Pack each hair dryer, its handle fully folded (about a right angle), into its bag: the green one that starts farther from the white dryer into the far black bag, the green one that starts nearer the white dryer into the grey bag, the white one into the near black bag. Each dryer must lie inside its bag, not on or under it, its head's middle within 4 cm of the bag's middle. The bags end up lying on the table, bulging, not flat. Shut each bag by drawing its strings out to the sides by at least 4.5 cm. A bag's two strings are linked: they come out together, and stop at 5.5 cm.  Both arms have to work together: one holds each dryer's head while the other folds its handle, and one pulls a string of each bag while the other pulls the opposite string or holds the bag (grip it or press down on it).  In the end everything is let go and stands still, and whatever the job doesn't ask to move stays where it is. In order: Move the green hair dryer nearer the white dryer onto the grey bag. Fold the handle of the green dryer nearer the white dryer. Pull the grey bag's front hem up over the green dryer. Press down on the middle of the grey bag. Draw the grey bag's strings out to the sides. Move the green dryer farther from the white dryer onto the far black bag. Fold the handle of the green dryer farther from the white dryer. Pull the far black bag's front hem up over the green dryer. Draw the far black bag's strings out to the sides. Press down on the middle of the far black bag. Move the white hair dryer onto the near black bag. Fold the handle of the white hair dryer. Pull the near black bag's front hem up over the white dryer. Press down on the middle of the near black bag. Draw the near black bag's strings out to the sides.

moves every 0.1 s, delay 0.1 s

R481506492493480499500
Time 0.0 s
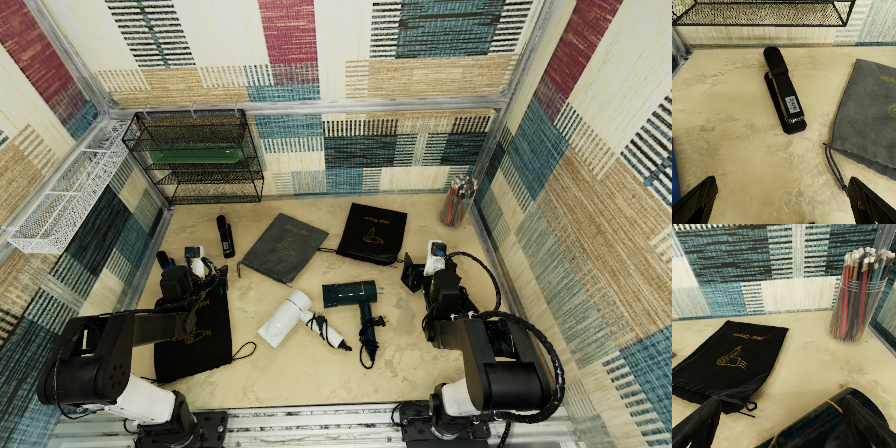C551 R558689372501523597600508497092 L402701373500546589600500500092

R462511484485461498500
R457509479484452497500
R456502479486450497500
R458504476487452497500
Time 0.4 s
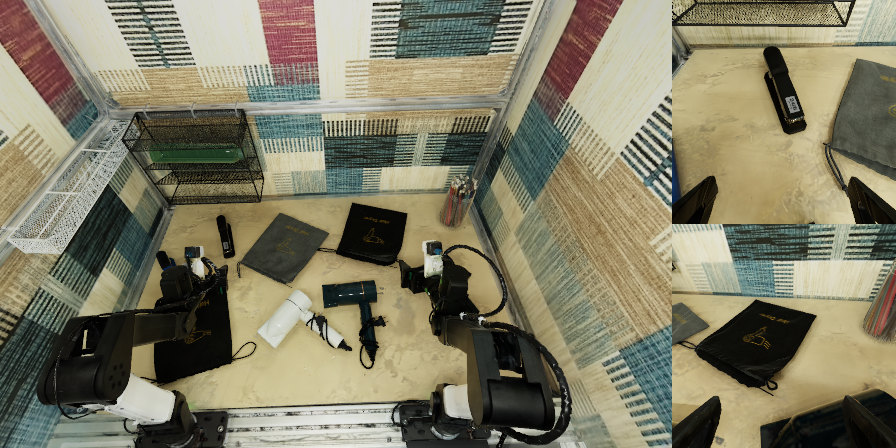C551 R551690369470535589595507530092 L402701373500546589600500500092

R461505472487453496500
R461503470490452496500
R462504469491452495500
R465509467491453495500
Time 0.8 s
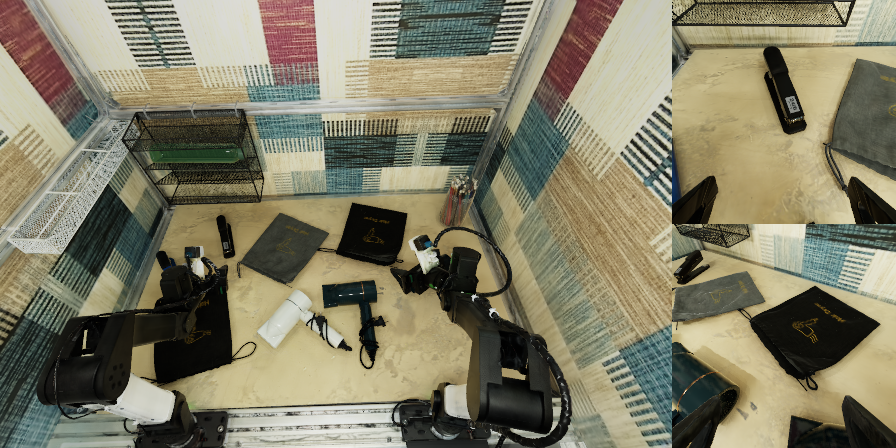C551 R541689366439545565575505566092 L402701373500546589600500500092

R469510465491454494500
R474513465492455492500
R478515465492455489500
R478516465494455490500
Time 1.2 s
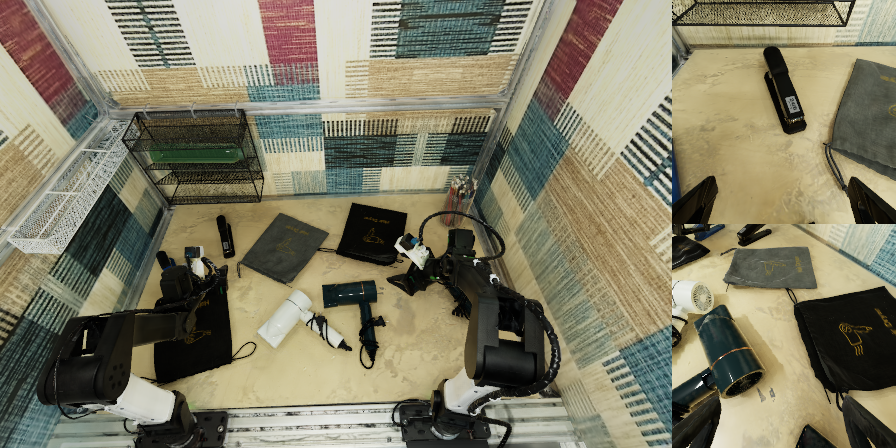C551 R535693363425557533542502591092 L402701373500546589600500500092

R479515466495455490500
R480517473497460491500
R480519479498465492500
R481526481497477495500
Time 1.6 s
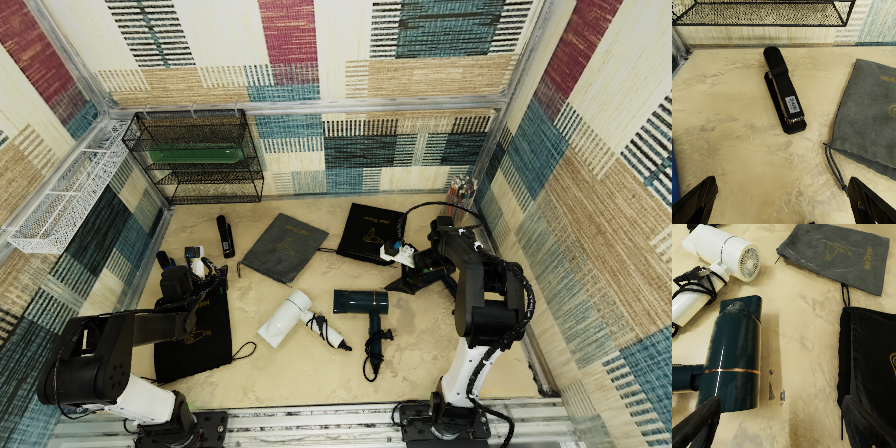C551 R529698361424565504503498600092 L402701373500546589600500500092

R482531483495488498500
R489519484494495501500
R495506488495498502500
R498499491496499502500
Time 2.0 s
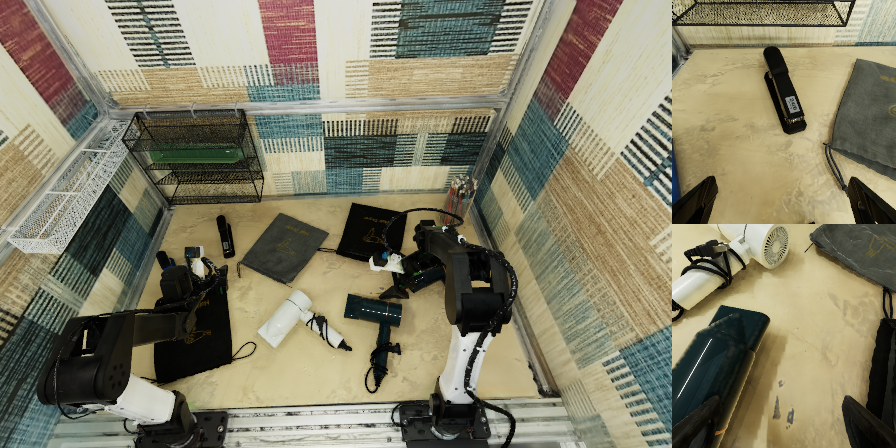C551 R525705359426567496493498600092 L402701373500546589600500500092

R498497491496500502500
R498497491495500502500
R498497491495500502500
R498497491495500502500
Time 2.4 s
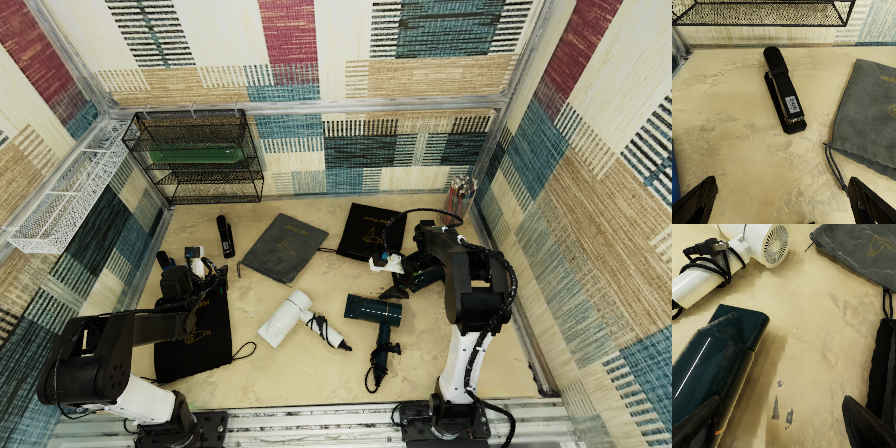C551 R525705359426567496492498600092 L402701373500546589600500500092

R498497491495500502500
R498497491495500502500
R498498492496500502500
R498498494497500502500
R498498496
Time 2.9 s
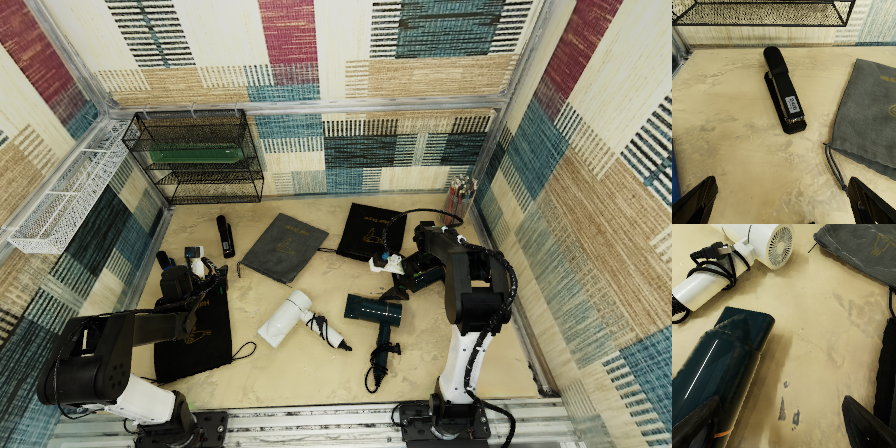C551 R525705357425566493493501600092 L402701373500546589600500500092

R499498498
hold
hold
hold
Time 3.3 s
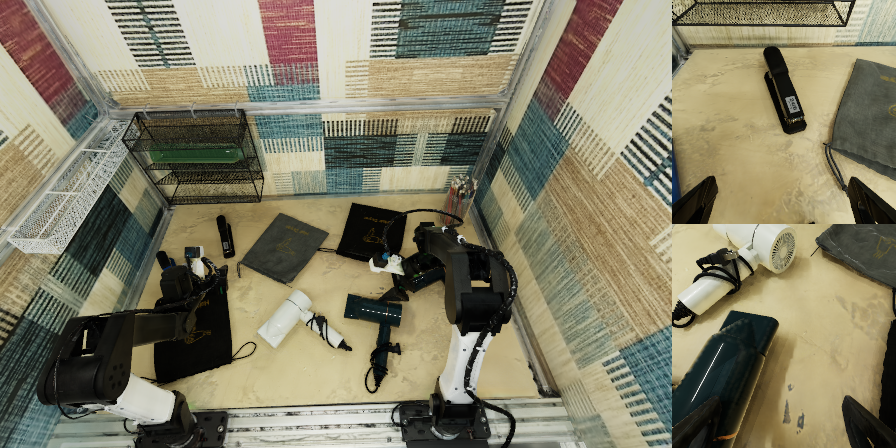C551 R524704356424565493492503600092 L402701373500546589600500500092

hold
R502488498501502501500
R503476496500504502500
R513476484501508502500
R524479475502513502500
R533488465502517501500
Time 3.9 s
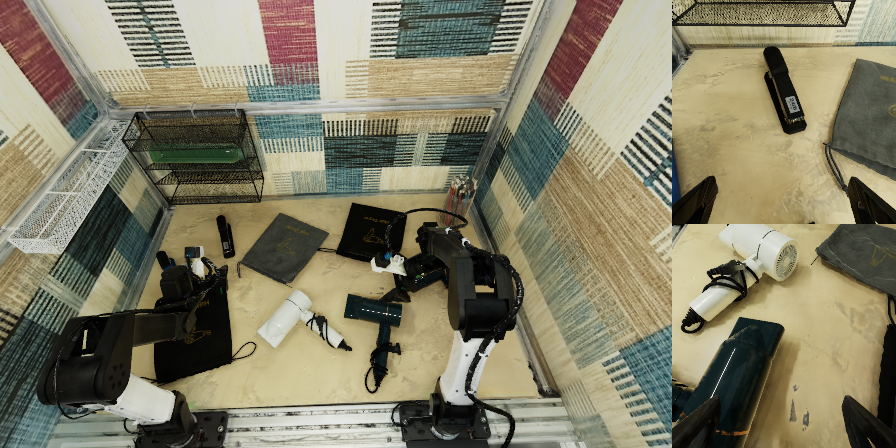C551 R527699351423563496498503600092 L402701373500546589600500500092

R536493465504518500500
R534498473505518500500
R532502481506519499500
R516514491504512499500
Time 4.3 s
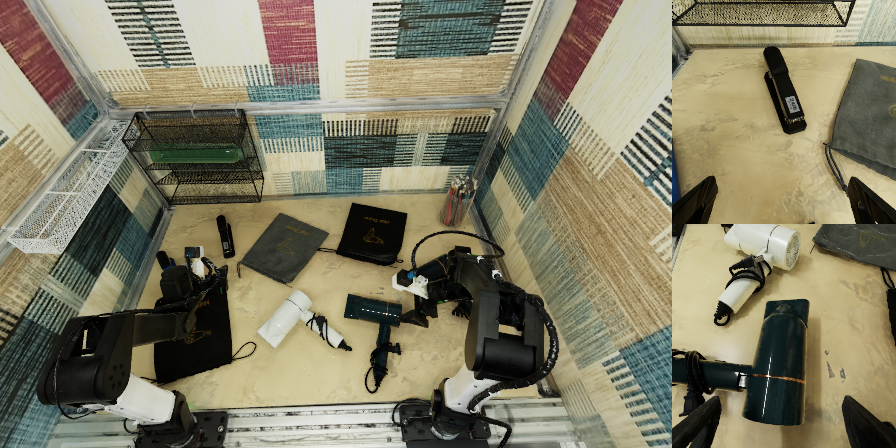C551 R538699338423563513518503598092 L402701373500546589600500500092

R501525498501505499500
R497518504
R500508506501500498500
R503501507
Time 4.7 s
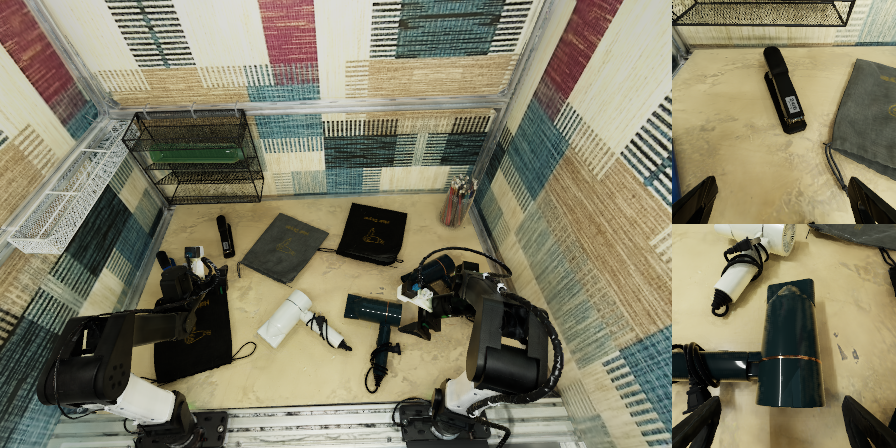C551 R538704335424563515522503597092 L402701373500546589600500500092

R502500506
R502500506
R502500506
R503500506
R503500506
R502500506
R502500505
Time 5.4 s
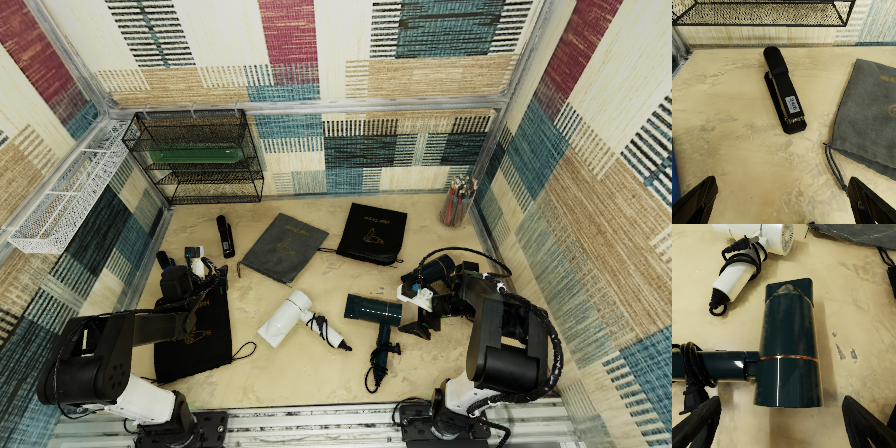C551 R539704336424563516523503597092 L402701373500546589600500500092

R502500504
R502501502
hold
hold
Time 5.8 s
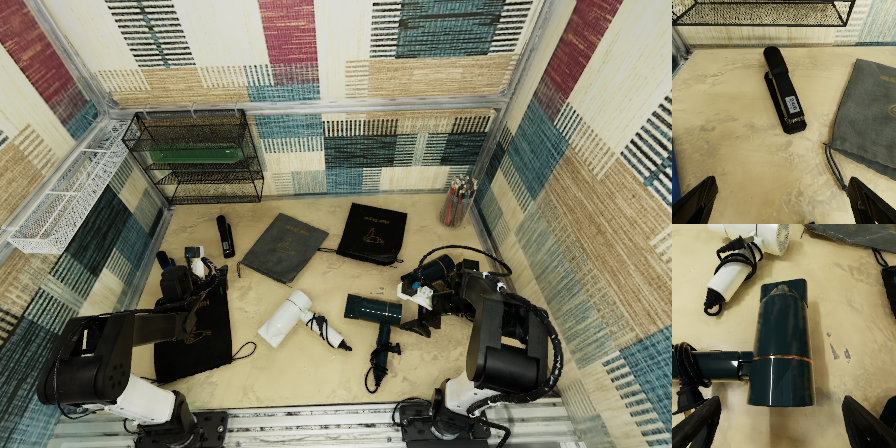C551 R539703337425564517523501597092 L402701373500546589600500500092

hold
hold
hold
R497511504501502500500
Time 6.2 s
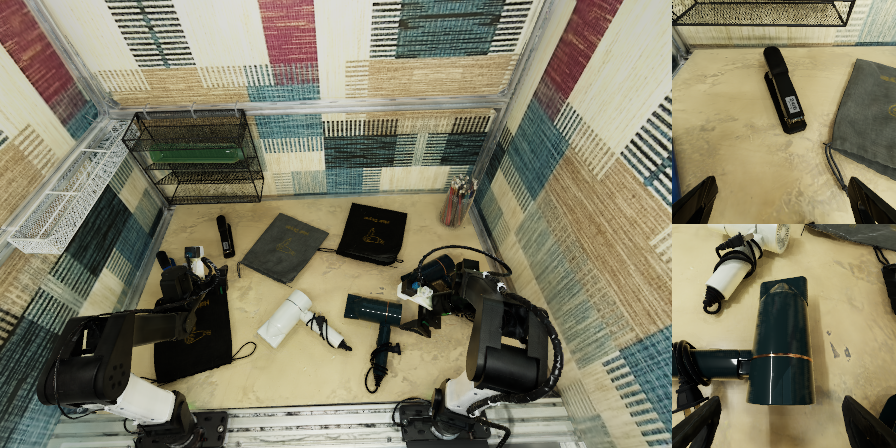C551 R539704337425564517523501597092 L402701373500546589600500500092

R494523508502503500500
R493531507501503500500
R494533504
R494529503
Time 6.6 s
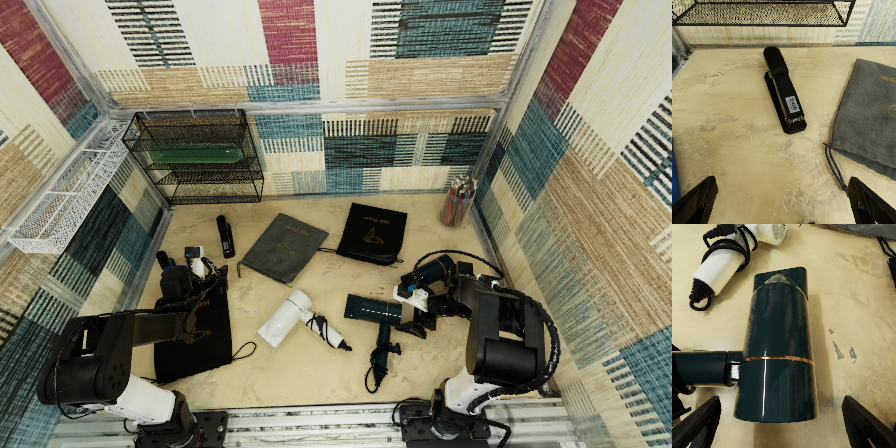C551 R537711338425564518524502597092 L402701373500546589600500500092

R492527500500501500500
R494516499
R499506500
hold
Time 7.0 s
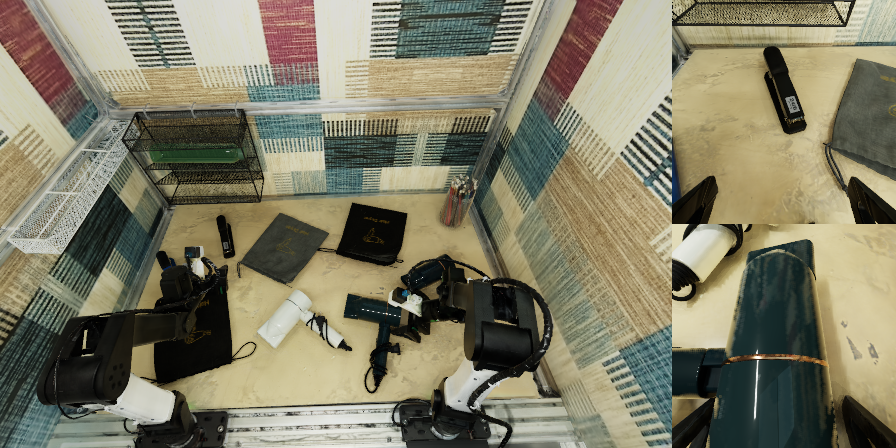C551 R535717338426565518524502597092 L402701373500546589600500500092

hold
R500500498500500501460 L504505497496502500500
R500500498500500501460 L508510494493504499500
R500500498500500501460 L524498482488510499460
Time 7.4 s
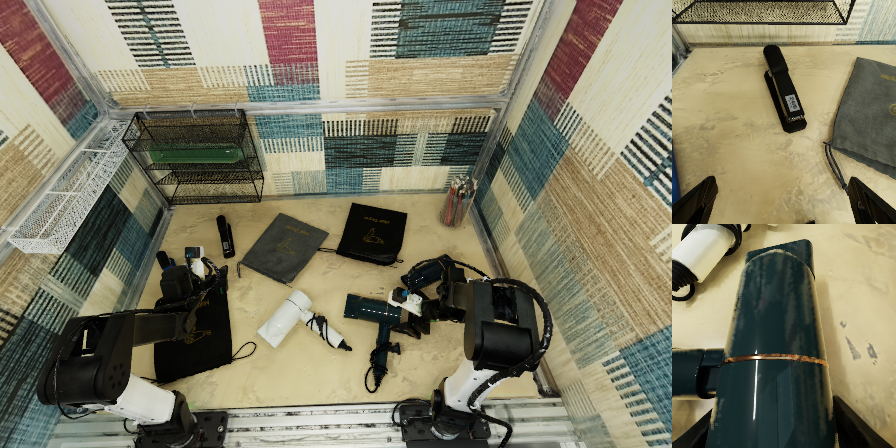C551 R535717338426565517525502597067 L402703372500549587600500500092

R500499499501500501460 L539482472487516500460
R499497497499500501460 L551461469489521500460
R498494494497500502460 L553452471491522501460
R499480496496502501490 L551459469489521501460
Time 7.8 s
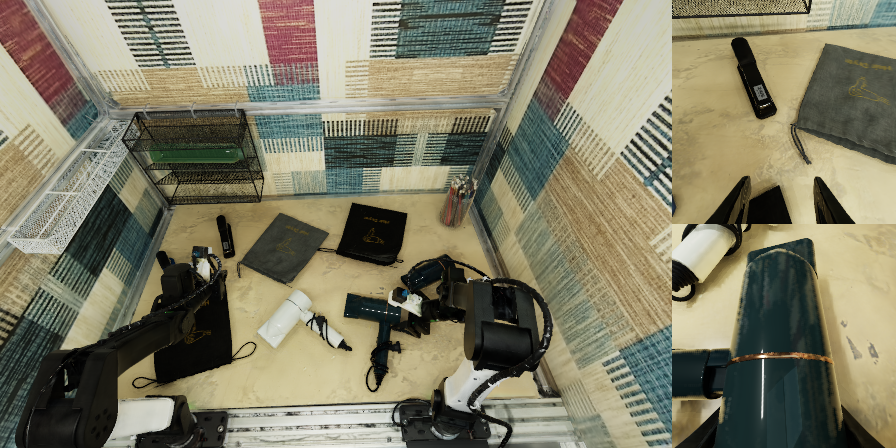C551 R535717338426565517525502597067 L414691366514554583599500484024

R499465497495503500490 L550466465487521502476
R496456513499510500490 L549468463486521503494
R492452531503517502490 L549465464488521504500
R480456547504526505490 L550469466489522504500
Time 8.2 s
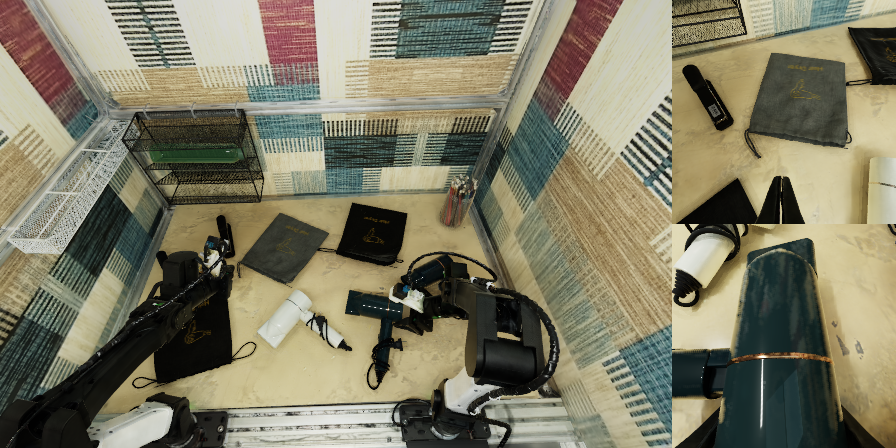C551 R536709340431569522531501595067 L431678358530560574593500463000

R471458560505533507490 L551475467489523505500
R463460568506539509490 L551486468489525506500
R461460570507543510490 L553493471490527506500
R458460565508546510490 L554508472491529507500
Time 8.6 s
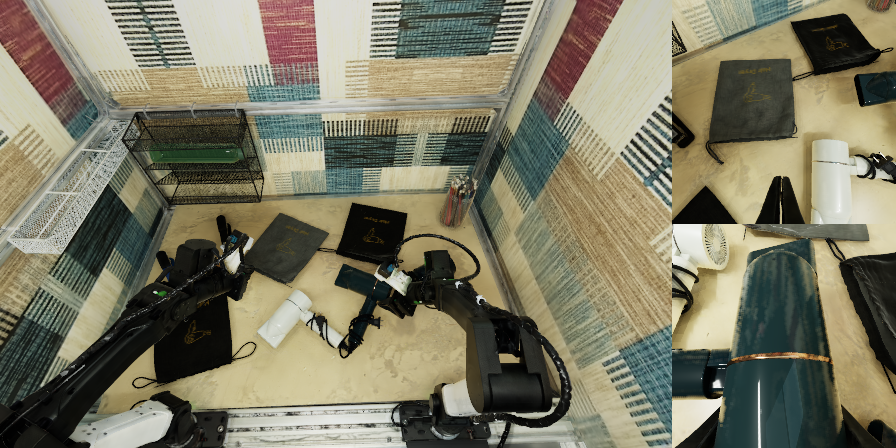C551 R525704353440570538556502583067 L448670350543567560581500441000

R456457560510547510490 L556516472492531507500
R446456551512543510490 L559521476494532507500
R439453548513538510490 L561520480497533506500
R455455540514524510490 L554525485498529505500
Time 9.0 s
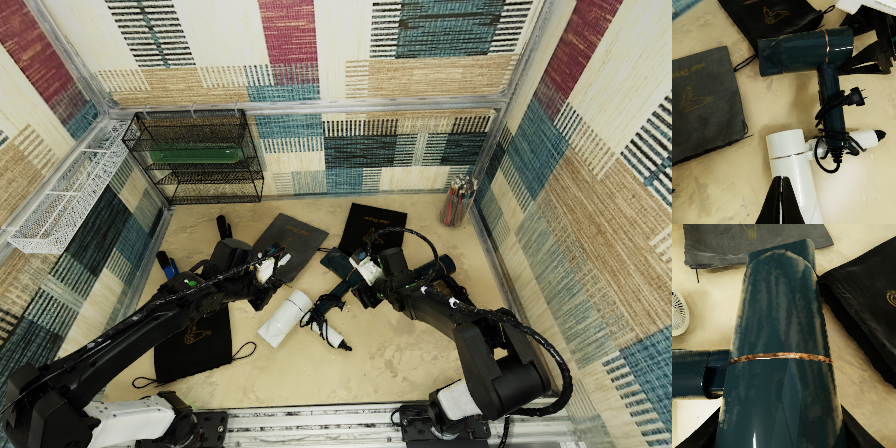C551 R508704358458574552578501562067 L466679342552577538559500419000

R474457533514514511490 L546530488499526504500
R492460529514509511490 L531531500501518501500
R494461528515507510490 L522528512503512498500
R493461527515505509490 L512529517503506497500
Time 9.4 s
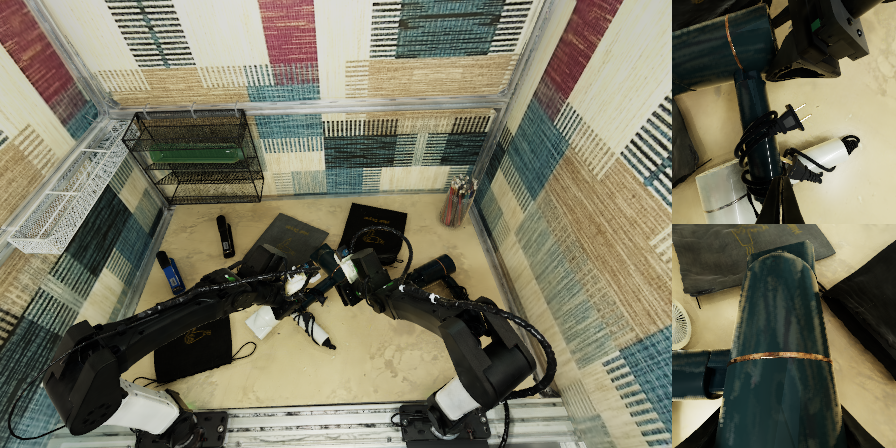C551 R503703359461574555582502557067 L476691340553581524542500409000

R492461527515505509490 L505535515501504498500
R492461527515505510490 L501523509500502499500
R492461527515505510490 L501508504500501499500
R487459526515503512490 L497504500
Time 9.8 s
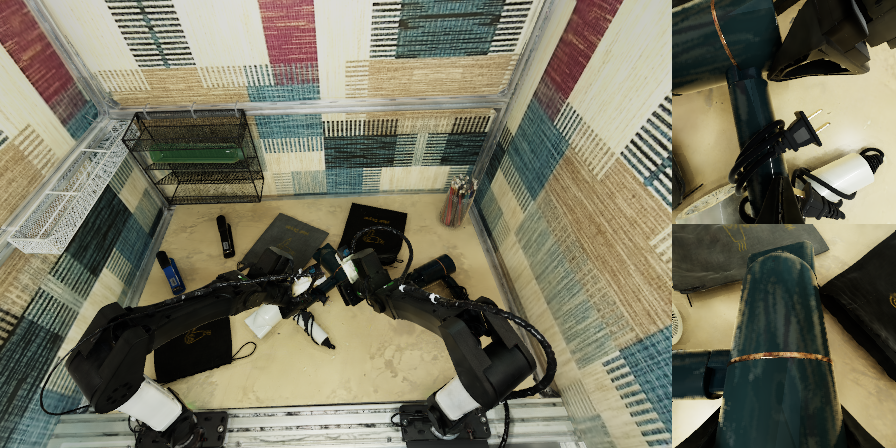C551 R505704360464575556584500554067 L478698344555580524540499408000

R486460525515502511490 L496504499
R486460524515502511490 L496505499
R486461523514501511490 L496505498
R486463521514501510490 L495506497498500502500
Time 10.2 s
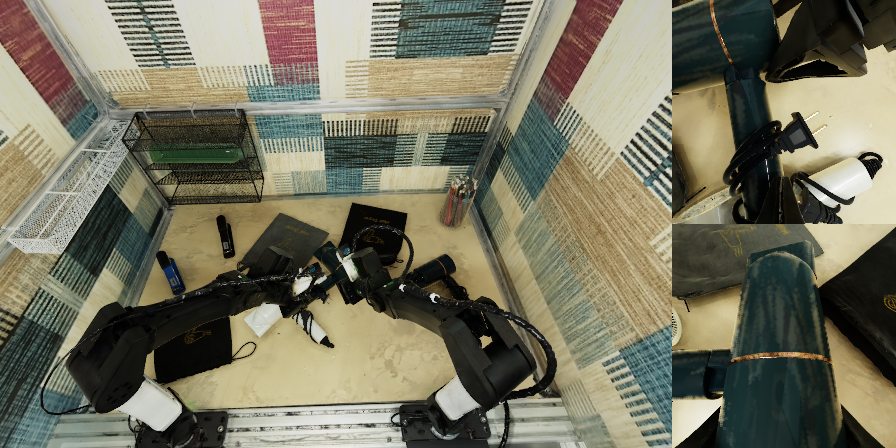C551 R504701362464572559585500552067 L478698344556579525540500408000

R489470516512500508490 L495506497498500503500
R495488507506499503490 L495505497
R500508498 L497504498
R502516494496498497490 L498503499
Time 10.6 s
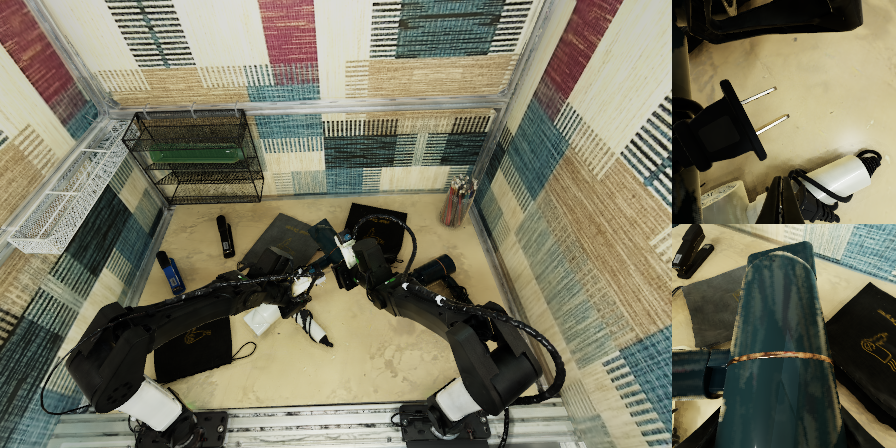C551 R501690368458560568586502551067 L477699344554581524541500409000

R502516494496498497490 L499502499
R502515494496498497490
R502515495497498497490
R502515495497499497490
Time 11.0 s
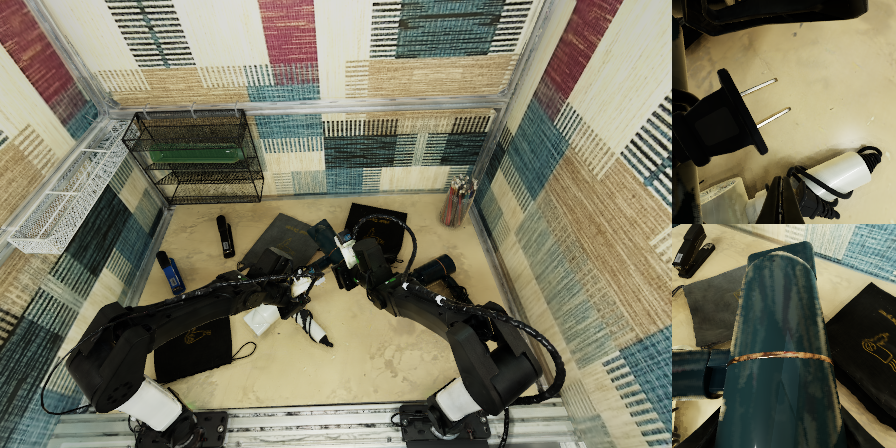C551 R501690367457560567585502552067 L477699343553581523540500409000

R502513496497499497490
R502508498
R502503500
R501501500
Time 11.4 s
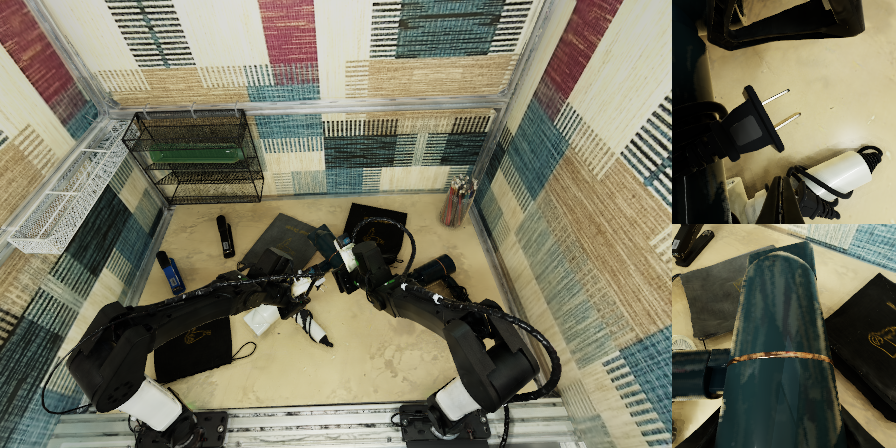C551 R501693366458563566585501553067 L477700343553582523540499408000

hold
hold
hold
hold
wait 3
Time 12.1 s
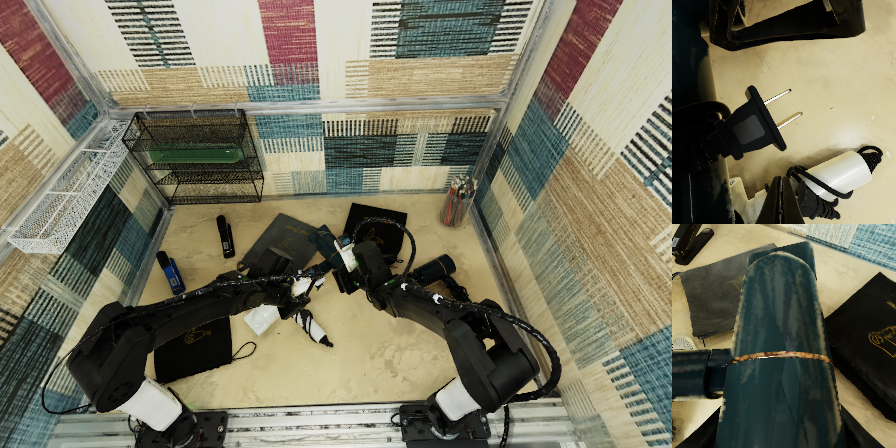C551 R501694366458563565585501553067 L477700343553582523540499408000

hold
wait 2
L491496506499502499500
L481493512498505499500
L474491523498504499500
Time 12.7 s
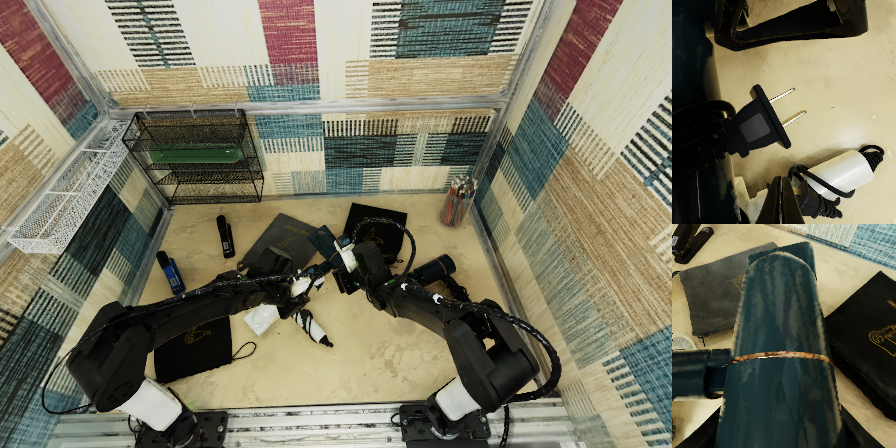C551 R501694366459563565585501553067 L474700344553582522540498408000

L475488532499503499500
R498498499 L481488540
R498498499 L484490543
R498498499 L491491545501501499500
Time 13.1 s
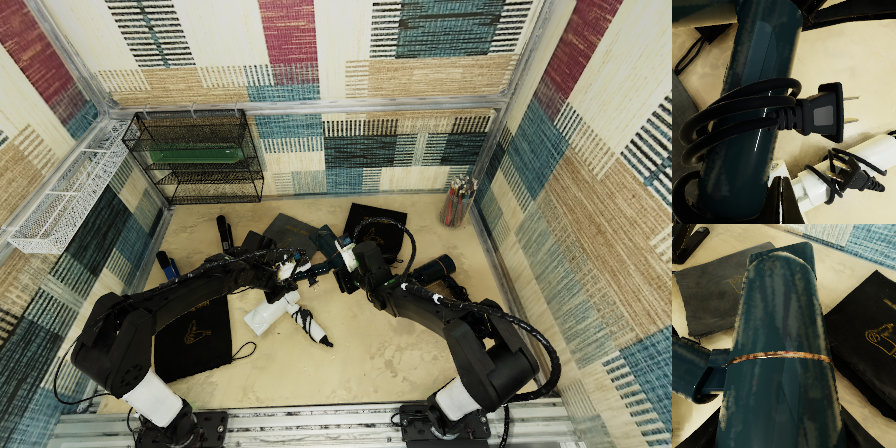C551 R502694367460563566585501552067 L467698356554582520539496408000

R498498499 L496491547
R498498499 L505492546501499501500
R497498499 L511493545501498502500
R497498498 L517493541501498502500
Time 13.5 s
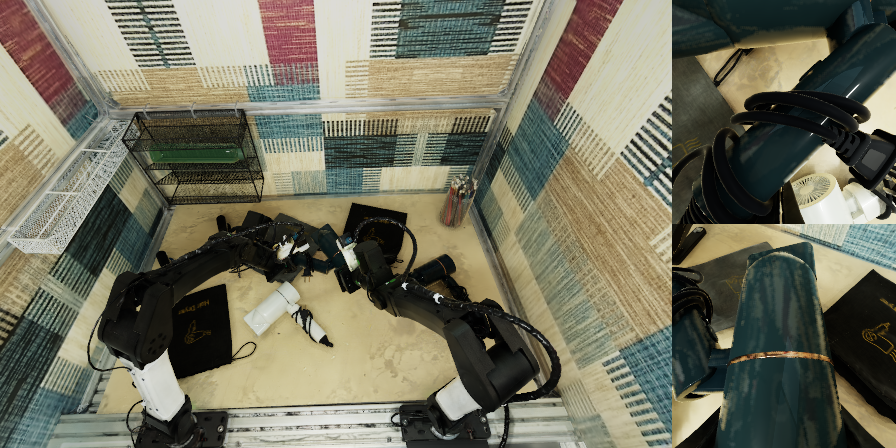C551 R503694367460563566586500551066 L467697370553582520540496408000

R496498498 L521493539501498502500
R496498498 L523493532
R496498498 L525494525502498500500
R496498498 L519493513502499498500
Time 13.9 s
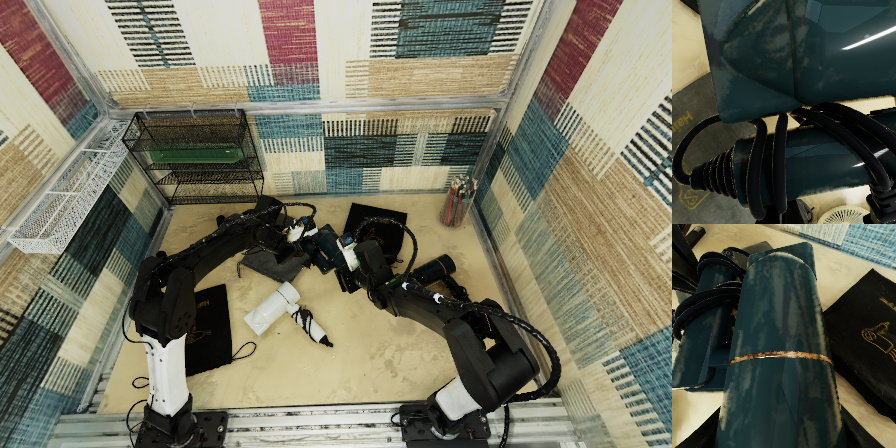C551 R503694367461564566586501551066 L473697382551583522541498409000

R496498498 L512491507502500497500
R494497499 L510487507504502495500
R494496499 L510485506505503494500
R495497499 L498486494503506494500
R495497499 L486486482502508495500
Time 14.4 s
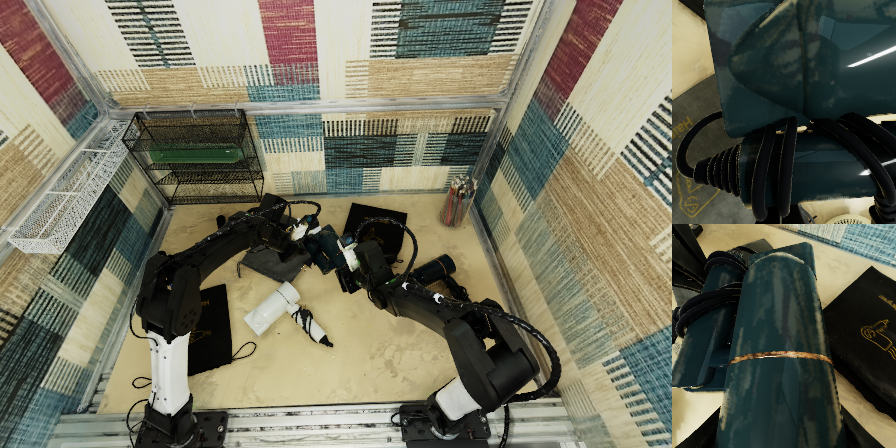C551 R503695367461564566586501551066 L473698382551584521541498409000

R495497499 L474490479502517494535
R501497503 L466489484504524492535
R508497507502505499490 L458494492505531490523
R511497509503507498490 L450504490502537490500
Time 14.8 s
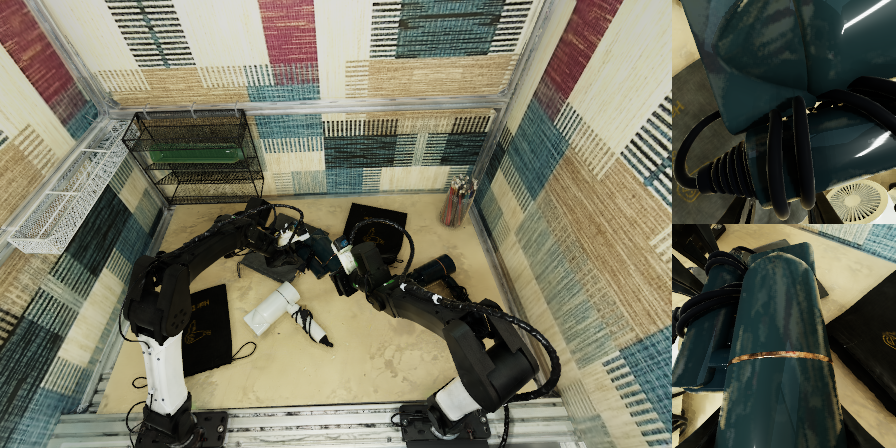C551 R499694364454564562582503557066 L461699379557581514526498403034

R511497509503507498490 L449514487500540490500
R510497508502506499490 L449522483498542490500
R507497506502505500490 L449528479496539492500
R504497504501503500490 L449528480495535493500
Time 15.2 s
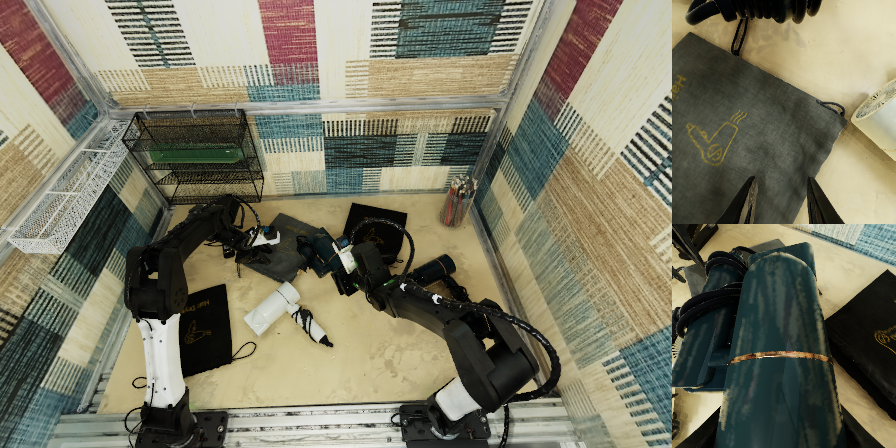C551 R500694365457564564584501555066 L440708382561579495492500400034

R503497503 L471514485496523494500
R502498502 L493502487497511494500
R501498501 L506492486496505496500
R499498501 L512489488496503496500
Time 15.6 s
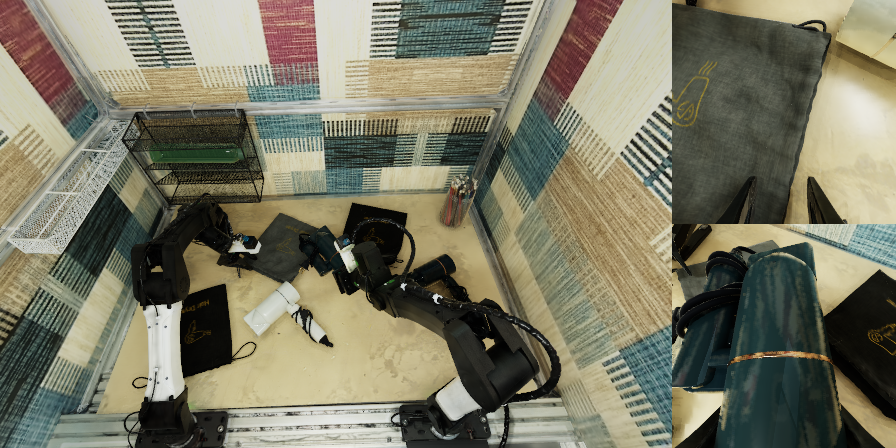C551 R501694366459564565585501553066 L430714382562577487477502403034

R499498500 L510489489496502496500
R499498500 L508489489495501496500
L507489489495501496500
L507489489495500497500
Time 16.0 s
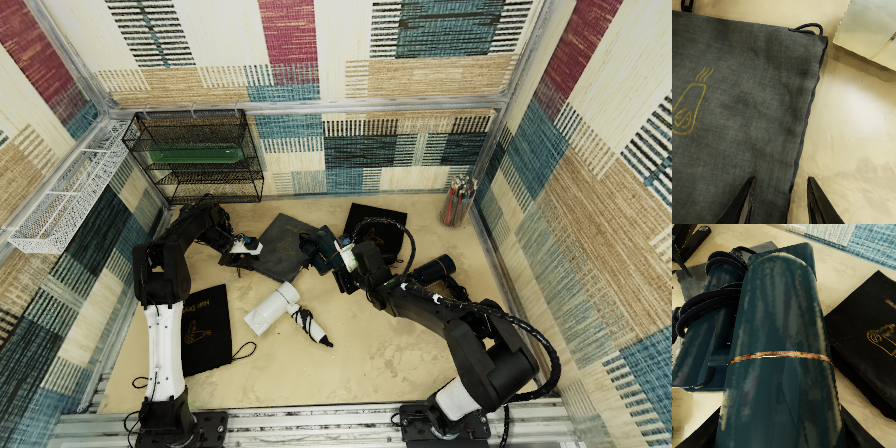C551 R501694366459564565585501553067 L431714382562577486475502403034

L507490491495500497500
L506491493497500498500
L504492496
L501494499
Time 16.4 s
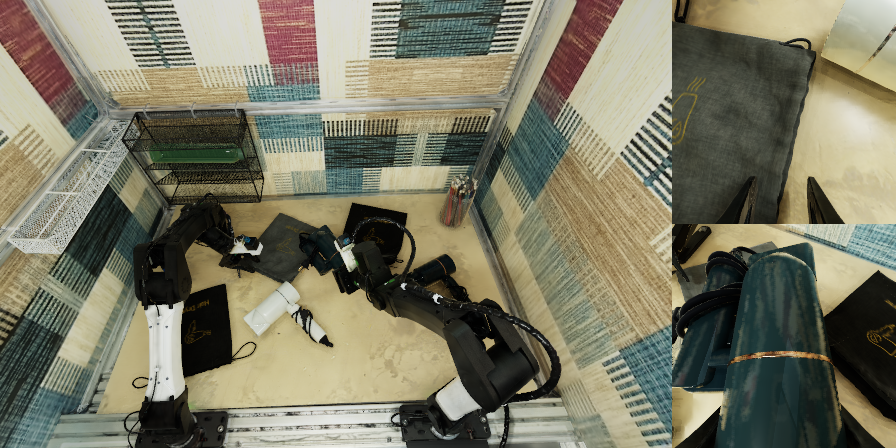C551 R501694366459563565585501553067 L433713379564575482475498403034

L500495501
L499495502
L499496502
L499497502
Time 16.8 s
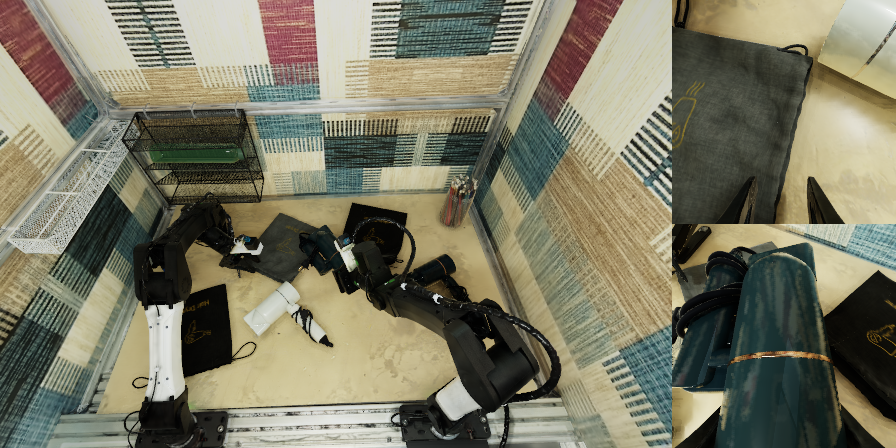C551 R501694366459563565585501553067 L433712379564575482475498403034

L499499502
hold
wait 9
L503514500500501498500
L506526500501503496500
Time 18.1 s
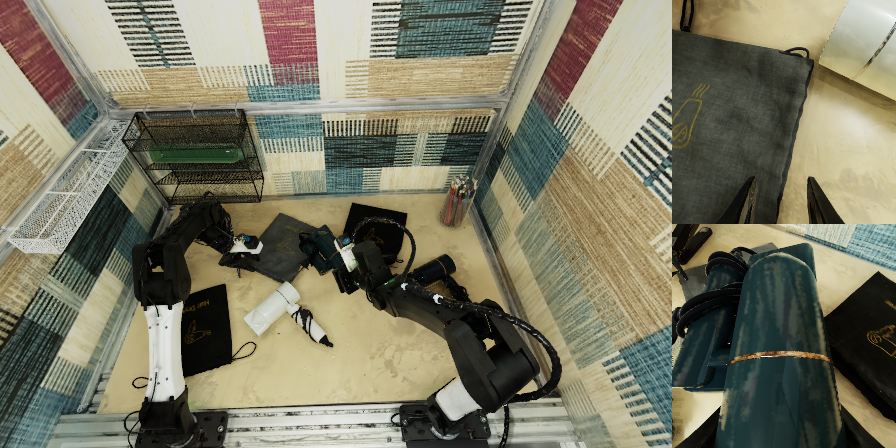C551 R501694366459563565585501553067 L433711380564575483475499403034

L505530499500502497500
L503534495498502497500
L502534493496502499500
L501531493496501499500
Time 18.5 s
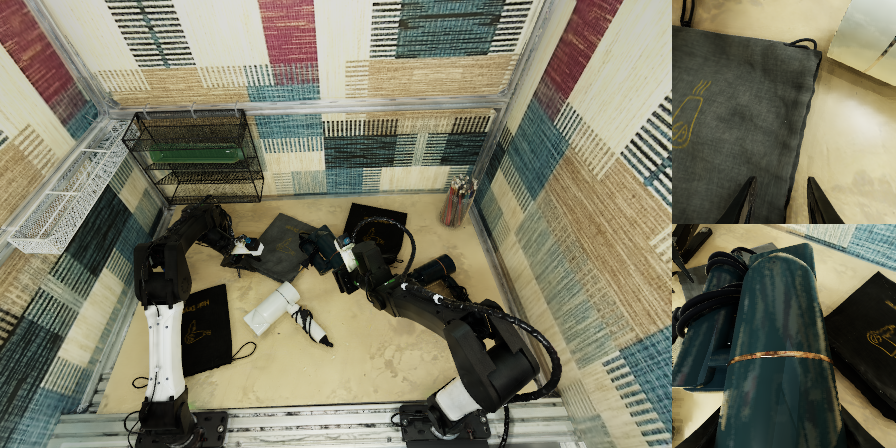C551 R501694366459563565585501553067 L433715381565575484475502403034

L501528493496501499500
L501526492496501499500
L501520493496501499483
L501515492496501499483
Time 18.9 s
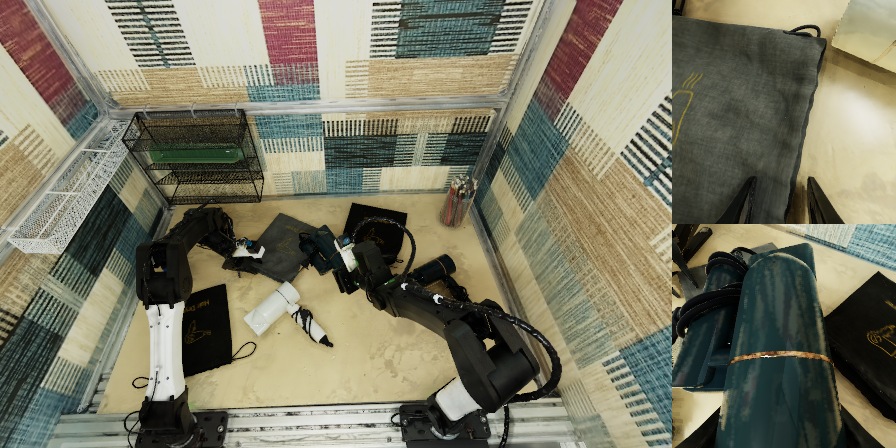C551 R501694366459563565585501553067 L433718381565575485475502403027

L501514492496501499486
L501515492496501499494
L501515492496501499500
L501515492496501499500
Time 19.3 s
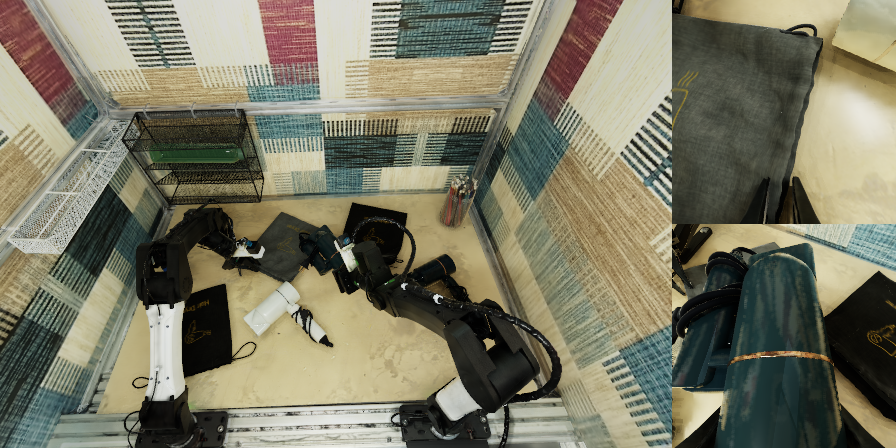C551 R501694366459563565585501553067 L433718381565575485475502403013

L501514492496501499500
L501515492496501499500
L501514493496501499500
L500513494496501500500
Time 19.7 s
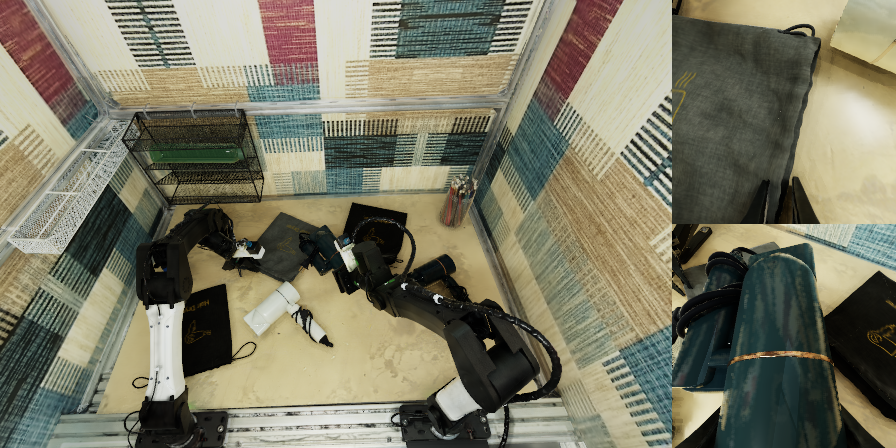C551 R501694366459563565585501553067 L434718380566574484474502403013

L499512495497501501500
L498512495497501502500
L498512495497501503500
L498512495497501503487
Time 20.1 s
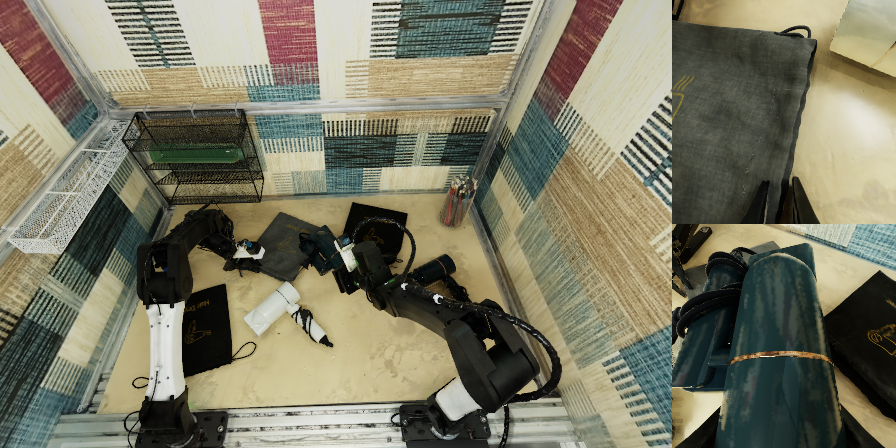C551 R501694366459563565585501553067 L434718380567572484474502403013

L497511495497501503487
L496511495497501504493
L496511495497501504494
L496511495497501504494
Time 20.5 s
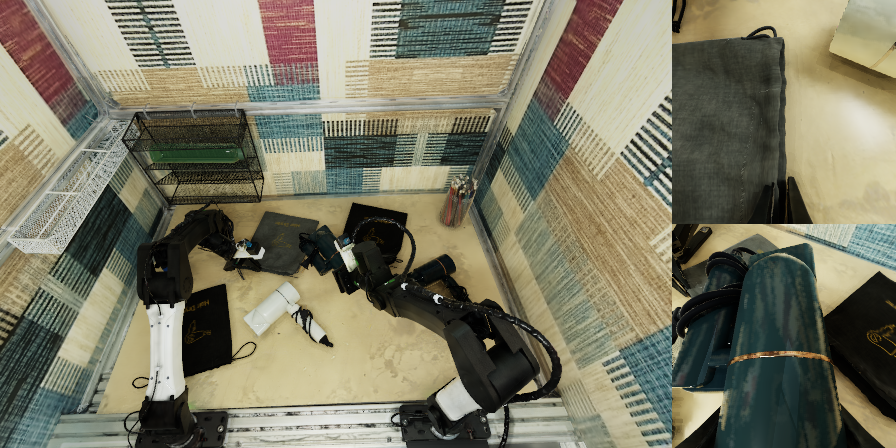C551 R501694366459563565585501553067 L435718380568572484474503403007

L498510493495501504494
L499510491493501504494
L502497495493500503494
L504485500494499502494
L508479509496495502494
L511474518500491501494
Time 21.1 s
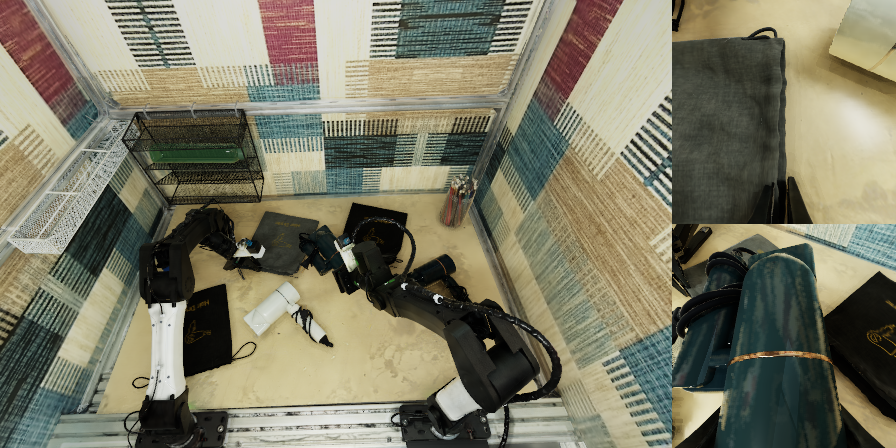C551 R501694366459563565585501553067 L435718381567572482474499403007

L517469523501485500494
L521465529503479499494
L523461533504473501494
L524455534505469503494
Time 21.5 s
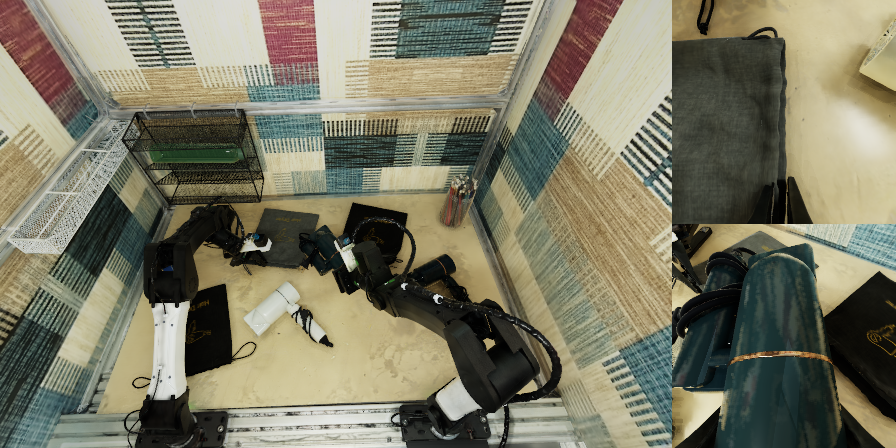C551 R501694366459563565585501553067 L441716385568572489488497401007

L524451536506467502494
L524450538508466500494
R497499500502498502490 L524450537510467498494
R494498501503495503490 L523450536511467498494
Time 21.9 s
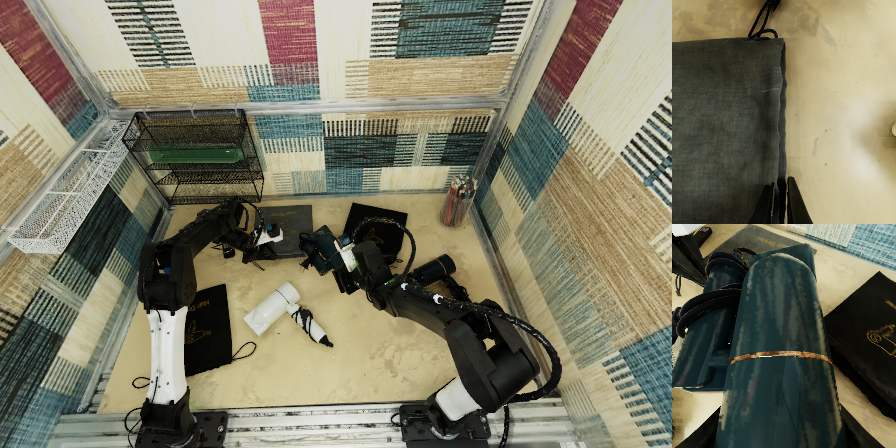C551 R501694366459563565585501553067 L449712389565576506516493402007

R498508496506491504490 L523451534512467497494
R502519491508487505490 L522451532513467497494
R504534492507487504490 L520452530514466496494
R501540495506487503490 L518452529514466496494
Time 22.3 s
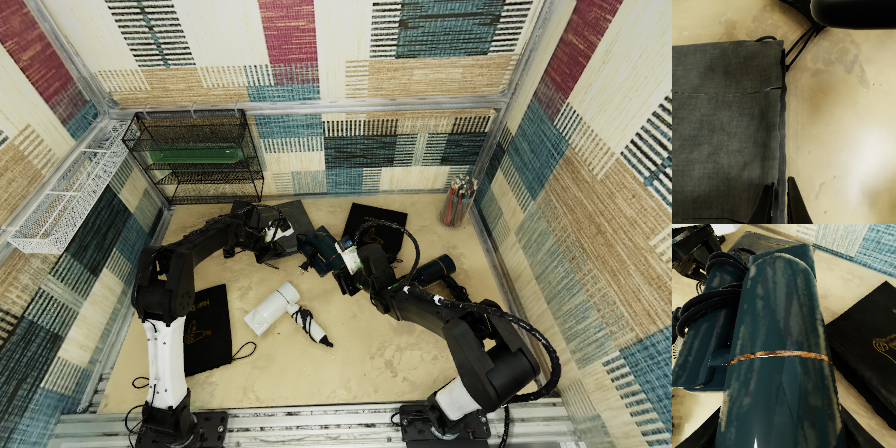C551 R503697365451559564580501560067 L456711391559578523543495410007

R495544501504489502490 L520452526514469496494
R495550501502490502490 L522451523514472496494
R497538498499494501490 L515454520513482496494
R500524495498497500490 L508456518512491495494
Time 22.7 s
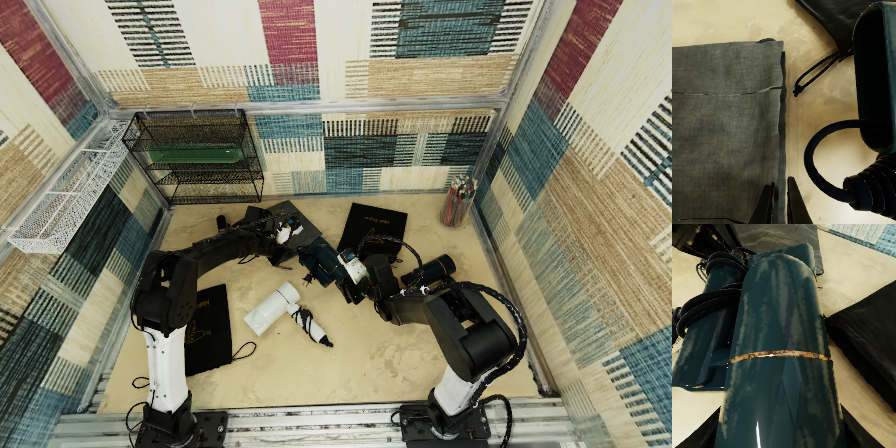C551 R502711366446558561575501566067 L463711390549579536562497421007

R499509495 L502456519512495495494
R499506495 L500456519512496495494
R499507494 L500456518512496495494
R499508494 L500456519513497495494
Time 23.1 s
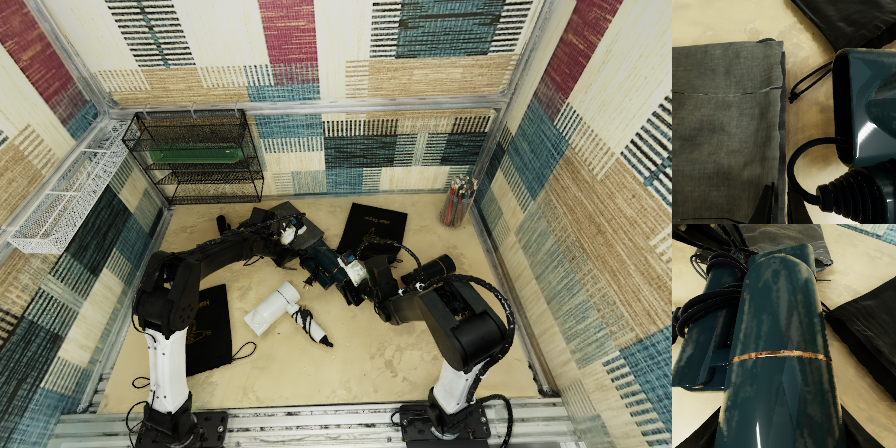C551 R502711366446558561575501566067 L464711390549579536563496422007

R499508494 L500456518513497496494
R500509493 L500456518513497496494
R500509493 L500459517512497496494
R501510494 L501466514510498496494
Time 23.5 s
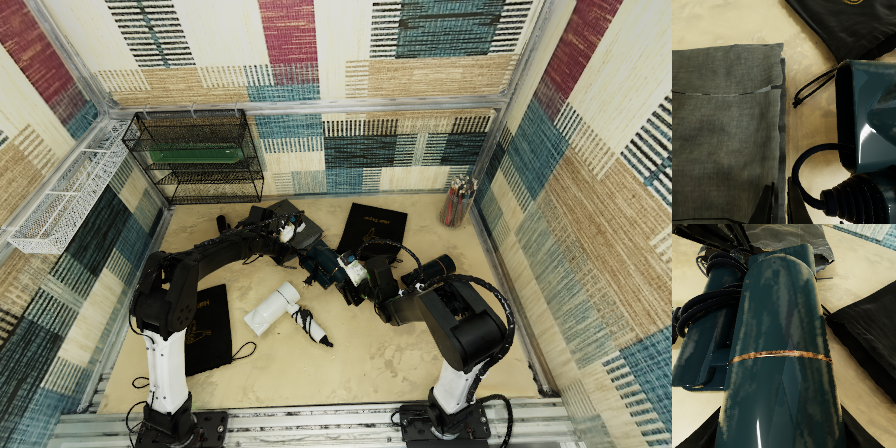C551 R502711366445557561575501567067 L464705392550576541565499424007

R501508497 L501479510507499498494
R501505498 L501492506503500499494
R500503499 L501499502
hold
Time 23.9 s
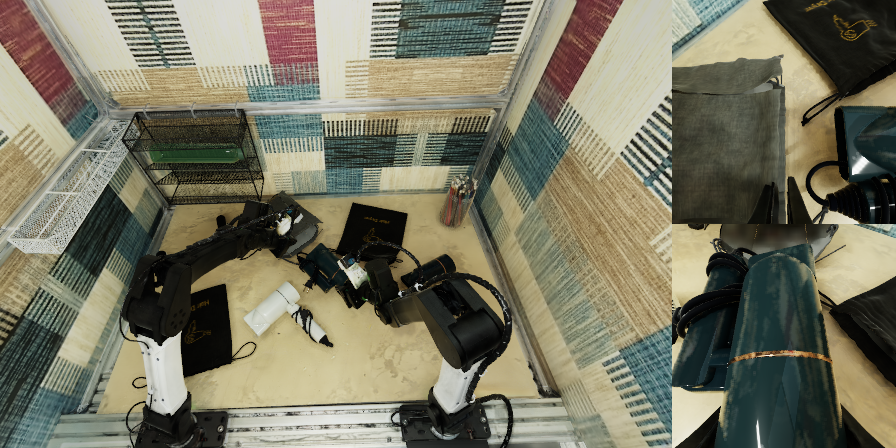C551 R502713365445558560574502567067 L464699395551572546566502424007

hold
L501503500
L501503499
L501503499
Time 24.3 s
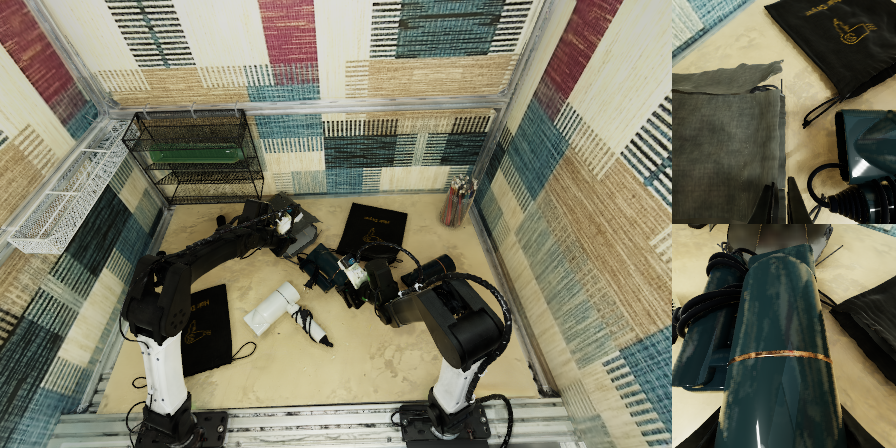C551 R502713365445558560574502567067 L464699395551572547566502425007

L500504499
L500505498
L500504499
L500504499
L500504499
L500504499
L500504499
L500504498
L500504498
R494501509500502499490 L500504498
R489503519499504499490 L500503498
R485502527499504499490 L500504498
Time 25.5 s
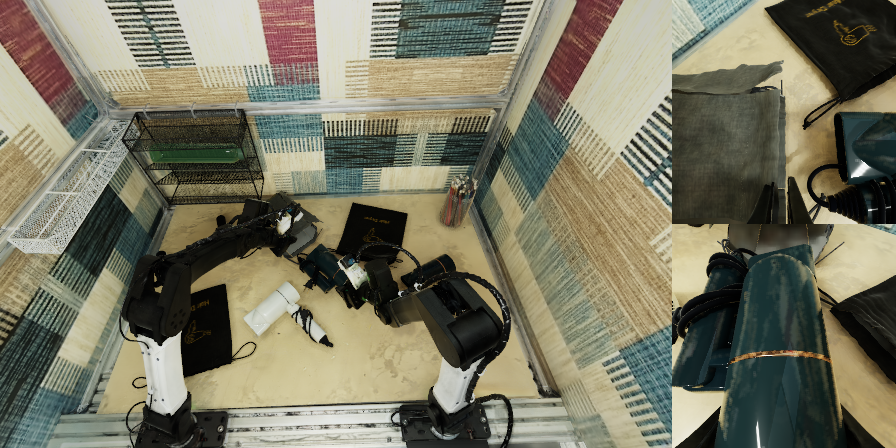C551 R501714366446559559575502567067 L464699395551572547566502425007

R482499529499504499490 L500503499
R481499527499504499490 L500503499
R480503526497504498490
R479507526496503497490
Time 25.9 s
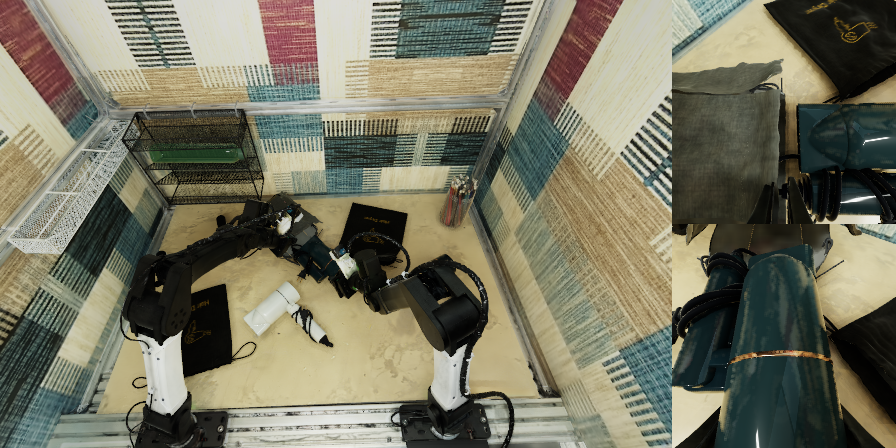C551 R494714376446559561575501566067 L464700395551573546566502424007

R478509526495503496490
R477508528495503497490
R475506528496503497490
R474504528496503498490
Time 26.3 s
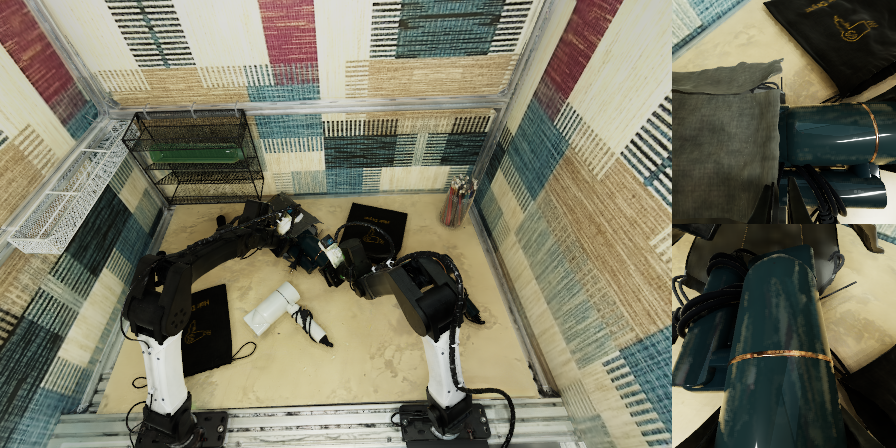C551 R486716386448561560576501565067 L464700395551573546565502424007

R474503527497502498490
R475504525497502498490
R477505523497502498490
R486503514498501499515
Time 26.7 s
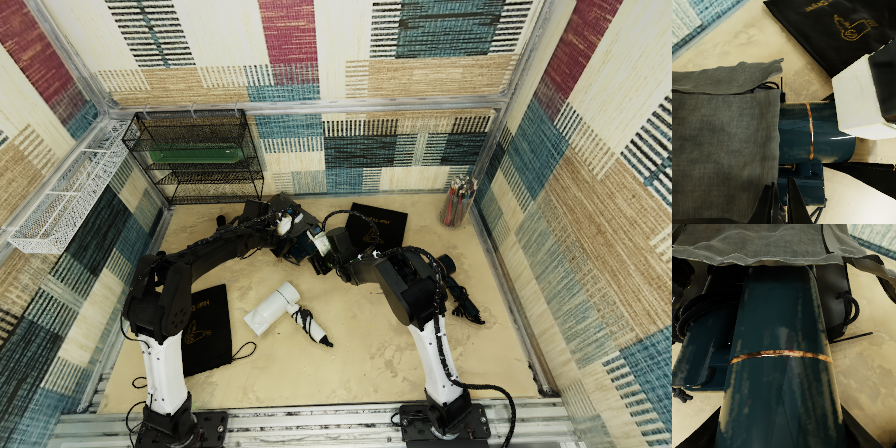C551 R477716396447560560575501566067 L464700395551573546565502424007

R496500505498501499515
R502494501500501502513
R503493500501501503500
R509491492505501507500
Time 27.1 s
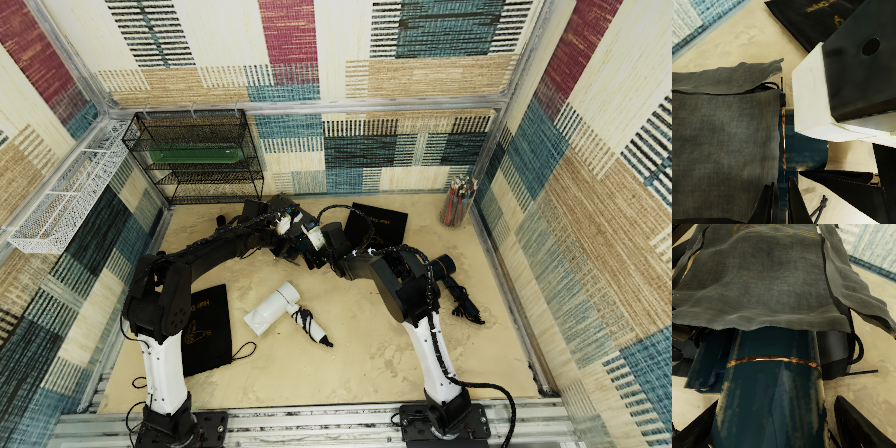C551 R474712399444554562574500567080 L463700395551572546565502424007

R516493482507501509500
R525503472505502507500
R527505473504503506500
R520507483500503501500
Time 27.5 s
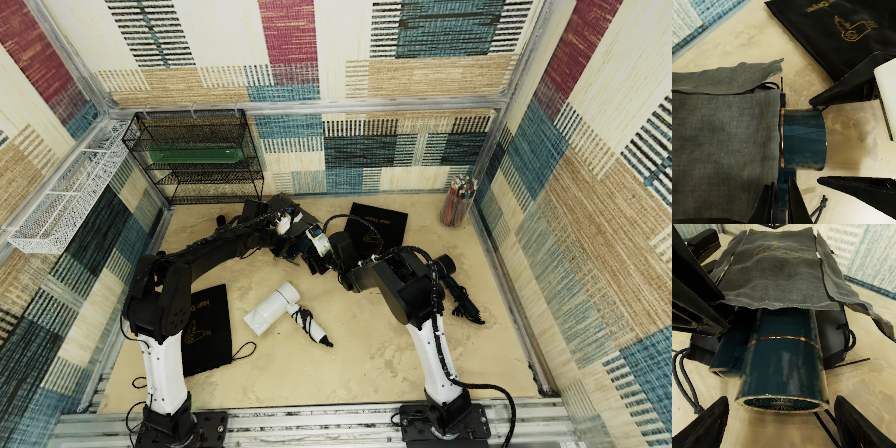C551 R478712393439542567574501568080 L463700395551572546565502424007

R513511490496503497500
R506508498495504497460
R504508499495504497460
R499509507497504499460
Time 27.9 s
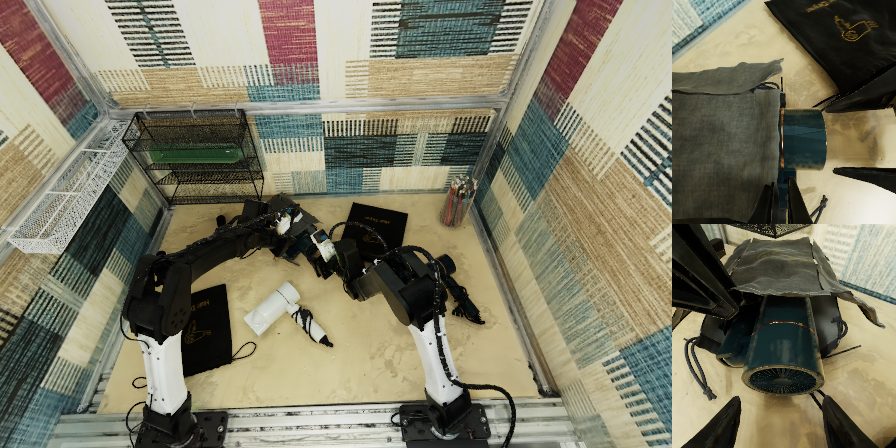C551 R479711392438538568574501567041 L463700395551572546565502424007

R495512514498505500480
R492523516496505498489
R492541512491504495500
R489546511489504494500
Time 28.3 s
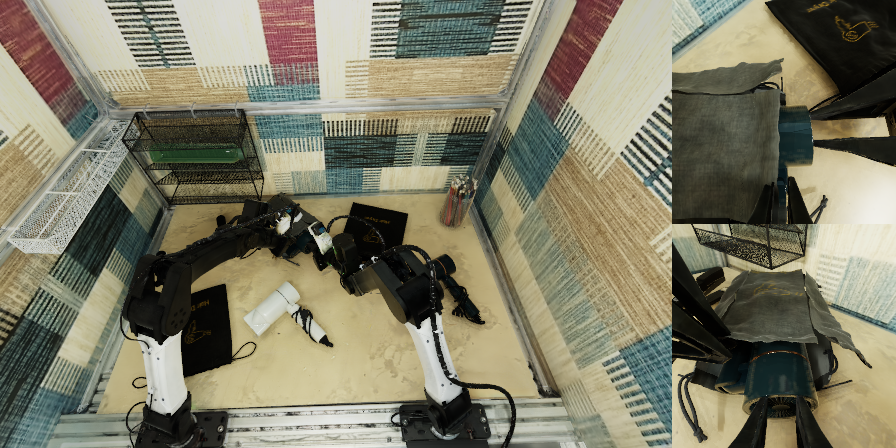C551 R475706399436530571575500567021 L463700395551572546566502425007

R487544511488504493500
R485542511488504493500
R485542510487504492500
R487543509487504491500
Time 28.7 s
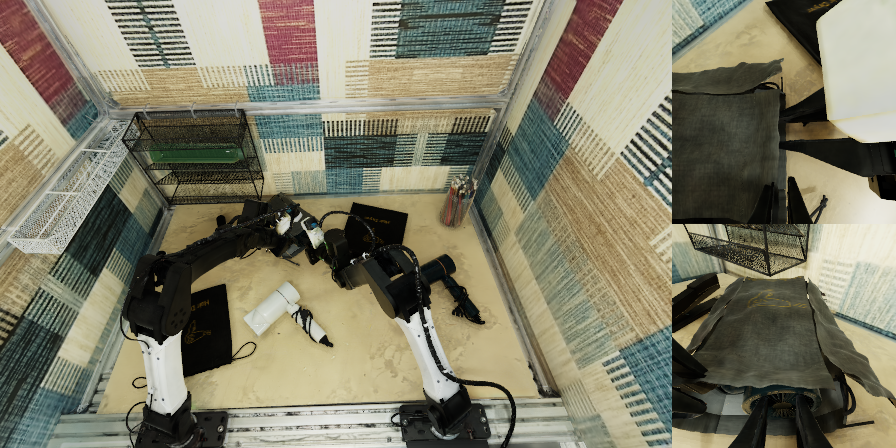C551 R468708406436528572575500566021 L463699396551572547566502425007

R488540509488503491500 L501500498
R489536508489503492500 L502501497
R489531508490502493500 L503501496
R494525503492502494500 L505501494498503499493
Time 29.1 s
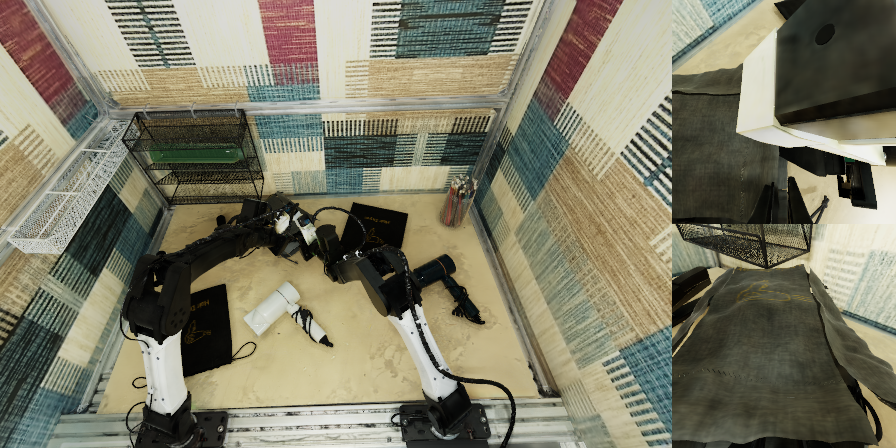C551 R464711410437532571575501566021 L462699397549572549567504426007

R495520501494501496500 L506501494498503499493
R496515498496500497500 L506500494498503499493
R498512497497500497500 L506499494498503499493
R508511486496500496500 L507502494499503499493
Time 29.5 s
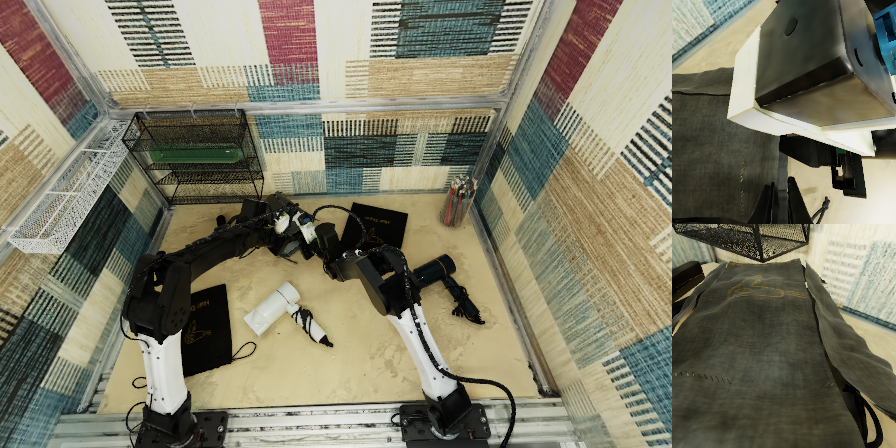C551 R464712411438533571575501566021 L461700397549572549568504426007

R518510475495500495500 L507505495499503499493
R528513465491500493500 L507511495499502499493
R534511462488500491500 L504517497
R533503467489501491500 L499513499500500500523
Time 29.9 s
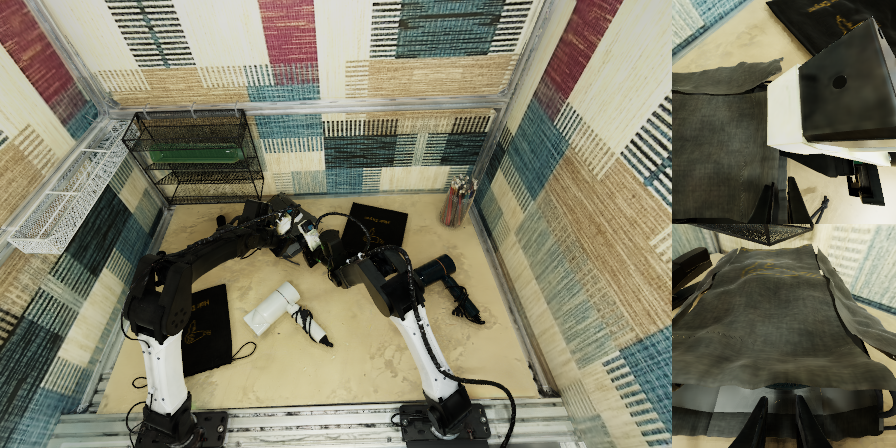C551 R469714402437537568574502567021 L464700395551572546565502424007

R534502470489501490500 L497508501500499500523
R532498476488503489500 L494506499498499500518
R529495480487504488500 L489507497496498501500
R523491482486504487500 L481496494495494499500
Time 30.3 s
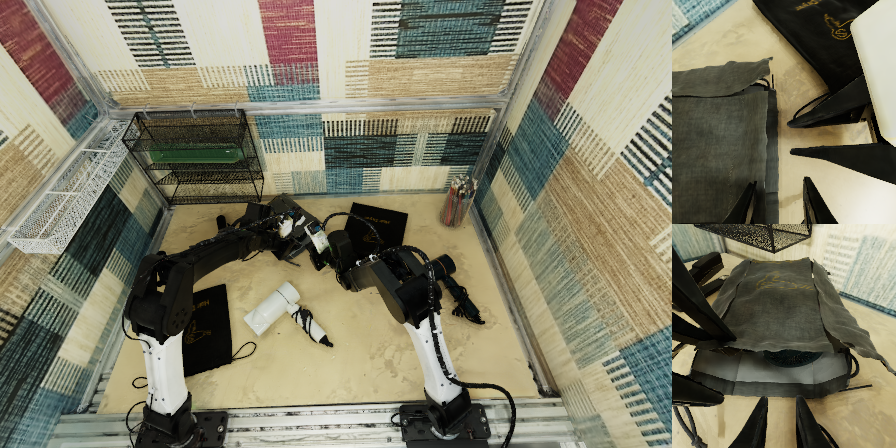C551 R474705397438539568574502567021 L466701393554572543563499422029

R521490482486504486500 L474484490494490498500
R518488484486503487500 L475480487489481492500
R515483488487503489500 L478477488486471485500
R513495491489503491500 L483484489481464480500
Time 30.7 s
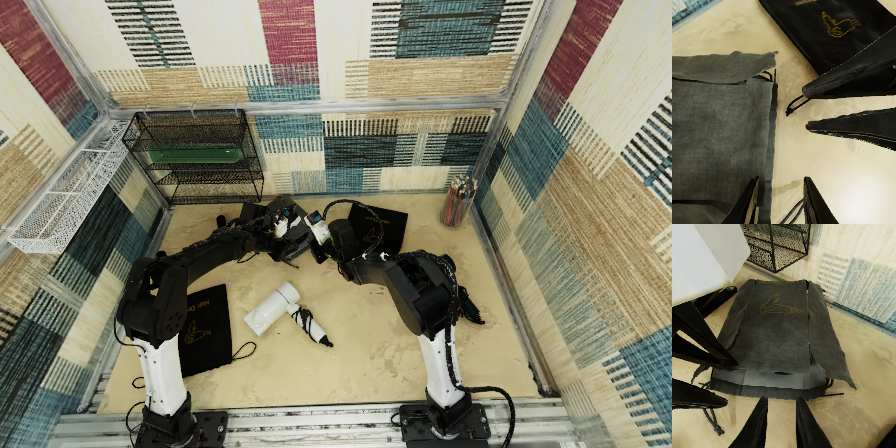C551 R476693395439542567574501567021 L463698388554573541570488430029

R512510490490503492500 L484492490477458477500
R512528489488503490500 L484497494475456475500
R512536490486504489500 L484498497475455474500
R502535503485505488500 L484502502475454474500
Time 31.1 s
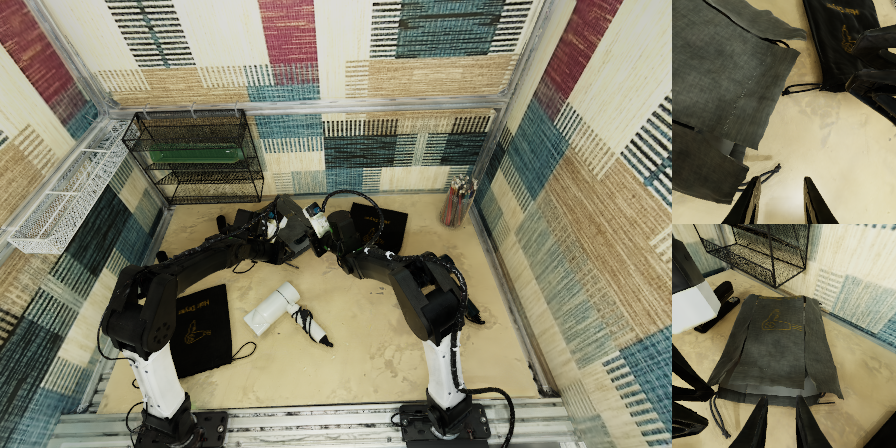C551 R476689395439542567574501567021 L461700381554574539583456467029

R492533518486505488500 L484506505475454475500
R483534528486505488500 L484508508475453475500
R482545525483504487500 L484509510475453475500
R482552521482503487500 L482511512477455478500
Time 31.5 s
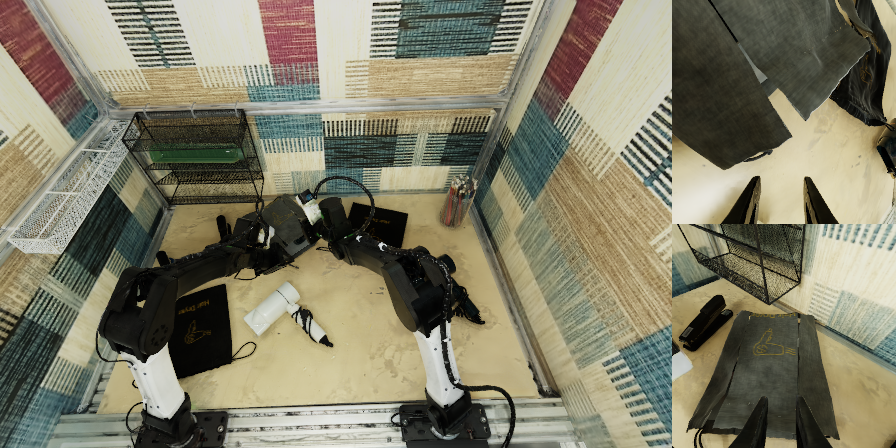C551 R468684408440541569575500566021 L460705378556574537575436516029

R484551521483503487500 L481513512478458481500
R494546509485503489500 L483508513488471489500
R504542498487502490500 L485503513496483497500
R510542489487503490500 L486502512501490501500
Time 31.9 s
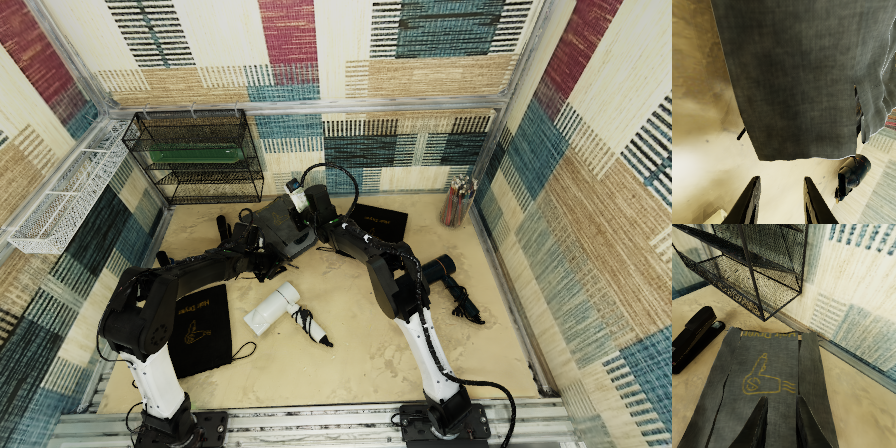C551 R462686416440543568575500566021 L459707378556573538557432546029

R510540489487503491500 L486502512503492502500
R511540489487503491500 L485503512503492503500
R510540489487503491500 L485503512503493503500
R511540489488503491500 L485503512503493503500
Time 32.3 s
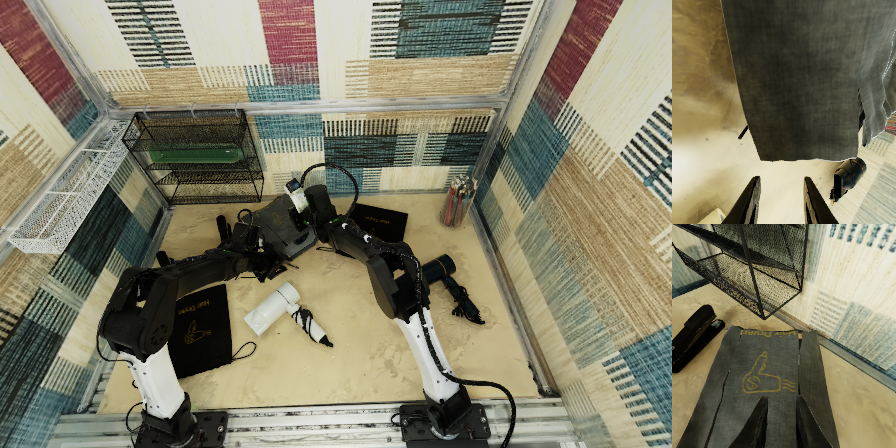C551 R462686416440543568575500566021 L459707378556573539556432547029

R511540489488503491500 L485503512503493503500
R510538489488502491500 L486503511503493503500
R508534490489502492500 L489503508502495503500
R506527492491501494500 L493503504501497502500
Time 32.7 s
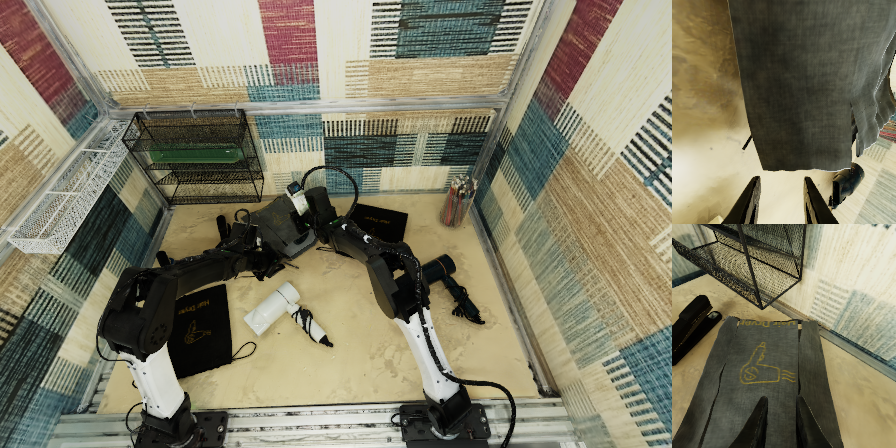C551 R463690415443548566576501565021 L456707380553573543555432548029

R504521493493501495500 L497502502
R502514495495500497500
R500506497 L500502499
L501502499
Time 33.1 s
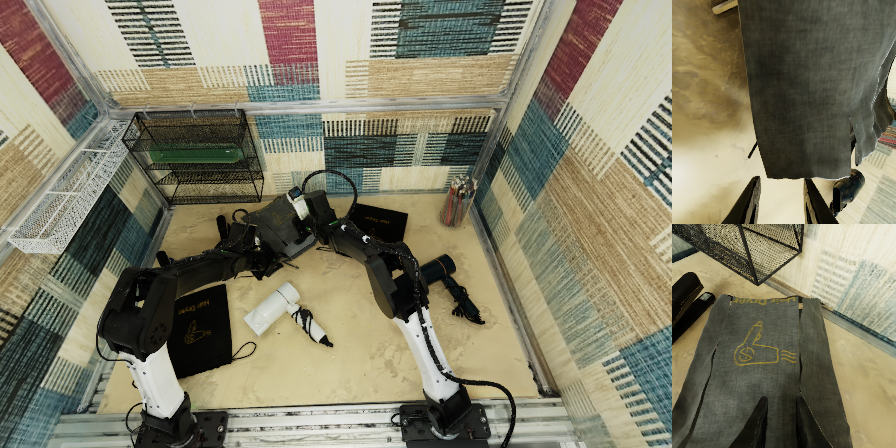C551 R464696413446555563577502564021 L456707381552573544555432548029

R499498500 L501502499
R498496501
R499496501
R499496501
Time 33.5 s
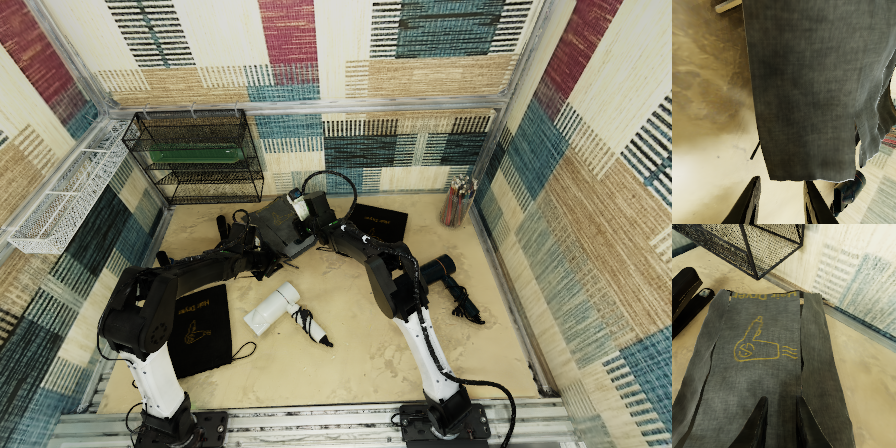C551 R465696413446556563577502564021 L456707381552573544555432548029

R499496501
R499496501
R499496501
R499496501
R499496501
R499496501
R499496501
R499497501
R500497501
R500498501
R500498501
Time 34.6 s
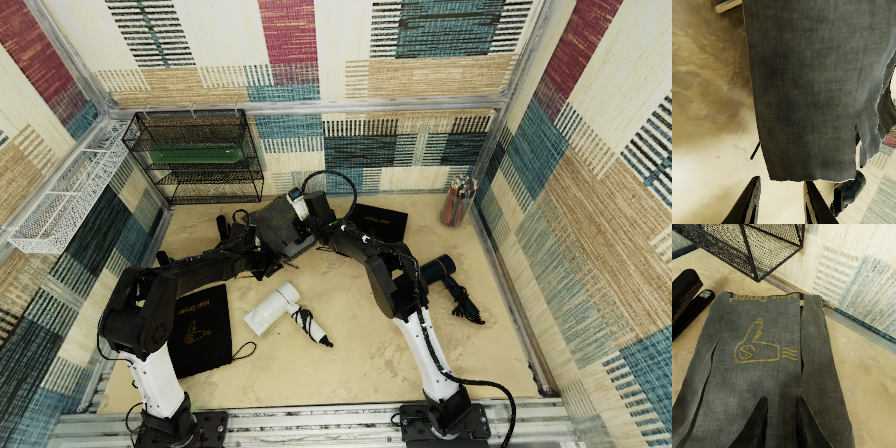C551 R464696413446555563576502564021 L456707381552573544555432548029

R494508507502500501500 L505505507501499500500
R488517514504500502500 L511510514503498500500
R490530512503500501500 L513513516503498500500
R496542505500500500500 L515508517504499499500
R502541499498500499500 L513501518505499499500
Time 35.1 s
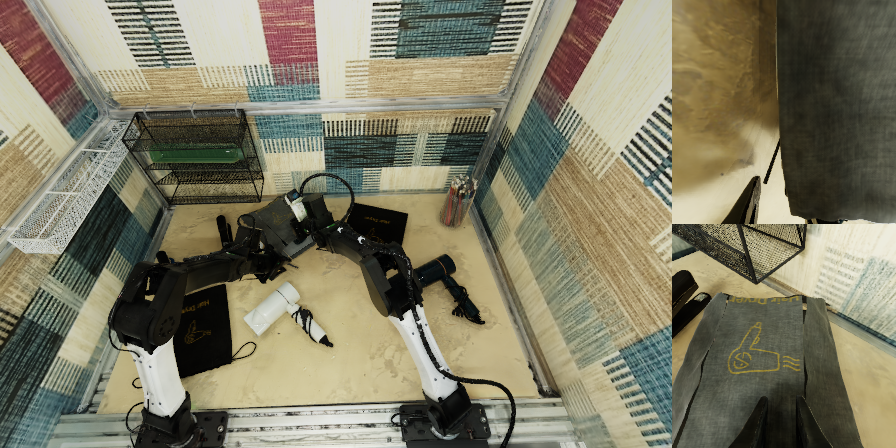C551 R461701417444551565576501565021 L458715381551575542556434551029

R504544495497500498500 L511498519505499499500
R506541494495500496500 L506496514504499499500
R507537493493500495500 L501494509503500499500
R508537491491500494500 L499492506503500499470
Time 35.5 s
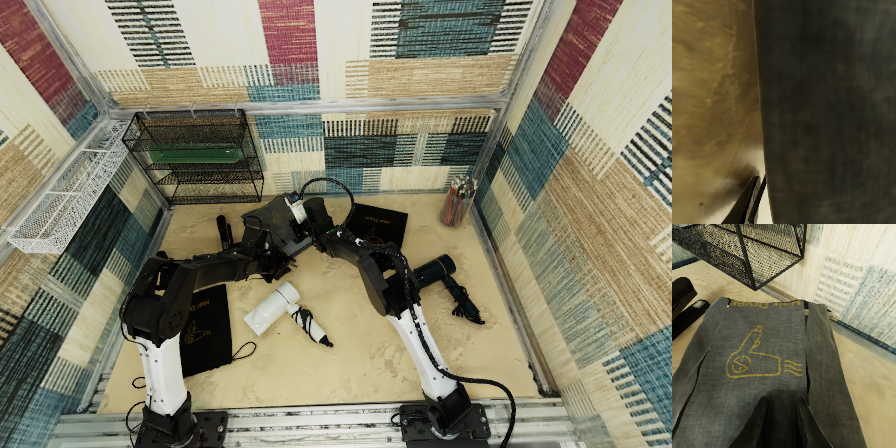C551 R460701418442546568576500565021 L460717383551575542556434550029

R508537491491500493500 L501492506503500499470
R508538491490500493500 L501492505503500499489
R508539490490500493500 L499495503502500500495
R508539490490500493500 L499496502501500500495
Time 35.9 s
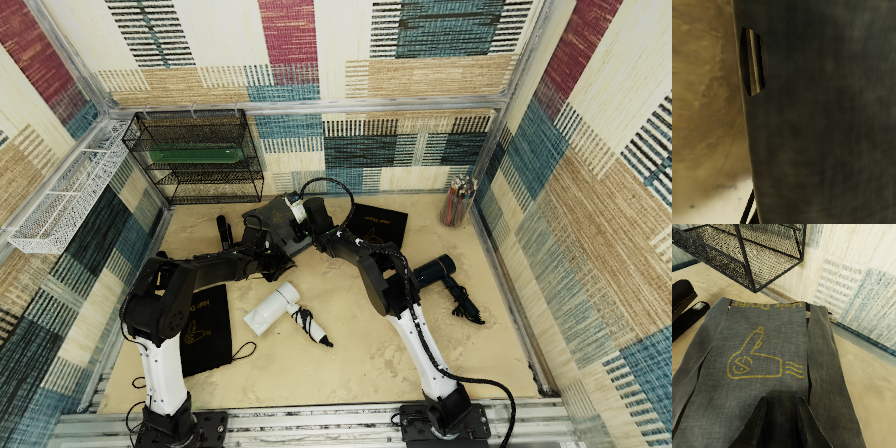C551 R460700418442545568576500565021 L461716384552574543555433549006

R508539490490500493500 L499496502501500500495
R508538490490500493500 L499496502
R508538490490500493500 L499496502
R508537490490500493500 L498496499
R508536490491500493500 L497497496499501500495
R508536491491500493500 L493493492
R508536491491500494500 L489489487
R508536490490500494500 L485485484
R508535490490500494500 L484484481
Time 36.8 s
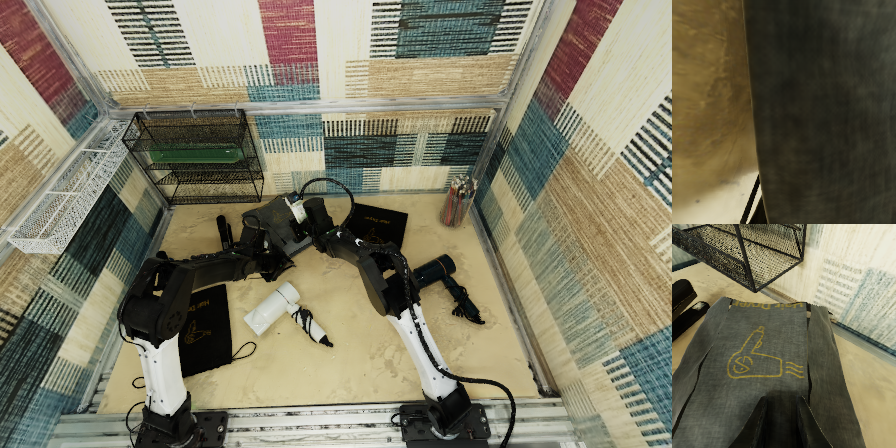C551 R460701418442545568576500565021 L459714383553573543555432549006

R508536490491500493500 L484483481
R508535491491500493500 L484483481
R508535491491501493500 L485484480
R508535491490501494500 L485484480
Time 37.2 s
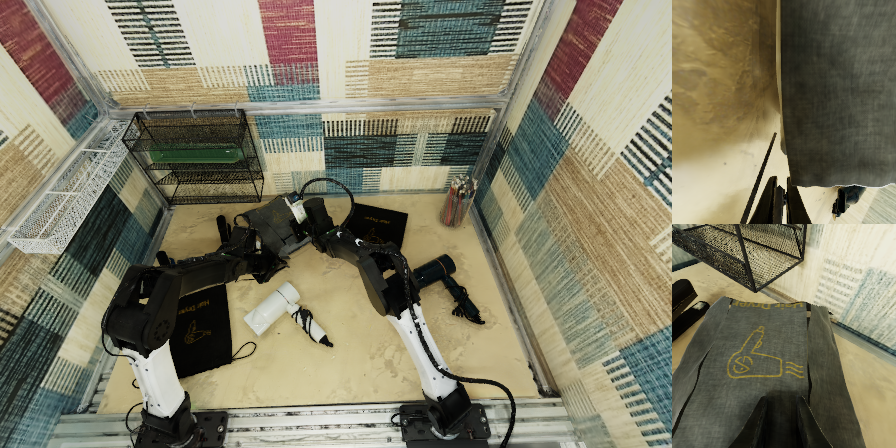C551 R460701418442545568576500565021 L455710379553573543555432549006

R508535490490500494500 L485484480
R507535490491500494500 L486484479
R508535490491500493500 L486484480
R509536491491501493500 L486483481
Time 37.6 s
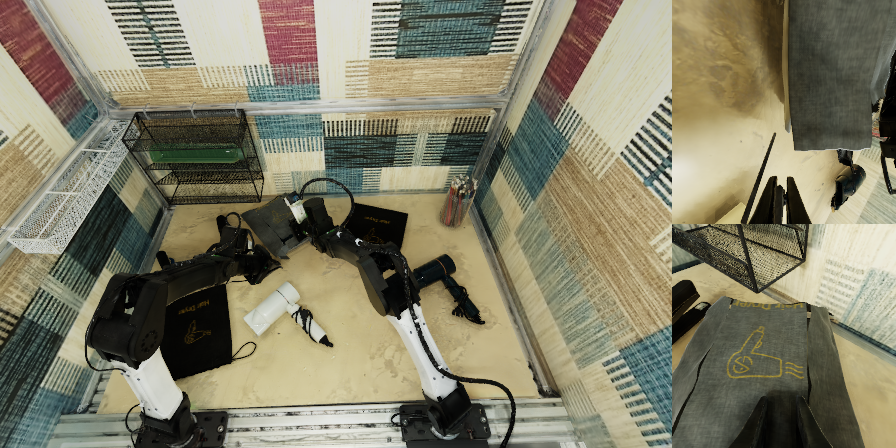C551 R459700418441544567575501566021 L450706376552574543555432548006

R511536492491501493500 L490486488499500500495
R511536493491502493500 L496487495501499499495
R513537494491502492500 L499489498
R513536494491502492500 L500489498
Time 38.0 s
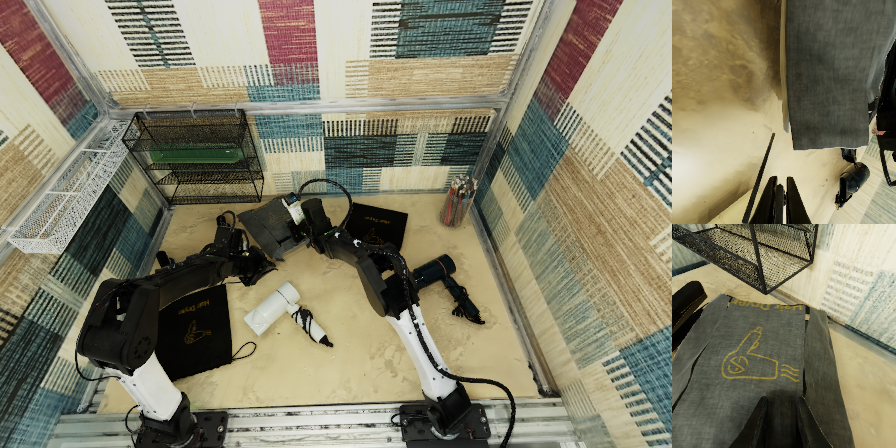C551 R458700417440544566574501567021 L448704374551575543557433548005

R513535494491502493500 L500489498
R513536494491502493500 L500489498
R513536494491502492500 L500489498
R513535494491502493500 L500490498
R514533493490502492500 L499491493499500498527
R514531493489503491500 L498493488497502498527
R515515492489503491500 L492481485501506500519
R515498492489503491500 L489471485506511503500
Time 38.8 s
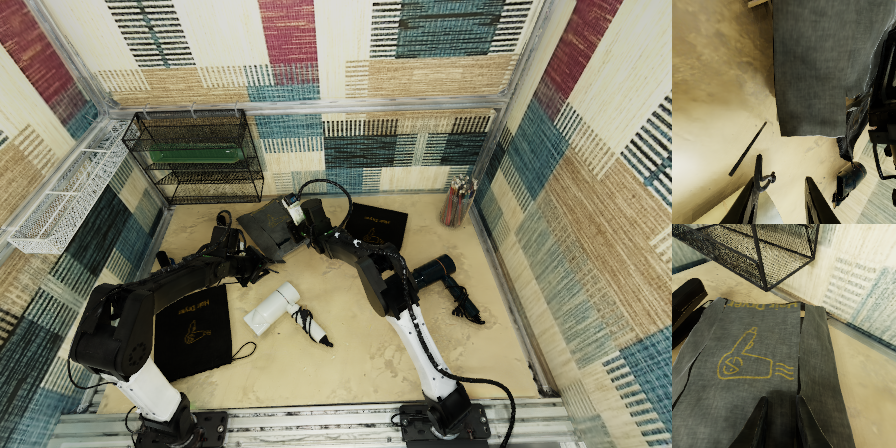C551 R458701416440546565574502567021 L446701372550575543556434550031

R517487490489502492500 L491470488516524512535
R518475489491501493500 L495476492524535520534
R521461486494501495540 L501488495528544527518
R522447485498501498540 L504493498530549531500
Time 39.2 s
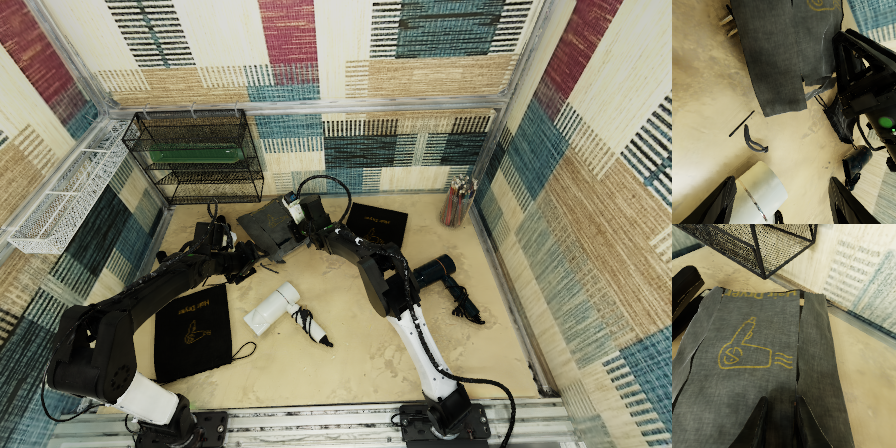C551 R461701414445557561575503566039 L442691370551573546573435522065

R515447491502501501540 L505490499532551532500
R504446499507501504532 L505486501534552532500
R497445506511500506523 L504485501535552532500
R496444507512500506508 L504486501535552532500
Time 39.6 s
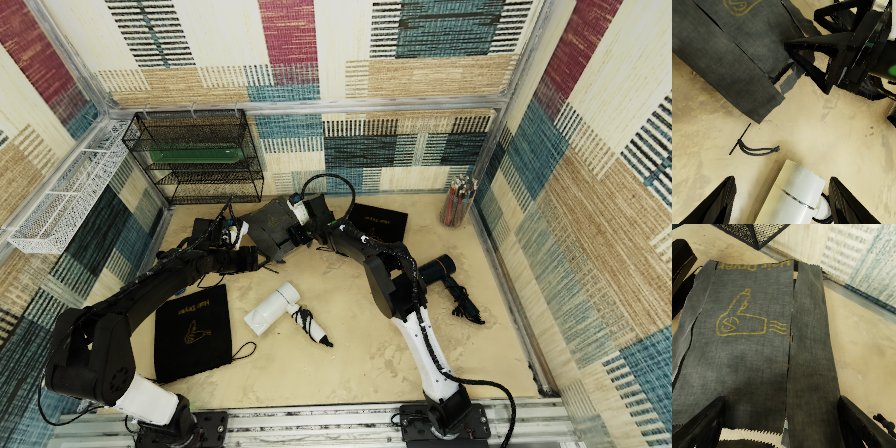C551 R465702410448564558577504564091 L442687370551574545586460469065

R496445507511500507500 L504487501532549530500
R496444508511500507500 L504487502530545528500
R497444508511500507500 L505493503520530518500
R496444508511500507500 L505500503510517509500
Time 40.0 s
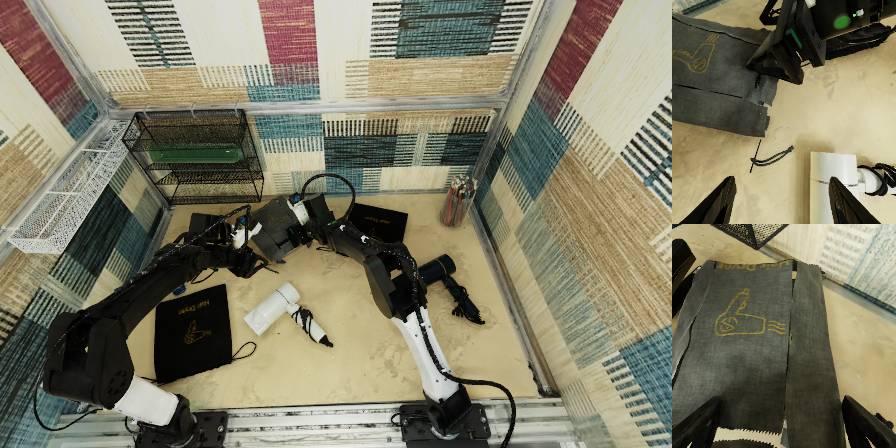C551 R466702410448564558577504564092 L442683370551573545571495430065

R496445507511500507500 L504503503504508504500
R495446508511499507500 L504503503502505502500
R496452508511499506500 L505503502501505501500
R496466507509499505500 L505503503501504501500
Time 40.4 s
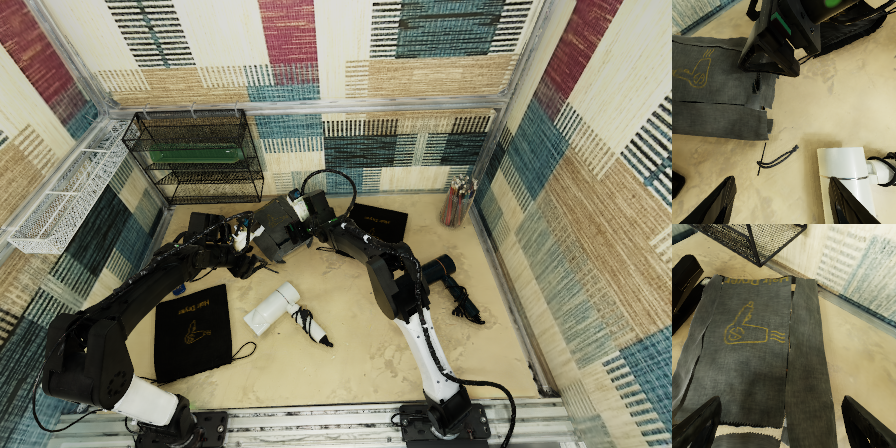C551 R465693410447559561576503564092 L442683370551573545568498427065

R496482506506500503500 L505503503501504501500
R497495504 L505503503501504501500
R498502502 L504503503500503501500
R499504501 L503503503
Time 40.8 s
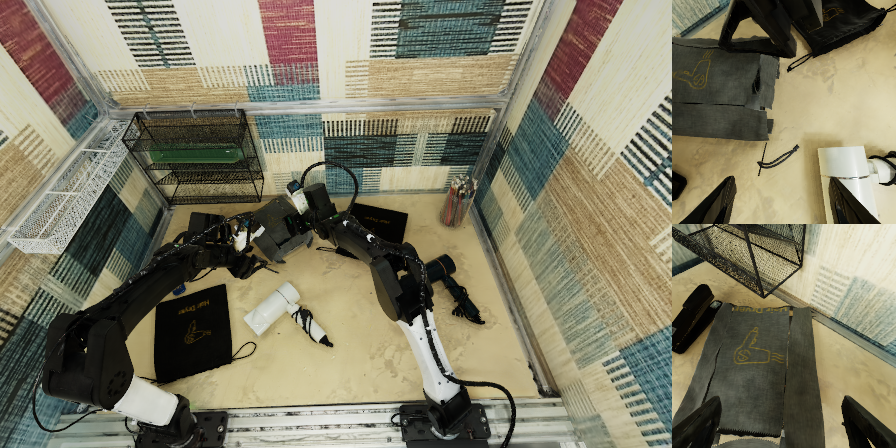C551 R465687412445554564576501565092 L443683370551573546567500426065

R500505500 L503503502
R500506500 L502504500
R500506500 L502503499
R500506500 L502501499
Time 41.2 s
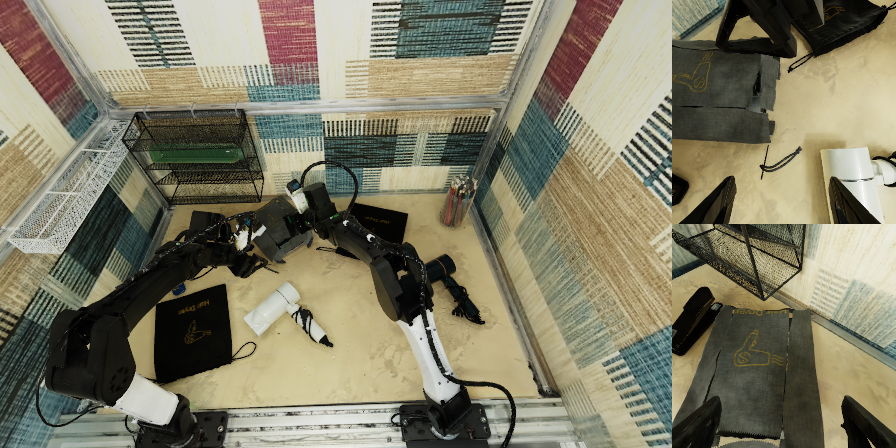C551 R464686412445554564576501565092 L443684371550574545567500425065

R501506500 L502500498
R500506500 L502500498
R500506500
R500506500
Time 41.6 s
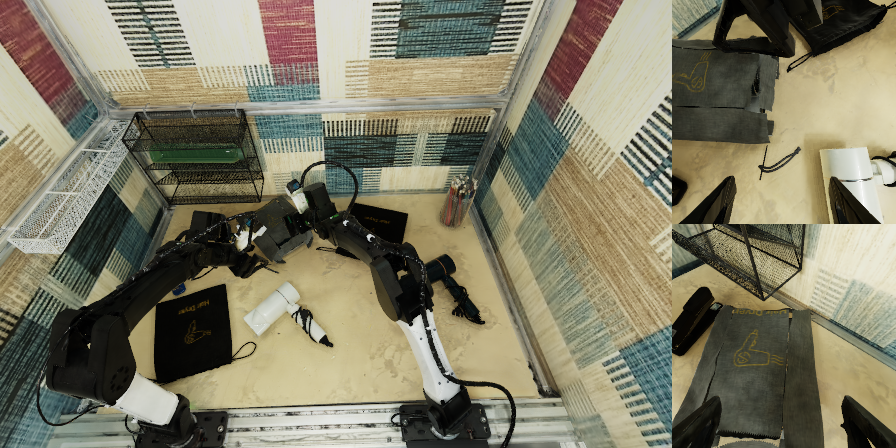C551 R465686412445554564576501565092 L443684371551574544566500425065

R501506500
R500505500
R500505500
R500505500
R500505500
R500505499
R500503499
hold
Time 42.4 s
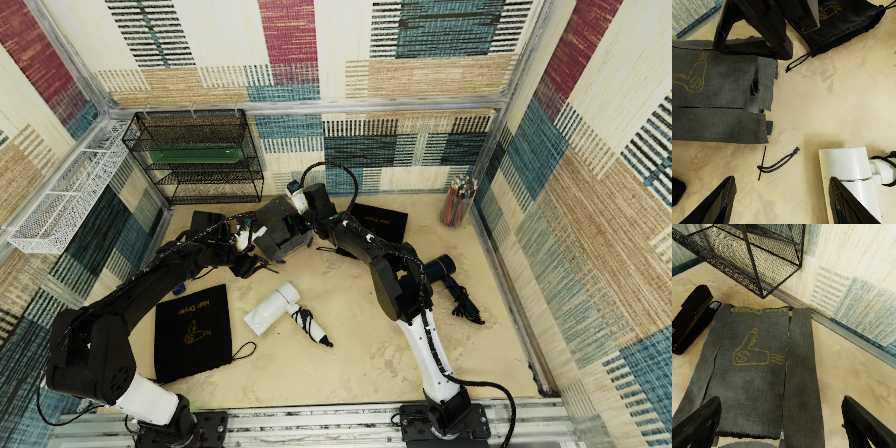C551 R465687412445554564576501565092 L443684371551574544566499425065

hold
R528505481493500495475
R556509463487500490475
R576504451484501488486
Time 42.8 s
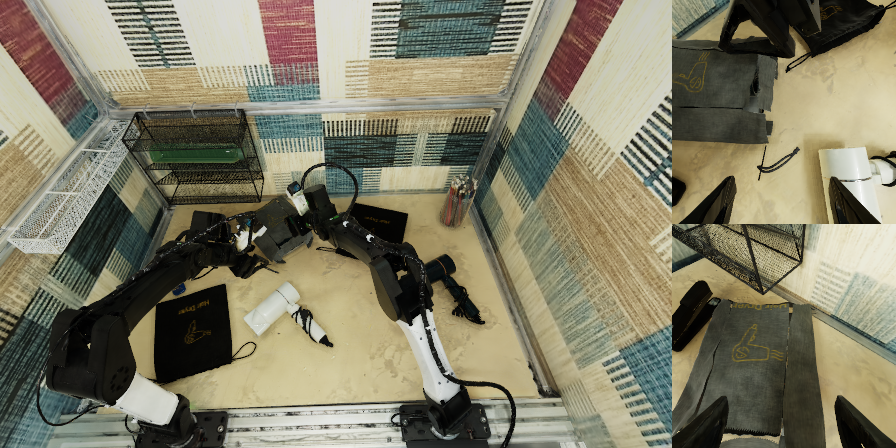C551 R470694408449561560577502564068 L443684371551574544566499425065

R582481453487502490500
R576465456490501493500
R570470453490500494500
R569482449487499493500 L498503497499498501500
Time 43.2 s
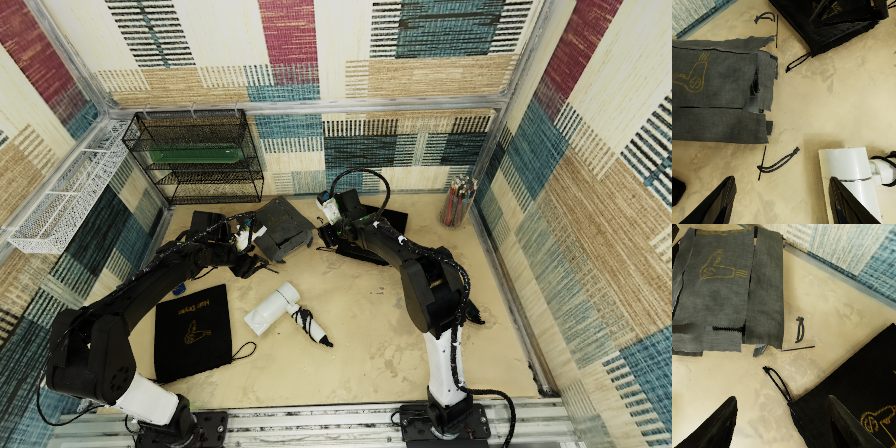C551 R496688396459573555580501559067 L443684371551574544566499425065

R570492446485499492500 L496506494498497502500
R570497447484499492500 L497513477495495505526
R570497447485499492500 L497518460494493508526
R569500449485499493500 L498518449494492509514
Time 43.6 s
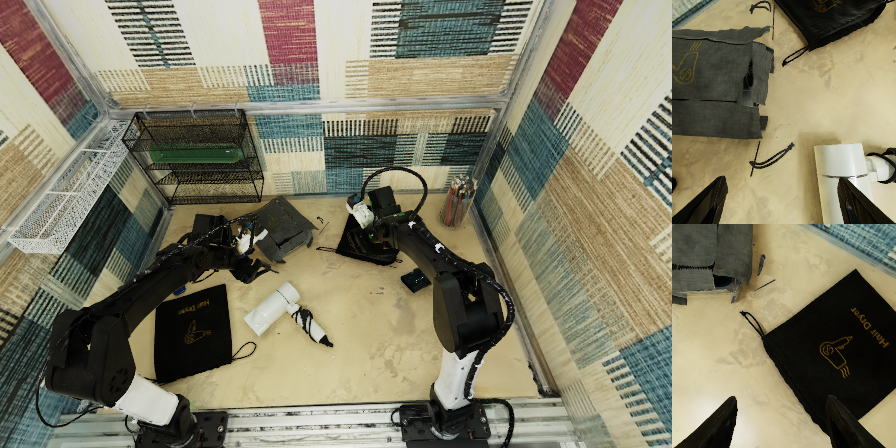C551 R520687385468583546583501556067 L444688364549577541567497426090

R569502450485499493500 L497516449495491510500
R571510454484500492500 L498513459498491508500
R574516456483500490500 L500513465499491507500
R573516457483500490500 L502519476500493506500
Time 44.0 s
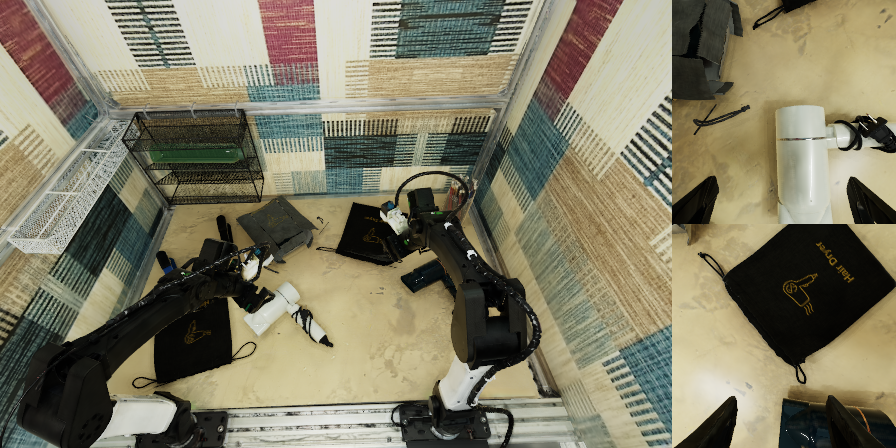C551 R545689376478590537586500551067 L447692347543582539569498428090

R572512458484499491500 L503524487501494505500
R571513459484500492500 L501530498501495503500
R571514461484500493500 L500532505502497502500
R561521470488501494500 L498520508502497502500
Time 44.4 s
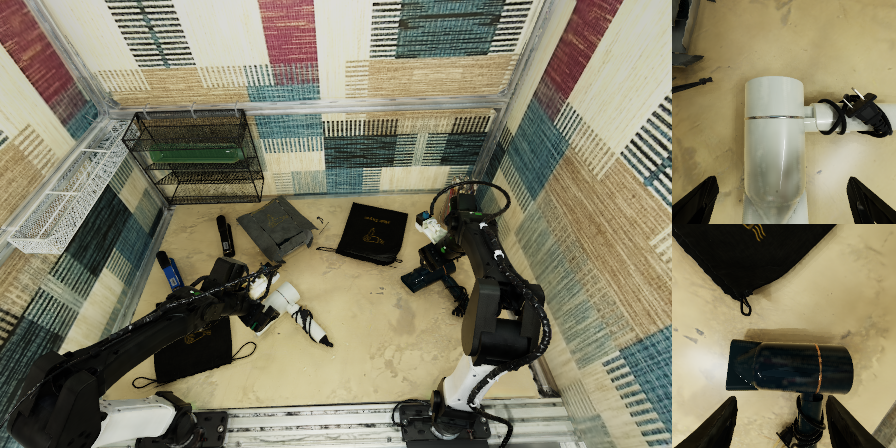C551 R570693367488596526589499546067 L449701341540584536570498429090

R551528479491501495500 L497507508502498501500
R523534485493500498500 L498497508504498501500
R503540489494499502500 L498497507504498501500
R492527489495499503500 L497497507504498501500
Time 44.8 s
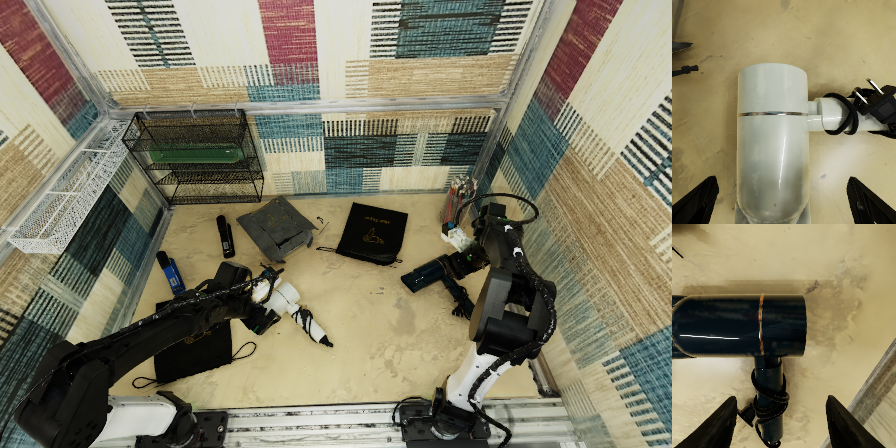C551 R584702364493598520590498543067 L449704341539585535570497429090

R491510490497499504500 L497497507503498501500
R492499492498499503500 L497497507503498501500
R491498492498499503500 L497498506503499501500
R491498491498499503500 L497497506503499501500
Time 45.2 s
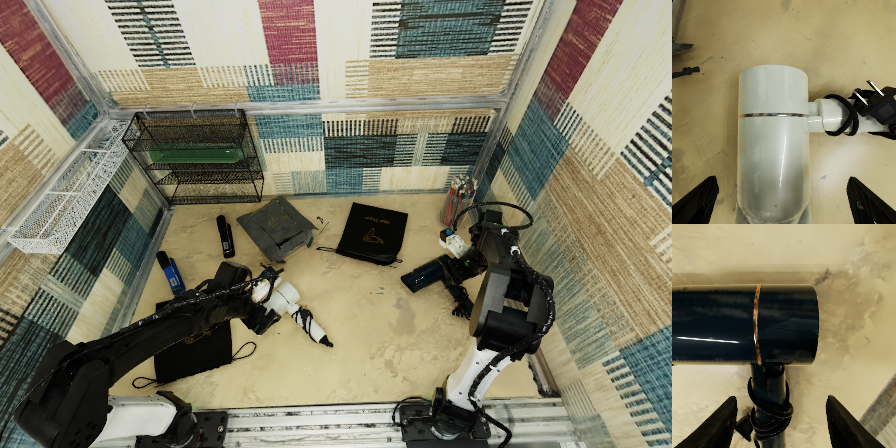C551 R584705363493598519590499543067 L449703342539585536570498429090

R491498491498499503500 L497498505
R491498491498499503500 L498498504
R491498491498499503500 L499499502
R492498491498499503500
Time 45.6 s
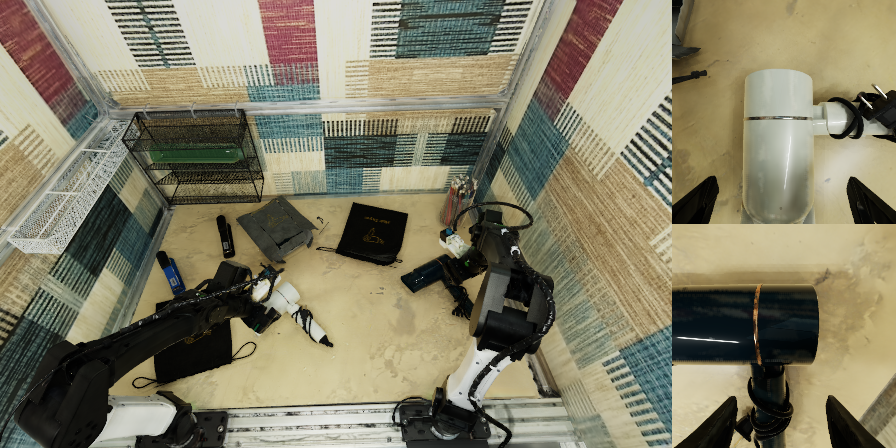C551 R583705363492598519590499543067 L449703342538584538571499430090

R493498493499499503500
R494497494
R497496497
R498496499
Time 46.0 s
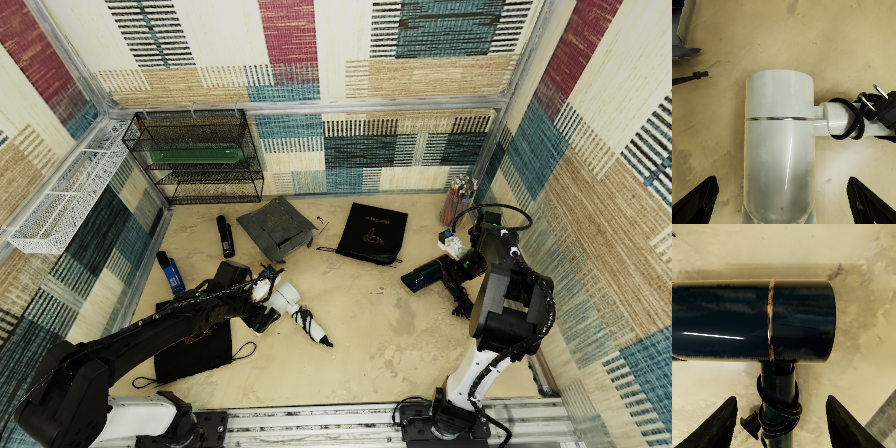C551 R582705361490598517590502543067 L449703343538584538571500430090

R500498501
hold
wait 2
R500511504 L504509505502500499500
R499521506501500499500 L508518509503501498500
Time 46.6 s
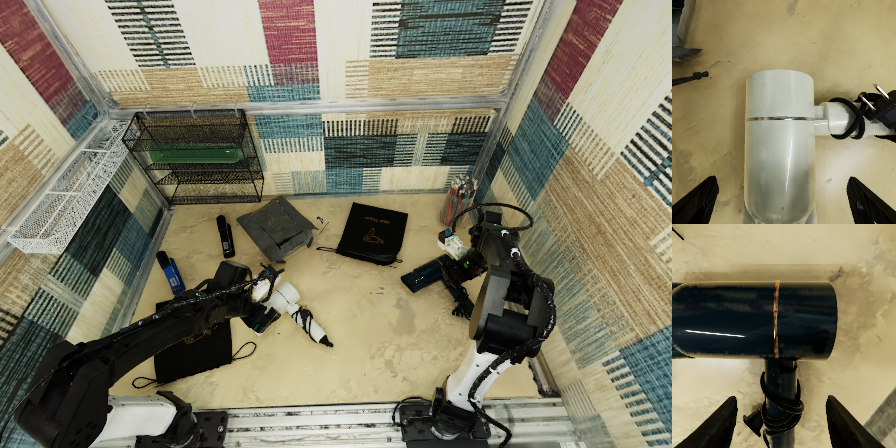C551 R581704361490598518590502544067 L449703343539584539571500429090

R499528506 L508527510
R499531506 L507535506
R502531507 L505534503499501500500
R502532506 L504533502498501501500
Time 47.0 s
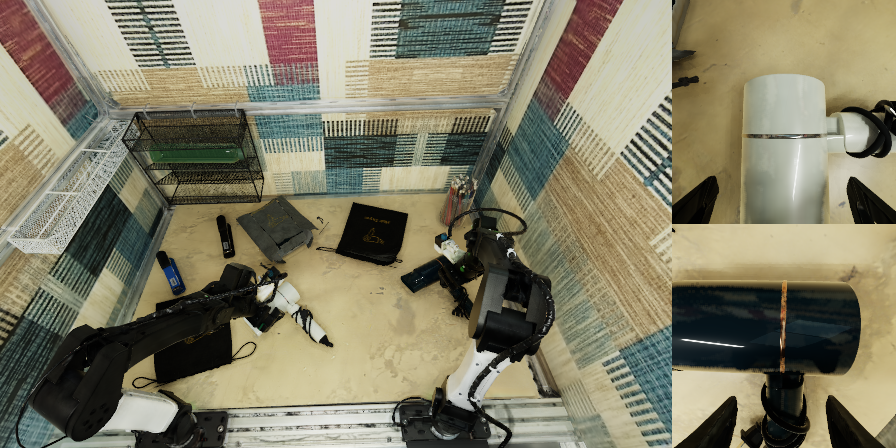C551 R580710362490598519589501545067 L450711346539583540571501429090

R502532504 L502522501
R501531502499501500500 L500512498
R502521502 L500505497
R503511502 L500505495
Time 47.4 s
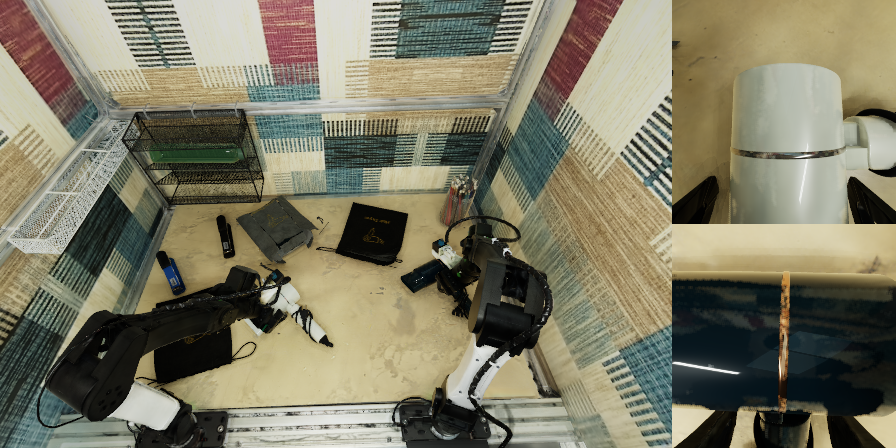C551 R580717362489598518589501545067 L451715347539583539571501429090

R503506502 L500506495
R502506502 L500505495
R502506502498501500460 L500506495498500501460
R502506502498502500460 L500506495498500501460
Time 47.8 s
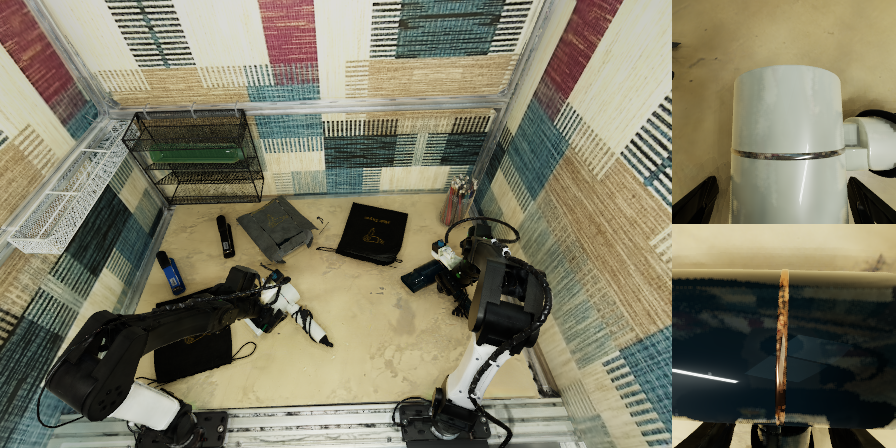C551 R580717362489598519589501545049 L451715347539583539570501429072

R502506502498502500460 L499506495498500501460
R503506502499501500468 L498505496498500501460
R502506502499501500468 L498505496498499501460
R502506500498501500468 L498505496498499501460
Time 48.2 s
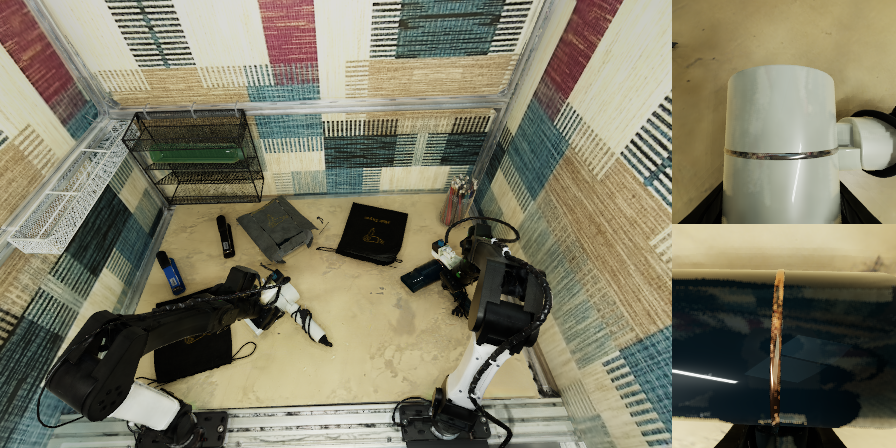C551 R580717362490598519589501545033 L451715347540583539570500429066

R502506500 L498505497
R502506500 L498505496
R501503497 L498503495497501501490
R500500495498502500490 L499502493497501500490
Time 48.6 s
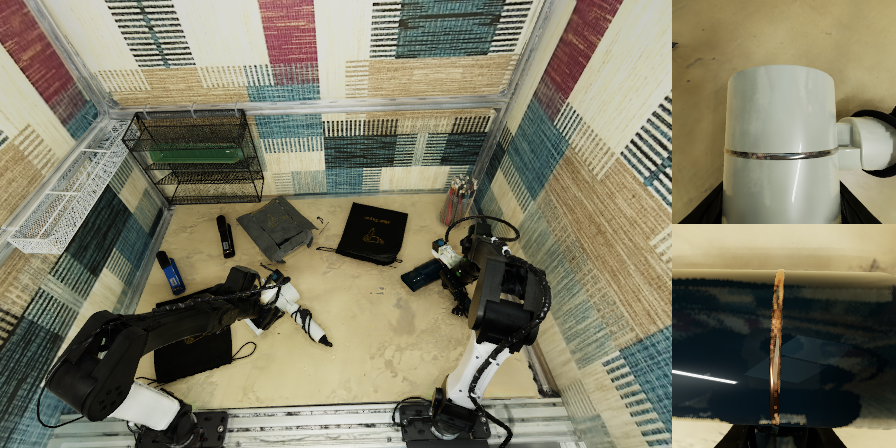C551 R580717363490598518589501545033 L451715347540583539570500429066

R499495491496504500490 L500493492497505501490
R499490488495507499490 L501485490497508501490
R495487487498517498490 L504486487496519501490
R492484485501525497490 L508487487497529500490
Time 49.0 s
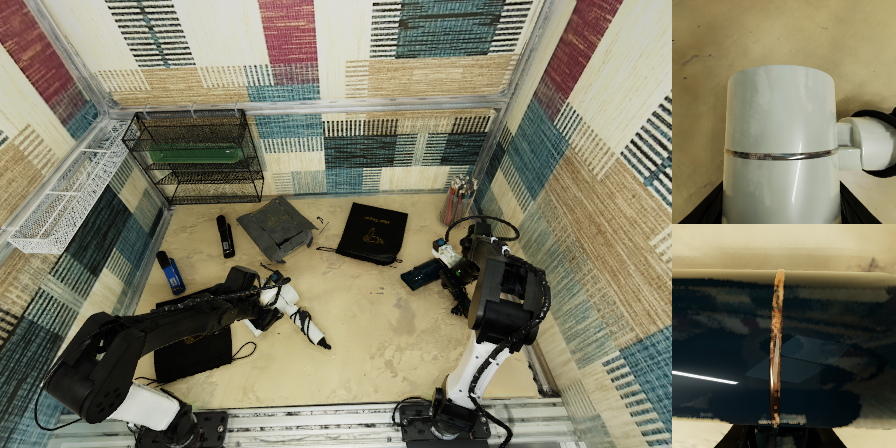C551 R580717363490598518591502541033 L450714345539585535567500425066

R484485474502535497490 L511487490498537497490
R478485467502541498490 L515488491499542494490
R475485466503544498490 L517488491499545493490
R475486469504545498490 L518487488498546492490
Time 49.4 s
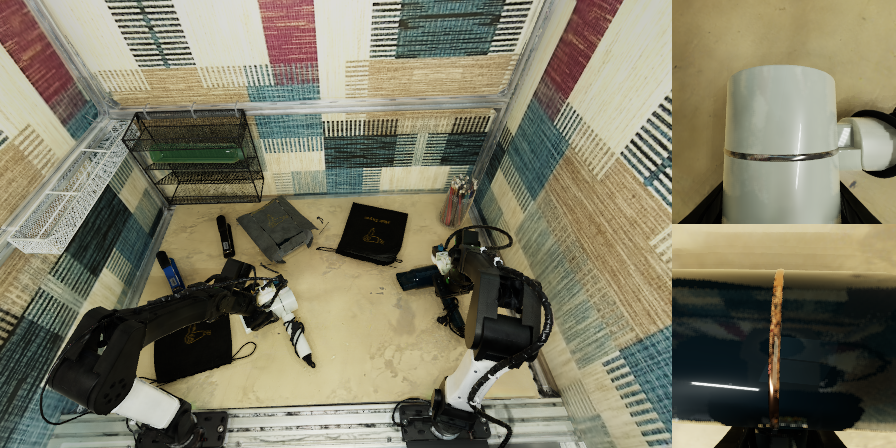C551 R571716352497599515600501510034 L450714344545587520539501408066

R477487467504546497490 L518487486497545492490
R478488466503546497490 L516486485496545491490
R479487467504546496490 L517487486496542491490
R480488468505546495490 L518487487496539490490
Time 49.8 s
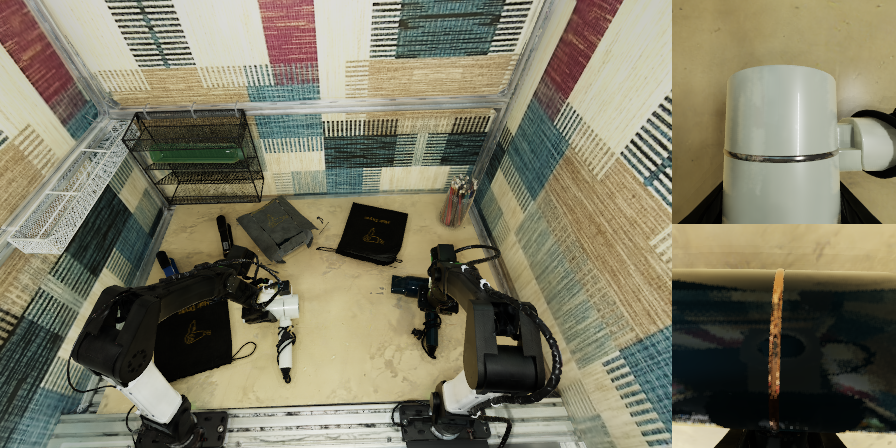C551 R560716340504599512596500471034 L452714344549587499498500400066

R480488477508540496490 L516494490497529491490
R480489486511535497490 L513501492498520492490
R488496495510525497490 L509507492497511494490
R495503502509515497490 L505511495497505496490
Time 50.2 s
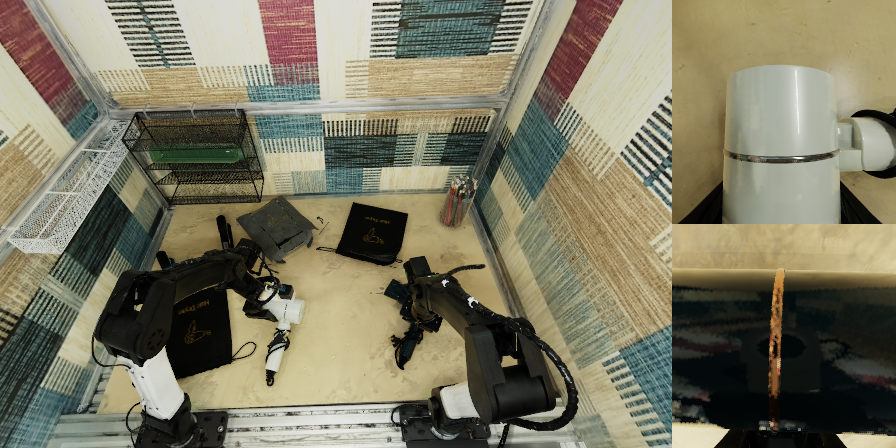C551 R551716332510599511583498444034 L455715344552585488477500403066

R503508504507509498490 L503507496498503498490
R506512502504504498490 L503504496498503498490
R507507500502502497490 L502504496498503498490
R507505499502502497490 L502505497498503498490
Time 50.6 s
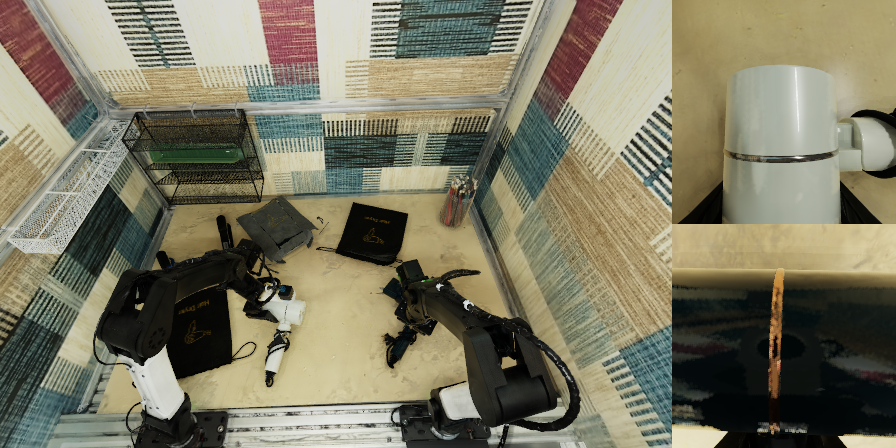C551 R550717333510599514580500440034 L455715344552585487477500403066

R506505499502502497534 L503505496498503498527
R506505499502502497534 L503505496498503498527
R507504499502502497529 L502505496498503498523
R507500501503502497500 L502503494496502499500
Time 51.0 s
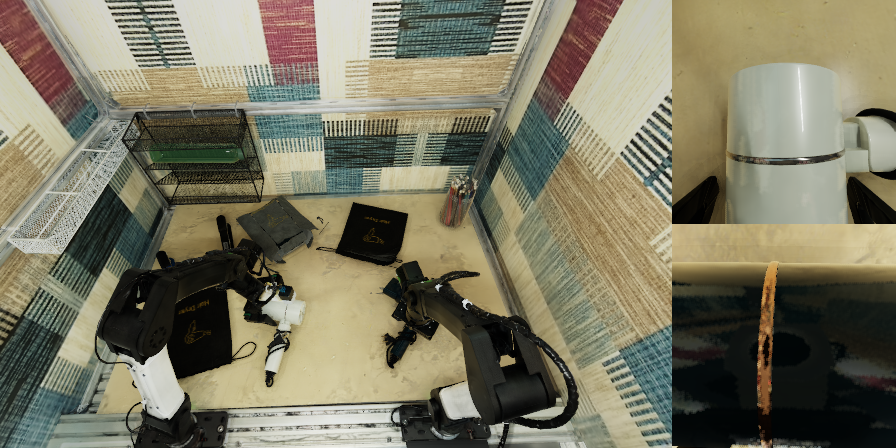C551 R550718332510599513580500439066 L455716344552584488475502403090

R506499502503501497500 L501501494496501499500
R506499501503501497500 L502499495496500499500
R506498500502501497500 L502497496497500498500
R506495497500501497500 L500493496497500499500
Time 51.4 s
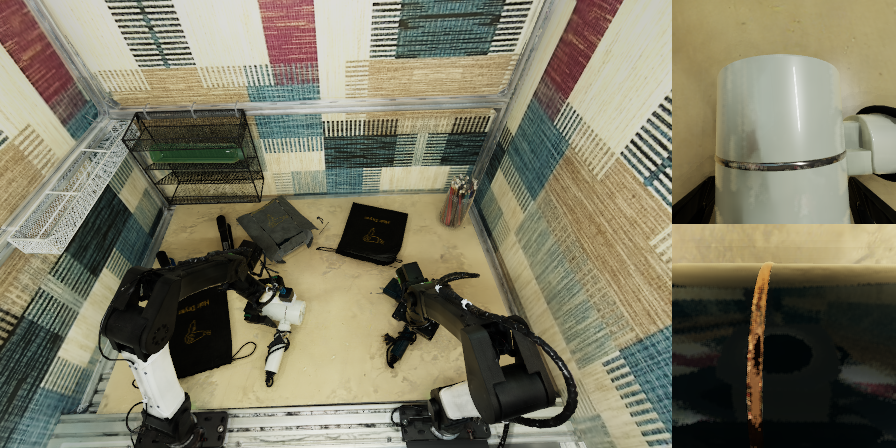C551 R551719332511598513579499439066 L455717343552584486474500404090

R504491495499500498500 L499490496497500499500
R504476493498499498500 L496475496497500500500
R504460492497499498500 L495460497497500500500
R505449500500497498500 L495448499
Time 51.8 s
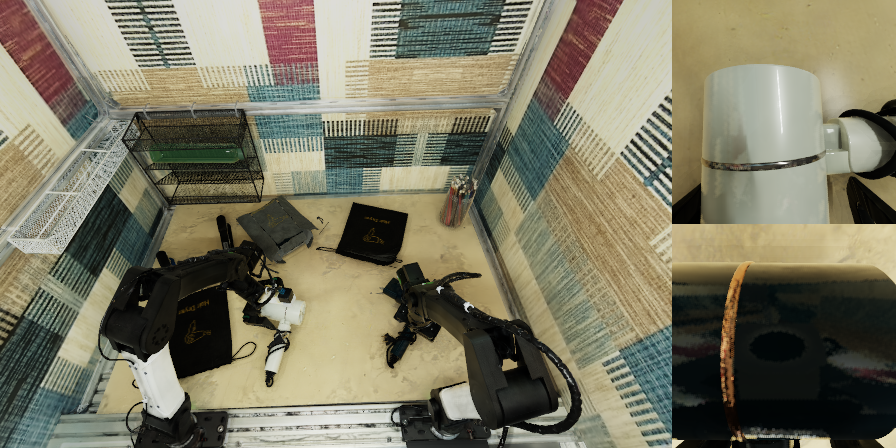C551 R552715331513598513579497439066 L455714341551584481473495404090

R506447504502494497500 L494440499
R504463504505484497526 L494441500502499499500
R502476504507475498526 L494444500503499499500
R503487505511465496514 L496465500
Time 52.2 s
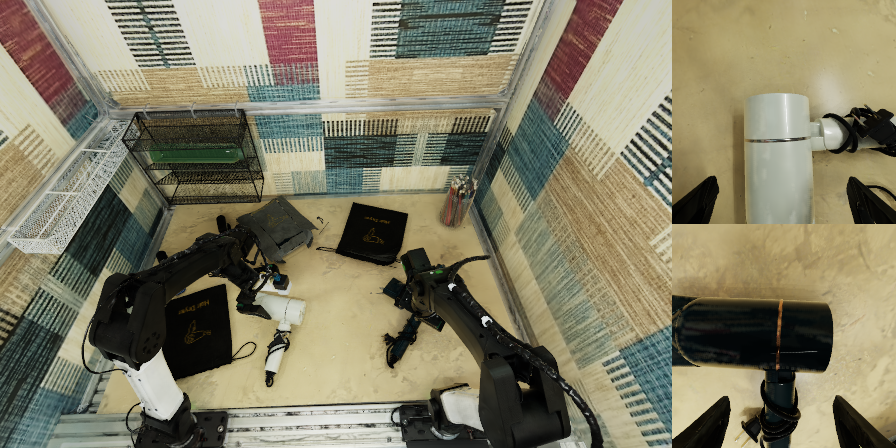C551 R552701334513597522585501447091 L454698344552583483473497404090

R505493507514457495500 L499483500
R504496508517452496500 L499493499
R501494511520449497500 L499495500
R498491512522447499500 L499495500
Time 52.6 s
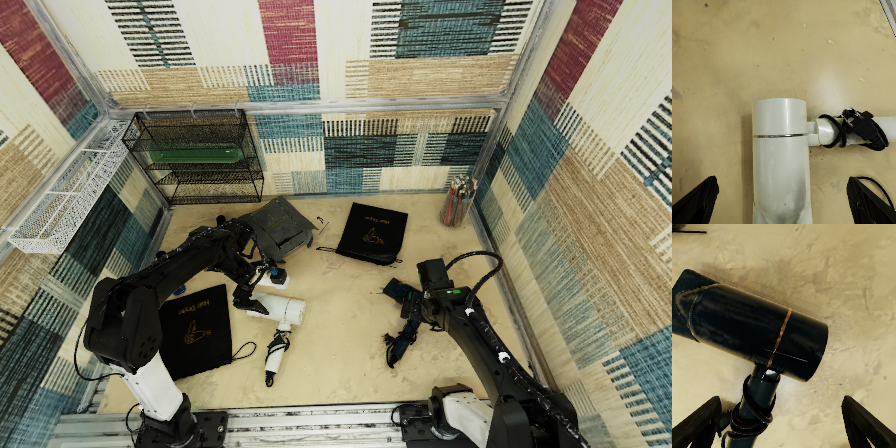C551 R557701333506592538598501481091 L454695344553583483473497404090

R495489513524446500500 L500495501
R495488511524446503500 L500495501
R494487509523445504500 L500495501
R494486507524446506500 L499495501
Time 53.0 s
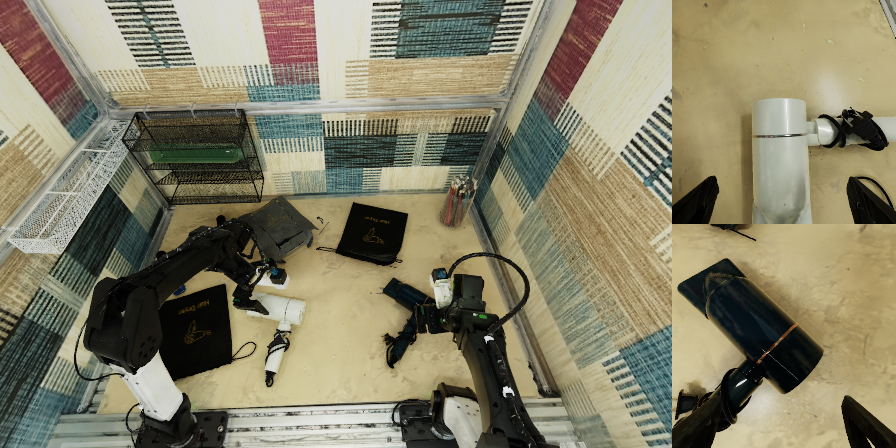C551 R562700333488585551598502520091 L454695344552583483473497404090

R493487506525446508500 L500495501
R494485506525449511500 L500495501
R497480507527451512500 L500495501
R503483514527458511500 L500495502
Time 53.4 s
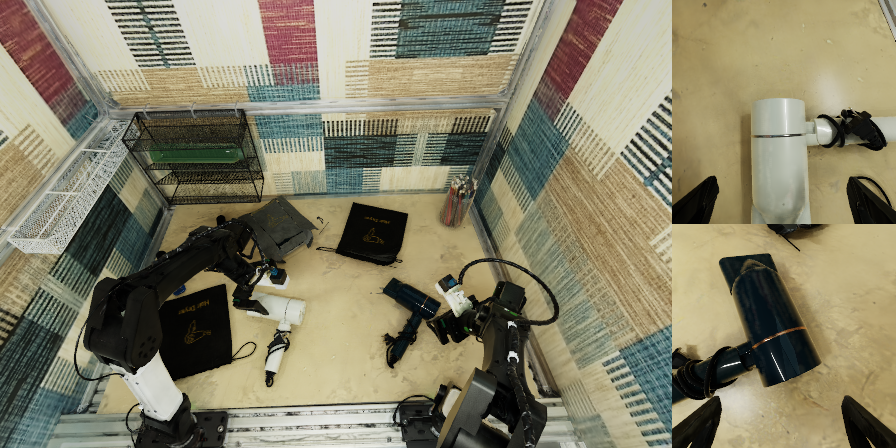C551 R566702333459576550581506558091 L454694343552583483473497404090

R507489518525465509500 L500496502
R495503514517477509500 L500498501
R484514509510487509500
R482507503506494508500
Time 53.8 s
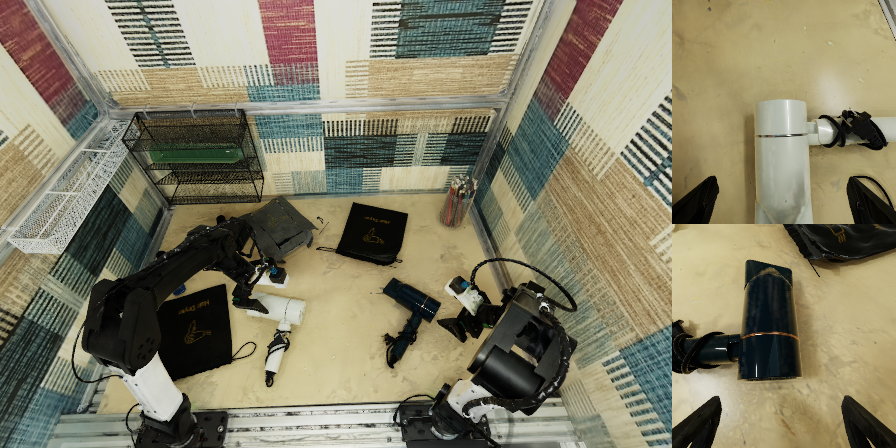C551 R569705337442567547564502577091 L454693344553583484473499404090

R487499502504496506500
R493491504505498505500
R494490504504498505500
R494491504504499506500
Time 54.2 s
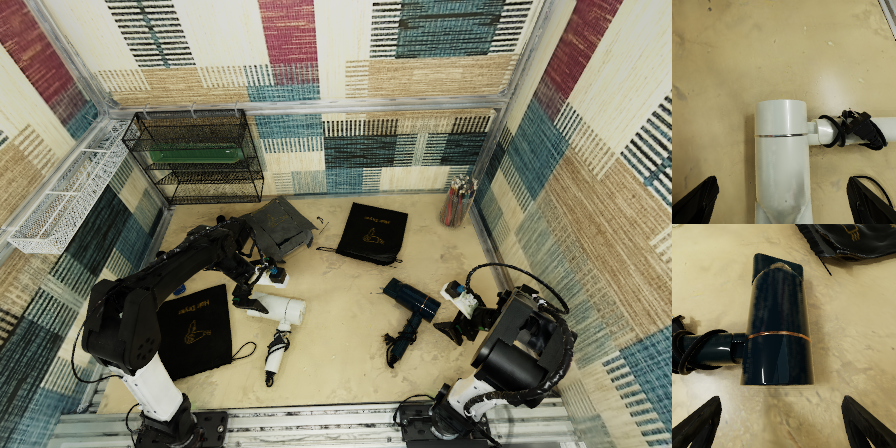C551 R568707337441567546562502578091 L454693344553583484473499404090

R494490504504499506500
R494490504504499506500
R494490504504499506500
R494491503503499505500
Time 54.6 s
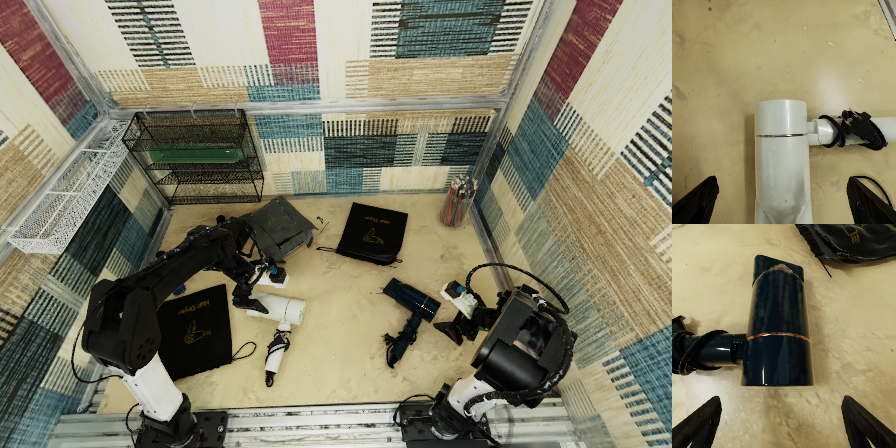C551 R567707337440565546562501579091 L454693344553583484474499404090

R495494502502500505500
R496497501501500503500
R498499500
hold
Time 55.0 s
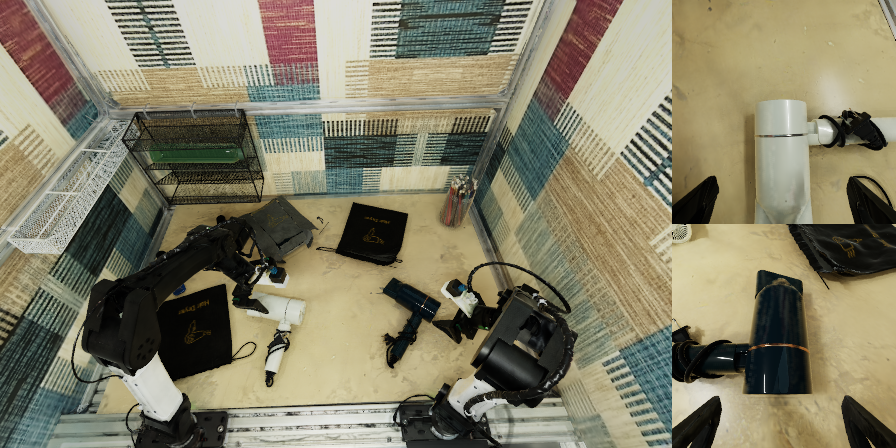C551 R566705338438562548562501579091 L454693344553583484474499404090

hold
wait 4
R496510505500501499500
R491519511501502499500
R490527511
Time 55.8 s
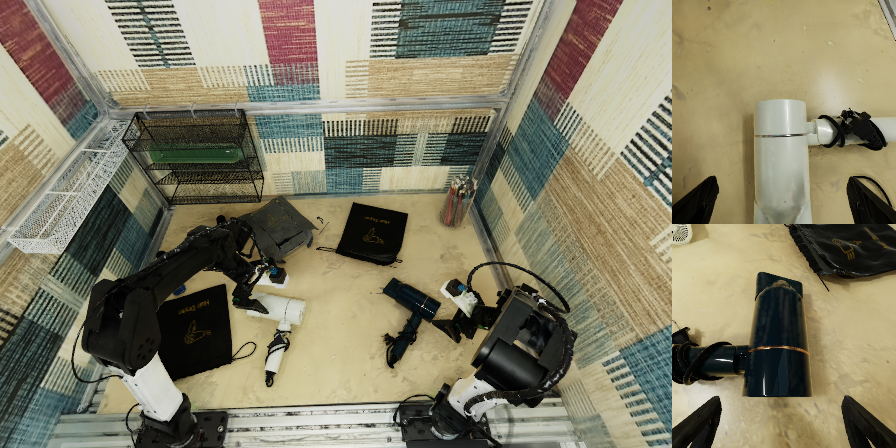C551 R565706338437562547561501579091 L454693344553583484474498404090

R493530509501502498500
R496527509501502498500
R495526507501502499500
R498515505
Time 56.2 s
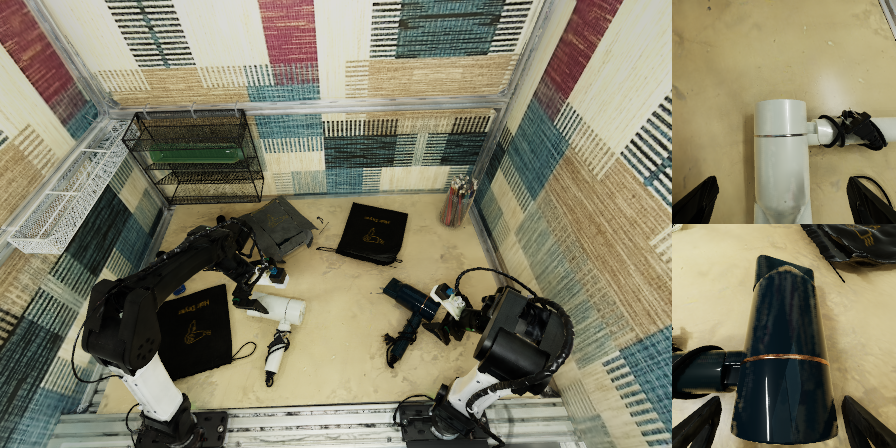C551 R561715340436562546561503580091 L454693344553583484474498404090

R501505503
R503499504 L500501504501497501500
R502499502 L501501507502493502500
R502499502501501499460 L521493501501484502460
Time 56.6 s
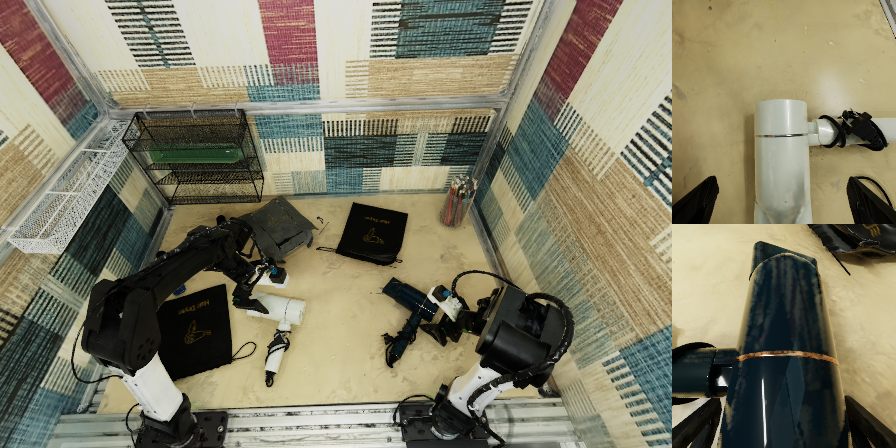C551 R561717340437562547561503579092 L454694344553583486476499403090

R502499502501501499460 L541485493501477501460
R502499502501501499460 L558477485501474500460
R502499502501501499460 L564473484502473499460
R501496500499501500460 L563475490501471499460
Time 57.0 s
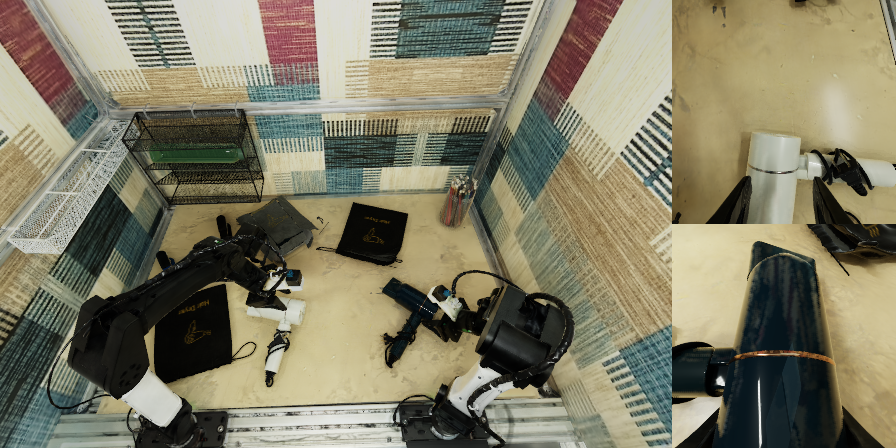C551 R561717340437562547561503579066 L469687336554584495492499400023

R499494498498501501460 L563479494501469499477
R498478497497501502490 L563484494501468499500
R497462497496502503490 L565482494503468498500
R499455501497508502490 L567483495504468496500
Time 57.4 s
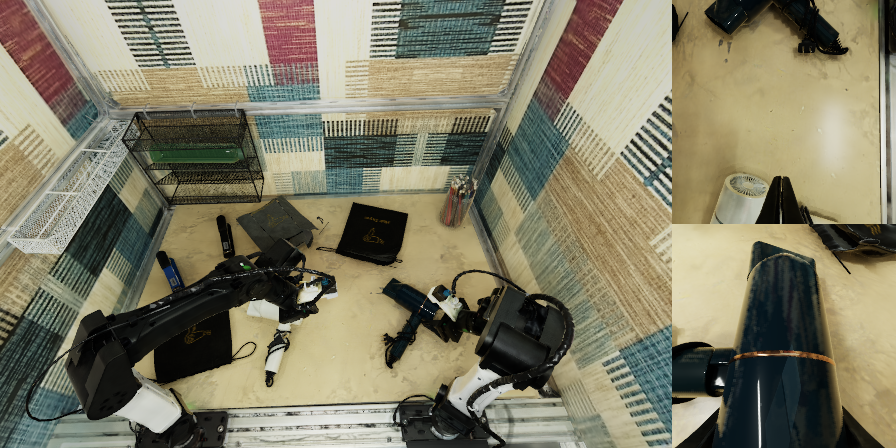C551 R561715339438564545562504579066 L488683326552585506514498401000

R501455505500513501490 L569489496504468496500
R497463501500523504490 L566503494503468499500
R494470497499531507490 L562512491502469501500
R493475490501534507490 L563514489503470500500
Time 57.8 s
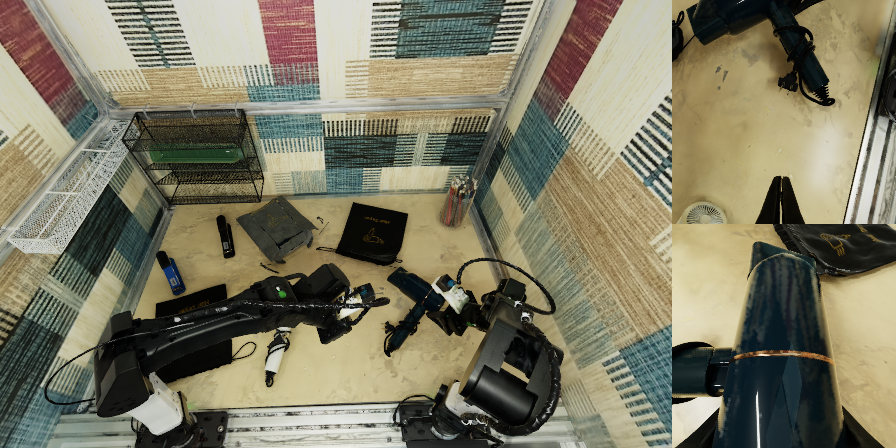C551 R561704338449565556575502567066 L508682317549585517535498406000

R497473490505533506490 L564513488504471499500
R502476499507521504490 L563514492505476496500
R502480506507509503490 L560516496505480494500
R502486510505502503490 L541530507504486496500
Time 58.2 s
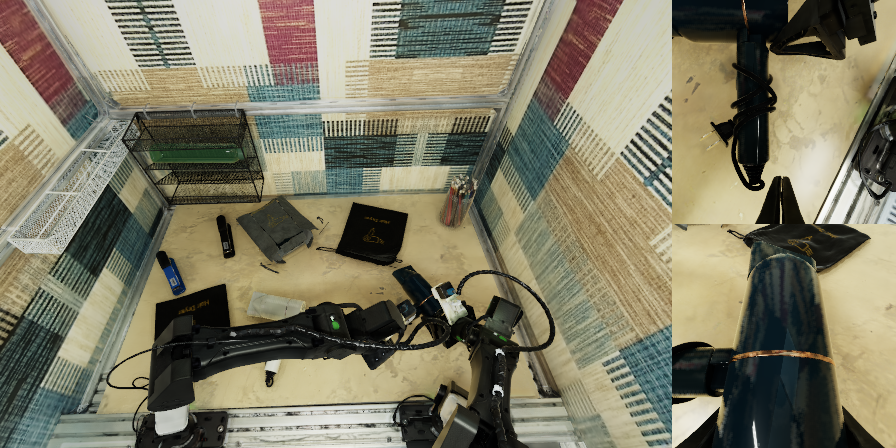C551 R559699333462563568588502547066 L528688309545585526552499415000

R502488510505500502490 L530540516503491496500
R503484511507500500490 L516545522503495498500
R503484511508500499490 L508548524503496499500
R503484511508499499490 L504533520503496500500
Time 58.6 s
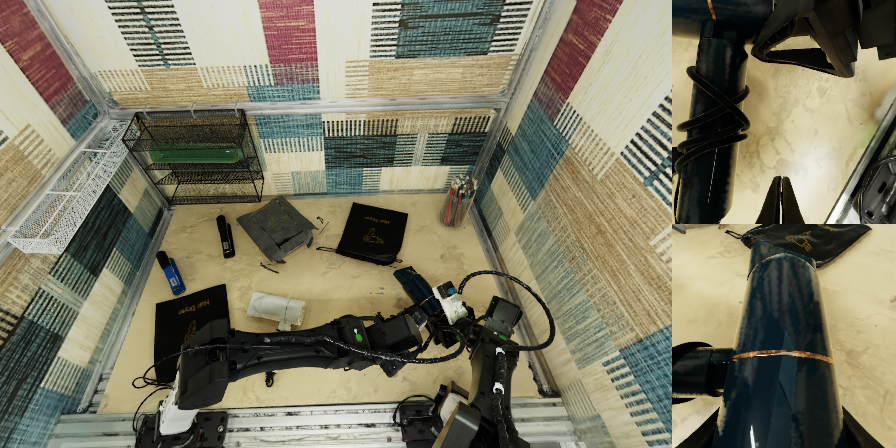C551 R559700333461564566589506546066 L532699312544585529557498418000

R503484511508499499490 L505516512504497500500
R503484511508499499490 L509504506504499499500
R502485510507499499490 L509501504505499498500
R501486508506499499490 L509501504505499498500
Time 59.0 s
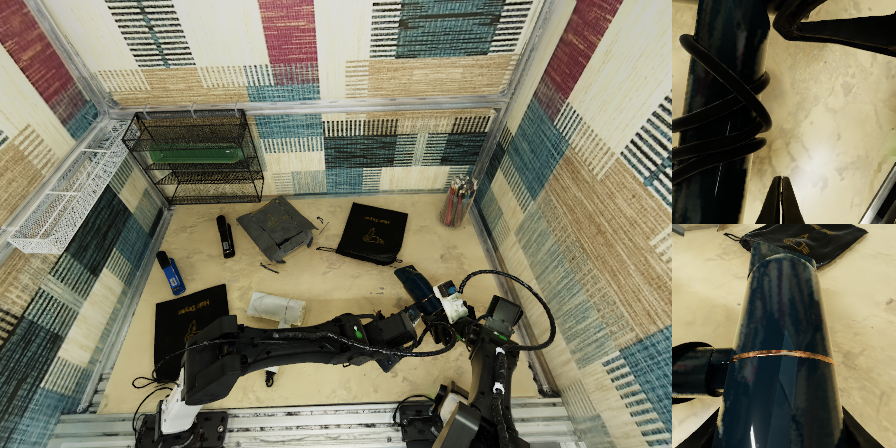C551 R560699334462563568589504545066 L531703314542586529559499419000

R499490505505498500490 L509501504504499498500
R499495502503499501490 L509502504504499499500
R498499500 L509502504504499499500
L508502504504499499500
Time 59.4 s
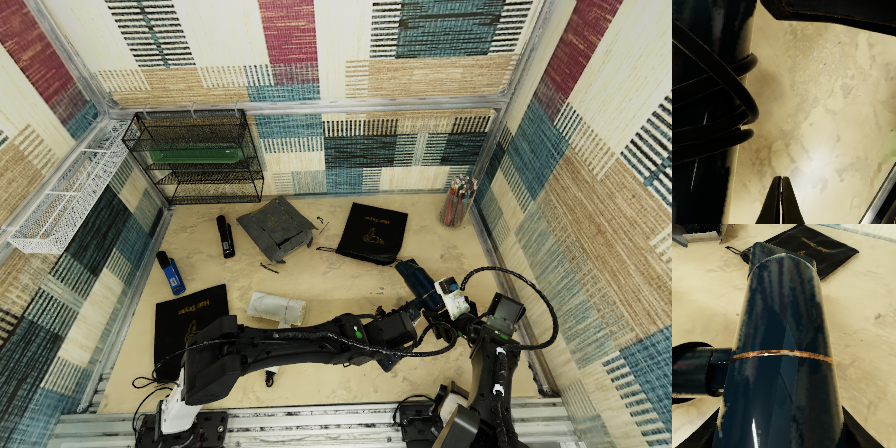C551 R559696336461559570588502547066 L532703314543585530559499419000

L507502503503500499500
L504501503
L503499502
L502499501
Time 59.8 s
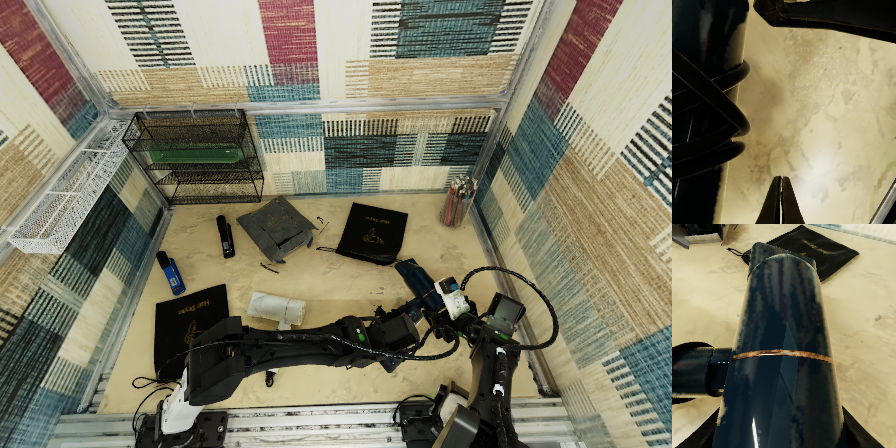C551 R559696336461559571588502547066 L533704315543584532559501420000

hold
R500502499
R500502499 L498502500
R500502499 L499502500
R500502499
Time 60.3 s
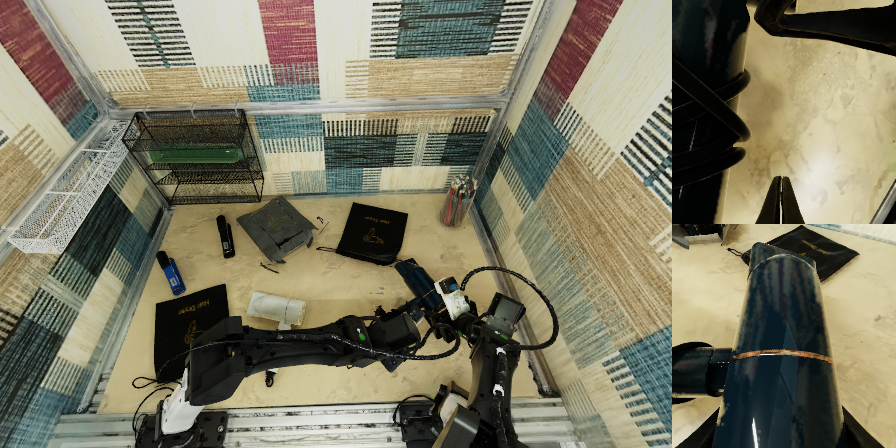C551 R559696336461559571588502547066 L534703315544584533559501419000

R500502499
R500502499
R500502499
R499502499
hold
R500502499
R500502499
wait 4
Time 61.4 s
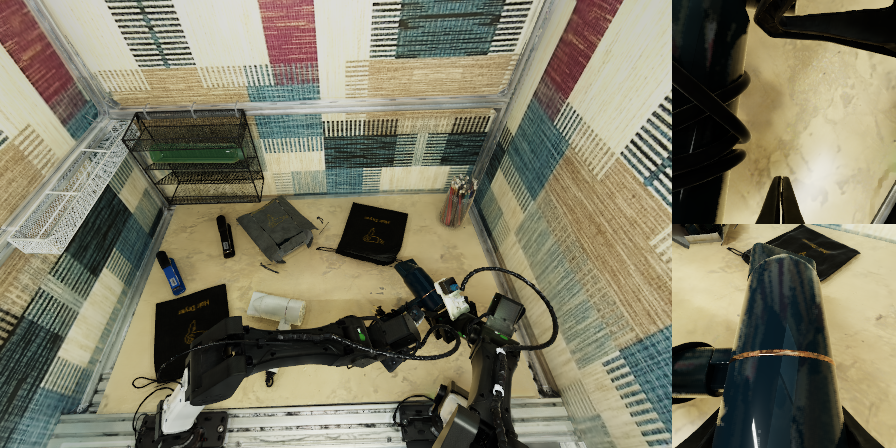C551 R559696336461559570588502547066 L534703315544584533559501419000

hold
L490495508499502499500
L481489516499503499500
L475485527499503498500
L476474536501502496500
L481475540501502496500
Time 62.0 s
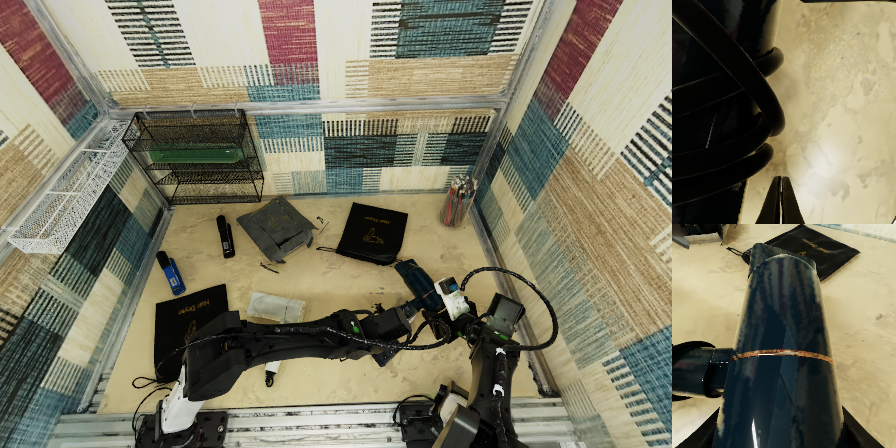C551 R559696336461559570589503546066 L528705321542586529557500418000

L482483544501501499500
L487487547
L493486549501499500500
L504488548
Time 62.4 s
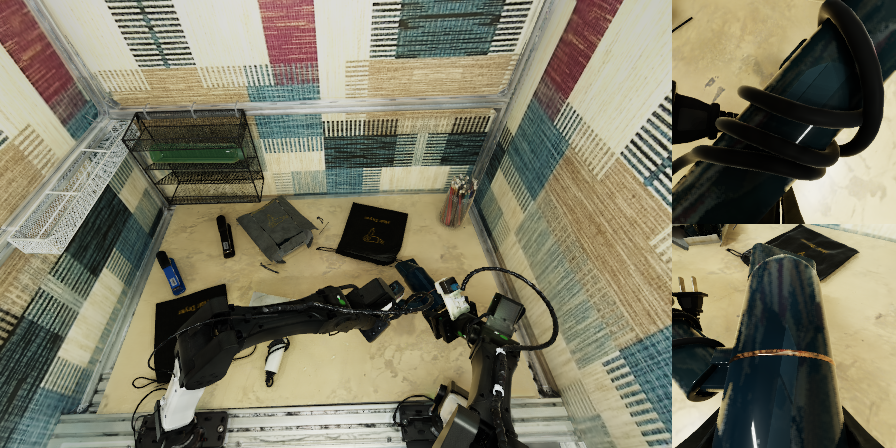C551 R559696336461559571589503546066 L524702334543586528557499418000

L509492545501499501500
L515494540
L519494536
L521494529501499500500
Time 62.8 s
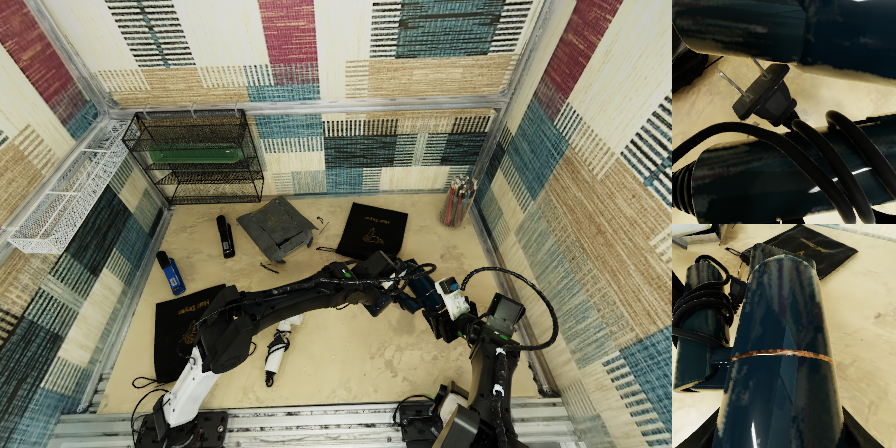C551 R560696336462560571589503546066 L529701348542586529558499418000

L522494524502498499500
L516492515503498498500
R497499499 L511489509504499496500
R494498499500497502490 L509484510505499493500
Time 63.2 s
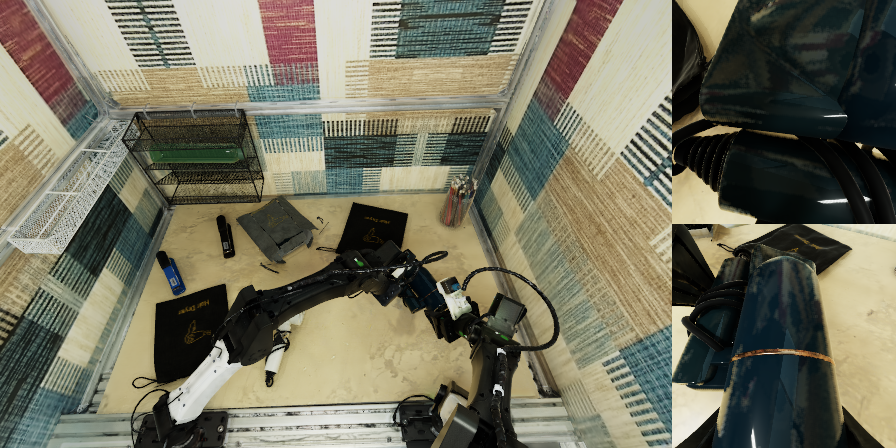C551 R561697336465561571590501544066 L533703352539588528558500418000

R494498499500497502490 L510481512506499491500
R494498499500497502490 L499480505506500491500
R494498499500497502490 L488477499506501490500
R496497501 L479469504506502490500
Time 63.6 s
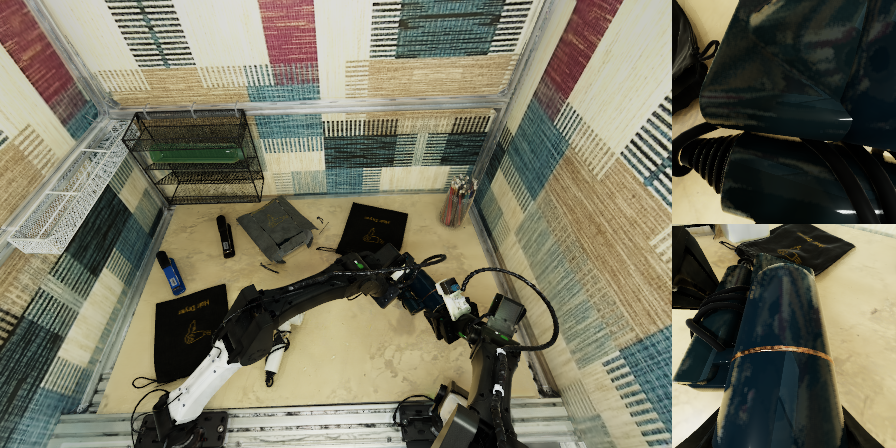C551 R559697335461561569588503547066 L530708350538589527558500418000

R503496504 L478457514506502490500
R508496506502503498490 L479459533505504490500
R509496506502504497490 L475472543503506493500
R508496506502503497490 L474482548502512494535
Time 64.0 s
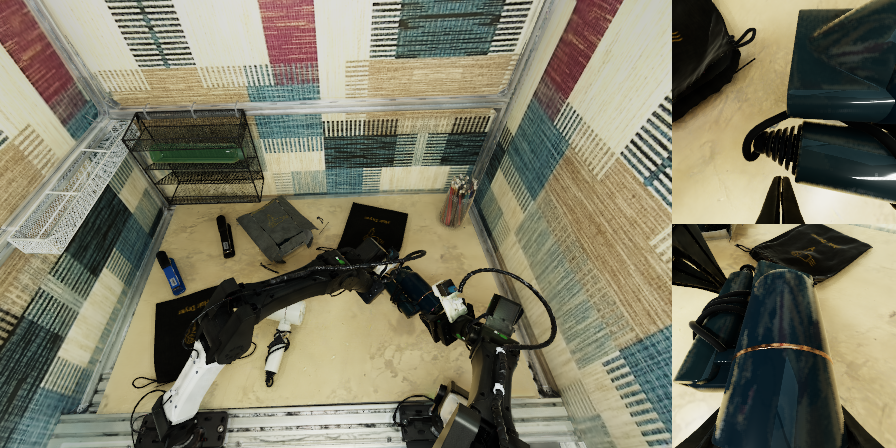C551 R557697335458560568587505549066 L521701358542586529557500418000

R507497505502503497490 L478483548503518493535
R506497504501503498490 L487484548505526490522
R506498503500502498490 L492492545505532489500
R505499501 L497510533504535488500
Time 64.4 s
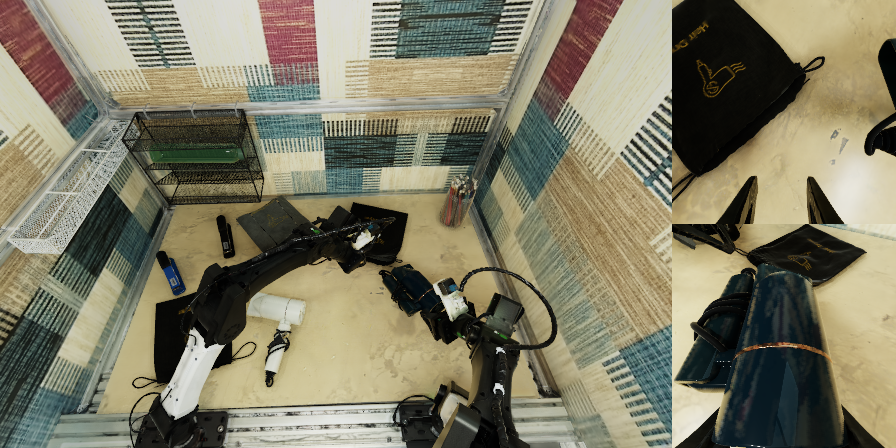C551 R558696336459559570588504548066 L513696379553580526544500410034

R504500501 L501523523503537487500
R502503499 L505540508501536488500
R502503499 L509548503500533488500
R501503499 L510532494499523492500
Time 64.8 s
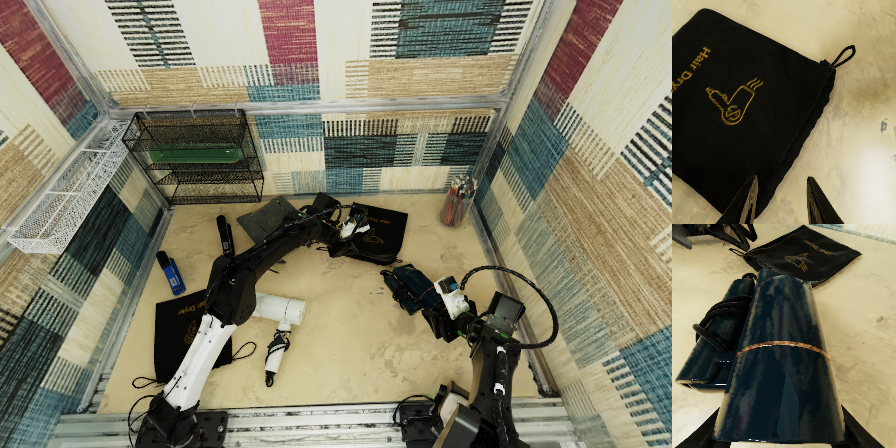C551 R559696336461560570588502547066 L511709391566574511516500401034

R500502499 L509511492499512495500
R500502499 L507491491500506496500
L508480495502504495500
L508481495501503495500
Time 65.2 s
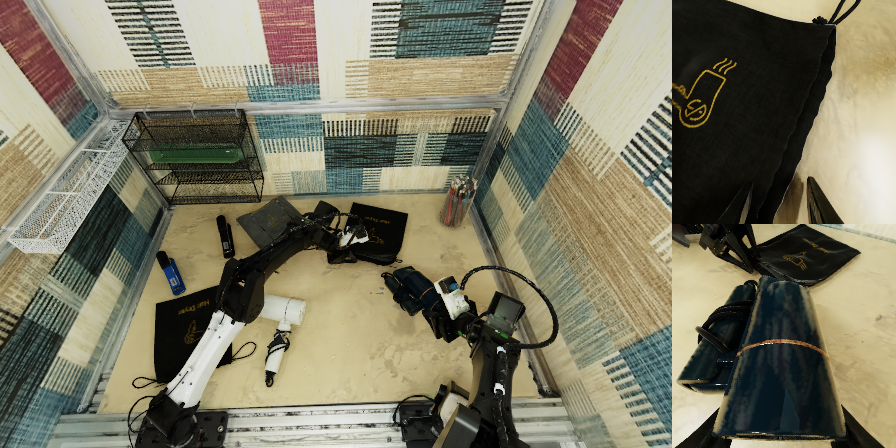C551 R559696336461560570588502547066 L511717390567574504508498400034

L508481496501503495500
L508481495501503495500
L508481496501503495500
L507482496501502496500
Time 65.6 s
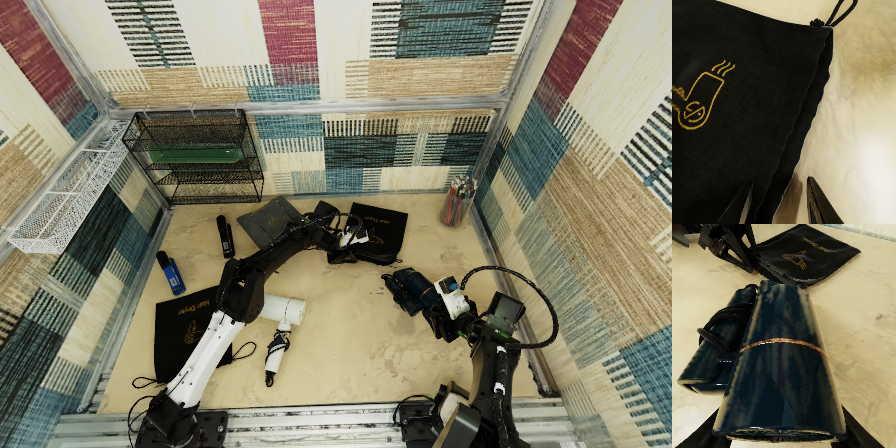C551 R559696336461560570588502547066 L512717389568573503507497400034

L505483497502502497500
L504484499502501498500
L502488500
L500495501
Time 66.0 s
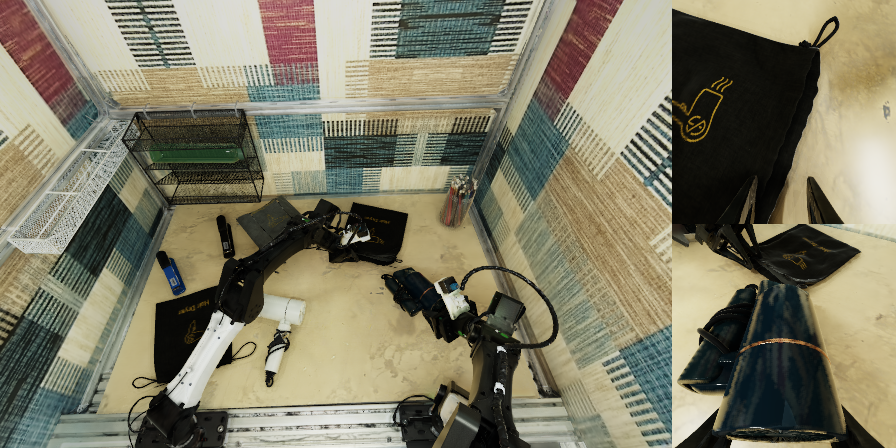C551 R559696336461560570588502547066 L513712388570571503506498400034

hold
L499503501
L499502501
L499502501
L499502501
L499503501
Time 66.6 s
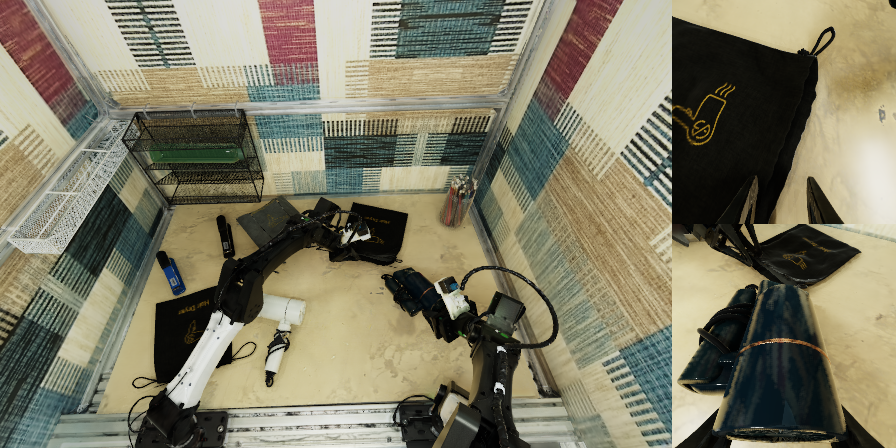C551 R559696336461560570588502547066 L513712388571571503506499400034

L499503500
L498504500
L498505500
L498505500
L498505500
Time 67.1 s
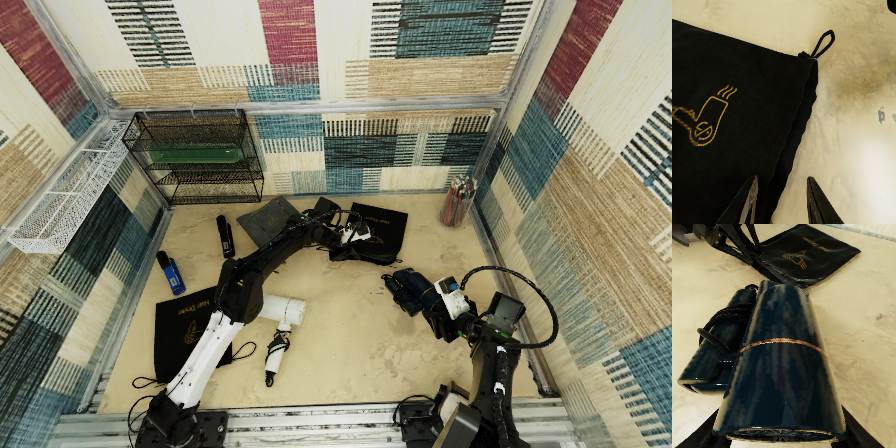C551 R559696336461560570588502547066 L514711388571571503506499400034

L499505500
L499505500
L499505500
L503517499500502500500
L507528497500504499500
L506533498500503500500
L505535498499501500500
R499500501502499501490 L504529498
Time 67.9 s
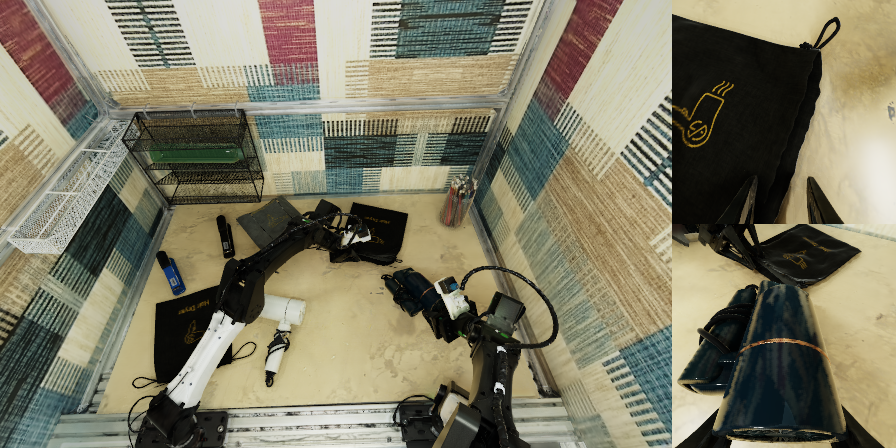C551 R559696336461560570588502547066 L514716389570571503504499400034

R498499502504498501490 L504523498
R501501504507498501490 L504519499
R504500508511498502490 L503522497
R507501509512498502490 L502519496498500501484
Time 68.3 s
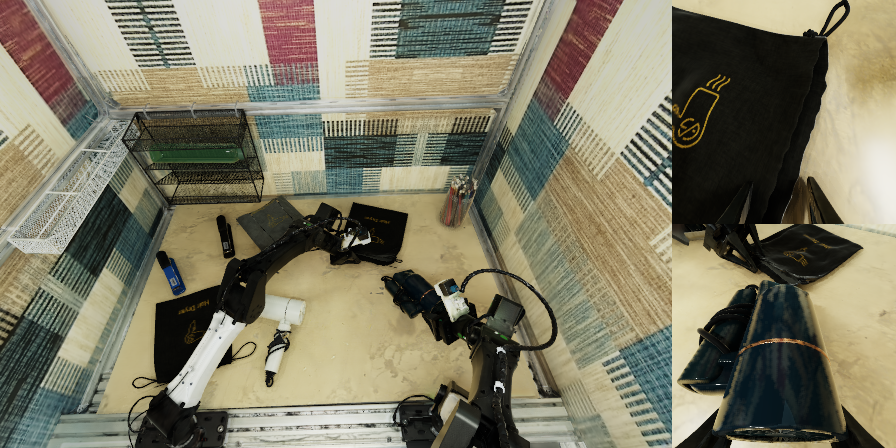C551 R560699335460559571588504546066 L514718389571570504504501400034

R508500510513498502490 L501515495497500501484
R507498510514498501490 L500515494497500501486
R507498510514497501490 L500516494497500501494
R506498510514497501490 L500516494497500502493
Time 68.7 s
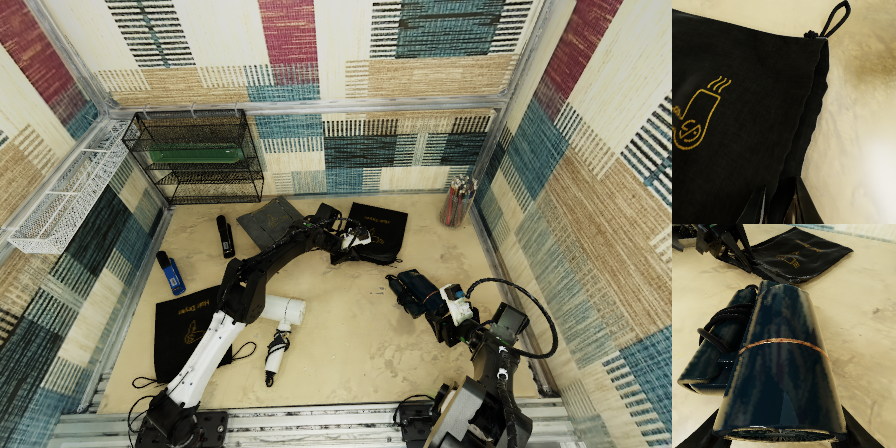C551 R563702336460553575589503545066 L515718390572569504504502400014

R507499510513497501490 L499515493496500502500
R506500509513498501490 L499516493496500503487
R506500508513498501490 L499516493496500503490
R505500508512498502490 L498516491495499504493
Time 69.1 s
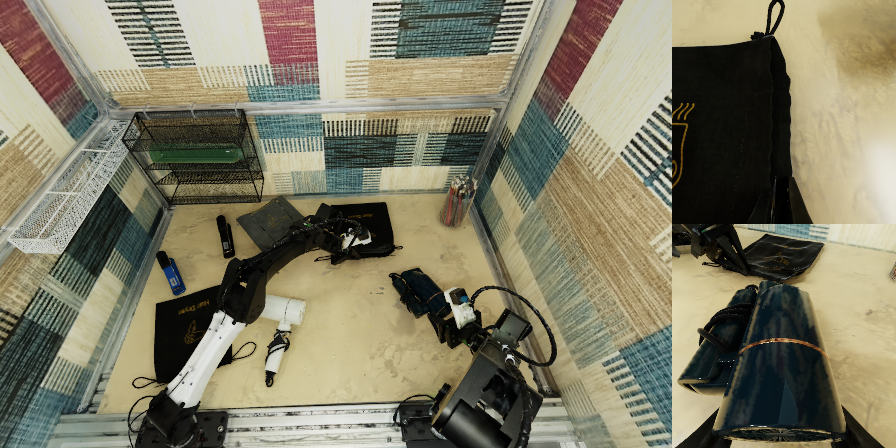C551 R566706338460546579590503544066 L515718390572569504504502400007

R505500508512498502490 L498516489494499505494
R505500508512498502490 L501507486494498505494
R505500507512498502490 L505499482494498505494
R504502505510498503490 L511489483496496504494
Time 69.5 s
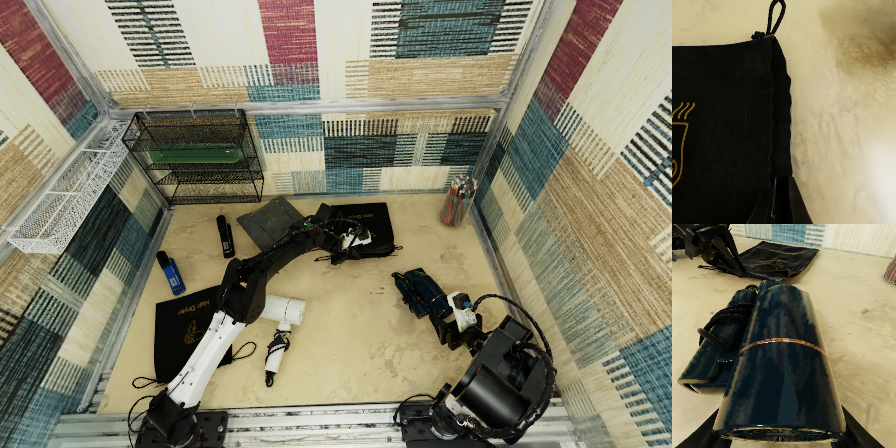C551 R568710339459541582590502544066 L516718389572569504504501400007

R503504504508498504490 L515478484498494503494
R501502503505498502490 L519469486499490502494
R499499503503498501490 L522460490500486500493
R498494502503498500490 L527448496502482497493
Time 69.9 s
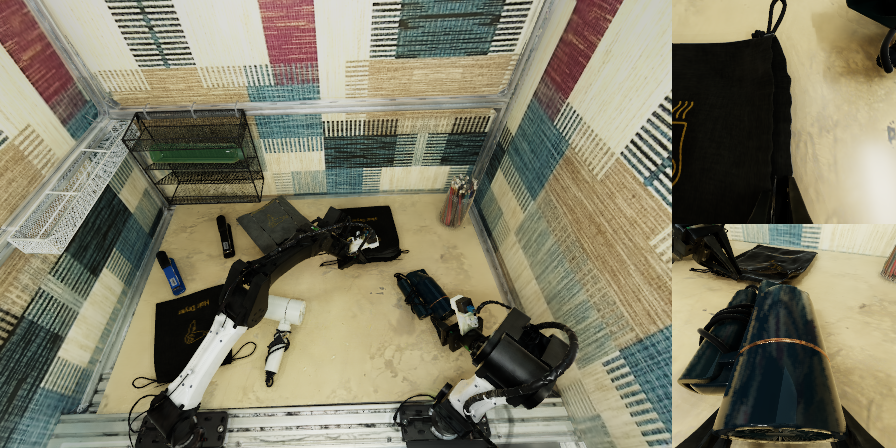C551 R569713339459538583590503543066 L521716383569572506510499400007

R497495502503498501490 L531438502504479495493
R497495501502498501490 L533442506506476494493
R497495501502498501490 L534446509508474493493
R496495501502498502490 L536447507509474492493
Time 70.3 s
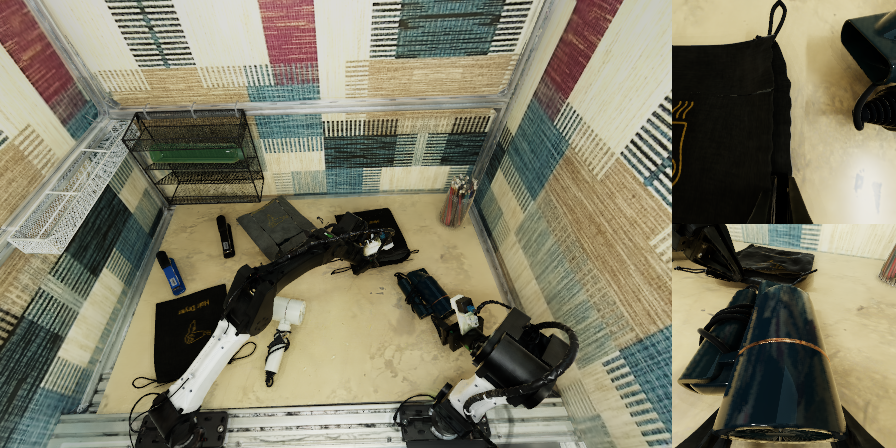C551 R569713340459537583590502543066 L530713378564575516527498404007

R496496501 L538446505510475491493
R497496501 L526447507509483491494
R499497501 L515452510508492491494
L503462515506495492494
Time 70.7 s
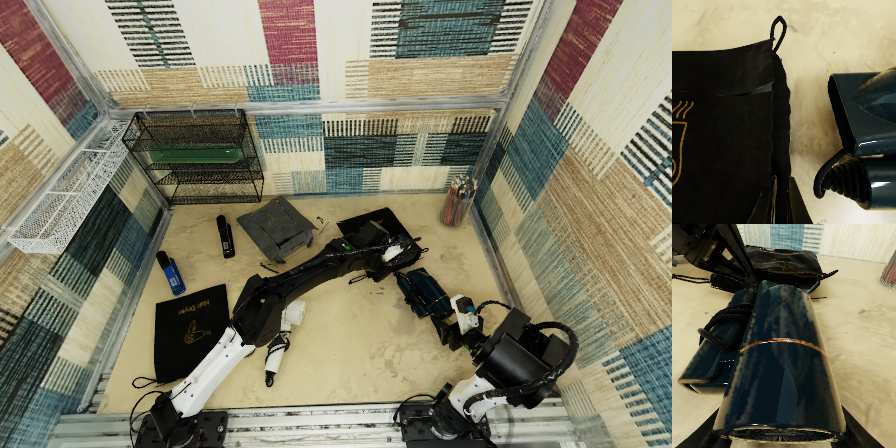C551 R569712340458535583590503544066 L540709373561575526539500408007

L499463518506496493494
L499464518506496493493
L501464516507497493494
L502464514507497493494
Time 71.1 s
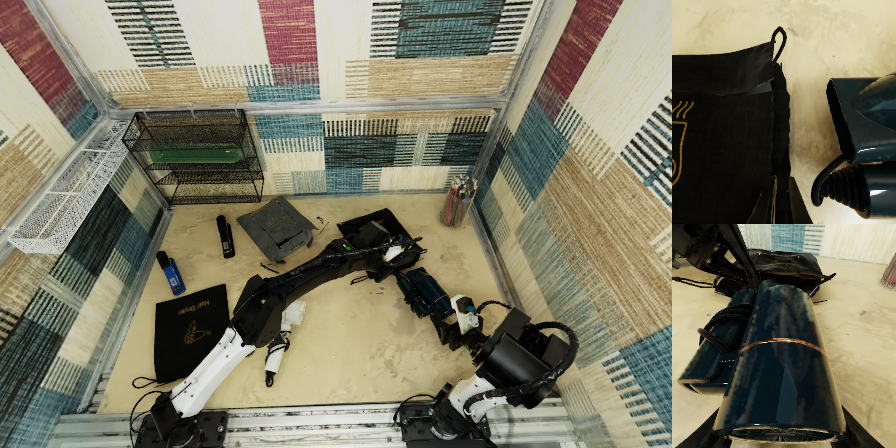C551 R569712340457535583589503545066 L539709374561574527540500409007

L502464514507497493494
L502464513506498493493
L502468511506498494493
L503475508504499495493
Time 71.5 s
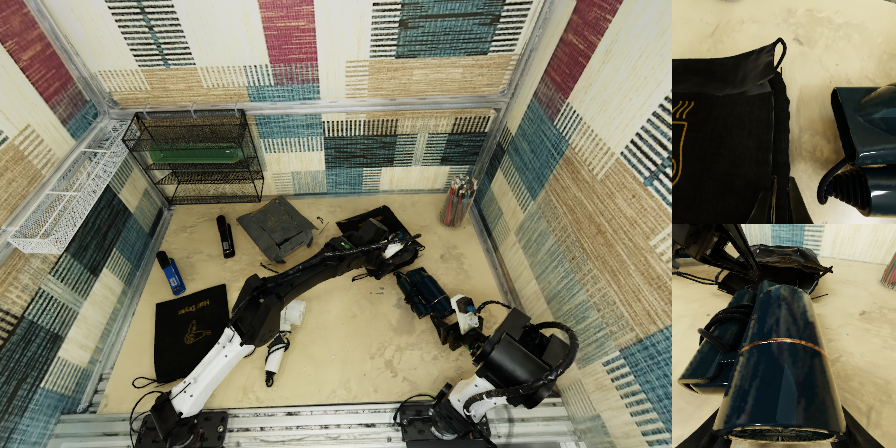C551 R569712340457535583589503545066 L539704377563572530542501409007

L504485504503500497493
L503496500
L501504498
L500506497
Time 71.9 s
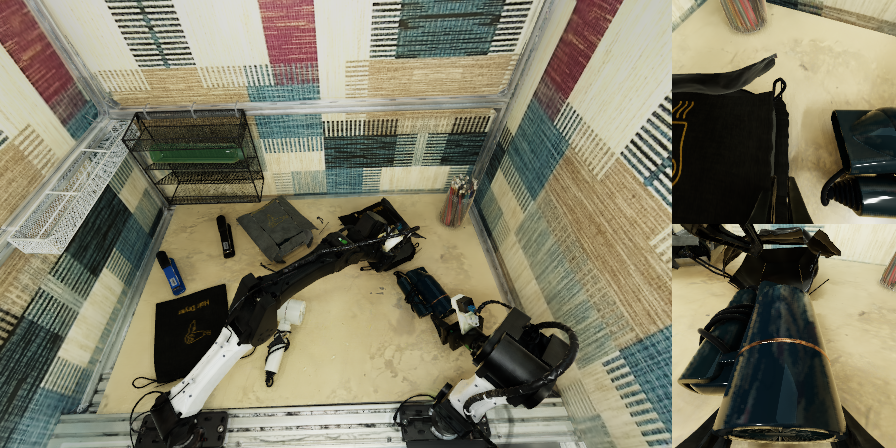C551 R569712340457535583589503545066 L540698378565568533543503410007

L500507497
L499507498
L499507498
L499507498
L499506498
L499506499
L498506499
L499506499
L499506498
L499506498
L499506499
L499505499
L499505499
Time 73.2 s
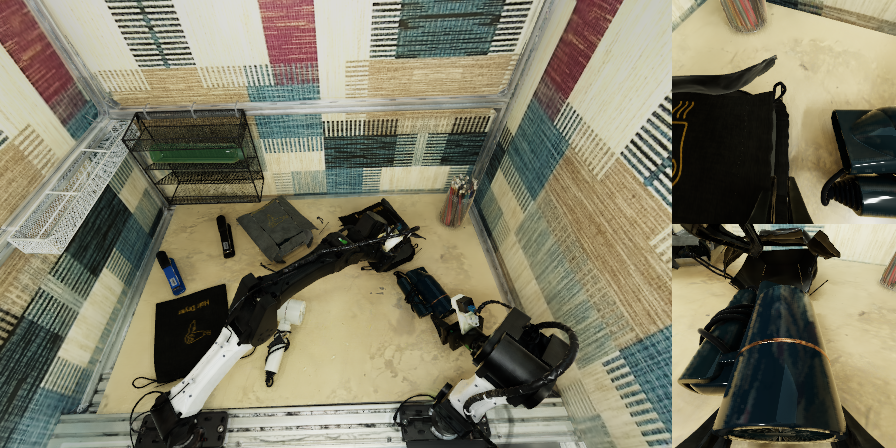C551 R569712340457535583589503545066 L540698378565568533543503410007

L499504499
L500504499
L500503500
hold
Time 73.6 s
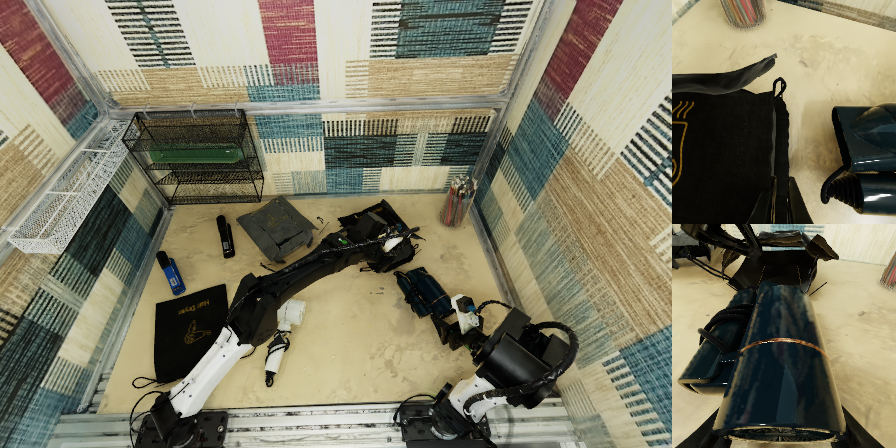C551 R569712340457535583589503545066 L539699378565569533543502410007

hold
R501499512500503498490 L500500500
R502497525501506497490 L500498499
R498498532501506497490 L500498500
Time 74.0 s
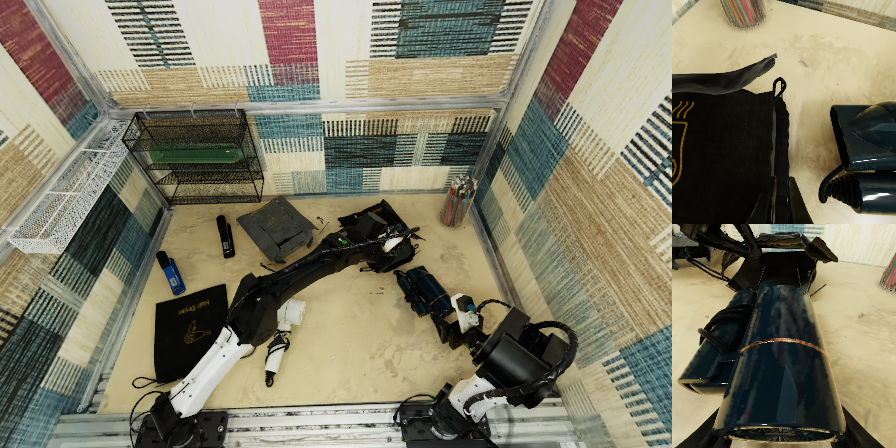C551 R568711343457534583589501546066 L539699378565569533543502410007

R499499533500507498490 L501499500
R499501534499508498490
R499502536499509497490 L501498500
R498503540498509496490 L501498501
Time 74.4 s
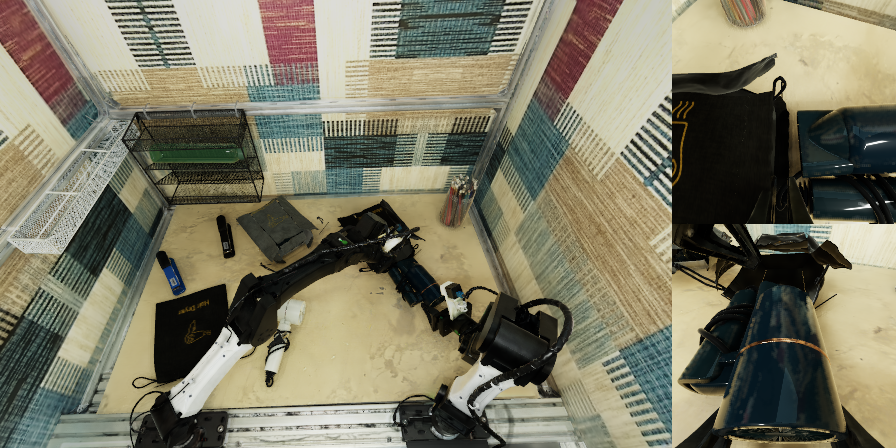C551 R562712351455536582588504547066 L539699378564569532543502410007

R497504541498509495490 L501498501
R497502543499509495490 L501497501
R497501544500509495490 L501498501
R496501544501509496490 L502498501
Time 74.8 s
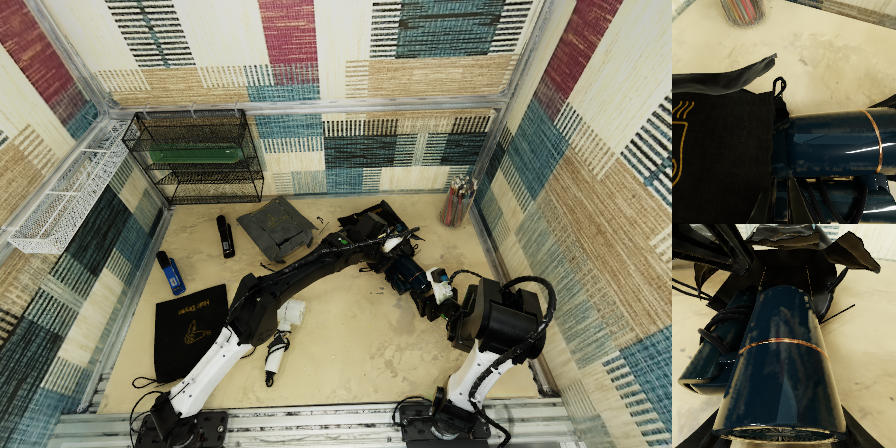C551 R556715362454540579588506548066 L539699378564569533543502410007

R495501544501509496490
R495503540501508497490
R495504536500508497490 L501502500
R501503522501507497515 L501504500
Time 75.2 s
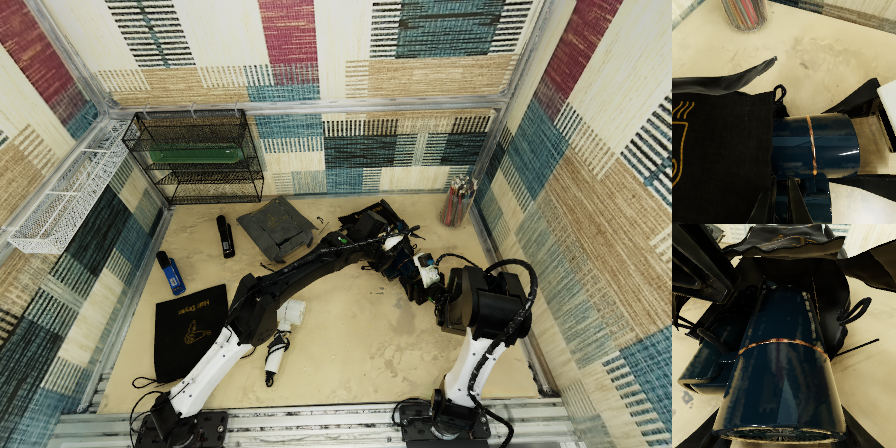C551 R550715374452540578587506550066 L539698378565569533543503410007

R506502510501507496515 L501504500
R510504500499506496514 L501503499
R509510494496506497500
R512511484493506496500
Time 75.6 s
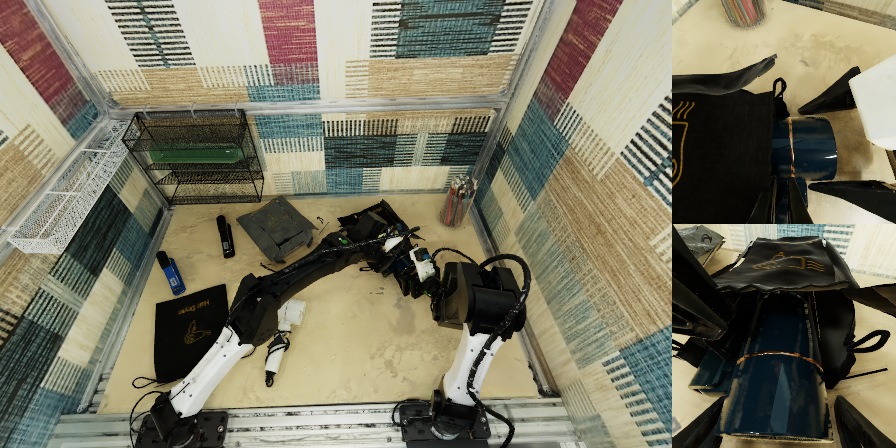C551 R549713376452538579586504550080 L539699378564569533543503410007

R515512474491507495500
R519508470491508494500
R523506472492509493500
R519508483494509494500
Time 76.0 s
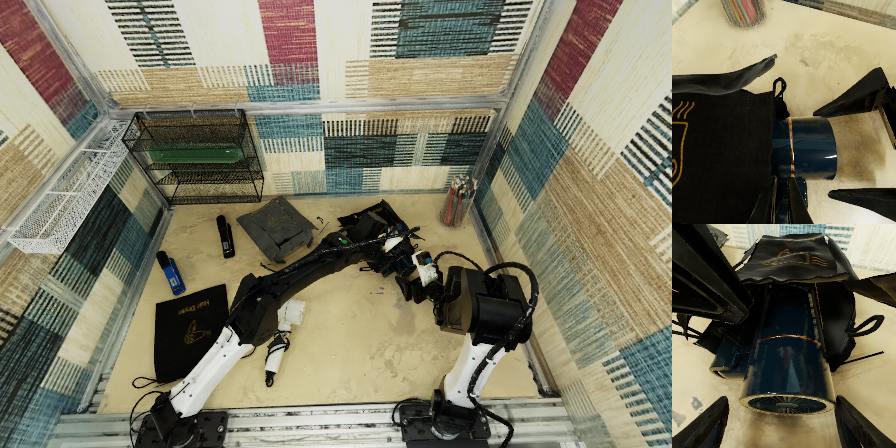C551 R551711370453540579587505549080 L539699378564569533543503410007

R515511493495508495500
R513511500496509495460
R514508505498510495460
R510508514501510496460 L500497500
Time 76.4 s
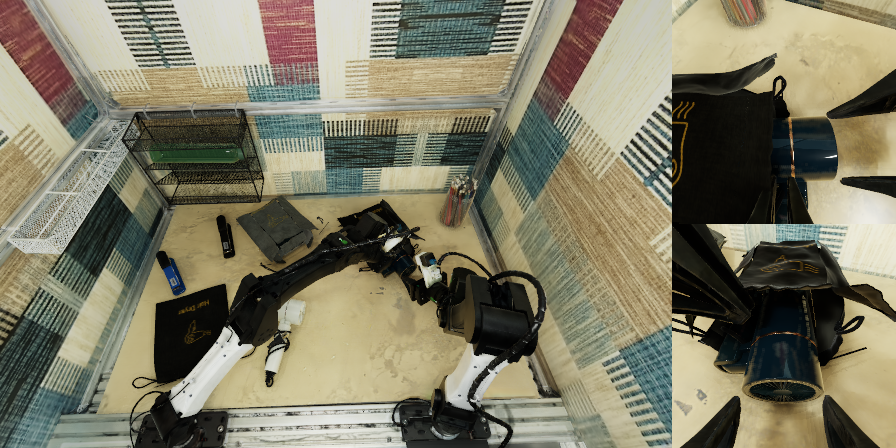C551 R552710370455540580588503548041 L539700378564569533543503410007

R508508523503511498479 L500497500
R503514527502510499488 L500497500
R500517526501510499500 L500497500
R499516526499510499500 L500497500
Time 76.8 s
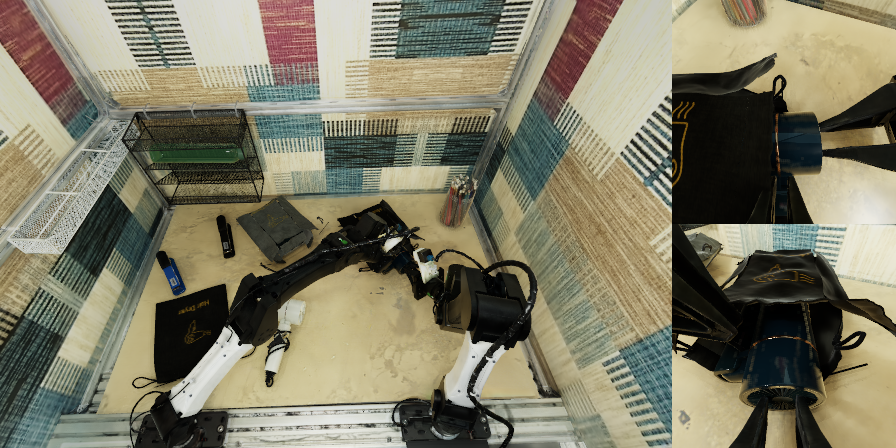C551 R550711376454535582588503548021 L539700379564569533543502410007

R498515527498511498500 L500497499
R498516527496511498500 L501497499
R497519525494510497500 L501498499
R499519523494510497500 L500497499
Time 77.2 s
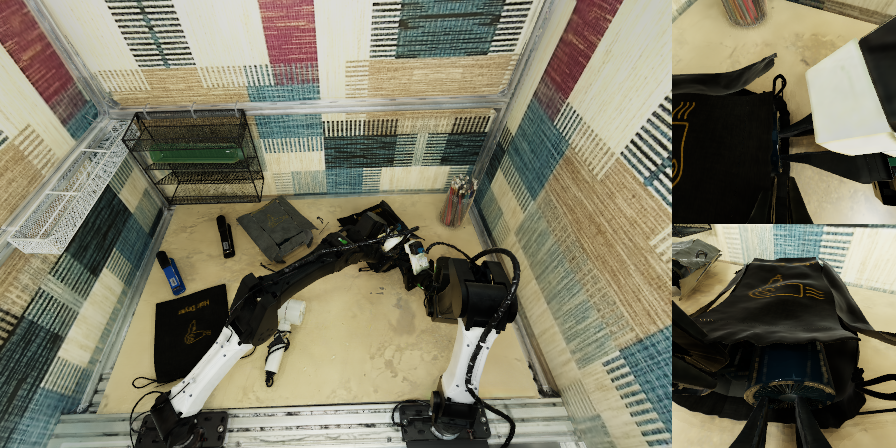C551 R544711385453533582587503548021 L539700379564569533543502410007

R500520521493510497500 L500497499
R500521518493510496500 L500498499
R500520518494510496500 L500498499
R503513512497508496500 L501498498
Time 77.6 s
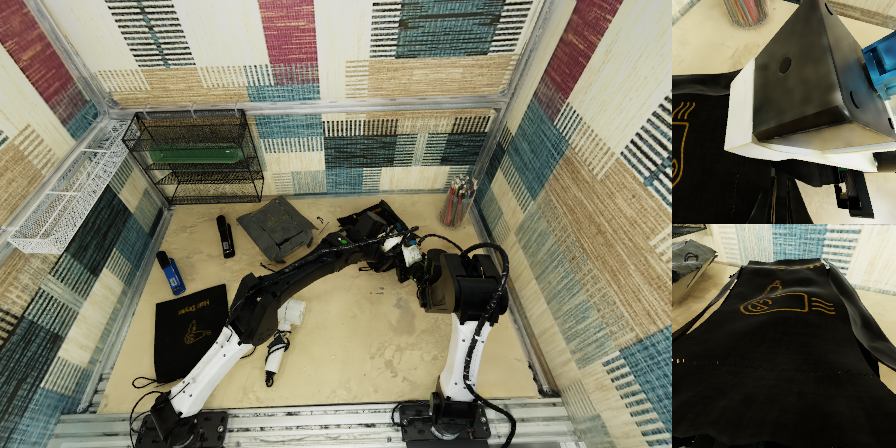C551 R541713390454535581588505548021 L539700379564569534544503410007

R507507507499507496500 L501498496
R510509500498506496500 L504498493
R509511496497505496500 L504498493
R515511482495505495500 L505496494500502499493
R521511469493504494500 L506494496501502498493
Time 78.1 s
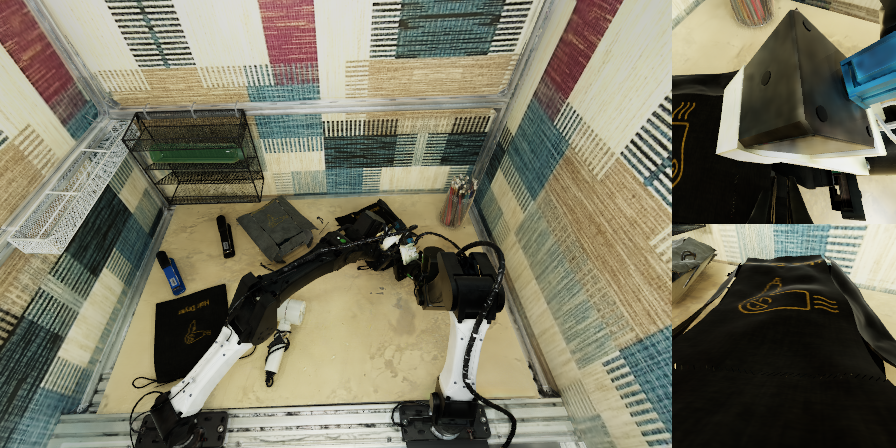C551 R539714390452535580587505549021 L538700380564569534545503411007

R527509460492505494500 L505501497
R532505460492506493500 L502507501
R530504462491506493500 L499507504500499499523
R527507462488506493500 L497504505500499500523
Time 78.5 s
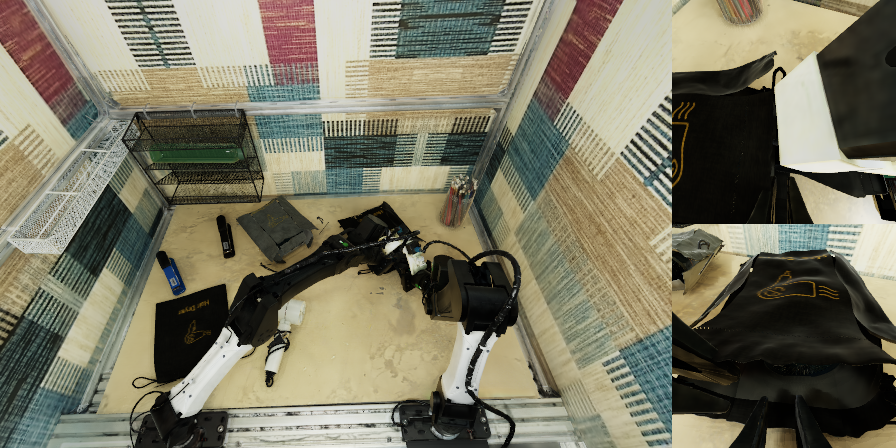C551 R545712379453539579587506549021 L540701377565569532542502409011

R524500470488506493500 L496502505500499500518
R523495476487506493500 L492501509
R521489481487507493500 L484492508500498501500
R520488484485509492500 L476482505
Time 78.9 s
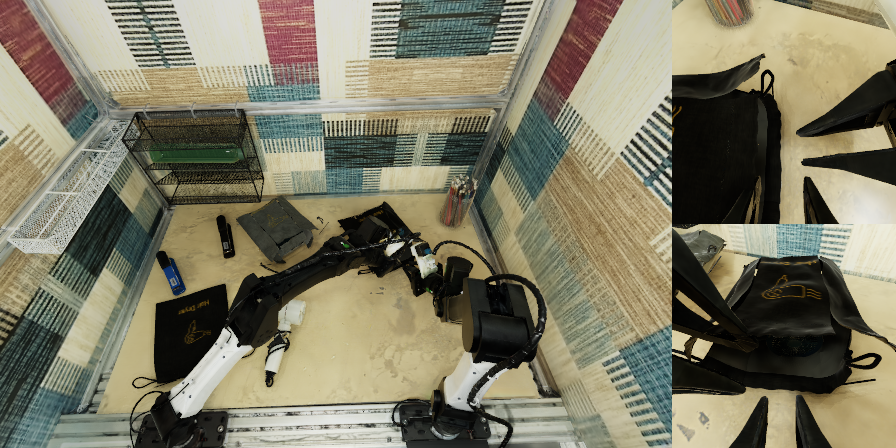C551 R550704373455543578588505548021 L541701375566569529540501408029

R516484490486509492500 L464479500499497503528
R514483494487509493500 L457478497499497503528
R507496511487508492500 L450486496499496505515
R501509527487508491500 L444497498499495507500
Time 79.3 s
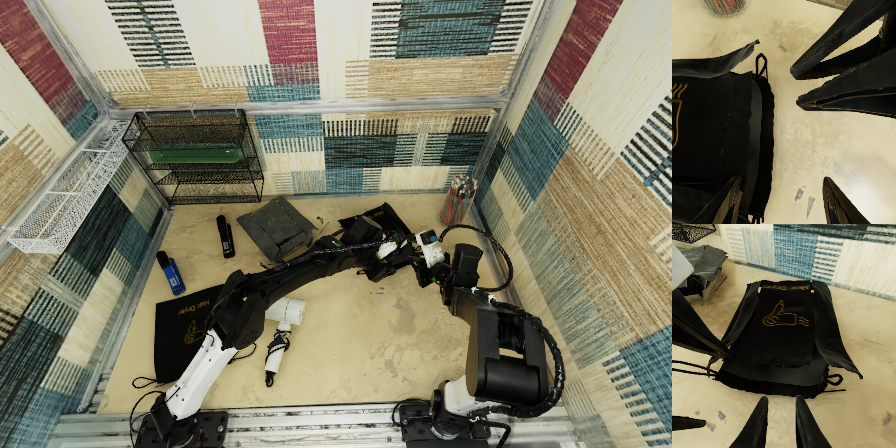C551 R551690375456545578588504547021 L531696368564573525538499407056

R494521537486506491500 L442513500499494509500
R493529538485506491500 L444523499498494510500
R495529537485507491500 L463520503499495508500
R495524538487506491500 L480511508500495505500
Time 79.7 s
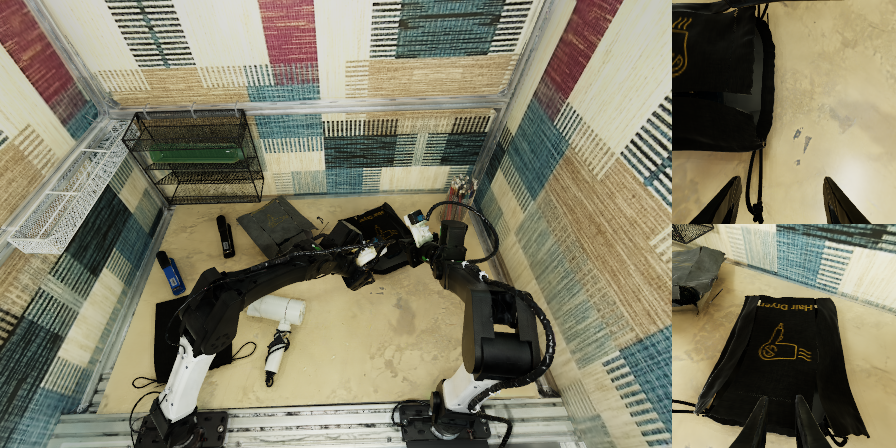C551 R544690389455552573586504551021 L516700362557579522539497408057

R501520524491506492500 L490502514502495502500
R509519508494507493500 L490502515502495502500
R514521496494508494500 L490502516502495502500
R514521495494508494500 L489502516502495502500
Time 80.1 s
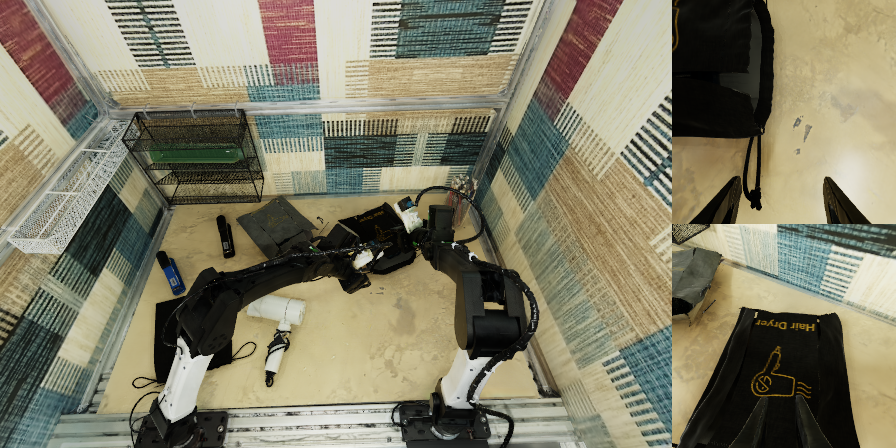C551 R540689396454553571585504552021 L516701362557579522539497408057

R514521495494508494500 L490502515502495502500
R514521495494508494500 L490502515502495502500
R514521496494508494500 L491502513502495502500
R514521496494508494500 L492501512502496502500
R513518497494507494500 L495501509501497501500
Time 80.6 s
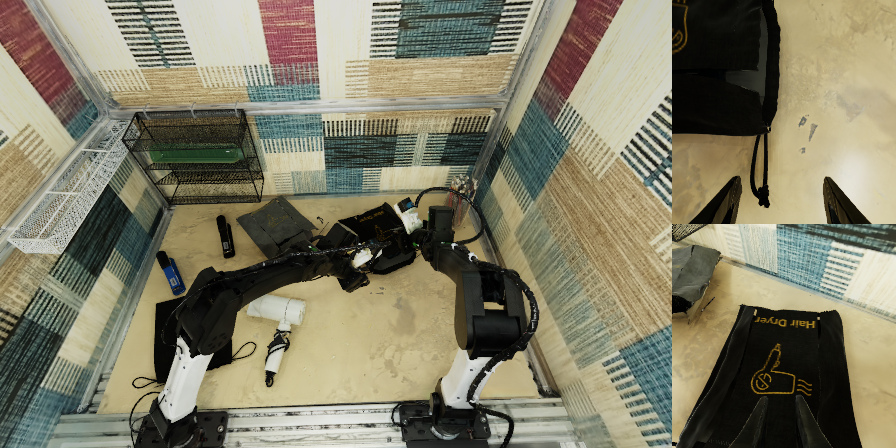C551 R541691395455554571586504551021 L514701364555580524542499409057

R512514498495506495500 L499501504
R509510499497505496500
R506507500498503497500 L502500500
R503504500 L502501500
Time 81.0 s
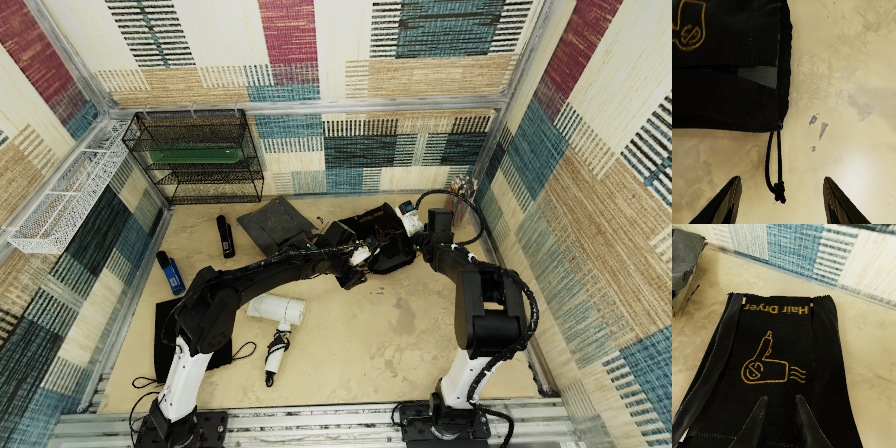C551 R544694394461559571588502547021 L514700365554580526543500410057

R501502501 L501502499
L501503499
L500504499
L500504499
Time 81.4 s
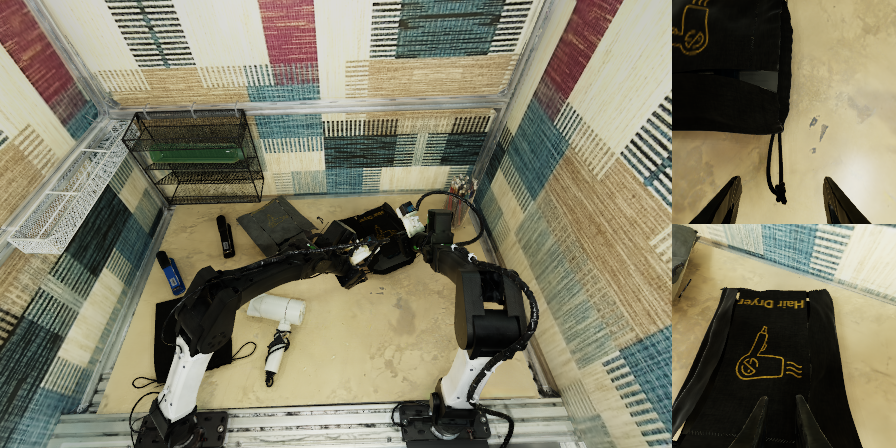C551 R544695394462560571589502546021 L514700366555580526543500410057

L500504499
R499498501 L500503499
R499497501 L500503499
R499497501 L500503499
R499497501 L500503499
R499497501 L500503499
R499497501 L500503499
R499498501 L500503499
R499497501 L500502499
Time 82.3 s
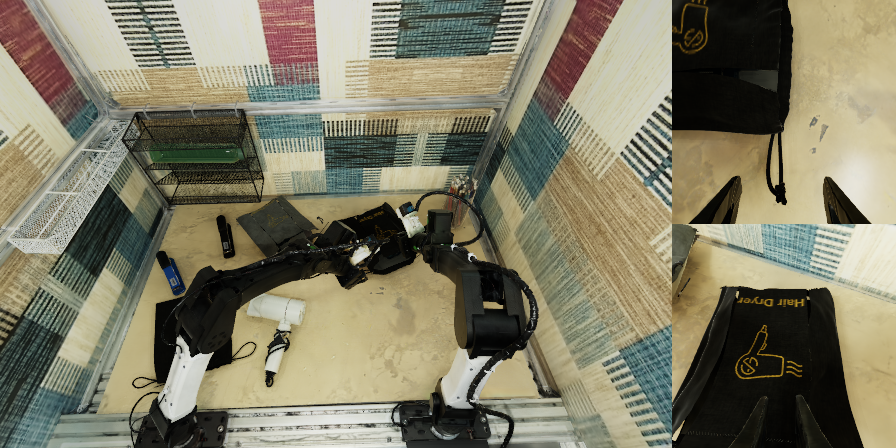C551 R544695394462560571589502546021 L514700366554580526543500410057

R499498501
R499498501
R500498501
hold
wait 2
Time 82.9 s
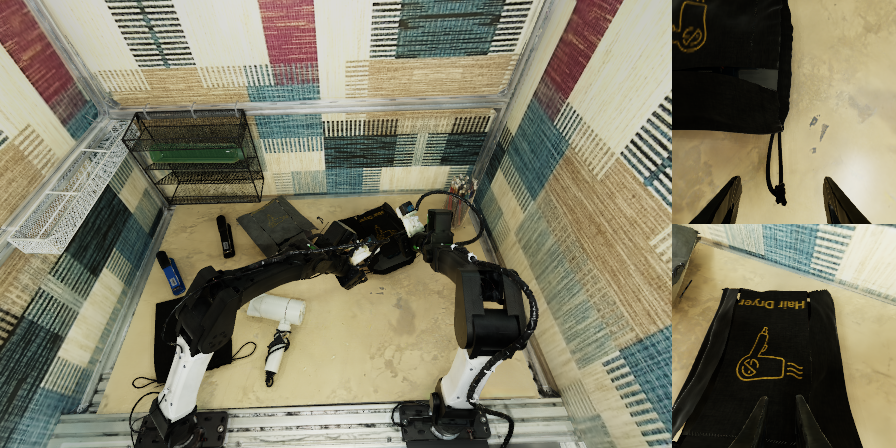C551 R544695394461559571589502546021 L514701366554580526543500410057

hold
R497512508502501500500 L505507505501500499500
R494524515503502499500 L511513510
R495532513503501500500 L513517511
R497533507 L513514510
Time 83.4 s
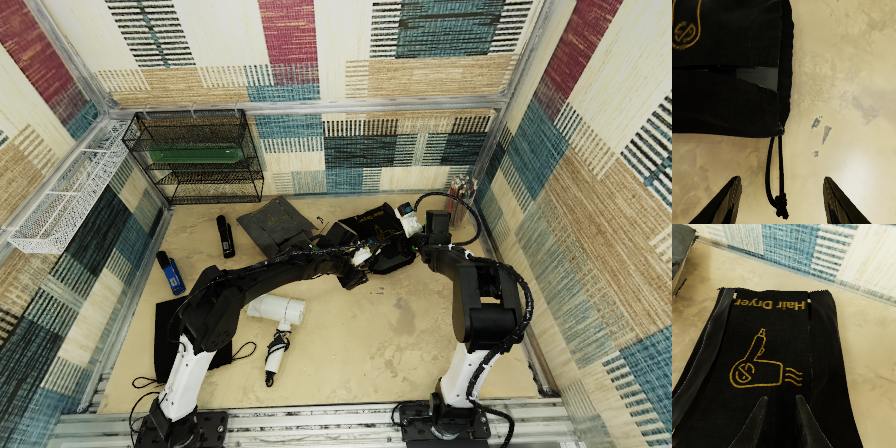C551 R542701397461559571588502547021 L515705367554580525543499410057

R501529501501501500500 L511508507
R502538493497502500500 L511503508503499498500
R503536489493502500500 L508498505502500498500
R504534486490503499500 L504496502
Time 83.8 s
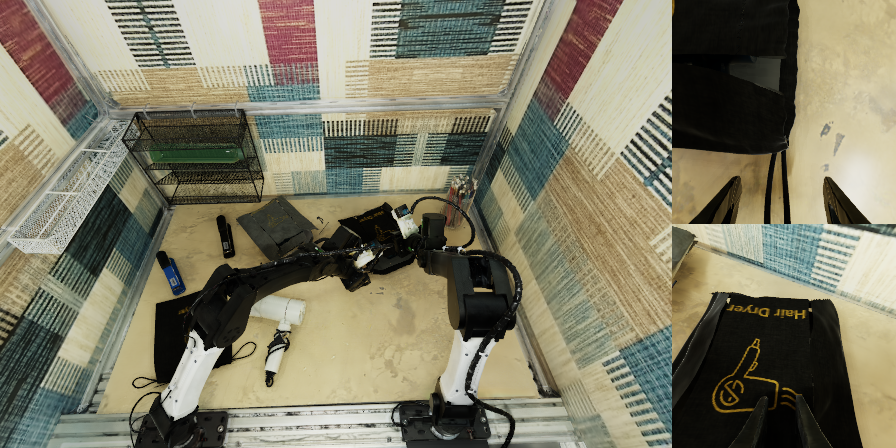C551 R542701401459551576587497549021 L517710368554581525544499410057

R504534483488503499500 L502494501501500499460
R504534483487503499500 L502494501501500499460
R504534483487503499500 L502494501501500499461
R504534483487503499500 L502494500501500499482
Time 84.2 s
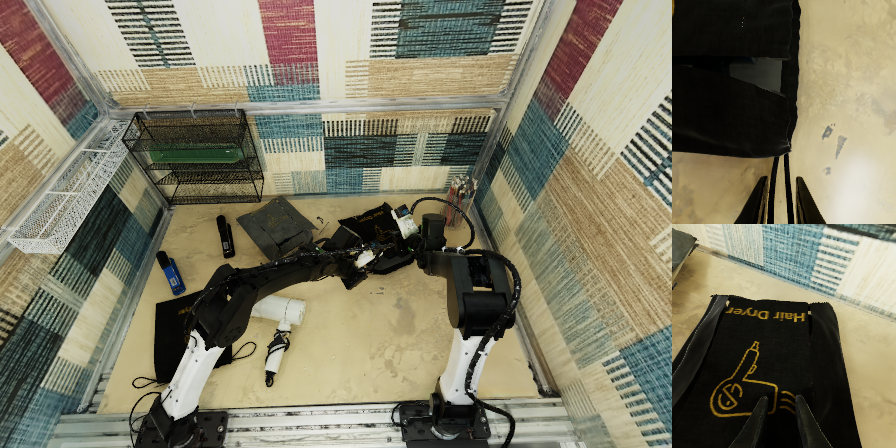C551 R542701401459551576587497549021 L517710369554581525544499410016

R505534483488503499500 L502494500501500499484
R505534483487503499500 L502494500501500499484
R504533483488503499500 L502494500501500499484
R503532484488503499500 L502495500
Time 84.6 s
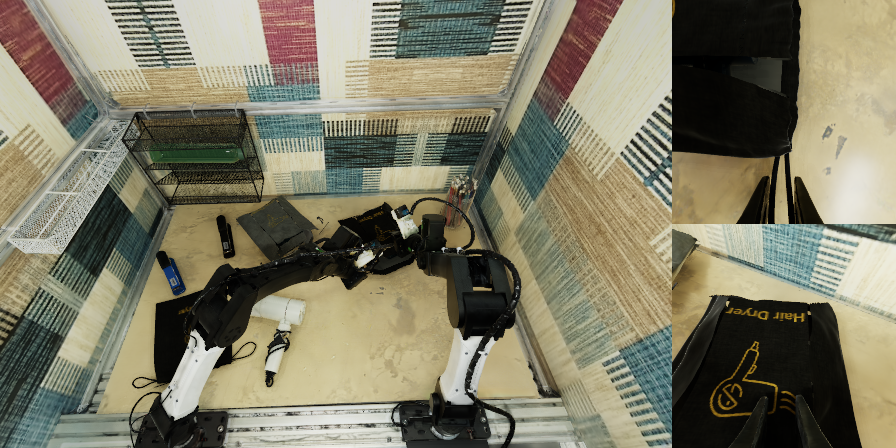C551 R542701401459550576587497549021 L517710369554581525544499410016

R503532484488503499500 L502495500
R504532484488503499500 L500494500
R504532484487503499500 L499493500501501499490
R504532484487503499500 L492489495
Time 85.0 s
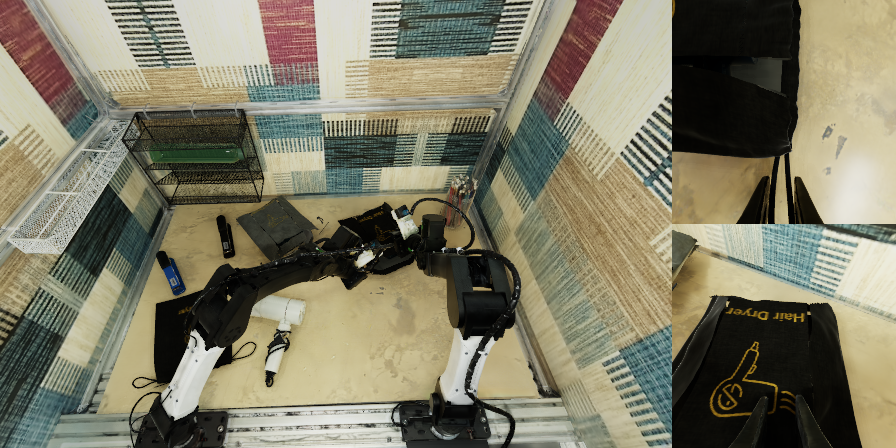C551 R542701401459550577587497549021 L517710369554581525544499410016

R504532484487502499500 L486485491500502500490
R504532484487502499500 L480481488
R504531484488502499500 L477479486
R503531484488502499500 L476477485498502501490
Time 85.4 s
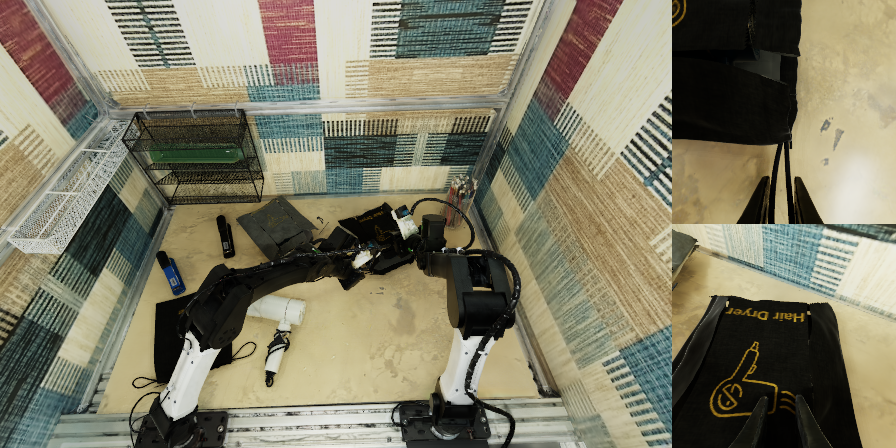C551 R542701401459550576587497549021 L514707367554580526544499410016

R503531484488502499500 L476478485
R503531484488502499500 L476477485
R503531484488502499500 L476477483498502500490
R503531484488502499500 L476476483
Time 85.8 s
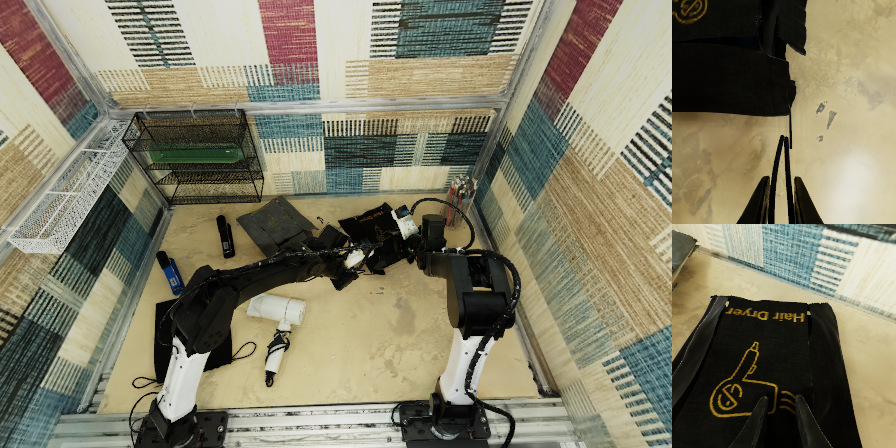C551 R542701401459550576587497549021 L508703365553580526544499410016

R503531484488502499500 L477475484
R504532484488503498500 L485480489500502500490
R505532485487503498500 L493482493
R507532485487504498500 L496484495
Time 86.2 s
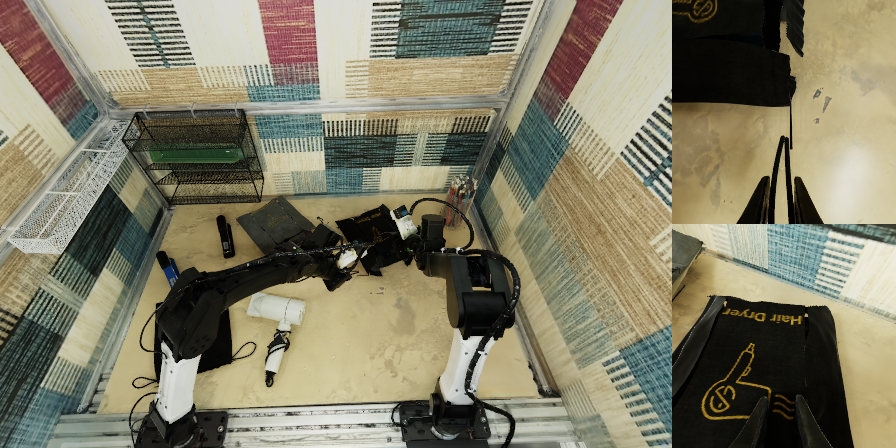C551 R540701401457549576586498550021 L505700363553581525544500410016

R507532485487504498500 L496484496
R507532485487504497500 L495484497
R507532485487504497500 L496484496
R507532485487504497500 L496484497
R507532485487504498500 L496484497
R507531484486504498500 L493485493500501499540
R507530483485504497500 L491487490498502499540
R508514482484505497500 L487478489499502499533
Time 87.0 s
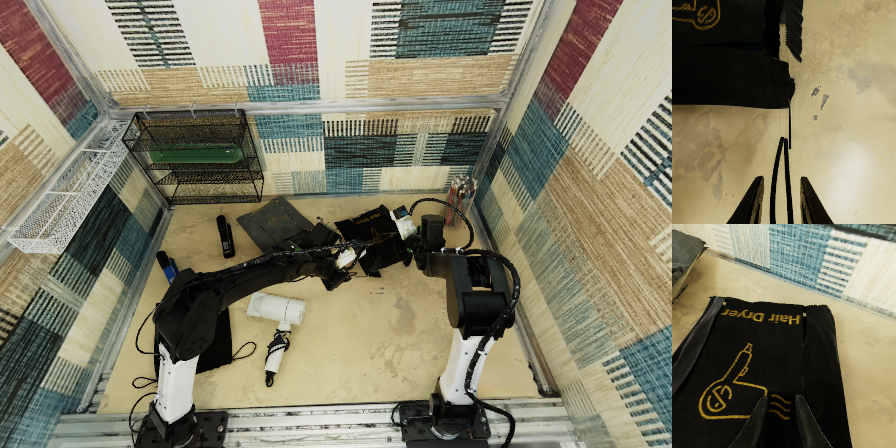C551 R540701401456550575586499551021 L504694361555580525543499410053

R508499481484504497500 L481481490
R508483480485503497500 L479487491497500505510
R507467481489502498500 L481487493496499506508
R509453483496501499540 L490484497497499505500
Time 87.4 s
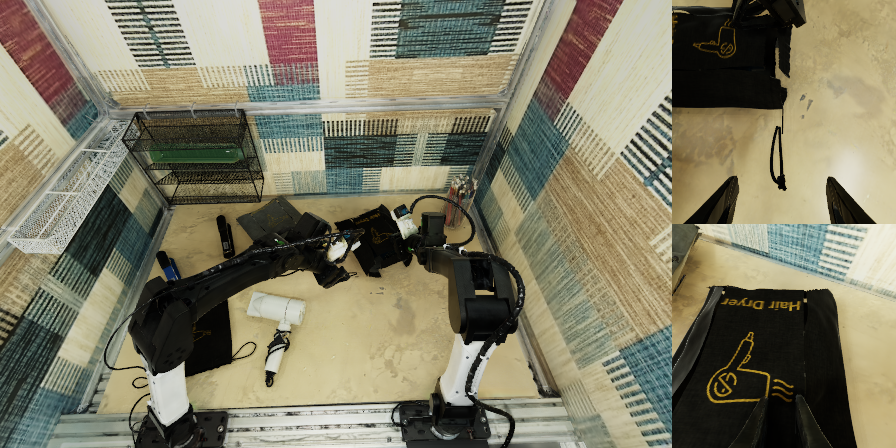C551 R541701396459561567587506548021 L499683358556579525542498409065

R513439486504501499540 L497479502499499504500
R511445496509501499540 L500490505500499503500
R506457504510501498533 L500504506501499502500
R501471508509500499524 L498516505499499503500
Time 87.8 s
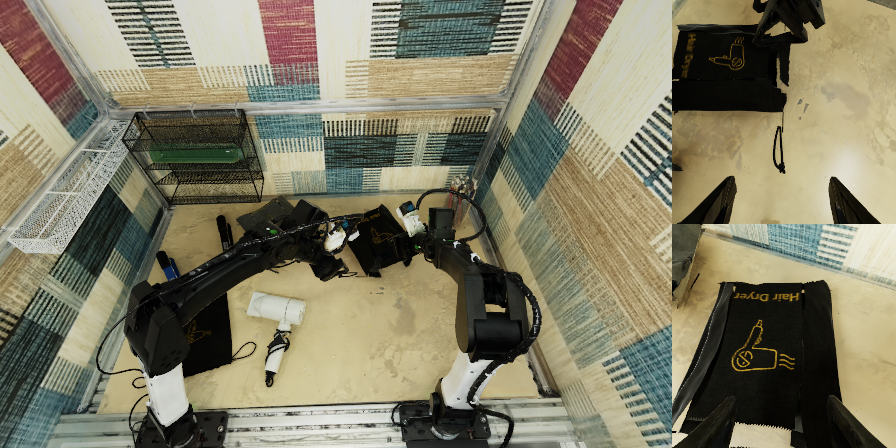C551 R544693391460564566588506547084 L500673358557578526542499409065

R501475508508500499508 L498520504499499504500
R501474509509500499500 L499519504499499504500
R501474509509500499500 L499519504499499504500
R501474509509500499500 L499519504499499504500
R501474509509500499500 L499519504499499504500
R501475509509500499500 L499519504499499504500
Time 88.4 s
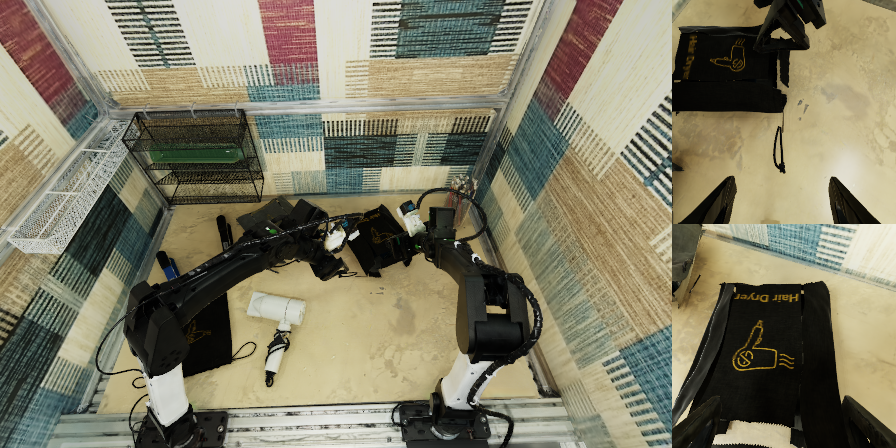C551 R544693391461564566588506546092 L499673358557578526542499409065

R501476508508500499500 L499518504499499504500
R501480506507500499500 L499516505499499503500
R500488504504500500500 L500513504
R500497501 L501507503
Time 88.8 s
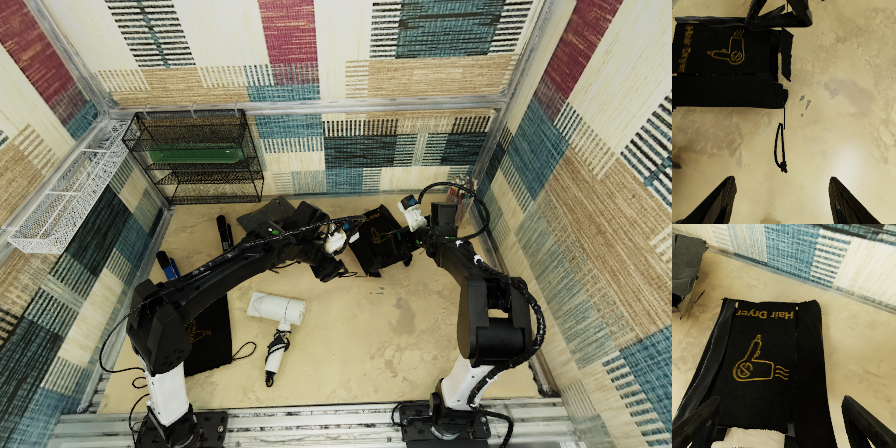C551 R544686394461559571588502547092 L499678359554580525543499410065

R500503500 L501501502
R500504499 L501497502
R499504499 L501497501
R499504499 L500498500
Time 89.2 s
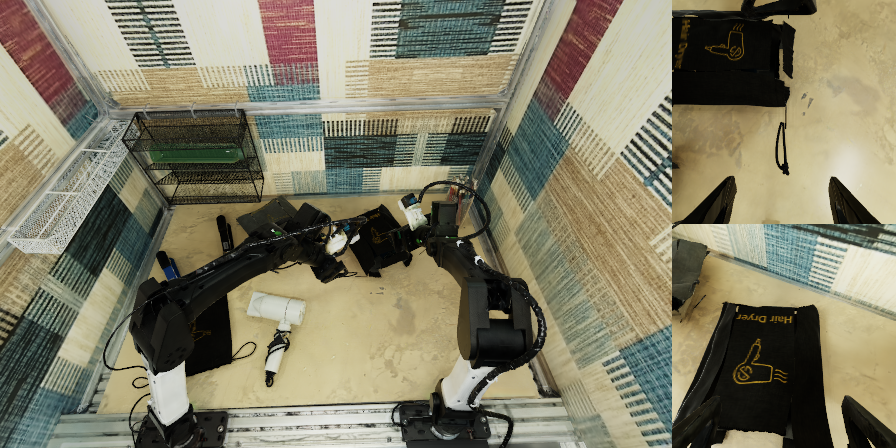C551 R544686394461559571588502547092 L499678359554580525543499410065

R500503499
R500504499
R500503499
R499503499
R500503500
R500503499
R500503499
R499503499
R499503499
R500503499
R486501473496495500500 L488496491501501499500
R471499446493489500500 L476494483501502498500
R465492429493487500500 L465491474500502499500
R462481428496485499500 L465482472500502497500
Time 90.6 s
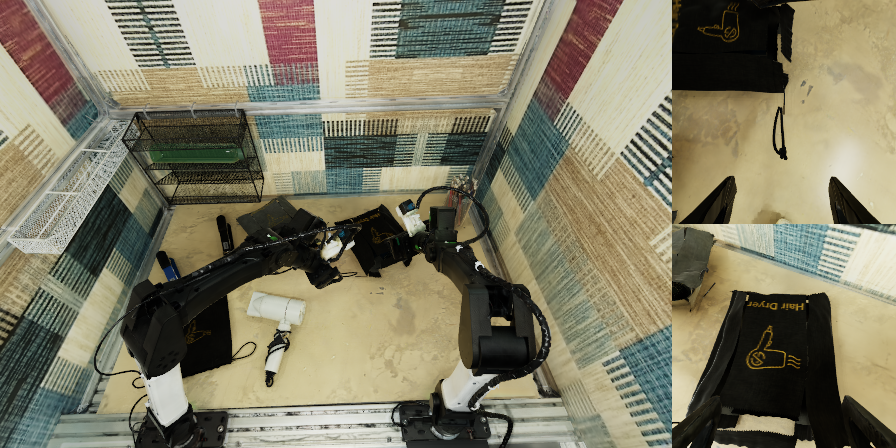C551 R539687382458563565586505551092 L492682355552582523543498410065

R468478435498488499500 L468480472501502497500
R473485436496490498500 L469485471500503498500
R473491435494491498500 L468490471499503499500
R474492435493491497500 L467492471498503499500
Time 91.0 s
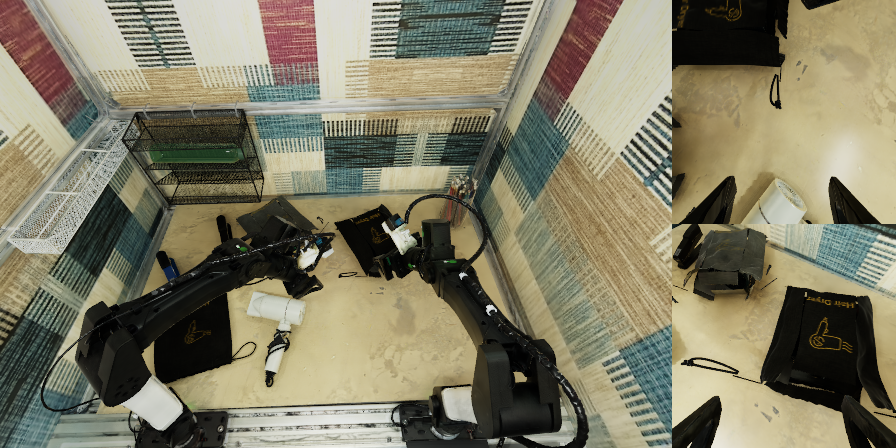C551 R528678364450562561579503562092 L480677347554581525543499410065

R474490436494491497500 L467493469498503499500
R476490438495492497500 L467493468498503499500
R474493443496491497500 L468493467498503499500
R473495449497491497500 L468493468497503500500
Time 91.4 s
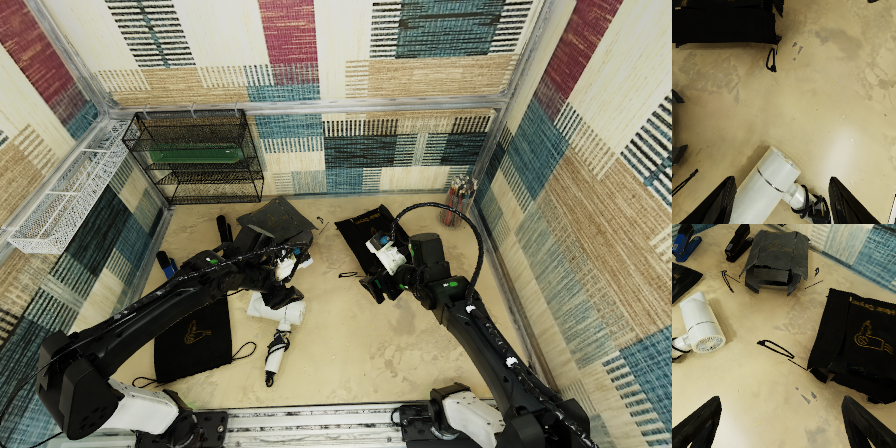C551 R517670346443562554569501572092 L469675340554580525543499410065

R467503464499489498500 L468494467497503500500
R462510476501488498500 L468495466496503500500
R456520486502485500500 L468496467497503500500
R450525494502482502500 L469495470497502499500
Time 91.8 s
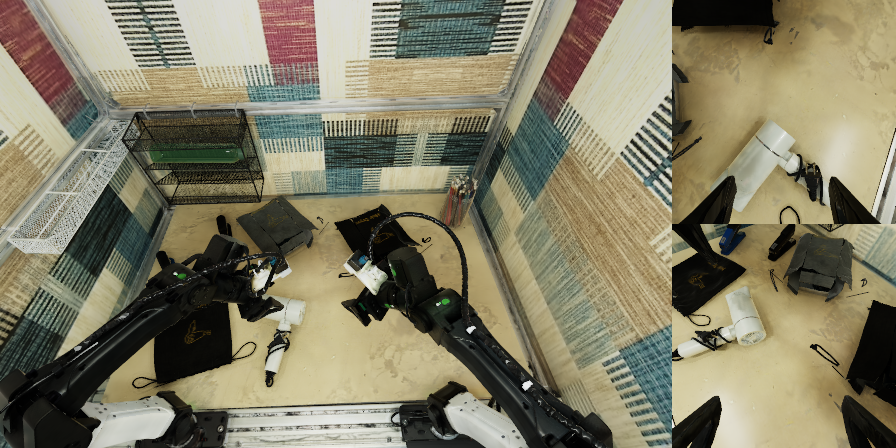C551 R503671335435563543555500583092 L458672332554580526543500410065

R448529505503481502500 L481495482499501499500
R445528512505480503500 L493496492499501499500
R445531514506480503500 L502499496
R445533513506480503500 L503500497
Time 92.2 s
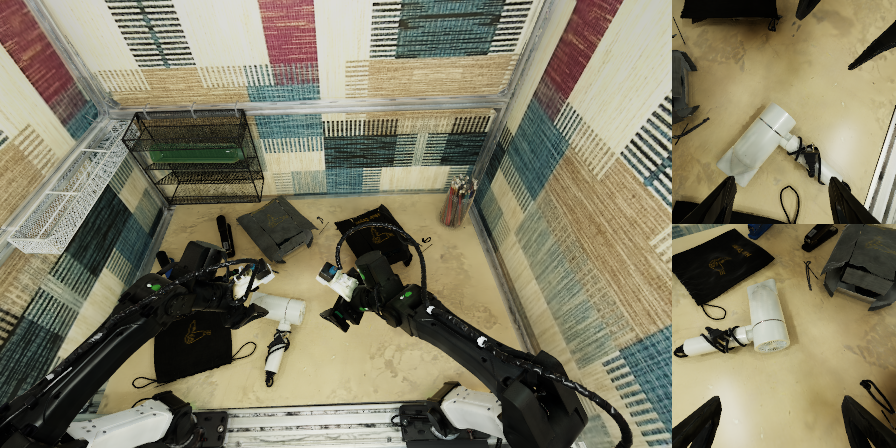C551 R488686337430566529540502592092 L452670330554579528545501410065

R448531513506481503500 L503500496
R449528514506483504500 L503500497
R463528511505490503500 L503500496
R475533506502495501500 L503500496
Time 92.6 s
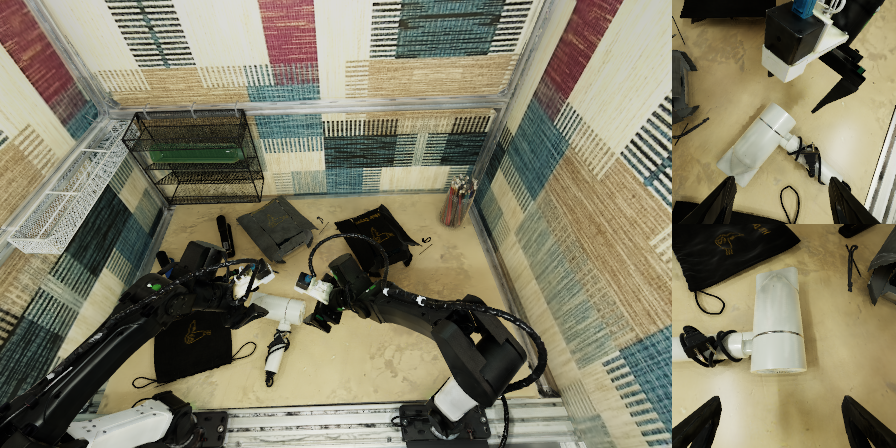C551 R475702340429568518526503597092 L453671330554579528544501410065

R488519501 L503499496
R495506500501498501500 L502499497
R498497499 L501498499
R499497498 L501497500
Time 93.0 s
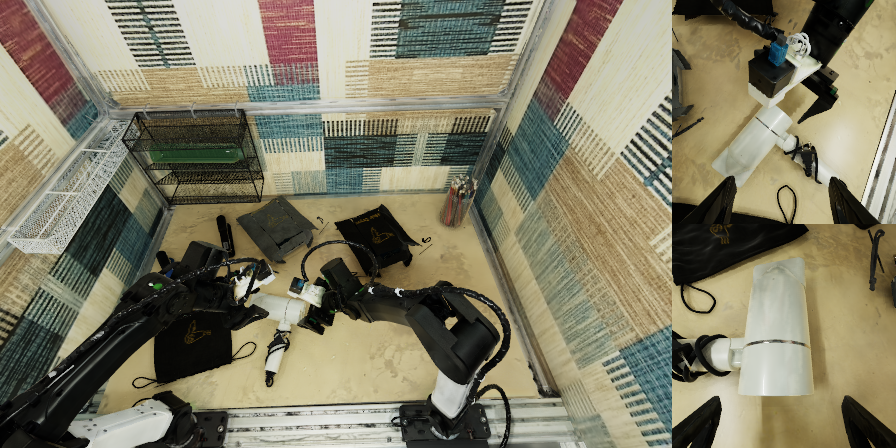C551 R472707341428568516525503597092 L453671329555580525544499410065

R499497498 L501497501
R499497498 L500497501
R499497498
R499498498
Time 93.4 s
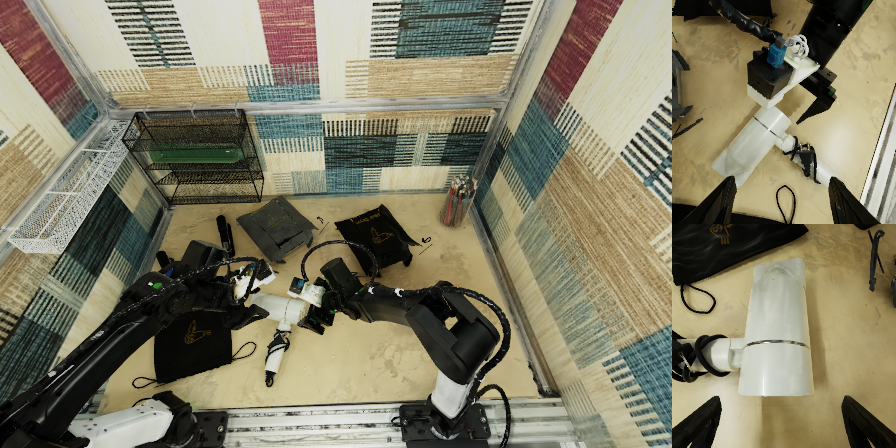C551 R472707341428568516525502597092 L453671329555580525543499410065

R499497498
R499497498
R500498498
R500498499
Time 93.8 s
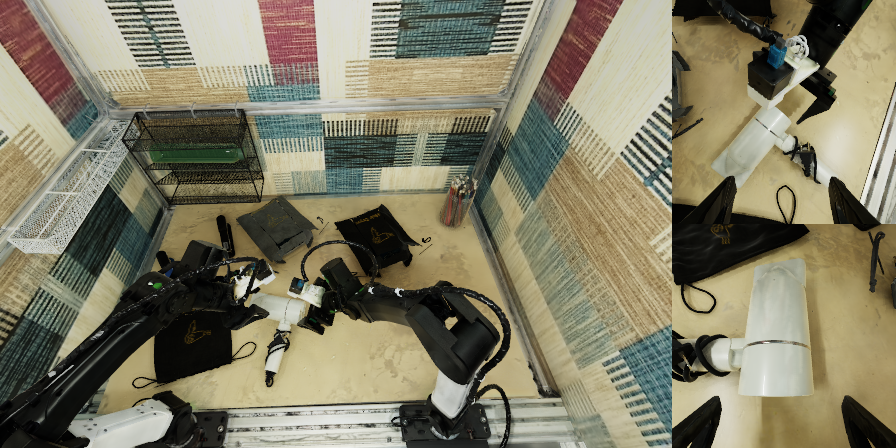C551 R472707341428568516524502597092 L453671329555580525543499410065

R500498499
hold
hold
hold
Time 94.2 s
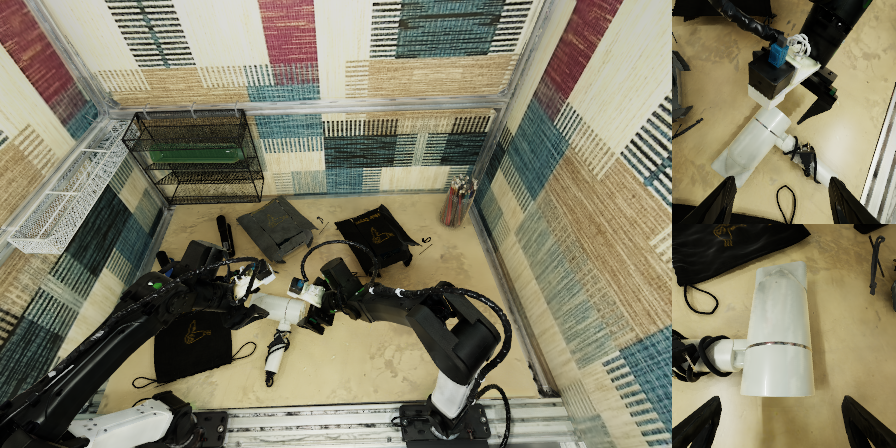C551 R472706341428567516523502597092 L453671329555580525543499410065

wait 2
R493508502501502500500
R486515504502503500500
R485523504501503500500
R489532505500504498500
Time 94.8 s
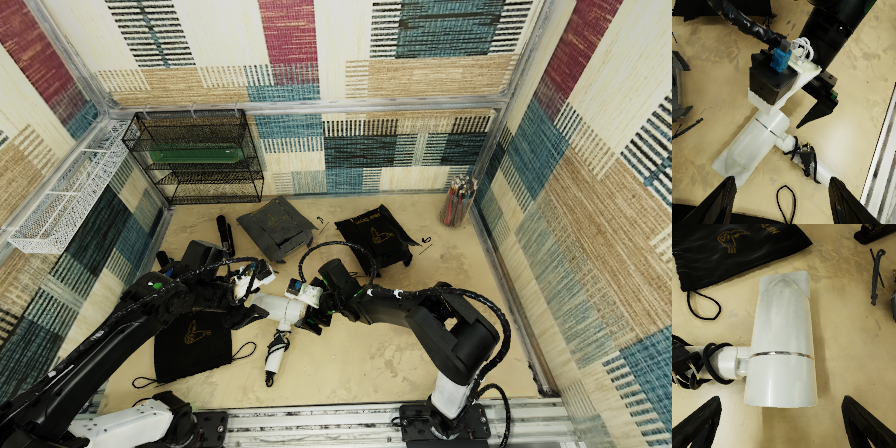C551 R468706340426565517522500598092 L453671329555580525543499410065

R493535506499504497500
R493533506499503498500
R497524505498503498500
R501516503497503498500
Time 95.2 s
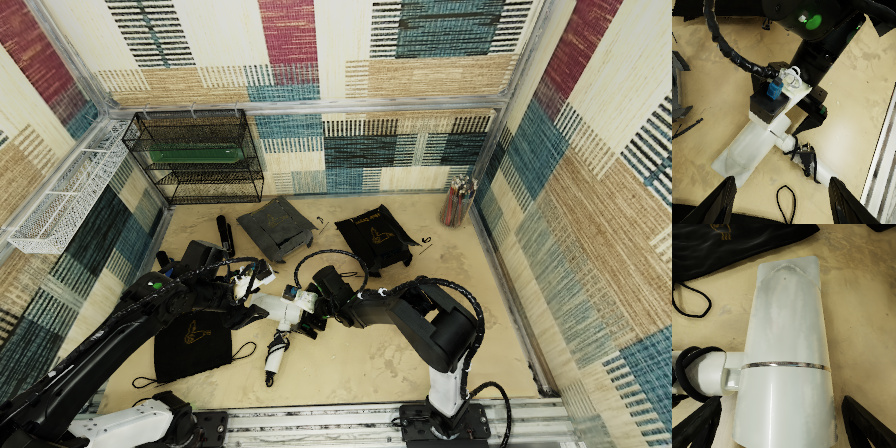C551 R466714340427566516522501598092 L453671329555580525543499410065

R502509503498503498500
R502509503498502498500
R502509503498502498460
R502509503498502498460
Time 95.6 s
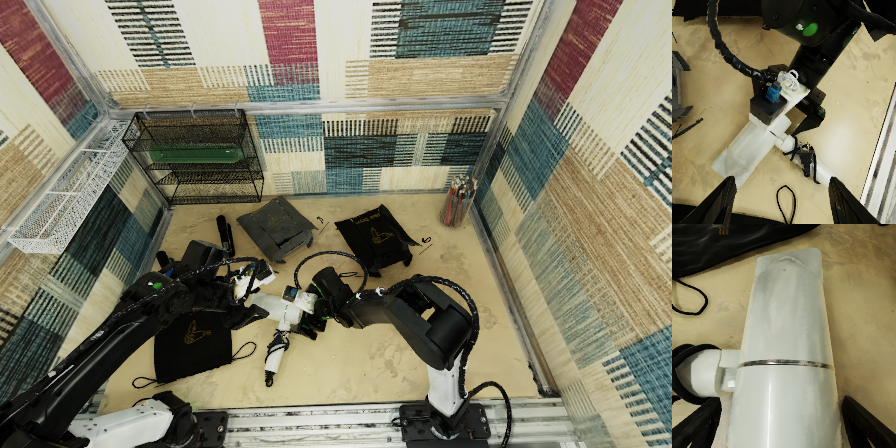C551 R466715340427566516522501598074 L453671329555580525543499410065

R502509503498503498460
R502509502498502498460
R502508502498502498460
R502508502498502498460
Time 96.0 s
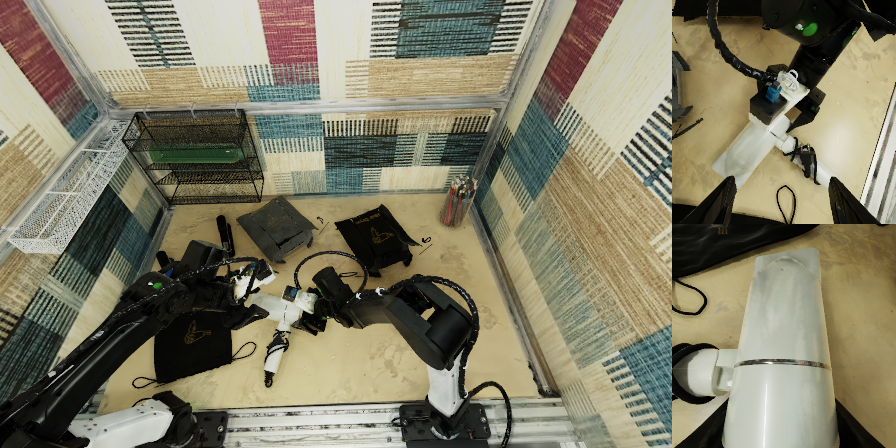C551 R466715341427566516522500597067 L453671329555580525543499410065

R502508502498502498490
R502508501498502498490
R504507499497502497490
R505506497496501495490
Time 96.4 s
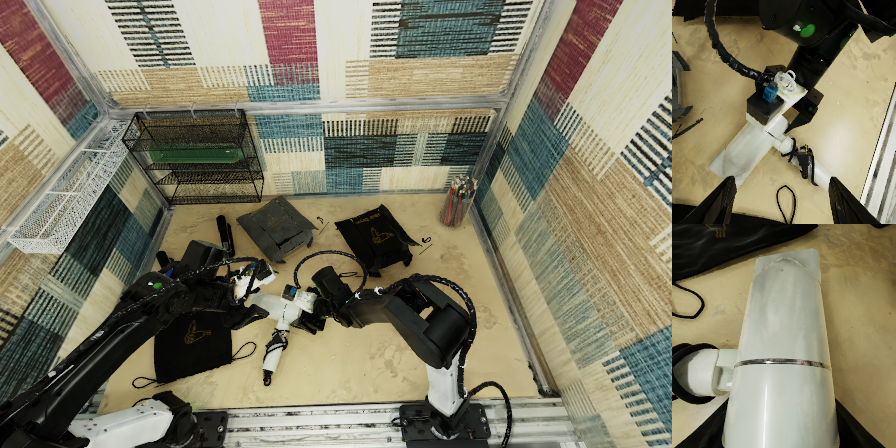C551 R466715341426565517523501597067 L453671329555580525543499410065

R507493497496502494490 L496500506501492501500
R510481497496503494490 L492501512501485502500
R514472498497506495490 L504500504501469501460
R518463499498508497490 L518500494501457499460
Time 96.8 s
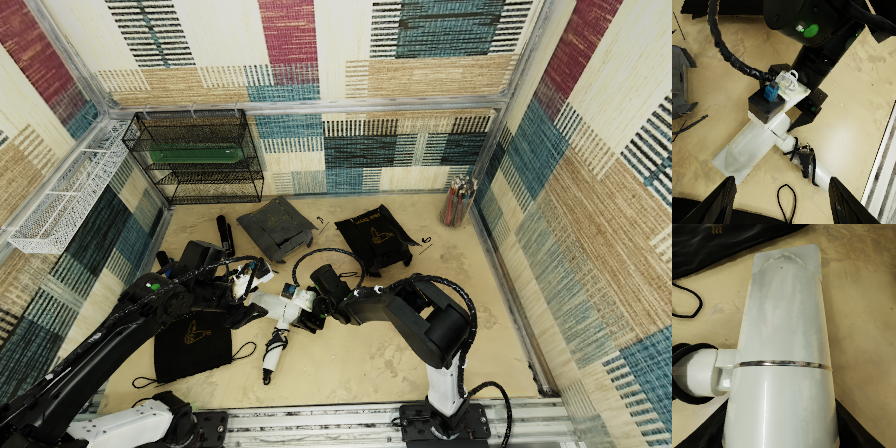C551 R468714341430570516526503597067 L453670330551580531552500414046

R525456502502514503490 L531511481501454497460
R530449505507519508490 L530522482500451497474
R536446512510522512490 L528538483499453498485
R536443522512523514490 L528546482500456497500
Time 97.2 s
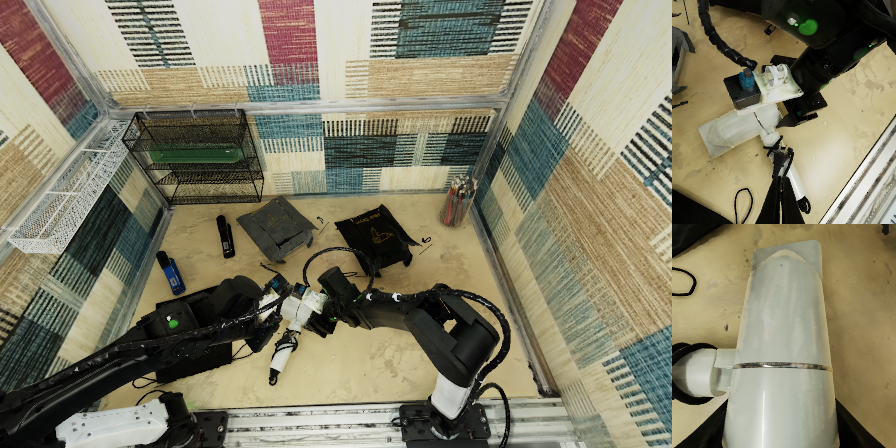C551 R481712337440576523542505591067 L468673316542580543573499431000

R514446523512514515490 L523552485501463498500
R495452517512504514490 L519552488503470497500
R483458511511498513490 L511550499503479497500
R481460509511496513490 L505550507502486497500
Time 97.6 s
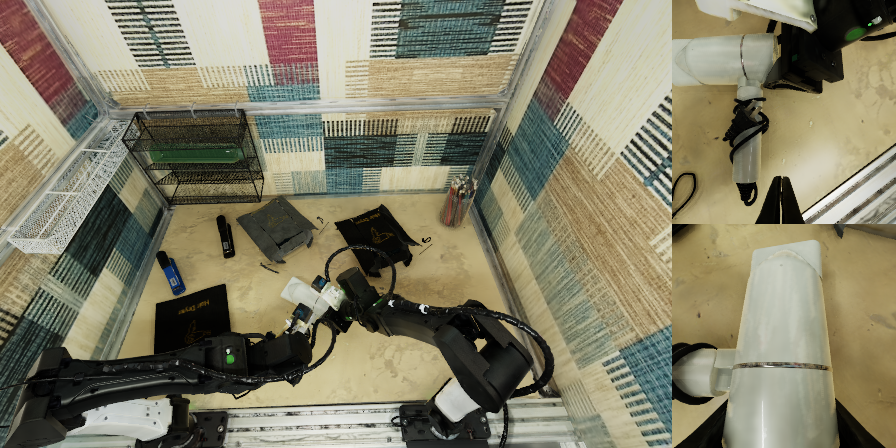C551 R489709340443575533554504584067 L476690307530582548586499450000

R481459509511496513490 L495549514502491499500
R481459509511496513490 L488548518502494501500
R481459509511496513490 L487531516503494502500
R481459509511496513490 L490514510504496502500
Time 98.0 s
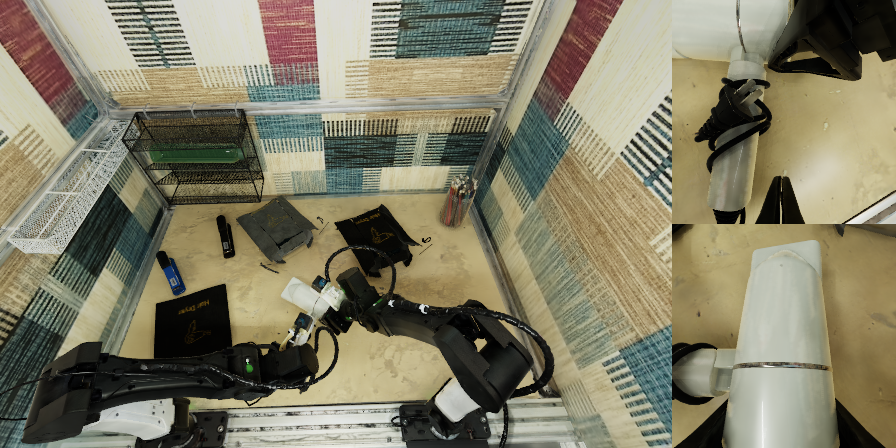C551 R489709340443576533554504584067 L473704310525583550590499456000

R481459509511496513490 L496503505504498501500
R482463509510496512490 L495503504504498502500
R485471509509497510490 L494504504503498503500
R489482508506498506490 L494504504503498503500
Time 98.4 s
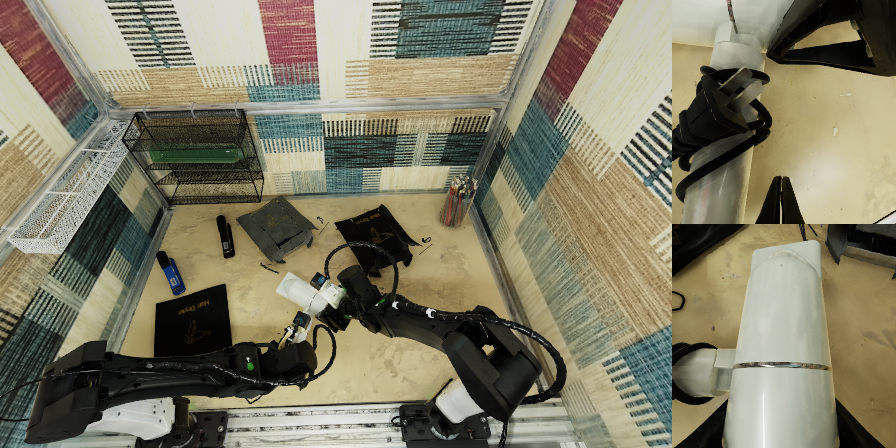C551 R485701341436568536551503586067 L474704311526582550590498457000

R494490506504499503490 L494504504503498503500
R497496504 L494504504503498503500
R499499502 L494504504503498503500
L495504503503498503500
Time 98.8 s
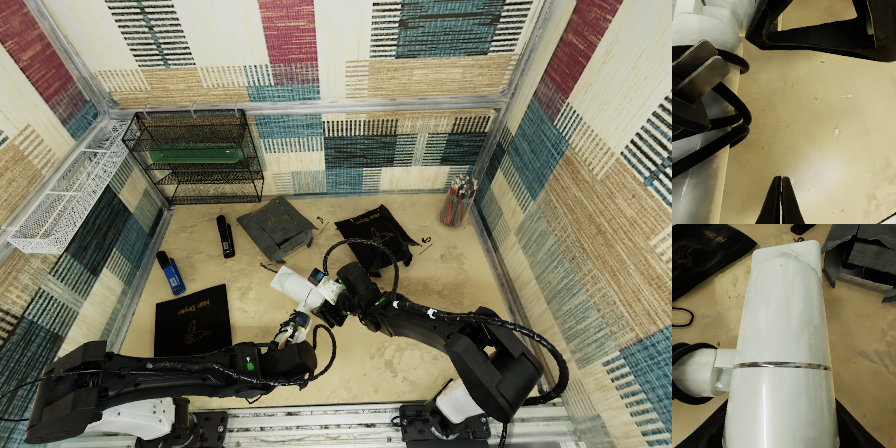C551 R484698343434565537550502586067 L473703312525582552590499457000

L495505501
R501502501 L496505500
R501502501 L497504499
R501502501
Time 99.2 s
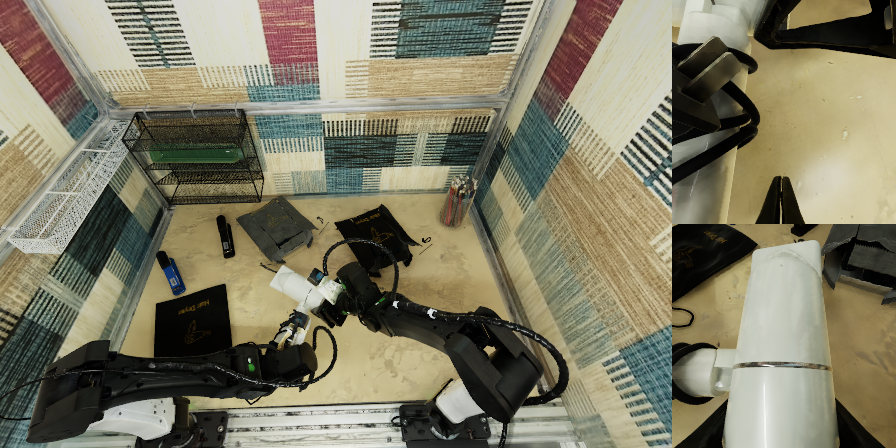C551 R484698343434565537550502586067 L472704312523581554591502458000

hold
hold
R501502501
R501502500
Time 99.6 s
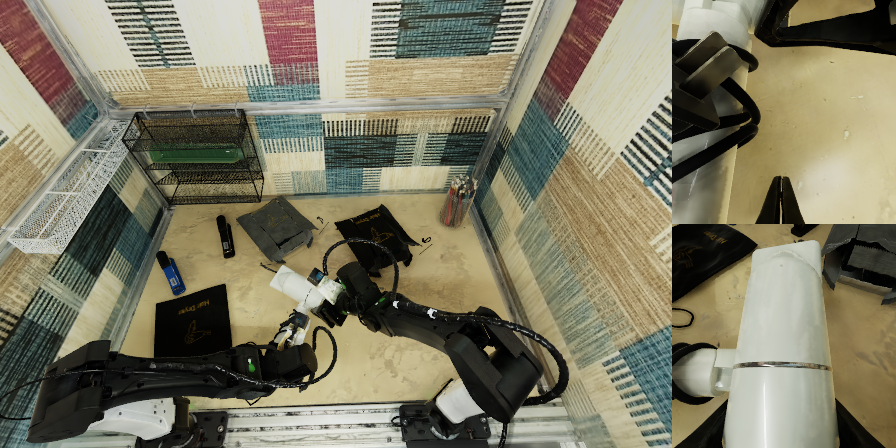C551 R484698343434565537550502587067 L472704312523581554591502458000

R501502500
R501502500
R501502500
R501502500
R501502500
R501502500
R501502500
R501502500
R501502500
L484501499498503501500
L468502498496505503500
L464497505497507501500
L470489514499507497500
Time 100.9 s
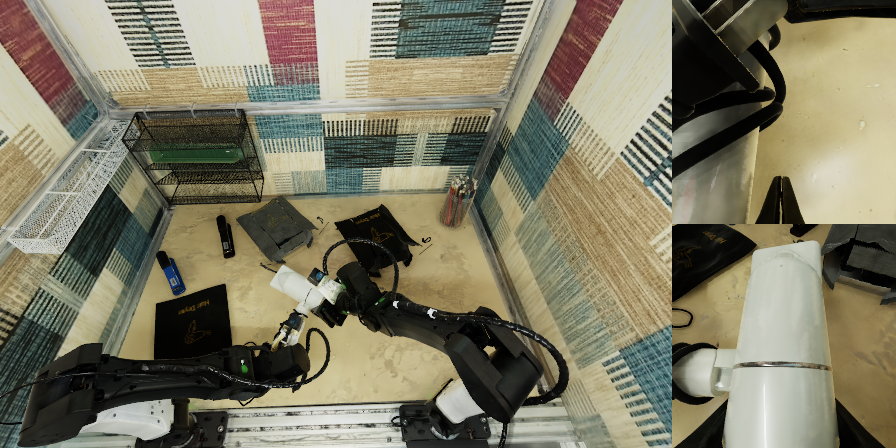C551 R484698343434565538551501586067 L465705312523582552590502457000

L473489522501507498500
R500502498 L474491528502506499500
R500503497 L480490536502506499500
R500502497 L487488542503505499500
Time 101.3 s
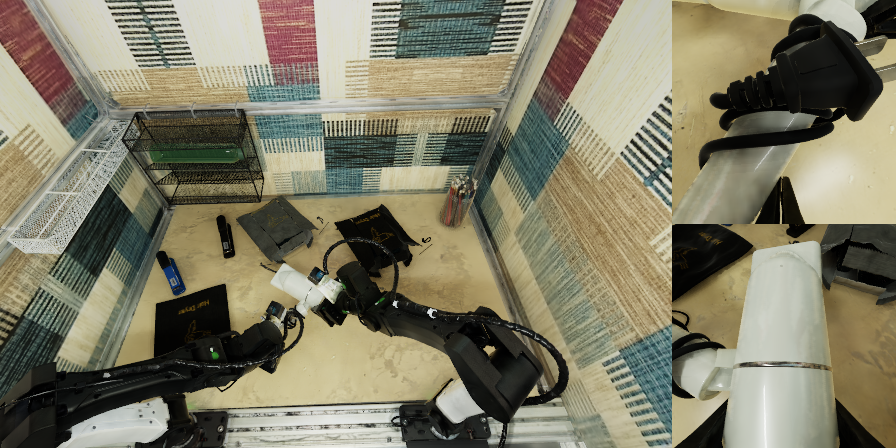C551 R484698344435565539552501586067 L455703321525582551590499457000

R500501497 L494487546503505498500
R500501497 L500485549504504497500
R500501497 L507481552505503496500
R500501497 L513479553506503495500
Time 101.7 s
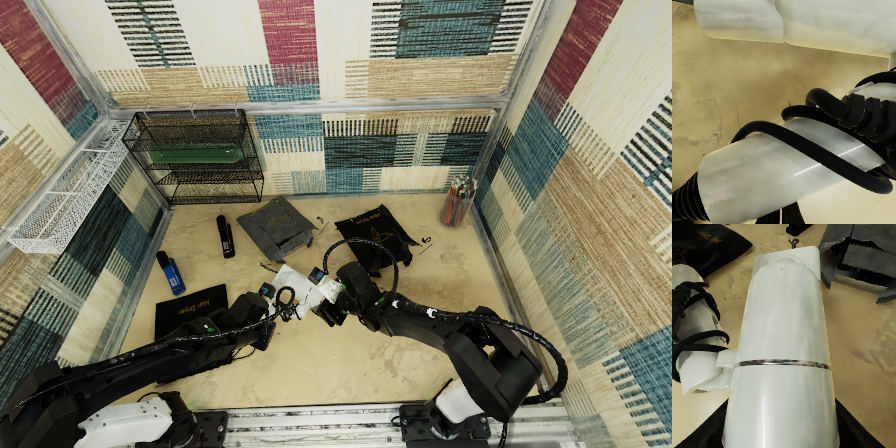C551 R484698344435565539552501585067 L450705333522585549591501458000

R500501497 L517479548507503495500
R499500497 L519480544507502495500
R499500497 L515481529507502495500
R498499497 L511481519507501496500
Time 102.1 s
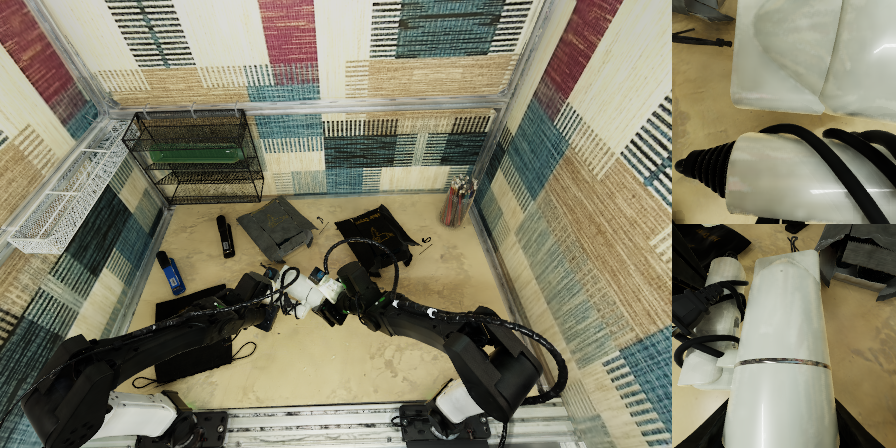C551 R485699344435566539552501585067 L451706342520586547591502458000

R497499497 L507483510505501496500
R498499498 L505485505504502497500
R498499498 L497486490502505497500
R498499499 L489486475501508497500
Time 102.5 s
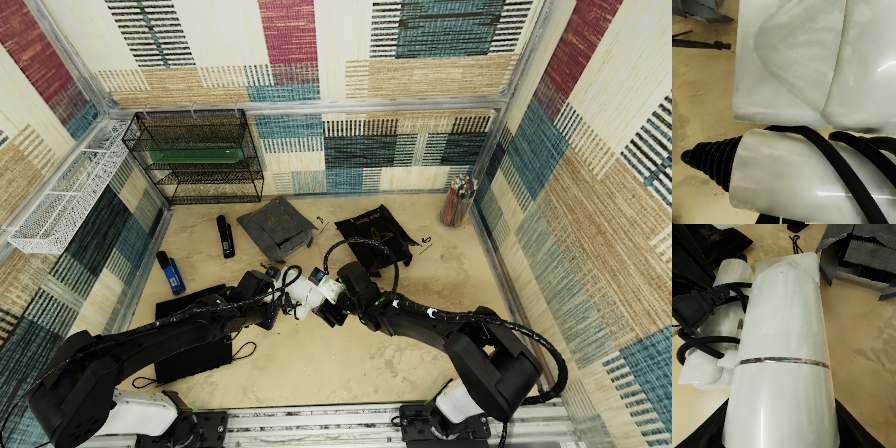C551 R484699343434566537551502586067 L451706341519586547591502458000

L479489461498519498535
R502499504501503500490 L472495452494529500535
R503499506502504499490 L462502450491537502522
R503499507502504499490 L458506448490544502500
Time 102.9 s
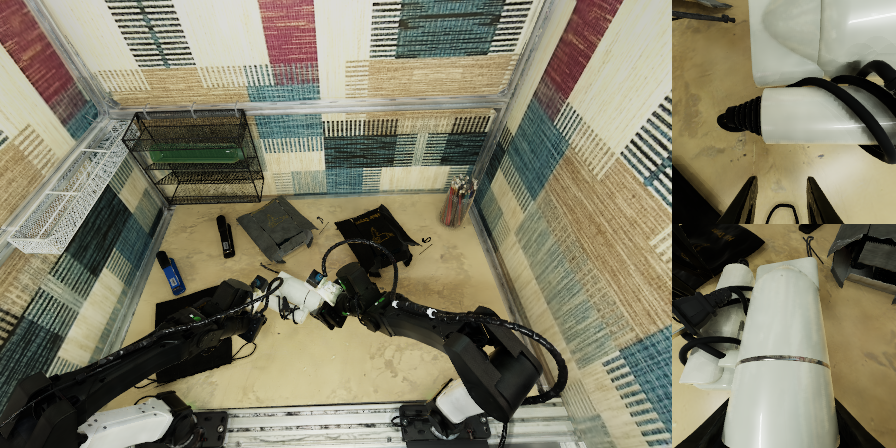C551 R483699341432565534548503588067 L440703331527587542583502444034

R503499507502504499490 L457508446490546503500
R503499506502504500490 L461509443491548502500
R502499505501503500490 L463512439492549503500
R501499504 L463515437492549504500
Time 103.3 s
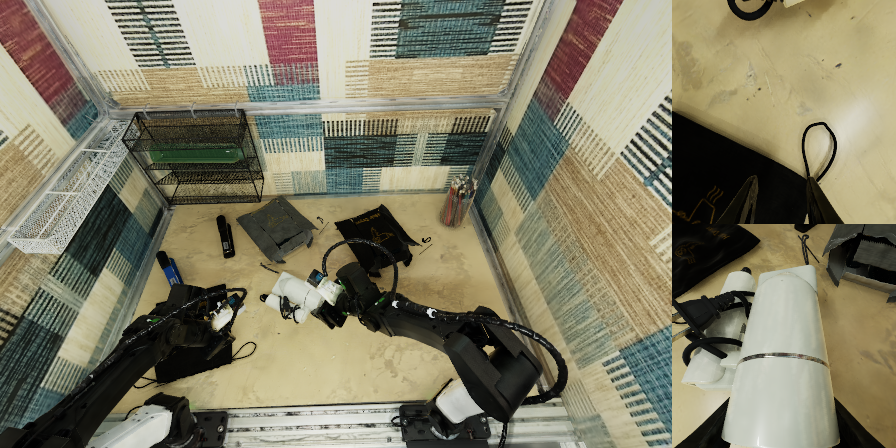C551 R484699342434566536550502587067 L420706320530592524561500421034

R500498503 L466515439493543503500
R500498502 L468514444494537502500
R500498502 L484505467499524499500
R500498501 L497497489503513497500
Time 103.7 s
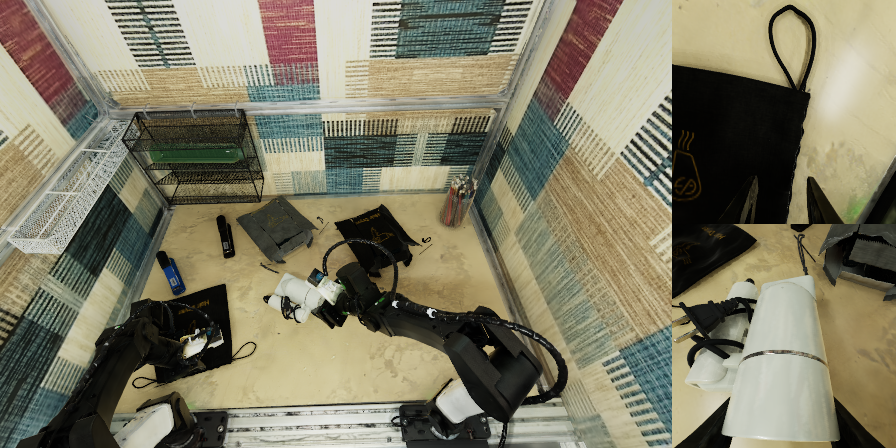C551 R484699343435566537551502586067 L406712306528596509539498408034

L507493499504509496500
L507493500503504496500
L507493500502503495500
L507493500502502495500
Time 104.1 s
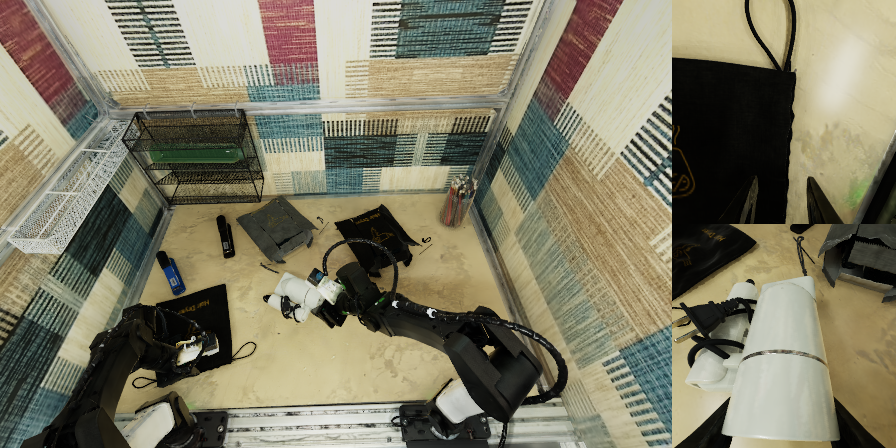C551 R484699343434566537551502586067 L406712305528596509533499405034

L507493500502501495500
L508493500501501495500
L507493500501501495500
L506494501501500496500
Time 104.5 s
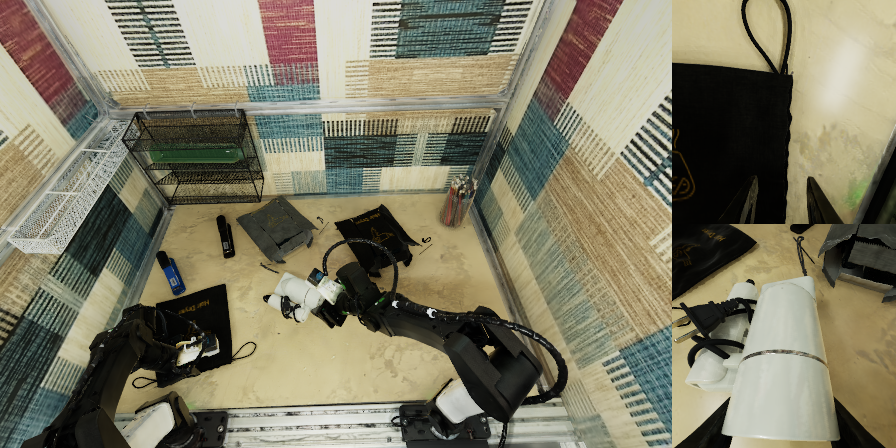C551 R484699343434566537551502586067 L407711305530595509531499405034

L504495501
L502497501
hold
hold
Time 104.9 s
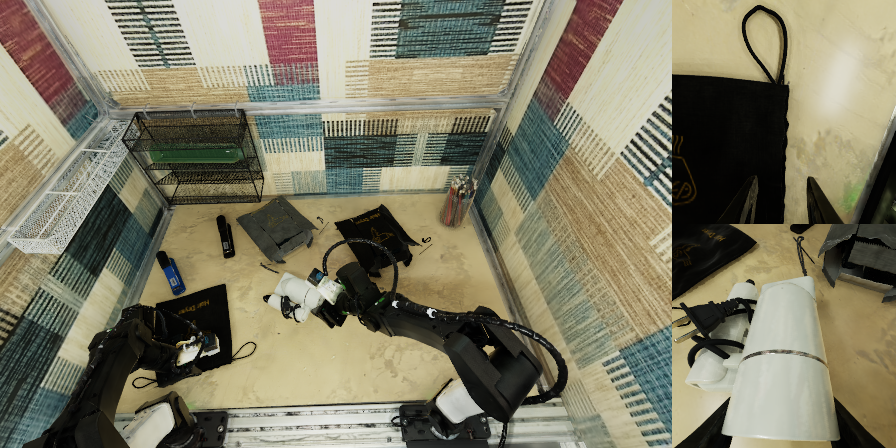C551 R484699343434566537551502586067 L408710305533594510531499405034

hold
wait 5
L499511502502503499500
L499522503505507497500
L500526501504507497500
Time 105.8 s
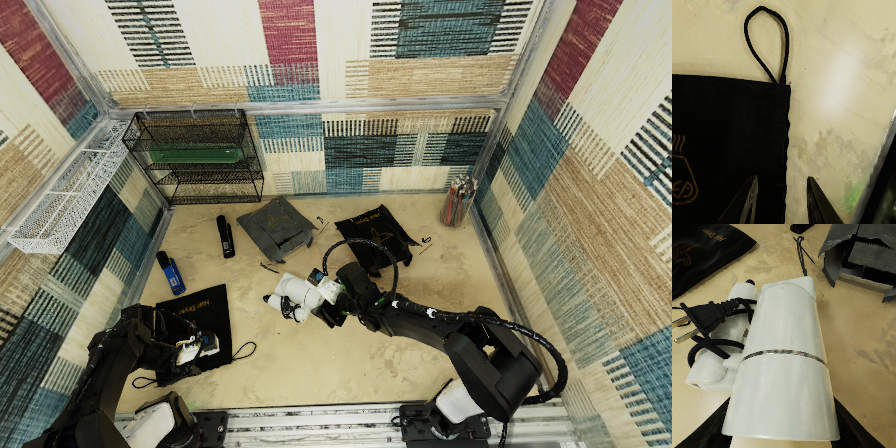C551 R484699343434566537551502586067 L407711306534594510531500405034

L502525497502506498500
L501518499502505500500
L501516499501503501500
L502515497
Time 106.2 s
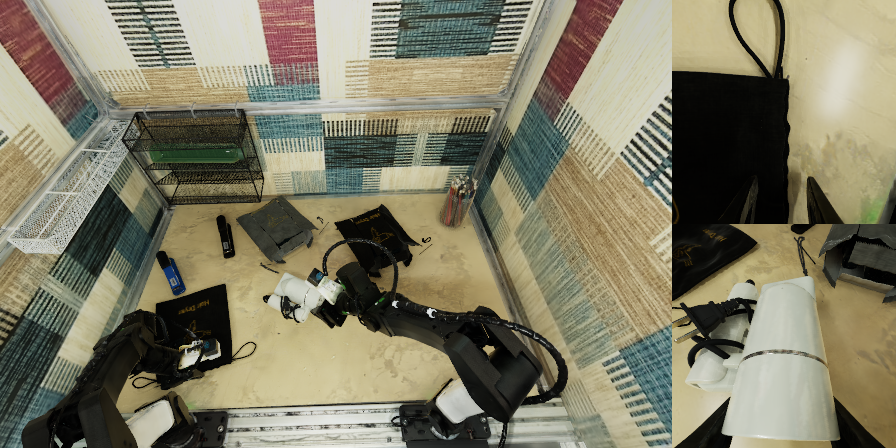C551 R484699343434566537550502586067 L407717306535593510527500404034

L502515496
L502510495499501500484
L502505496499501500484
L503505493498502499486
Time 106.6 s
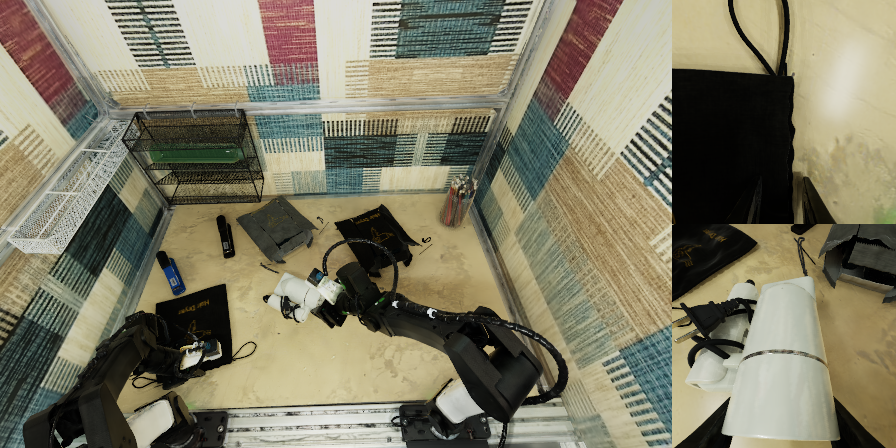C551 R484698343434565537550502586067 L407719306535593511527501404019

L502505493498502500494
L502505493
L502506494
L502505494
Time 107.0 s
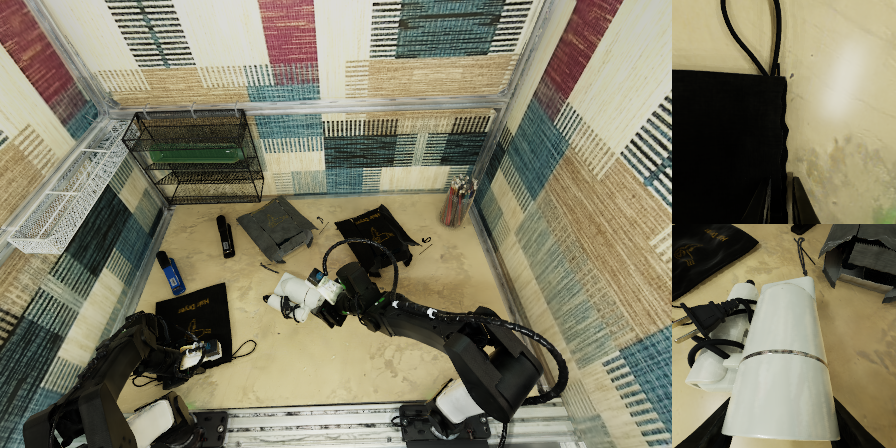C551 R484698343434565537550502586067 L407719306535593511527501404013

L502505494
L502505494
L502505494
L502505494
L501505494
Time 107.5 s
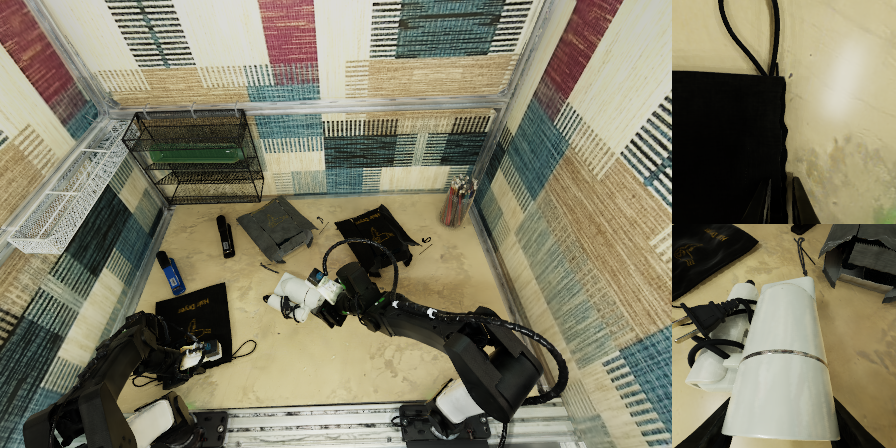C551 R484698343434565537550502586067 L407719306535593511526502403013

L501505494
L501505494497500500486
L502505494497500500486
L501505495498500500493
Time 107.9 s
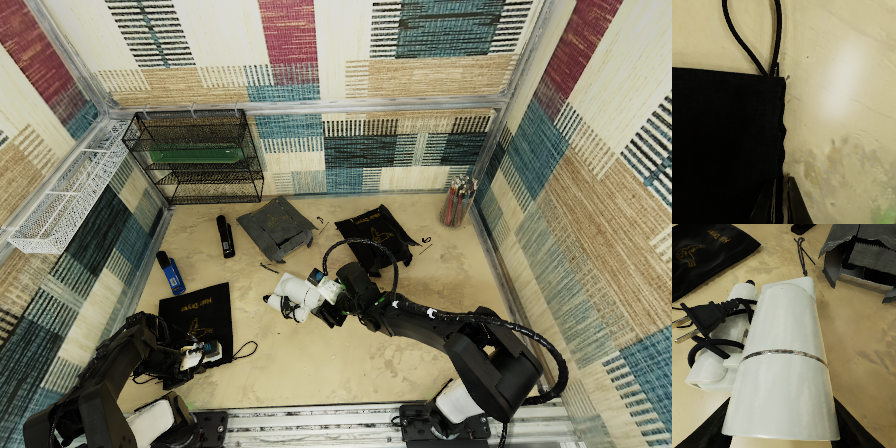C551 R484698343434565537550502586067 L408719306536593511526501403007

L500505495498500501494
L500505495498500501494
L501503493497500500494
L502500491496500500494
L504490492495498499494
L505480493495496498494
L504479500497491501494
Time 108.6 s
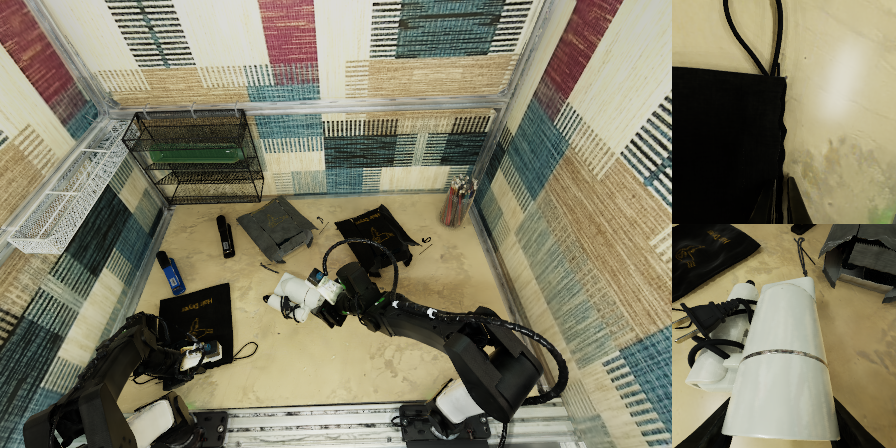C551 R484698343434565537550502586067 L408718304537593509526499403007

L502481510499486504494
L511488519501481504494
L518491525502476503494
L525493532503474502494
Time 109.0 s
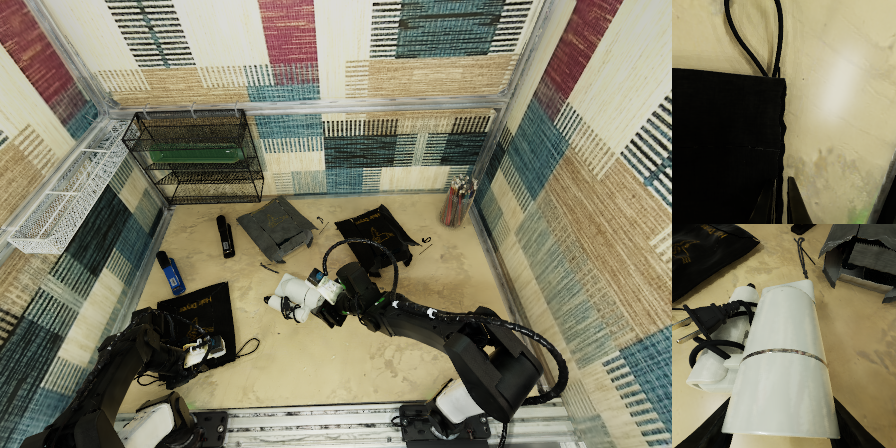C551 R484698343434565537550502586067 L413714306534594511534499406007

L527494536504472500494
L528495539504472499494
L529494543505472498494
L529495541505475499494
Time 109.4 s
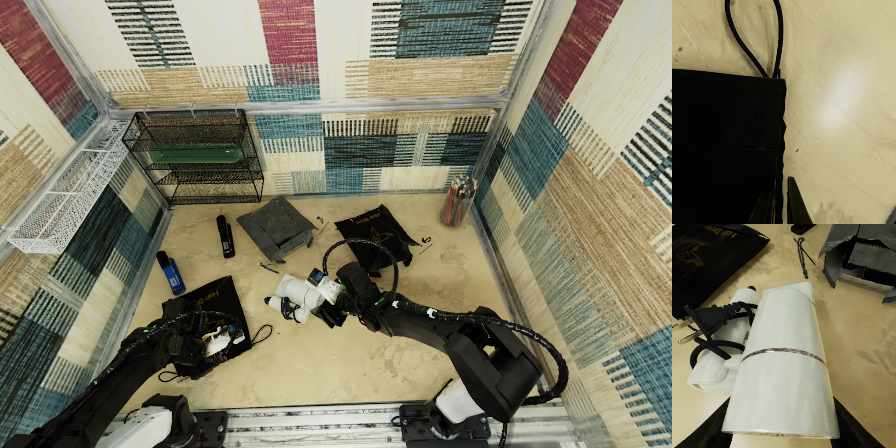C551 R484698343434565537550502586067 L424714312530594515548498413007

L530493539505478499494
L521491530506485498494
L511490519505491498494
L505492507503497497534
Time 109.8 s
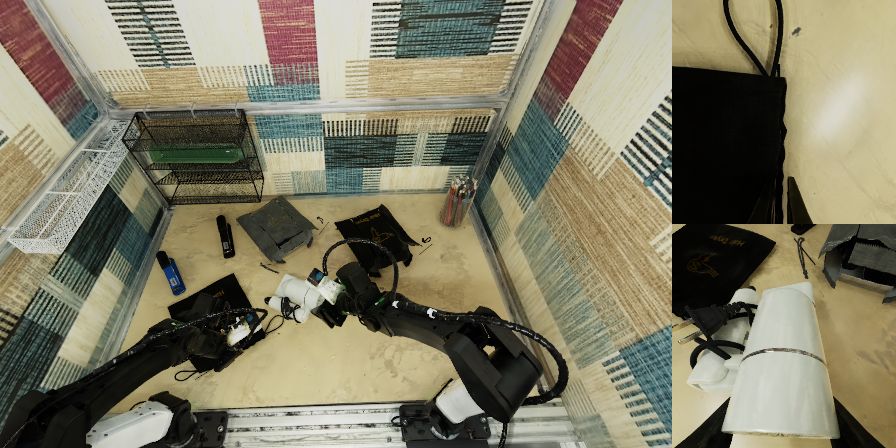C551 R484698343434565537550502586067 L431716316528595517558497418007

L504494500502502496534
L497494490505504491523
L489495482509505485500
L483495482512503484500
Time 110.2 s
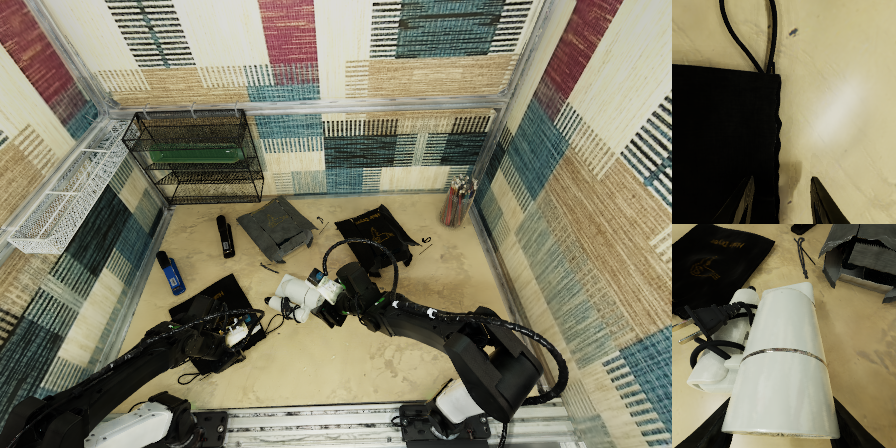C551 R484698343434565537550502586067 L428716313533592519558496419039

L485494487513503486500
L491497498512503490500
L494500505510502493500
L498503507508502496500
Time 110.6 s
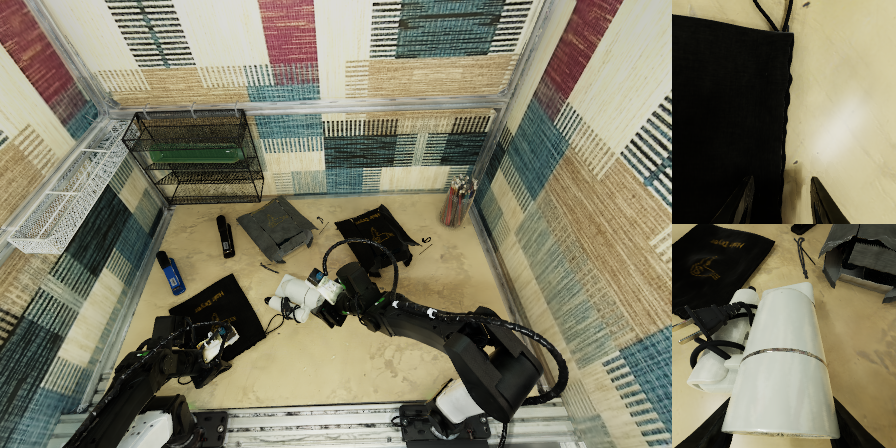C551 R484698343434565537550502586067 L422717310541586529562497421039

L499505510507502499500
L501505511507502500500
L500509507504501500500
R499498499501498502490 L499507503502500501478
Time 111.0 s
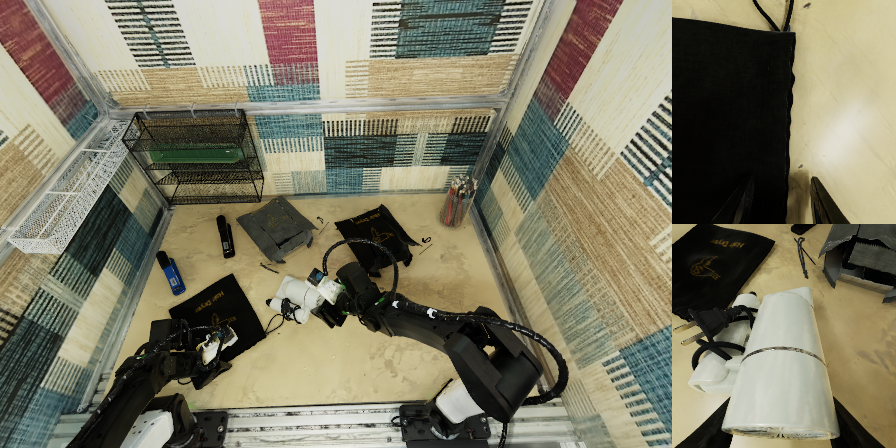C551 R484698343434565537550502586067 L422718312544584533560499420039

R498496498503497503490 L498505500500499501478
R503496491504493506490 L498505496498499502481
R508495487506491509490 L496505496497498502492
R513495485507489510490 L496505496497498503485
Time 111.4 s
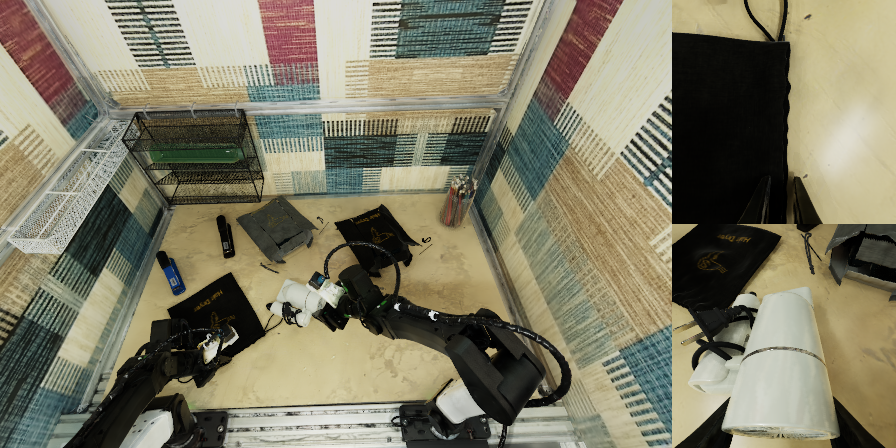C551 R486700339431564534547503588067 L423718313546582534559500419011

R513494485507489511490 L495505497497498503488
R511494485507488511490 L495504495496498503494
R510494485507487511490 L495502493495497503494
R510495484507487511490 L494493492494496503494
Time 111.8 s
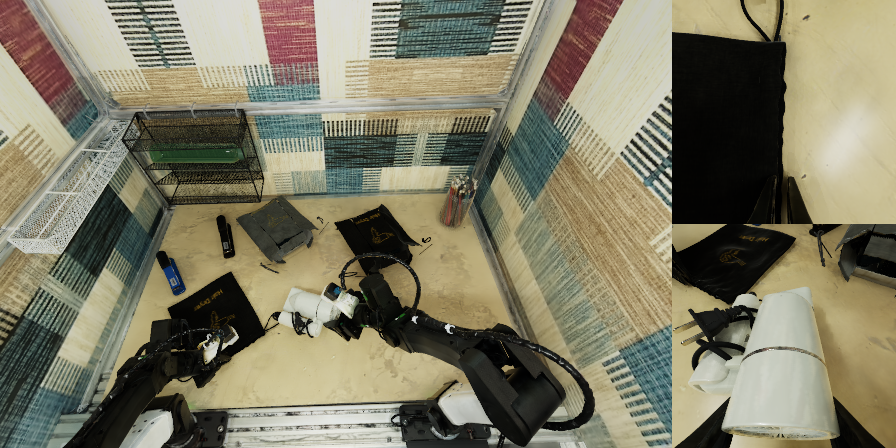C551 R493701334424557531540502592067 L423718313546582533559500419007

R511496483507487511490 L493484493494494504494
R511502481506487511490 L494475503496488504494
R511506480504487510490 L496469514500483503494
R511507480504486510490 L507467524503478501494
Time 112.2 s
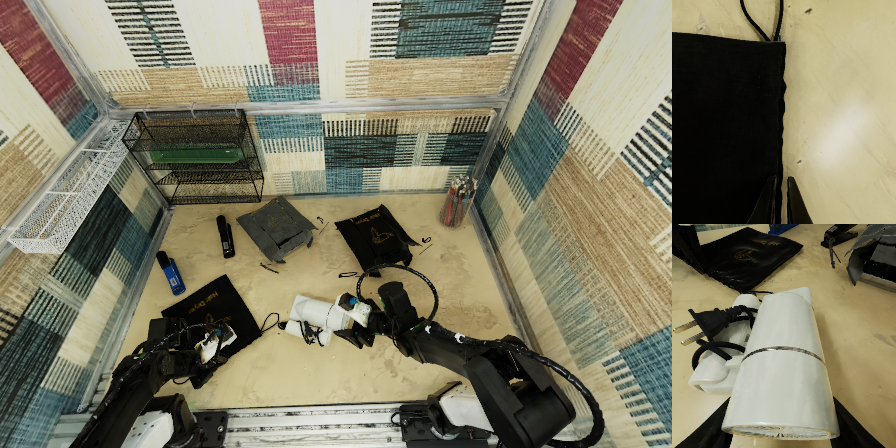C551 R499703329418550528532501595067 L422715311540586531564498423007

R511507480504486510490 L515465531505473499494
R511508478503486510490 L524464534507471497494
R512511475501485510490 L527461539510468496494
R513513475499487509490 L531459540512467495494
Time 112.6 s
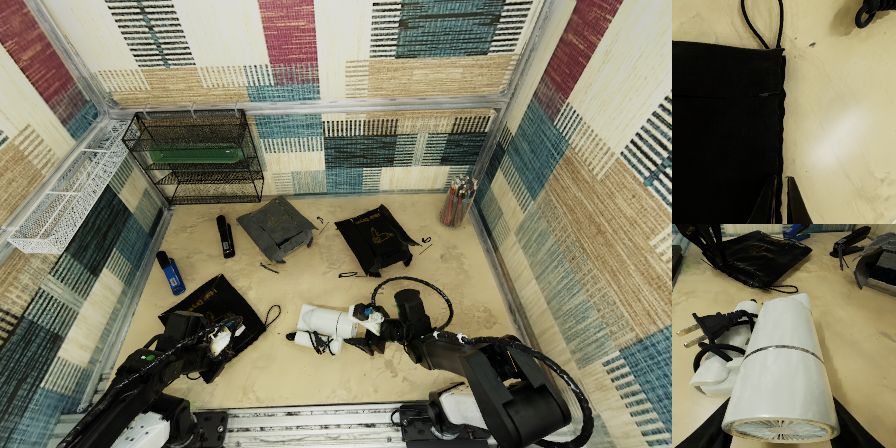C551 R504706325412542524525498597067 L430709313533588536574500433007

R514514476497489509490 L534459539513466494494
R508511482496492506490 L535462534512465493494
R502507487494494504490 L535466529512464493494
R497503489494495503490 L536470524512464493494
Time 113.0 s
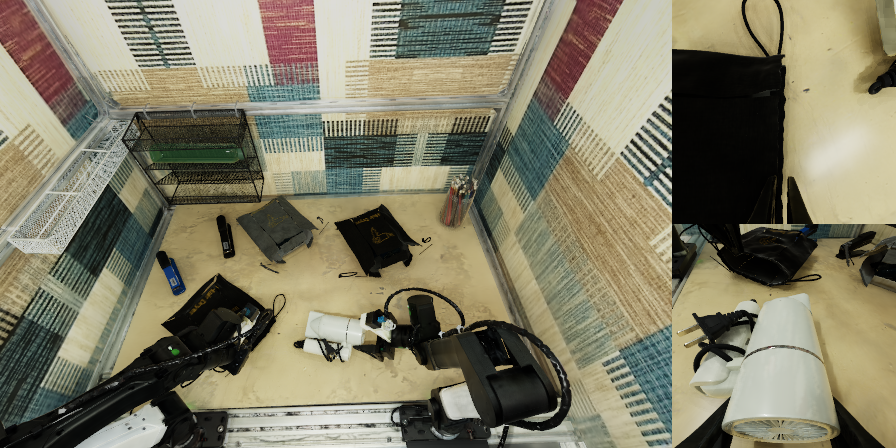C551 R508709323410539521522496598067 L441705317521588542586504449007

R497503489493496503490 L539472520512465493494
R497503489493496503490 L543475517512468494494
R497503489493496503490 L545477514511472494494
R498504489492496503490 L531481511509481494494
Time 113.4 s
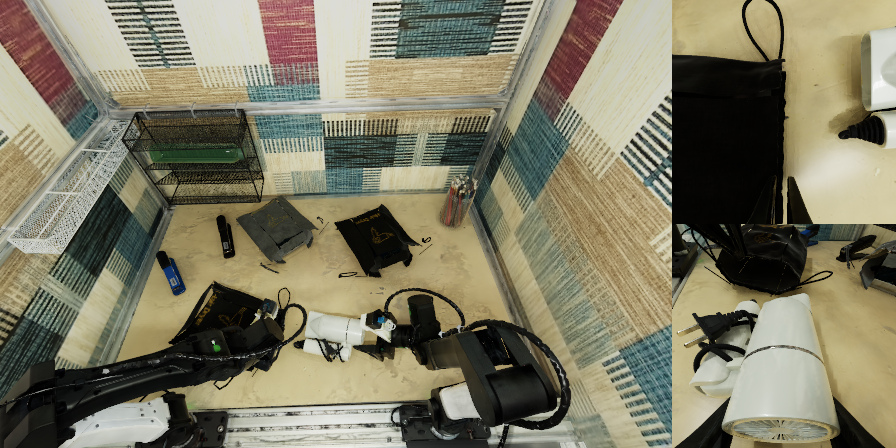C551 R508709324410538522522495598067 L455702318508586550595508470007

R498504489492496503490 L517484509507489493494
R498504489492496502490 L505485509506494494494
R499503492494497502490 L504486509506496495494
R499502495496498501490 L504486509506497495494
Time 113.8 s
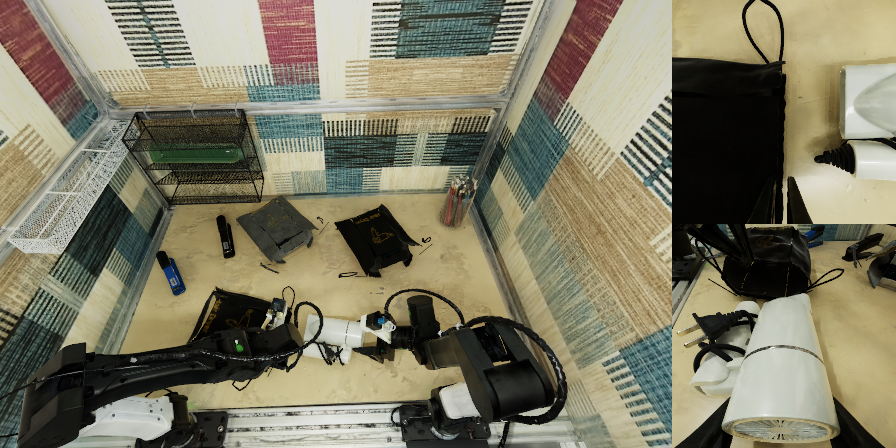C551 R508709321409538517519501598067 L458702318506586551597507476007

R499501498 L504486508506497495494
L504486508506497495494
L504486508506497496494
L504488508505497496494
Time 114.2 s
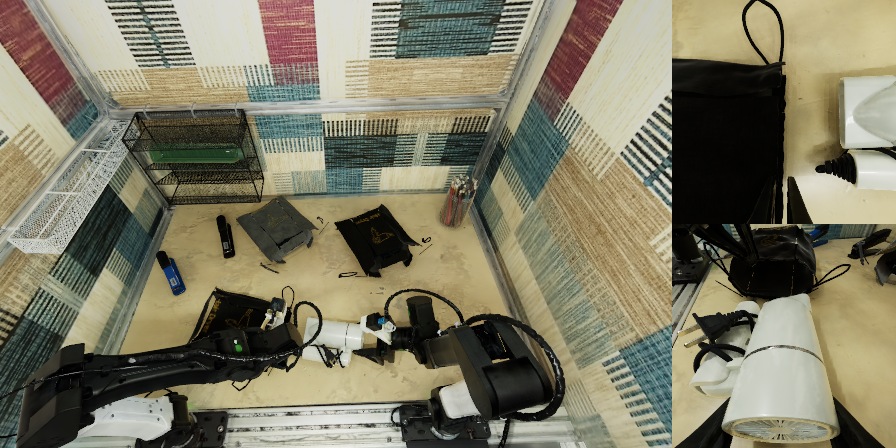C551 R507710321409537516518503598067 L458701318507585553597506478007

L504491507504498497494
L505493505503499497494
L506494503502500497494
L505495502
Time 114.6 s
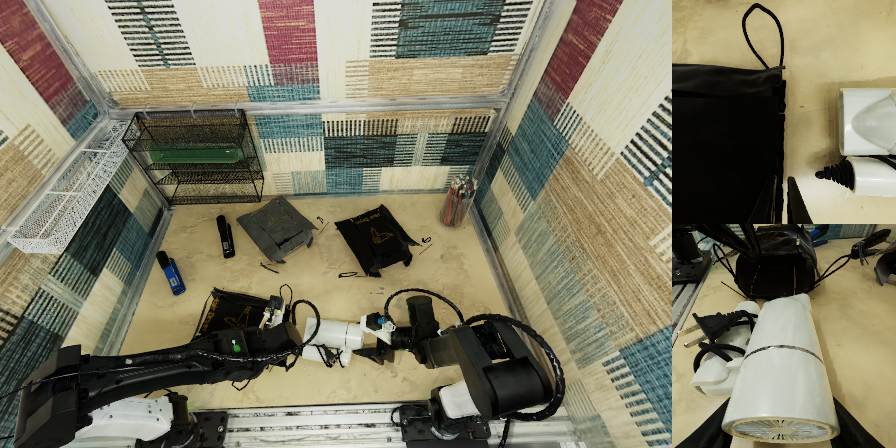C551 R507710321409537515518503598067 L458699320507583556598505479007

L503497501
hold
hold
hold
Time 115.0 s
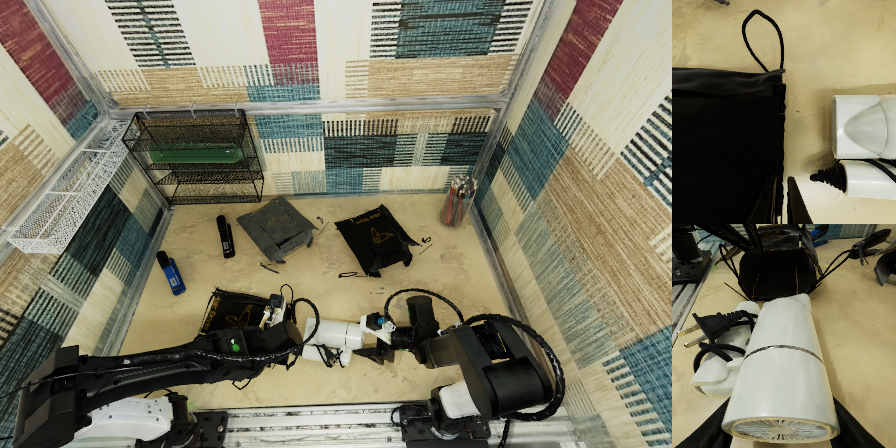C551 R507710321409537515518503598067 L459698320509582556598504479007

hold
R499494501504500506490
R498488501507499512490
R498486501509499515490
R498484500509498515490
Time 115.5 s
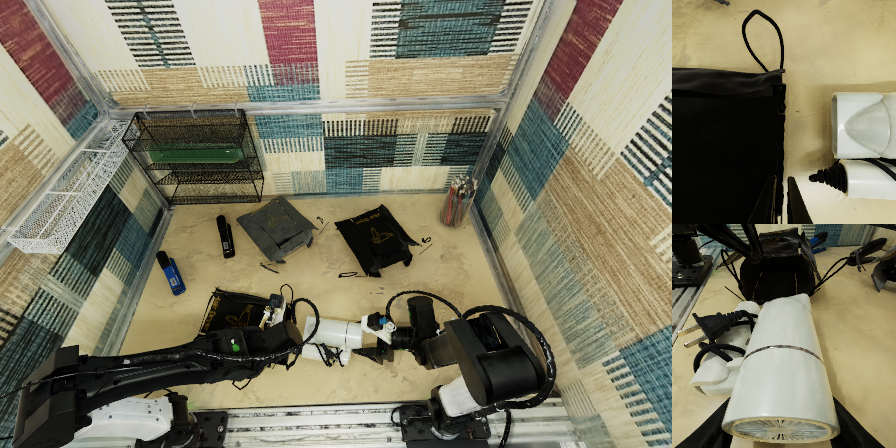C551 R507710321406531516517502598067 L459698320509582556598504479007

R499486500508499513490
R499490499505499512490
R501497497501501506490
R501500497500502502490
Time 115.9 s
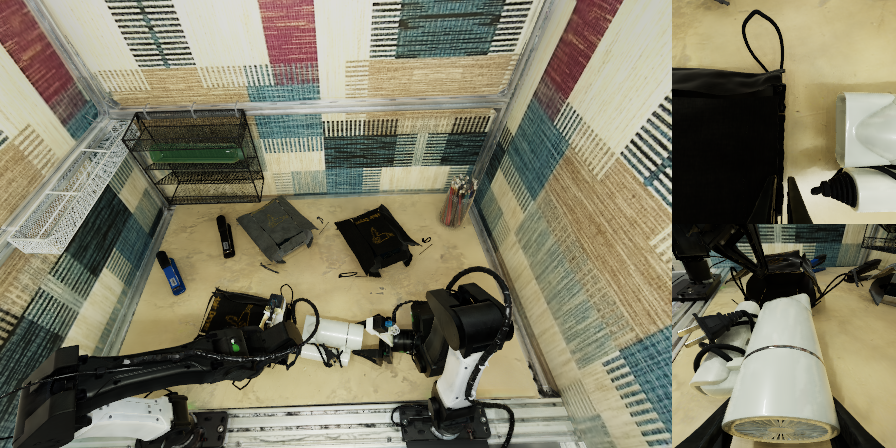C551 R506710320403521514515504599067 L459698320509582556598504479007

R501494505504504500490
R501494511504506500490
R492495512502507500490
R483496514501508500490
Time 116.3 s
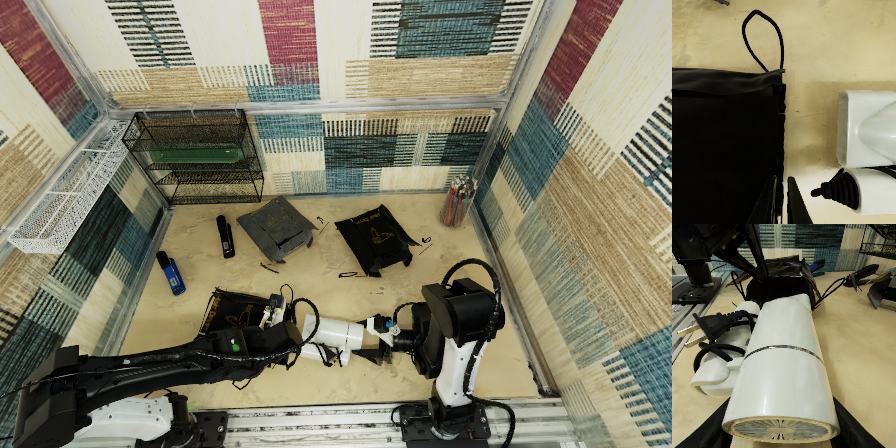C551 R506708321403519516516501599067 L459698320509582556598504479007

R476504513498508498490
R475507513496509496490
R475508517497510495490
R474509519498511495490
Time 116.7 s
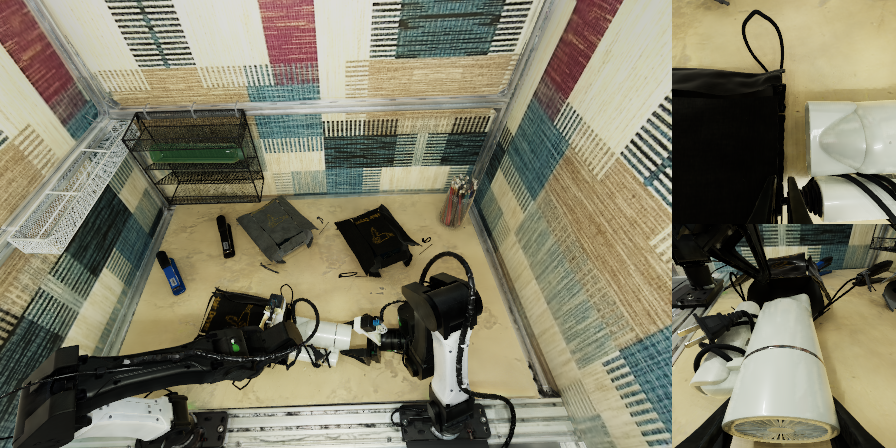C551 R496710321403521512513504599067 L459698320509582556598504479007

R472511519498511494490
R470512519498511493490
R468509520499511494490
R467507521499511495490
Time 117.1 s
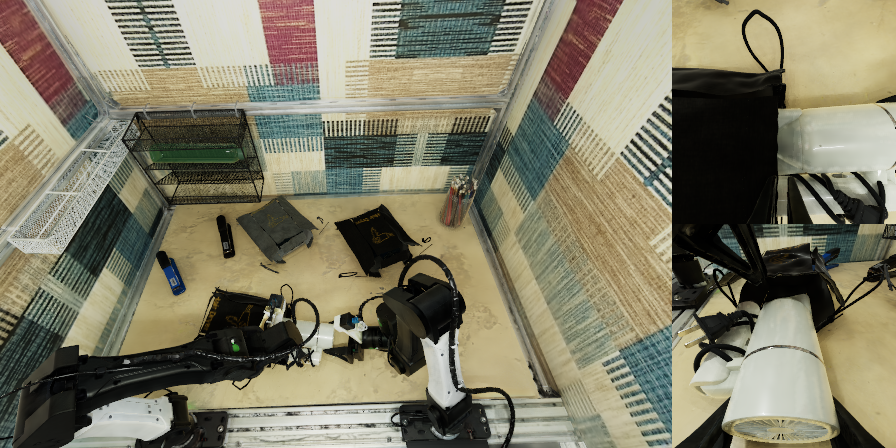C551 R485712323404525510512505599067 L459698320509582556598504479007

R466505521500511497490
R465505521500511498490
R467504519501510499490
R469502518502510499490
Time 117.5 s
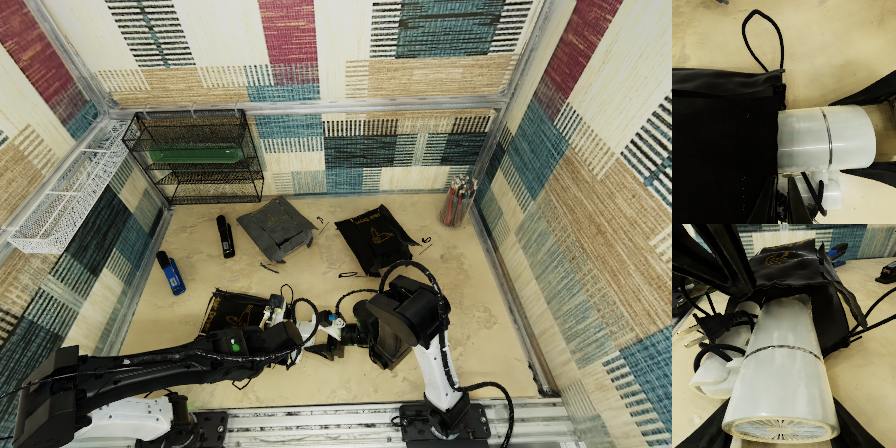C551 R472713325404526509511505599067 L459698320509582556598504479007

R483500514502509500514
R495497511503508500514
R506501509502508498513
R512509508500509495500
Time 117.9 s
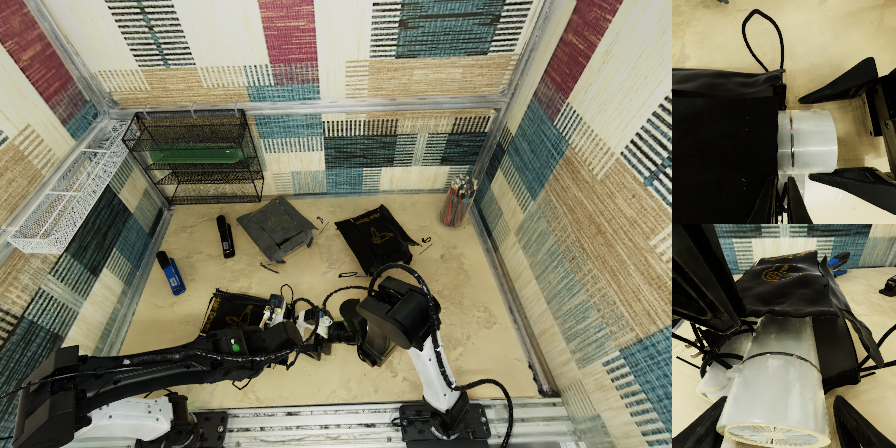C551 R466712326403524509510503599079 L459698320509582556598503480007

R522514505498510490500
R531516501497510487500
R535512502498511486500
R535509504500511487500
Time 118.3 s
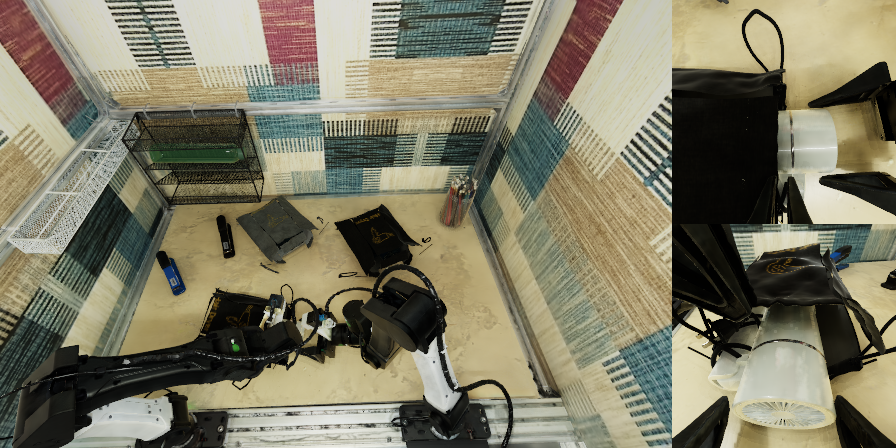C551 R471712324405529510512504599079 L459698320509582556598503479007

R524508506500510490500
R514509507500509493500
R508515509498509493460
R507518510496510492460
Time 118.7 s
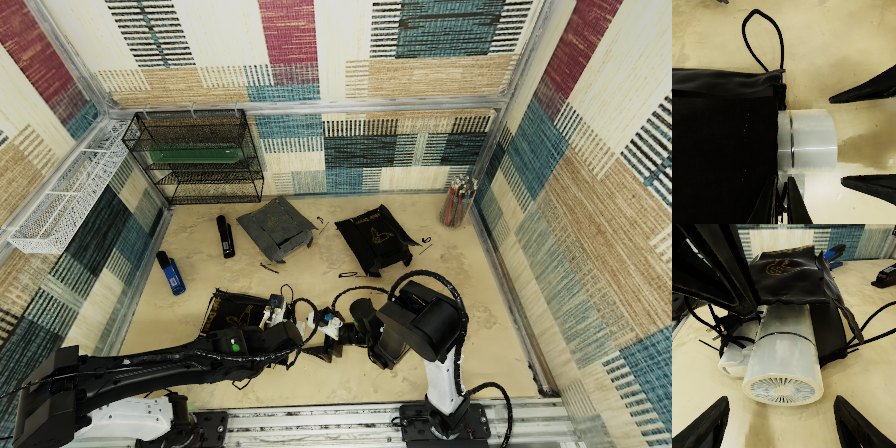C551 R474710324405530512513503599061 L459698320509582556598503479007

R498520513493511493460
R490521516491511493480
R483522517490511494489
R480523514490511494500
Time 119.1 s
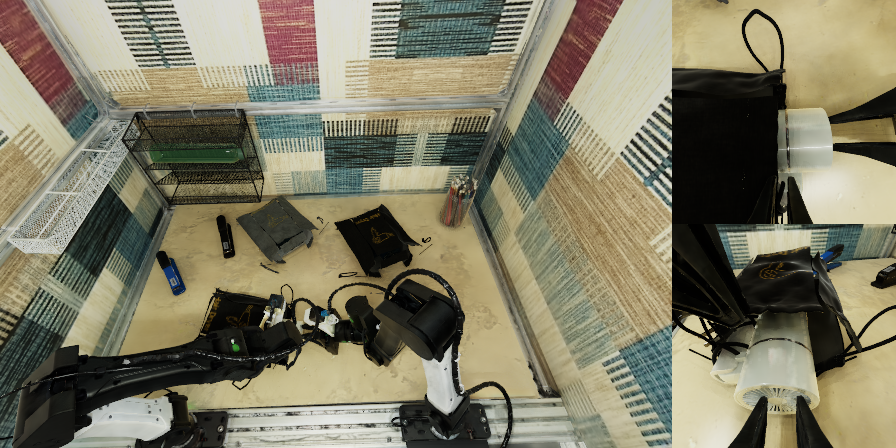C551 R469710327405530511514506599021 L459698320509582556598503479007

R479522511491511494500
R478521510491511494500
R477520509493510494500 L500499500
R477521508493509494500 L500497500
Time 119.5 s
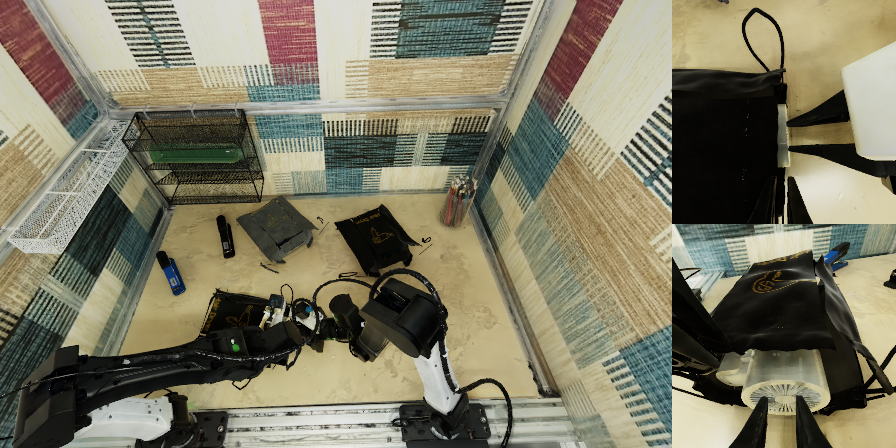C551 R459710327404528509513512598021 L459698320509582556598504479007

R478521505495505495500 L500496500
R479521502495502495500 L500494500
R481521503497501495500 L500495500
R481519502498500495500 L502494501
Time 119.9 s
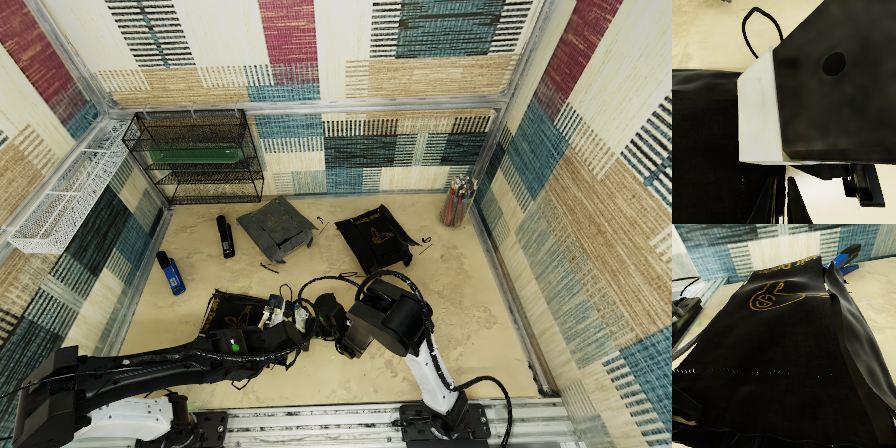C551 R450711328404527505509514599021 L457699320506583556598506480007

R481518501499500495500 L506495501
R480517502500500495500 L511495502500500495494
R488515504500503495500 L516494502501501493494
R495512507501506496500 L520493502501502491494
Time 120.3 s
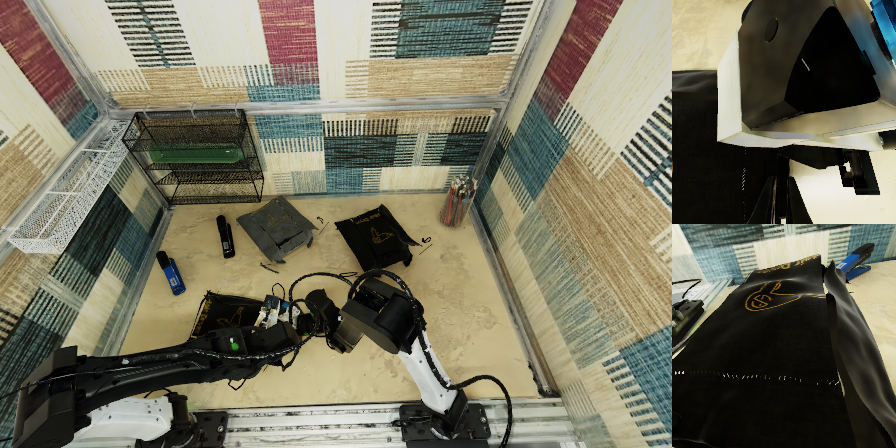C551 R445711329403526500504515599021 L452699320499583556597513482007

R501510508503509496500 L524493502501502490494
R503508511504510497500 L524493502501502490494
R518507509506511496500 L524494502500503489494
R532506507507513495500 L524493502501502490494
R545507504507513493500 L524496503501502490494
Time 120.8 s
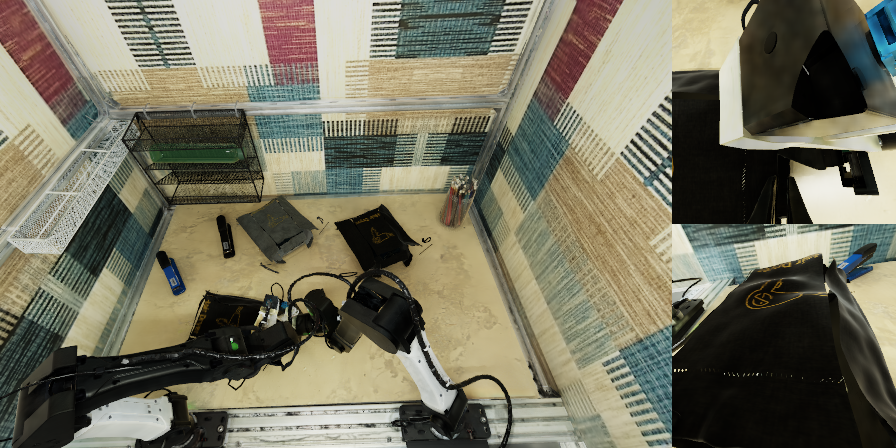C551 R448713327404528500504515599021 L455699320503583556598509481007

R547501506507513493500 L517499503501501493494
R549502512507514491500 L506508503
R550508511506515489500 L499515503
R550513508505514485500 L495513502501498502524
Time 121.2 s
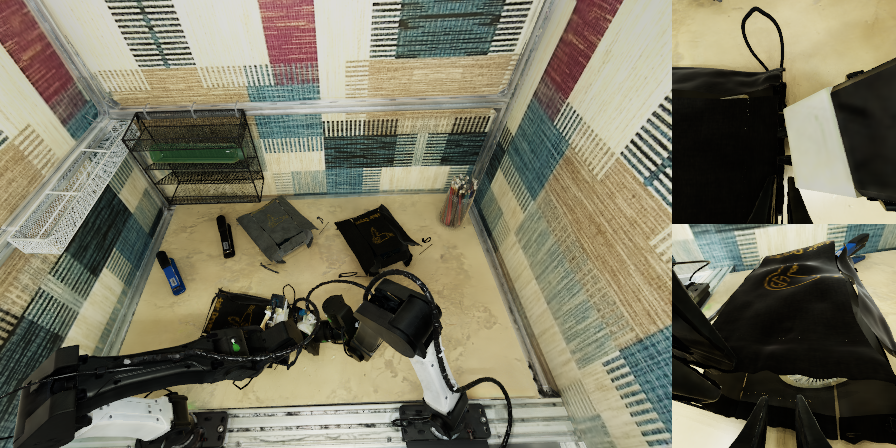C551 R461712324405531505509511599021 L461699320512583555598501478007

R549518505503513481500 L492508502501498504523
R545511506504512482500 L487501501501497506517
R542507506505511483500 L480500498500496509500
R529507506504510487500 L475490490500494509500
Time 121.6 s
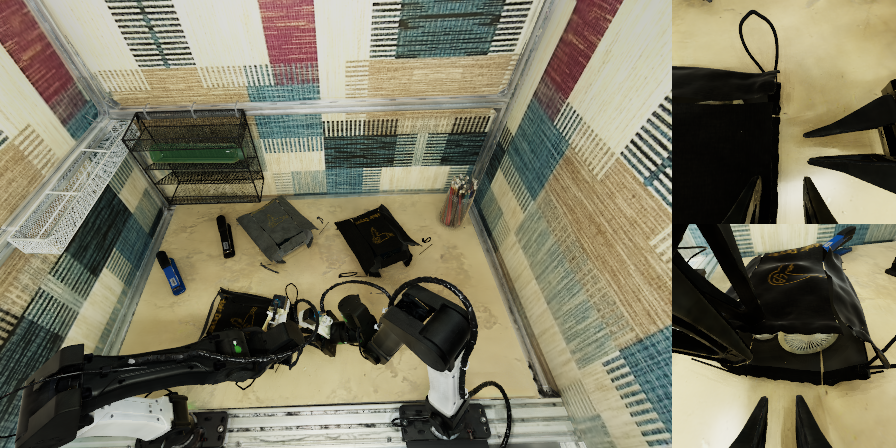C551 R472708323408538510513505599021 L462700320514582556598499478028

R516510507502508491500 L470480483500493509500
R511517507500508492500 L464481472500491508537
R511518507499508492500 L457487464499489508537
R511518508500508492500 L458500455499492509519
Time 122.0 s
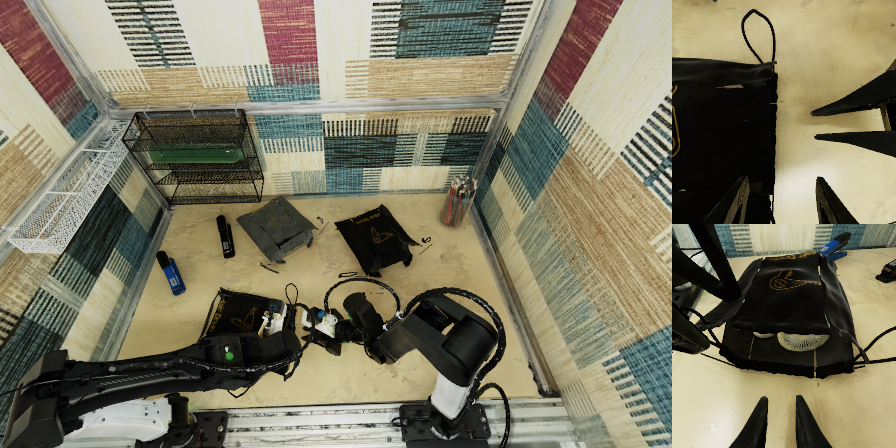C551 R473706323408539511513503599021 L461693311516583554597496478065

R511518508500508492500 L462507451499494508500
R511517507500508492500 L470508469500495508500
R511517508499508492500 L475509490501495509500
R510516508500508493500 L476506507503493509500
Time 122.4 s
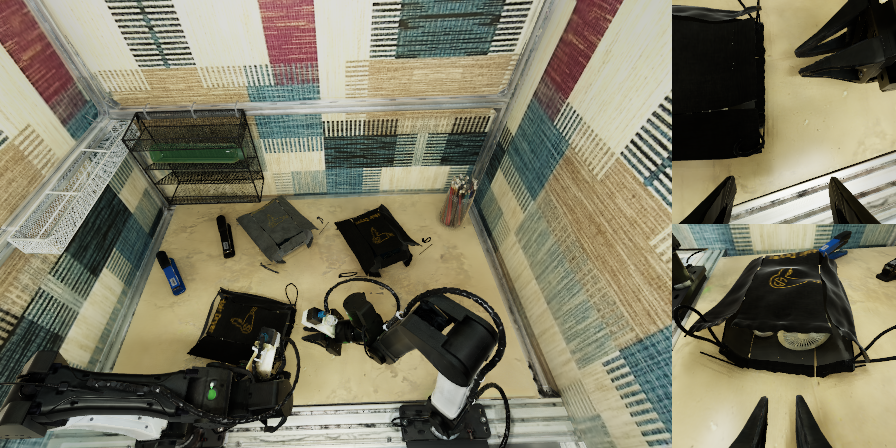C551 R474707323409540511514503599021 L460693296519585550597493475065

R509514507500507494500 L477506509503494510500
R507510506500506496500 L477506509503495510500
R504507505500504497500 L477506509503495510500
R502504504500503498500 L477506508503496510500
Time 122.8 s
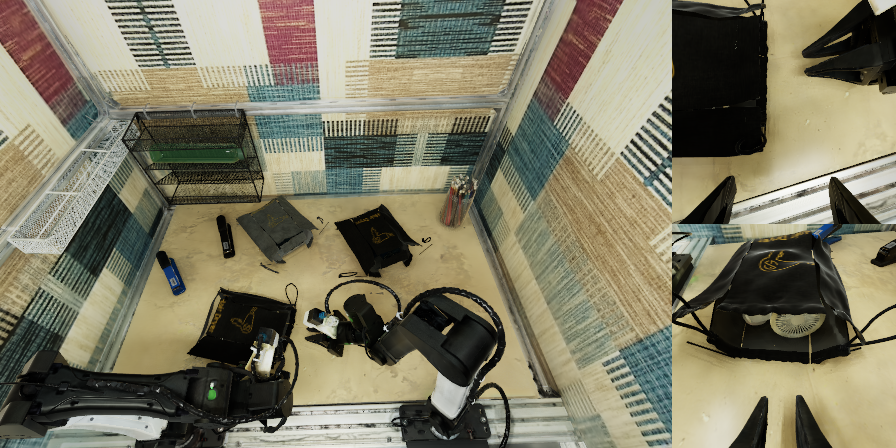C551 R476710325412544516519503598021 L460693297519585550597492476065

R501501502 L478506508503496510500
L479505507503496510500
L482505505503497508500
L487504503503498506500
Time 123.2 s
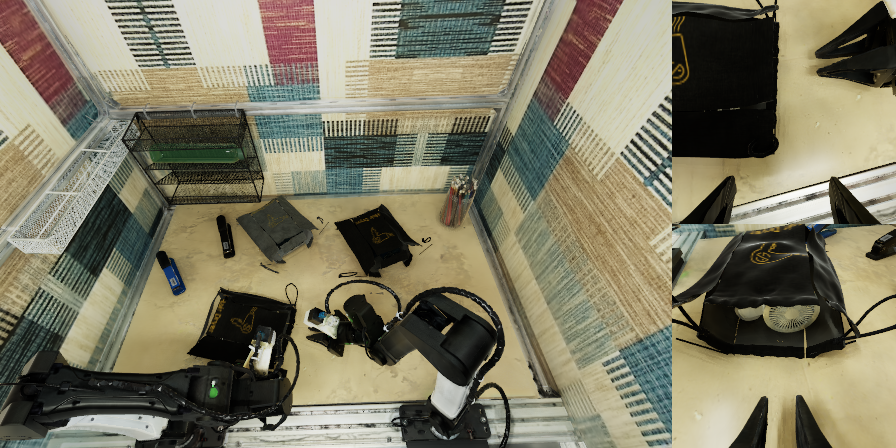C551 R476711325413546518521502598021 L456694298513585552598498479065

R499498499 L492502502502499504500
R499498499 L497500501
R499498499
R499498499
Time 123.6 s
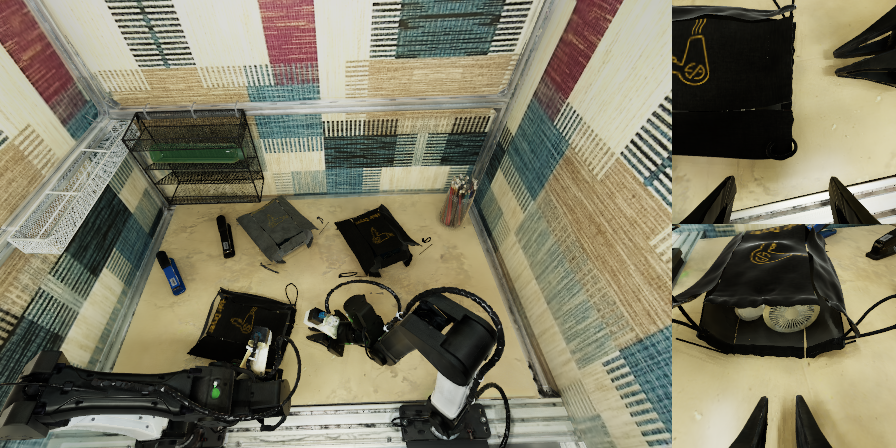C551 R476711325413546518521502598021 L454695299509584553598502480065

L502499499
R499498499 L502499499
L502499499
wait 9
R504489497491503493500
R508478495482507485500
R499461502483509486500
R490459508485510489500
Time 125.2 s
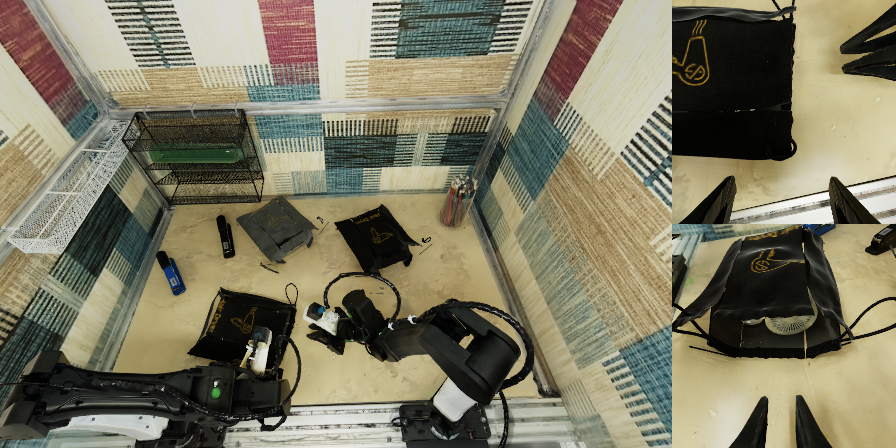C551 R475699326414549517524508597021 L454694299509584554598502481065

R479482509487508490500
R469498511488507492500
R457506513492506496500 L503503500499501499500
R449508516494505498500 L505506499498502499500
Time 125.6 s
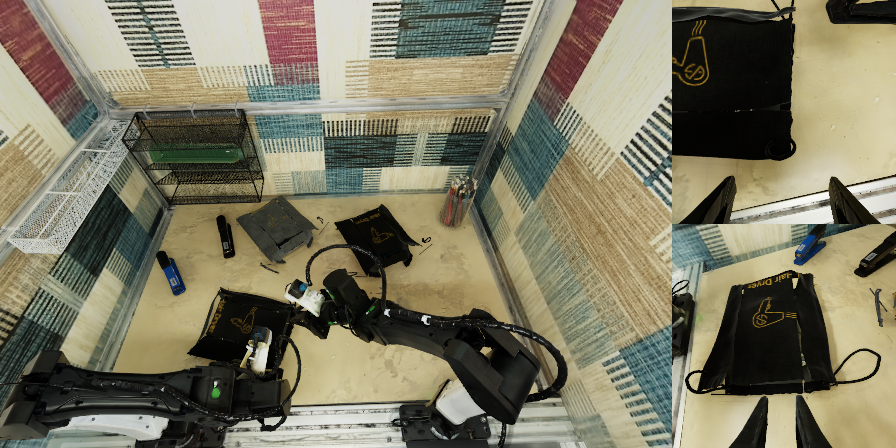C551 R465691329417553516528516595021 L454694299509584554598502480065

R448509517497504500500 L505513504498502499500
R448506518500503501500 L505520509498503499500
R461515512504501501500 L502525511498502500500
R473524507508498500500 L501525510498502500500
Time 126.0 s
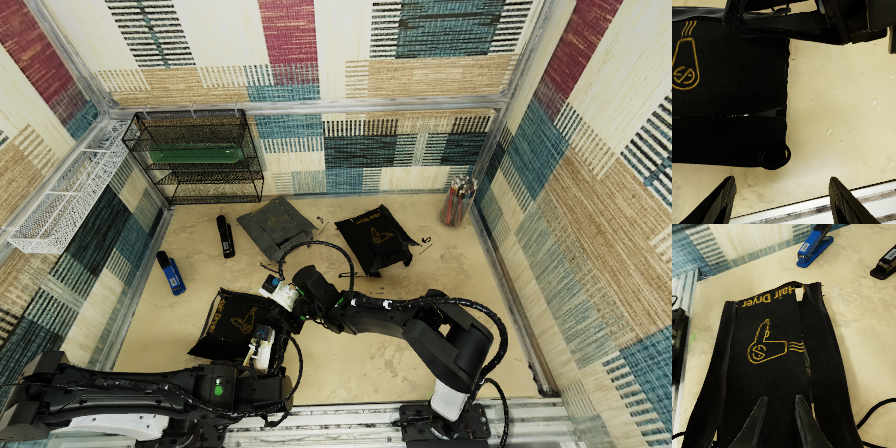C551 R450694333417554514528520594021 L455698301510584553598501481065

R485532503510497499500 L501522508498502500500
R489534503513496499500 L500519508
R493537500512495498500 L499512505499501500500
R495540498511495497500 L499506502
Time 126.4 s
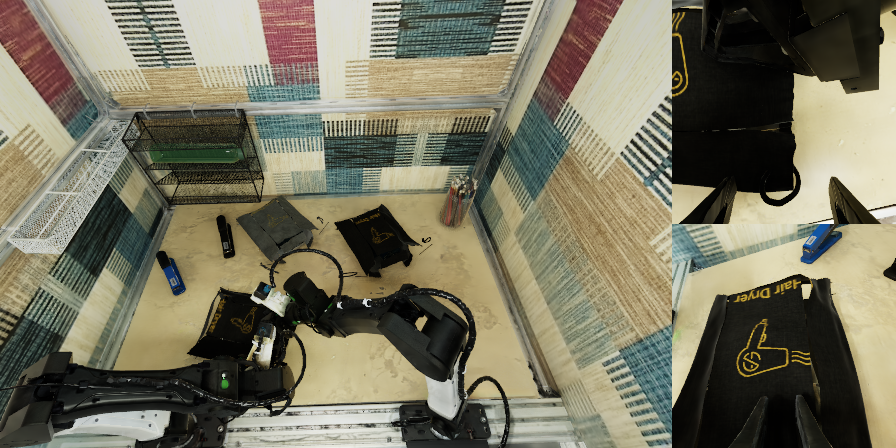C551 R446700333416552515524512596021 L455702304509584553598501481065

R500537497506497495500 L500503500500502501460
R505534497500499492500 L499503499500501501460
R508534496497500490500 L499503500500501501460
R509534495496500490500 L499503500500501500471
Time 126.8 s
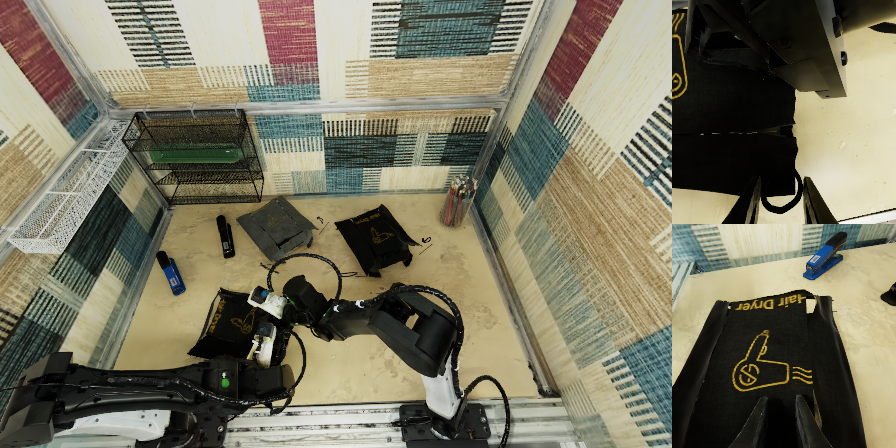C551 R444701333413547516521506598021 L455702304509584553598501481028

R509534495496500490500 L497501501500500501472
R509534495496500490500 L494498501501499501472
R509534495496500490500 L492493495501498501490
R509534495496500490500 L489488490501498502490
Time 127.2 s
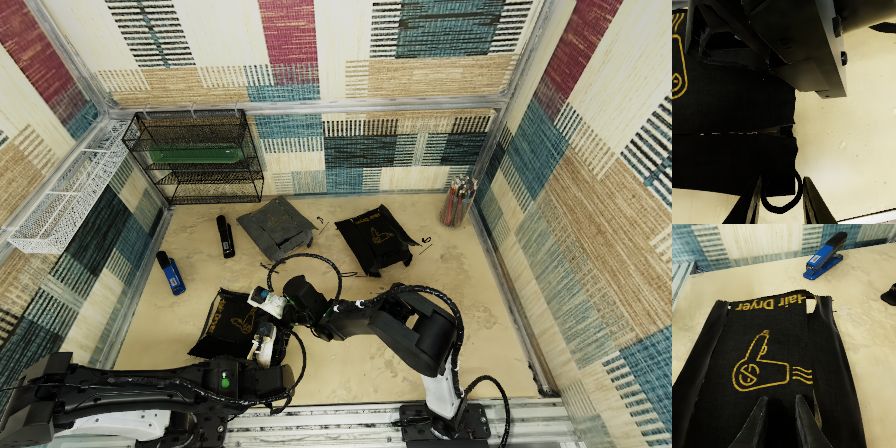C551 R444701333413547516521506598021 L455702304509584554598501481028

R508533495496500490500 L489484485
R509531496496501491500 L489482483
R509531496495501490500 L489481483
R509531496495501490500 L489482484
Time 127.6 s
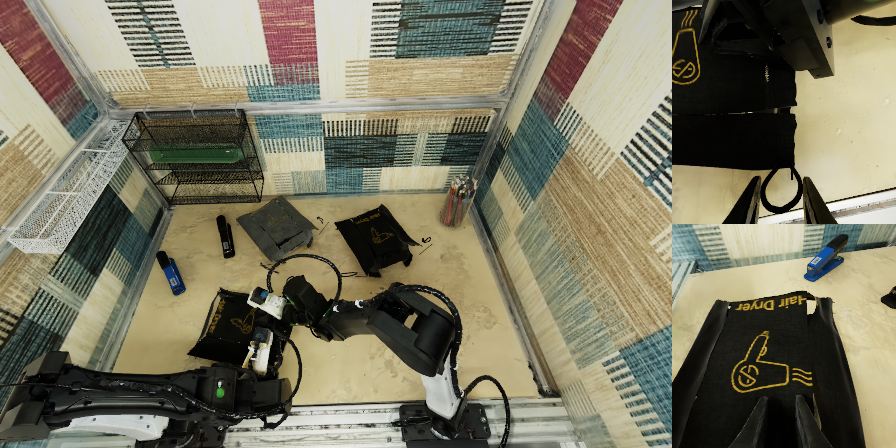C551 R443701333413547516520505598021 L454698299509584554598501481028

R509531495495501490500 L489483484
R510531496495502490500 L489484484501498502490
R510531496495502490500 L491483483501499502490
R510531495495501490500 L494483482500500501490
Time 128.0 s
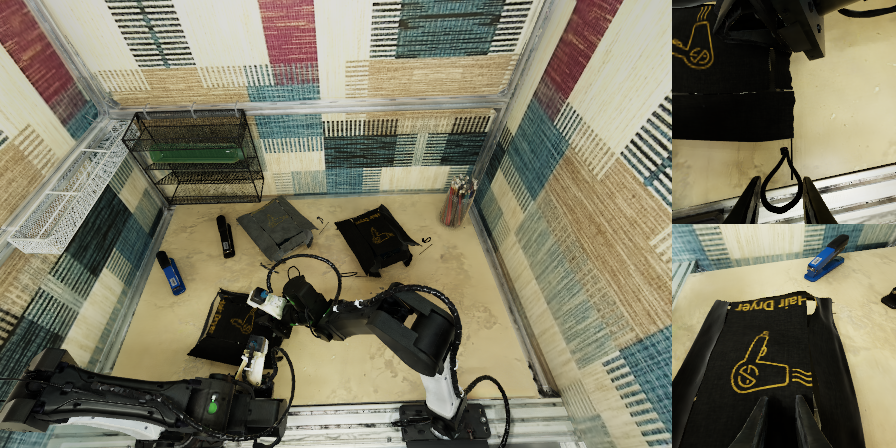C551 R443701333413547515520505598021 L452693293509583554598502481028

R510531496495502490500 L496489488499501500490
R511531498495503490500 L499494494
R511531500495503490500 L500496499
R511531500495503490500 L500496499
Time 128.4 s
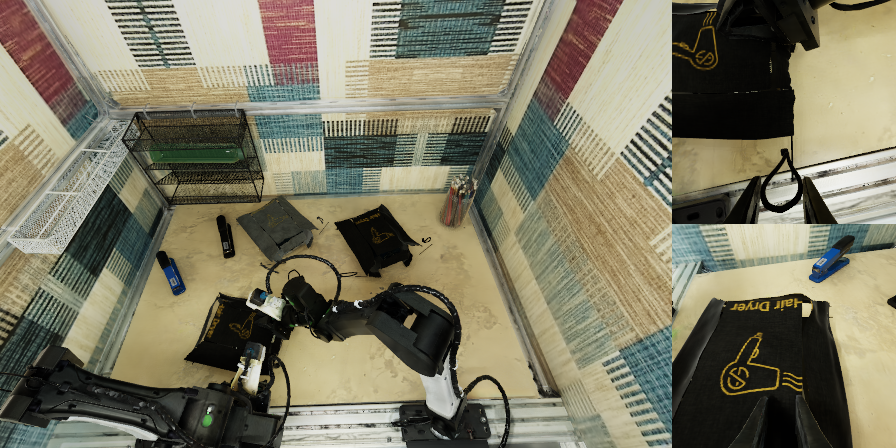C551 R443701332412546513518506598021 L452692290509584554598502480028

R511530499496503490500 L500496499
R511531498496503490500 L500496499
R512530498495503490500 L500496499
R512530499495503490500 L500496499
R513530498495503488500 L496494500500499500538
R514530497494503486500 L492492500501498502538
R517512496493503486500 L492479495503502502531
R519493496492502486500 L490469491504506503500
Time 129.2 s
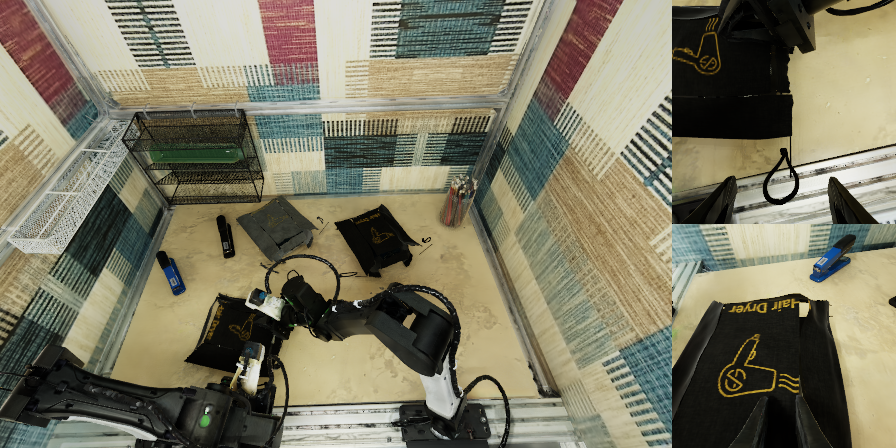C551 R442701332413548513518506598021 L452689289510584554598502480064

R527481492493502487540 L497463498506513501500
R530468489494500490540 L501462510508518499500
R535458490497500495540 L498464522509520499500
R535444494501499502533 L496465528511522499500
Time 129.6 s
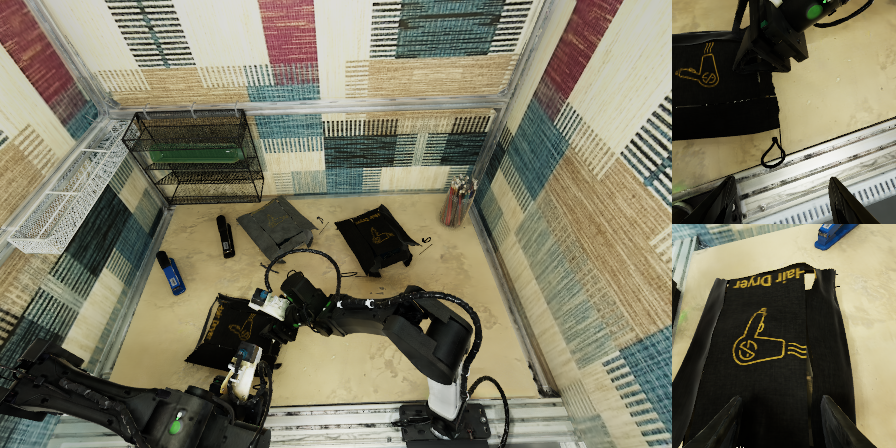C551 R451700328423563508521513597069 L453676288522581554594497466064

R536434497505499507523 L495481520508515501500
R535432498506499510508 L496497508504509504500
R518444501507499511500 L500506502502504505500
R502457504508499511500 L501508501501502505500
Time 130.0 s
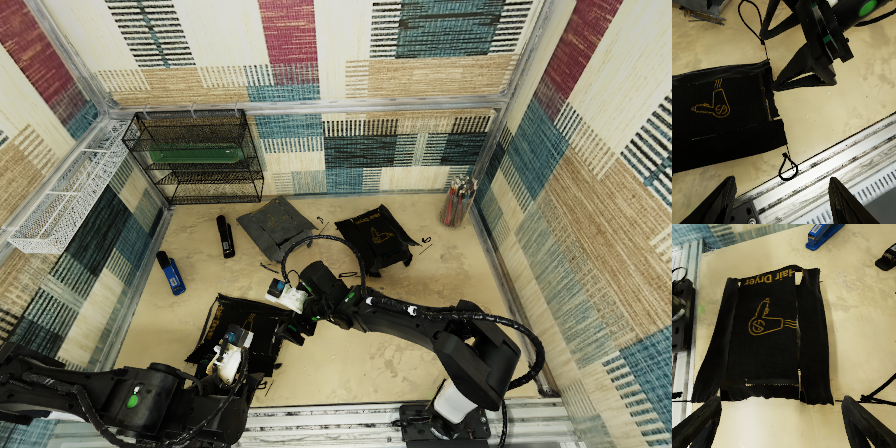C551 R464685328423562511524512596092 L451670292528579555590498457064

R492470503507498509500 L501507501501502503500
R491474503506498508500 L500505501
R491474504506498509500 L500505501
R491473505507499509500 L500505501
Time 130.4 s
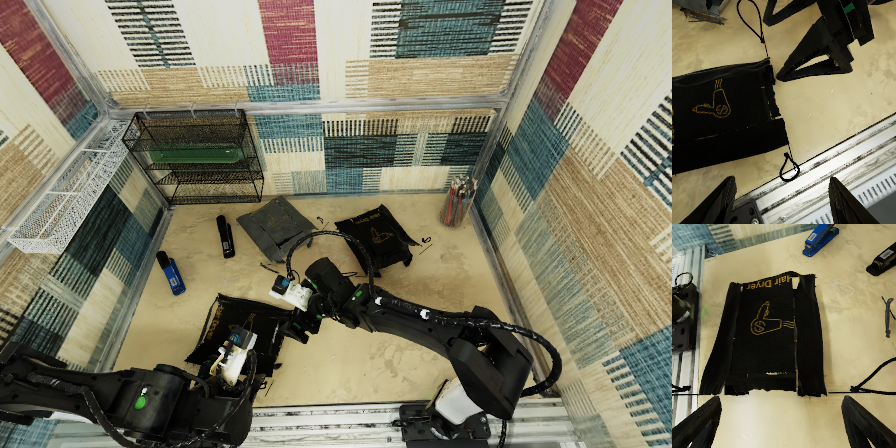C551 R464685328423562511524512596092 L451671292527579555590500456064

R491473505507498509500 L500505501
R491473505507498509500 L500505501
R491473506507499509500 L501503500
R492474504506499508500
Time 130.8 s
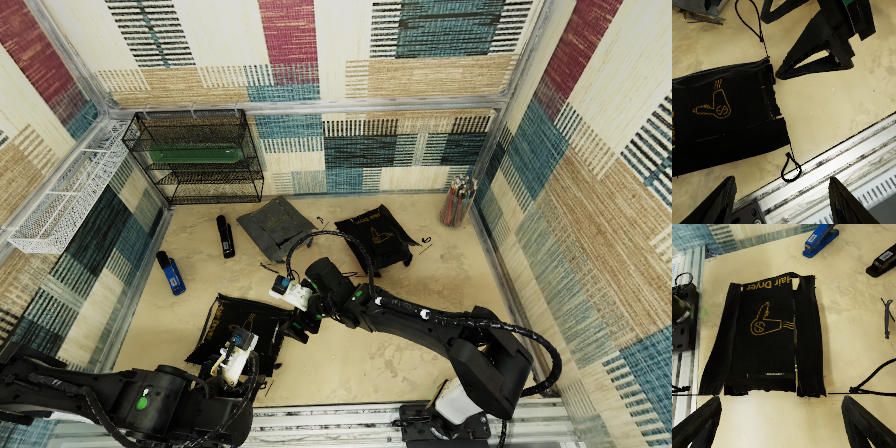C551 R464684328422561512523511597092 L451672292527579555589502455064

R494477503505499507500
R496481502503499506500
R497490501502499503500
R499498500
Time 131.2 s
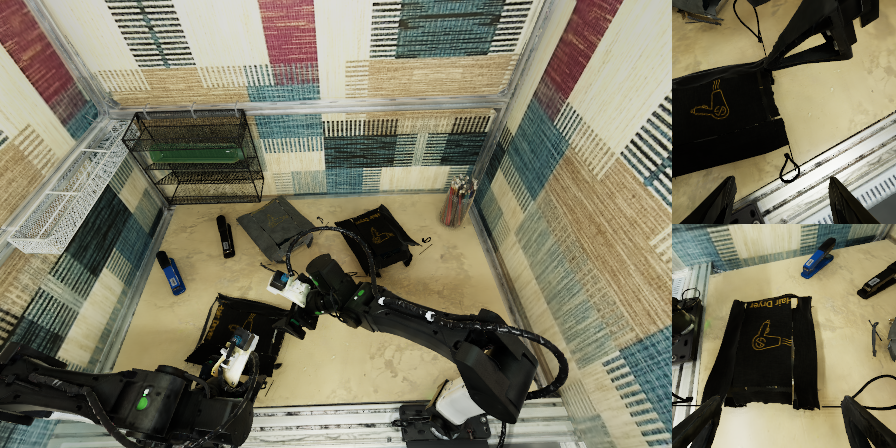C551 R462678329417555514522508597092 L451672292527579555589501454064

R500503500
R501504500
R501504500
R501504500
R501504500
R501504499
R501504499
R501504499
R501503500
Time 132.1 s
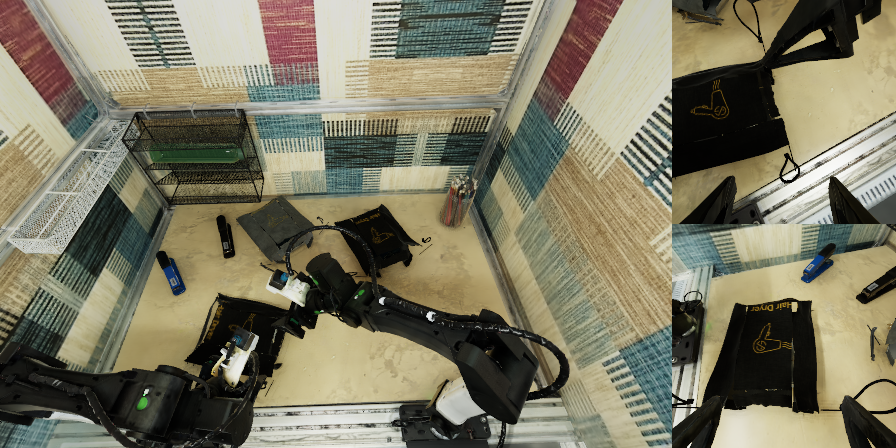C551 R462677329417555514521507597092 L451672292527579555589501455064

R500503500
R500503500
hold
hold
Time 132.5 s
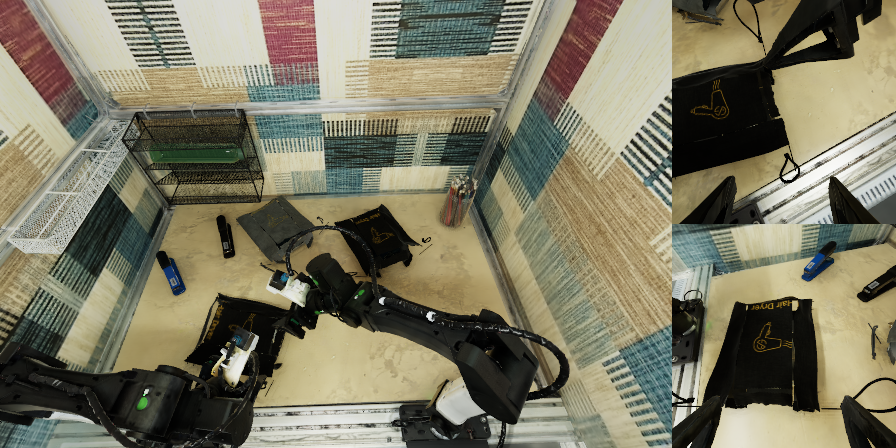C551 R462678329418555514521508597092 L451672292527579555589501455064

hold
hold
hold
hold
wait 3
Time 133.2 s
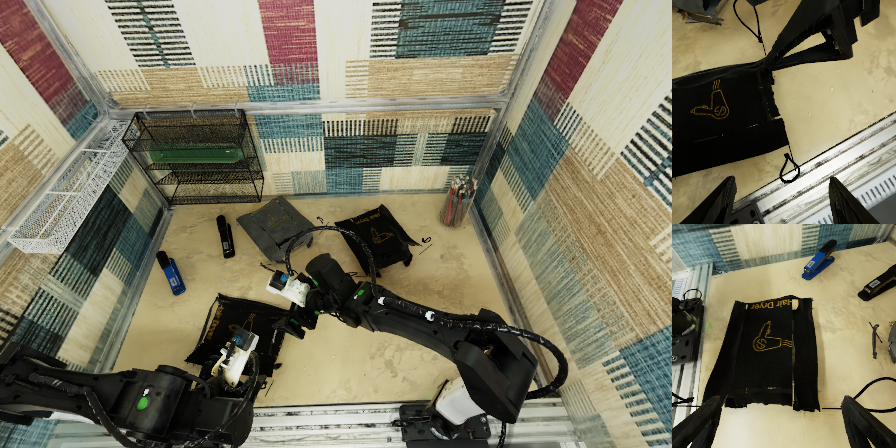C551 R462678329418555514521508597092 L451672292527579555589501455064

hold
hold
hold
hold
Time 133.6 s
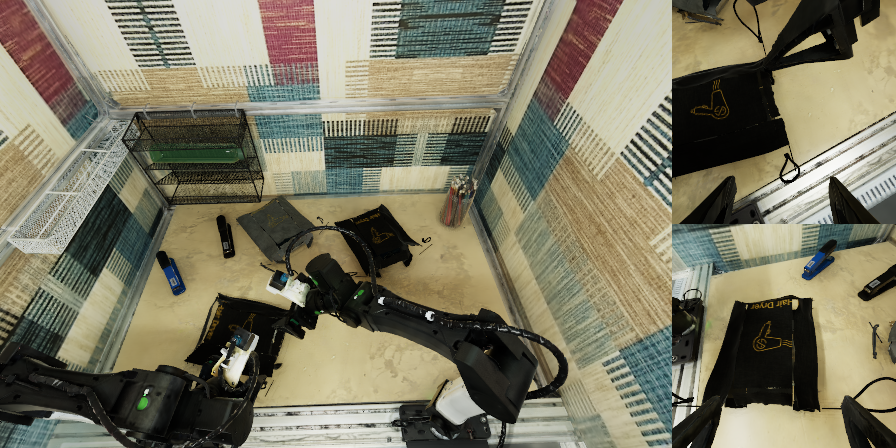C551 R462678329418555514521508597092 L451672292527579555589501455064

done
